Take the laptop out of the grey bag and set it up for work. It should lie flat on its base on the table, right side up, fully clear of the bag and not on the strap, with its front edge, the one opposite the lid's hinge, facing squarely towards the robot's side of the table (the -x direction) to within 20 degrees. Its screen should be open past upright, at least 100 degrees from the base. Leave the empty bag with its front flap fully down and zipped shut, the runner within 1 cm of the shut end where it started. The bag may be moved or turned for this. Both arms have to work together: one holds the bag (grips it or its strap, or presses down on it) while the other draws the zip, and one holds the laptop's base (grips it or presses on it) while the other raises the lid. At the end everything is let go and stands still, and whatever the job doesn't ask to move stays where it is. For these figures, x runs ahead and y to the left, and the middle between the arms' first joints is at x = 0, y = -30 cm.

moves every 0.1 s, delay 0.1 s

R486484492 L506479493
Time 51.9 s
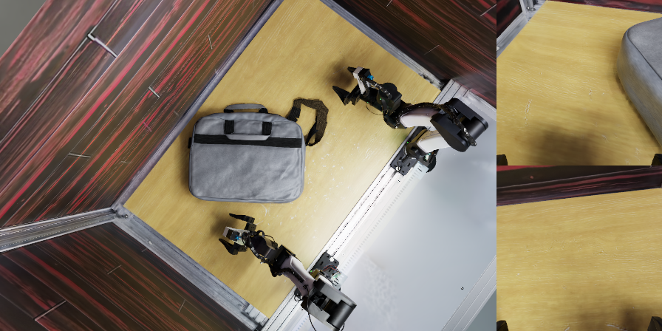C587 R585823343425530560565510576090 L479827210417544534538501592090

R473468483 L512458485
R461452478 L516442481
R459446480501503501500 L517442479
R466468483498503496495 L517468484494504494500
R472489483496502491495 L519491489490508490500
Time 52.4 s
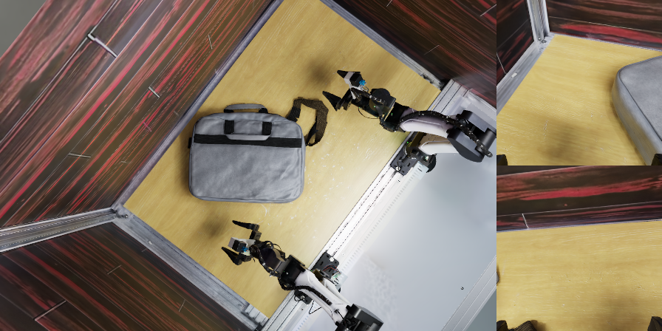C587 R570806335421525556559510580089 L483806205414536536538499592090

R478501486495501489500 L518504492488510489500
R476506484496498488492 L518506496488513490495
R471510482496495487493 L517500498489515492495
R468513479497493486500 L516495500490516493500
R466513477497492486492 L516494502491517494500
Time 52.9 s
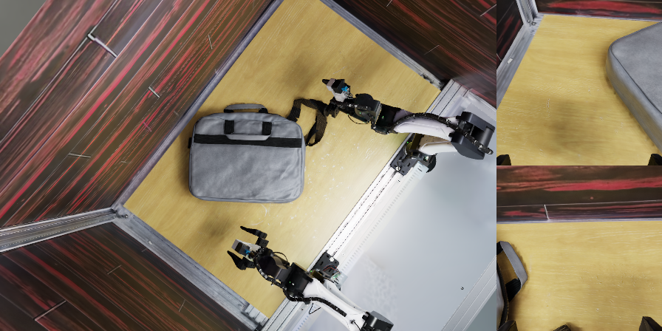C587 R558805326421536549555507583078 L489805202423550540549505587085

R466511476498491486492 L517496502491517494500
R466511476499490486495 L518497502491517494500
R466511476499489486492 L519497502491518495493
R466512474499489486492 L519495502492518495493
R466512472498488486500 L519495502492518495500
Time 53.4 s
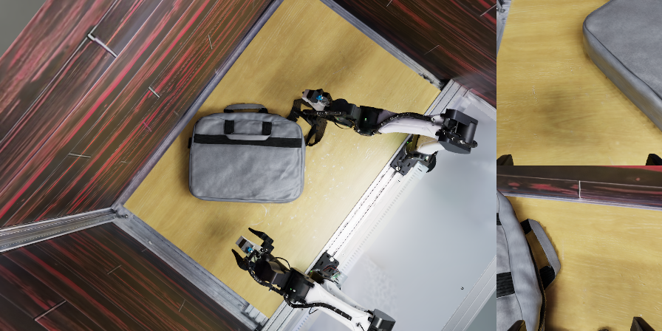C587 R543808317421549537544503590065 L495805202436561548565508576080

R466512471498487486492 L519495502492518495500
R466512471498487486492 L519496502492518495500
R467513471498487486500 L519498501492517495500
R468515469498486485492 L519499501492517494494
R468516469497486485492 L519499501491517494494
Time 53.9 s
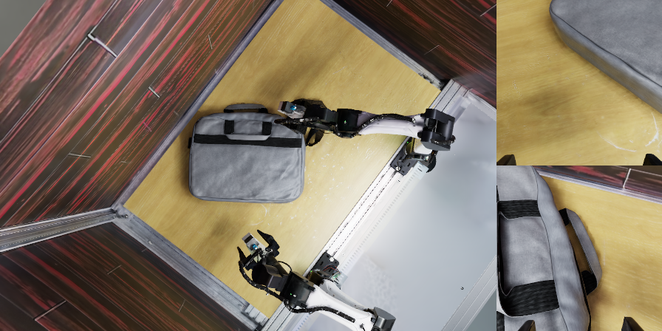C587 R527811307424561524530500595054 L501805202450569552578511561077

R469516469497486485500 L519498501492517494500
R470516469497486484492 L519498500492518493500
R472517468498486484492 L520499500492517493500
R475517470498487485500 L519499500493516493500
R486517475498489487500 L517499500495513495500
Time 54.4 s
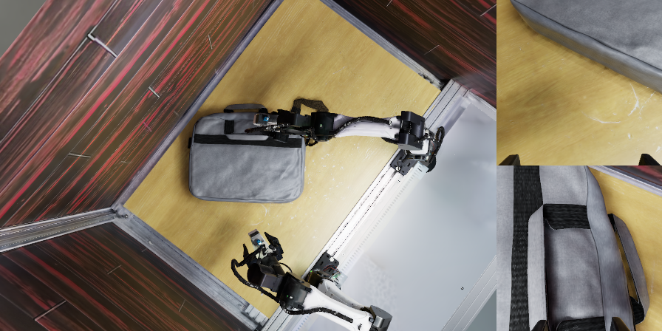C587 R511813298431571511515499599041 L506805201465577553589510544073

R498515484498493489500 L520498500493516494493
R505512491499496492500 L523498500491519493493
R505508495500497494500 L518497501493516494500
R501505496500498497500 L520498501494516493500
R500504496500498498500 L522499500494516492500
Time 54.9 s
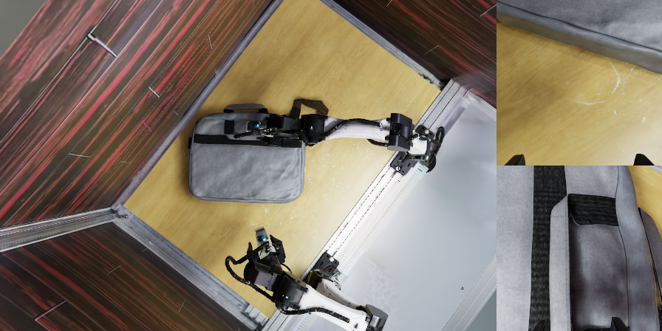C587 R510816294437577506509500600041 L511805200478584549595509529067

R499504496 L522497501494517493500
R499503496 L518497501496513494500
R499503497 L518498501496512494494
R499501497 L517498501496511494494
L517497502496512494500
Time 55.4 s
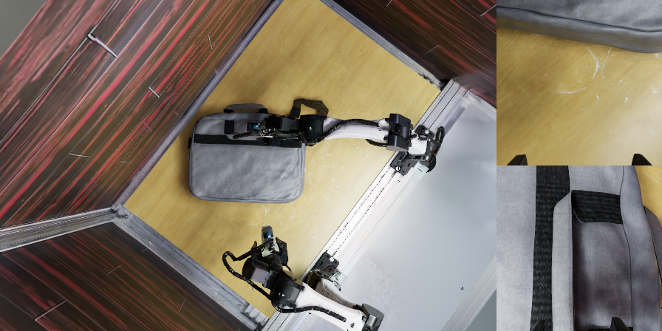C587 R509817293438578505508500600041 L515805200489589545599505514063

L517496501496512494500
L515497500496511495500
L512497499497508496500
L510497499498505496500
L507497499499503497500
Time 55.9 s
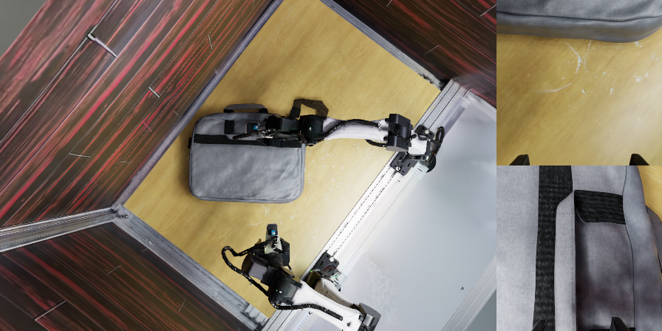C587 R509817293438578505507500600041 L519805200497591542600501503061

L506497500499502497500
L505497500499502498500
L504497501
L503498500
L502500500
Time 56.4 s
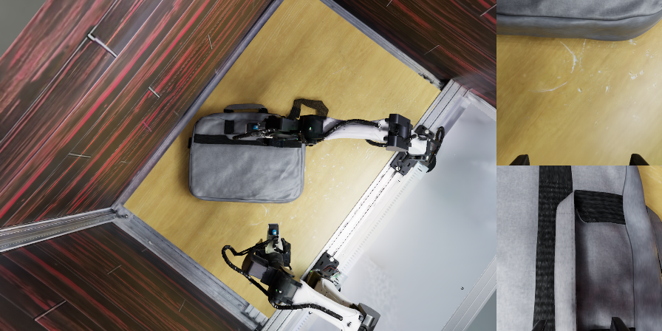C587 R509817293438578505507500600041 L520804200499591541600500501061

hold
hold
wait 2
R491508499
R483516497
R477523496
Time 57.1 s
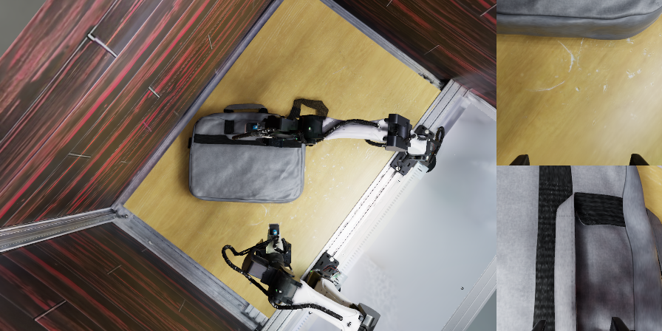C587 R508817293437578505507500600041 L520804200500591541600499501061

R479526494
R483519495
R486512497
R488506499
R490506500
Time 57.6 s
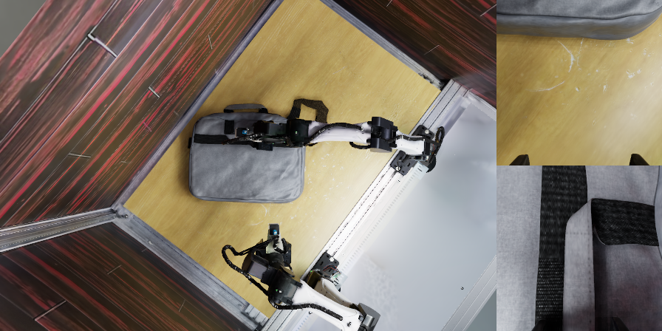C587 R500827290438579503505500600041 L520804200500591541600499501061

R492507500
R494508499
R497511499
R500514500
R501517500
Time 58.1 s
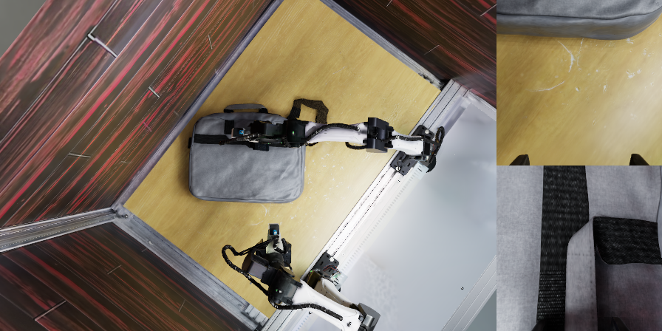C587 R497827290437577503506500600041 L520804200500591541600499501061

R501518500
R502518500
R504518500500501497500
R505518500500501497500
R505518500500501496500
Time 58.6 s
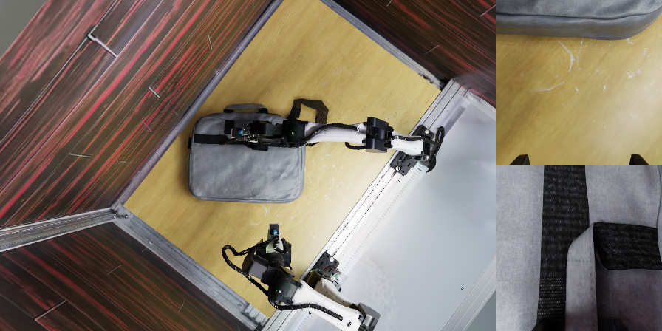C587 R496827290435576504506500600041 L520804200500591541600499501061

R506518499500501496500
R508518500500500495500
R508517500500500495500
R509517499500500494500
R510517499500500493500
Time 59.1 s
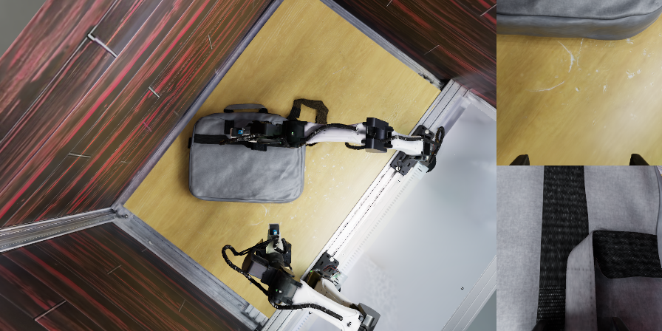C587 R495827290433574504506501600041 L520804200500591541600499501061

R510517499500500493500
R513513501500500493460
R516509503500500493460
R516509504500500493483
R516509502499500493484
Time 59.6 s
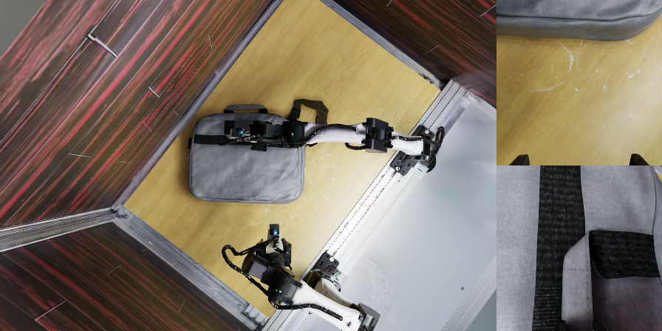C587 R495827290433574505507499600017 L520804200500591541600499501061

R515508502499500493484
R515508502499500493484
R515508502499499493490
R515508502499499493490
R515508502499500493490
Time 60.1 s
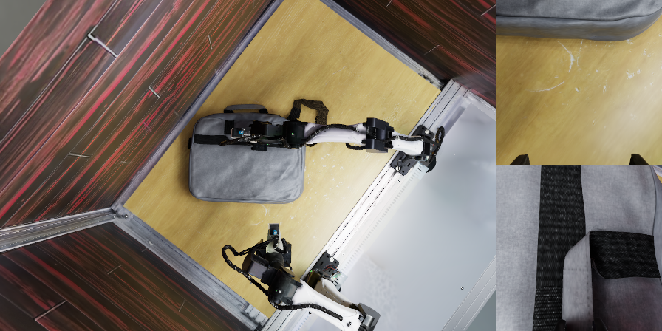C587 R495827290432574505507500600017 L520804200500591541600499501061

R515508502499500493490
R516505496499506493490
R516503490498513493490
R517502485498519492490
R516502481498525493490
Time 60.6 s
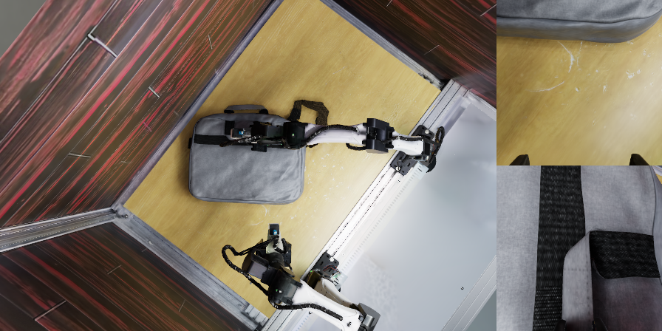C587 R495827289433574507509500600017 L520804200500591541600499501061

R516502480498526493490
R514502484498525494490
R511502491499522496490
R509502498499520497490
R508502501500519497490
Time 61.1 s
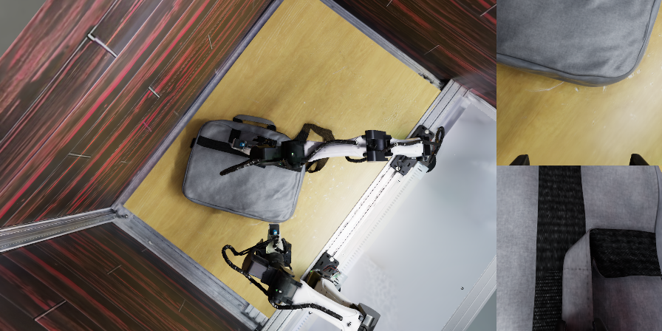C587 R497827279439577519530500595017 L520804200500591541600499501061

R507502502500518498490
R507502503500518498490
R508502503500517498490
R507502506500515498490
R507502509500513499490
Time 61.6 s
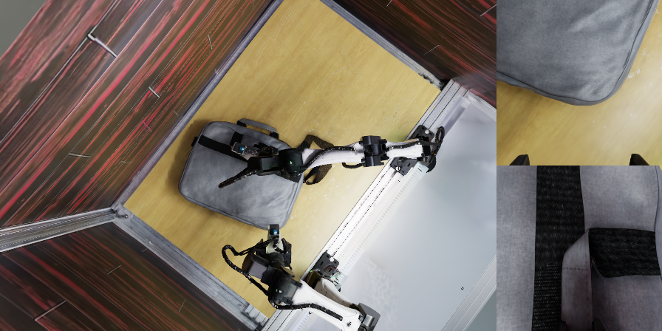C587 R498827275442578526541500591016 L520804200500591541600499501061

R507502511500511499490
R506502512501510499490
R506502512501509499490
R506502512501509499490
R505502512501508499490
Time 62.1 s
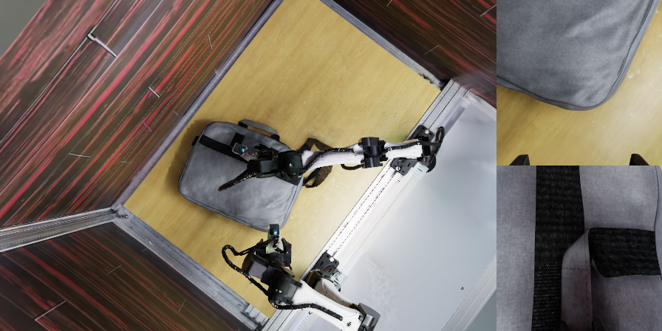C587 R498827275443578528544500590016 L520804200500591541600499501061

R504502510500507499490
R503502508500505499490
R502502507501503499490
R502502506
R500501505
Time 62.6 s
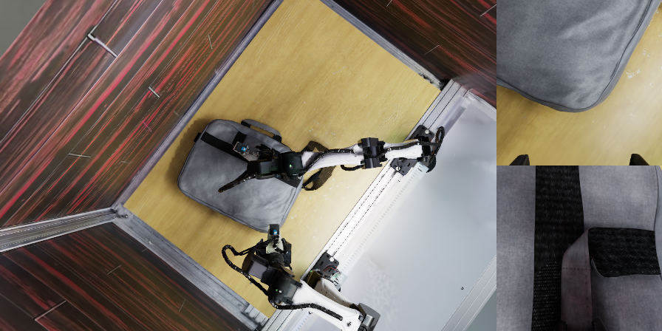C587 R499827275445578530549500587016 L520804200500591541600499501061

R500501505
R500501505
R500501504
R500501504
R500501504
R500501504
R500501504501500500525
R500501504501500500525
R501501503501500499520
R499501494499496500500
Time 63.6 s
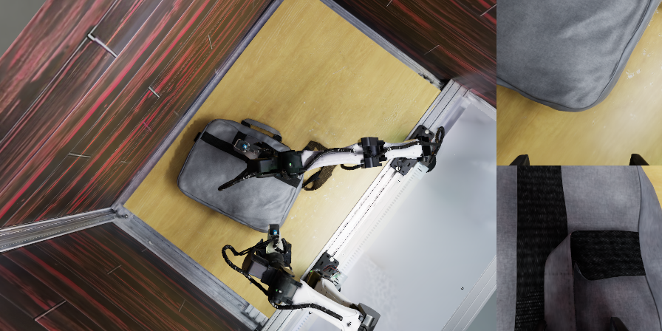C587 R500827278447577534552499585040 L520804200500591541600499501061

R499501494499495499500
R499501494499495499500
R499501494499496499500
R499501494499496499500
R499500494499496499500
R499501494499496499500
R499501494499496499500
R499501494499496499500
R499500494499496499500
R499501494499496499500
R499485494499496499500
R499471494499496499500
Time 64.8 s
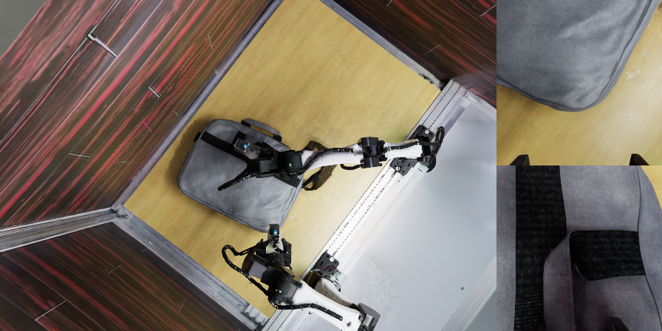C587 R499828278447577534553499585040 L520804200500591541600499501061

R499461494499496500500
R499448494499496501500
R501435494499494507500
R501439494499494508500
R501454490499494507500
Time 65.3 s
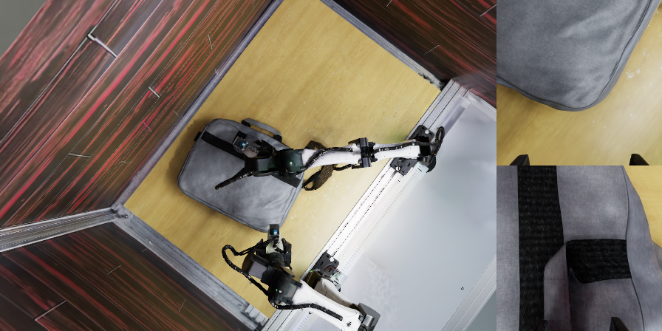C587 R500821280450579536554496584040 L520804200500591541600499501061

R498464483498493506500
R494462479497492509500
R491460478496492510500
R490460478496492511500
R490461479496493510500
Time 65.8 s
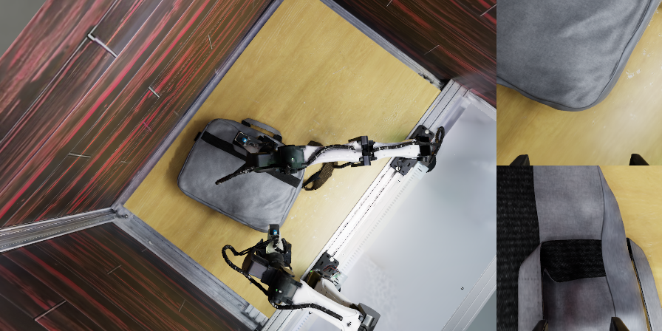C587 R502820283453580537554493584040 L520804200500591541600499501061

R492465480496494509500
R493471485497496508500
R495481492498498506500
R497493499499499503500
R499504503
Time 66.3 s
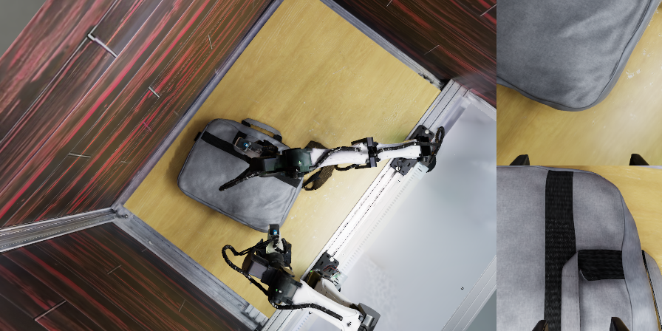C587 R500810277443576532549500587040 L520804200500591541600499501061

R500508503
R500507503
R500507503
R501509502
R501511502
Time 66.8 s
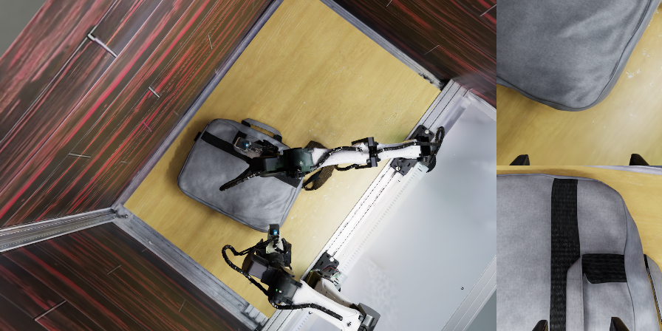C587 R499808277441575531548502588040 L520804200500591541600499501061

R502514501500501496500
R502517502501501496500
R502517501501501495500
R502514501500501496500
R502508501
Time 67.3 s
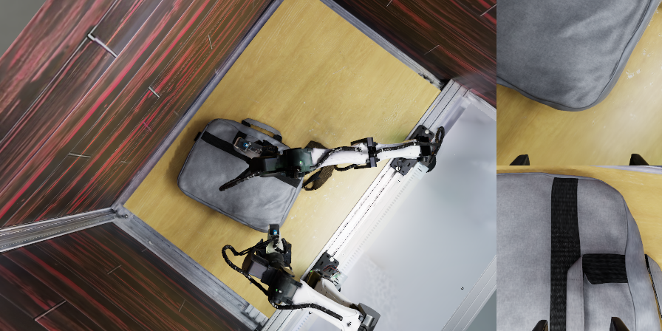C587 R499809277442576531548501588040 L520804200500591541600499501061

R501502501
hold
R500498501
R500497501
R499496501
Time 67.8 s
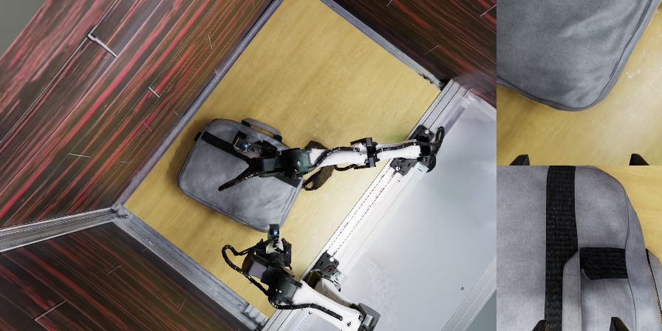C587 R500812277444577531548500588040 L520804200500591541600499501061

R499495501
R499494501
R499494501
R499493500
R499493500
R499493500
R503492506500496499500 L510503511
R506493507501495503500 L510503511
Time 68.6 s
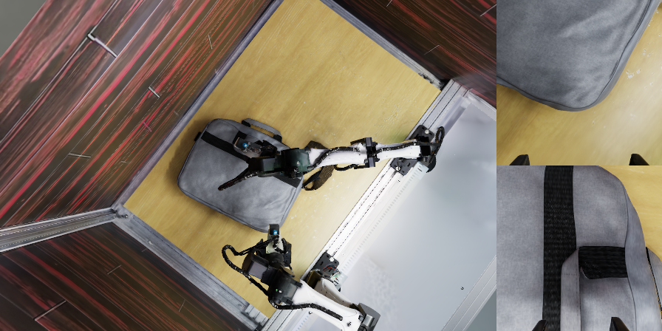C587 R500813277445577531549500587040 L521804200501591541600499501061

R514493513501490504500 L516506519
R517483515500486508500 L516506523501496502500
R494463508498486517500 L511504520501496503500
R487459508498485519500 L510504522501494503500
R495473507499482514500 L509505525501493503500
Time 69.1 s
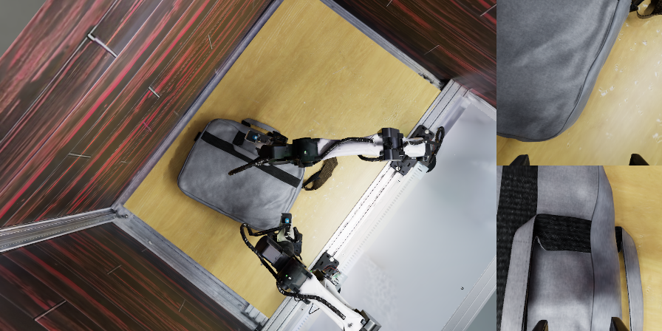C587 R509815285446579527542497591040 L530807208505591541600496496061

R510488510500480508500 L516508532500494503500
R505488506501483507500 L509505523501494504500
R504483507501483509500 L506505525501492504500
R504480507501481510500 L507507527501492504500
R512483509500479508500 L515508534501493504500
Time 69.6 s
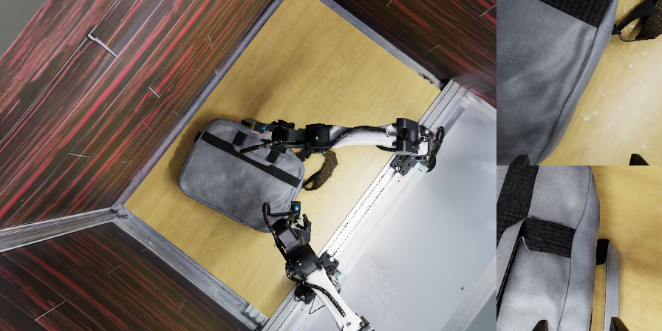C587 R514814292438576518528500596040 L539810218505592540600496496061

R506482505500482508500 L508507526501493503500
R506482507501482508500 L506507527502492503500
R508484505501480508500 L507507530502492504500
R514487506501478507500 L515510537502494504500
R509487502500482506500 L508507529502494504500
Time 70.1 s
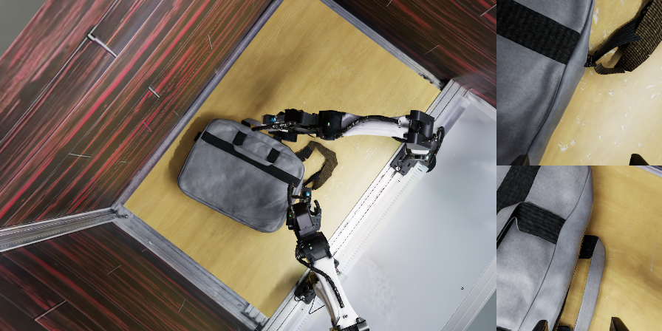C587 R521813298432573507511501599040 L548814228505592539600497496061

R507487501500482507500 L506505530503492504500
R507489497500480507500 L507502534504492504500
R512493495500478507500 L515504541504494504500
R508492494500482506500 L508499535505494504500
R507491495499482507500 L507497537507493504500
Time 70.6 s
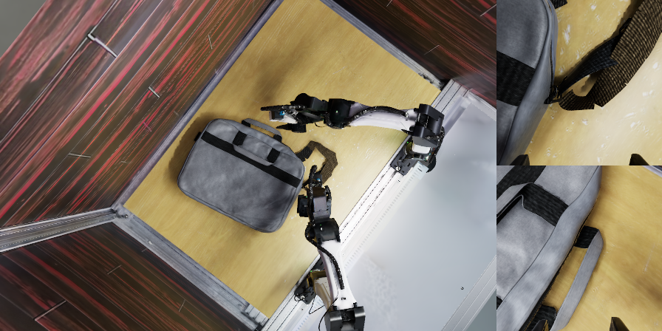C587 R527813303430571495495501600040 L558820237504594535600496497061

R505491492499480508500 L509496540507493504500
R508494491498478508500 L515499546506494504500
R506494491498482507500 L510498538506495503500
R507494490498482508500 L509499537506494503500
R507494487497480508500 L511498538506494503500
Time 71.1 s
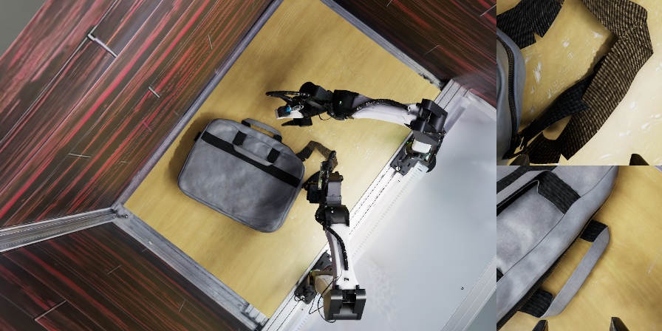C587 R530814305429568483479503598040 L566824247503593536600497499061

R509496487497478508500 L517500546506495504500
R506495489497483507500 L512499537506496503500
R508499488497482506494 L511500536506495503500
R510504486496481505494 L511500537505495503500
R510505486496480505500 L514501542506495503500
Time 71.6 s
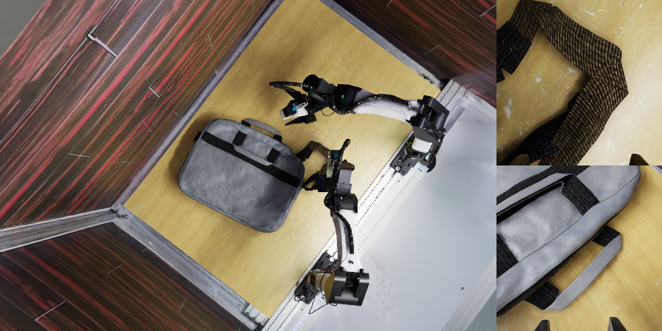C587 R532813304428562470463501593036 L574826258502593536600497500061

R510509488495483503500 L514501537505496503500
R514515487494479502500 L504499524505495503500
R517520485493475502500 L496495517505495503500
R514517487494479501500 L493493512505496503500
R513512487494478503500 L493493512505496503500
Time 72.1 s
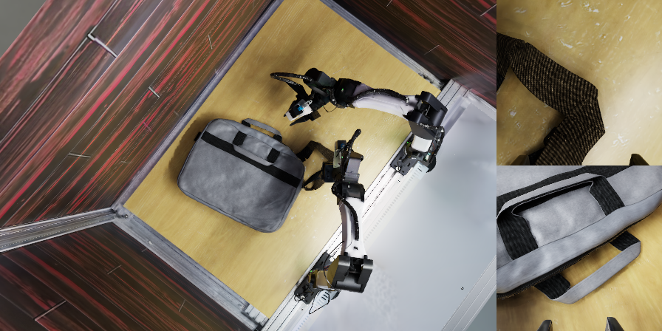C587 R536816304432558456446500584035 L579829265502593537600497501061

R512506486494478504500 L493493512505497503500
R511505486493478505500 L493493512505497503500
R511506488493484502500 L495494511504498503500
R513507487492485501494 L496495508503498502500
R512506487492485501494 L497499505
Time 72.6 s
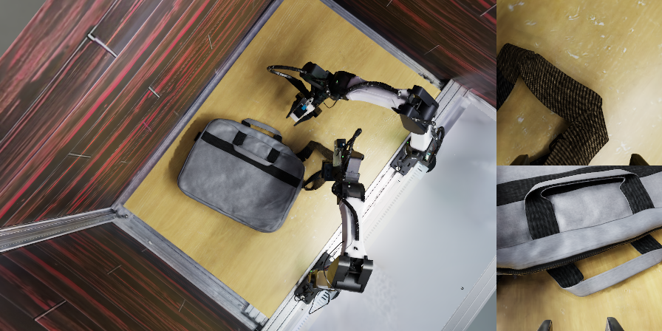C587 R539819303439555443431498572033 L578827267499592540600499503061

R511505488492485502500 L498502501
R512507489492485502500 L500503499
R513506488491487501500 L501502499
R510504489491490500500
R508501489492493499500
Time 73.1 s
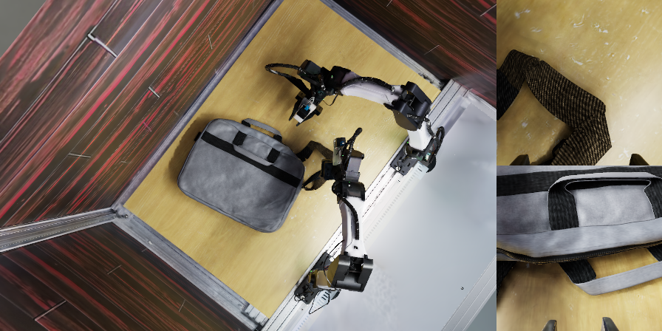C587 R541821303446553435422496562029 L578827268498591541600500504061

R505499490492495499500
R504499491492496499500
R503500491492497499500
R503501491492498498500
R503501493493498498500
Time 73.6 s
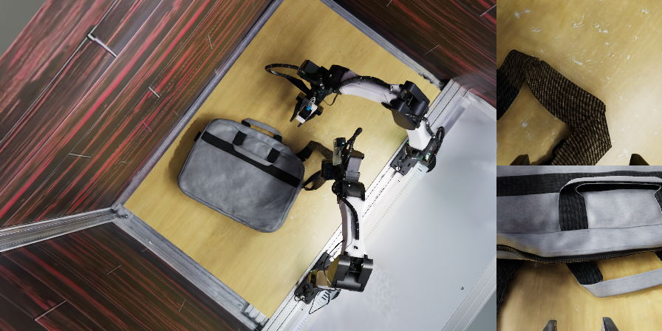C587 R543821302448552432419496559029 L578827268498591541600500504061

R502500495495499499500
R501498497497499500500
R500498498
hold
hold
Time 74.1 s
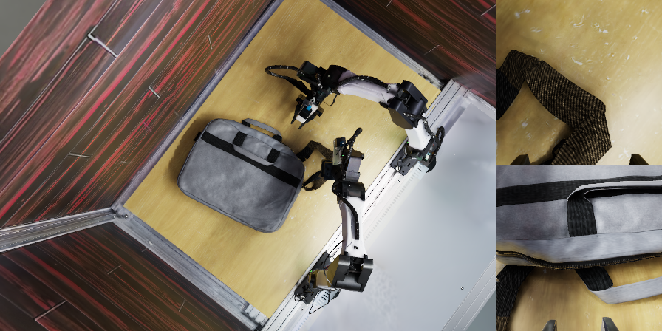C587 R543821300450548428418501558029 L578827268498591541600500504061

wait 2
L502512499
L504522499
L504525498
L504528497
L505523498
L505518500
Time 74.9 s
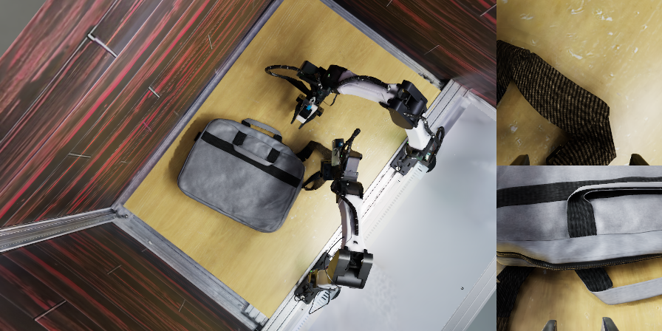C587 R543821300449548428418500558029 L578834268498592540600500504061

L504516500
L503512500
L502512499
L502512498
L501514497
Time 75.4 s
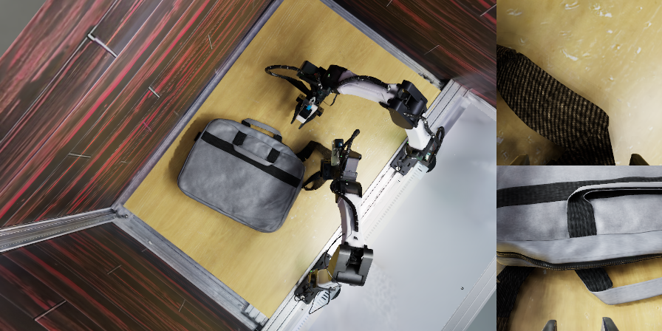C587 R543821300449548428418500558029 L579838268498591541600500504061

L501515497
L501513497
L501510497
L501507497
L501506497
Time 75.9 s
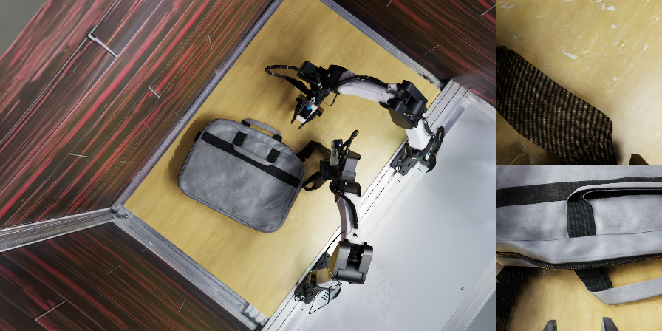C587 R543821300449548429418500558029 L579841268498591541600500504061

L501506496
L501506496
L501505496
L500503498
hold
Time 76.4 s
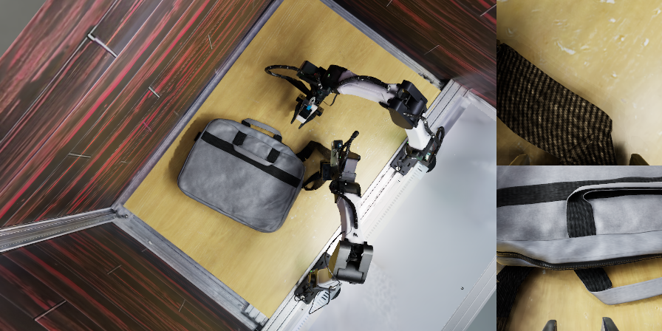C587 R543821300449548429418500558029 L579842268499591541600500504061

hold
hold
hold
L500500500500500500460
L500500500500500500460
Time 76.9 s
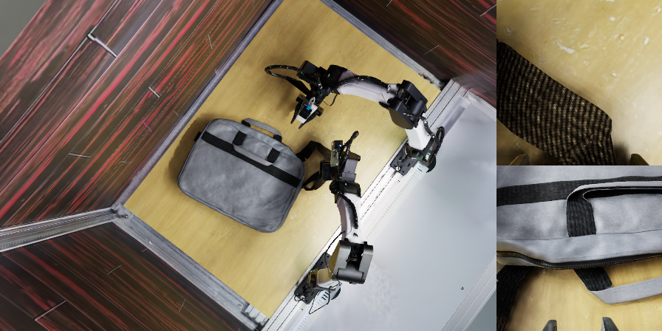C587 R543821300449549429418500558029 L579842268499591541600500504052

L500500500500500500460
L500500500500500500478
L500500500500500500489
L500500500500500500489
L500500500500500500489
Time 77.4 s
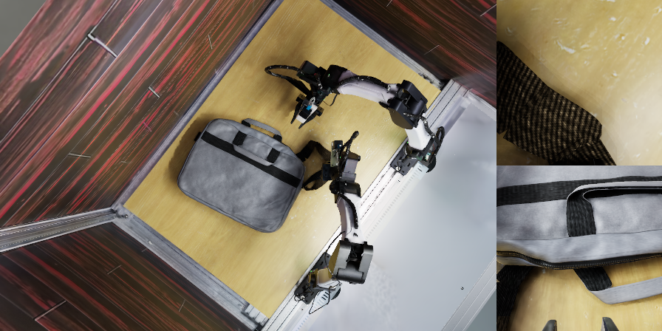C587 R543821300449549429418500558029 L579842268498591541600500504013

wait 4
L495486497
L491472495
L490470495
L488456495
L483447495
L484454496
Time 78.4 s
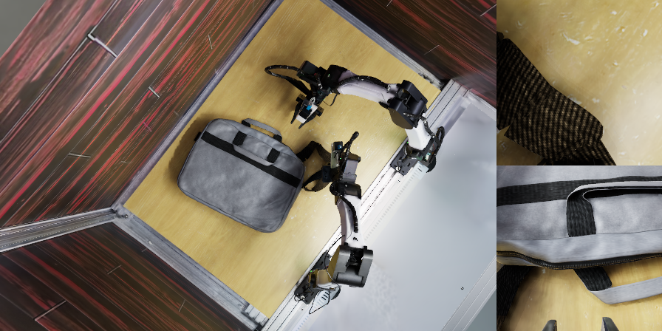C587 R543821300449549429418500558029 L578838266498592539600500503013

L481453491
L479455487
L481463486
L477459486
L474458484
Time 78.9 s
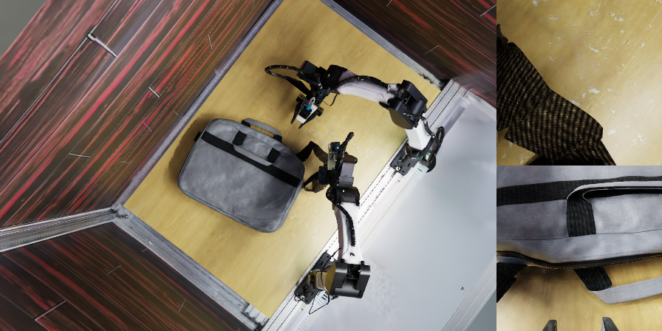C587 R543821300449549429418500558029 L573825264499591541600499504013

R510502489500505500500 L469460485
R519504478499511500500 L466463487500499501490
R522502476499512500500 L472471489
R515489475502514505500 L472477489499499501490
R507483478505516509500 L470479491499499501490
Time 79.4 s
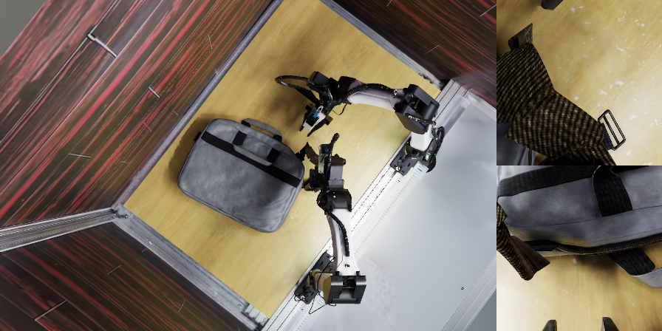C587 R552827293447550431424509564029 L563817262499592540600498506013

R509487480503515508500 L470479493
R509489480503516507500 L468478494500498502490
R508490481503518508500 L467480494500498502490
R509491482502516507500 L470481494500498502490
R509488481502517508500 L467483495500497502490
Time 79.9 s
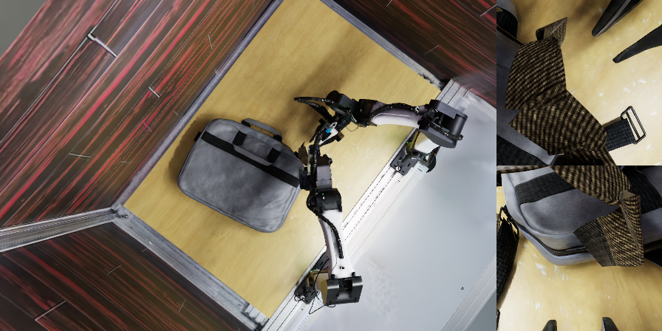C587 R561828281436551442436507576029 L554813261499592539600498509012

R506487485503518509500 L469485495500498502490
R510489484502517508500 L469486497500498502490
R502486492502513508500 L475489498500498503490
R499485497502513508500 L483490499
R499486497502512508500 L488490499501500503490
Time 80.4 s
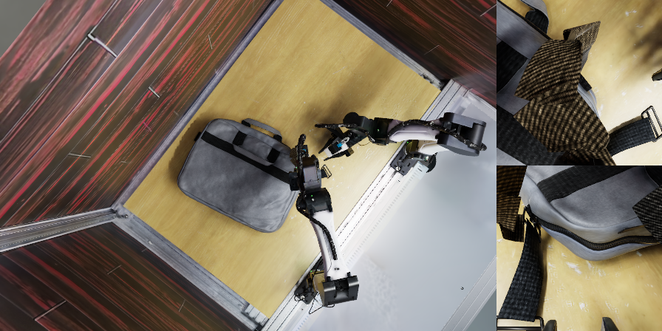C587 R568829273428551453448505585029 L546811260498592538599497512012

R505489493501510507500 L488489500501500503490
R504490494501509506500 L488489500501499503490
R501489497501508506500 L488489500501499503490
R501488498501508507500 L489491500502499503490
R501489498501507507500 L492494500501499503490
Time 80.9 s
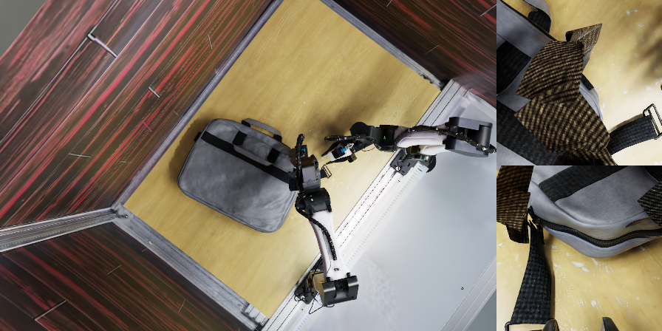C587 R570830269424551460455504589029 L545810260498593538599497511012

R502489497501507507500 L494495501
R501488497501506507500 L496495501
R500487499501505507500 L496496502
R498487501501504507500 L497497501
R497488502501503507500 L498497501
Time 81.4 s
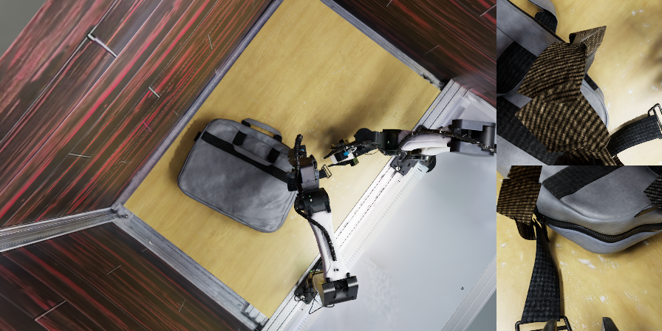C587 R572830267422551464459503591029 L544810259497593538599499511012

R498489501501502506500 L499497501
R499489501501502506500 L499497502
R499489500500502506500 L499497502
R498490500500501506500 L500497502
R498493500500501504500 L500498501
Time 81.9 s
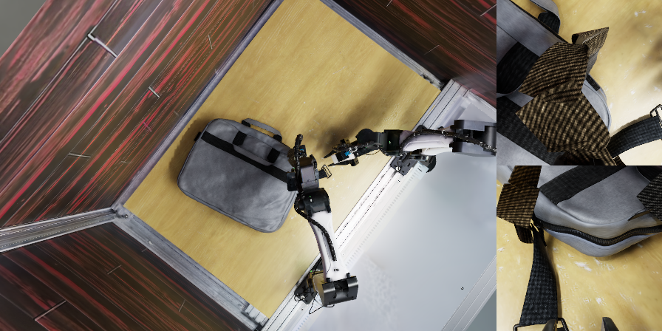C587 R572829268420549465461502592029 L543809260496593538599500512012

R498496501
hold
hold
hold
hold
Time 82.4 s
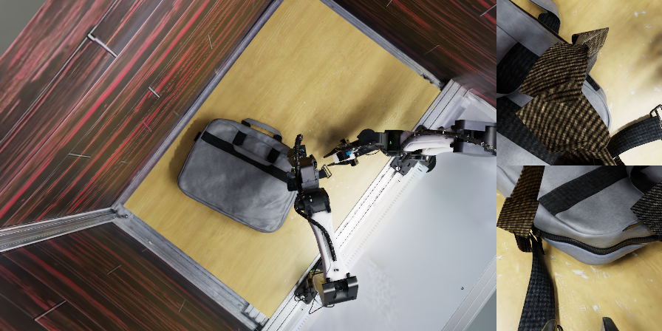C587 R571827268418546466462500592029 L543809260496592538599500512012

hold
R493504488500501500500
R484508476500503500500
R485508478500503499500
R480506482500506500500
R474497487500508503500
R472497484500508504500
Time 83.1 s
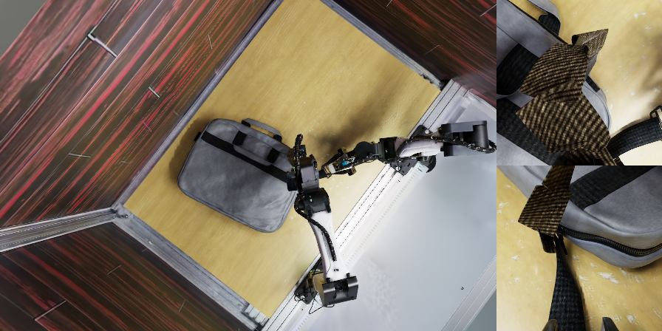C587 R569831259420549466461501592029 L543809260496592538599500512013

R479497490500506503500
R481497494500507503500
R482497495500506503500
R483499491500505502500
R485500492500504501500
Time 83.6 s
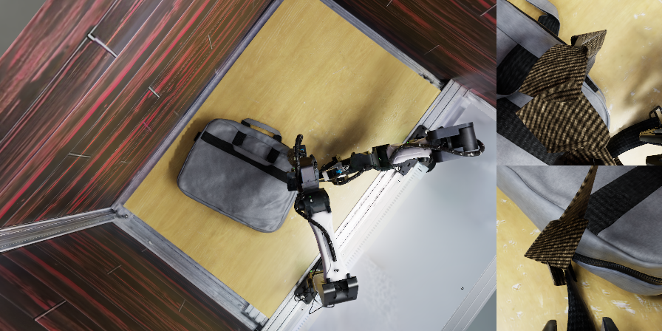C587 R564832253418548470466500594029 L543809260496592538599500512013

R486500494500504501500
R487500495500504502500
R488501495500503501500
R488501494500503501500
R488499495
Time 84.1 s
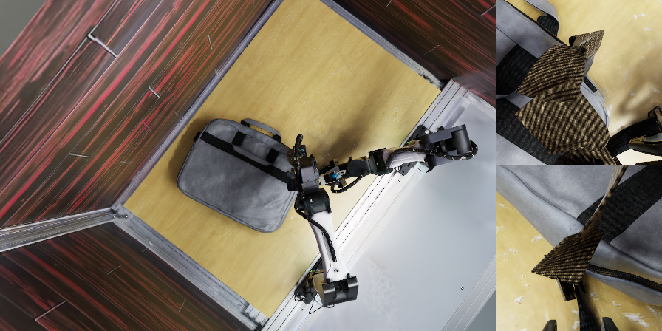C587 R561833250417548472468500595029 L543809260496592539599500512013

R490499497
R492499499
R493500500
R494500499
R494500499
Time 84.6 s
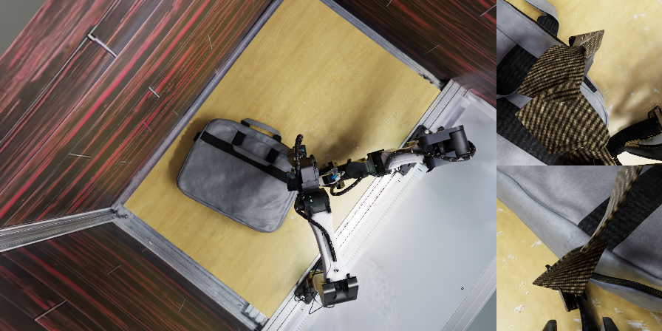C587 R560833249416547473469500595029 L543809260496592539599500512013

R495499499
R497499500
hold
hold
hold
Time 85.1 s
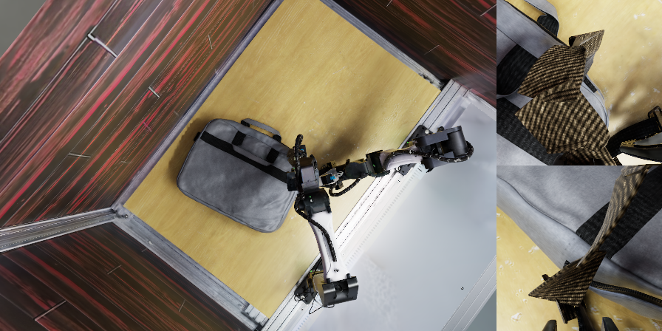C587 R559833249416547474470500595029 L543809260496592539599500512013

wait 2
L493500503
L487499506
L484498508
L489499509
L492503510
L493505509499503499490
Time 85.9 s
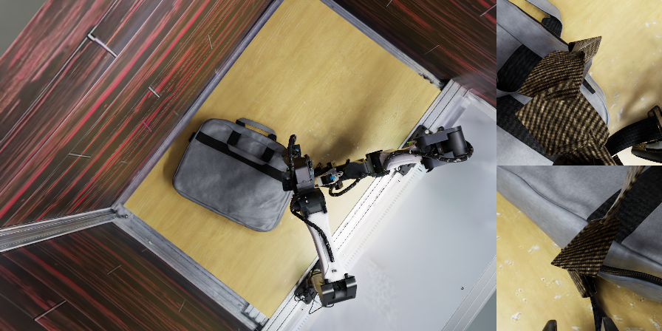C587 R559833249416547474470500595029 L539807261494592540599501514013

L493505509499503498490
L494505509499503498490
L495505510499503498490
L496505510499503498490
L498505509498503497490
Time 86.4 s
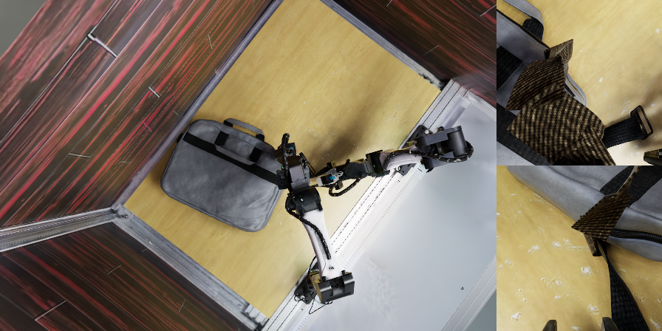C587 R559833249416547474470500595029 L534807262493591540599501515013

L501505508499503497490
L503505507499503498490
L504505506499503498490
L504505506499503498490
L503505506499503498490
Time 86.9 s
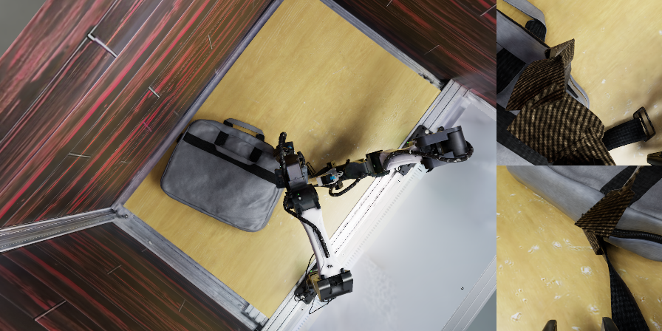C587 R559833249416547474470500595029 L533807263493592539599501514013

L503504505499503498490
L503503503
L502502501
hold
hold
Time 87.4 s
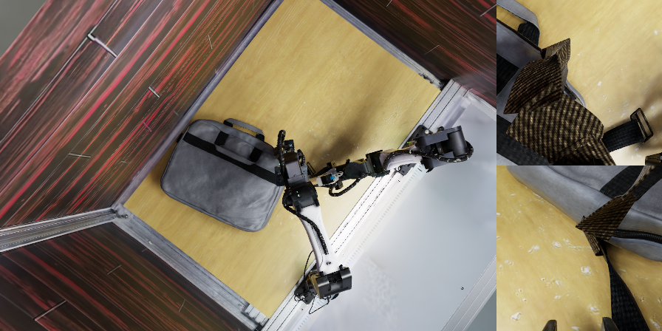C587 R559833249416547474470500595029 L534808264496592539599499512013

hold
hold
R488500500
R475500500500498500500
R466500500
R467502501
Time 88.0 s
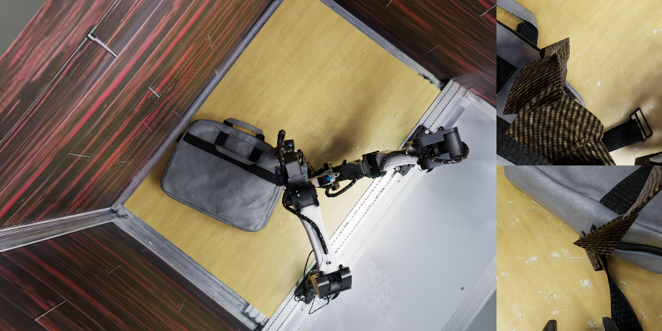C587 R554832249415545473470500595029 L534808264496592539599499512013

R480505500501497498500
R485509499501497497500
R488511499501497496500
R487511499501498497500
R491509500501498497500
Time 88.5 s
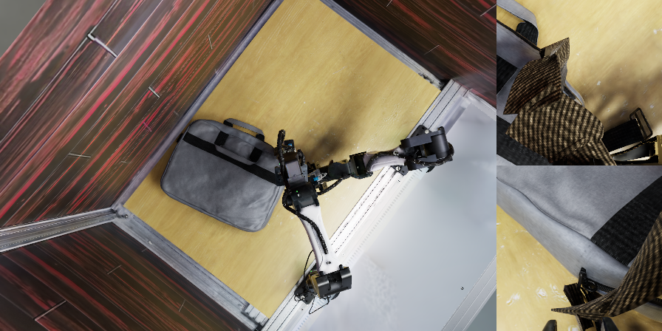C587 R543832248415544472469500595029 L534808264496592539599499512013

R494509500501498497500
R495509500501499497500
R494510500
R494511500
R494511500
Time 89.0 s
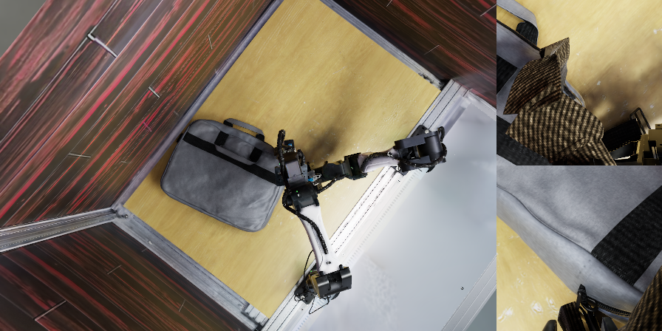C587 R540833247415545471468500595029 L534808264496592539599499512013

R495509500
R497507500
R499506501
R501506502
R501506502
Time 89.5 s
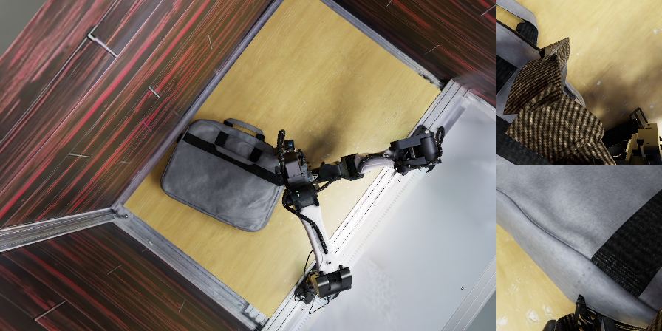C587 R538835246416545471468500595029 L534808264496592539599499512013

R501507502
R501507502
R502506501
R501504501
hold
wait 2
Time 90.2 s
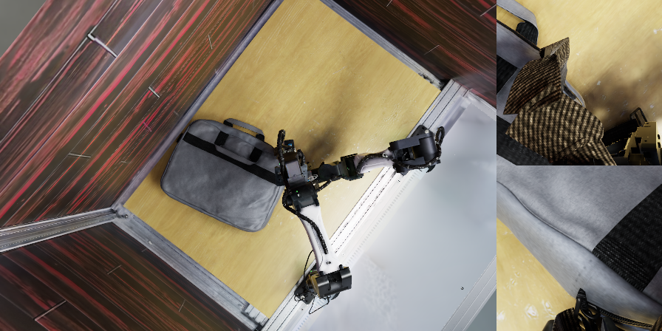C587 R538836247417547471468500595029 L534808264496592539599499512013

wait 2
R496501501
R493502502
R491503503
R494502502
R494502501
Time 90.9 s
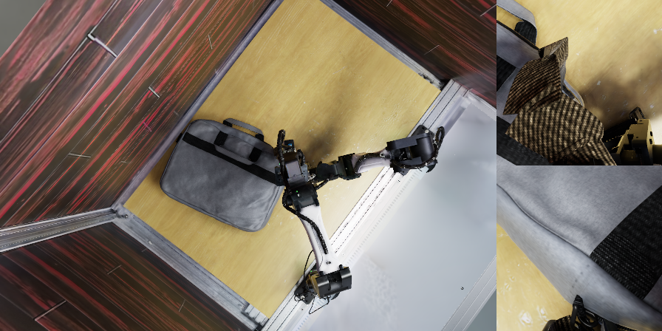C587 R536837247417547471467500594029 L534808264496592539599499512013

R494502500
R492503499
R494502499
R496500500
hold
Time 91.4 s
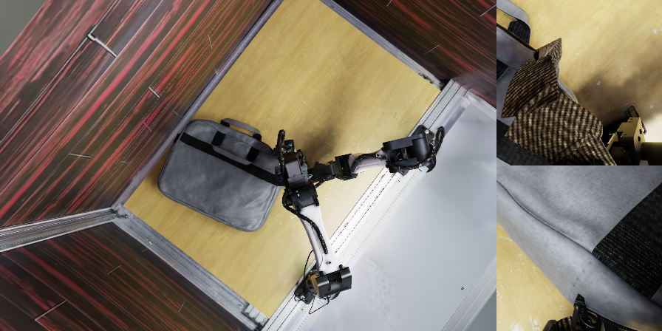C587 R534838247417547471467500594029 L534808264496592539599499512013

hold
hold
R499499500500501501472
R499499500500501501472
R499499501500502501485
R499499501499501500485
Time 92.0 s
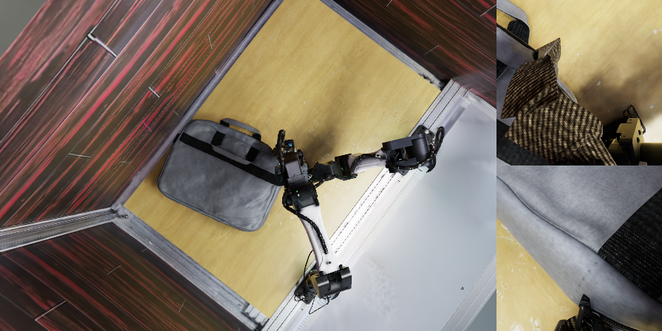C587 R534838246417547470466500594016 L534808264496592539599499512013

R499499501499501500485
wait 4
R499499500499501500514
R499499500499501500514
R499499501499501500511
hold
hold
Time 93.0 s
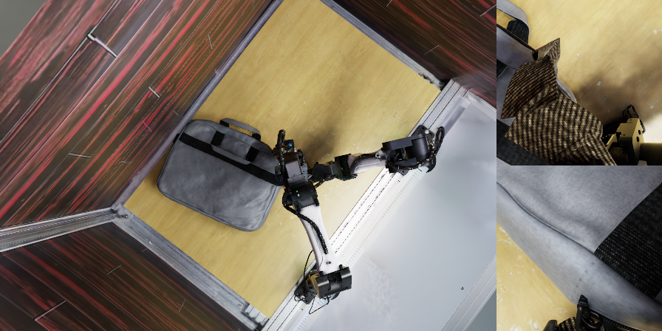C587 R534838247417547471468502595028 L534808264496592539599499512013

hold
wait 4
R504498501
R507497502
R510495503
R510495503
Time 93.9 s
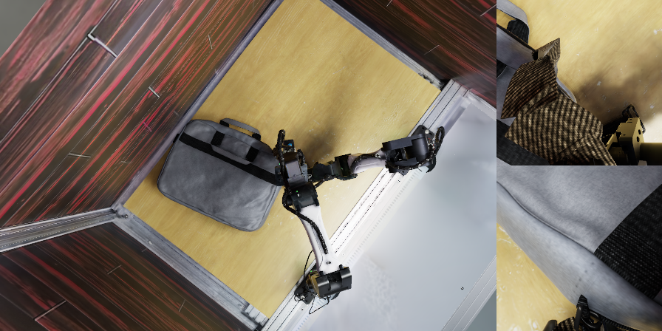C587 R534838247417547471467501595028 L534808264496592539599499512013

R506495504
R501494504
R499495506
R499495505
R499495503
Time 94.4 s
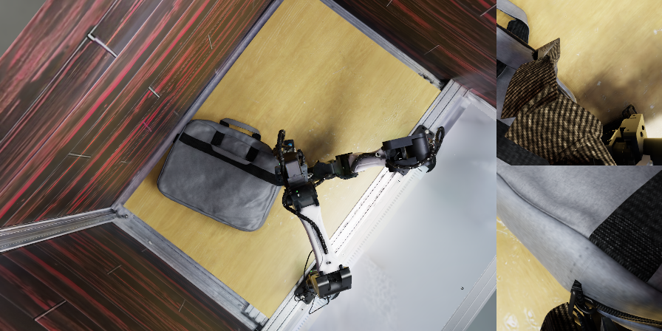C587 R535839248417548472467500594028 L534808264496592539599499512013

R499495501
R500495501
R500495501
R500495501
R499495501
R500496501
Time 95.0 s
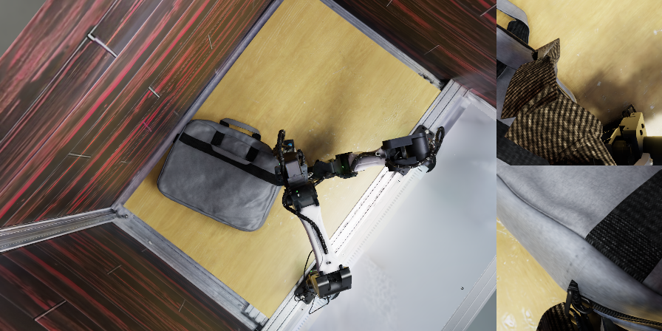C587 R535839248417548471467500594028 L534808264496592539599499512013

R500496501
R500496501
R500496501
R499496501
R500496501
R500496501
R500497501
R500498501
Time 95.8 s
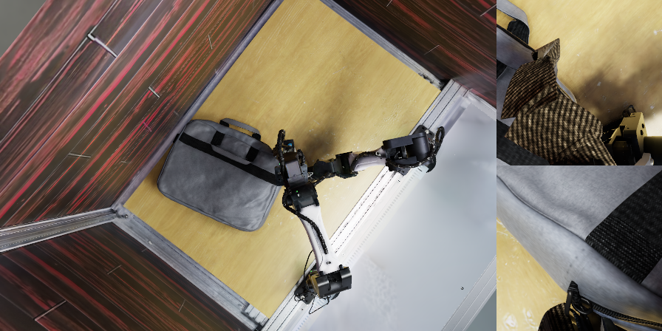C587 R535839248417548470466500594028 L534808264496592539599499512013

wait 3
R496500501501499501500
R494501501
R492502500
R489503499501499501494
R487505498501499501494
R488505498
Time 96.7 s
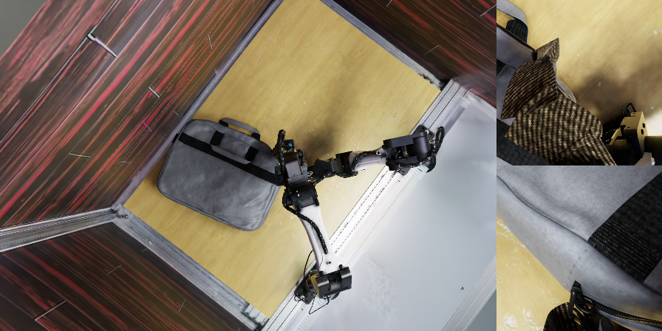C587 R534838249417547470466501594025 L534808264496592539599499512013

R490507499
R495511499
R496513499
R496513499
R496513499
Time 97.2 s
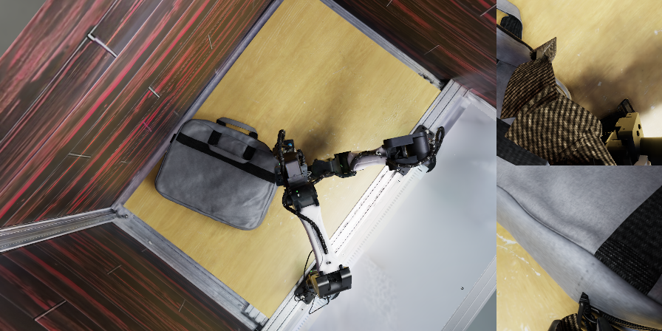C587 R532836248416545469466501594023 L534808264496592539599499512013

R498513499
R500512500
R502511500501500497500
R503510500501500497500
R504509501501500497500
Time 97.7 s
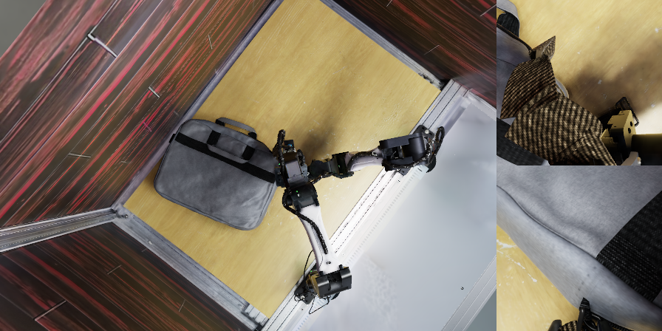C587 R530837248416544469466500594023 L534808264496592538599499512013

R504508501501500497500
R504508500501500497500
R504508500500500497500
R504507500500500497500
R504507500500500497500
R503506500
R503506500
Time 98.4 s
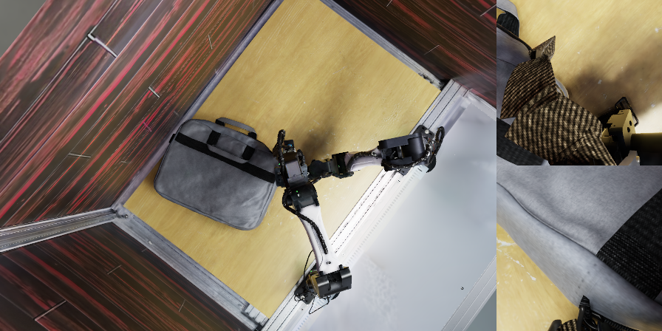C587 R531838248416545469466499594023 L534808264496592538599499512013

R503505500
hold
R501498499
R500497499
R500497499
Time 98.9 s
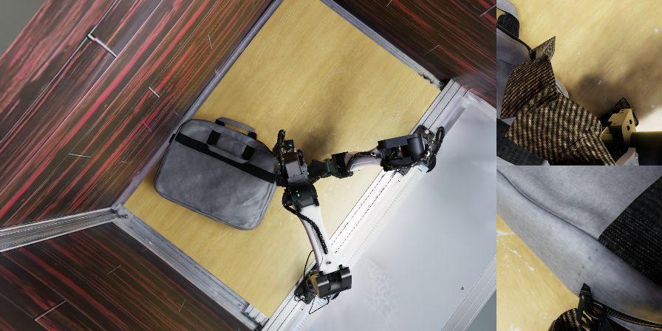C587 R532840248417548470466500594023 L534808264496592539599499512013

R500497499
R500497499
R500497499
R500496499
R499496499
R499496499
R499495499
R498496499500500501492
R497497499500500501492
R496497498500500501490
R496498498500500501492
R495498497500499501485 L501501498
R494499497500499501487 L501501498
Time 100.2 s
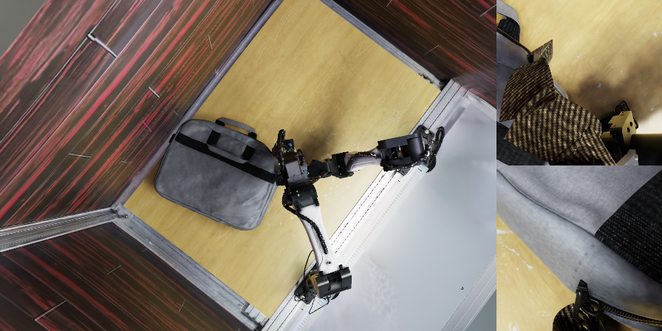C587 R532840249417548471466500594014 L534808265496592540599499512013

R495499497499499501488
R494498497499499501488
R494498497499500501488
R494498497
R494498497
R495498497
R497498498
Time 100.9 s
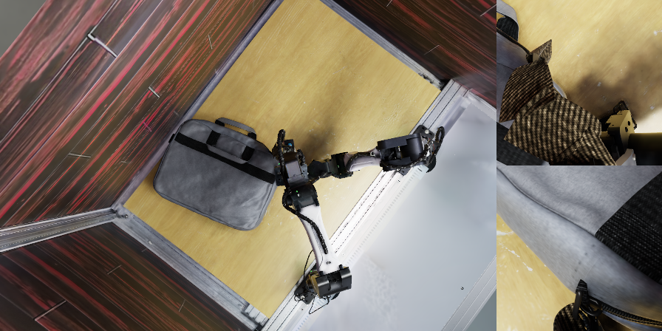C587 R531841248417547470466499594013 L534808264496592539599499512013

R498498498
R499499499
R499499499
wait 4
L491500496
L481501493
L472501489
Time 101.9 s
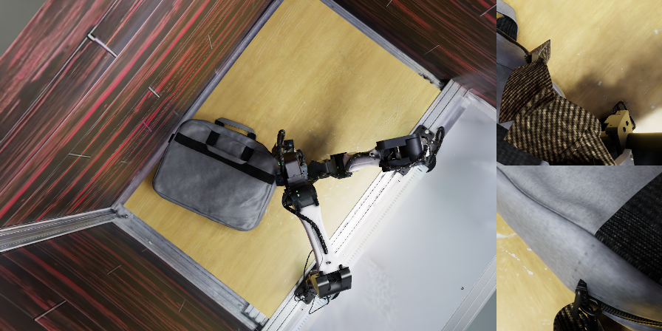C587 R530841248417547470466500594013 L533808264496592539599499512013

L468502487
R500499506 L467501488
R500500512 L466500488
R501501514 L468499490501500504490
R501502519500499500490 L472497493502499506490
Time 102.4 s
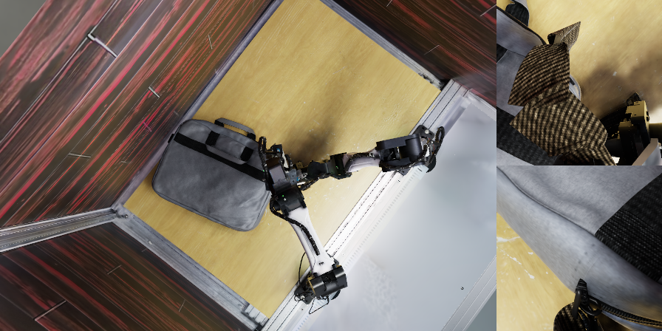C587 R530840248417546470466500594012 L527810260502593538599494511013

R502503521 L475496495501498507490
R502503522 L476496496501498507490
R503504519 L476497495500497507490
R504504519 L476497494500497507490
R504504520 L476497492499496507490
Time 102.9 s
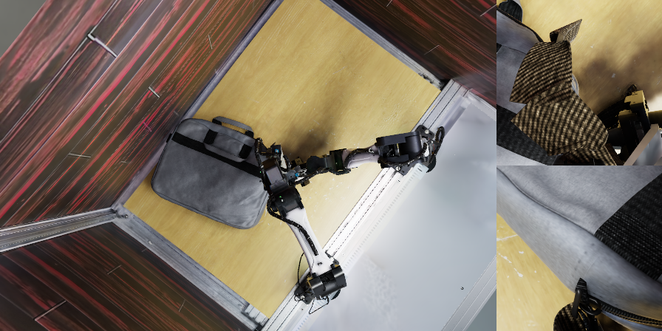C587 R529839251417545467463500593012 L526809260504592540599492508013

R504505522 L476497492499496507490
R504505524 L476498491499496507490
R505505523 L476498491498496508490
R505506521501503498490 L476498490498495508490
R505506520501503498490 L476499489497495507490
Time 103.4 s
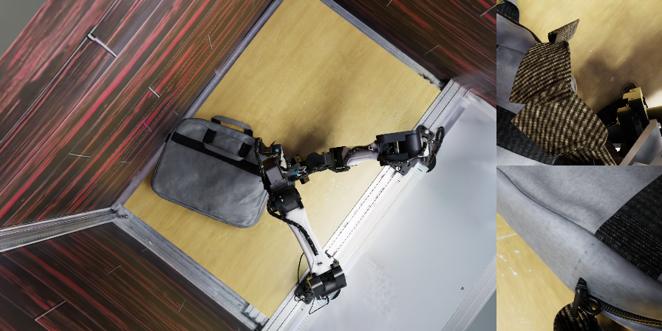C587 R529839253417545466462500592012 L526809261504591541599492508012

R505506519501503497490 L476499488497495507490
R505506519501503497490 L476499488497495507490
R505507518501504497490 L476499488497495507490
R505507518501504497490 L476499488497495507490
R505507518501504497490 L476499488497495507490
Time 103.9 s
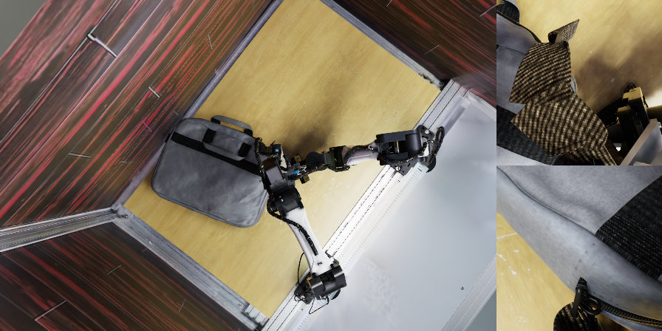C587 R529839253418545465461500592012 L526809262504591542599492508012

R505507518501504497490 L476499488497495507490
R505507518501504497490 L478500487496496507490
R505506518501504497490 L479500487496496507490
R505507518501504497490 L479500487496496507490
R503505514500503498490 L484500491496495507490
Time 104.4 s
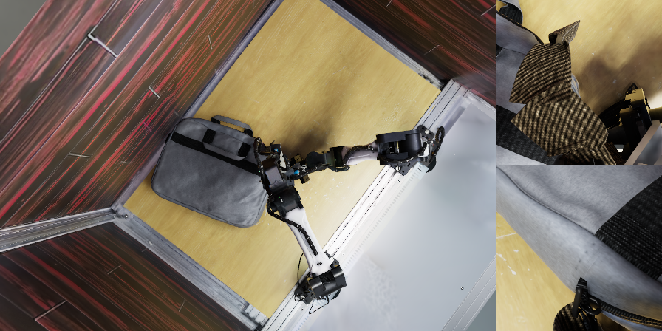C587 R529839253418545465461500592012 L525809262503591542599493508012

R502503510500502499490 L490500496496495507490
R500500505500501500490 L496500500496495507490
R498498501500501501490 L501500504496496506490
R498498502500501501517 L500500503497496504490
R498498502500501501517 L499500501498497502490
R497496502500501502514 L498500499498498501490
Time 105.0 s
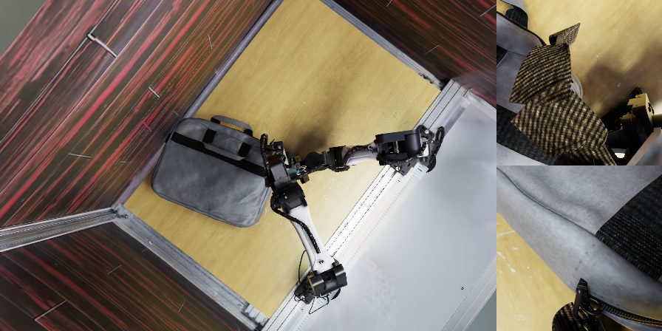C587 R529840253418545465461501592021 L526809263498591541599498510012

R498496503 L498501498
R498497503 L499502497
R499499503 L499503497
R499499503 L499503497
R499499503 L499503497
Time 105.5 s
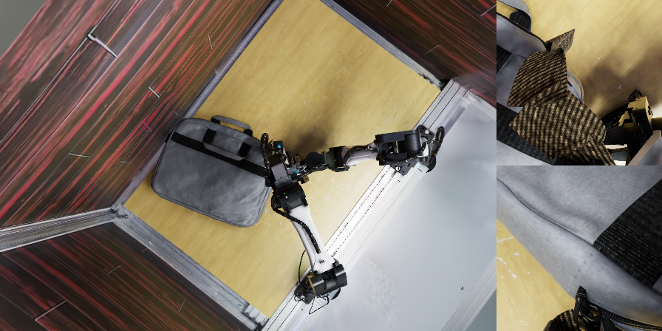C587 R529839253417544465462502592028 L526808264497591541599499511012

R507495506502500500500 L500503497
R514491509502500499500 L500502498
R521488511502500497500 L493501502500498500490
R526484513501501496500 L485501507500497500490
R520487509 L478499511501495500490
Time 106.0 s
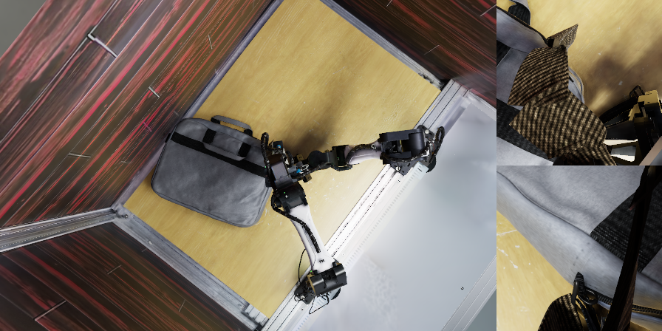C587 R532838255417545466462500593028 L526809263497592538599499512012

R513491504 L473498514502495501490
R508495499 L478498510502496501490
R509500496500497499500 L479496511503496502490
R509500495500497499500 L479494511504496502490
R509499495500497499500 L477494512504496502490
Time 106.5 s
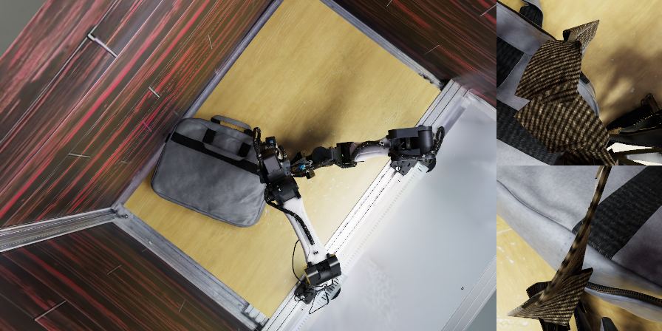C587 R534835258417546468465500594028 L521810266497594535599498515012

R507498495 L479494511505496503490
R503496496 L480494510505496503490
R502497496 L481493511505496503490
R502500497 L479493512505496503490
R502501497 L477493513505496503490
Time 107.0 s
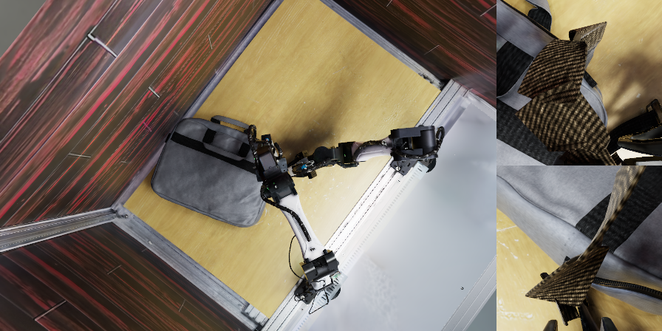C587 R535834258417546468464500593028 L518810268497594534598497518012

L476493512506496503490
L478492511506497504490
L481492510506497504490
L484491510506498504490
L484492510507498504490
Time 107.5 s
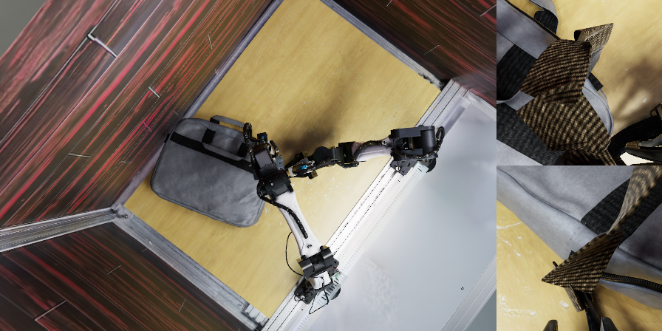C587 R536835257418547467463501593028 L516810269497594533598497519012

L485492510507498504490
L484492510507498504490
L486493509506498504490
L489493509506499504490
L493494508505500503490
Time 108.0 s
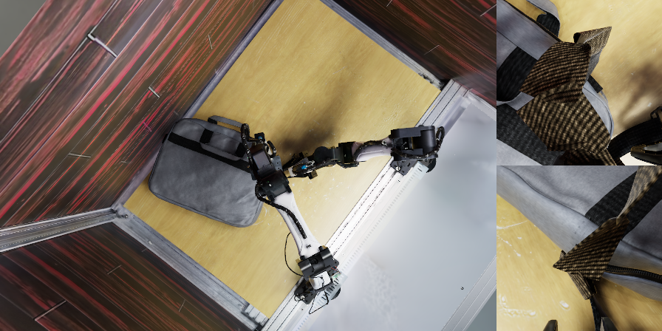C587 R536835257418547467463501593028 L513810269495593535598498521012

L496495506503500502490
L498497503
L500498501
hold
L502499500
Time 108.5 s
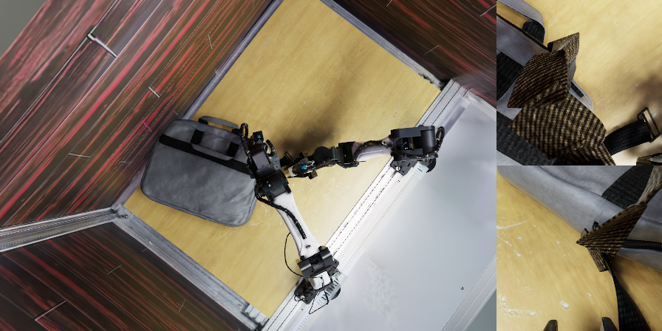C587 R536835257418547467463501593028 L512809271492592538598499521012

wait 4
L502501499
hold
hold
R492503503499501503500
R485506505498501506500
R478509507497502509500
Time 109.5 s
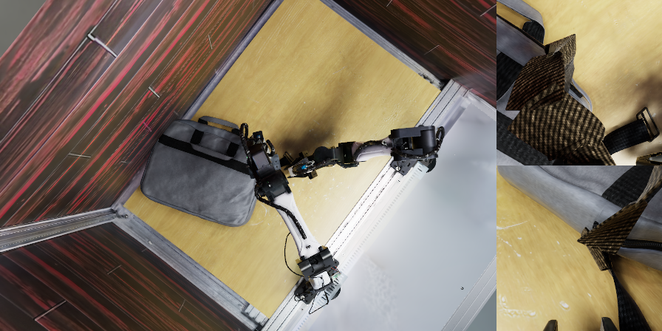C587 R535834257417546467463500593028 L512808271492592538598499521012

R474513508496502510500
R472510508496502509500
R471503507496502510500
R477497505496502508500
R481499502497501506500
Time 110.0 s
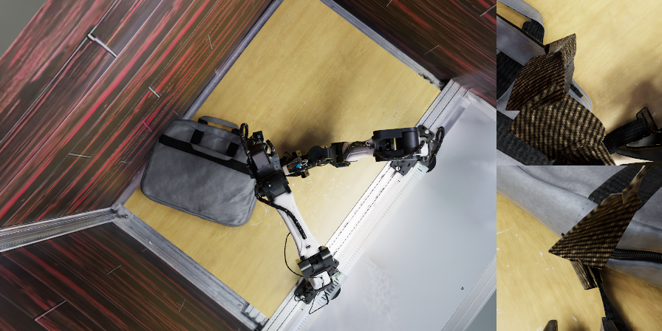C587 R528839258414538467464499593028 L512809271492592538598499521013

R484503501498501503500
R484507501
R488509501
R489511502
R489512502
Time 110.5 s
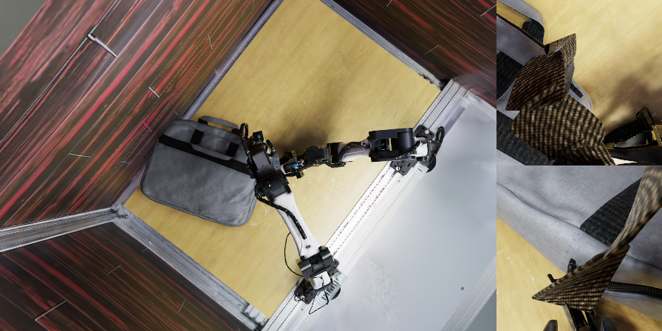C587 R524837258412534467464499593028 L512809271492592538598499521013

R487512501
R488513500
R492514500
R495515501499501497500
R497516501499501497500
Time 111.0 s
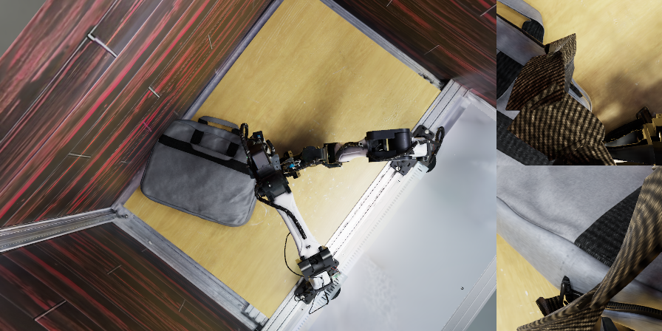C587 R521836258411532467464498593028 L512809271493592538598499521013

R497516500499501497500
R497515501499501497500
R497515501499501497500
R498512501
R499507501
R499502501
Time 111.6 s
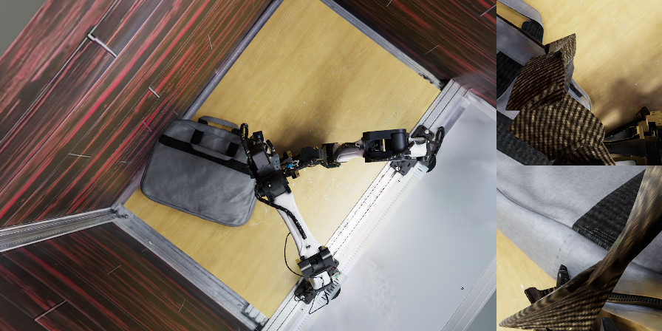C587 R520840258412534467465500594028 L512809271493592538598499521013

hold
hold
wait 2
R497501499
R494502497
R492502496
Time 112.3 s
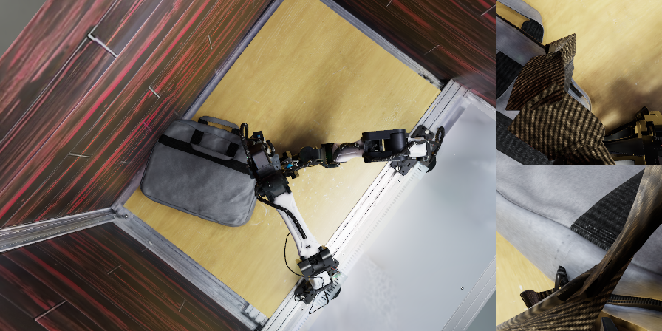C587 R519840258412534467465500594028 L512809271493592538598499521013

R492502495
R493503495
R493503496
R495503497
R497503498
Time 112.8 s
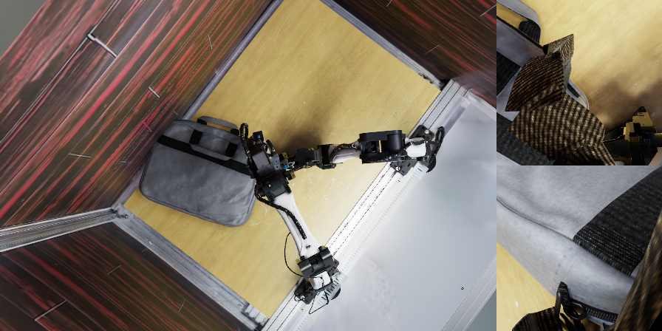C587 R516840256412534466464500593028 L512809271493592538598499521013

R499502499
R500502499
hold
hold
hold
hold
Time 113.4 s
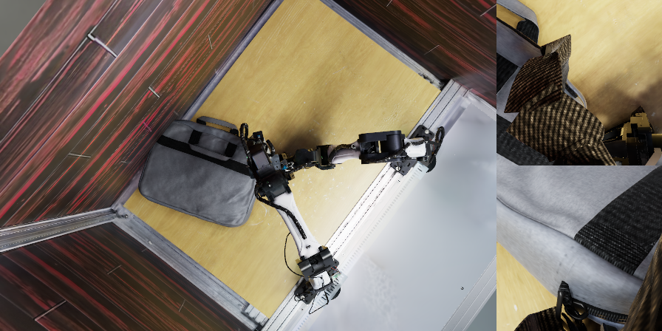C587 R516840256412534467465500593028 L512809271493592538598499521013

hold
hold
hold
R499501500500500500486
R498501500500500500486
R497501499500500500478
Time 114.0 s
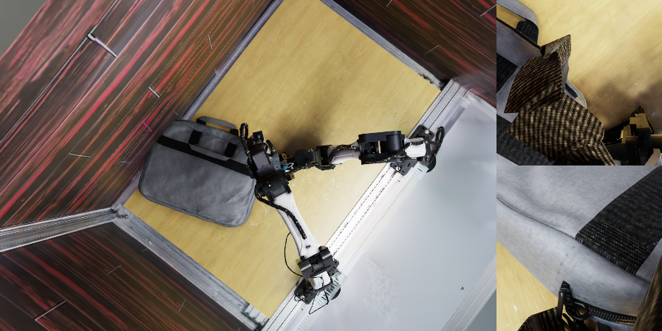C587 R515841255412534467465500593019 L512809271493592538598499521013

R497500501500501500486
R497500502500501500491
R498500502500501500491
R498500503500501500491
R498500503
R498500503
R498500503
R498499503
R499500503
R498499511500500500491 L493501492500499500490
R498499520500499500491 L486503484500498500490
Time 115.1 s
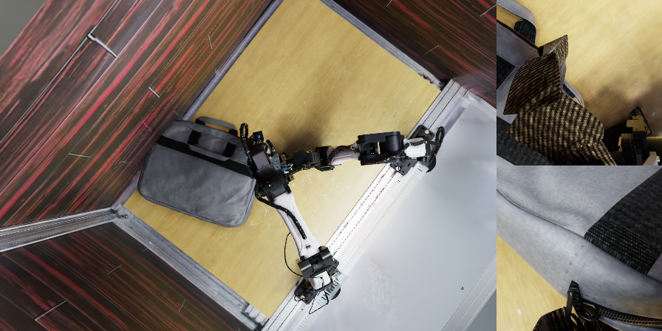C587 R515841254412534466464500593010 L512809271493592538598499521013

R498499525500497499491 L479504476500497500490
R497499530500497499491 L476501470500497500490
R498499527 L484494475
R498499527500499499491 L487489478502499502490
R498499528501500499491 L489489480
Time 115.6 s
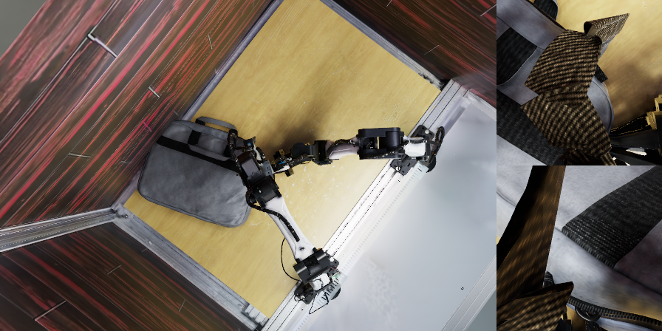C587 R515841258415535460457500590010 L505813265492593537597498525013

R498500529501500498491 L488491479501499501490
R499500528 L487491480
R500500528501501498491 L491491485
R500500528501501498491 L496491488
R500501528501500497491 L498490490
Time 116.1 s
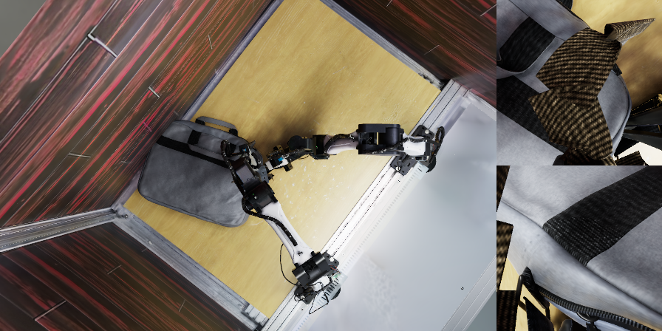C587 R514841262418536455452500588010 L502813262492592537597498526012

R500501528501500497491 L498490490
R500501528501500497491 L498490490
R500501527501501497491 L498491491
R500501524501502498491 L498494493
R501501521501504498491 L499498496
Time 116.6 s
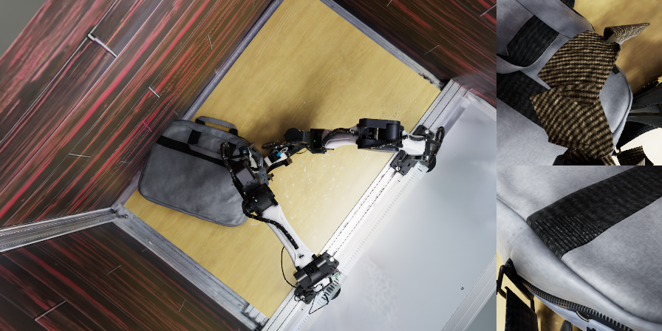C587 R514841265421537451447500585010 L501811260491592538597498526013

R501501519501505498491
R501501519501505498491
R501501519501505498491
R501501518500505498491
R501501517500505498491
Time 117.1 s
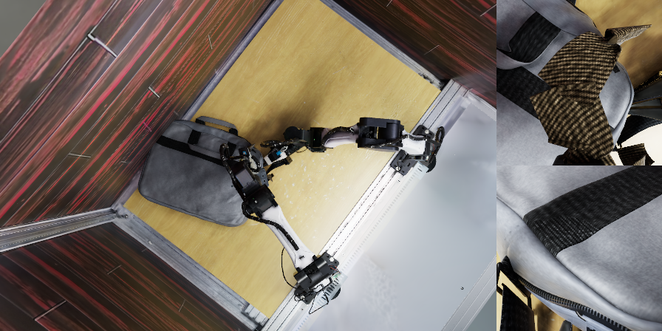C587 R514841266422537450446500584010 L501811259492592538597498526013

R500501516500505498491
R500501515500505498491
R500501515500505498491
R500501515500505498491
R500501514500505498491
R496501522501500497491 L505498498
R491501529502495495491 L510497495
R487502533503490494491 L515495493
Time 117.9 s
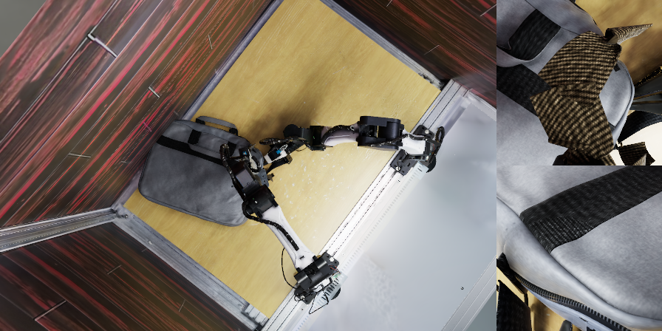C587 R514841268424538448444501583010 L502811258492592537597498526013

R483502533504487495491 L517493495
R480502530505489495491 L513494500
R482503528505491496491 L508497504
R488503524504493496491 L504500506
R492504520504495497491 L503501506
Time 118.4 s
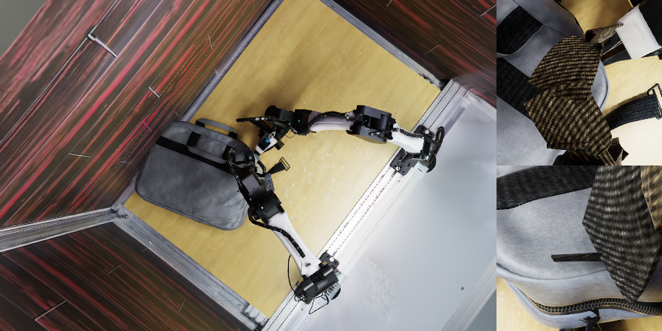C587 R507841276437543435428501570010 L506809255492592537597498526013

R495504518503496497491 L503500506
R496504517503497498491 L503500506
R495504516502498498491 L503501505
R495504515502498498491 L501501504
R494504515502498498491 L500501502
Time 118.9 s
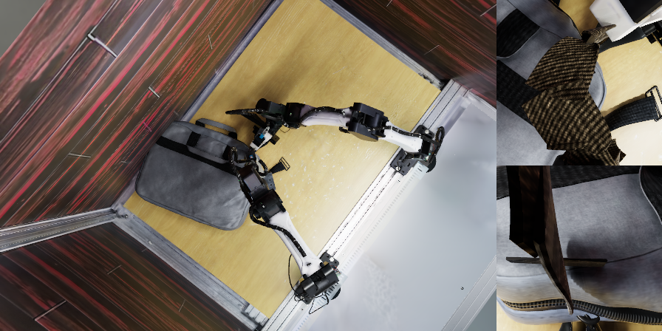C587 R504841279444545431423501564010 L507809256491592538597499526013

R496504513
R497504511
R498504509501503499491
R498504508501503499491
R498504508501503499491
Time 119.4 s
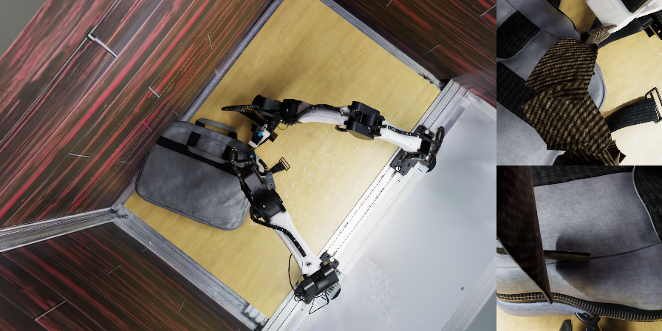C587 R503841281446545429421501561010 L507809256491592538597499526013

R498504508501503499491
R498504508501503499491
R498504507501503499491
R498504507501503499491
R498504507501503499491
R498503507501503499491
R506503503501504499491 L509501498500502500490
R514502499501505500491 L518501496500503500490
R524501495501506500491 L528500493500505500490
R531500491501506499491 L533493492501506500490
R535499485501505499491 L535490490502506501490
R537498478500504500491 L537492489502506500490
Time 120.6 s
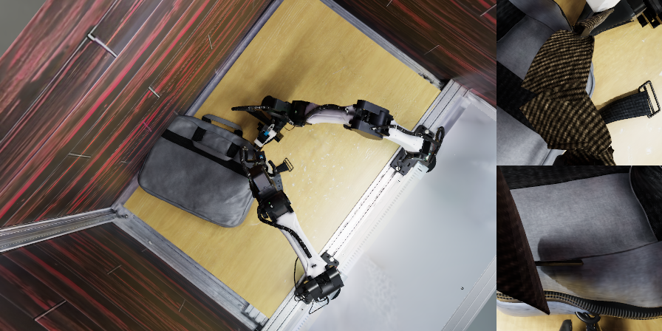C587 R509841282439544434426500568011 L515811255493592538598499520013

R540498474500503500491 L540495486501507500490
R542498471500502501491 L541495486501507500490
R543498467500501501491 L538495485501507500490
R543497464499500501491 L535495484500507499490
R543498462499499500491 L531495484500506499490
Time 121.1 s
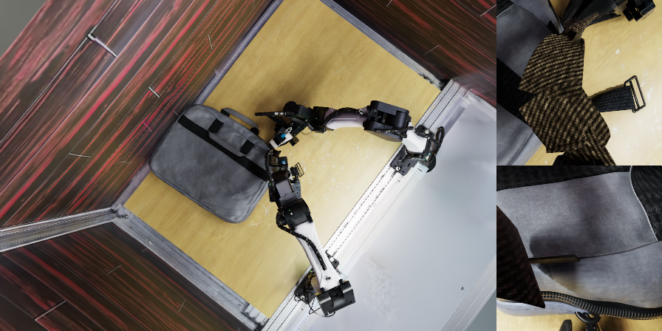C587 R522841281430545444438500578011 L530810251496592540600500510013

R541497462499498500491 L529496485500506499490
R533498464499495500491 L522497487500505499490
R530497464499494500491 L519497488500504499490
R528497464499493501491 L516497490500504499490
R529497464500492500491 L517497490500504498490
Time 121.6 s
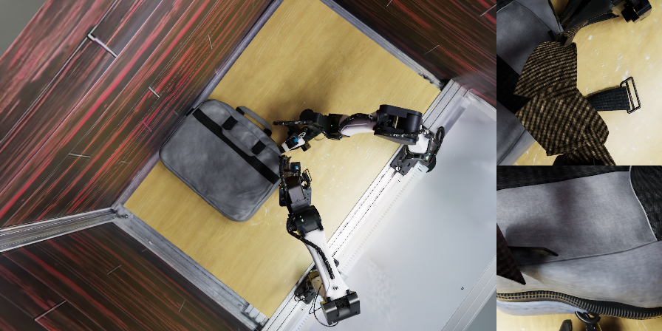C587 R532841279425546452446500584011 L538810247499592540600500503013

R526497465500491500491 L514497491500504498490
R524497466500490500491 L514497492499503498490
R524497465499490500491 L513497492499503498490
R524497466499490500491 L514497491499503498490
R524497465499490500491 L514498490499503498490
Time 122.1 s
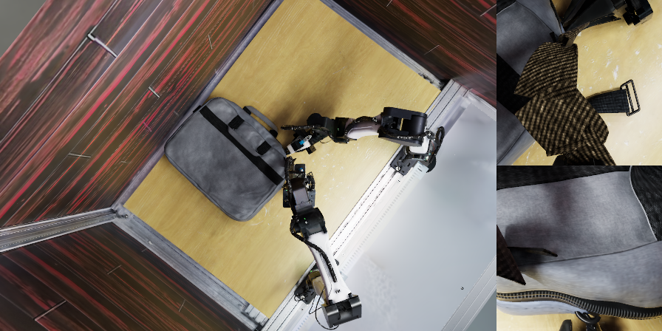C587 R536841277423546456450500587011 L541809246500592540600500501013

R524497465500489501491 L514498489499503498490
R522497466500489500491 L511498490499503498490
R519497467500488500491 L509498492
R517497467499487500491 L507498493
R517497468500487500491 L507498493
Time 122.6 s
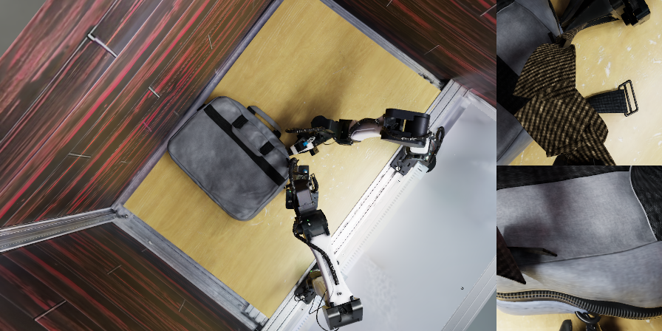C587 R539841276422546457452500588010 L544809245501591540600500499013

R517497468500487500491 L507498493
R517497468500487500491 L507498493
R514497471499488501491 L507498494
R511497475499488501491 L506499496
R508497478499489502491 L504500498
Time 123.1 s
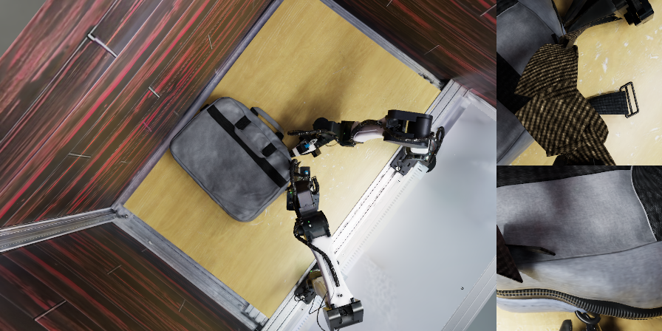C587 R541841275423547457452500588010 L544809243501592539600499498013

R506497481499490502491 L502500500
R505497484499491502491
R504497489499493502491
R502497493499495502491
R502497494499496501491
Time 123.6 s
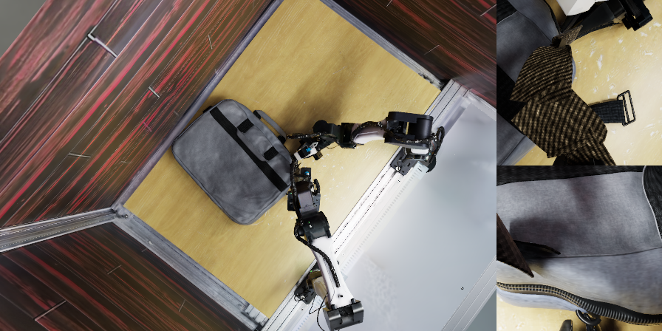C587 R542841271425547453447500585010 L545809242503592539600498497013

R501497495499496501491
R501497496499497501491
R500497497
R499497498
R499497499
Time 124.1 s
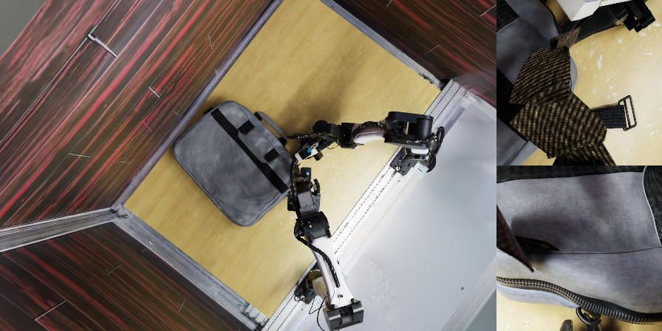C587 R543841270427547451444500583010 L546809242503592539600498497013

R498497499
R498497500
R498497500
R498497500
R497497501
R497497501
R497497501
R493498507499503500491 L505505493501505501490
R488498513499505500491 L510509484501510501490
R484498519500506499491 L515514475501515500490
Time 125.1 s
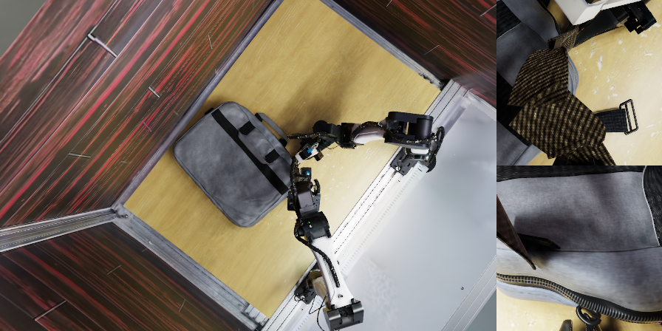C587 R543841269427547450443500582010 L546809242503592540600499495013

R480498525500508498491 L518514472501517500490
R477500531500509498491 L518516472501518500490
R477501535500511498491 L517517473500517499490
R479501535500512499491 L514515478499514499490
R479501538500511498491 L510510485498509498490
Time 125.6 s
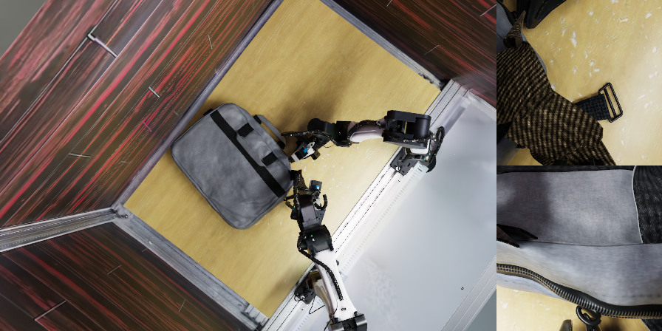C587 R540840270430548447439500580010 L551814233509590542597501476013

R478501540500511498491 L507508490497505498490
R477501542500511498491 L505507492497503497490
R481501539500512498491 L505507491496502497490
R482502538501512498491 L506507491496501497490
R482502538501512498491 L506507490496501497490
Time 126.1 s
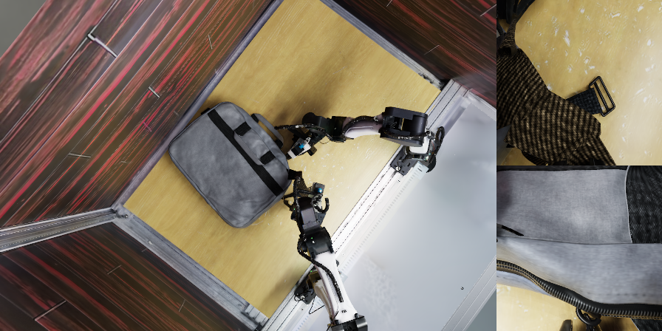C587 R537840273432548444436500577010 L551814232510590543596503471013

R481502539501512498491 L506508490496501497490
R480502540501512498491 L505506491496501497490
R480502541501513498491 L503503494497500498490
R482502539501514498491 L502501496
R484502538501514498491 L501501498
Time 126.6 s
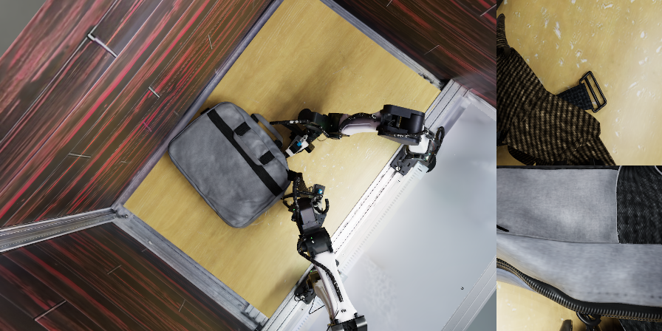C587 R535840274435548441433500575010 L553816230513591540595500470013

R484502537501515498491
R485502537501515498491
R485503536501515498491
R485502536501515498491
R486502534501515497491
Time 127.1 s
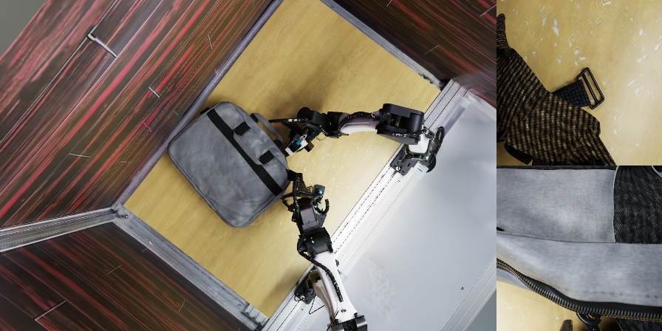C587 R535840276435547441433501574010 L553816230513591539595499470013

R488503529502514497491
R491504522502513497491
R492506518503511497491
R494506516503510497491
R495506515504509497491
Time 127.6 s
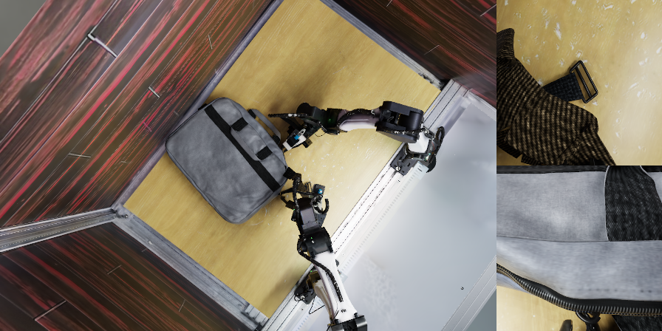C587 R533839279432546443437502577010 L553816230512591540595500470013

R496507515504509497491 L501501498
R496507514504508497491 L501500498
R497507514504508497491
R497507513504507497491 L501500499
R497507513504507497491 L501500499
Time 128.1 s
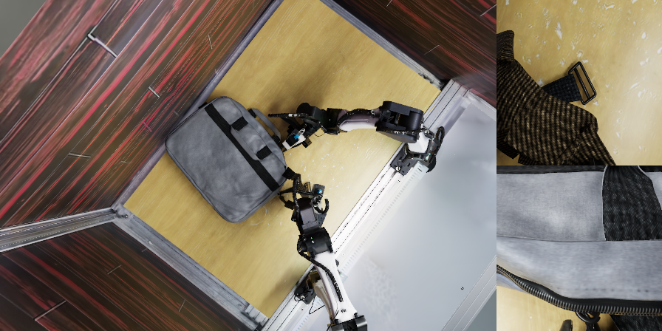C587 R532839280431546444438502578010 L552816230512591540595500470013

R497507513504507497491 L501500499
R497507513504507497491
R497506510503506498491 L508510508500502500490
R497505507502504499491 L515519518500504500490
R497504506502504499491 L515522521500504500490
R497502503501502500491 L516527526501504500490
R498500499500500501491 L514528529503503501490
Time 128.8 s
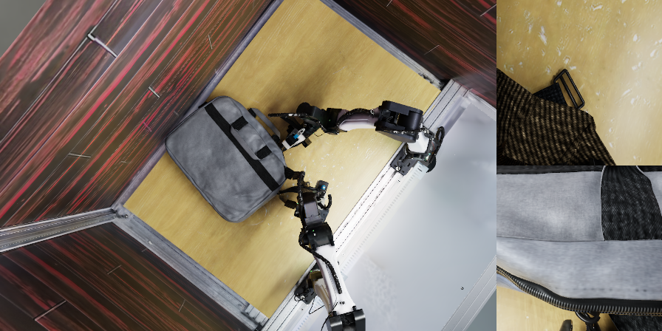C587 R532839280431546444438502578010 L557820233515592536594498467013

R498499497 L511524527504502501490
R498498497 L509524528504501502490
R499497497 L507522527505499502490
R499497497 L507523527505499502490
R499497496 L504517521505499502490
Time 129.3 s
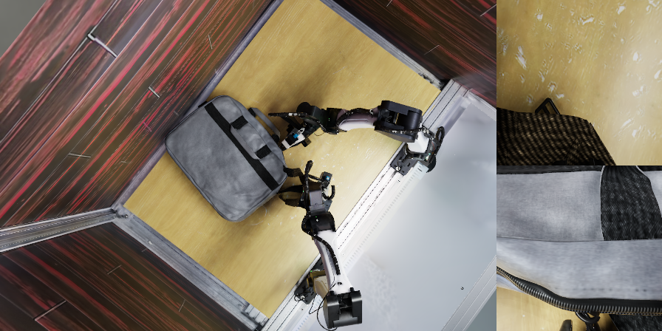C587 R532840281431545444438502579010 L561829240517592535593497464013

R499497496 L503515520505499502490
R499497496 L504513518504500501490
R499497497 L504515518504500501490
R499497497 L504514516503500501490
R499497497 L505511515504500501490
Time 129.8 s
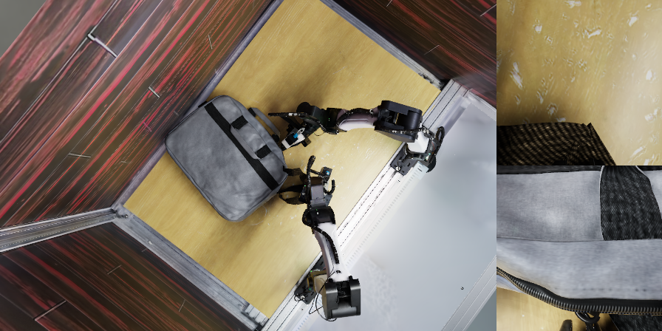C587 R532840281430545444439503579010 L562834244516592535594498465013

R499497497 L506510514504500501490
R499497497 L506510514504501500490
R499497497 L507512514503501500490
R499497497 L506510512503501500490
R499497497 L507507510503501500490
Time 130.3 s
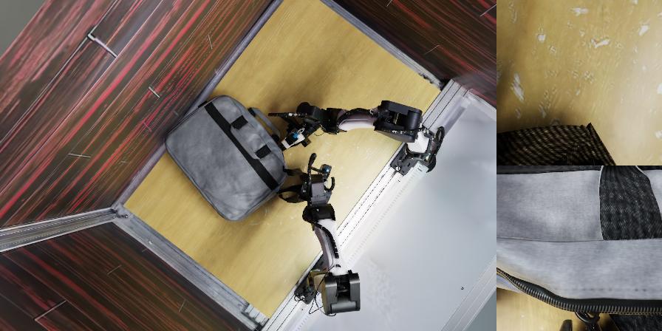C587 R532840281430546445439503579010 L562837246514592536594499466013

R499497498 L507504508503502499490
R499497498 L508504508503502499490
R499497498 L507504508503502499490
R499497498 L507504508503502499490
R499497499 L507504506502502499490
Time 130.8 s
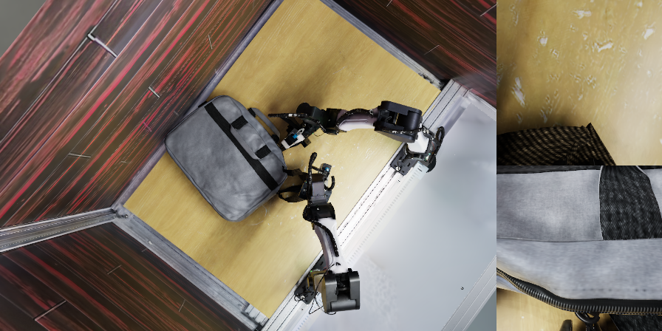C587 R532840281430546445439503579010 L562838247513592537594500466013

R499497499 L506503504
R499497499 L506502501
R499497499 L505502500
R499497499 L505502499
R499497500 L504502498
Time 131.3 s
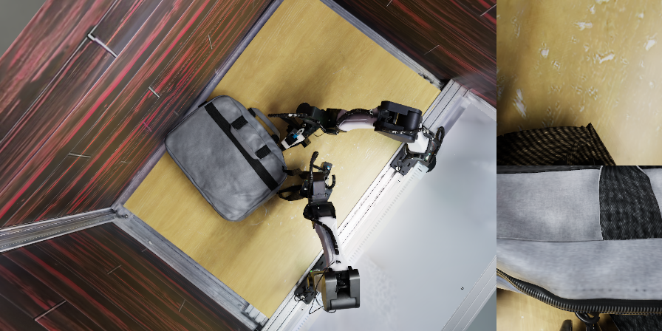C587 R532840281430546445439503579010 L563838249513591539594501466013

R499497500 L504502498
R499497500 L504501498
R499497499 L504501498
R499497499 L504501498500501498529
R499497500 L504501498500501498529
R499497500 L503501498500501499522
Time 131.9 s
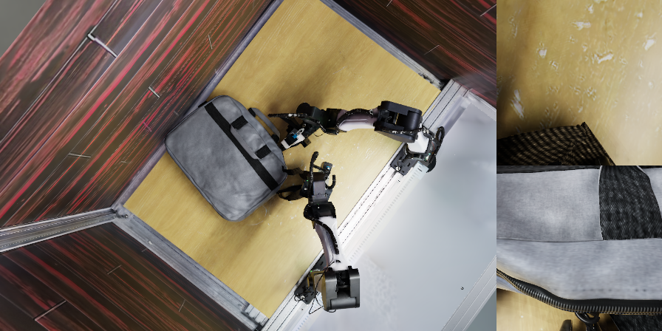C587 R532840281430546445440503580010 L564839248514591538594500465029

R499497499 L496497502
R499497499 L496497502
R500497499 L496497502
R499497500 L496497502
R499497499 L496497502
R500497499 L490475502
R500497499 L484453502
R500497500 L478436504
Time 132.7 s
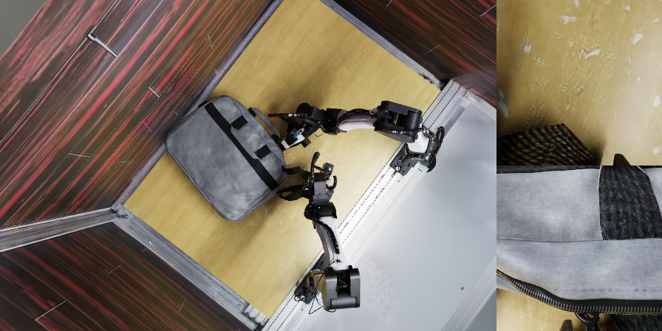C587 R532840281430546445440503580010 L564838248516592536593498464041

R499498499 L472428505
R500498499 L464446504502494502500
R500498499 L459465502501488502500
R500498500 L464480502500487502500
R500498499 L461484507502484503500
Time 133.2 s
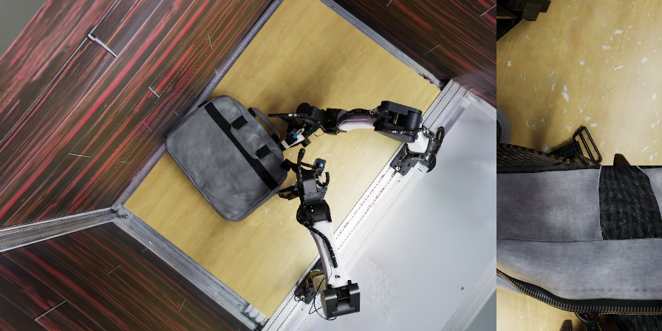C587 R532840281430546445440503580010 L554819251515590540595497470041

R500498499 L456485513503482504500
R500498499 L454488515503482504500
L449490516503480504500
L446490516504478505500
L447489516504479506500
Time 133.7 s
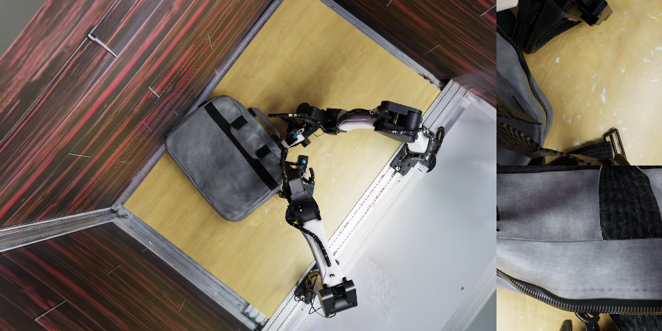C587 R532840281430546445440503580010 L542816254510589544599495488041

L444488518505478507500
L440487519505477507500
L440487518505477508500
L437488519505476509500
L436488521505475509500
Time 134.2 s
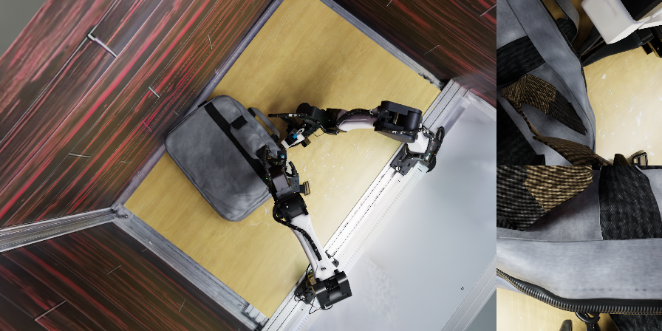C587 R532840281430546445440502580010 L529814260503588547599492508041

L439489520504477509500
L439493525504477510500
L445496528504478509500
L450498531504479509500
L451499533504479508500
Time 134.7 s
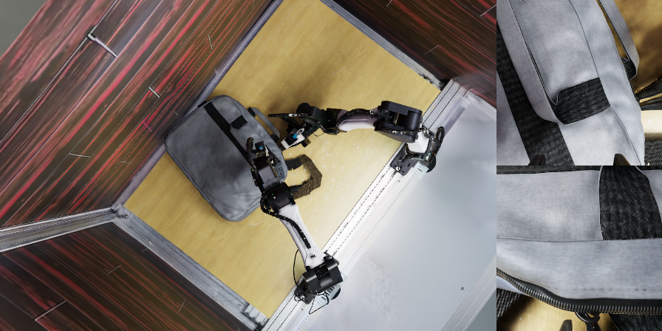C587 R531840281430546446440502580010 L514815269490587549595494529041

L451499533504478508500
L452498533504479509500
L460497524503482508500
L465497519502484508500
L468496516502486508500
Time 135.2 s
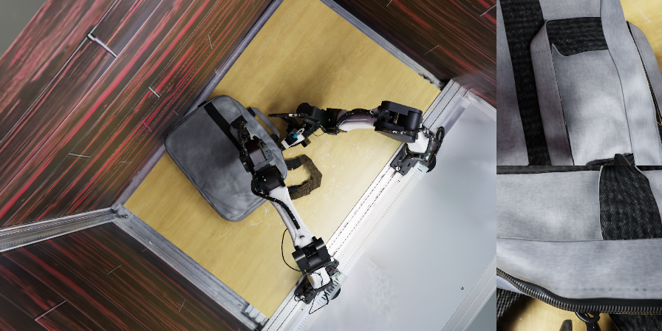C587 R531840281430546446440502580010 L502818281480585548589495546041

L469496516502487507500
L471498512501488507500
L474499509500489506500
L477498506499489506500
L478497505500490506500
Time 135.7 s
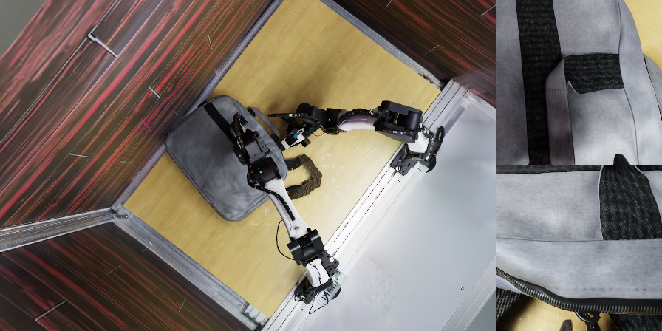C587 R531839281430546446439502580010 L497819288475584548585495553041

L479497504500490506500
L479498504499491506500
L479498505499491507500
L481498502499492507500
L484498499499493506500
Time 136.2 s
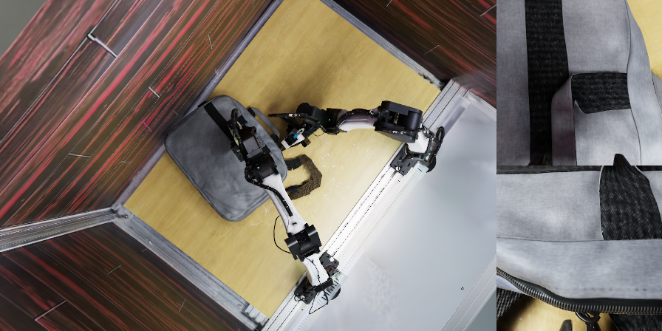C587 R531839281430546445439502580010 L494819291472583547582495557041

L486496498499494506500
L486496499499495506500
L486496499499495506500
L486495499499495506500
L487496499500495506500
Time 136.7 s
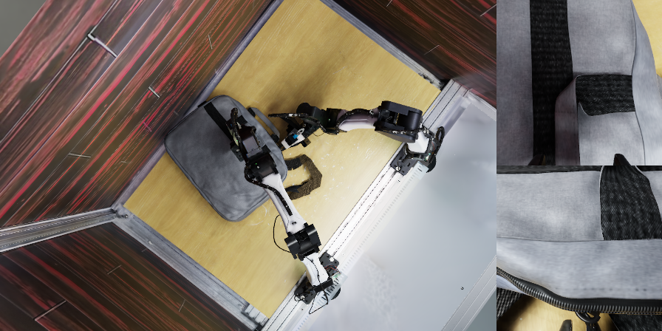C587 R531839281430546445439502579010 L493819291470583546581496559041

L490498498499496504500
L493499499500497503500
L496499500
L498499501
hold
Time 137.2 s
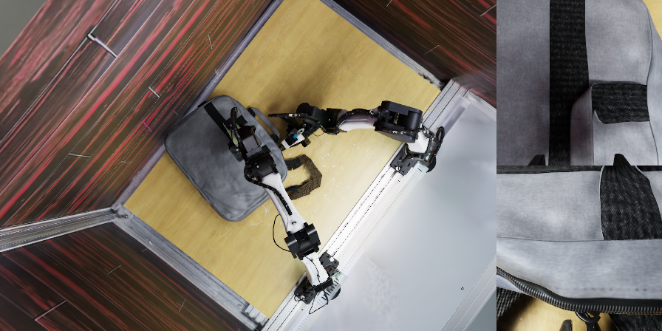C587 R531839281430546445439502579010 L490819290465582544579500562041

hold
hold
hold
hold
L501502499
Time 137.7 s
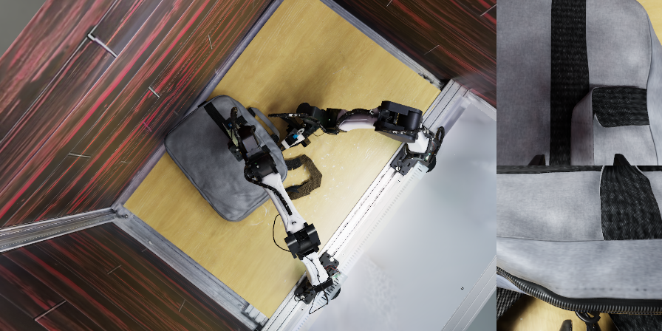C587 R531839281430546445439502579010 L490818291464582545578500562041

L501502499
R500503500 L501510500
R500504500 L501516500
R500505500 L501518501499499499500
R500507500 L501516502
R500508500 L500513503
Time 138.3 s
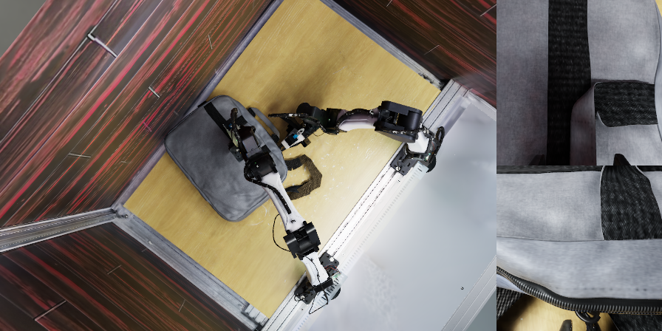C587 R531839281430546445439502579010 L490822290465582544578500562041

R500509500 L500513502
R500510500 L500513501
R500510501 L500513501
R500510501 L501514501
R500510500 L501513501
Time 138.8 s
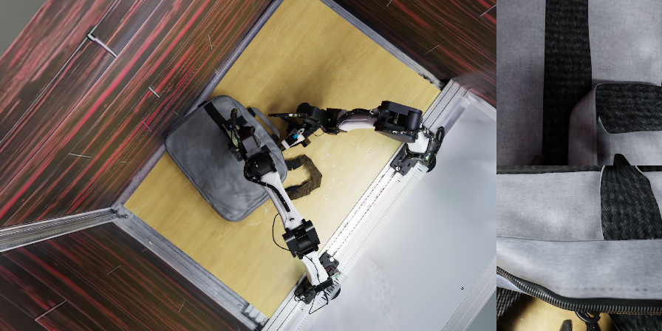C587 R531839281430546445439501579010 L490826291464582545578500563041

R500510500 L501511501
R500510500 L501508501
R500510500 L501507500
R500509500 L502507499
R501508501 L502507499
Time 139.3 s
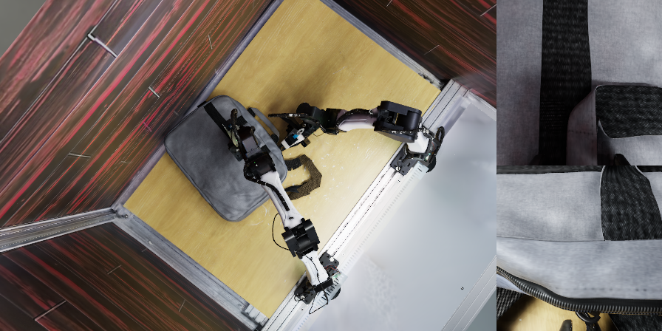C587 R531840281430545445439501579010 L489827291464582545578500563041

R501506501 L502506499
R502505501 L502505498
R502505501 L502504498
R502504501 L502504498
R502504501 L502503498
R502504501 L502503498
R501503501 L502503498
R501503501 L502503498
R501503501 L502503498
R501503501 L502503498
R501503501 L502503499
R501503501 L502503499
R501503501 L502503498
R501503501 L501503498
R501503501 L501502499
R501502501 L502502499
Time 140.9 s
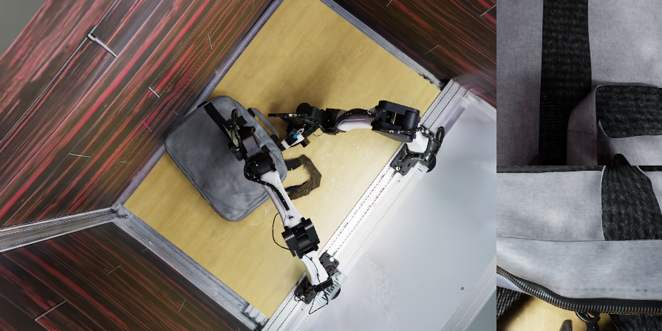C587 R531841281430545445439501579010 L489828292463582545578500563041

R501502500 L501502498
R501502500 L501502499
R501502501 L501502499
R501502501
R501502501 L500501499500500500460
R501502500 L500501499500500500460
R501502501 L499501499500499500482
R501502500 L498501498499499500484
R501502501 L499501498499499500485
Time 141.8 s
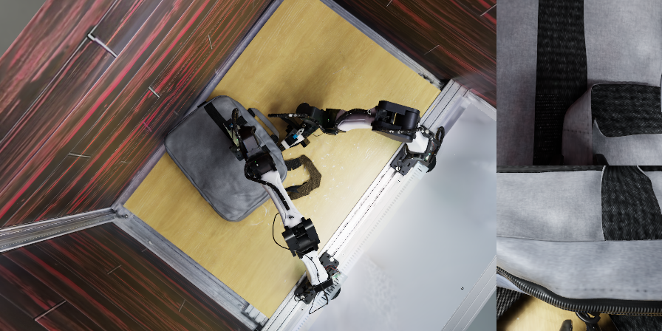C587 R531841281430545445439501579010 L490828292464582545578500563016

R501502501 L498501499500499500485
R501502501 L498501499
L498501499
L499501499
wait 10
R494501508501503498491
R487501516502505497491
R480501524502507496491
R474501531503510496491
R469501538503508497491
R467501545503507498491 L503501499
R465501551504505499491 L506501500
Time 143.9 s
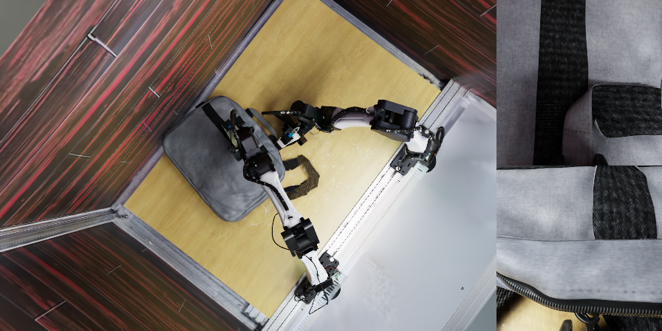C587 R528841282433548443436504577011 L488828291462581545577500564016

R465501553505505499491 L509501500
R465501554506504500491 L512501501498502498490
R466502554506504500491 L513501501498503497490
R468502551506503501490 L514501501498503497490
R471502548507503501490 L516501501498504497490
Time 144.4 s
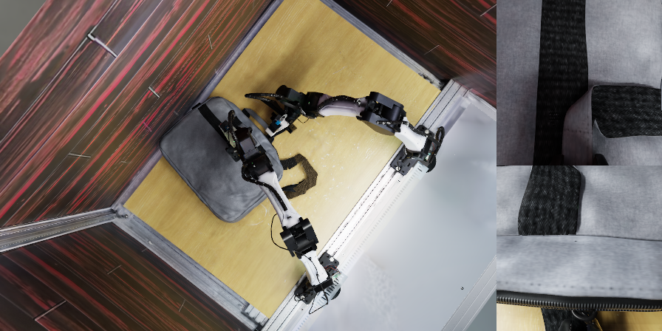C587 R519841292439549438432507573011 L485828291459580545575501566016

R475502544507504502490 L517501501498504497490
R481503536506504502490 L518501501497504496490
R485503533506504502491 L518501501497504496490
R485503532505504502491 L518501501497504496490
R485503532505504503491 L518501501497504496490
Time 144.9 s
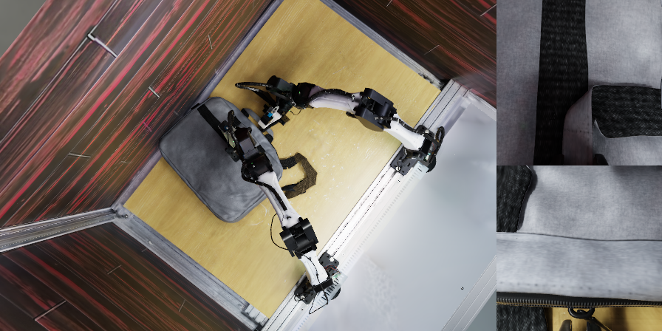C587 R513841299441550437430506571011 L485828291459579545575501566016

R485503532505504503491 L518501501497504496490
R485503532505504503491 L518501501497504496490
R485503533505504503491 L518501501497504496490
R486503532505504503491 L518501501497504496490
R487503530505505503491 L518501501497504496490
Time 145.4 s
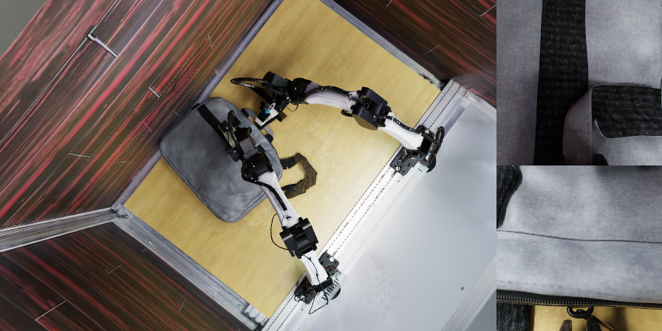C587 R511841301443551435427506568011 L485828291459579545575501566016

R488503529505506503491 L518501501497504496490
R489503528505507503491 L518501501497504496490
R489503528505507504491 L518501501497504496490
R489503528505507504491 L518501501497504496490
R489503528505507504491 L518501501497504496490
R489503527505507504491 L518501501497504496490
R489503528505507504491 L518501501497504496490
R499503518504509503491 L522501499498507497490
R508502507503512503491 L526501497499510497490
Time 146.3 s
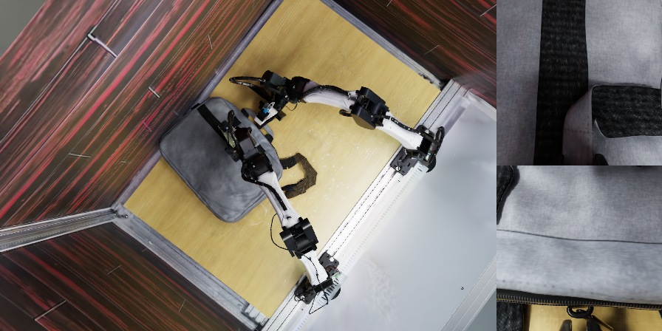C587 R511841302444551435427506568011 L485828291459579545575501566016

R518501497502514502491 L531500494499513498490
R523500490502515501491 L533500492498515498490
R514499493502512501491 L525500492498513498490
R513498487501511501491 L522500491498513498490
R516499482500511500491 L523500490498515499490
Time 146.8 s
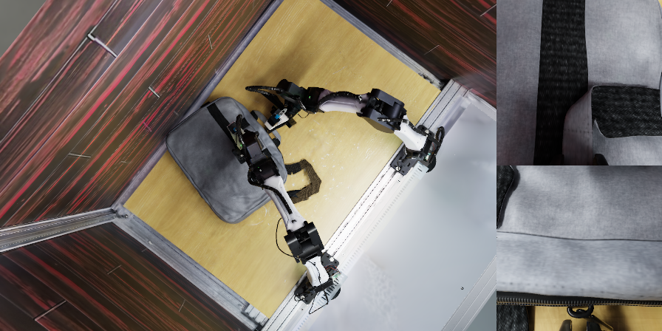C587 R519841297435551443437505577011 L492828290463578550581501559016

R517498482500510500491 L523500490498515499490
R521498481500512500491 L529500488497518499490
R524498478499514500491 L533500487498521499490
R529498473499517501491 L538500484497524500490
R529498471499518501491 L540500483497526500490
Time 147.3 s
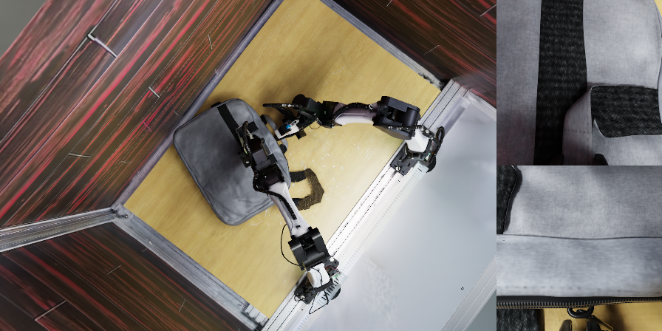C587 R529841289427552455450505587011 L500828286470578555587499549016

R518497481499513501491 L529500488497521500490
R516497481499513501491 L529499488498522500490
R519497478499515502491 L531499486498524501490
R516497482499512501491 L529499487498522501490
R517497480499514501491 L531499486498524501490
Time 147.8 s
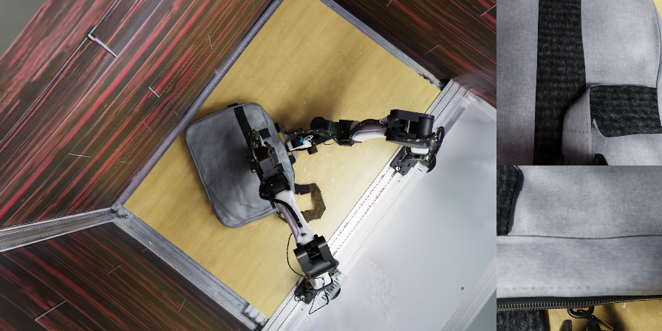C587 R539841279420552470467504594011 L510828282480578559594499533016

R517497478499515502491 L531499486498525501490
R522497472499518502491 L537499482498528501490
R522497472499519502491 L539499480498529501490
R520497473499519502491 L537498480499529502490
R517497477499517502491 L534498482499528502490
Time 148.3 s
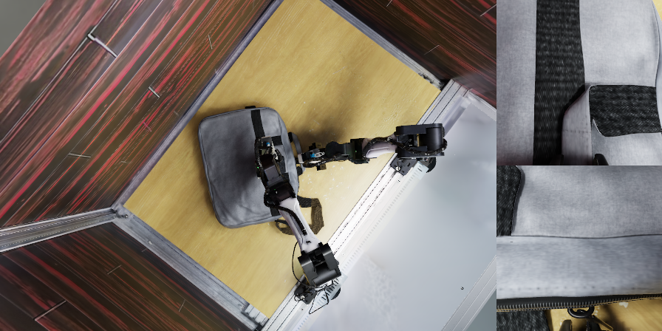C587 R547841268416552486486504599011 L519828276492579561599498515016

R512497485499513502491 L528498486499524502490
R509497489499512501491 L525498487499522502490
R508497490499511501491 L523498488500521502490
R509497489499510501491 L523498487500521502490
R507497492499508501491 L521498488499519502490
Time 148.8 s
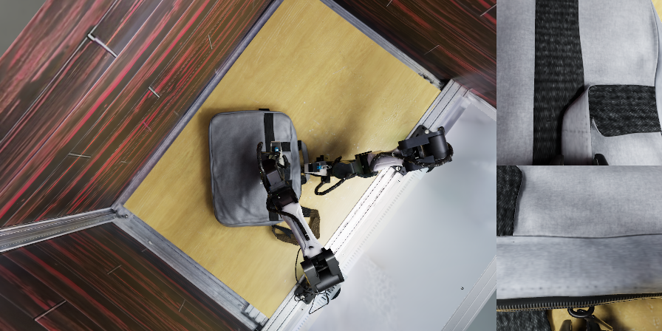C587 R552841260415552499501503600011 L525828272502579562600498500016

R506496494500507501491 L519498489499518502490
R505496494500506501491 L518498489499517503490
R505497494500507501491 L518498488500517503490
R505497494500507501491 L517498488500517503490
R504496494500507501491 L516498488500517503490
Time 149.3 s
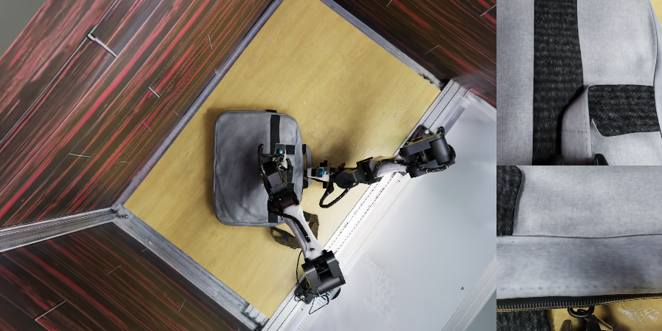C587 R554841256415552505507503600011 L528828270507578562600497492016

R503496497500505501491 L515498490499515503490
R501496499500504501491 L512498491499514503490
R500496501500503501491 L511498492499513503490
R500496501 L510498492499512503490
R500496502 L510498492499512503490
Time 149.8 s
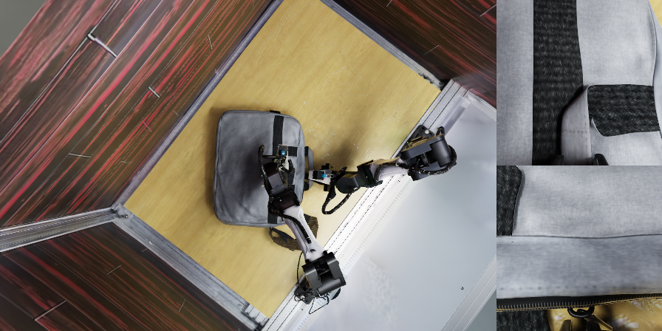C587 R555841254415552507511503599011 L530828270510578562599497488016

R500496502 L510498492499512503490
R499497502 L510498492499512503490
R499496502 L509498492499512503490
R499496502 L509498492499511503490
R499496502 L509498492499511503490
R498498513501499501491 L509498492500511504490
R497499523503497501491 L509498492500511504490
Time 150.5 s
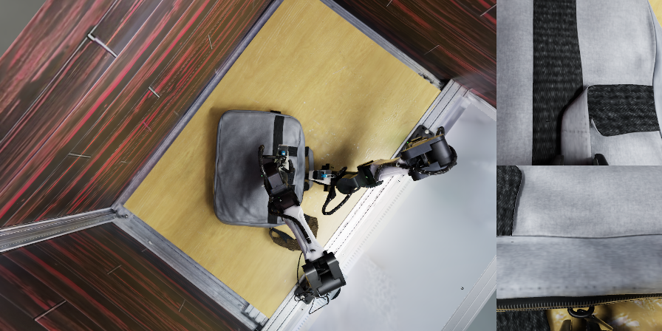C587 R555841254415552507511504599011 L530828270510578561599497488016

R497500531504493501491 L509498492499511504490
R496500539505493501491 L509498492499511503490
R496500544505494501491 L509498492499511503490
R496500549505497500491 L508498492499511503490
R496500554504499500491 L509497492499511503490
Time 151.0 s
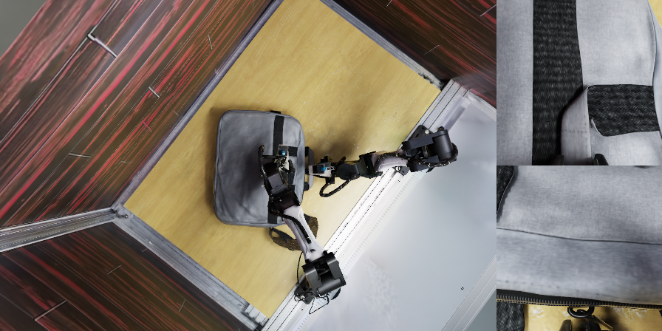C587 R555841259415553494495504600011 L530828270510578562599497488016

R496500558504501500491 L509497492499511503490
R495500562504502500491 L509498492499511503490
R494500566504504500491 L509497492499511503490
R493500570505505500491 L509498492499511503490
R491500572505505500491 L509498492499511503490
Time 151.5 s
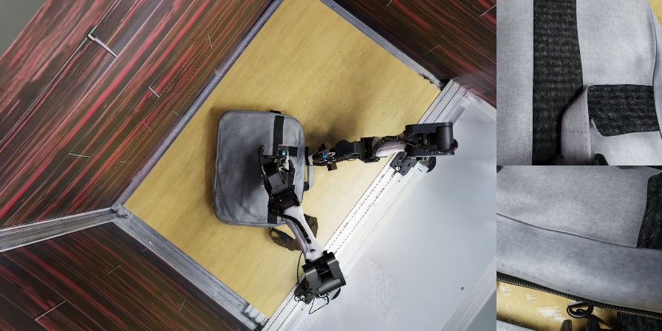C587 R556841268419553476475505597011 L530828270510578562599497488016

R491500561506508500491 L509498492499511503490
R489500558506507500491 L509498492499511503490
R488500553507505500490 L509498492499511503490
R487499551506503500490 L509498492499511503490
R486499544506504501490 L509498492499511503490
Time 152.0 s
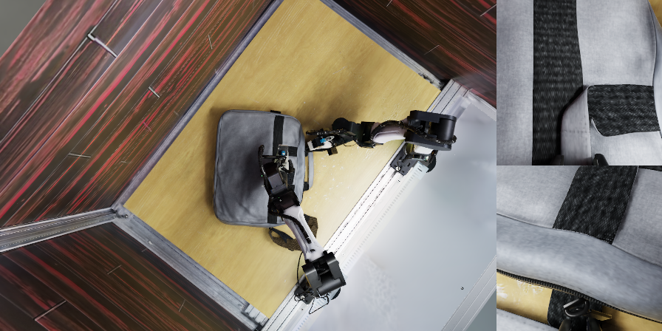C587 R556841281421555471469507595011 L530828270510578562599497488016

R485499538506503501491 L510498492499511503490
R485499533506501502491 L510498492499511503490
R485499532506501502491 L510498492499511503490
R485499532506500503491 L511498492499511503490
R485499531506500503491 L512498493499511503490
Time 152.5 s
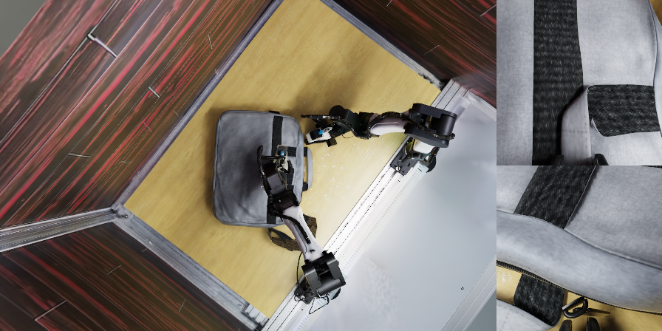C587 R556841287424556467465507593011 L529828269509578562599498488016

R484499531506500503491 L512498492499511502490
R484499529506500503491 L512498493499511502490
R485499525505502503491 L512498493499511502490
R486499522505503503491 L513498493499512502490
R486499520505504504491 L513498493499512502490
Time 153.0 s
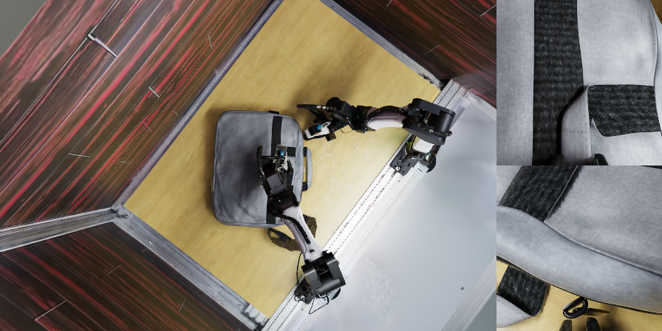C587 R555841291426557464460506591011 L528828269508578562599498489016

R486499520505504504491 L513498493499512502490
R486498520505504504491 L513498493499512502490
R486498520505504504491 L513498493499512502490
R486498519505504504491 L513498493499512502490
R486498519505504504491 L513498493499512502490
R485498528505500503491 L513498493499512502490
R484498537505495503491 L513497493499512502490
R480498542505488503491 L513498493499512502490
R478498542505484503491 L514498493499512502490
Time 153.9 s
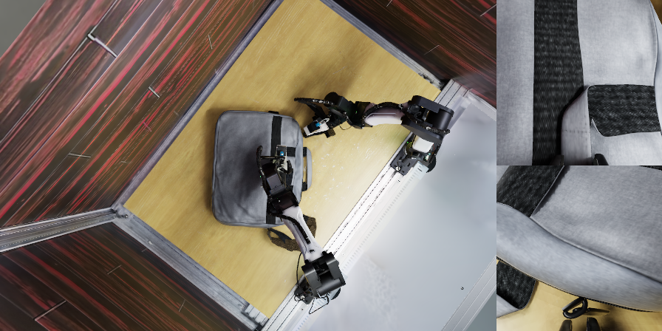C587 R554841295428557460456506589011 L528828269508578562599498489016

R475497537505481503491 L515498493499512502490
R475498531505478503491 L517498494499513501490
R474498522505476503491 L519498494499513501490
R475498514503474503491 L520498494499513501490
R476499508502477504491 L520498494499513501490
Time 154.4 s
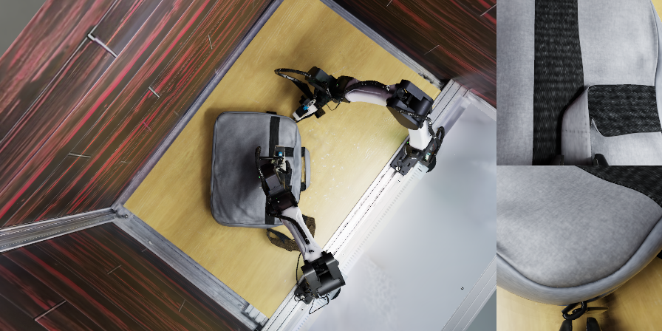C587 R545841309440561449438504578010 L526828269507578562600499490016

R477499504501481504491 L520498494499513501490
R479499501500486504491 L520498494499513501490
R480500501500491504491 L520498494499513501490
R481500501499493504491 L520498494499513501490
R485500500499495505491 L520498494499513501490
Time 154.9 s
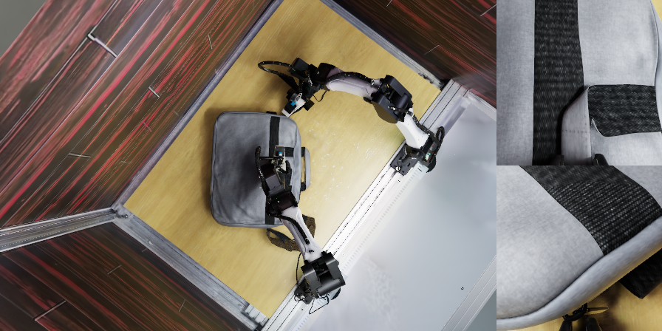C587 R537841313450564442426504567010 L526828269507578562600499490016

R484500500499497505491 L520498494499513501490
R483500500499498505491 L520498494499513501490
R481500501499498505491 L520498494499513501490
R479500501499498505491 L520498494499513501490
R479500501498499505491 L520498494499513501490
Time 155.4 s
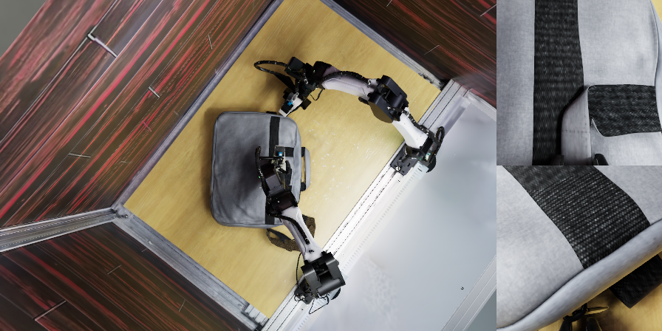C587 R535841313452565441424503565010 L526828269507578562600499490016

R479500501498499505491 L520498494499513501490
R481500500498499505491 L520498494499513501490
R483500500498499505491 L520498494499513501490
R485500499497500505491 L520498494499513501490
R486500499497500505491 L520498494499513501490
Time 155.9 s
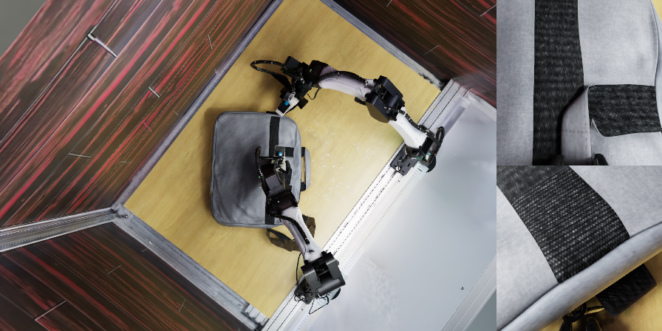C587 R532841314453566441424503565010 L526828269507578562600499490016

R487500499497500505491 L520498494499513501490
R487500499497500505491 L520498494499513501490
R488500499497500505491 L520498494499513501490
R490500498497500505491 L520498494499513501490
R491500498498500504491 L520498494499513501490
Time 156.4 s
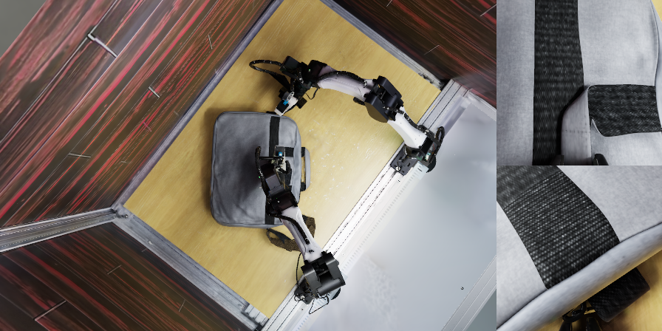C587 R531841314452565441424503565010 L526828269507578562600500490016

R492500498498500504491 L520498494499513501490
R492500498498500504491 L520498494499513501490
R492500498498500504491 L520498494499513501490
R495500499499500503491 L517497495498510501490
R498499500499500502491 L514497495497506500490
R500499500500500501491 L512497496497504500490
R500499500500500501521 L509497497496501500490
R500499500500500501521 L505497497495498500490
R500499500500500501517 L504497498495496500490
R503500498 L504496498496498500490
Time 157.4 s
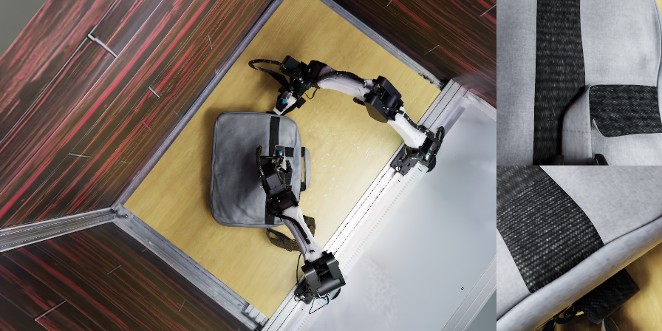C587 R530841315450565443425502567030 L526828269505579561600500492016

R504500497 L504497498497499499490
R505500497 L505496498
R504500497 L505496498
R503500497 L505496498
R502498499 L505496498
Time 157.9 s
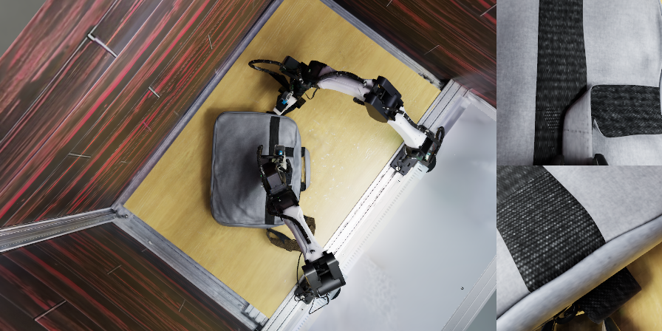C587 R530841315451565442425502566030 L526828269504580560600500493016

R502498498 L505497498
R501497499 L504497498
R501497499 L503497499
R500496500 L503497499
R500496500 L502497499
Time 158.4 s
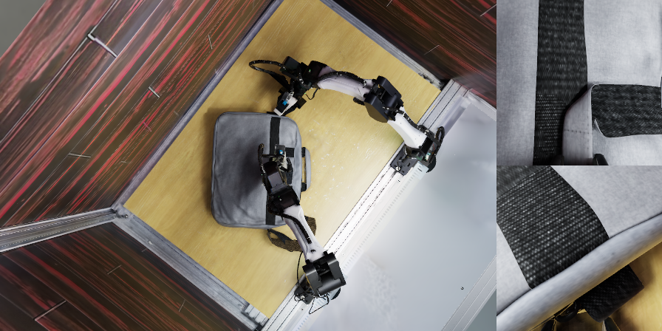C587 R530842315451565442425502566030 L527828268503582558600500494016

R500496500 L502497500
R499496500 L502497500
R499496500 L502497500
R499496500 L502497500
R499497500 L502497500
R499498500 L501497500
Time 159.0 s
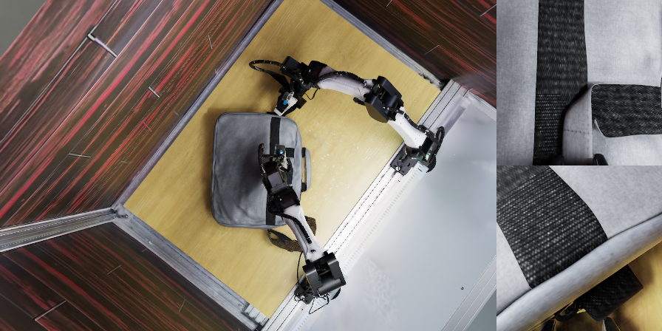C587 R530841315451565442425502566030 L527828268504582557600500494016

L501497500
L501497500
L501497500
L501497501
L501497501
L501497501
L501497501
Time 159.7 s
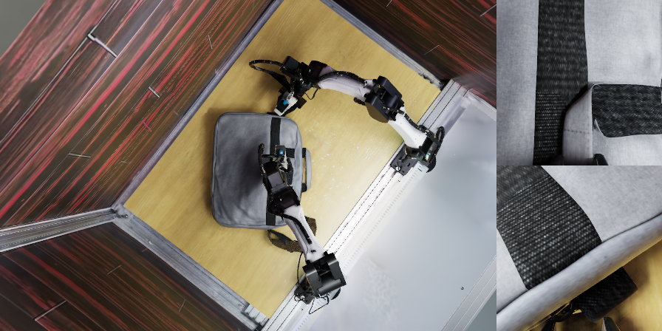C587 R530841314451565442425502566030 L527828268504582557600499494016

L500498502
L500498502
L499498502
L499498502
R506491508 L499498502
R513482515 L499498502
R522472517500504500500 L499498502
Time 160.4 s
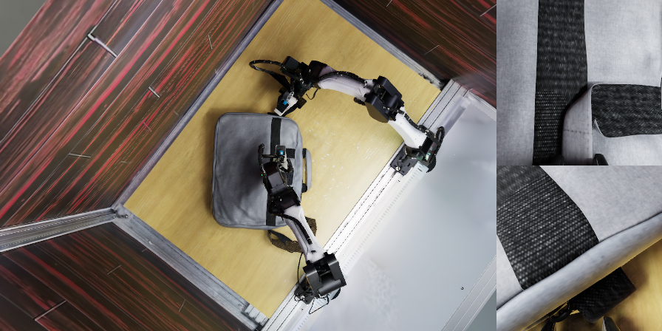C587 R531840314452565441424502565030 L527828268504582557600499494016

R528464520501509501500 L499498502
R526467515501509501500 L499498502
R525470512501513501500 L501497512501492501490
R526477511500517501500 L502496522501484501490
R521490508499514499500 L502496521501484501490
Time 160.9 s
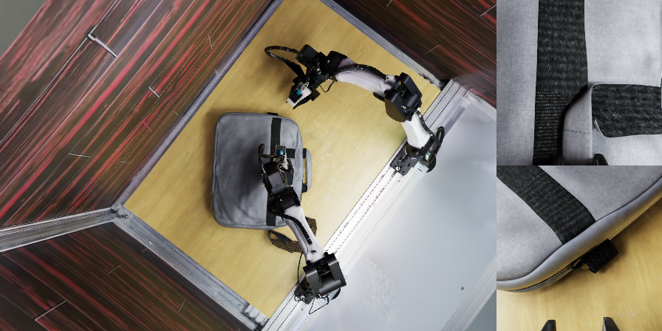C587 R541827320445564447432501573030 L528828268504582557600499495016

R516490511496515498500 L497496531501478501490
R512491516492516497500 L490497539502474502490
R520496512487518493500 L484497547502468503490
R522495510484520493500 L479497549502465504490
R520494508483520493500 L473485537505470498490
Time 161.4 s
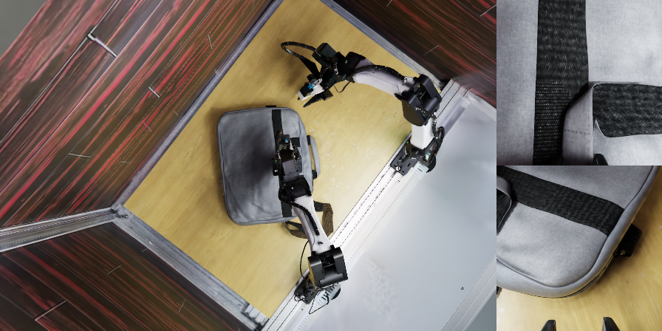C587 R550823321438563452447512584030 L534827278496584554599496514016

R519494507482520494500 L468474525507475491490
R517494507482519494500 L465462512510481485490
R517496507482519494500 L461456507511484482490
R511497506487514496500 L465465506509486486490
R511497506488514496500 L464463502510488485490
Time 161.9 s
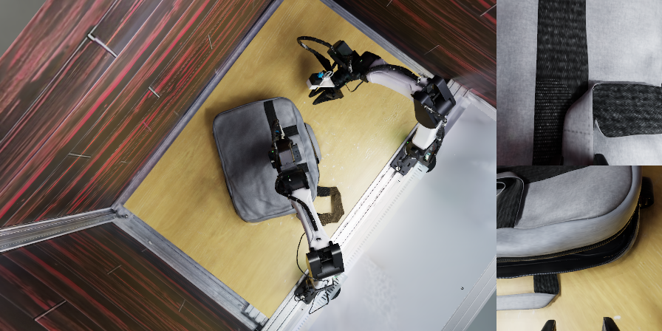C587 R559821323433558455470534589030 L531818284501582557594479528017

R512496506487515496500 L464460500510489484490
R511497505489513497500 L468465500509490486490
R511497505489514496500 L463464498509490485490
R511498504488514496500 L460463496509491484490
R509500503489512496500 L462469497507491487490
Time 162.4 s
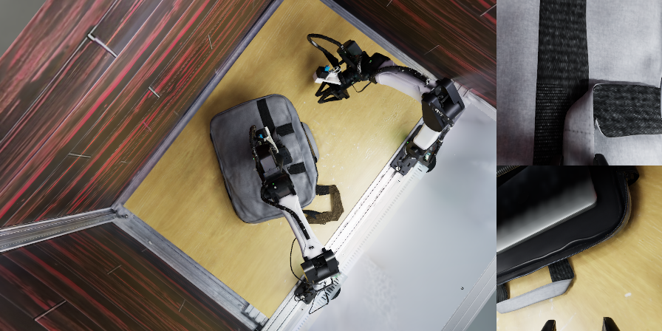C587 R564819323429556457487549586030 L525805283518575564585456528016

R509500502488513496500 L459470496507492486490
R508500500487515496500 L459473498507494486490
R506501499489513497500 L463479500505494489490
R504500497488513496500 L470489502503494495490
R502500495486514496500 L477499505501494500490
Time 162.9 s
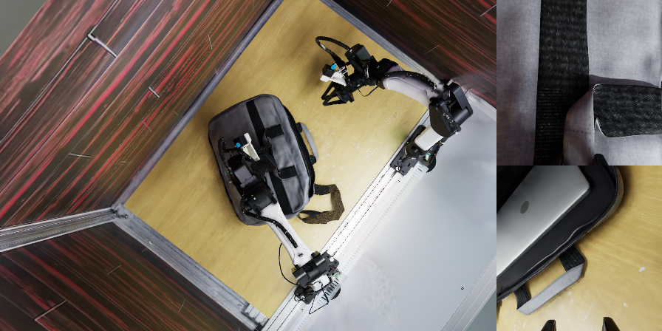C587 R568819321426554460503563578030 L516793279532563571571434526016

R502503488484516494500 L480503507500494503490
R500504483482517493500 L480503507500494503490
R496504481482518493500 L480503507500494503490
R494505482483518493500 L480503507500494503490
R494506484483519493500 L480503506500494503490
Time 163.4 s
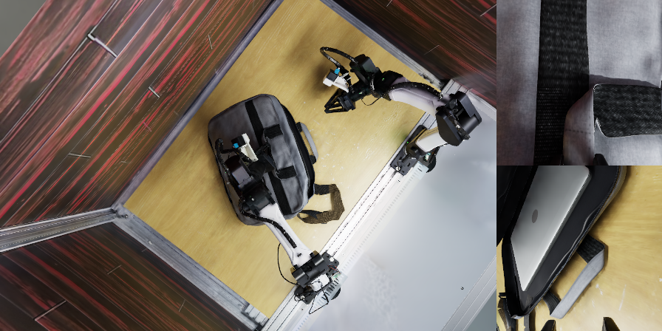C587 R570820312424551461521578559030 L516792279533562571570433526016

R493506487484520493500 L482503505500495504490
R493505489485520493500 L485503503500496504490
R493504492487519494500 L489503502500497504490
R492503496490517495500 L491503501500498503490
R493502503495513497500 L493503501500499503490
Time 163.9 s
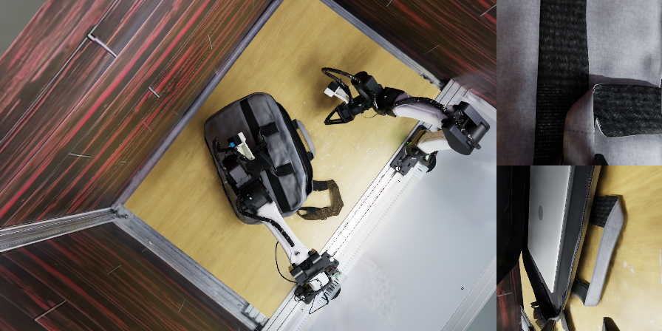C587 R571821302422550462538586534030 L513792281530562572569433529016

R493503504497512498500 L495503501500500503490
R494503504498511498500 L496503500500500503490
R495504501497510498500 L496503500500500503490
R495503501497510498500 L497503500
R495503501498510498500 L497503500
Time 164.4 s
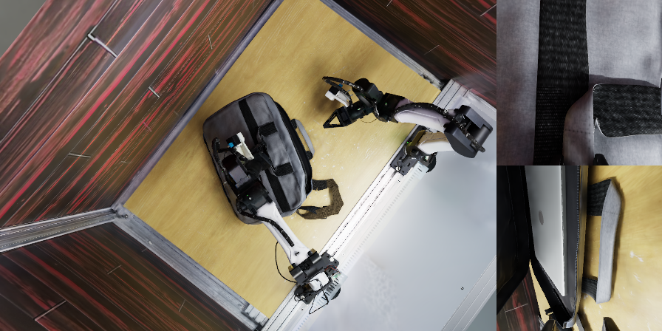C587 R570822299421550465545587521030 L512792281530562573568433529017

R495503501499509498500 L497502500
R495502504501507499500 L498502500
R495502508502506500500
R496503509503505501500
R496503509504504501500
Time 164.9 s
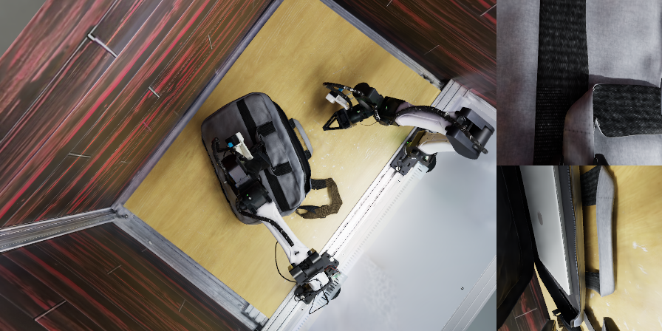C587 R570822297420550466548586514030 L511793281528563573569434530017

R496503508504504501500
R497502507504503501500
R498502505503502501500
R499502502
R499502501
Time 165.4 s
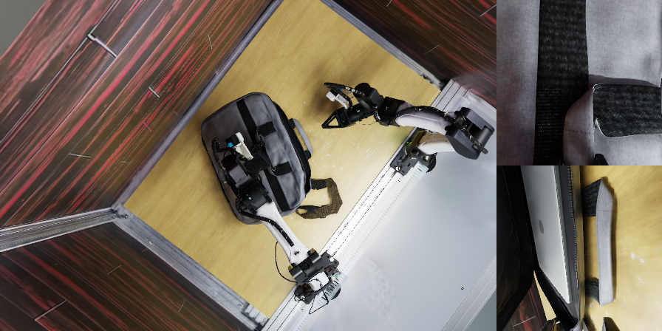C587 R569822299419550471548586515030 L511793281528563573569435530016

hold
R500502499
R500502499
R501503499
R500502499
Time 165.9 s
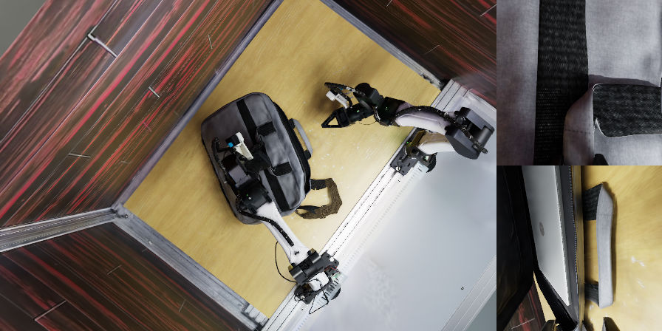C587 R569822299418550471547587516030 L511793281528563572570435530016

hold
hold
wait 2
R487504493500499498500
R474508487501498497500
R472507488501498497500
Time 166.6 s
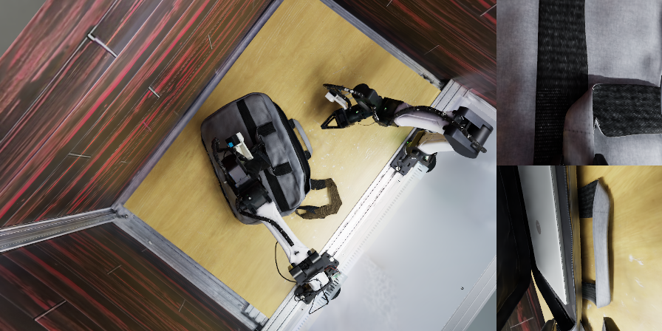C587 R567824297420552469549586516030 L511793281528563572570435530016

R466503493503500499500
R462501496504502500500
R465501497503502500500
R464503494503502499500
R462504495503502499500
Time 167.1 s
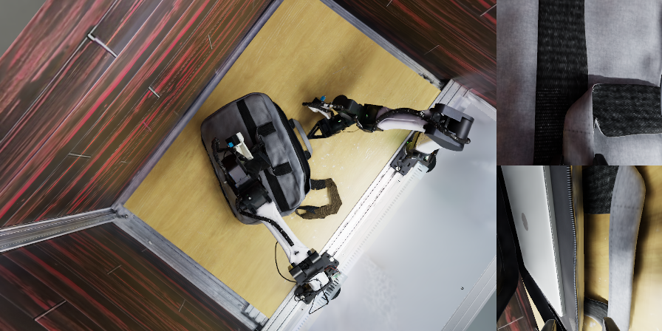C587 R556830290425556465553582520030 L511793281528563572570435529016

R466503496503502499500
R465505495503501499500
R465506494502502499500
R462509493
R465511492501503500500
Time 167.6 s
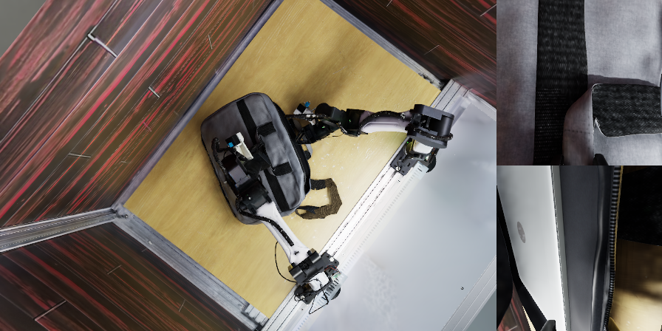C587 R543834285428559465555580523030 L511793281528563572570435529016

R476506498501503501500
R478502501501504502500
R477498502501504502500
R475497500501503503500
R477498498501503502500
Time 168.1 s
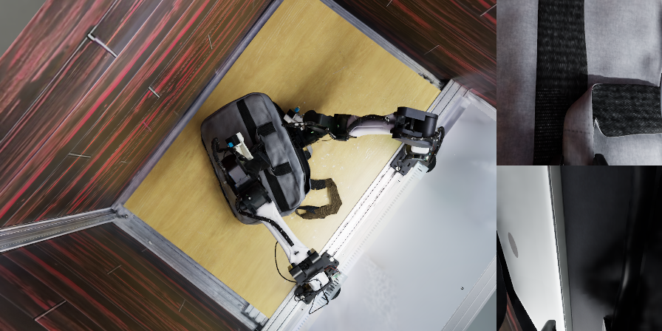C587 R535838282428560465556580523030 L511793281528563573570435529016

R484498500501503502500
R485497501501503501500
R486497502501503501500
R485497502
R486498501
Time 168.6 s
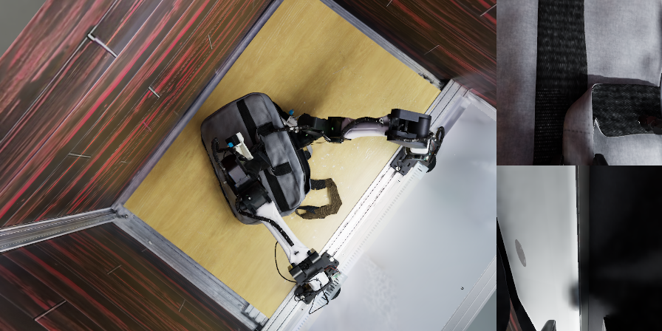C587 R530838280428560466555580523030 L511793281528563573570435529016

R487499500
R487500500
R490500501
R494501503
R496501504
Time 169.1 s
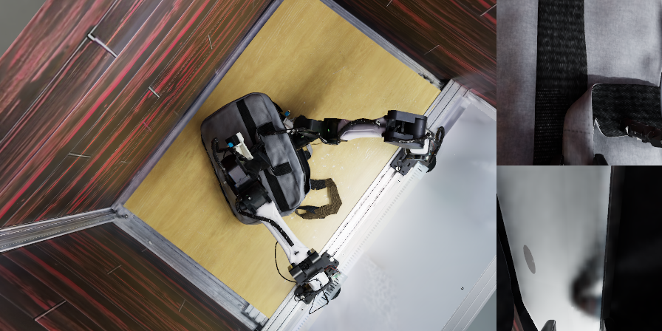C587 R527837279427559466554581524030 L511793281528563573570435529016

R496501504
R496501503
R496501503
R497501503
R497501503
R498501503
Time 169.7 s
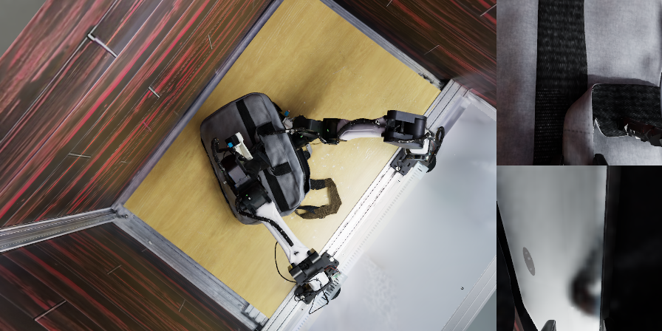C587 R526837279427560466555580523030 L510793281527563573570435530016

R499501502 L502499500
R499501502 L502499500
R500501502 L503499500
R500501502 L503499500
L503499500
L502499500
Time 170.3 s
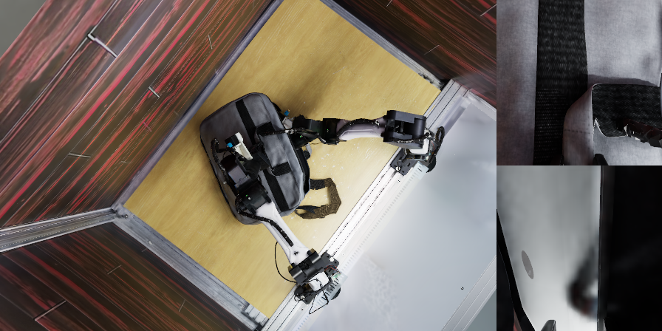C587 R526838280427560468556580523030 L510793281527563573570436530016

R500498499 L502499500
R500497498 L503499500
R500497498 L502499500
R500498498 L502499500
R500498498 L502499500
R500498499 L502499500
R500498499 L502499499
R500498499 L502499500
R500498499 L502500500
R500498499 L502499500
R500498499 L502499500
R500498499499499501470 L502499500
R500498499499499501470 L502500500
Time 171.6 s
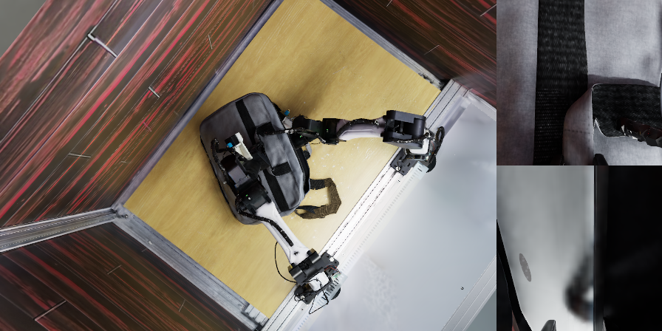C587 R526839280427561469557579522022 L510793281527563573570436530016

R498495499500499503488 L502499500
R497494499500499503491 L502499500
R498495499 L502499500
R498495499 L502499500
R498495499 L502499500
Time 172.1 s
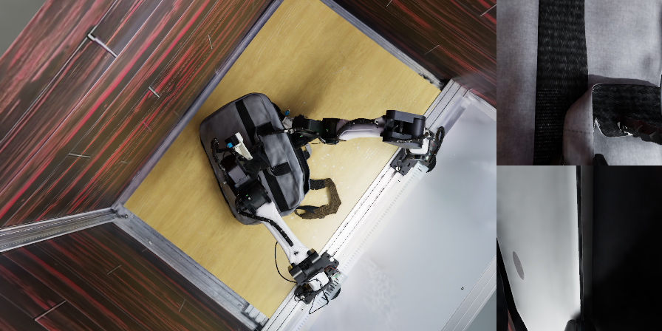C587 R526839280428561468557579524005 L510793281527564572571436530016

R498495499 L502499500
R498495499 L501499500
R498496499
R498496499
R498496499
R498496499
R498496499
R498496499
R498496499
R498496500
R498497500
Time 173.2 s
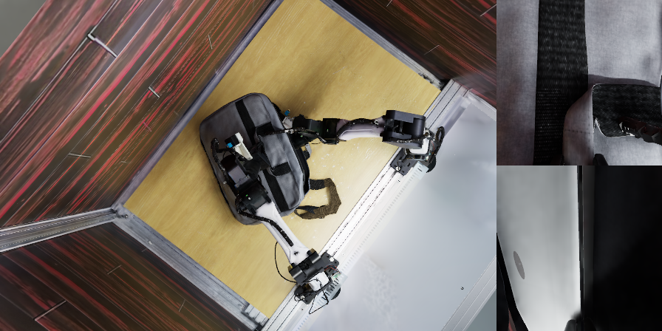C587 R526839280427561468556579524005 L510793281527564572571436530016

R499497500
R499498500
hold
hold
R499493501498501504497
R498487500496501508497
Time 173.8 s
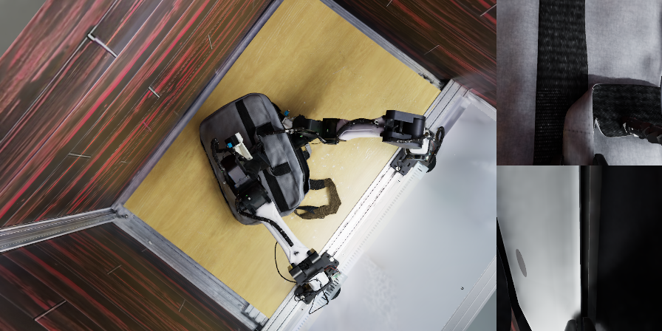C587 R526838280427560467555580524005 L510793281527564572570436530016

R497481500494501513497
R496476500493501515497
R496478500494501512497
R496481502496501508498
R497485503498501505498
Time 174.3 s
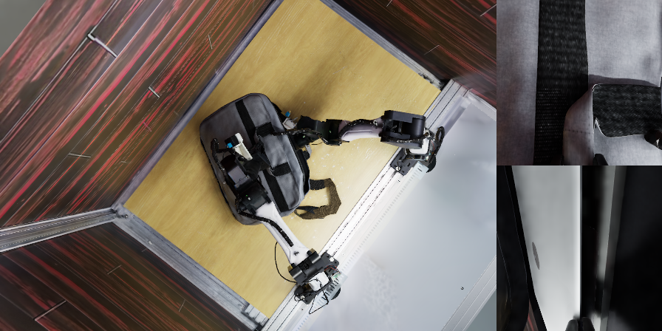C587 R525835278421549464545587519003 L510793281527564572570436530016

R498488504499501504498
R499490505
R499491506
R500492506
R500494505
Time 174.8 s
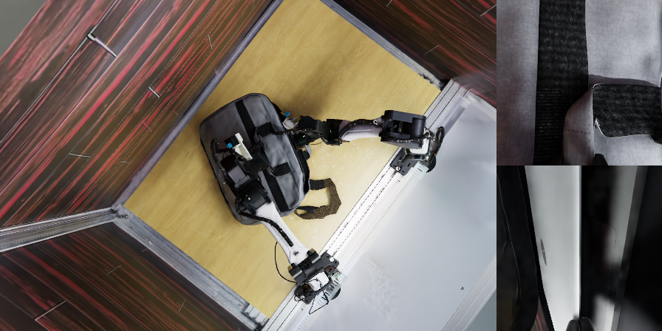C587 R525833277419546462542589517003 L510793281527564572570436530016

R500497505
R500501505
R500502505
R500502505
R497502503
R494501501
R489500499501501500514
R485498497501501501509
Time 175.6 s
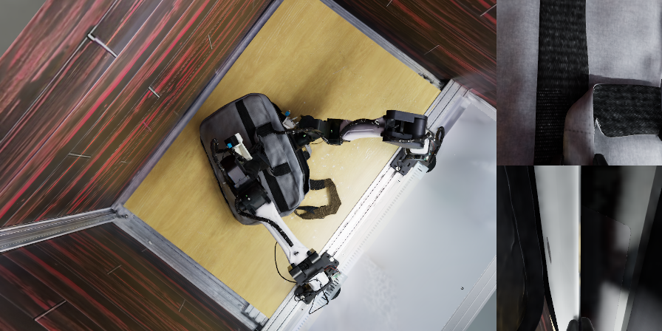C587 R525831277419544462541590516004 L510793280527563572570436530016

R485498497501501501506
R487504495501501500504
R487506492501500499506
R486507492
R486510492502500499500
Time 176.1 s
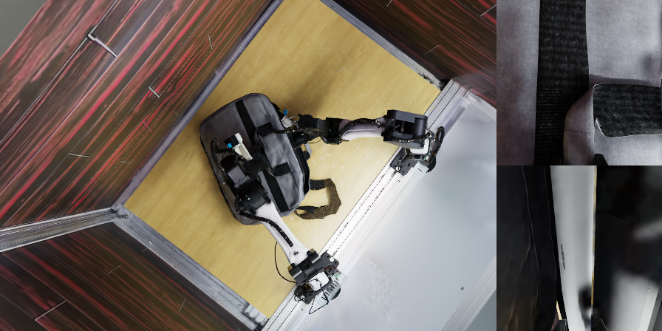C587 R521827278416540463538591514017 L510793280527563572570435530016

R487513490501499499500
R488517489
R490519488
R492521488501499497500
R494522488501499497500
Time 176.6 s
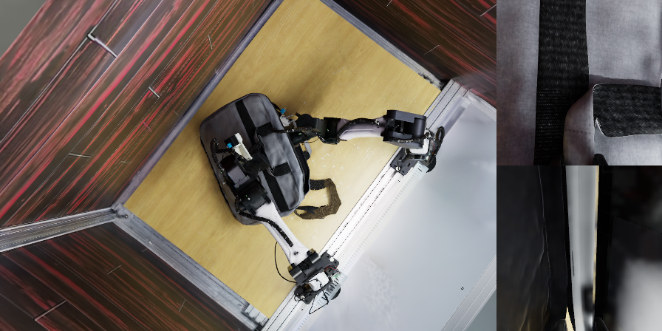C587 R518824279415537464535593513018 L510793280527563572570435530016

R495523488501498496500
R496524488502498496500
R496525488502498495500
R499524490501498495500
R503522493501498494500
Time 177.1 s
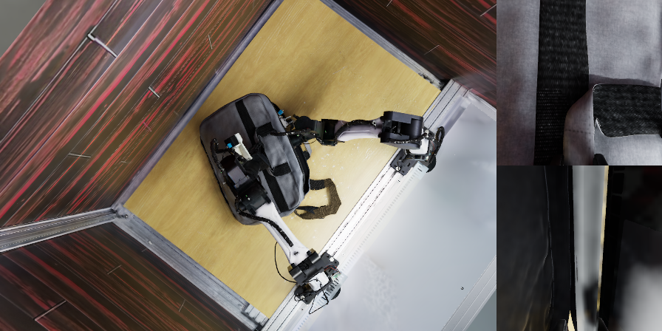C587 R515824277414535463533594514018 L510793280527563572570435530016

R505519499501500494500
R505514502501500495500
R505512501500500495500
R505510501500500496500
R504508501499500497500
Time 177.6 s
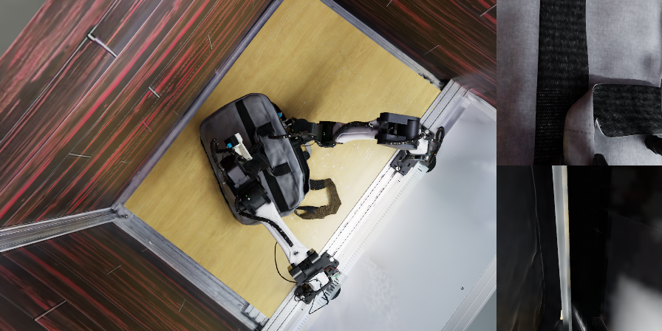C587 R516827275415538463535592515018 L510793280527563572570435530016

R503506501
R503505501
R503504500
R502503499
R502502499
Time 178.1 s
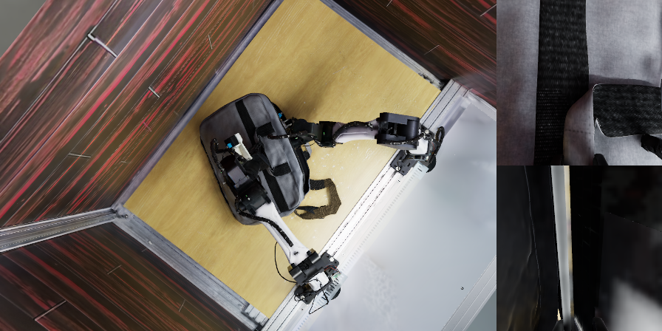C587 R516828275416539463536592515018 L510793280527563572570435530016

R502502499
R501502500
hold
hold
hold
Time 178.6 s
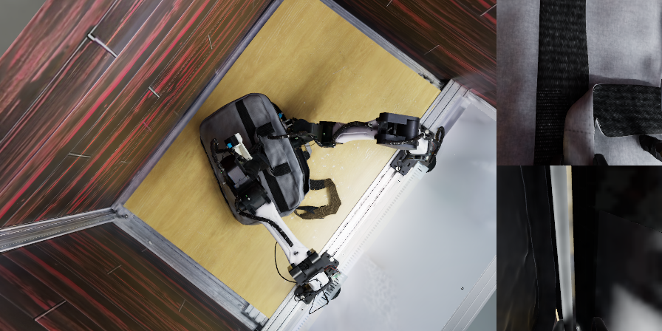C587 R517829275416540463537592515018 L510793280527563572570435530016

hold
R498497499499500502500
R497495498498500505500
R495493498497500507500
R494491498497500509500
R494489498498500508483
R495488499499499507483
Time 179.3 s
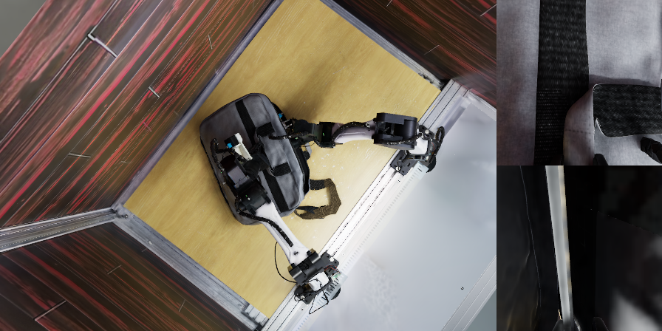C587 R516830275415537463535593513013 L510793280527563572570435530016

R496489499500500505494
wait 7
R500500507
R501500514499502500497
R501500513
R501499515500502500497
R501499519
R501498522500503500497
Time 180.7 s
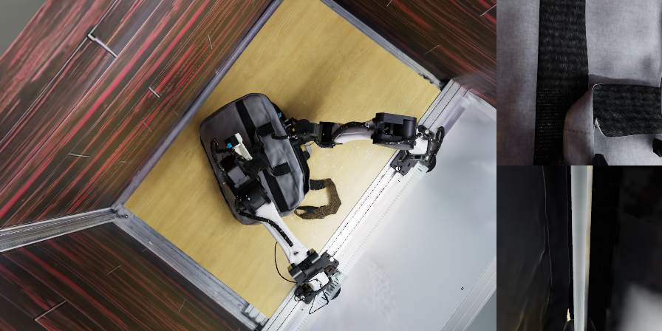C587 R515827275413531461529595513004 L510793280527563573570435530016

R501498522500503500497
R501498523500504500497
R500498525500505500497
R500498528500506501497
R500497530500506501497
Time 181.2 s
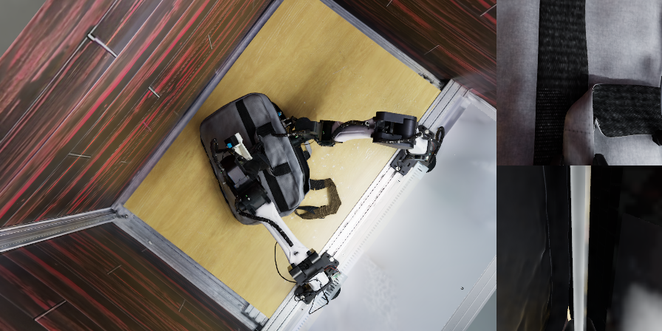C587 R515827276414531460528595513004 L510793281527563573570435530016

R500497530500507501497
R499497529500507500497
R499498527500508500497
R499498527500508500497
R498498527501508500497
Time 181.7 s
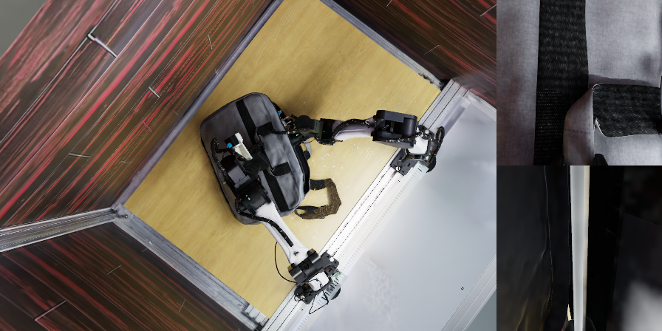C587 R516826277414531459528595513004 L510793281528563573570435530016

R498498527501508500497
R498498525501508500497
R498498523500508500497 L499501499
R498499518500507500497 L499501498
R498499514500507500497 L499501498
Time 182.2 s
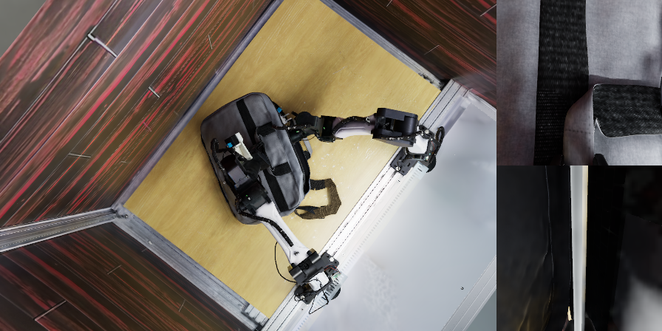C587 R516826280413530460527595513004 L510793281528563573570435530016

R498499509500505499497 L499501498
R498499505500504499497 L499501498
R499500502500503499497 L499501498
R499500502 L499501498
R499500502 L499501498
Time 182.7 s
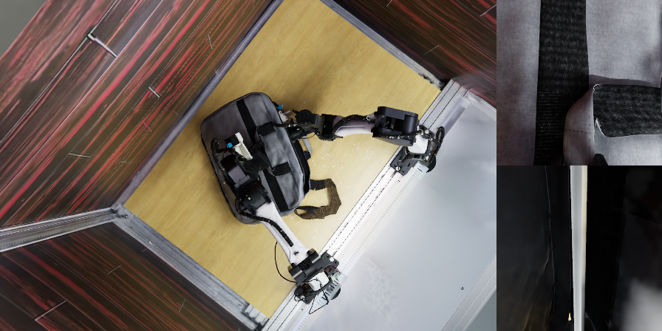C587 R516826283412530463527595512004 L510793281528563573570435529016

L500501498
hold
hold
hold
hold
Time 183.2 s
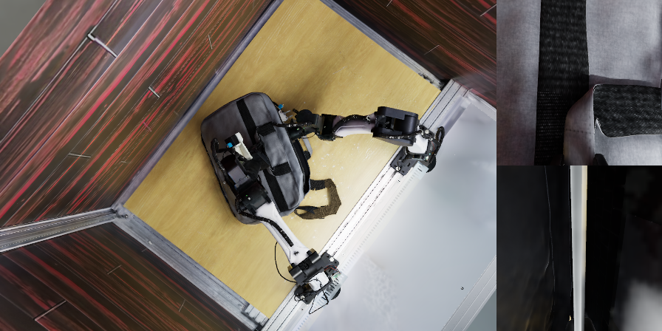C587 R515826283412530464528595511004 L510793281528563573570435529016

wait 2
R500500498
R500500498
R500500497
R500500497
R509500498
R517500499
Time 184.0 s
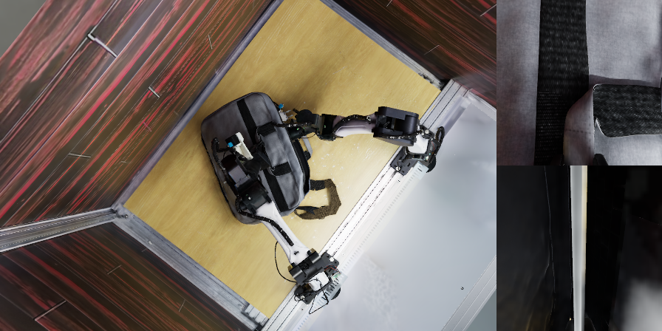C587 R515826284411530465528595511004 L511793281528563573571435529016

R525500501
R529501502500496500497 L498500499
R531501503500494501497 L496500499
R533502502499493501497 L496501500
R533502499499491502497 L495501500
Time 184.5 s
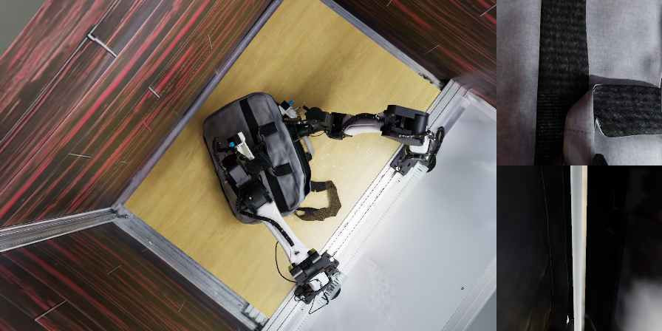C587 R524825288410532471530595510004 L512793281529562572571435527016

R530502497499490502497 L495501499
R527501496499490502497 L494502499499497501490
R519501493499491501497 L494503499499497501490
R517501492499491501497 L494503499499497501490
R516501492499491501497 L494503499
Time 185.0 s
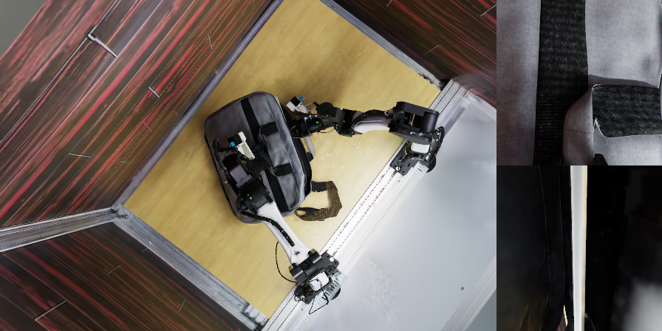C587 R532825291410532472530595510004 L513792281530562573570434527016

R517501492499491502497 L494503499
R516501492499490502497 L494503499
R515501492499490502497 L494503499
R515501492499490501497 L495503499
R515501491499491501497 L495503499
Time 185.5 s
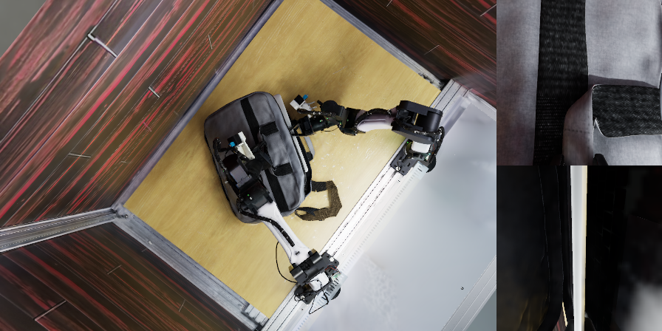C587 R535825293410532471530595510004 L513792281530561573570434527016

R512501490499491501497 L495503499
R510501489499491501497 L495503498
R508501488499491502497 L495503498
R508501488499491502497 L496503498
R507501488499491502497 L496503499
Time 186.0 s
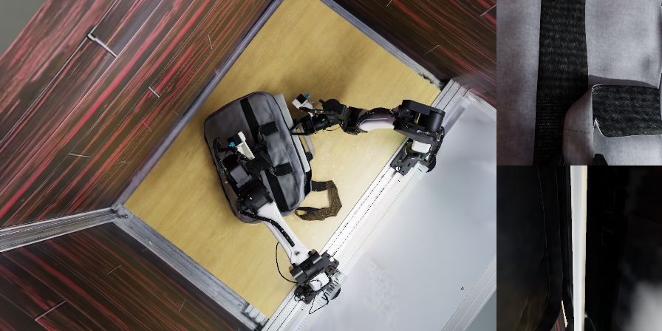C587 R537825293410532471530595510004 L512792281529561573570434527016

R507501488499491501497 L496503498
R507501488499491501497 L496503499
R507501488499491502497 L496503498
R515501491499491502497 L489504495
R523501495499491502497 L481504492498499502490
R529501497499491501497 L475505489498499502490
R531501498499490501497 L469505487498499503490
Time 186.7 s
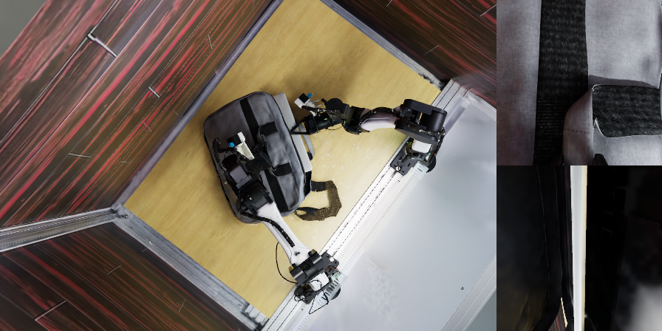C587 R540825294410532471530595510004 L512792281529561573570434527016

R530501499499491501497 L464506486498499503490
R530501500499492502497 L461507485498498503490
R530501500498492502497 L461508484498497503490
R529501499498492502497 L461510484497497504490
R529501499498492501497 L460510483497497504490
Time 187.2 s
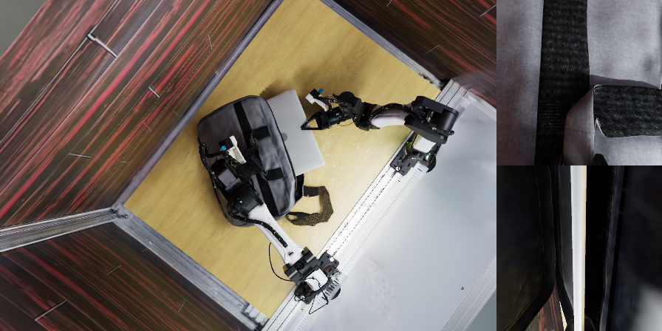C587 R550825298410531470529595511004 L505792278530562573572435526016

R529501499498492501497 L458511483497497504490
R528501495498491501497 L460512484497497504490
R525501490498490502497 L465513485496497504490
R521501485497488502497 L469514487496497504490
R515501481498487502497 L473514490497497504490
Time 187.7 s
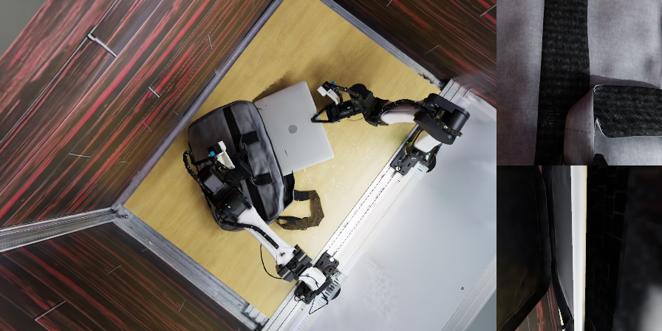C587 R559825305409532475531595510004 L496792274529563573573436526016

R514501480497486502497 L478514492497497504490
R514501479497486502497 L481514495497498504490
R515501479498486502497 L484514497497498504490
R516501479498486503497 L486514498497499504490
R515501478497486503497 L487513499497499503490
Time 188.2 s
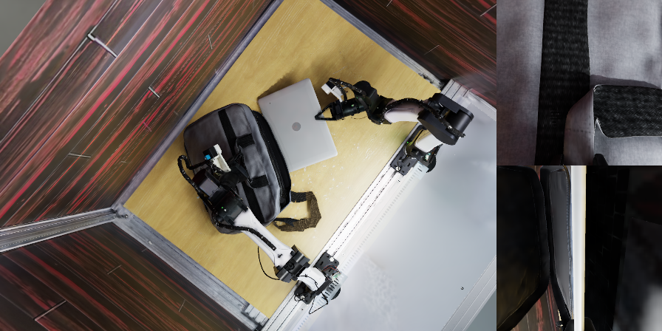C587 R563825307409533476531594510004 L493792272527563573573437528016

R514501478497485503497 L488512499497499503490
R510500476497485503498 L491511500498499502490
R509499475496486503498 L506502504
R507499474496486503498 L519494509503505495490
R507499474496486503498 L521492510504506495490
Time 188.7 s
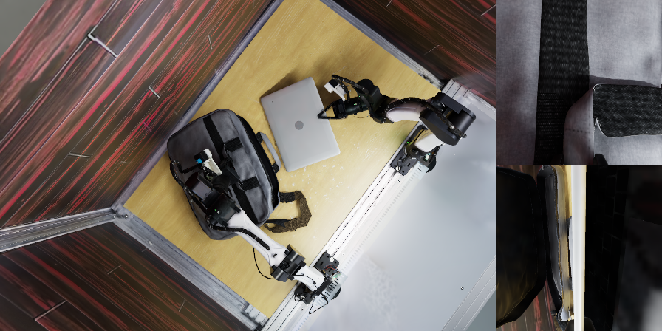C587 R565826308409533476531594511004 L484798269517569570576445536016

R506499474496486503498 L520492509504505495490
R506499474496486503498 L518491509504505495490
R506499475496486503498 L516491507504504495490
R506499475496486503498 L513491505504504496490
R506499476496487503497 L510491504504503496490
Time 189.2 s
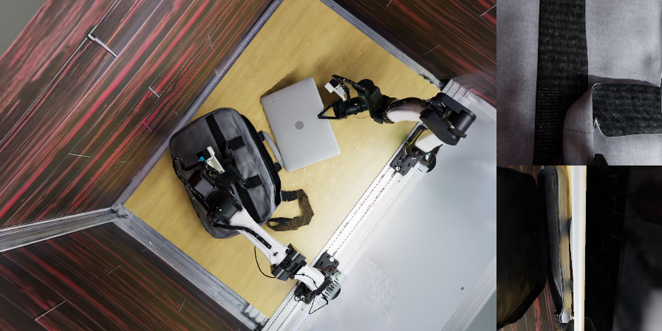C587 R565826308409533477531594511004 L486798270518569569576445535016

R505498476496487503497 L509492503504503496490
R505498476496487503497 L508492503504503496490
R504498477497486503497 L507492503504503497490
R504498476496486503497 L505494503503502498490
R504498477497487503497 L502496502
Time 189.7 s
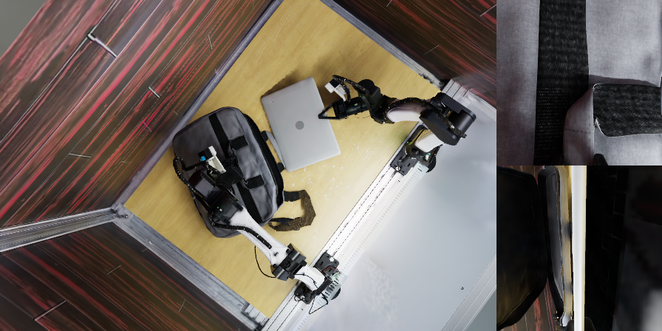C587 R565826308408533477531594511004 L488797270522568570574441533016

R504498477497487503497 L500497502
R504498477497487503497 L499498502
R504497477497487503498 L498498502
R504498477497487503498 L498499501
R504498477497487503498 L498499501
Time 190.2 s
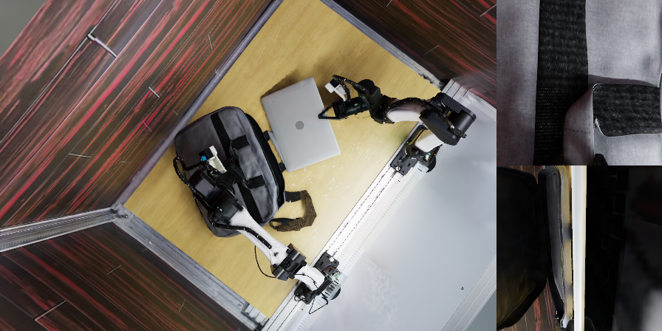C587 R565826308408533477531594511004 L489796270524567571573440532016

R504498477497487503497 L497499501
R504497477497487503497 L497499501
R504497477497487503498 L497499500
R504498477497487503497 L497500500
R504498477497487503498 L496500500
R504498477497487503497 L496500500
R505496482497488503497 L499504500499500505490
R506495487497490502498 L502507500498500507490
R508494492498492502498 L504513497497500510490
R508493497498494502497 L505516495496500513490
R507492502499497502497 L504519491495500515490
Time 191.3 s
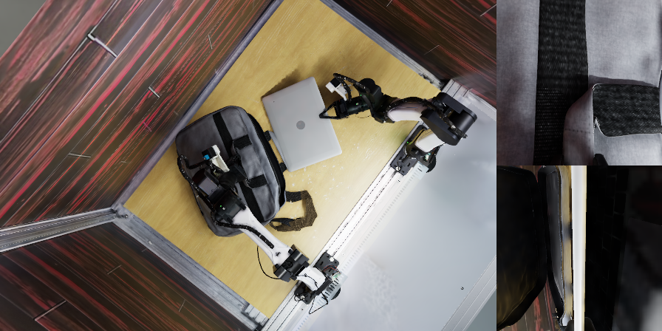C587 R566826309409533476531594511004 L492798271522568570576443531016

R506491506499501502497 L501521487494500516490
R506491509499505502497 L497524483493499518490
R506492514500508501497 L494527480492499520490
R505492516499510502497 L492529478492498521490
R505492519499512502497 L490530477491498522490
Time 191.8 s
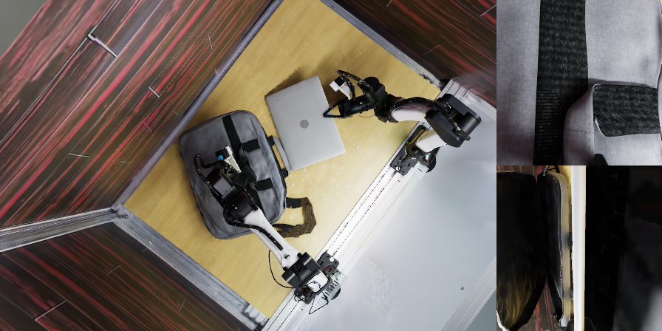C587 R570826310409533477532594511004 L497806269516573566584455530016

R505492521499514502497 L488530476491497522490
R505491524500515502497 L486530476491497523490
R505491526499517501497 L485530477491496522490
R505491528499519502497 L484529478491496522490
R505491531499521502497 L483527481492495521490
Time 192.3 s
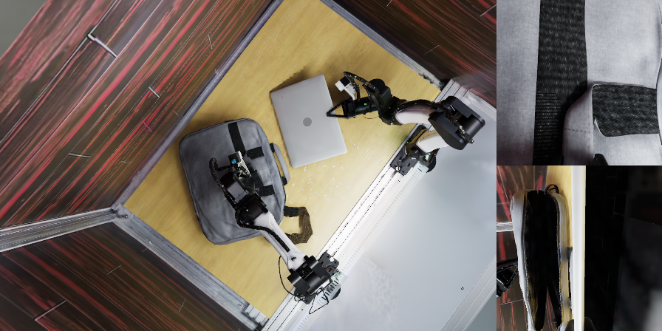C587 R573826311407533483532594509004 L500817264503578562592474528016

R505491533499522502497 L484525482492494520490
R505491535499523501497 L484522485492494518490
R506491537500525501497 L484519487493494517490
R506491538500526501497 L484512487494494513490
R507492540500528502497 L483507486495493511490
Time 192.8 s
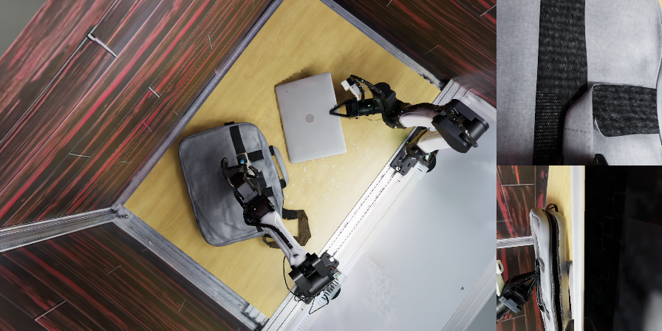C587 R576826312406533494533594505004 L501826262492581558596490527016

R506491541499528502497 L484502486495494509490
R506491541499529502497 L485501485496495508490
R506491542499530502497 L487500482496496508490
R507492542499531502497 L489500480496498508490
R507492542499531502497 L492499477496500507490
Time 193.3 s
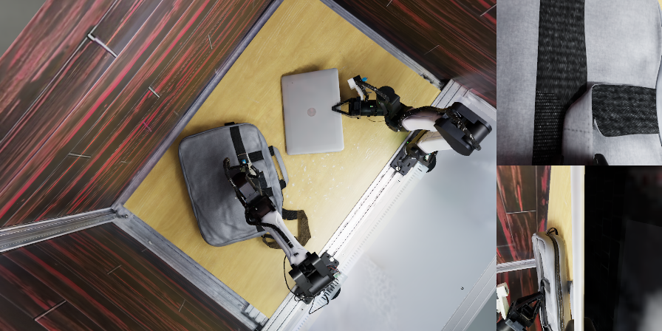C587 R578826316406534508534594501004 L501828262490581558596492527016

R508492542499532502497 L494499475496502507490
R509492542499532502497 L496499473496504507490
R510492542499533502497 L498499472497505507490
R511492542499533503497 L499499472497507507490
R512492542499533503497 L501499471497508507490
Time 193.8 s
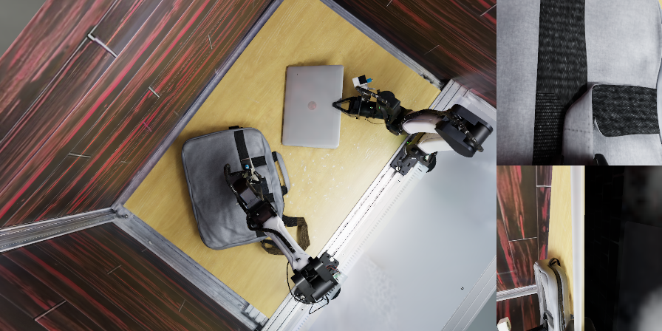C587 R578826320409534523535594496004 L503828257493581558597493522016

R512492542499533503497 L501499472497509506490
R512492541499532503497 L503498471497510506490
R512492540499532504497 L503499472497511506490
R512492539499531504497 L504498472498511506490
R512492539499531504497 L505498473498511506490
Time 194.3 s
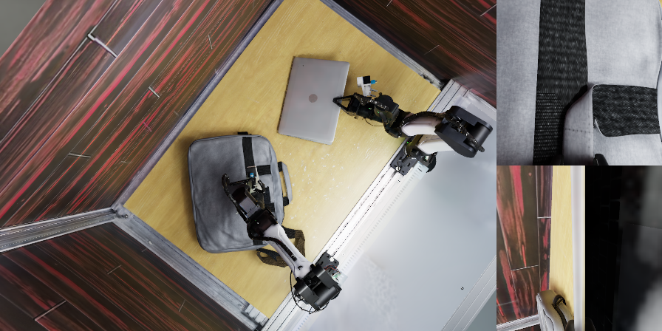C587 R579826324415535539534593490004 L507828250500581559599493510016

R511492537499530504497 L505498474498510506490
R510492534499527504497 L502498479499508506490
R510492534499526505497 L500498481499507506490
R510492533499525505497 L499498482499506506490
R509492531499523505497 L498498483499505506490
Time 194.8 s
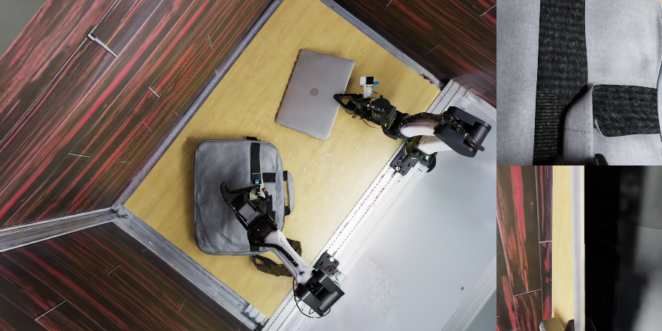C587 R580826328421535551533593486004 L510828244506581558600493500016

R509492530499524505497 L499498483499505506490
R509492530499524505497 L498498483499505506490
R507492528500524505497 L498498485499505506490
R507492526500524505497 L497498486499504506490
R506492524499523505497 L496498488499503506490
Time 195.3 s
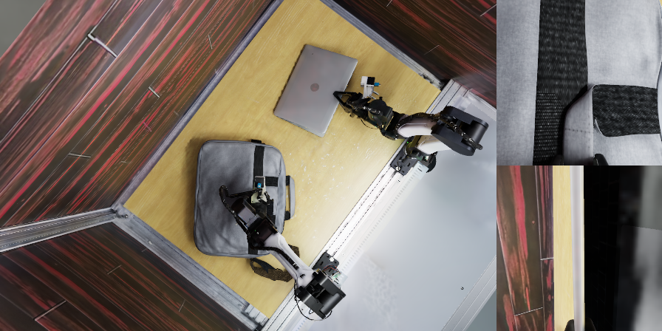C587 R580826330427535559532593483004 L511828242509581558600493494016

R506492522499523505497 L495498489500502506490
R507492521499520505497 L494498490500501506490
R508493521499518505497 L494498491500500506490
R509493520499516506497 L493498491499500506490
R509493519500515505497 L493497492499500506490
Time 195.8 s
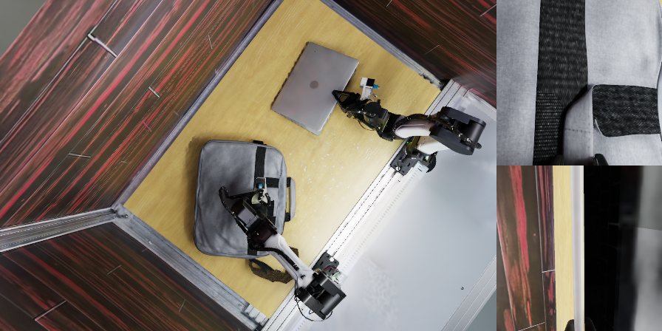C587 R579825331432536565530593480004 L512828241510581558599494492016

R509494519500515505497 L492497493499500505490
R509494519500515505497 L492497495499499505490
R509494519500514505497 L492498497500499505490
R508494517500513505497 L493498499500499505490
R508494516500512504497 L493498500500499504490
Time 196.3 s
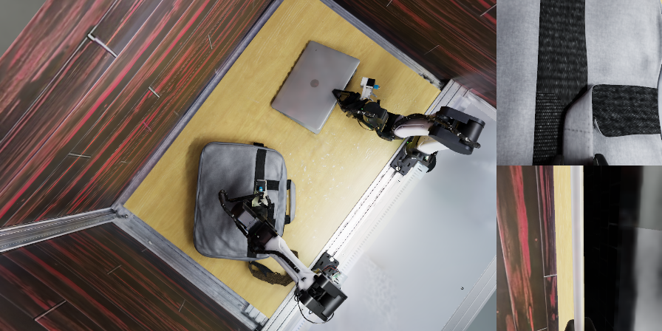C587 R579825332434535566529593480004 L512828238509581557599495491016

R508494515500512504497 L493498502500499504490
R508494515500511504497 L494498503501499503490
R508494515500511504497 L495497503
R508495514500511504497 L496497503
R508495514500511504497 L497497503
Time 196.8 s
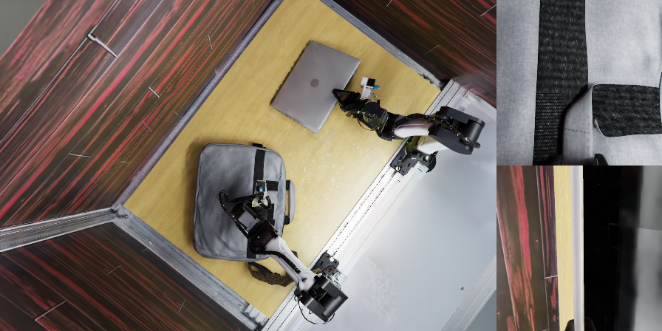C587 R579825332434535567529594479004 L511828238507582557600497492016

R508494514500511504497 L498498503
R508494514500511504497 L498498503
R508495514500511504497 L498498503
R508495514500511504497 L499498502
R508495514500511504497 L500498502
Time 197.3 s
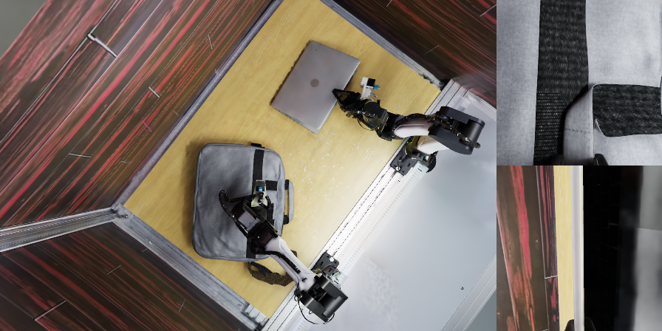C587 R579825332434535567529594479004 L510828238506582557600498493016

R508494514500511504497 L501498502
R508494515500511504497 L501498502
R508495515500511504497 L501498501
R508495514500511504497 L501499501
R508494514500511504497 L501499501
R508494514500511504497 L501499501
R506496512500509503497 L501499501500501499525
R505497510500507503497 L501499501500501499525
R504498507500506502497 L502499501500501499520
R502500505500504502497 L506505496498500496500
R501501503500503502497 L509495493496500494500
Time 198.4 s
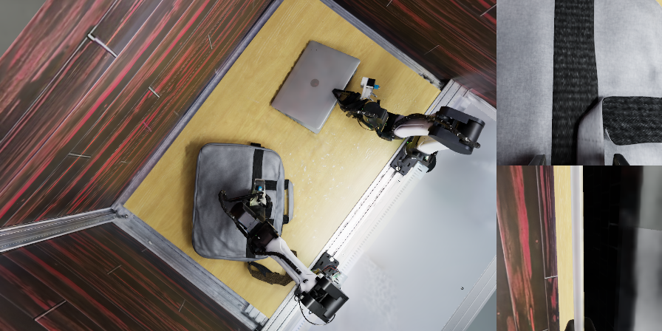C587 R579825332434535567529594479004 L508825241502579561600504492040

R500502501500501501497 L509481493495500494500
L507475494496500495500
L506467494497500497500
L509468492496499495500
L509476491495499494500
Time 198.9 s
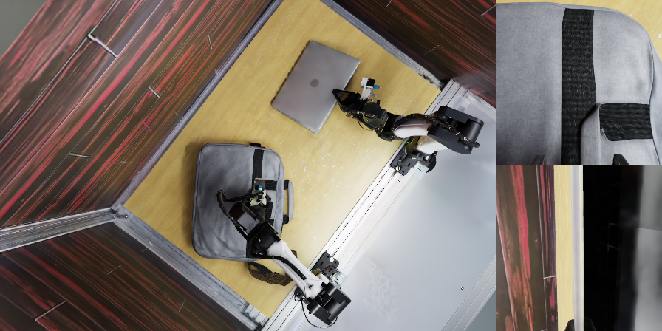C587 R579825332435535567529594480004 L508814241503579561600504491040

L509489491495499494500
L510503490494499494500
L519511498495494488500
L527512507498488483500
L533513514500483479494
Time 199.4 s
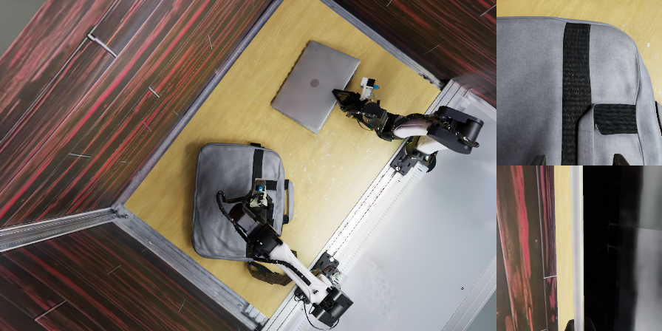C587 R579826332434535567529594480004 L509808241504579561600500494040

L538513518501481477494
L535512520502479477493
L532511521502478477500
L531510521502477477494
L529510521502476477500
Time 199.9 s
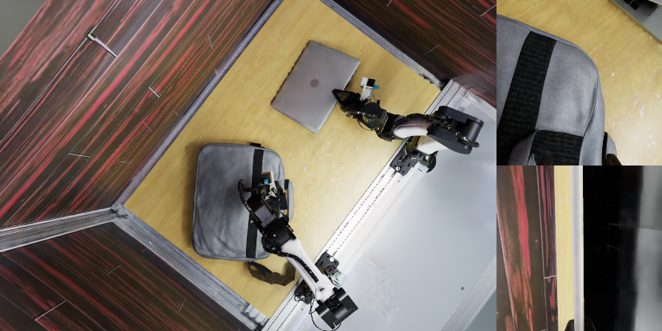C587 R579826332434535567529594480004 L523810249510576565597477512030

L528510521503476477495
L527510521503475478500
L525510522502475478494
L524509523502475479500
L522509523502474479495
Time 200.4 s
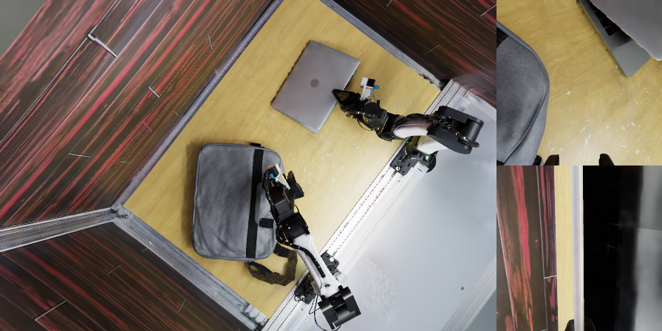C587 R579826332434535567529594480004 L536812258514569571582452531022

L522511522502474479500
L522512522502474479494
L521513522502473480500
L521514523502473480494
L520517523501473479500
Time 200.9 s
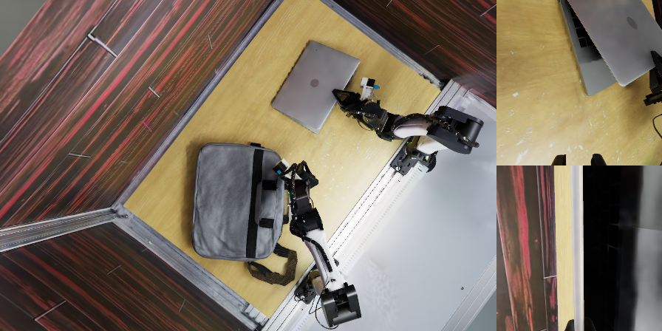C587 R579826332434535567529594480004 L549811267513562578558432544013

L518520523500473479500
L518522522500473479500
L518522521500473479500
L518521521500473479500
L515524522500473480490
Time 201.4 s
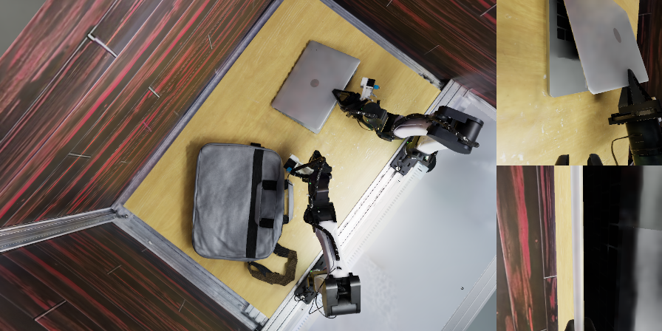C587 R579826332434535567529594480004 L561813276509556582528419552010

L512525524501473480490
L505528527501478486500
L500530530501483492500
L494535531501488497500
L494538528500491499500
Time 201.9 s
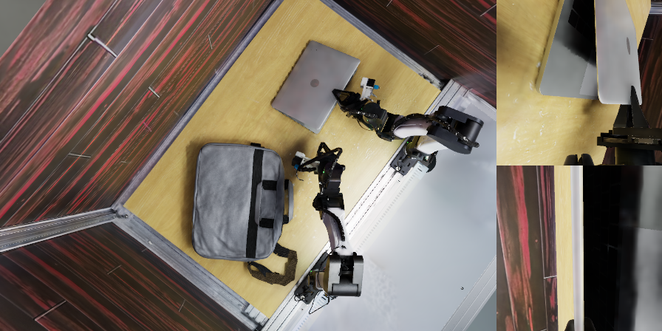C587 R579826332434535567529594480004 L567821285503555583501417555000

L494533520500494500500
L495527518500495501500
L495521518500495501500
L495520519500495501500
L495521513498495501500
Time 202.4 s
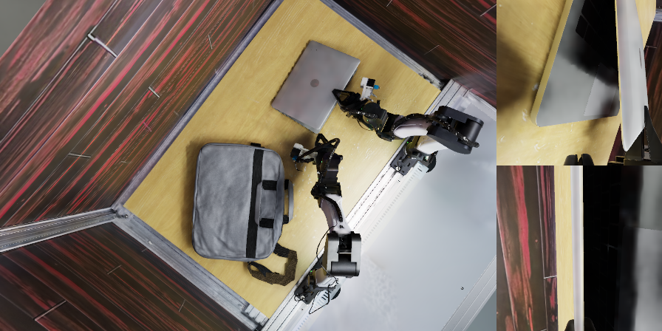C587 R579826332434535567529594480004 L567829294501554584498416554000

L495522509497496502500
L495521507497496502500
L494520508497496502500
L495521507496496502500
L495522507496496502500
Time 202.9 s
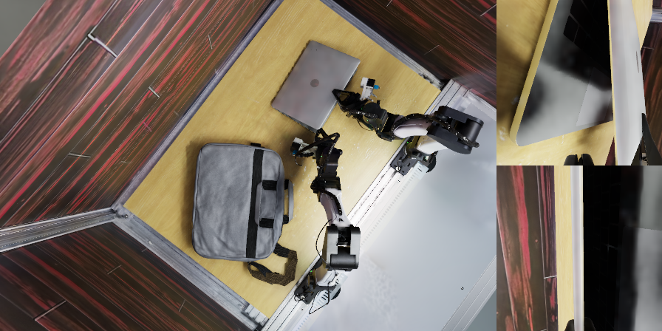C587 R579826332434535567529594480004 L567830299501552585498415552000

L496523506496496502500
L495524503495496502500
L495524500495496502500
L495523498495496502500
L496522497495496502500
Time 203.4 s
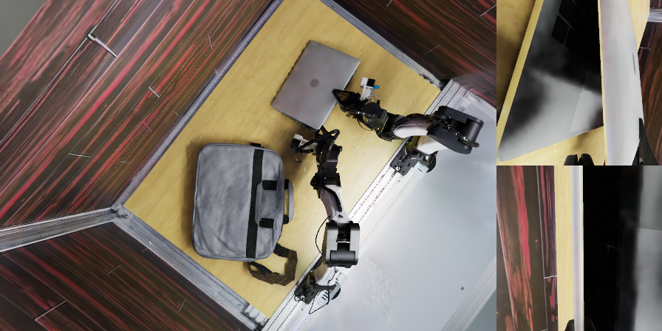C587 R579826332434535567529594480004 L567830302501551586498414551000

L495523497495496502500
L495523497495496502500
L496520497495496501500
L497512498497497501500
L498503499
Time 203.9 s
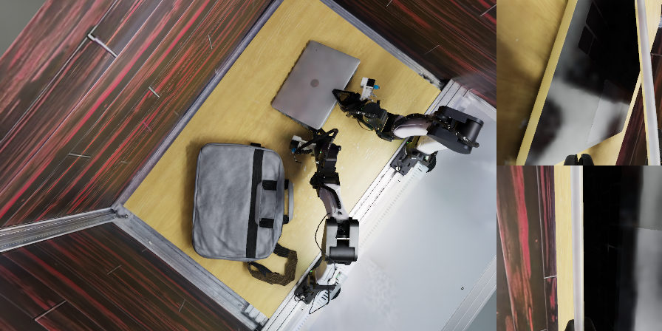C587 R579826332434535567529594480004 L566835301498555584498416555000

hold
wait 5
L502503500
L502507500
L501510501
L501513501
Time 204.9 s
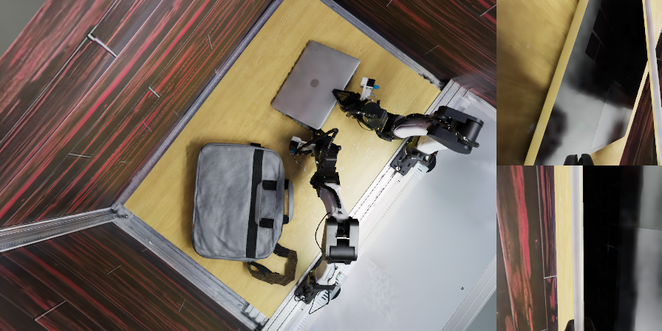C587 R579826332434535567529594480004 L565836301497555583497417555000

L501509501
L501507502
L501505502
L501506502
L501508501
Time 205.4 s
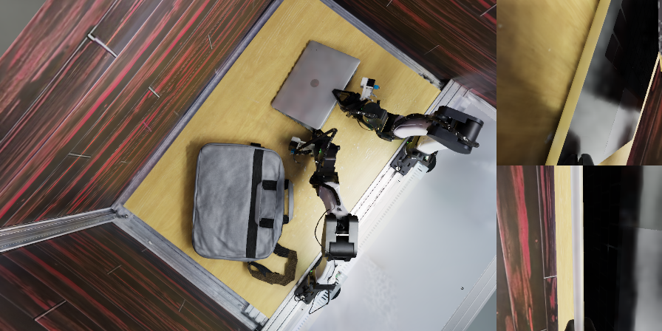C587 R579826332434535567529594480004 L565840301496556583498417556000

L501510501
L501511500
L501511499
L501511498
L501511497
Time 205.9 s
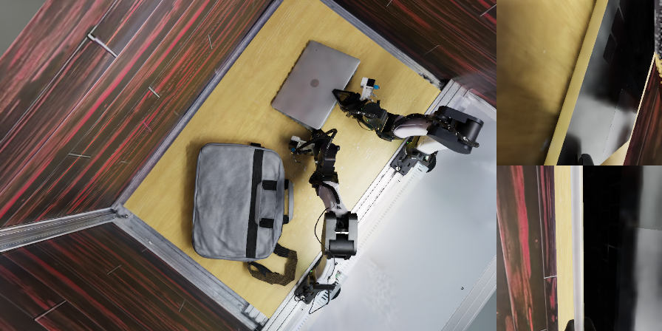C587 R579826332434535567529594480004 L565840302497553584497415553000

L501511497
L501511496
L501510496497501500500
L501510495496501500500
L501510495496501500500
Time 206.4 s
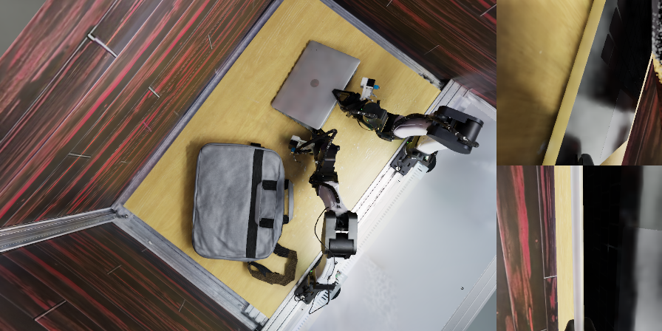C587 R579826332434535567529594480004 L565840303496552585497415552000

L501510495496501500500
L501510495496501500500
R500501501499501502529 L501510495496501500500
R500501501499501502529 L500510495496501500500
R497498500500499502521 L500509495497500500500
R488486495503494504500 L500510495497500500500
R485484494503493505500 L500509495496500500500
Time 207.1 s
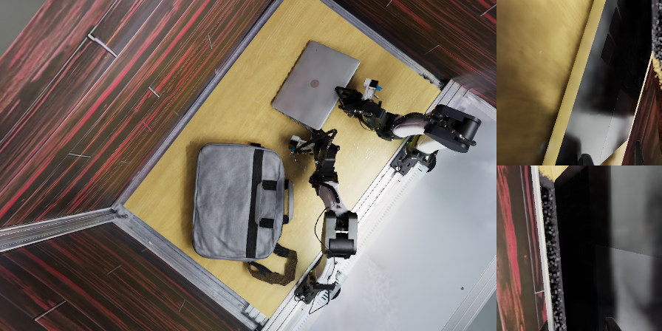C587 R583830334441539570530592474032 L565840303496552585497415552000

R486484495503493505500 L500510495496500500500
R485476497502486506500 L500510495496501500500
R484468499501480507500 L500509495497501500500
R485463502500476508509 L500509495496500500500
R486468499499474505509 L500510495496500500500
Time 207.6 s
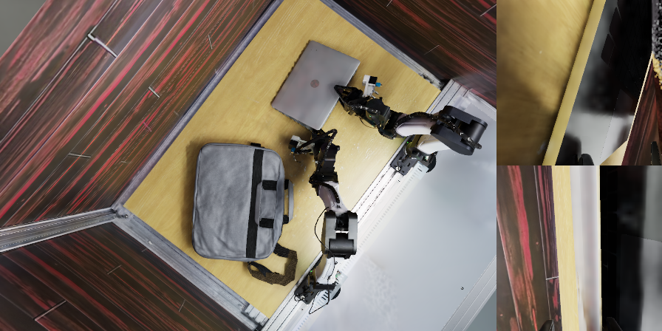C587 R580824335432535564527594478035 L565840303496552585497415552000

R484469497501479505515 L500510495496500500500
R482461498504486508510 L500509495497500500500
R480454500507491511509 L500510495496501500500
R479448504509494514500 L500510495496501500500
R475443507511495516500 L500510495496500500500
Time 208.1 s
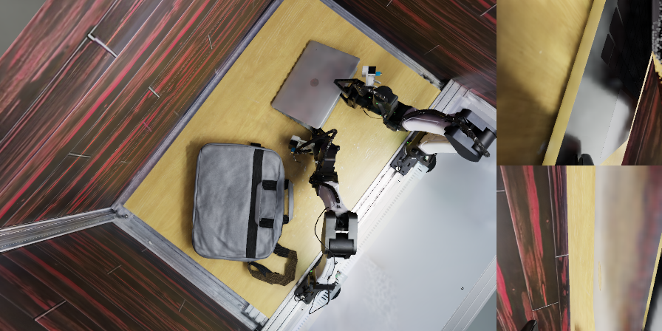C587 R578817336422534553527594480054 L565840303496552585497415552000

R472438509512495519500 L500509495496500500500
R469436512513496520500 L500510495496500500500
R467438514513497521500 L500509495496500500500
R465443515512497520500 L500509495497501500500
R465447514511497518500 L500510495496501500500
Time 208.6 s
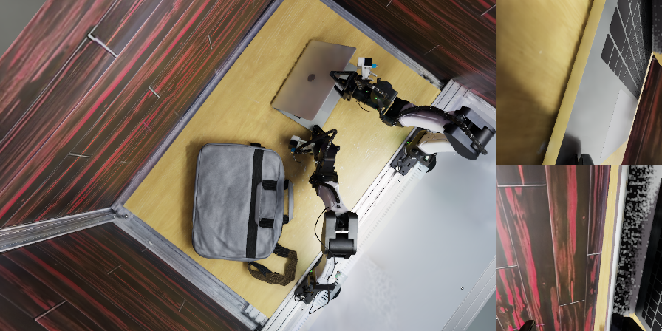C587 R570804341417519553515598489055 L565840303496552585497415552000

R465452514509498515500 L500509495496500500500
R465456514507498512500 L500509495497500500500
R465461515505498510500 L500509495497500500500
R464464516504498508500 L500509495496500500500
R463469516504498507500 L500510495496501500500
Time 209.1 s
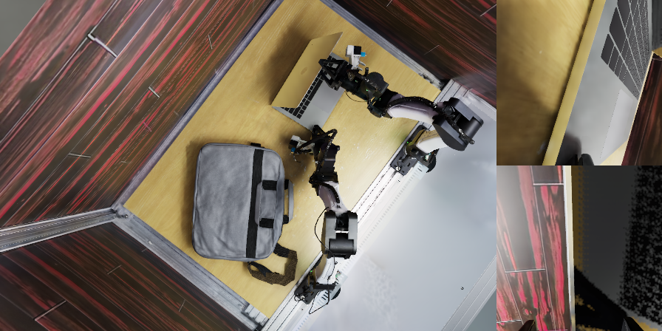C587 R558794348416508553506600495055 L565840303496552585497415552000

R463474516503498506500 L500510495496501500500
R463480517502499505500 L500510495496500500500
R464486517501499503500 L500510495496500500500
R464494518 L500510495496500500500
R464501518 L500510495496500500500
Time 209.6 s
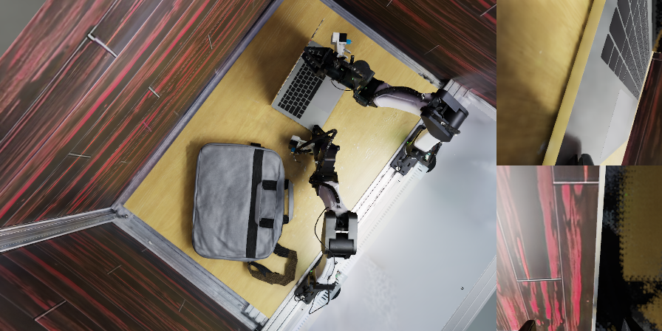C587 R545786356415502552501600499055 L565840303496552585497415552000

R467507517 L500509495496500500500
R470509514 L500510495496501500500
R475510511 L500509495497501500500
R483509506 L500509495496501500500
R485509505 L500509495496500500500
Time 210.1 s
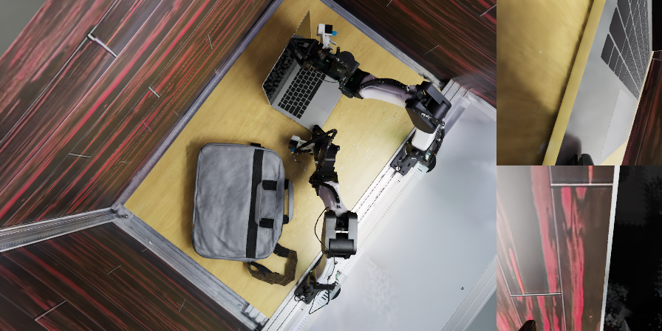C587 R534787362415501552500600499055 L565840303496552585497415552000

R486509504 L500510495496500500500
R485510505 L500509495497500500500
R486511505 L500509495497500500500
R487511504 L500510495496500500500
R487511504 L500509495496501500500
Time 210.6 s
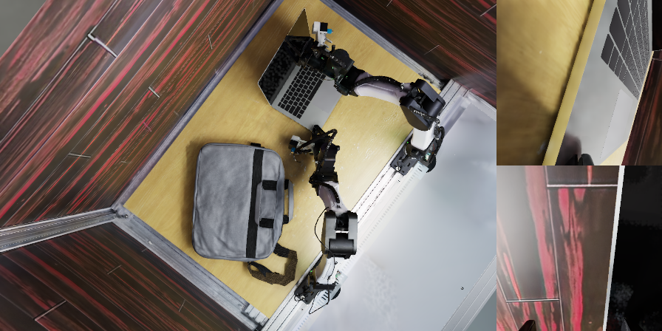C587 R531788364415501552500600499055 L565840303496552585497415552000

R487511504 L500510495496501500500
R488511503 L500510495496501500500
R491510501 L500510495496500500500
R493509500 L500509495496500500500
R494509500 L500509495496500500500
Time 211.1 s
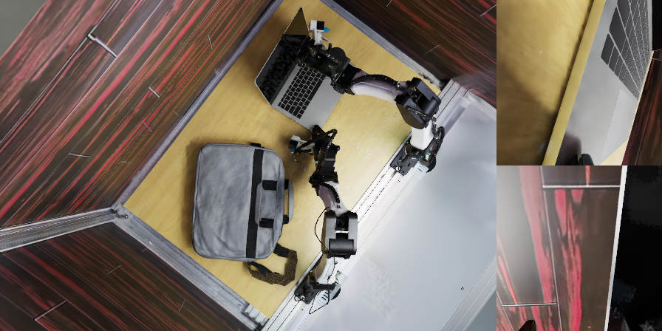C587 R528788366415500552500600499055 L565840303496552585497415552000

R494509500 L500510495496500500500
R494509500 L500509495497500500500
R495508499 L500509495497501500500
R496508499 L500510495496501500500
R498506499 L500510495496500500500
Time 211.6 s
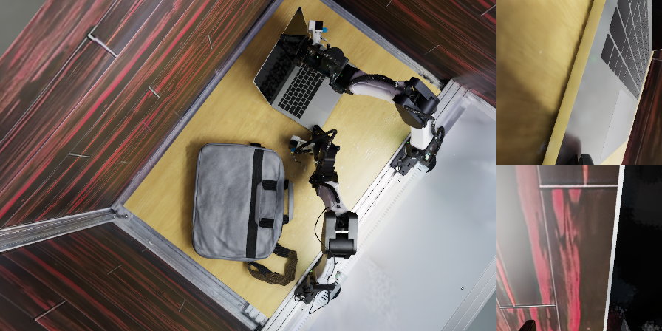C587 R527789366415501552500600499055 L565840303496552585497415552000

R499504500 L500510495496500500500
R500502500 L500510495496500500500
L500510495496500500500
L500509495496500500500
L500509495496501500500
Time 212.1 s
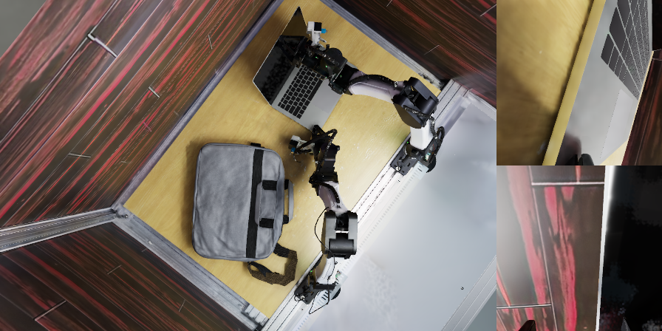C587 R527791366415502552501600498055 L565840303496552585497415552000

L500509495496501500500
R513499493 L500498491497500500500
R526497485 L500487487497500500500
R530496482 L500483485497500500500
R535479479503500504500 L501471480497500500500
R538461479506500508500 L501460477
R535460481506500509500 L501456482
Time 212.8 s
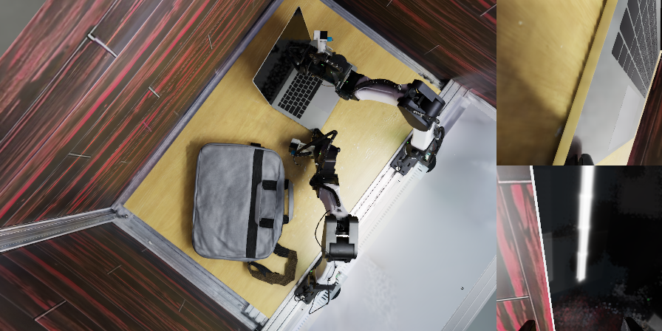C587 R535799360415511552508599493055 L566840298497557582497418557000

R529464483506500508500 L501445483505500500500
R523471484506499507500 L501435485508500500500
R523478483505498505500 L501429481510500500500
R519479487505499504500 L500435489511500500500
R515478485509495502500 L498437488511499500500
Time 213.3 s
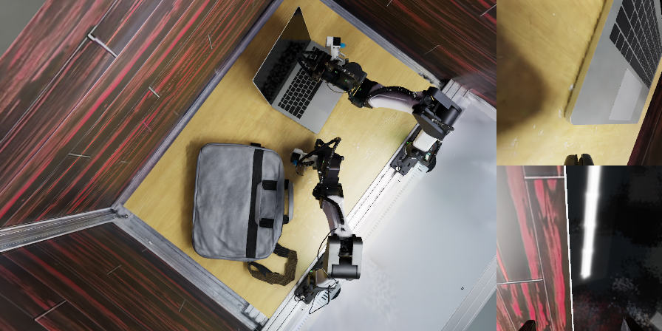C587 R544795354415508552506600494055 L566831288497562578498422562000

R512478482513491499500 L497441483510499500500
R512481480514489498500 L496443479509499500500
R509484476516485495495 L489444480509505505514
R507487474518483493495 L482450481508511510507
R506491471519481491495 L475462480505517515505
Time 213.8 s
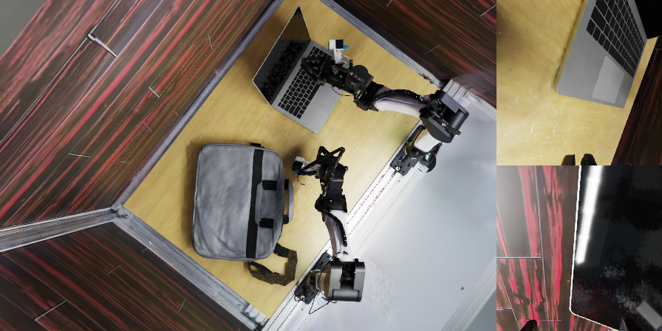C587 R545793348410508543511599505052 L566820279499562579501421562006

R505495469520480489500 L470471479504519518500
R505498468520480488500 L472473481505522519505
R505500468520480488500 L474474481505524520505
R505500468520480488495 L474473482506525521506
R505499468520479488495 L474472482506525521500
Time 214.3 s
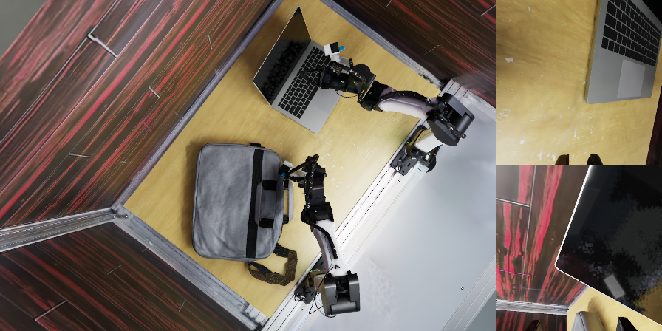C587 R545795338404516523522594527048 L553820270504568573527428564011

R504497468520479489495 L475473482506525522505
R503493468520479490500 L475473482506525522500
R502491467520479490500 L474472483507526522506
R502492466520478490500 L473470484507526523500
R502494467520478490495 L472468486508526524505
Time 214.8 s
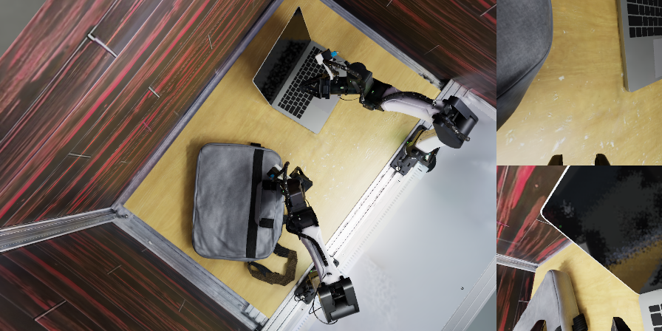C587 R545799329405530505529582549042 L543823259511574566556441558019

R503497469520478490495 L471466488509526524500
R502500470520478492500 L470467488509526524506
R500502471519477495500 L469469487508526524500
R498505473518476499500 L469471487507526525506
R496508475517475501500 L469475487506527525500
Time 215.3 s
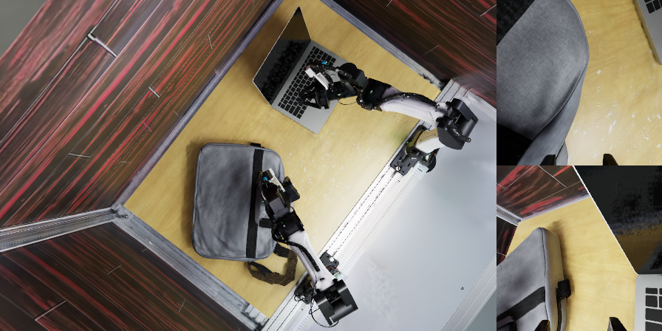C587 R543800319410542490522566572038 L532822250513578561580456540028

R494512477517474503500 L469479486505526524505
R492512477517473504500 L468482485504526524500
R491509477517473506500 L468483484504526524505
R491507477517473506500 L468482485504526524500
R492507477516473507500 L467482485504526525506
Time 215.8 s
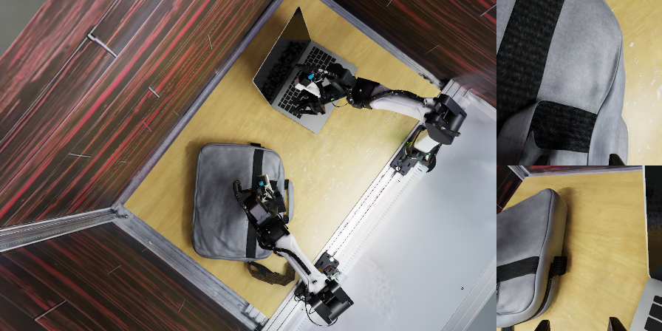C587 R539807313415546473500550586038 L520822242512583554596476515035

R492508478516473506500 L466482485504525525500
R493510478515473506500 L474482492505519520500
R494511477515473505500 L482481499505512515500
R495512476515472505500 L489481504506507511500
R496512476514472505500 L489480506506504509500
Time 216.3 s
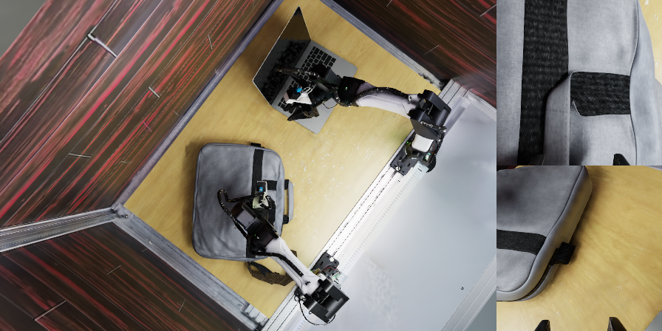C587 R534812307424549459471532590038 L513823235512586550599491493040

R497513477514473505500 L489480507506502508500
R498514477513473504500 L488480507506501508500
R502509481508480503500 L489482506506500507500
R503508482507481502500 L492485504505499505500
R504507483506482502500 L494487503504499504500
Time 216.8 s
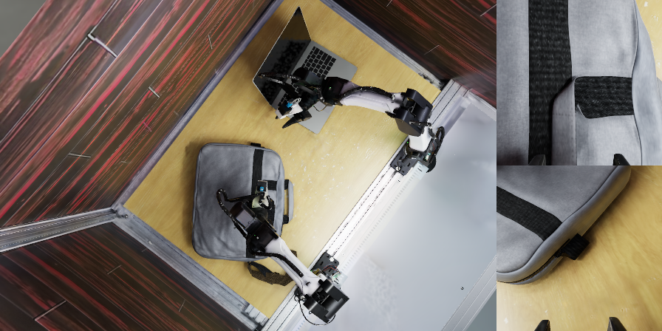C587 R529818302435556449446514583038 L512821236510585552599495489040

R501506485506483502500 L496489502503499503500
R503505486503487501500 L497493502502500502500
R506505487502489500500 L499498501
R505505489502489500500
R502504489503489501500
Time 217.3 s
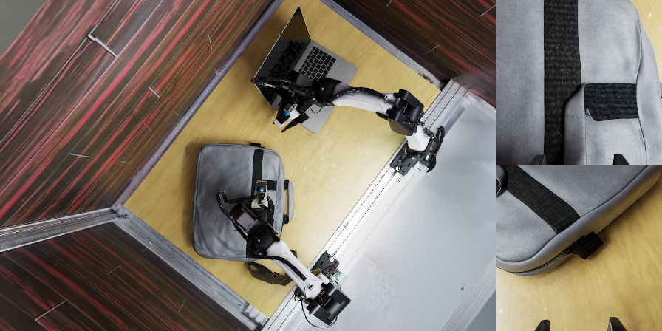C587 R528820298442559444433505574038 L510818237507583555599499490040

R502505489503489501500
R503507488503489500500
R504505491502492499500
R505504494500494499500
R507502496499497498500
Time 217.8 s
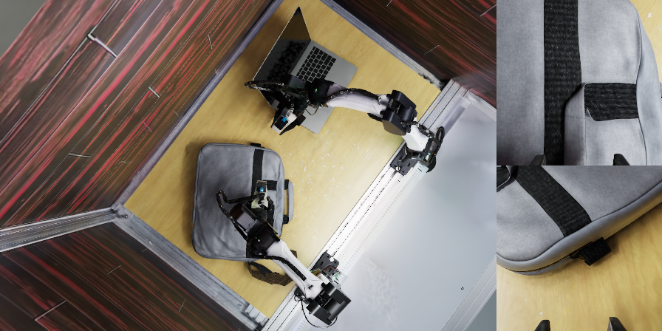C587 R526822296447561442425499567038 L510818237507583555599499490040

R506500497
R506500497
R505500497
R504499498
R503499498
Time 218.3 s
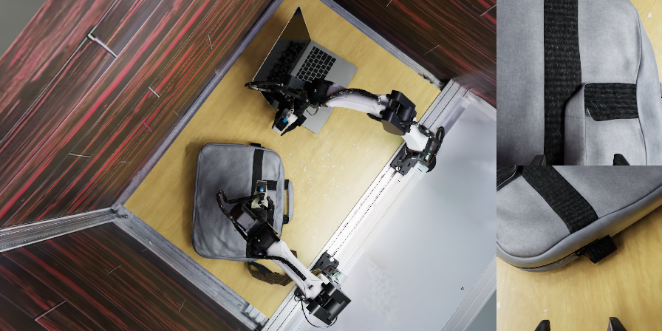C587 R527823295449562441424500565038 L510818237507583555599499490040

R502498498
R501498499
R501498499
R500498499
R500498499
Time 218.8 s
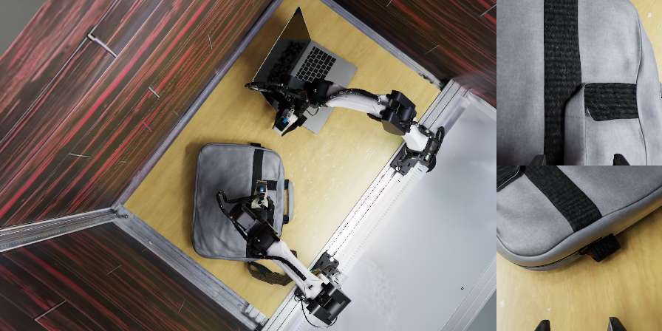C587 R527823295450562440424501565038 L510818237507583555599499490040

hold
hold
hold
R494507496 L499511500
R488515491 L498520501
R488515492 L499520501
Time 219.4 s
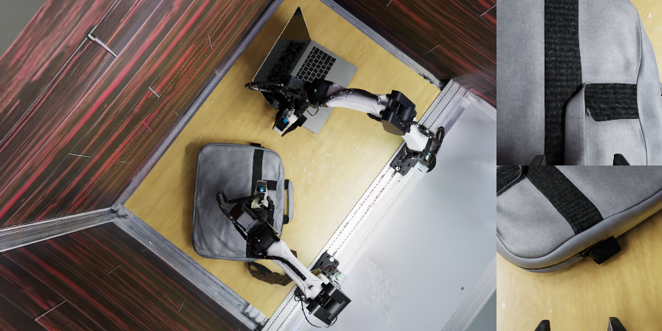C587 R527823295449562440424501565038 L510818237506583555599499490040

R486521489 L500522499499499499500
R485521490 L499518500
R485519492 L499517500
R488515495 L499514500
R488512497502501501495 L500513499
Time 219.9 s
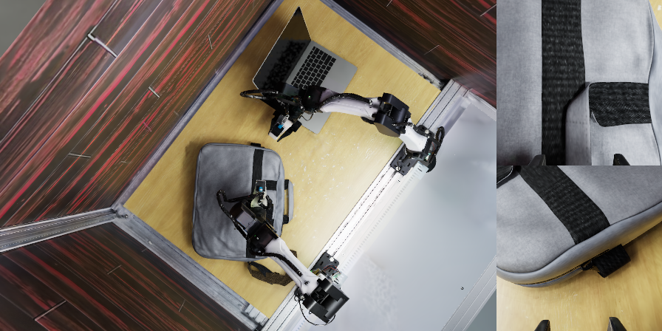C587 R524829290451561438423502564038 L510823238506583555599499490040

R488511498502502501495 L500511499
R488511498 L501512498
R488512497 L501512498
R488512497 L502513497
R488512498 L502512497
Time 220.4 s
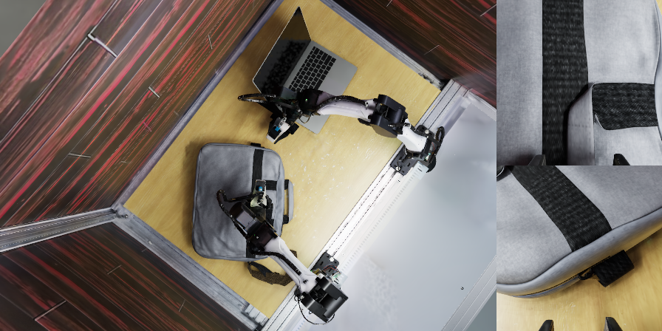C587 R521832288450560438423503564033 L509825238506583556599500490040

R488511499503502500500 L502512497
R490508500503502500500 L501510497
R491506502503502501500 L501509498
R493505502503502501500 L502509497
R493505503503502500500 L502509497
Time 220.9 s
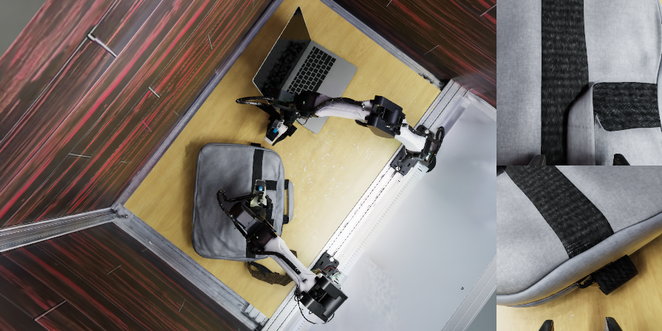C587 R520833287450560437423503564033 L509826238506583556599500490040

R494505503503501500500 L502508497
R495505502503501500500 L501505498
R496505502
R498504501
R498502500
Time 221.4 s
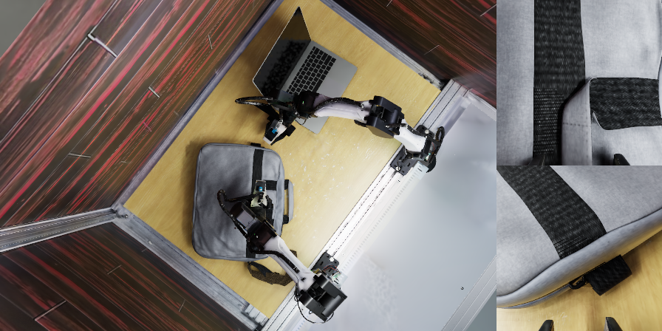C587 R519834288450561439424501564033 L510828237507583555599499490040

R499501500
R499499500
hold
hold
hold
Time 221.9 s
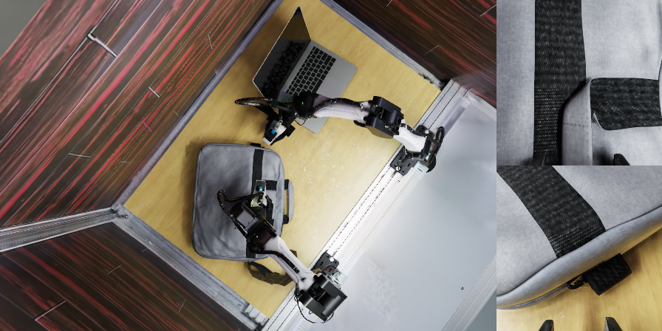C587 R518835288450562440424501565033 L510828238507583555599499490040

L500500499500500500460
L499500500500500500460
L500500500500500500483
L500500500500500500484
L500500500500500500484
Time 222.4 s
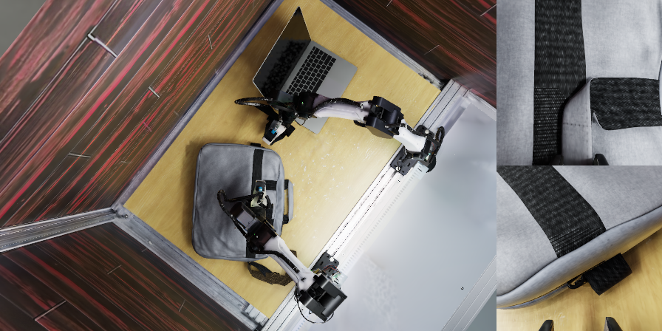C587 R518835288449562440424501565033 L510828237506583555600499490017

L500500500500500500485
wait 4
R496504496
R493507493
R493508493
R493511493500500499495
R494511495500501499495
R494511496
R495510497
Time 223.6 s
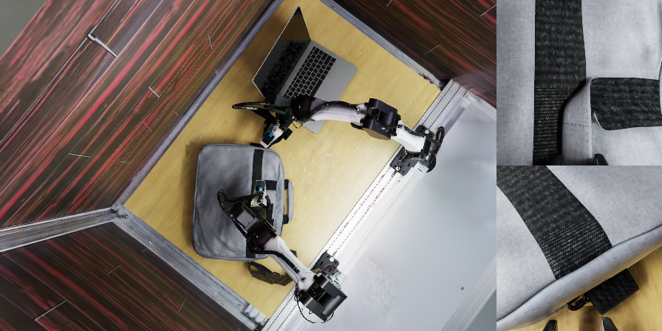C587 R516837285450561439423501564029 L510828237506583555600499490016

R495511497
R496512497
R496512498
R497509499
R497507498
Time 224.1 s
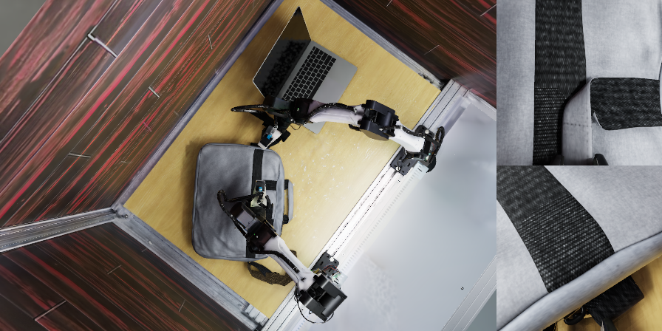C587 R515839284449561439424501565028 L510828237506583555600499490016

R498505498
R498504498
R499504498
R499504498
R499504498
R500503498
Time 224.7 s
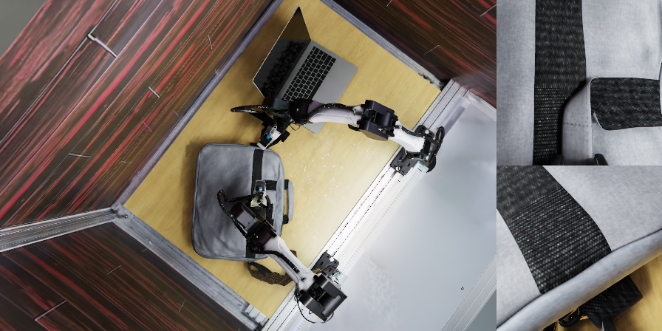C587 R514840284449562440424501565028 L510828237506583555600499490016

R500502498
R501501498
R501501498
R501501498
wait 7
R500501498500500500485
R499501497500500500485
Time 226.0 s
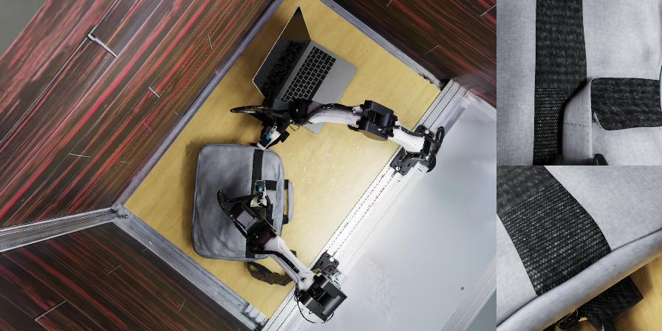C587 R514841284449562440424501565025 L510828237506583555600499491016

R498501497500500500479
R498500498500500500487
R498500499500500500490
R498500499500500500491
R498500499500500500491
R498500499
R498500499
R498500499
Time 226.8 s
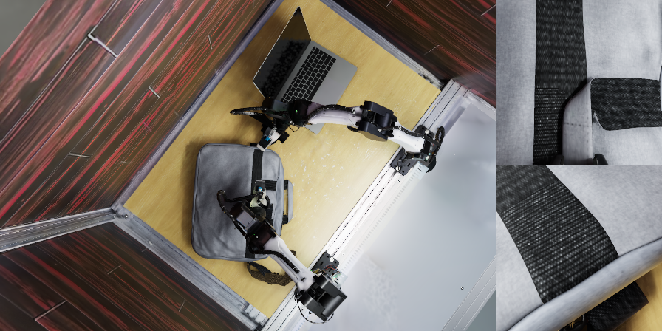C587 R514841283449562440424500565011 L510828237506583555600499491016

hold
hold
hold
hold
R511500496 L501502500
R521501491499500500491 L501505500
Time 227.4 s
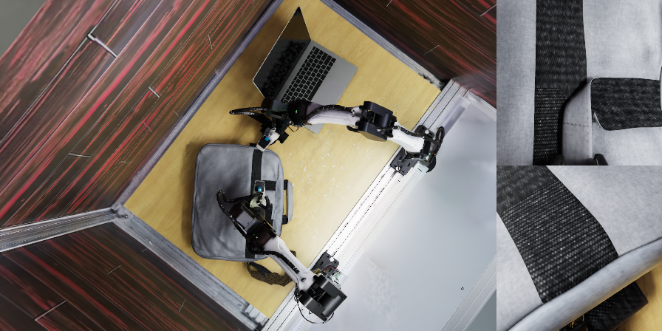C587 R513841283449562440424500565011 L509828237506583555600499491016

R531501487498501500491 L501504500
R537500484 L501504500
R538500479499503500490 L501504500
R539501475498507500491 L499504500
R536501470498512500491 L497504500
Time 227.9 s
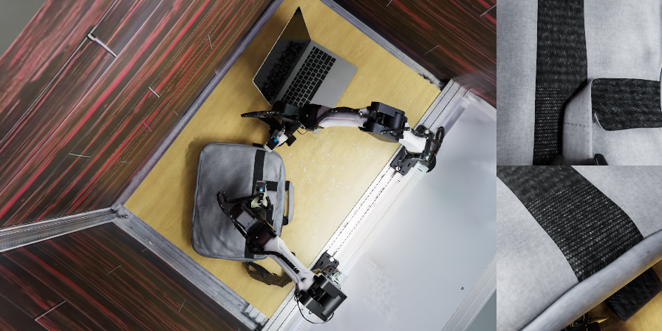C587 R521841281442560444430499572011 L511828237508583555599498488016

R530500466498515501491 L494504501499496501490
R522500461498518501491 L491504502499494501490
R518501457497519501491 L489504503500492501490
R516501450496519501490 L488504504500491501490
R516501442496517502490 L488503505500491501490
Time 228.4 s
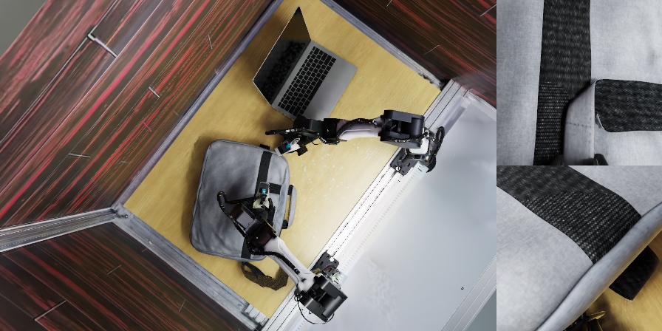C587 R528841278427559466456497590011 L513828236511583554599498483016

R516501436495513502490 L488503506500491501490
R516501431495507501490 L489503507501491501490
R516501428494500501490 L489503509501492501490
R516501431495491500490 L490503511502492501490
R515501432495484500490 L490503513503493501490
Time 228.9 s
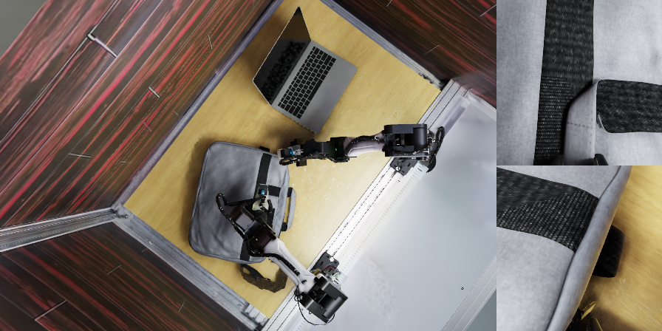C587 R529841275417556498494495600011 L512828234510585552599498484016

R515501429495480500490 L491503514503493501490
R515501429494478500490 L491503514503493501490
R515501429494476500490 L491503514503493501490
R515501426494475500490 L491503514503493501490
R514501426494474500490 L491503514503493500490
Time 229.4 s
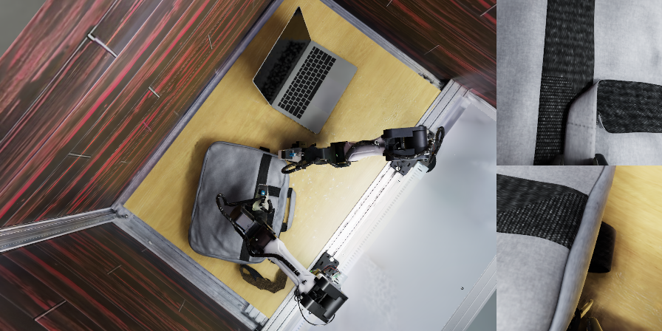C587 R530841275417555506503494600011 L512828233510585552599498485016

R514501427494474499490 L491503514503493500490
R514501427494473499490 L490503514503493501490
R513501427494472499490 L491503514503493501490
R513501427494471499490 L491503514503493500490
R513501427494471499490 L491503515503493500490
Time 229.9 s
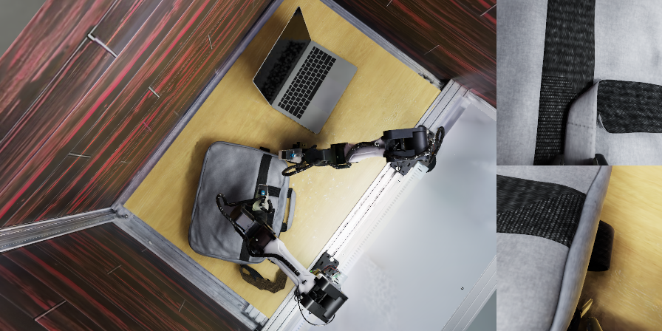C587 R530841275417555508506494600011 L512828233510585552599498485016

R513501427494471499490 L491503515503493500490
R513501427494471499490 L491503514503493500490
R513501427494471499490 L491503514503493500490
R513501427494471499490 L491503515503493500490
R513501427494471499490 L491503515503493500490
R513501427494471499490 L491503515503493500490
R513501427494471499490 L491503515503493500490
R500500500500500500490 L500500500500500500490
hold
R501500496 L500499500
R502499496
R502499496
R503498497
R503497497
R504497497
R504497497
R505495498500491499490
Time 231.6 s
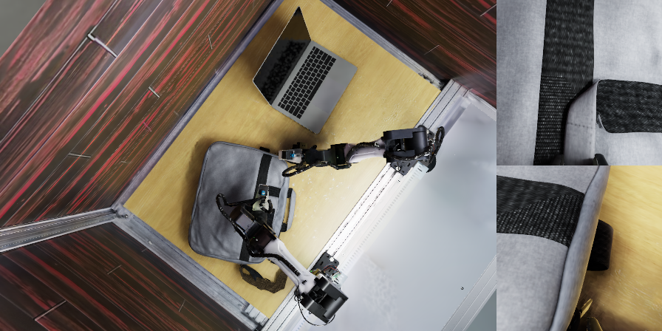C587 R530841275417555509507494600011 L512828233510585552599498484016

R507494498500485499490
R508493497499479498490
R510492496500474497490
R512491496501472497490
R514491496502471497491
R514490495503470497491
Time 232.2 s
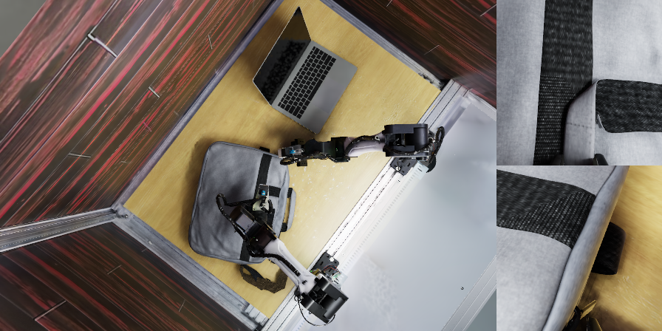C587 R530841275418556492490499600011 L512828233510585552599499483016

R515490494503470498491
R515490493502470498491
R515489493501470499491
R516490491500469499491 L498501499
R515490490499468500491 L497501499
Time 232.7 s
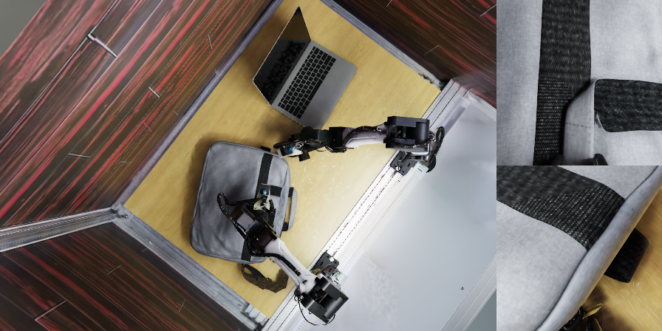C587 R531841276425560473466500594011 L513828234511585552598498482016

R514490489499473501491 L495501498499497500490
R513489489498479502491 L495501498499497500490
R512489489497485503491 L495501499499497500490
R511489490497487503491 L495501499499497501490
R511489490497488503491 L495501499499497501490
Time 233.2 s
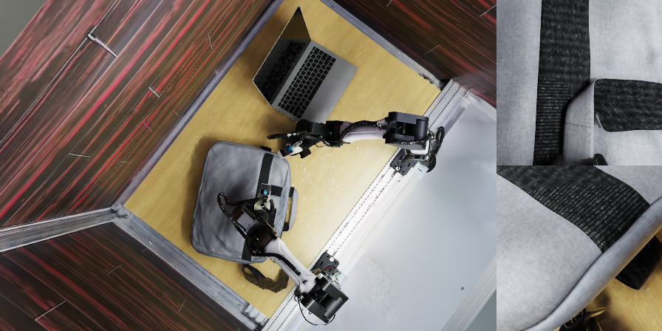C587 R532841275431563463453500588011 L514828234512584552598498481016

R511489490497488503491 L495501499499497501490
R510489491497489503491 L495501499499497500490
R508490491497491503491 L495500499
R506490492497493502491 L496500499
R504490493497496502491 L496500499
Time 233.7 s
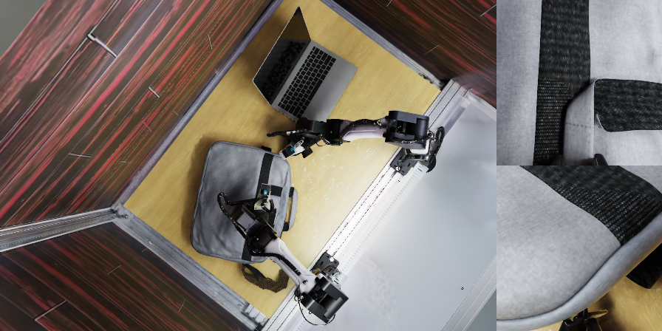C587 R534841275434562458446500584011 L514828234512584552598497481016

R502490495497498502491 L496500499
R499490496497499502491 L496500499
R496491498497501502491 L496500499
R495491499498501502491 L496501499
R495491499498501502491 L496501499
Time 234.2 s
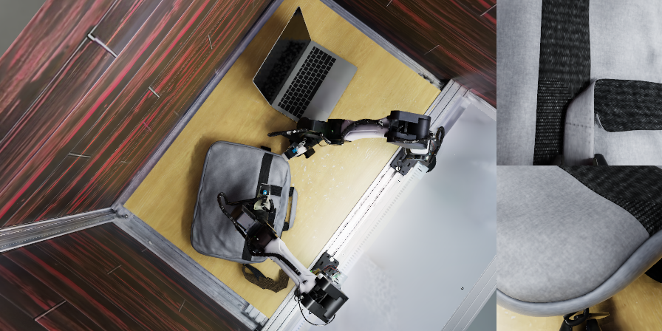C587 R536841273436562455443501582010 L513828234512584552598497482016

R495491499498501502491 L497501499
R495492499498501502491 L497501498
R495493499498501502491 L497501498
R495493500 L497502498
R495493500 L498502498
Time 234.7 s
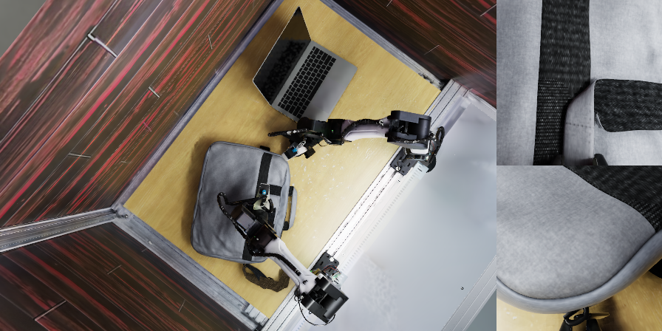C587 R536840273436562455443501582010 L513827234511584553599497483016

R495494500 L498502498
R495494500 L498502498
R495494500 L498502498
R495495500 L499503498
R496495501 L499503497
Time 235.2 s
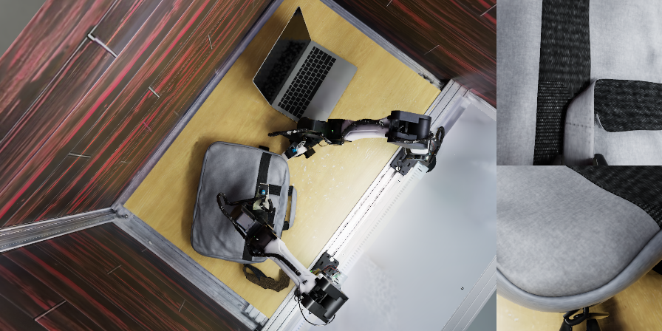C587 R535840273436561454443502582010 L513827234511584553599497485016

R496496501 L500503497
R496496501 L500503497
R496496501 L500503497
R502498493501503502491 L500503497
R508501486501506502491 L500504497
R513504480501509502491 L501504497
R516506477501510502491 L502504497498502501490
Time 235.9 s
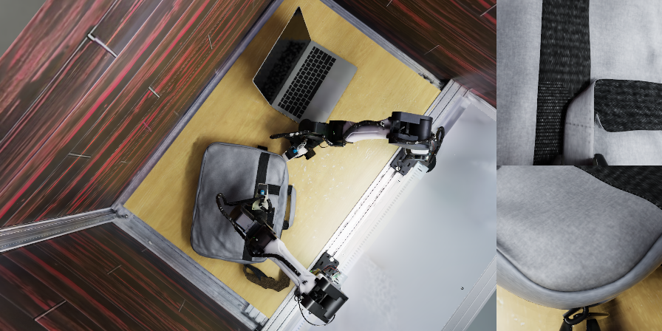C587 R536839271434560456447503584010 L512827234510584554599497486016

R514507474502512502491 L502504497498502501490
R513507473502514502491 L502504498
R509507473502516503491 L502504498
R507507476502516503491 L502504498
R505507481503515503491 L502504498
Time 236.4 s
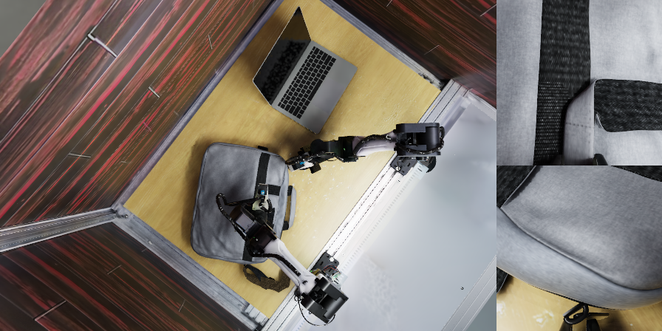C587 R540840261426559467462503592010 L512827234511584553599497486016

R504507490503511502491 L502504498
R503507494504510502491 L502504499
R503507496504509502491 L502504499
R503507496504510502491 L502504499
R503507496504510502491 L502503499
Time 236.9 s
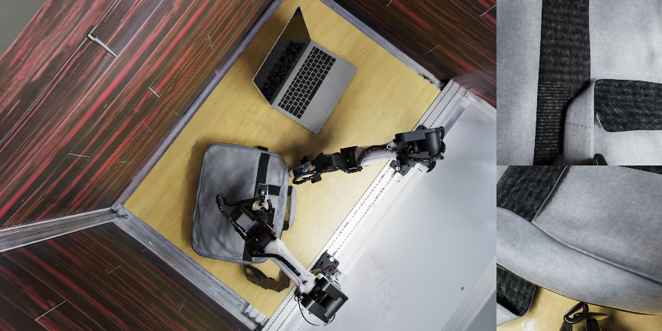C587 R541840255423559475471503596010 L512827234510584553599497486016

R502507496504510502491 L501503499
R502507497504510502491 L501503499
R502508500504509502491 L501503499
R501507503504507502491 L501503499
R501508505504506502491 L501504499
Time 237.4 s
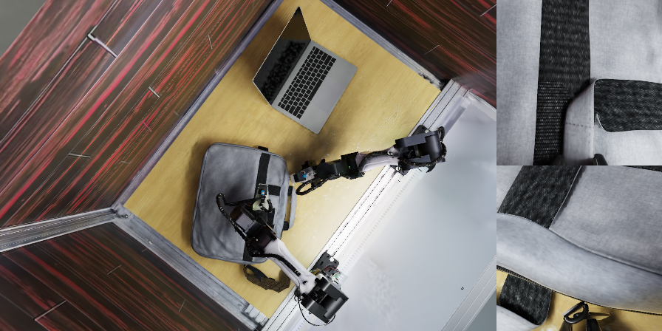C587 R541840252421558480477503597010 L512827234511584553599496485016

R501508506504506502491 L500504499
R501508506505505502491 L500504499
R501508506505505502491 L500504499
R501508506505505502491 L500504499
R501508506505505502491 L500503499
R501507507505505502491 L500504499
R501507507505505502491 L500504499
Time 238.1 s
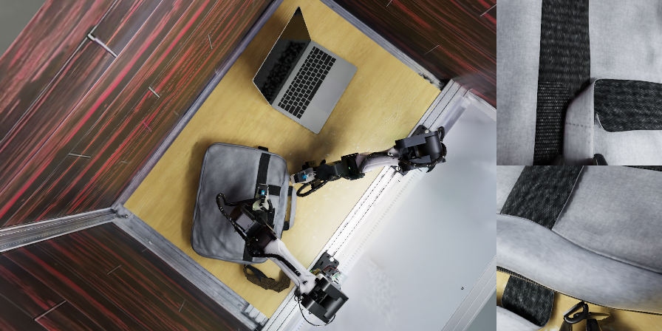C587 R541840251421558480478503598010 L512827234511584553599496485016

R501508507505505502491 L500504499
R501508507505505502491 L500504499
R501508508505504502491 L500504499
R501508508505504502491 L500504499
R501508508505504502491 L500504499
R500508508505504502491 L500504499
R501508508505505501491 L500504499
R500508508505505501491 L500504499
R501508508505504502491 L500504499500502501490
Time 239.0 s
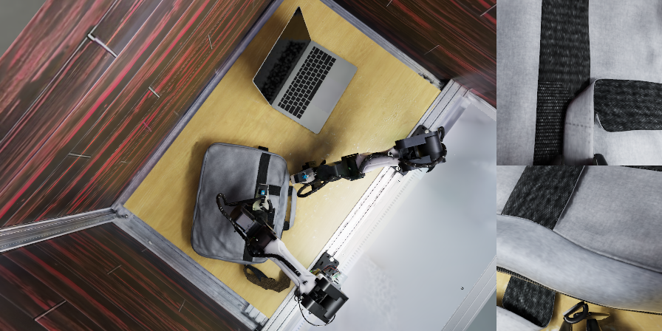C587 R541839251421558481479504598010 L512827234511584553599496485016

R501508508504504501491 L500504499
R501508508504504500491 L500504499500502502490
R500508508505505498491 L500504499499501503490
R501508508505505498491 L500505500499501503490
R500508508504504499491 L500504500
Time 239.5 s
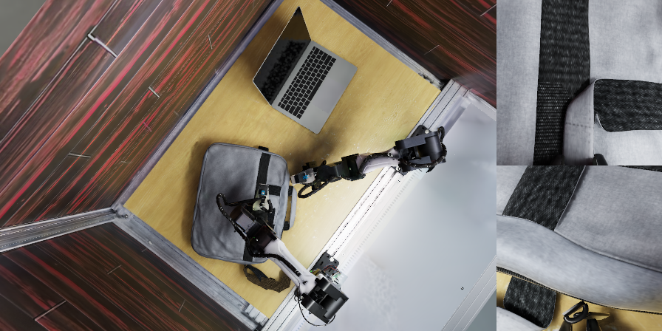C587 R541839250421558481479504598010 L513827234511584553599496485016

R500507509504504499491 L499505500
R500507509504504499491 L499505500
R500508509504504499491 L499504500
R500507509504503499491 L499504500
R500507509504503499491 L499504500
R501507509504503499491 L500504500
R501506509503503499491 L500504499
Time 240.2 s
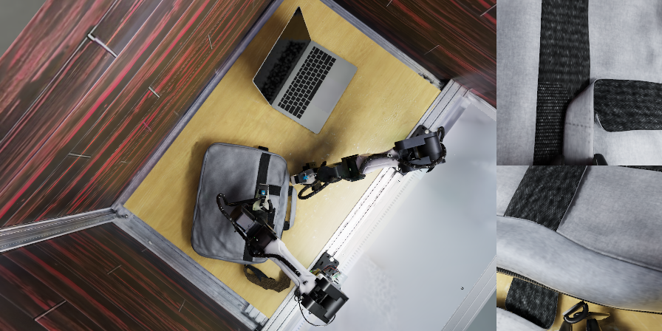C587 R541840250420557482480503598010 L513827234511584553599497485016

R501506508503502499491 L500504499
R502505507503502498491 L500503499
R502505507503502498491 L500503499
R502505507503502498491 L500503499
R502509497504506498491 L500505499
R501514488505511498491 L500506499
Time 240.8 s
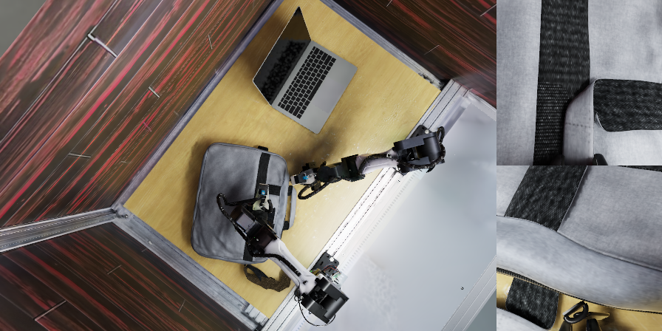C587 R541840250420557482480503598010 L512827234510584553599497485016

R501517480506515498491 L500506499
R501519476507516497491 L500504499
R501520476506515496491 L500503499
R502521475506513495491 L500504499
R503522477506511494491 L501504499
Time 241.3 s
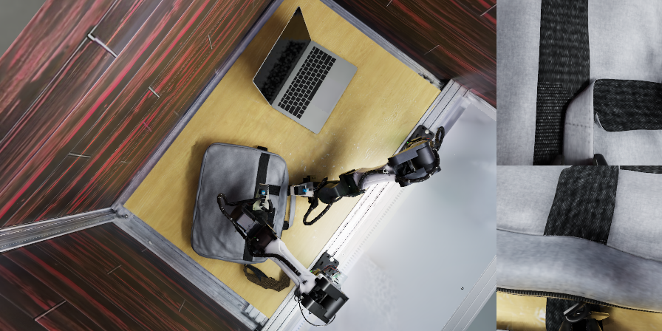C587 R539841241416554499498500600010 L512828234509584553599498486016

R505523479506509493491 L502504499
R507523482506506493491 L504504500
R508523488506502492491 L505504500499503500490
R508523489506500491491 L505504500499503500490
R508524488506499491491 L505504500499503500490
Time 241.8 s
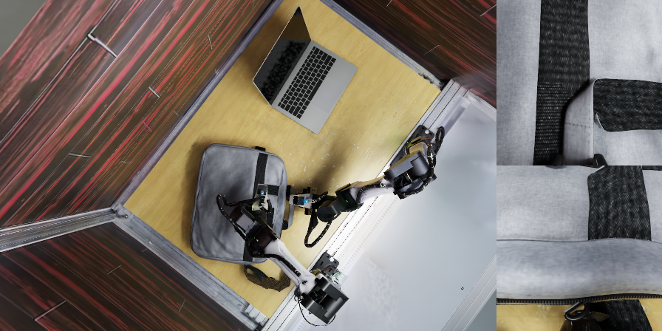C587 R537841234415551511512500599010 L511828234508584553599499487016

R508524487506498491491 L505504500499503500490
R508524486506497491491 L506504500499503499490
R508524486506497490491 L506504500499504499490
R507524485506496490491 L506504500499504499490
R508524485506495490491 L507504500499504499490
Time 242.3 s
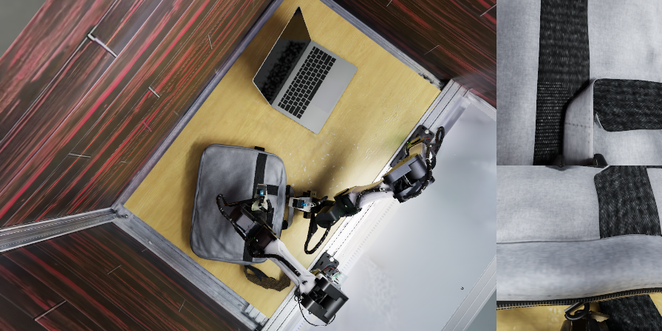C587 R536841232415550516518500598010 L511828234507584553599499488016

R509524488506494490491 L508504500499504499490
R509524489506494490491 L508504500499504499490
R509524490506493490491 L508504500499504499490
R510524490506493490491 L508504500499504499490
R510524490506493490491 L509504500499504499490
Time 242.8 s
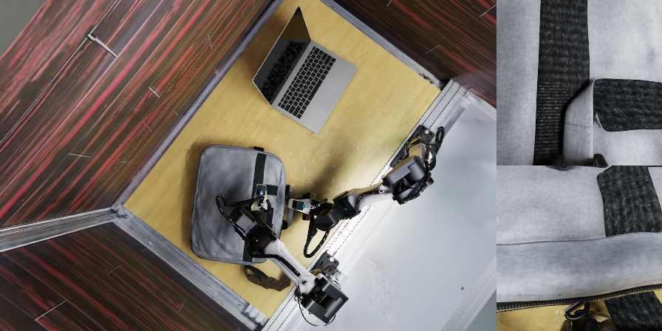C587 R536841231415550518520500598010 L510828234507584553599499488016

R510524490506492489491 L508504501499504499490
R510523492506493490491 L509504500499504499490
R510523492506492489491 L509504500499504499490
R510524492506492489491 L509504500499504499490
R506523483506492490491 L509504500499504499490
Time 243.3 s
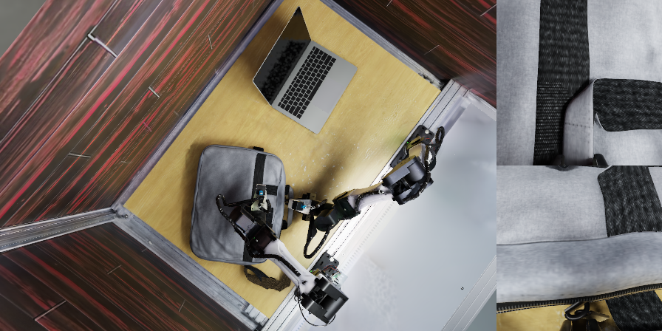C587 R536841230415549518521500598010 L510828234507584553599500489016

R502523475506493490491 L509504500499505498490
R501523468506494490491 L510504500499505498490
R503524463506494490491 L513504501499506498490
R506524461505494490491 L517504503499507497490
R508525460505492490491 L520504504499508496490
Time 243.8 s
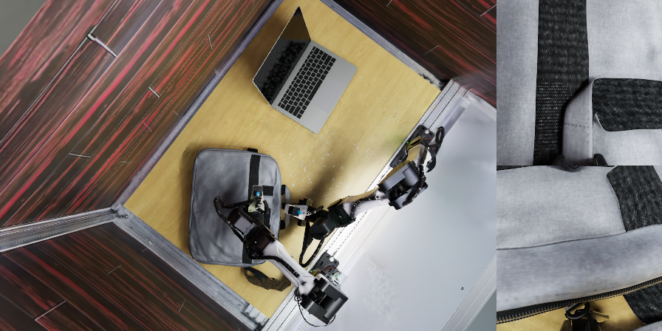C587 R532841226416548525527499596010 L507828233502585553600502493016

R509525461504490489491 L521504504500509496490
R510525465503488488491 L521503504500509495490
R510525465503487488491 L522504504500509495490
R510525464503486488491 L523504505500510495490
R510525463502486488491 L522504505500510495490
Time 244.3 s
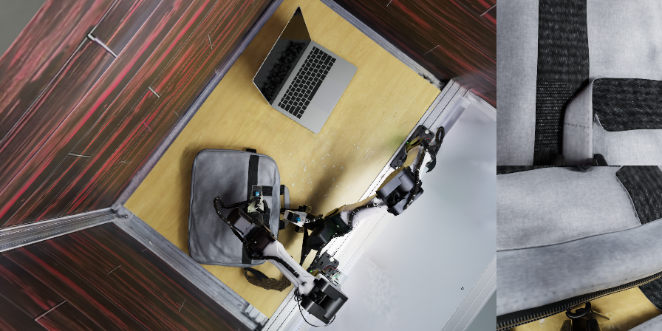C587 R531841222417546532535497594010 L506828232501585552600503494016

R510525462502485488491 L523504505500510495490
R509526461502485488491 L523503505500510495490
R509526460501485487491 L523503505500510495490
R509526462501484487491 L523503505501510495490
R510526465500483487491 L523503506501510495490
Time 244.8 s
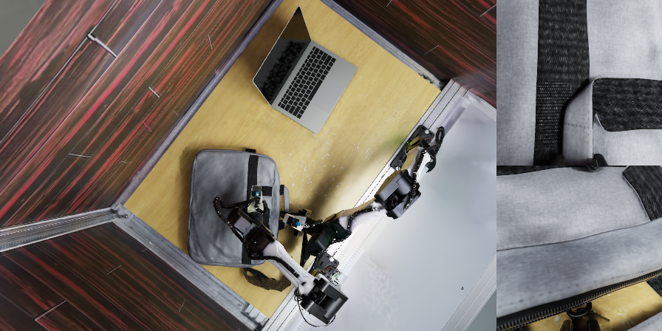C587 R530841219418544536538496592011 L506828232500585552600503494016

R510526466500482487491 L524503506501510495490
R510526467500482487491 L524504506501510494490
R510526467500482487491 L525504506501510494490
R510526467500482487491 L525504506501510494490
R510526467500482487491 L525504505500510494490
R510526467500482487491 L525504506500510494490
R510526467500482487491 L525504505501510494490
R511525482500483488491 L521501512501507496490
R512525497501483489491 L518500517502503497490
R512525497501483489491 L519500517501503496490
R512525509502484489491 L516498522502500497490
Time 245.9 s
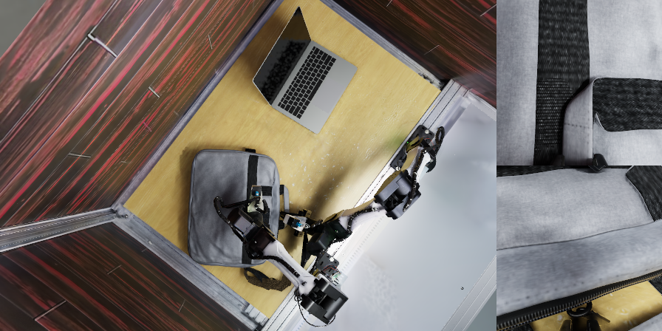C587 R531841220416543534536496593011 L506828233499586551600503495016

R511525520503485489491 L512496525503498498490
R511524520503486489491 L512496525503499498490
R510524528504488489491 L508494527504497499490
R508524535505489490491 L505493529505496500490
R509524536506491490491 L505492528505496500490
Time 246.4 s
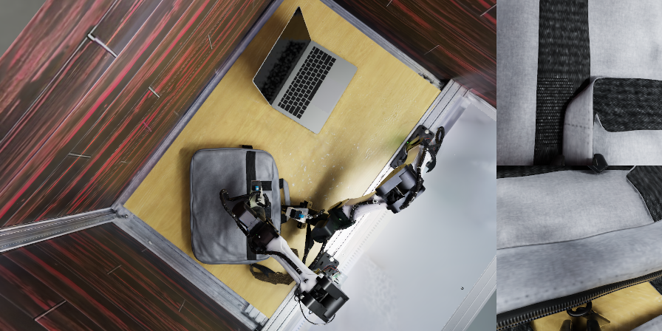C587 R532841226413541526527497596011 L506828237494586550600504504016

R508523540506489490491 L504492531505495499490
R509522544506488489491 L505492533505493499490
R509522550506486489491 L505492537505491499490
R509522551506484489491 L505492539505490499490
R507521551506483489491 L504492539504489498490
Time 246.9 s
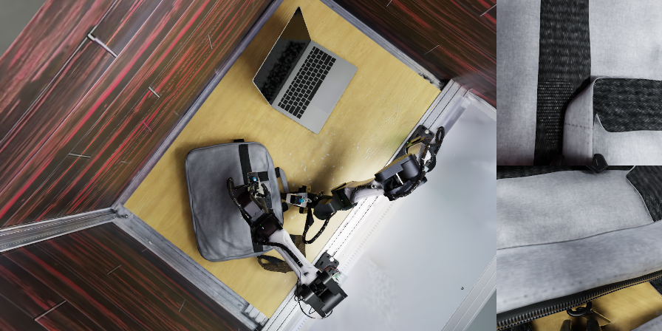C587 R531841238410541513513497599011 L504828244486586550598506519016

R507521551506483489491 L505492538504489498490
R507520551506483489491 L505492538504489498490
R507520550506483489491 L506492537504489497490
R506519550506483489491 L507491537504489497490
R506519550506483490491 L507491537504489497490
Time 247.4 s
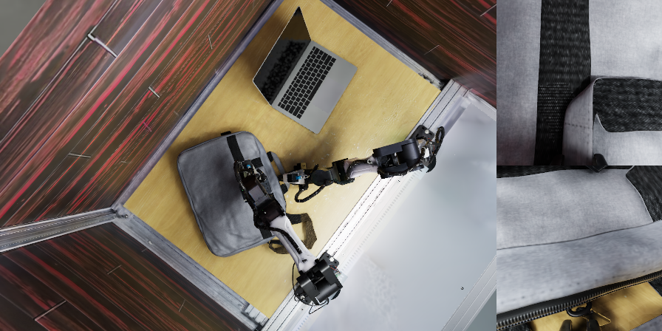C587 R529841255410542493491497600011 L501828255474585546592507539016

R506519548506483490491 L508491535503489497490
R506519547506483490491 L508491535503489496490
R504518544505483490491 L507491533503489496490
R502518542505483490491 L506491531503489497490
R500518538504484491491 L505491528503489497490
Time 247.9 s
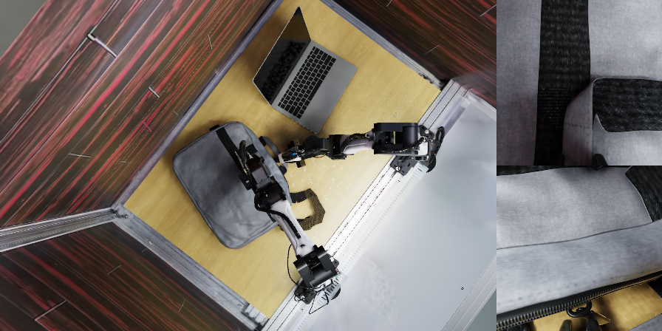C587 R526841272414544475471497596011 L498828266465584541582506557016

R499518536504484492491 L505491526502489497490
R500518534503485493491 L506491526502490497490
R501517531503486493491 L507491525502492497490
R504518523503490493491 L509491520502496497490
R505517519503492493491 L510491518502497498490
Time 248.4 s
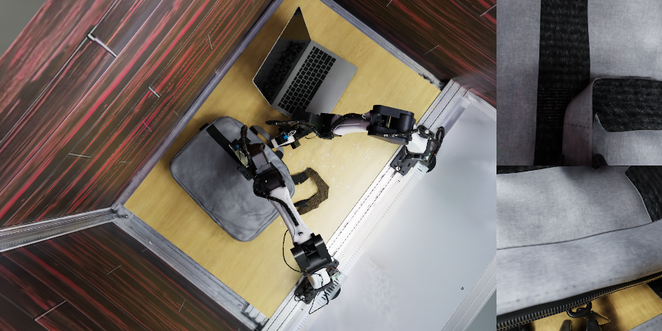C587 R521841284421546459453496588011 L495828273459584534570506571015

R506517518503493493491 L510491517502498498490
R505517519503494493491 L509491518502498498490
R506518516502495493491 L510491518
R507517515502496494491 L511491517502501498490
R507518514502497494491 L511491516502501499490
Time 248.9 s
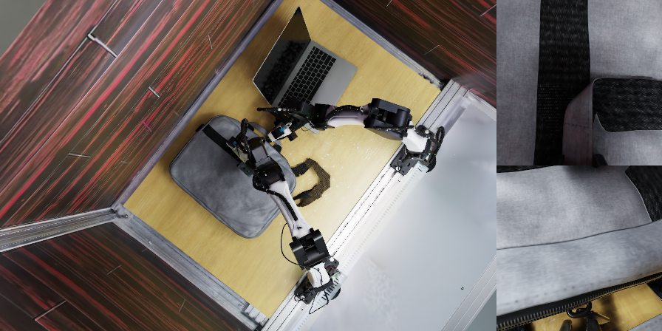C587 R519841289425546453445496583011 L494828276456585530563505577015

R507518515502497494491 L510491517502502499490
R506517515502497494491 L510491517503502499490
R506517515502497494491 L509491518503502499490
R507518513502499494491 L510491517503503499490
R509518511502500494491 L511491516503504499490
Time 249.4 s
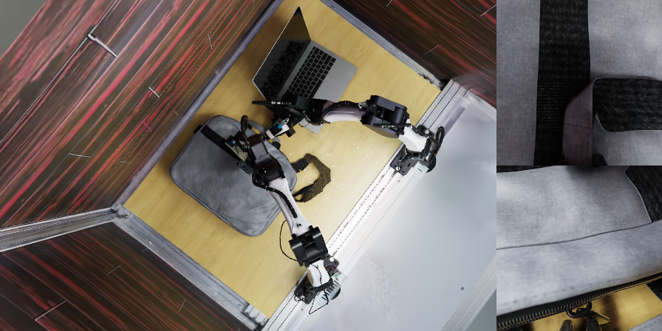C587 R517841292428547449440496580011 L493828277455585527559505581015

R510518510502501494491 L511491515503505499490
R510518509502501494491 L511491515503505499490
R510518509502501494491 L511491515503505499490
R510518509502501494491 L511491515503505500490
R509517507502501494491 L510491514503505500490
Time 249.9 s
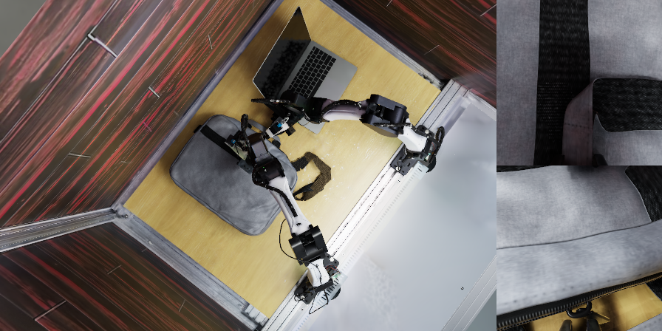C587 R517841293428547448440496580011 L493828278455585527558505581015

R508517505501501494491 L509491512503506500490
R507516503501502494491 L507491510502505500490
R506516502501502494491 L505492509502504500490
R506516501501502494491 L504493508502504500490
R505516501501502494491 L504495506501504501490
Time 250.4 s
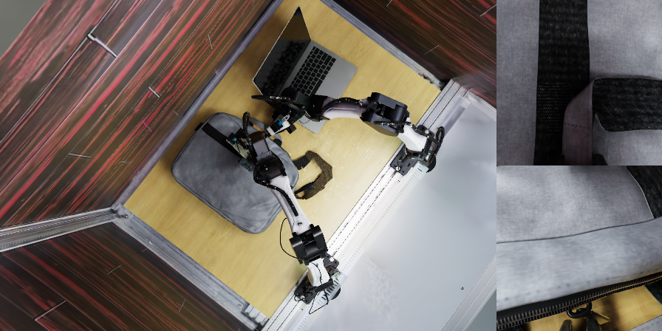C587 R518841294429547448439496579011 L495827279456585528559504580015

R505516500501502494491 L503497504501503501490
R505516500501502494491 L502497503
R505516499501503494491 L502498503
R505516499501502494491 L502498502
R505516499501502494491 L502498502
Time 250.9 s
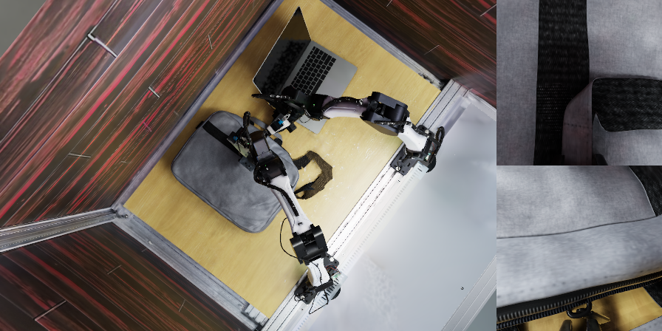C587 R519841295429547448439496579011 L495826280457585530561504579015

R505516498501502494491 L502498501
R504516498501502494491
R504516497501502494491
R504516497501502494491
R513514493501497492491 L500505499
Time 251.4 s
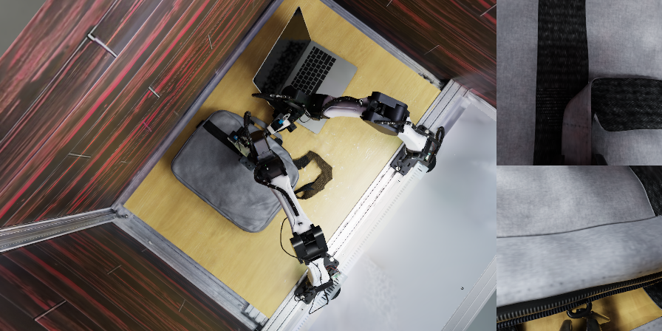C587 R519841296429547448439496579011 L495826281457585530562504578015

R522512489502491490491 L498510498
R531511485502485488491 L497515498
R538510480502481487491 L495517497
R543510472500485488491 L492515495501497498490
R546509465497489490491 L489515493500496498490
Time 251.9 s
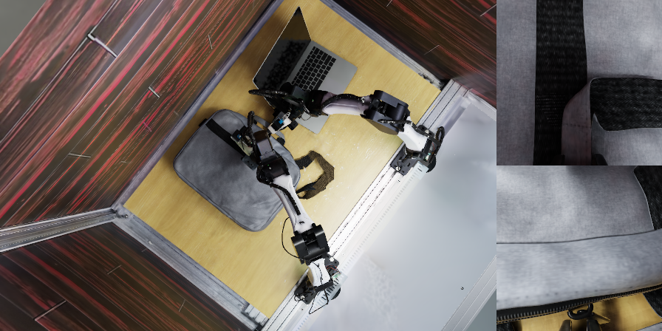C587 R521841297434553446434494575011 L498828282456584532565504576015

R547509460495493491491 L486515492500495498490
R544509457494495491490 L482515491500494499490
R538508456493495492490 L479515489500493499490
R531508459493495491490 L476515488499492499490
R529508460492494491490 L475515488499491499490
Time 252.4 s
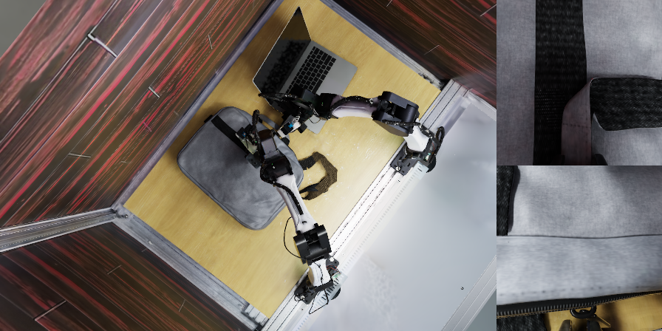C587 R529841294434555449435491575011 L501828283459584534568503573015

R528507460492494491490 L476515488499491499490
R528507460492495491490 L475515488499492499490
R528507459492495491490 L475515488499492499490
R528507460492495491490 L476515488499491499490
R527507460492495491490 L476515488499491500490
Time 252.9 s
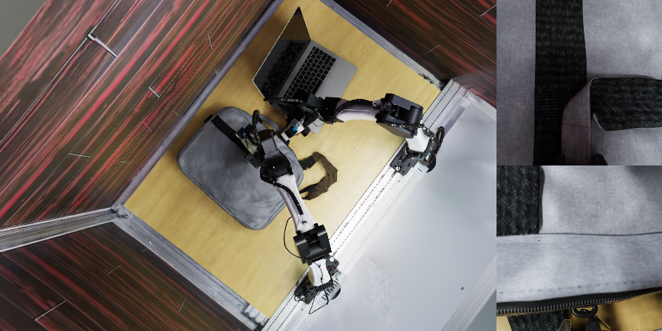C587 R532841292432554450436491577011 L501828283459585534568503573015

R524507462492495491490 L475515488499492499490
R522507464492494491490 L475515488499492499490
R520507466492494491490 L475515488499491500490
R520507467492494491490 L475515488499491500490
R520507467492494491490 L475515488499491499490
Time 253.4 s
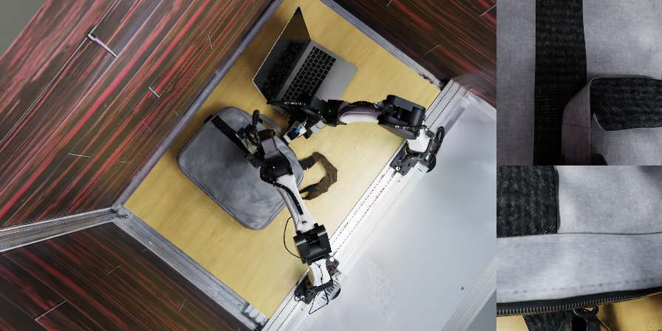C587 R534841290431554451437491577011 L501828283459585534568503573015

R520507467492494491490 L476515488499492499490
R520507467492494491490 L475515488499491500490
R519507467492494491490 L475515488499491500490
R519507467492493491490 L475515488499491500490
R519507467492493491491 L476515488499492499490
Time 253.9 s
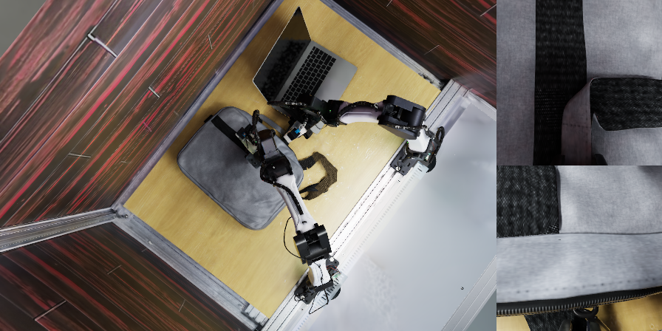C587 R534841290431553451438491578011 L501828283459585534568503573015

R520500468491494494491 L473517487500492499490
R520495469490495497491 L471518488499492499490
R520490470490495499491 L469519487499492500490
R518488472490495499491 L468519487499492500490
R518488472491495499491 L469519487499492500490
R519487471491495499491 L469519487499492500490
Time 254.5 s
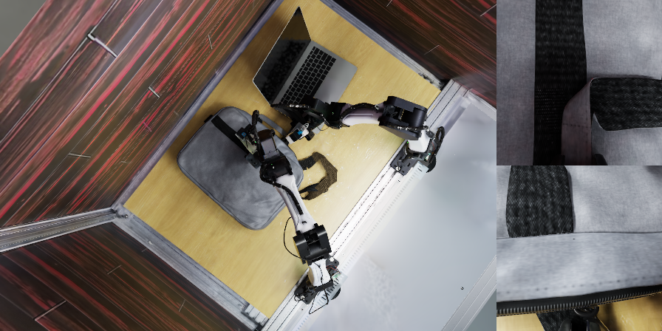C587 R535841288429551451439491579011 L501828283459585535568503573015

R520487470491496499491 L469519487499492500490
R519486470491496499491 L469519487499492500490
R518485471492496499491 L469519487499492500490
R515485474492495499491 L470519487499492500490
R514486475492494499491 L470519487499492500490
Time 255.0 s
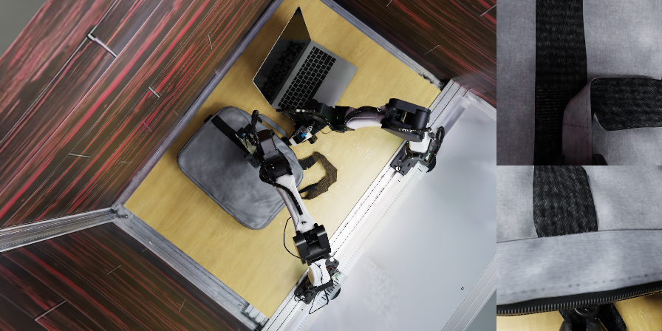C587 R538841286428550453442492581011 L501828283459584535568502573015

R514486476492493499491 L470520487499492500490
R513486476492493499491 L470520487499492500490
R513486476492493499491 L470520487498492500490
R513486476492493499491 L470520486498492500490
R513486476492493499491 L470520486498492500490
R513486476492493499491 L470520487498492500490
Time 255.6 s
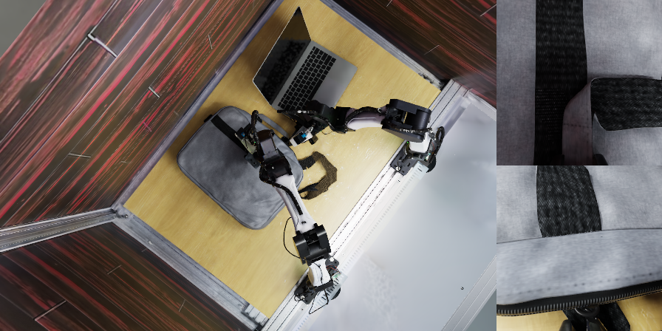C587 R538841286427550453442492581011 L501828284460584535568502573016

R509486481494494500491 L472517486498492500514
R505486487496495501491 L475514485498492500506
R502486491497497502491 L477512485498492500523
R498486496499498503491 L487512482495493499516
R498486496499498503491 L488513480493493499511
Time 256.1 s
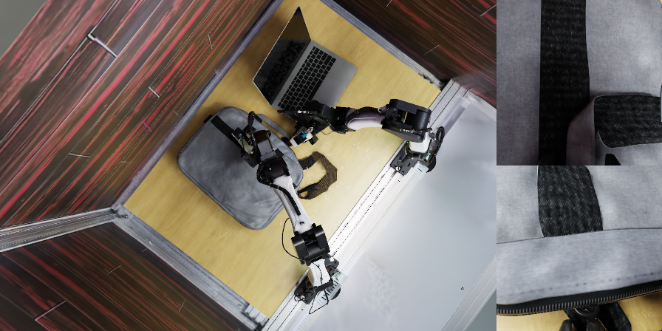C587 R538841285427550453442492581011 L498827285459583539567499574035

R498486496498498503491 L489514478493493499500
R498486496498498503491 L489514478492493499500
R498486496498498503491 L489514478492493499500
R498486496498498503491 L491499477492493499500
R498486496498498503491 L494484475492493499500
R498486496498498503491 L495474477494493499500
R498486496498498503491 L499461478496494500500
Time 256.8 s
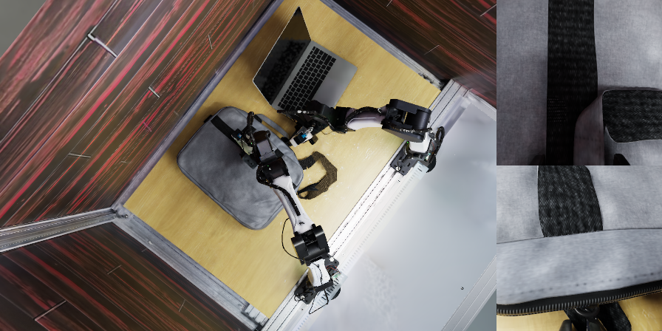C587 R538841285427550453442492581011 L498827283460584536566500575040

R498487496498498503491 L504452477497495501500
R498487496499498503491 L504457478497496501500
R498487496499499503491 L511464477496503501500
R498488497498499503491 L521475476494512500500
R497489497498499503491 L533486472492519499506
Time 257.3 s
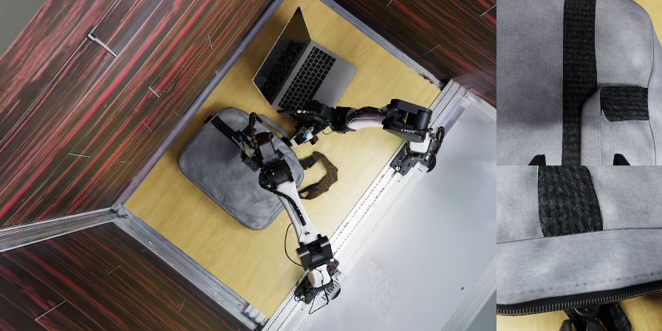C587 R539840285428550452441492580011 L500814280459584537567500574040

R497491498499499503491 L541493471492524498506
R497492498499499503491 L543496472492525497505
R497493499 L543495476494526498500
R497495500 L542495478495527498500
R497496500 L543495478495527498500
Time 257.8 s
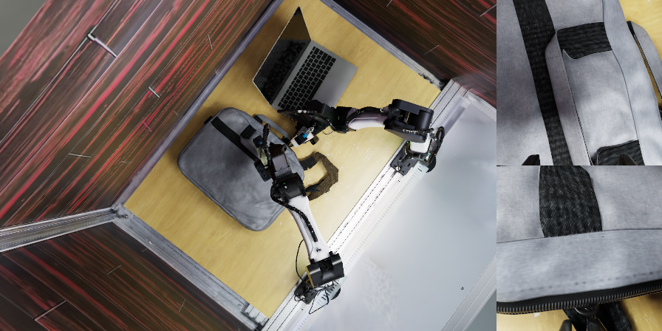C587 R539839284428549451440493580011 L516811271473587541586503552047

R497497501 L542495478495527498506
R497498501 L542496477494527498506
R497498501 L544498475493527497506
R497498502 L544500473493527497500
R497499502 L546503472492527497505
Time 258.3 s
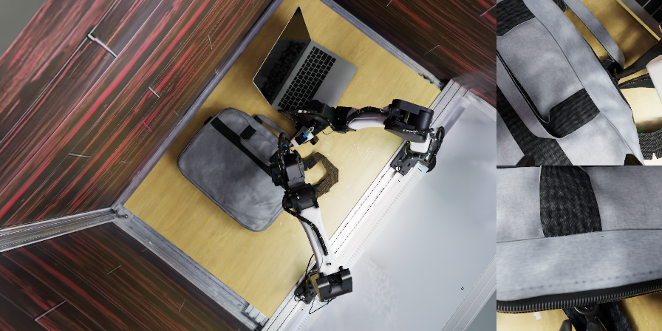C587 R539838284428548450440493580011 L531809266488588546598503520055

R498499502 L546506472492527497500
R498499502 L547510475492524497500
R498499502 L546514476493520497500
R498499502 L532512480494512497500
R498500502 L530514483495506498500
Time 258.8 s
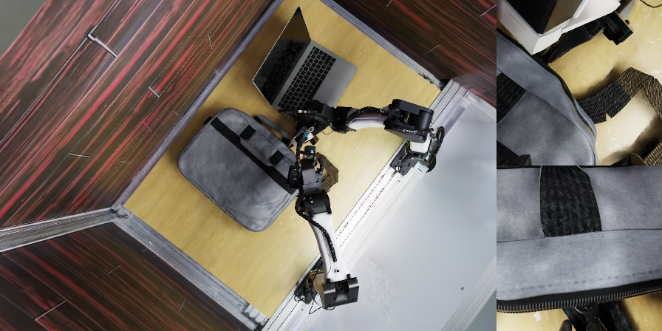C587 R538838284428548450440493580011 L549812260504591542599501488059

R498500502 L530515488497501499500
R498500502 L526515488
R499500502 L527517491498498499500
R499501502 L522517494499495500500
R499501502 L521518495499495500500
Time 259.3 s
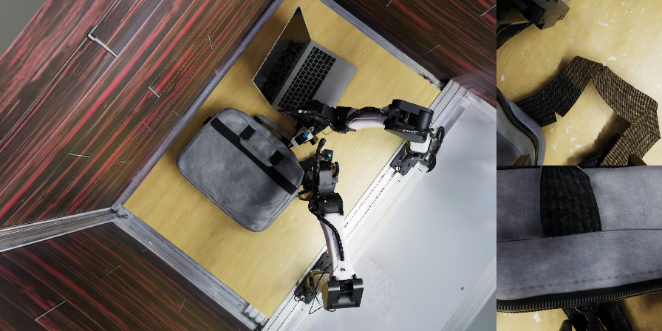C587 R538838284428547450440493580011 L563819257509591539598499480059

R499501502 L514512495499495501500
R499501502 L509509496499494501500
R500501502 L506510496499494501500
R500501502 L506512494498495501500
R500501502 L506513493497496501500
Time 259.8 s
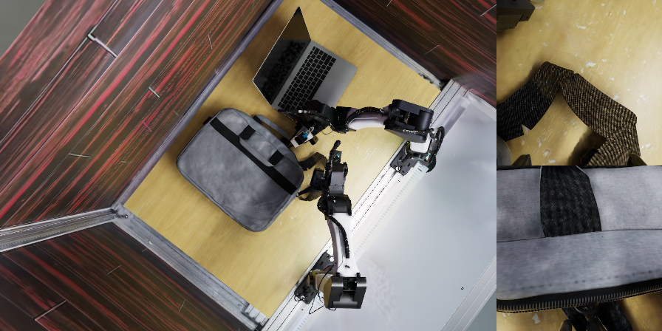C587 R538837284428547450440492580011 L571823258509591541598499481059

R500502502 L503511494497495501500
R500501501 L502511494497495501500
R500502501 L501512493496496501500
R500502501 L501513492495496501500
R500502501 L501514492495496501500
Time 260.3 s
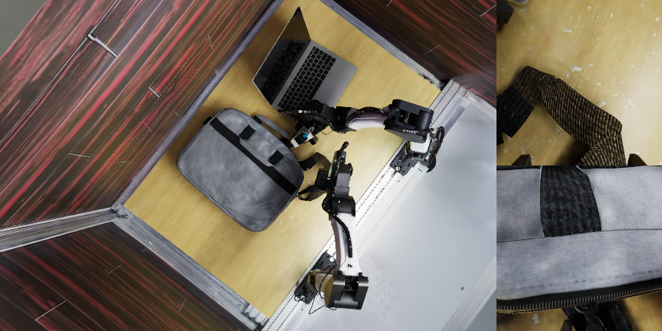C587 R538837284427547450440492580011 L575825258509590543598499481059

R500502501 L500515492495496501500
L497515491494496501500
L495513491494496502500
L494512491494496502500
L494512491494496502500
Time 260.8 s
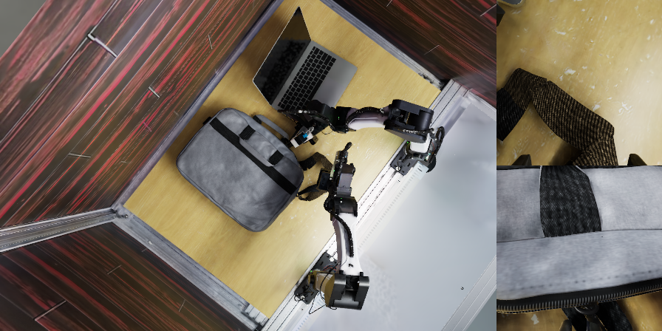C587 R538837284427547450440492580011 L576825258509589544598499482059

L494512491494497501500
L495511491494497501500
L496509492495498501500
L497505494496499501500
L498502496
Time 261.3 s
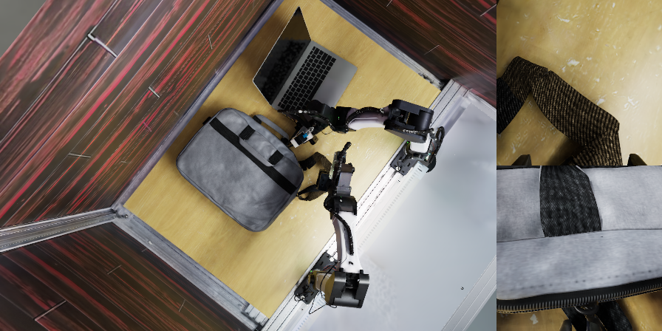C587 R538837284427547450440492580011 L575828257507591540599499484059

L499501498
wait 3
L500499502
hold
L500499502
L500498502
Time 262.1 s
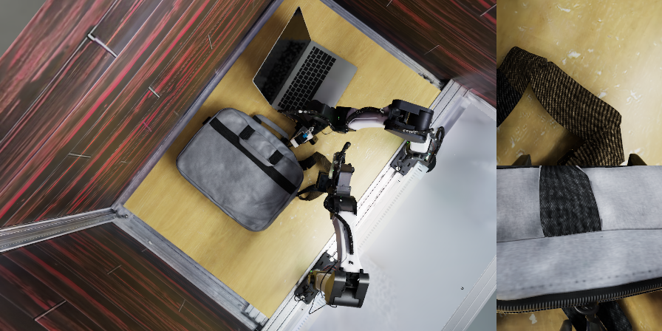C587 R538837284427547451440491580011 L575829255507592538599499484059

L500498502
L500498502
L500497502
L500498502
L500498502
L500498501
L500498501
L500498501
R501503499 L506508500502501500500
R500506499 L511516499502503500500
R500507498 L513520497502503500500
R500509498 L513524494501503500500
R500510498 L511522496
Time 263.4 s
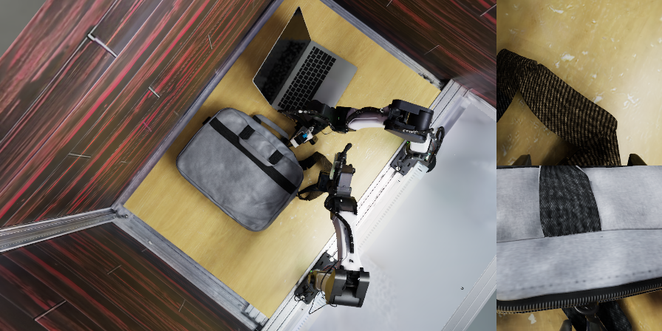C587 R538838284427547451441491580011 L577831256508591540598499482059

R500511497 L509520497
R501512497 L508517498501501500500
R501511497 L506513497
R502512497 L503513497
R502513496 L502514497
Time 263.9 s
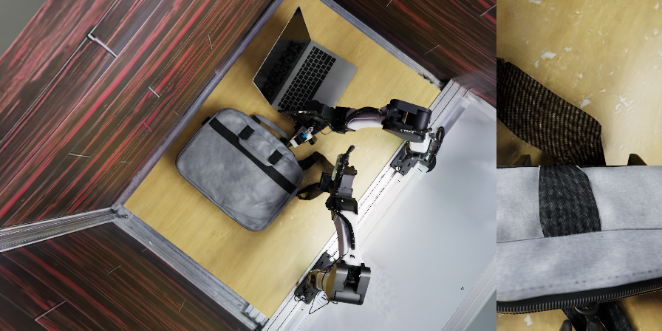C587 R537838285426547451441490580011 L580836255509591541598500480059

R502514496 L502516496
R502515496 L502517495
R502514496 L502514495
R503513496 L502511495
R503512496 L502509495
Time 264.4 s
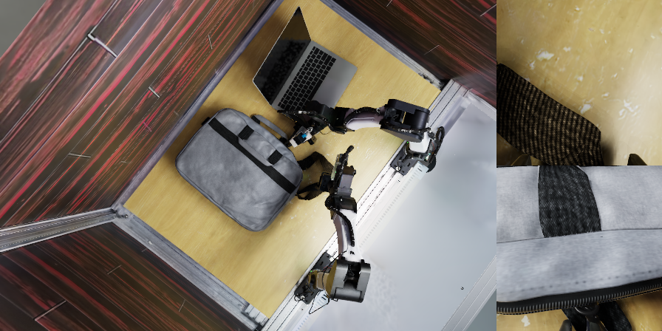C587 R537839285426546451441490580011 L580839256509591541598500480059

R503512496 L502508494
R503511496 L501508493
R503511496 L501507494
R503510496 L500504497
R504509496
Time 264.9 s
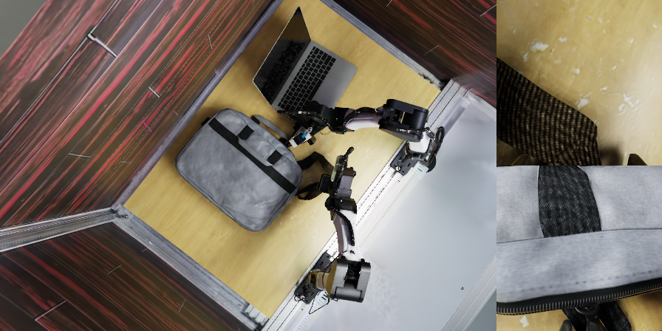C587 R537840284426546451441491580011 L580841254509591540598500480059

R504507497
R504506497
R503506498
R503506498
R503505498
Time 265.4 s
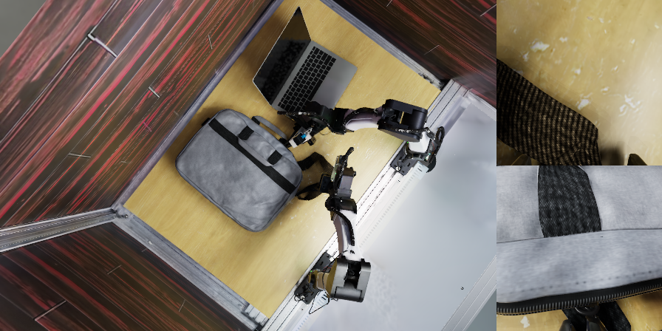C587 R537841284426546451441491580011 L580841254508591541598500480059

R503505498
R503505498
R503505498
R503505499
R503505499
R503505499
R503505499
R503505499
R503504499
R503504499
R503504499
R503504499 L500500500500500500460
R503504499 L500500500500500500460
R503504499 L500500500500500500460
R503504499 L501500500500501500481
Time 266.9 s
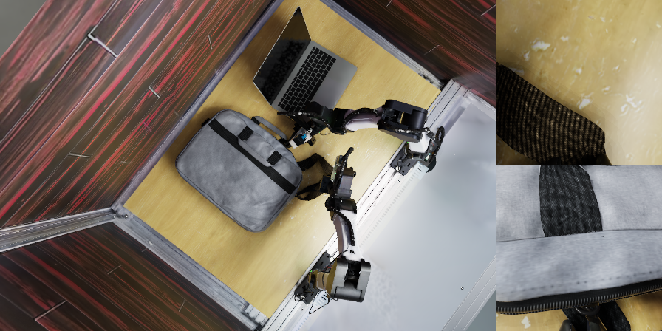C587 R537841284426546451441490580011 L580841254508591541598500481018

R503504499 L501500500500501500485
R503504499 L501500500500501500486
R503504499 L501500500500500499486
R503504499
R503504499
R503504499
R503504499
R503504499
R503504499
R503504499
R503504499
R503504499
R503504499 L496483499
R503504499 L490467497
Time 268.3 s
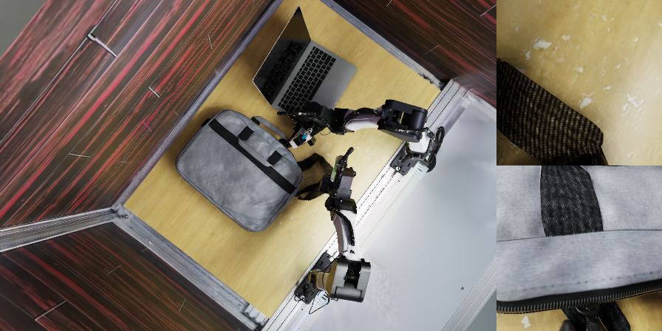C587 R537841284426546451440489580011 L580841254508591540598500481015

R503504499 L484452496
R503504499499501497491 L479438499503500501490
R503504499499501497491 L472438496503500502490
R503504499498501497491 L467445490501500503490
R503504499498501497491 L463454485499500503490
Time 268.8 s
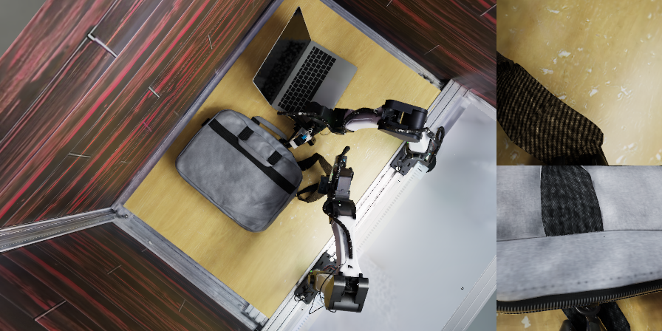C587 R537841284426546451440489579011 L575827254511590541598497480015

R503504499498501497491 L460457485499501504490
R503504499498501497491 L458462487499500504490
R503504499498501497491 L456467489499498505490
R503504499498501497491 L454474491499497505490
R503504499498501497491 L452479492499497505490
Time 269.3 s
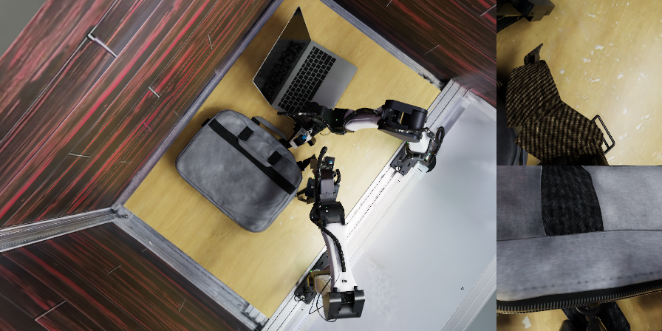C587 R537841284426546451440489579011 L563815252513590541598495481015

R503504499498501497491 L453482493499497506490
R503504499498501497491 L457485495498497506490
R503504499498501497491 L463489496498497506490
R503504500498501497491 L472494496498498506490
R503504500498501497491 L474494496498498506490
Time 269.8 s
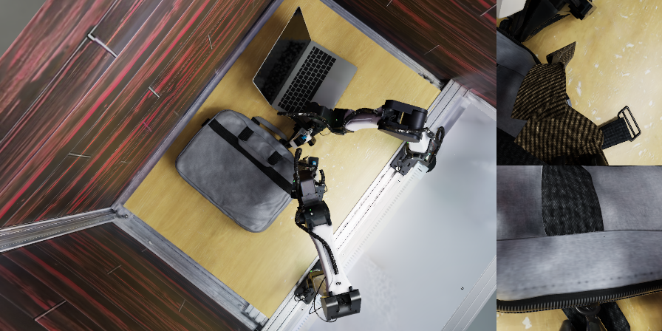C587 R537841284426546451440489579011 L551810251512590541599494485014

R503504500498501497491 L474493497499497507490
R503504500498501497491 L471492498499496507490
R503504500498501497491 L472492498499496507490
R503503500498501497491 L473492498499497507490
R503504500498501497491 L473492499499497507490
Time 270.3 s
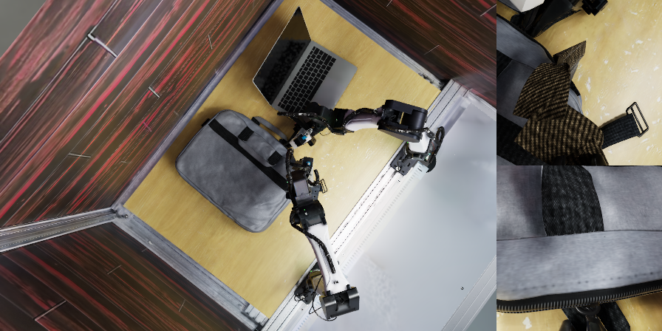C587 R537841284426546451440488579011 L547809251513591540599493485014

R503504500498501497491 L473492498499497507490
R503504500498501497491 L474492499500496507490
R503504500498501497491 L477493498500497507490
R503504500498501497491 L480493499500497507490
R503503500498501497491 L481493499500497508490
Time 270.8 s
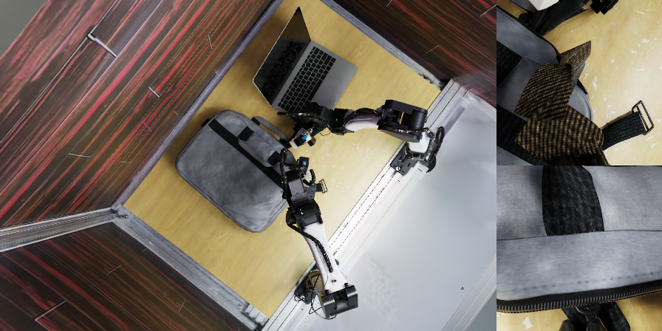C587 R537841284426546451440488579011 L544809251513591539599492486014

R503503500498501497491 L480493499500497508490
R503504500498501497491 L480493499500497508490
R503504500498501497491 L482494499500497508490
R503504500498501497491 L486496500500497506490
R503504500498501497491 L491498500500498505490
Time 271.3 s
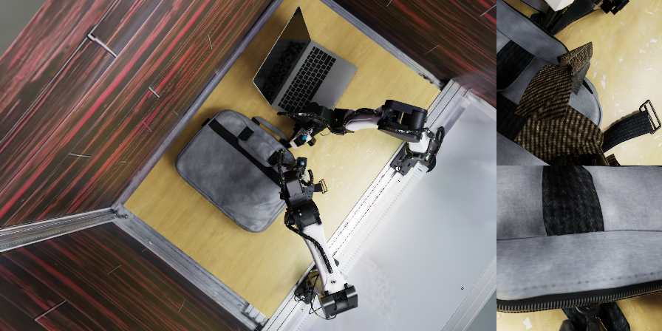C587 R537841283426546451440488579011 L541808251510591540599495487014

R503504500498501497491 L494498501500499503490
R503504500498501497491 L496498501
R503504500498501497491 L498498501
R503504500498501497491
R503504500498501497491
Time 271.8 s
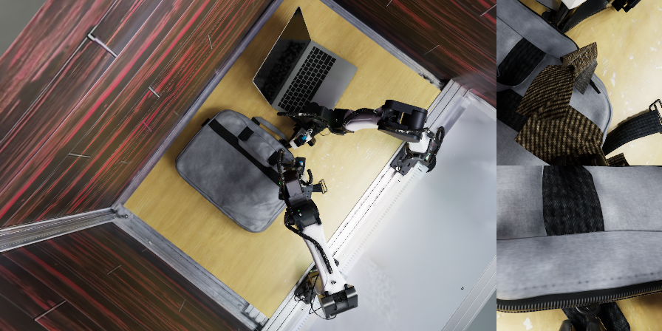C587 R537841283426546451440488579011 L539807250506592539599499488014

R503504500498501497491
R507504494496500495491 L496500499
R512504487495499493491 L492499496
R517505480493498492491 L489499494
R520504476492497490491 L490498494
R523504471491497489491 L492497494
R526505469490497488491 L493496495
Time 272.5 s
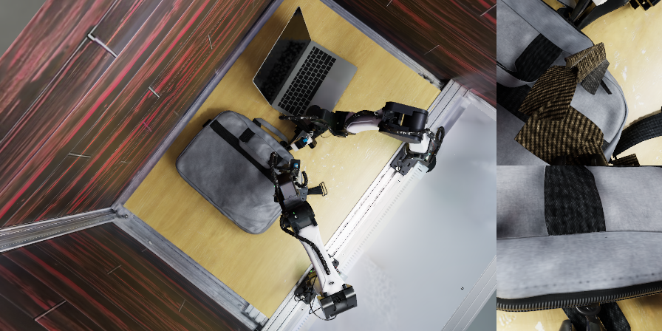C587 R538841281426546451441488579011 L535808248504592538599499490014

R528505466490499489491 L496496498502502499490
R529504465490502490491 L499495502503502499490
R525504472489501490491 L501494505504502500490
R523504474489502491491 L501494506505501500490
R521504477489503491491 L500493508505501500490
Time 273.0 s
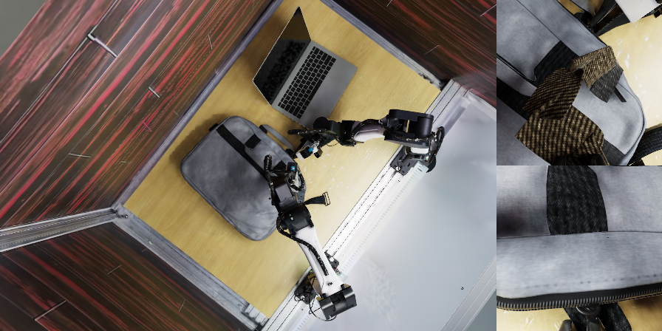C587 R542841273424547454443489582011 L534808245506593535599498489014

R521503476489504491491 L499493509506501500490
R519503479490501491491 L499493508505501501490
R517503480489500491491 L498493508505501501490
R518503480489500491491 L498494507505500501490
R519503479489500491491 L498494506504500501490
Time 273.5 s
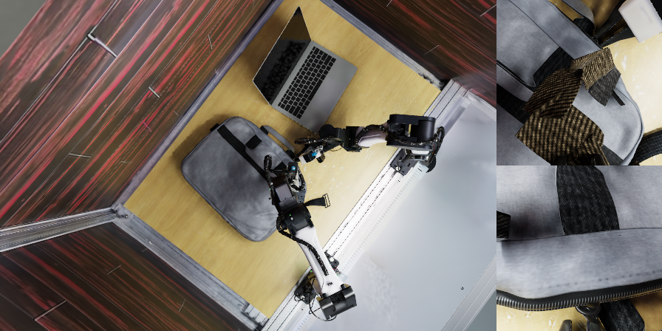C587 R545841270421546459449489586011 L534808246507593536599497488014

R519503478489500492491 L498495505503500502490
R519502478489500492491 L498496504503500502490
R518502479489499492491 L498496503
R516502481489497492491 L498496502
R514502483489495492491 L499497501
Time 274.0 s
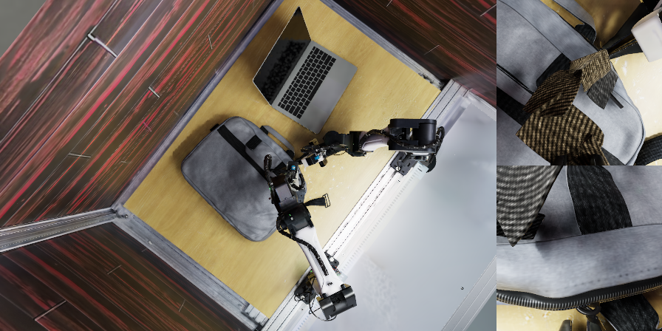C587 R547841268419546464455489589011 L534808247507592538599497488013

R514502484489495492491 L499497501
R514503484490495492491 L499497501
R514502484490495492491 L499498500
R513502484490495492491
R513502484490495492491
R513502484490495492491
R513502484490495492491
R513502485490495492491
R514503481490495491491 L496499501
R514503477490495491491 L493499501
R514503474490496491490 L490499501
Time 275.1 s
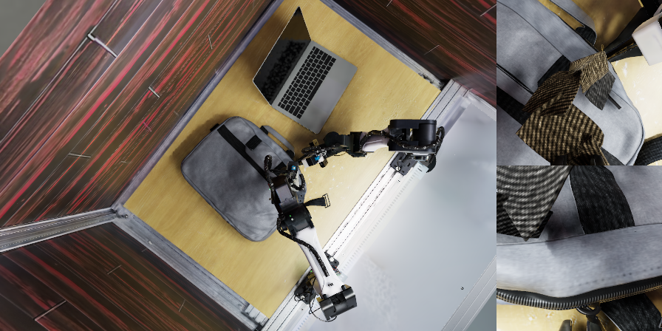C587 R547841267418546465456489589011 L534807247507592539599498488013

R515503471490496491490 L489499502
R516503470490495491491 L488498503
R516503470490495492491 L493500502
R513503477490499492491 L507513492492502492500
R511502483490502493491 L514522486488503488500
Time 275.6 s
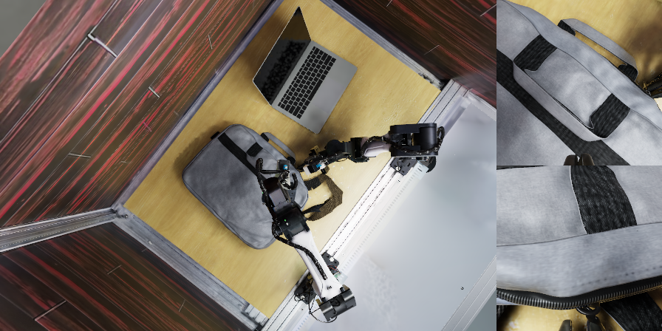C587 R548841260419546463454490588011 L523800252495587550599511492000

R500500500500500500491 L500500500500500500500
R500500500 L500500500500500500500
L506504498498501498500
L514512492494502493500
L519519489491503490500
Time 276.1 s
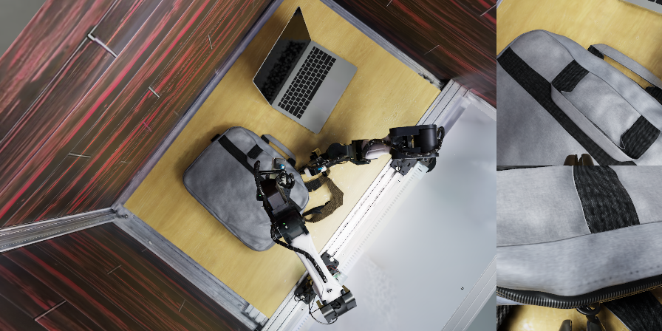C587 R549841259419546463454490588011 L516795255485581557598521496000

L522522488490503489500
L523522487490503489500
L523522487490503489500
R500501500498497498491 L536523480488505487515
R500501500498495497491 L547523472487506486515
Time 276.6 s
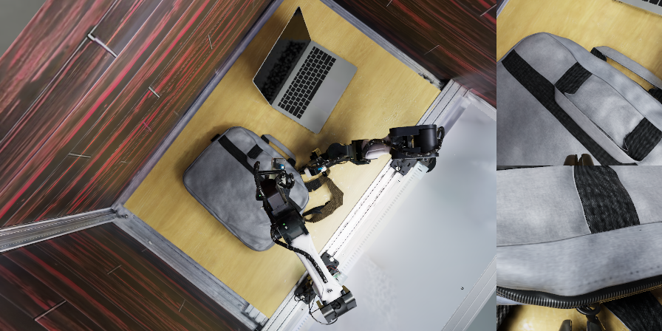C587 R549841259419546463454490588011 L517794255485580558598521495002

R499500500497492496491 L556522466487507485511
R500501499497493496491 L546517469489505488500
R501501499496492495491 L545515469489504488515
R502500497495492495491 L546517468488504488515
R502500497494491494490 L554521464486505487508
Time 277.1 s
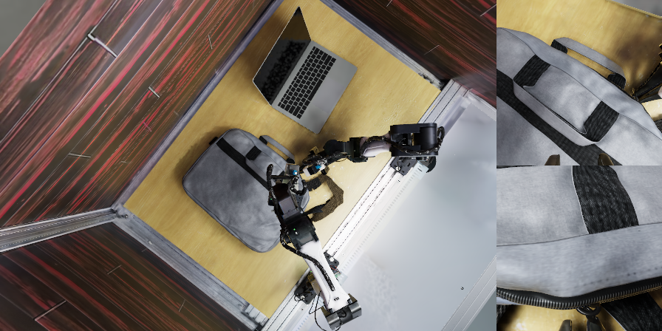C587 R548841260422547459449490585011 L529795249495584555598514488025

R503500496494492494491 L544519468487504488500
R503500495493492494491 L543517467488504488515
R504500494492491493490 L544518466487504488515
R504499494491490493491 L552520462486505488508
R505499494491492493490 L542517467487504489500
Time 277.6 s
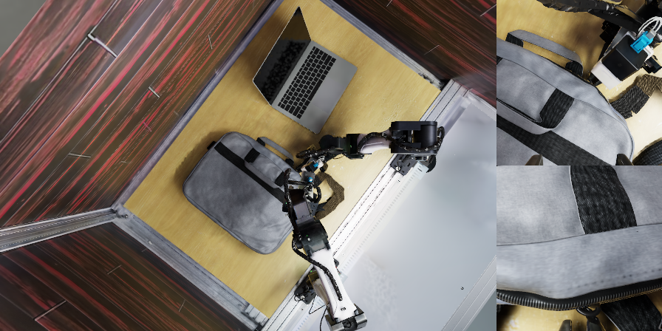C587 R547841261426549453442490581011 L543797243504586551598506481044

R506499493491494493490 L541519467487503489515
R506499493492496494490 L543522467486503489515
R505498493492497494490 L547526465484504488508
R505498493492498494491 L549527467486503490500
R505498493492498495491 L546530469487501492500
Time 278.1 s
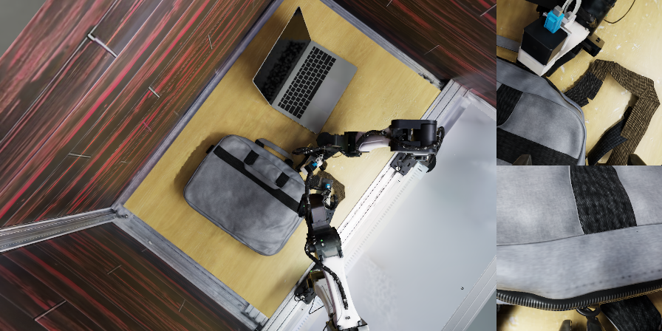C587 R547841261429549450438491578011 L558799236514588546597498474058

R505499494492498495491 L541530472489500494500
R505498494493499496490 L536531477490498496500
R503498496494500496491 L533534482491496498500
R501498498496501498491 L530534484492496499500
L529535486492495499500
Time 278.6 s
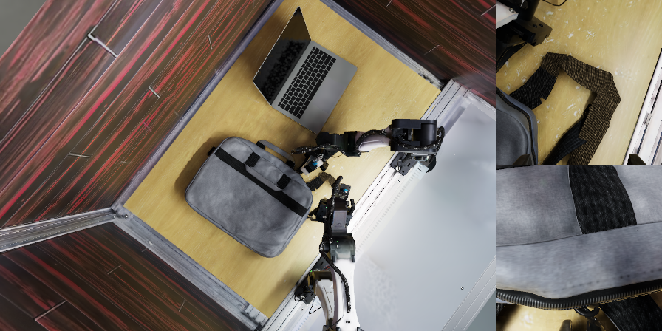C587 R548841259432549445436498577011 L574807231521589541595492470058

R499499501 L526533488493495500500
R498499502 L524532488494495500500
R498499502 L514526488494495501500
R498499502 L510525489493495501500
R498499502 L509523489493496502500
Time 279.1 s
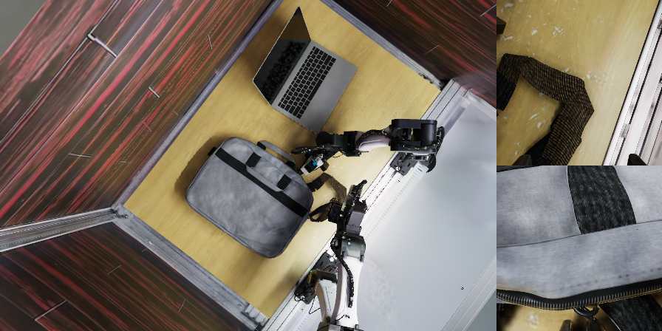C587 R549841258433549444436500577011 L585815230522588542595490471058

R498499502 L510526487492497502500
R498499502 L508528485491498503500
R498500502 L505527485490497503500
R498499502 L504526485491498503500
R498500502 L503525485491498503500
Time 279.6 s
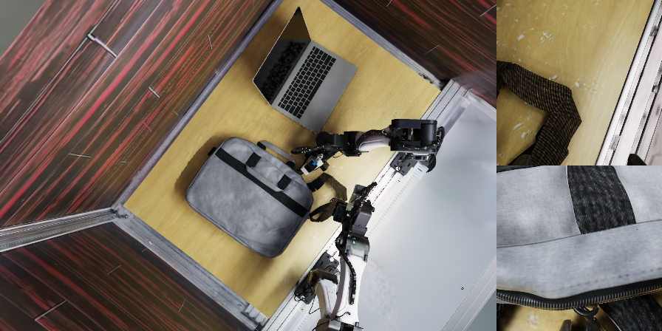C587 R549841258433549444436500577011 L590817231522587544595489472058

R498499502 L502525484491498504500
R498500502 L502525484490498504500
R498500502 L500524484490498504500
R498499502 L497523484490499504500
R498499502 L495521483490499504500
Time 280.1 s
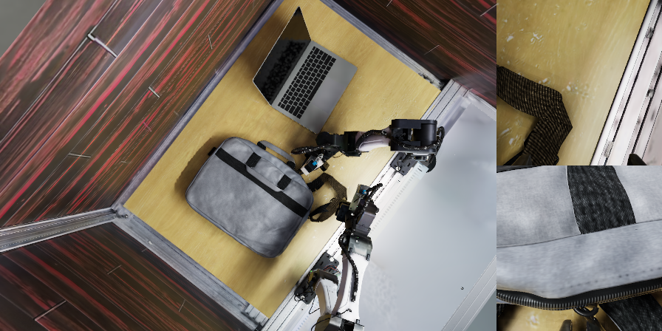C587 R549841258433549444436500577011 L593819231522587544596489473058

R498500502 L495520483490499504500
R499500502 L495521483490499504500
R499499501 L495521483490499504500
L495518484491500504500
L496512488493500503500
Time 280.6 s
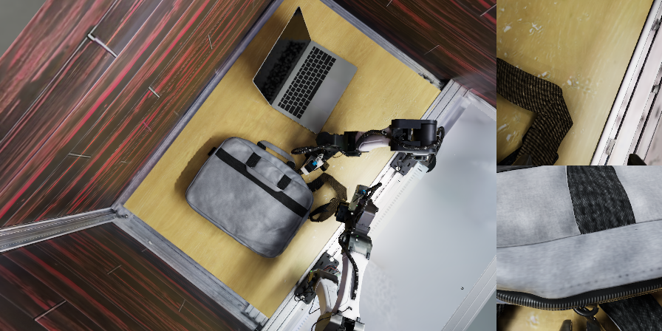C587 R549841258433549444436500577011 L593822229521589541596489474058

L498505492496500502500
L499502496
L500501498
hold
hold
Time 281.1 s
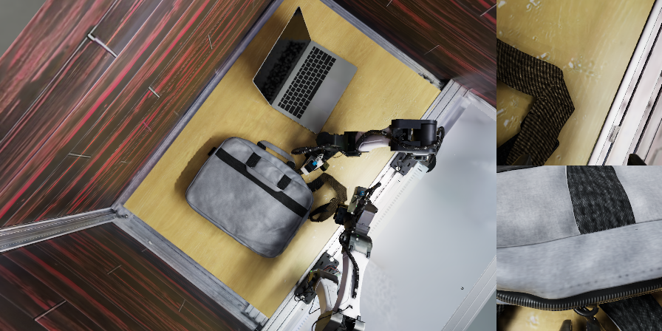C587 R549841258433549444436500577011 L592824226519591536596490474058

hold
L497507510503497502500
L495515518505494504500
L493522525507491506500
L492522529509489506500
L495510526510492504500
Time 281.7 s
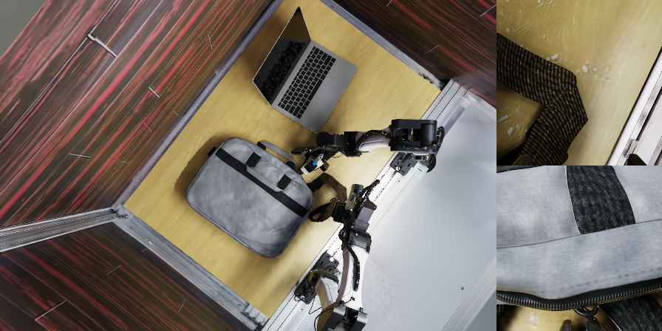C587 R549841258433549444436500577011 L590831229512592537598496479058

L497508522509494502500
L500509519508497500500
L500511514506498500500
L500513510504498500500
L500509510505499500500
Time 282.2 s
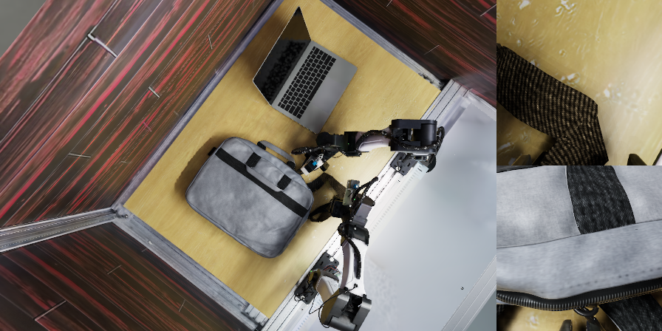C587 R549841258433549444436500577011 L589838233506591542599500484058

L501507509505499499500
L501506508504499499500
L501505507504499499500
L501505508503499499500
L501507506503500499500
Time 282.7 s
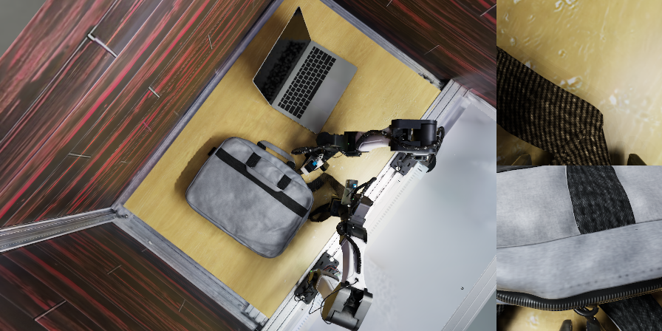C587 R549841258433549444436500577011 L589842234506590543599500485058

L501505506
L501502505
L501500505
L500500504
L500500504
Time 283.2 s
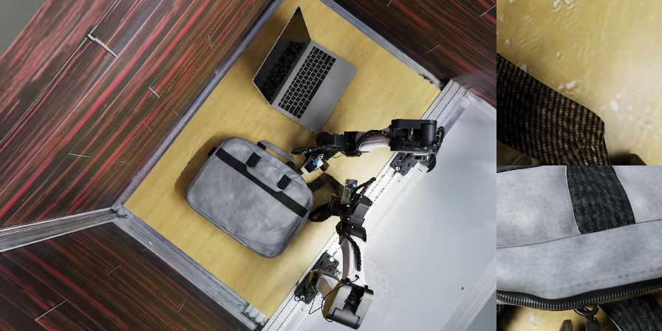C587 R549841258433549444436500577010 L589843235506589544599500485058

L500500503
L500500502
hold
hold
hold
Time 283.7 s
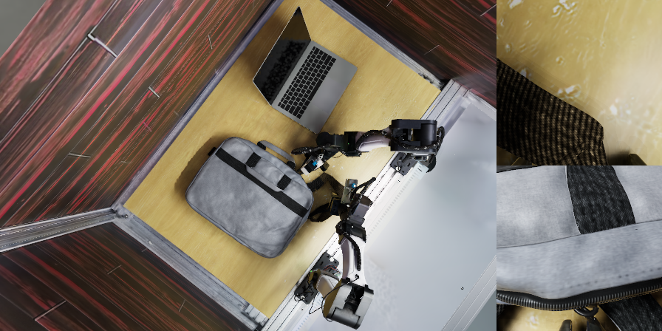C587 R549841258433549444436500577011 L589843236507589546599500485058

hold
L500500500500500500460
L500500500500500500460
L500500500500500500461
L501500500500500500481
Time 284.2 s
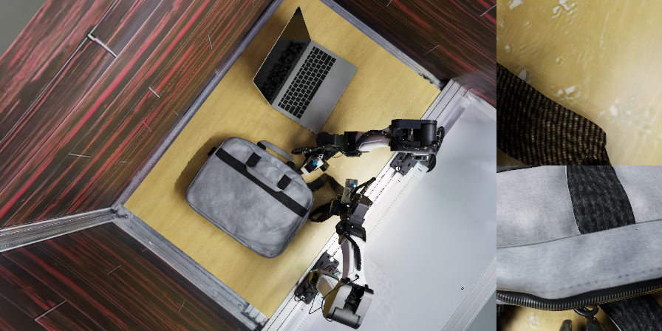C587 R549841258433549444436500577011 L589843236507589546599500485017

L501500500500500500487
L501500500500500500487
L501500500500500500487
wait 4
L496485499500497500490
L492469498500495500490
L487455496501492500490
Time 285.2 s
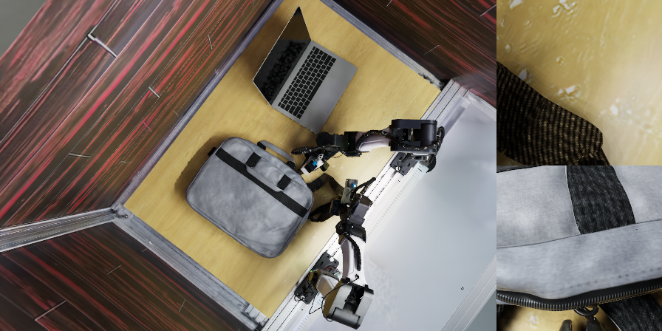C587 R549841258433549444436500577011 L589843235506589545599500485014

L484444497503491499490
L475445494504486500490
L468451489503482502490
L461456485503478503490
L455457484503475503490
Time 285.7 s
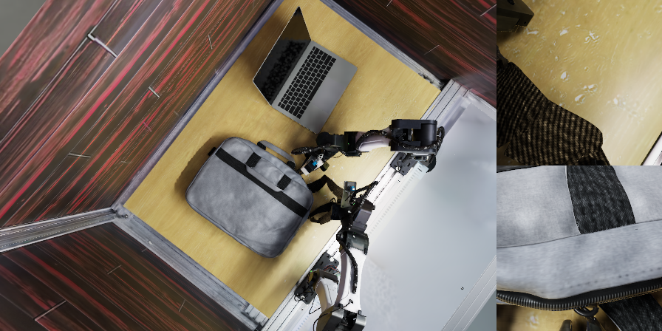C587 R549841258433549444436500577011 L584825234503587550600498497014

L449462485504473504490
L447467485504472504490
L459478488502479505490
L459483488502480506490
L455484489503479506490
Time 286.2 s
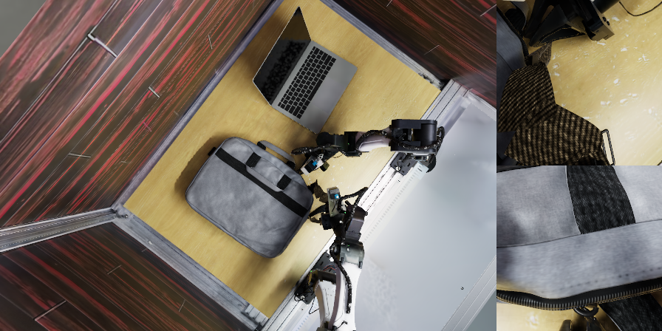C587 R549841258433549444436500577011 L571814231490585552597497523014

L446484488504475507490
L443485488505473507490
L446488488504475508490
L450489488503477509490
L454489488503479509490
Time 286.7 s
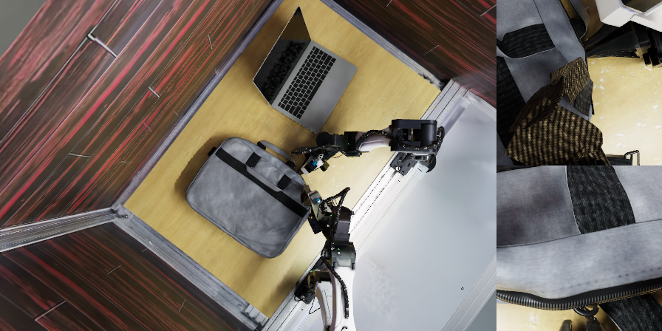C587 R549841258433549445436500577011 L557812230478583551589495546014

L462489489503483510490
L467489490503486509490
L470490490502487508490
L469490490502487508490
L471489491502487509490
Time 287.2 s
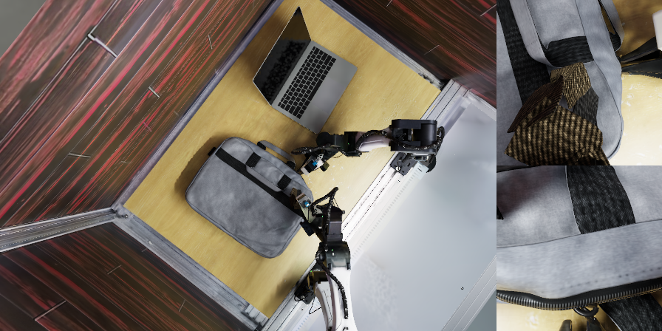C587 R549841258433549445436500577011 L549811229470582549582496558014

L472489492502488509490
L472489492502488509490
L471489492503488509490
L472489492502488509490
L475489493502490510490
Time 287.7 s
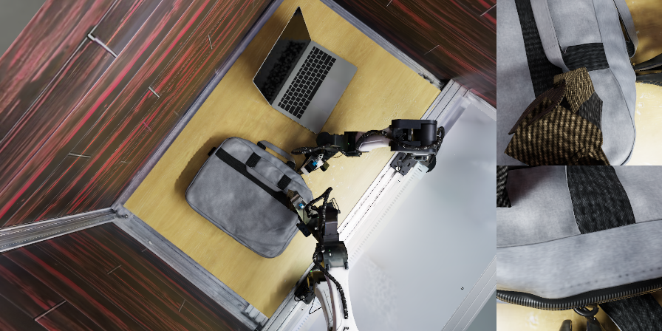C587 R549841258433549445437500577011 L545811229467582547578495563014

L477489493502491510490
L478489493502491510490
L478489493502491510490
L479489493501492510490
L479489493501492510490
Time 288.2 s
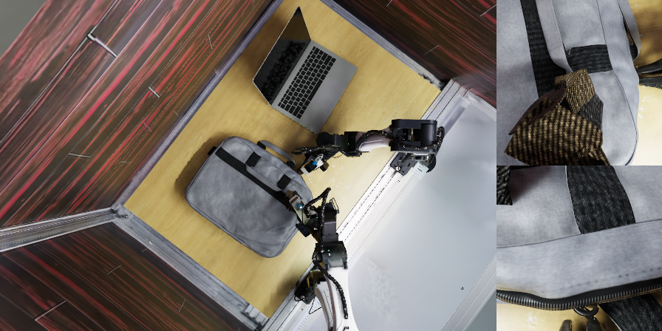C587 R549841259432549445437500578011 L544811228466581547577495564014

L481489493501492509490
L483490494501494508490
L486491495501495507490
L489493496501496506490
L491494498500497505490
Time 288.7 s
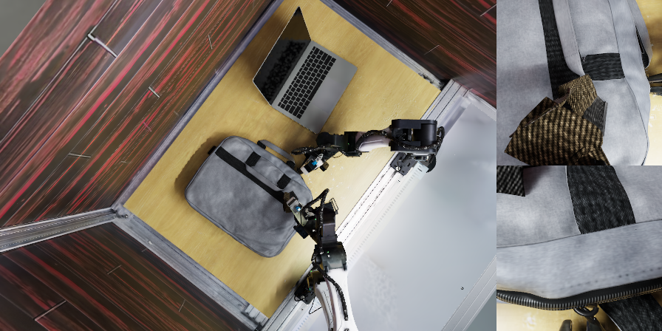C587 R548841259432549445437500578011 L541810227461580546574497567014

L493495499500497504490
L495496500501498503490
L496496501
L497496501
R501502500 L498496502
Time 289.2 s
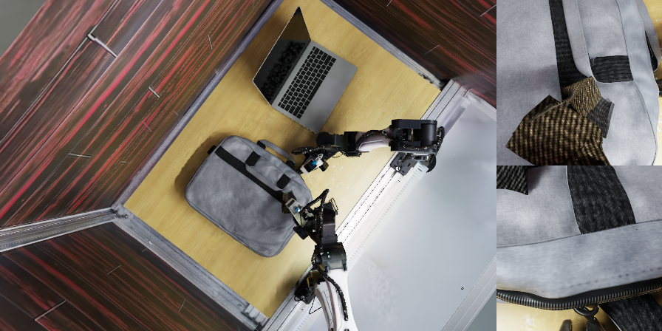C587 R548841259432549445437500578011 L540810227458579545573500569014

R502502500 L499497502
R502502499 L499497502
R502502499 L499497502
R502503499 L500497502
R502503499 L500498502
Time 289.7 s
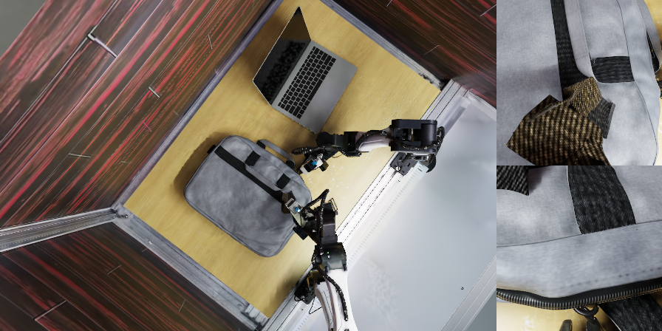C587 R548840259431548445437499578011 L539809227457578545572500569014

R503503499 L500498502
R503503499 L500498501
R503503499
R503504499
R503504499
R504504499
R504504497 L496500508500503500490
R504503495 L493500515500505500490
R503503494500500499491 L490501522500507500490
R503503494 L493501528500510498490
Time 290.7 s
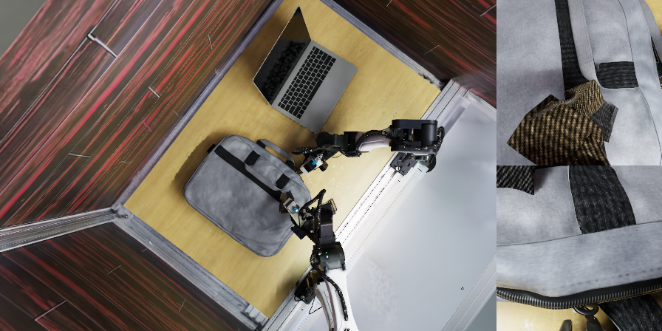C587 R547840259431548446438499578011 L536809227455577545572502569013

R504503493 L495500531502512497490
R504503493499500500491 L497500533503513497490
R505504493499501499491 L498499535503514496490
R505504494499501499491 L498499538504514496490
R505504494500501499491 L498498540505514496490
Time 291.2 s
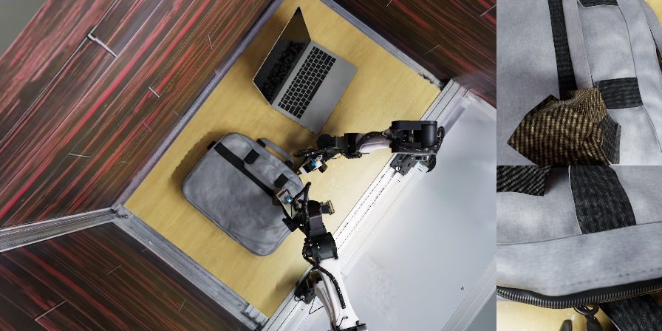C587 R546839258429547448441499581011 L530810233457579544577506564013

R505505493500501499491 L500498540506514496490
R507505492 L503496535507513495490
R507505490499499499491 L504495534508513495490
R507504490499499499491 L504494533508513495490
R508505489 L505494532509512495490
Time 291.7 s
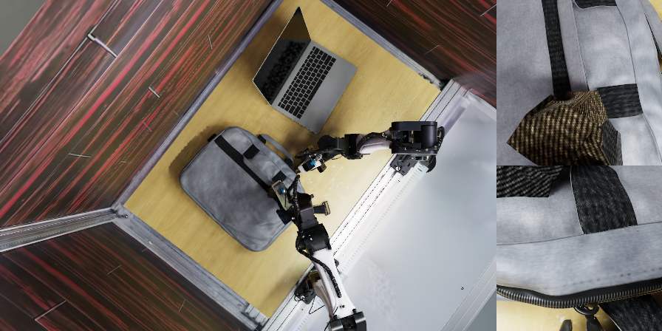C587 R545839260425547453447499585011 L527812239460580545581508558013

R508504488499498499491 L505493532509512495490
R508504488 L505493531509513495490
R507504488499497499491 L505493531509512495490
R507504488499497499491 L504493532509512495490
R507504487499498500491 L505493532510513495490
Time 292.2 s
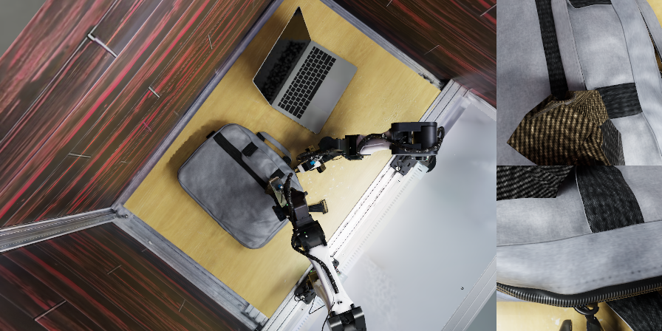C587 R545839260423547457450499587011 L525812241463581546584507554013

R508505487 L505493532510513495490
R508504487499496500491 L507493529510511495490
R508504487499495499491 L509492528510510495490
R508504487499494499491 L510492527510509495490
R508504486499494499491 L510492526510508495490
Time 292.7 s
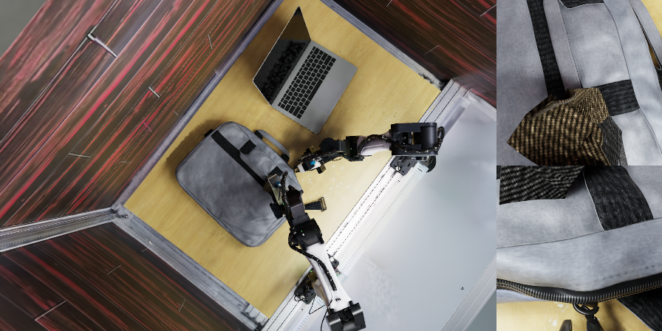C587 R544839260421547459453499588011 L524812243466581548586507550013

R508504487499494499491 L509493525509508495490
R508504487499494499491 L509493525509508495490
R507504488499494499491 L508493523509507496490
R507504488499494499491 L508492519509506497490
R507504489499494499491 L506491515508505498490
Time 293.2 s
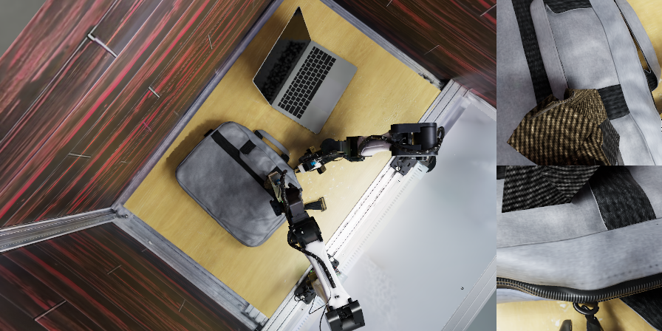C587 R545839260421546459454499589011 L525812246469581551588504547013

R506504489499494499491 L505493512506504498490
R506504489499494498491 L504494510505503499490
R506504489499494498491 L503494509505502499490
R506505489499494498491 L503494509504502499490
R506505489499494498491 L503494508504502499490
R506505489499494498491 L503494508504502499490
R507504488500496498491 L502495510504502499490
R507504487500497498491 L501495512504502499490
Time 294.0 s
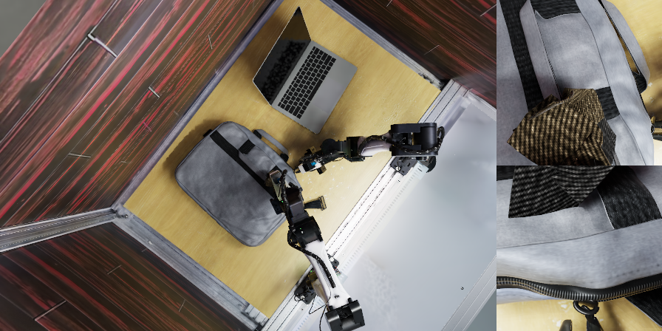C587 R545839260421546459453499588011 L525812247471580553589502545013

R508504487499499498491 L500495514504501499490
R508503488499500498491 L500493515505501499490
R508502489499501498491 L499492515505501500490
R507502489500501498491 L499491515506501500490
R508502490500502498491 L499491516506501500490
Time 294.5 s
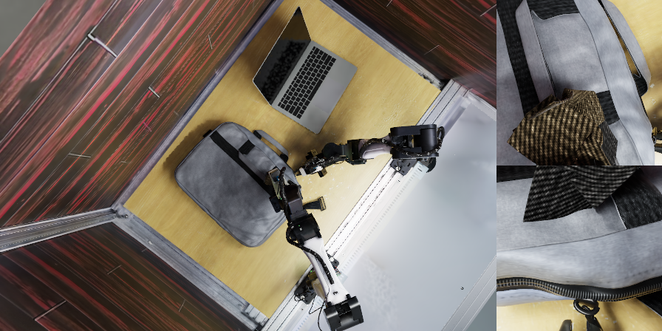C587 R546839257420545461455499590011 L525813248472581552589502545013

R508502492499502498491 L499491517506501500490
R507502493499502499491 L498490518506500500490
R507502494499502499491 L498489519507500500490
R506502494500503499491 L498488520507500500490
R505502494500503499491 L498488520507500500490
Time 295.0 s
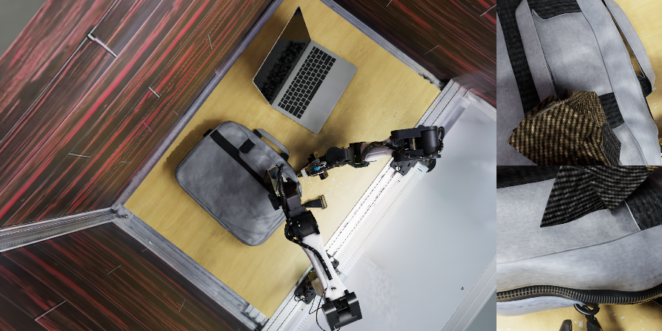C587 R547839256418545465460499592011 L524814250472582551589502546013

R503501494499504499491 L497487521507500501490
R502501494499504500491 L498487522508500501490
R501501494499504500491 L498487522508500501490
R501501493499504500491 L498488521507500501490
R500501494499503500491 L499490517506500500490
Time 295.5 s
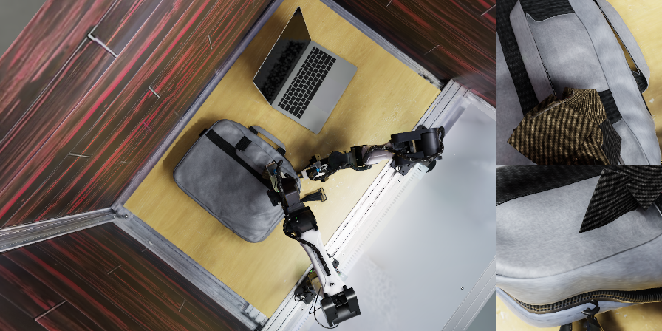C587 R547839255416545470466498594011 L523813254472580553589501546013

R500501497 L502495511504500499490
R500502501 L504498506
R500502502 L504497506
R500502502 L504497506
R500503502 L503497506
R500503502 L504497506
R500503502 L504497506
R498502495498505500491 L508496508501504499490
R496502489498509502491 L513496509500507499490
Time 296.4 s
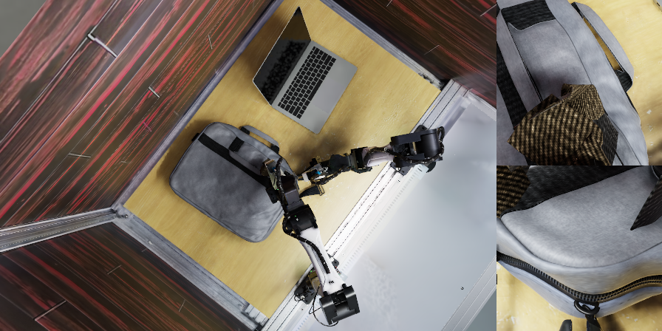C587 R547838253415544470466498594011 L522812256471579554589501546013

R494502484497510503491 L518496510499510498490
R492501483497510504491 L520496510499512498490
R490500483497510505491 L521495511499513498490
R488498481497509506491 L522494512499514497490
R488496484498509506491 L523493513499515497490
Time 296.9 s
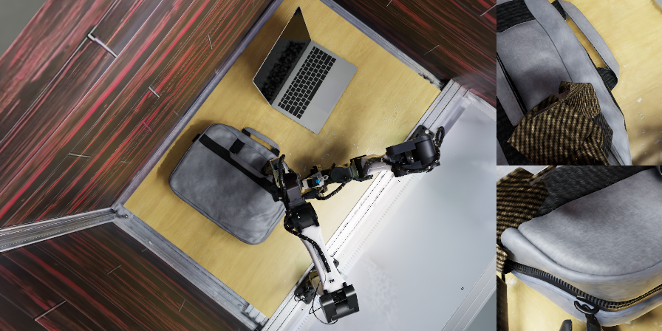C587 R546839246412541477474499597011 L526813257477582552592502538013

R489495488498510506491 L524491515500515497490
R490494489498509506491 L524490515501515497490
R491495489498509505491 L523492514501515497490
R492495492498507504491 L519494511501512497490
R493495492497506504491 L516495510501512496490
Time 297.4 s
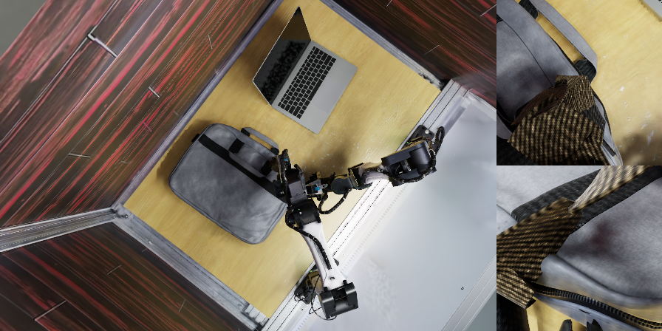C587 R544839241409538485483498598011 L530812258484585550596503526013

R492496492497505503491 L515496508500512496490
R492497492497504503491 L514499505499512495490
R491497493497505503491 L514504500496512495490
R491498496497506503491 L513507497494512494490
R490498499497507502491 L512507496494510494490
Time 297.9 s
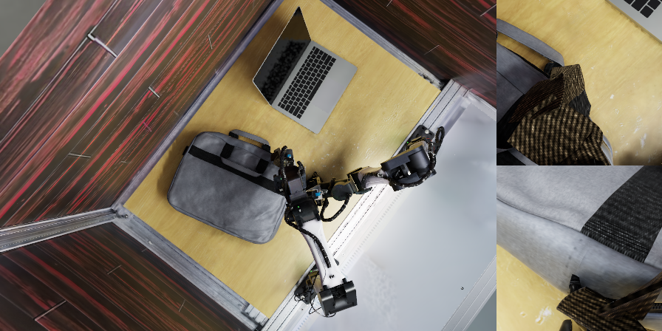C587 R543838237408536485482497598011 L531809262489584553599503516013

R491498503497507502491 L511505496496508494490
R492498505497507502491 L512504496498506495490
R493499506497507502491 L511504496498504495490
R493499506497507502491 L511503496498504495490
R493499506497507502491 L511503496498503495490
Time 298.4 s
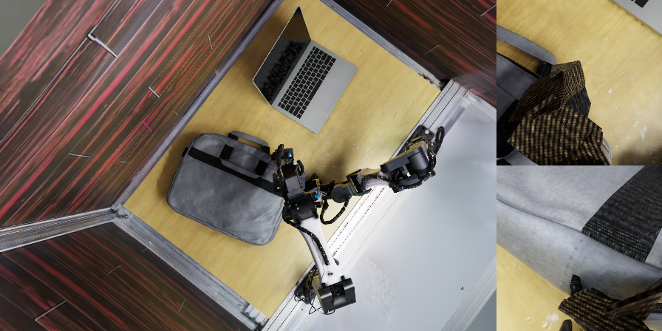C587 R543838235408536485483497598011 L532810262492586551599503511013

R494498507497507502491 L510503497499503495490
R495497507498506501491 L507502498499502496490
R496497508498505501491 L505502498
R496497508499505501491 L503502498
R497497508499504501491 L501501498
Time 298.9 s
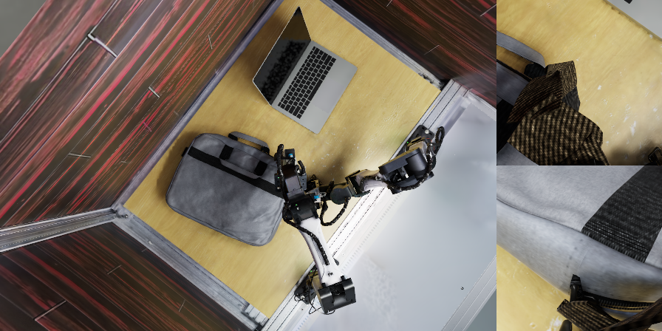C587 R542839234407535485484499599011 L534810261497586551600499508013

R497498507499504501491 L501502498
R497498506500503501491 L500502498
R498498505 L500502498
R498498504 L500502498
R498498504 L500502498
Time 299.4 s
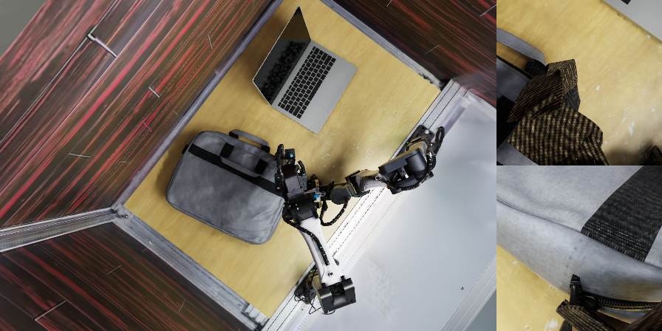C587 R542839235407535487486499599011 L534810261497586551600499508013

R498498503 L500502498
R499498502 L500502498
R499498501 L500502498
R499498501 L500502498
R499498501 L500502499
R499498500 L500502499
R499498500 L500501499
R499498500 L500501499
R499498500
hold
R500498499
R499500500 L505502499
R498502500 L509502499
R498502500 L514503499
R499502500 L518503499
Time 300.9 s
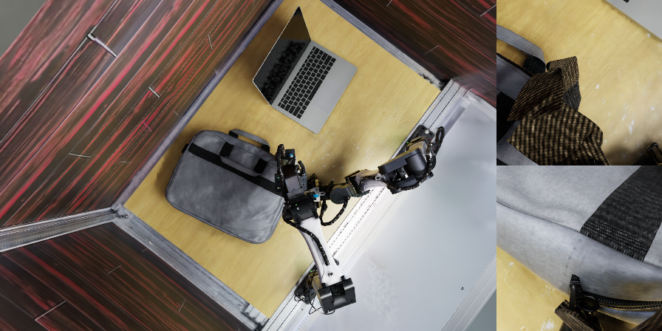C587 R541839236407535488487499599011 L535810261498586550600498508013

R500501499500500500514 L514503498
R500501499499500500507 L509503496
R500501499499499500505 L505502496
R501501496 L505502496
R501501495 L508502495
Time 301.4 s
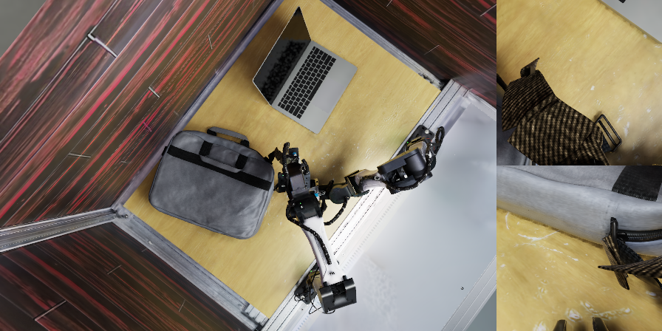C587 R541839237406534491490498599017 L536810262495587550600500509013

R501501495 L511501496
R501500495 L511500497501502498490
R500500496499498500509 L509496499502502498490
R500499497499499500509 L508494501502502498490
R500499499500499500506 L507495502502502498490
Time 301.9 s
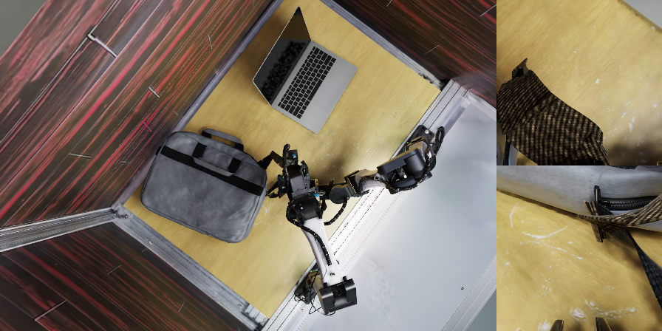C587 R541839236407535489488499599023 L536812260494587549599501510013

L506498502
L504499502
L503500501
hold
hold
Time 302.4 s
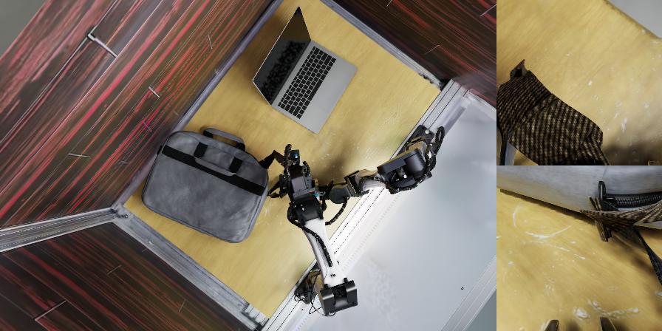C587 R541839236407535488487499599026 L538811260496587550600499509013

R508499502
R516499503
R516499502
R515493502
R515489500499501503500
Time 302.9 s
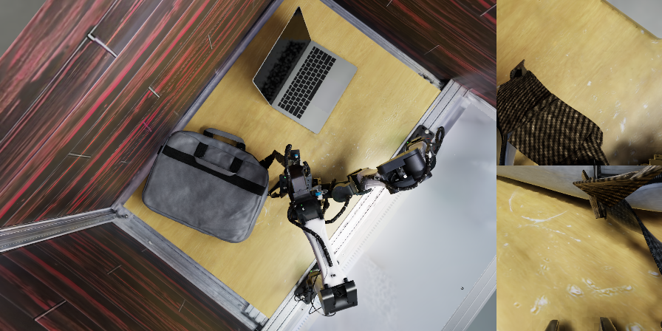C587 R545842237408537488487499599027 L538811260496587550600499509013

R517488500499501503500
R512488500499501503500
R509488500499502503500
R508488501499502503500
R509488500499502503500
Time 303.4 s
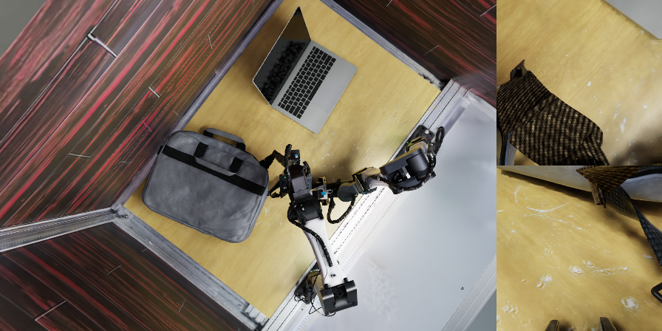C587 R549842238408537488486498599027 L538811260496587550600499509013

R510488500498501503500
R510488500498501503500
R508487500498502503500
R505487499499502503500
R502487499499502503500
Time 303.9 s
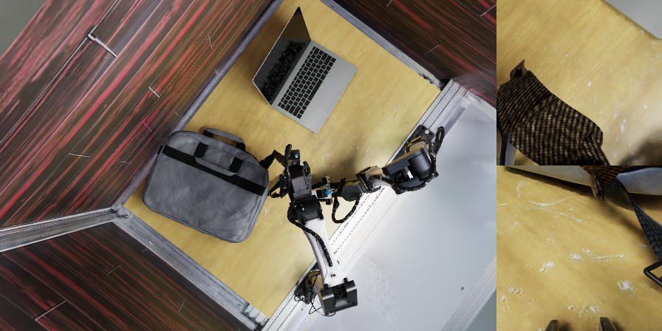C587 R553842238408537488486498599027 L538811260496587550600499509013

R502488500499502503500
R502489500499501502500
R502490500
R501491499
R501496499
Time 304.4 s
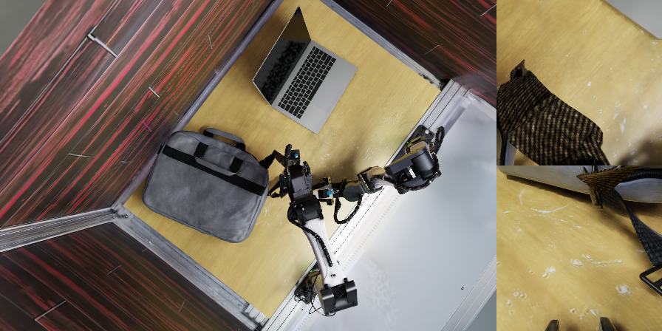C587 R553839238407534488487498599027 L538811260496587550600499509013

hold
R501502501
hold
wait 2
R511497509500500496500
R523494518501500492500
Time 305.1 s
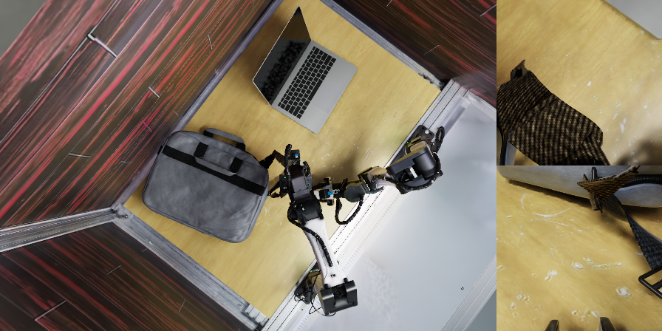C587 R554838238407534489487499599027 L538811260496587550600499509013

R522494517501499493500
R523494518501499491500
R527501521502498487500
R526507519503498487500
R526503521502500486500
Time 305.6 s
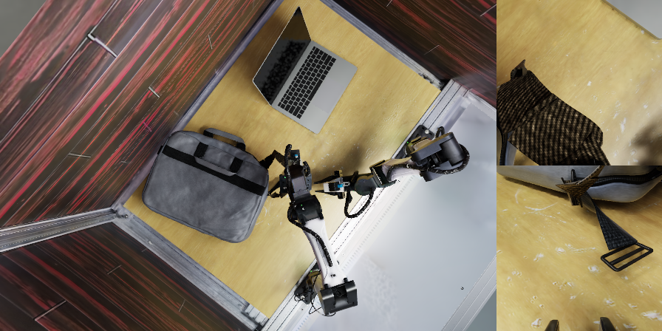C587 R563831245409540489488499599027 L538811260496587550600499509013

R528505523502501484500
R528507523502502484500
R528505526502504484500
R529508528502505481500
R529509530502505480500
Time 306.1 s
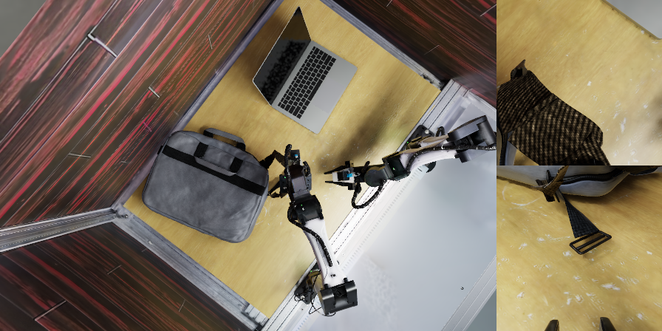C587 R571825254412547493493501600027 L538811260496587550600499509013

R530505532502506480500 L507505499499501501490
R530503531502506480500 L515511496498503500490
R527501527501506481500 L518514495498503500490
R528498528501506482500 L519514496498503500490
R530498529500507482500 L519512497499503501490
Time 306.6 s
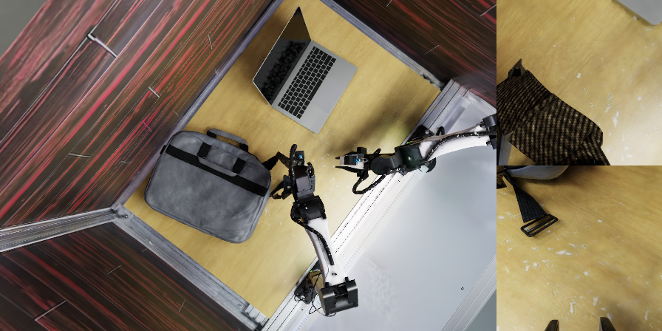C587 R580820267420559503504501600027 L543815259498588547600499506013

R529498528500507483500 L517511499499503501490
R529495528499508485500 L516513499
R529494529498510486500 L515515500500502500490
R528494527497510488500 L514516499
R528492527497511489500 L514518500
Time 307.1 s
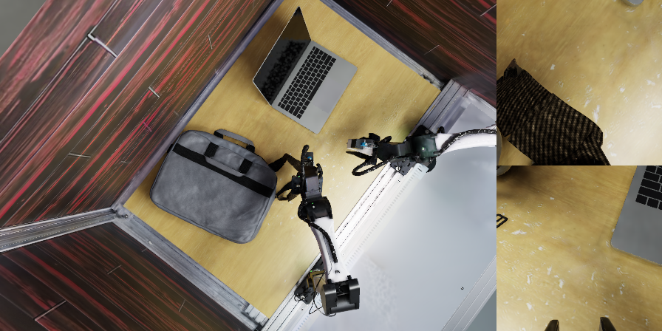C587 R589816280429569514519500598027 L550821257500589546600500501013

R529492528497511490500 L514520502
R526492526497510490500 L513521502
R526490525496510491500 L512523503
R524491522496509491500 L510524503
R522491520497507492500 L509525502
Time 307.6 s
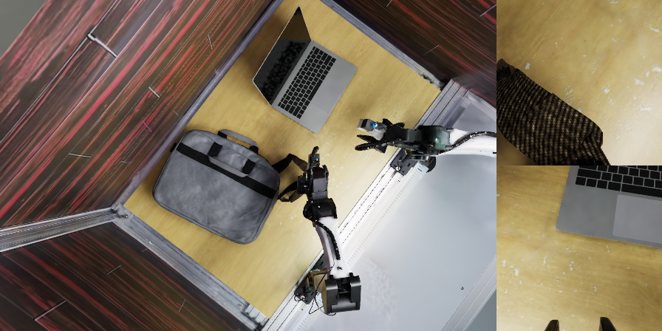C587 R598811293438574525538501592027 L556827258500588548600500500013

R518493514497504493500 L508525501497499500490
R511496505498500494500 L506528500496499500490
R505498498498497496500 L505528499496499500490
R502499496498497497500 L504529498495499499490
R501497496498497498500 L503526497495499499490
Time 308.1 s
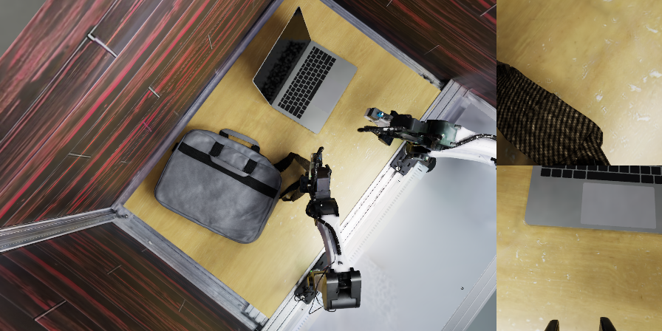C587 R604809299444578529546500589027 L558832259499587549600501500013

R500497497499497499500 L502524497495499499490
R499496497499497499500 L502524496495500500490
R499496497 L502525495495500500490
R499497498 L502526494495500499490
L502525494495500499490
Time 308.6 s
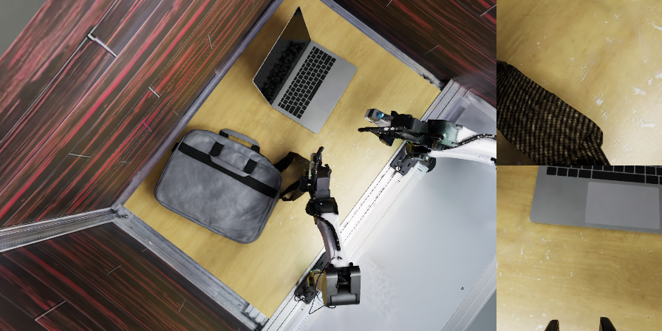C587 R604808298444578527544501590027 L559835259499587550600501501013

L501522494494500499490
L501520494494500499490
L501518494494500499490
L501518494494500499490
L501518493494500499490
L501518493494500499490
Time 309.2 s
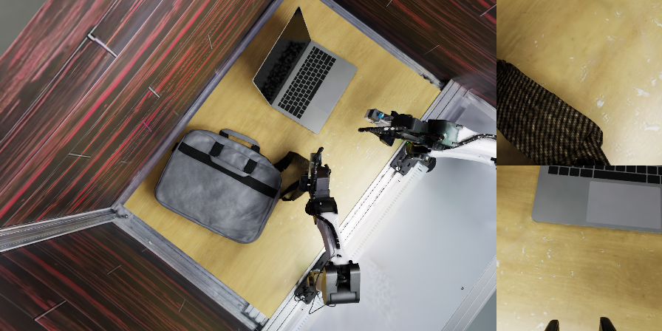C587 R604808298444578527544501590027 L559837260499587550600501501013

L501515493495500499490
L501510494496500499490
L501506495
L501503496
L501503497
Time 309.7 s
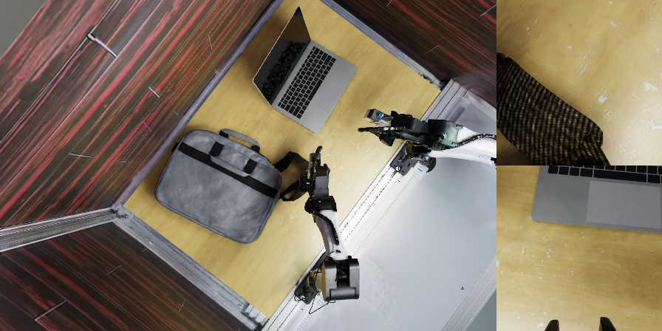C587 R604808298444578527544501590027 L559840259499588547600500501013

L501502497
L501502497
L500501497
L500501498
hold
hold
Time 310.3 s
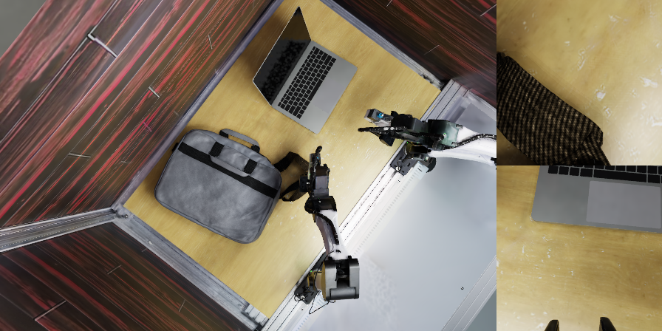C587 R604808298444578527544501590027 L559841258500589546600500501013

hold
L500500500500500501530
L499500500500500501530
L499500500500500501523
hold
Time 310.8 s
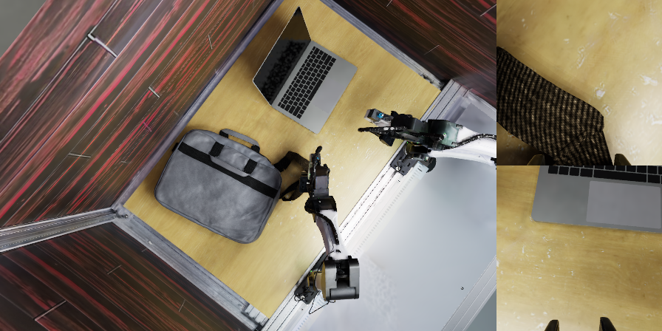C587 R604808298444578527544501590027 L559841258500589545600499501042

hold
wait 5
L500482501
L500464501
L498451497
L496439496504499500500
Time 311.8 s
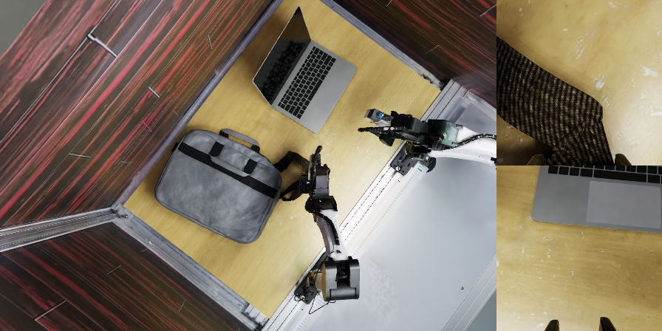C587 R604808298444578527544501590027 L559839257500590543600500500042

L491446482505492500500
L486460469503484500500
L487477471501485500500
L484488465500482500500
L481493462500480500500
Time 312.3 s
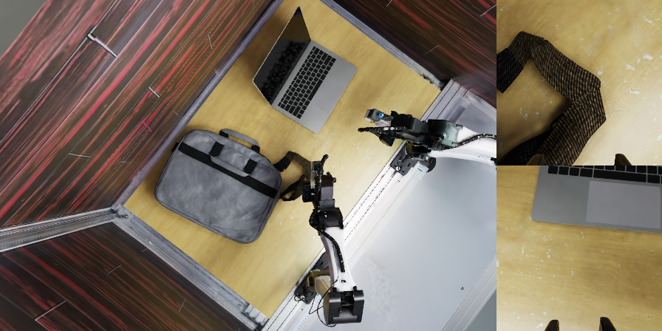C587 R604808298444578527544501590027 L558823251496588548600500509042

L480493461501480501500
L478487461504479501500
L479487464504479501500
L479489464503480501500
L484491475502485501500
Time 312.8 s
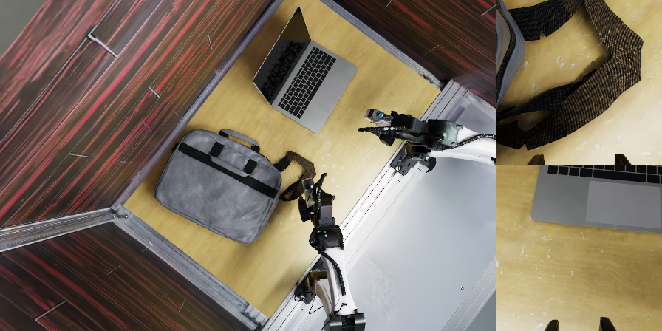C587 R604808298444578527544501590027 L552822236485587546595500531042

L486493478502487501500
L487495480502488501500
L487495479502488501500
L488493482502489501500
L489493485502491501500
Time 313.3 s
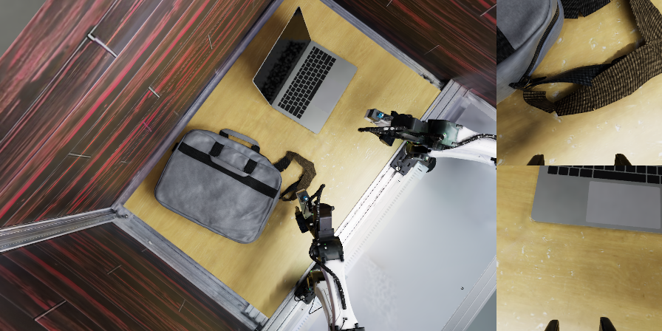C587 R604808298444578527544501590027 L549821228478586545590500543042

L490495486501492500500
L491496486501492500500
L492495487501493501500
L492495488501493501500
L492495490501494501500
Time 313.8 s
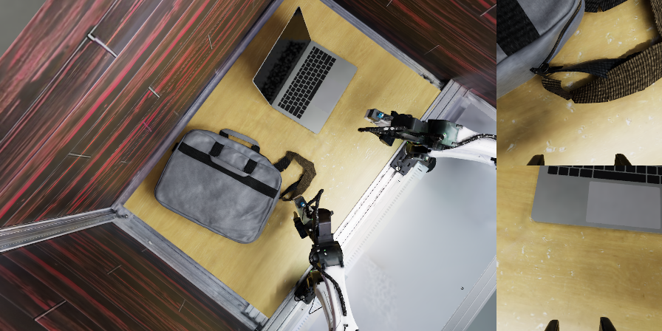C587 R604808298444578527544501590027 L547820224475586544587500549042

L493496492501495501500
L494496494501496501500
L495496495501497501500
L495495497502497501500
L495495497502497501500
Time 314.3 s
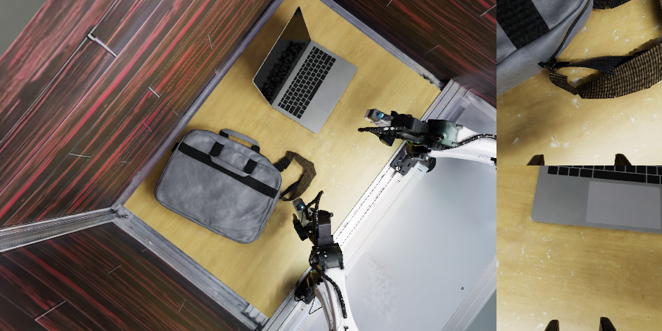C587 R604808298444578527544501590027 L546820223474586543586500551042

L496496497501497501500
L497498498
hold
hold
hold
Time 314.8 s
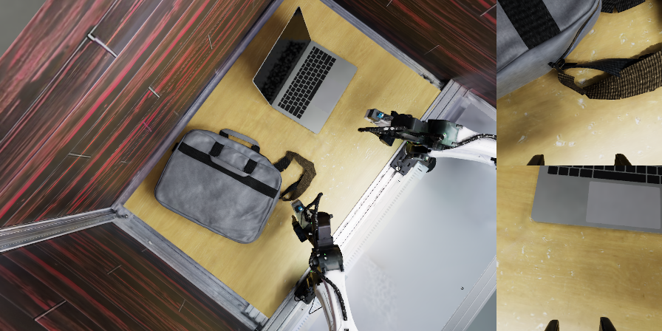C587 R604808298444578527544501590027 L545819222472586543585500553042

hold
hold
hold
hold
hold
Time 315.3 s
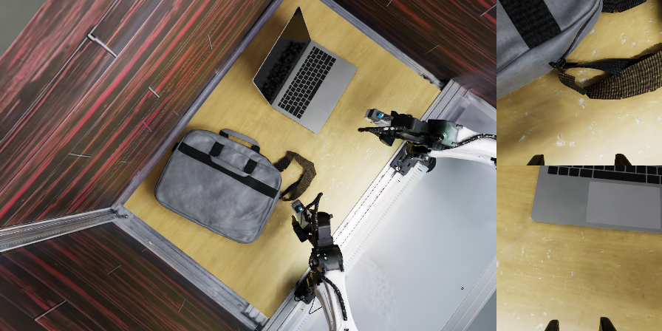C587 R604808298444578527544501590027 L545819222472586543585501553042

hold
hold
hold
hold
hold
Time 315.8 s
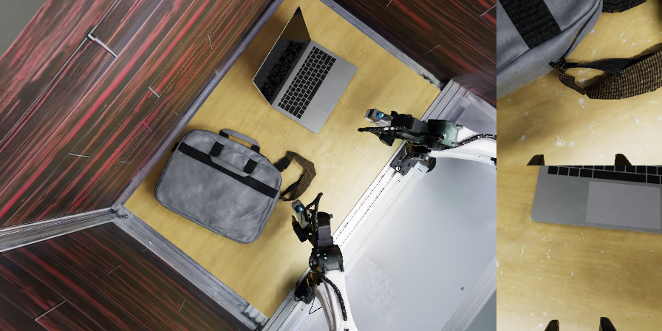C587 R604808298444578527544501590027 L545819222472586543585501553042

hold
hold
hold
hold
hold
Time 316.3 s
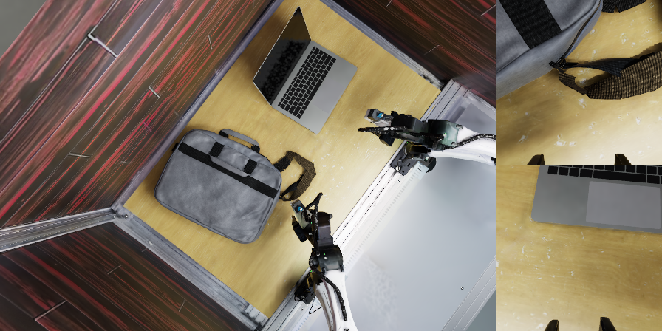C587 R604808298444578527544501590027 L545819222472586543585501553042

done
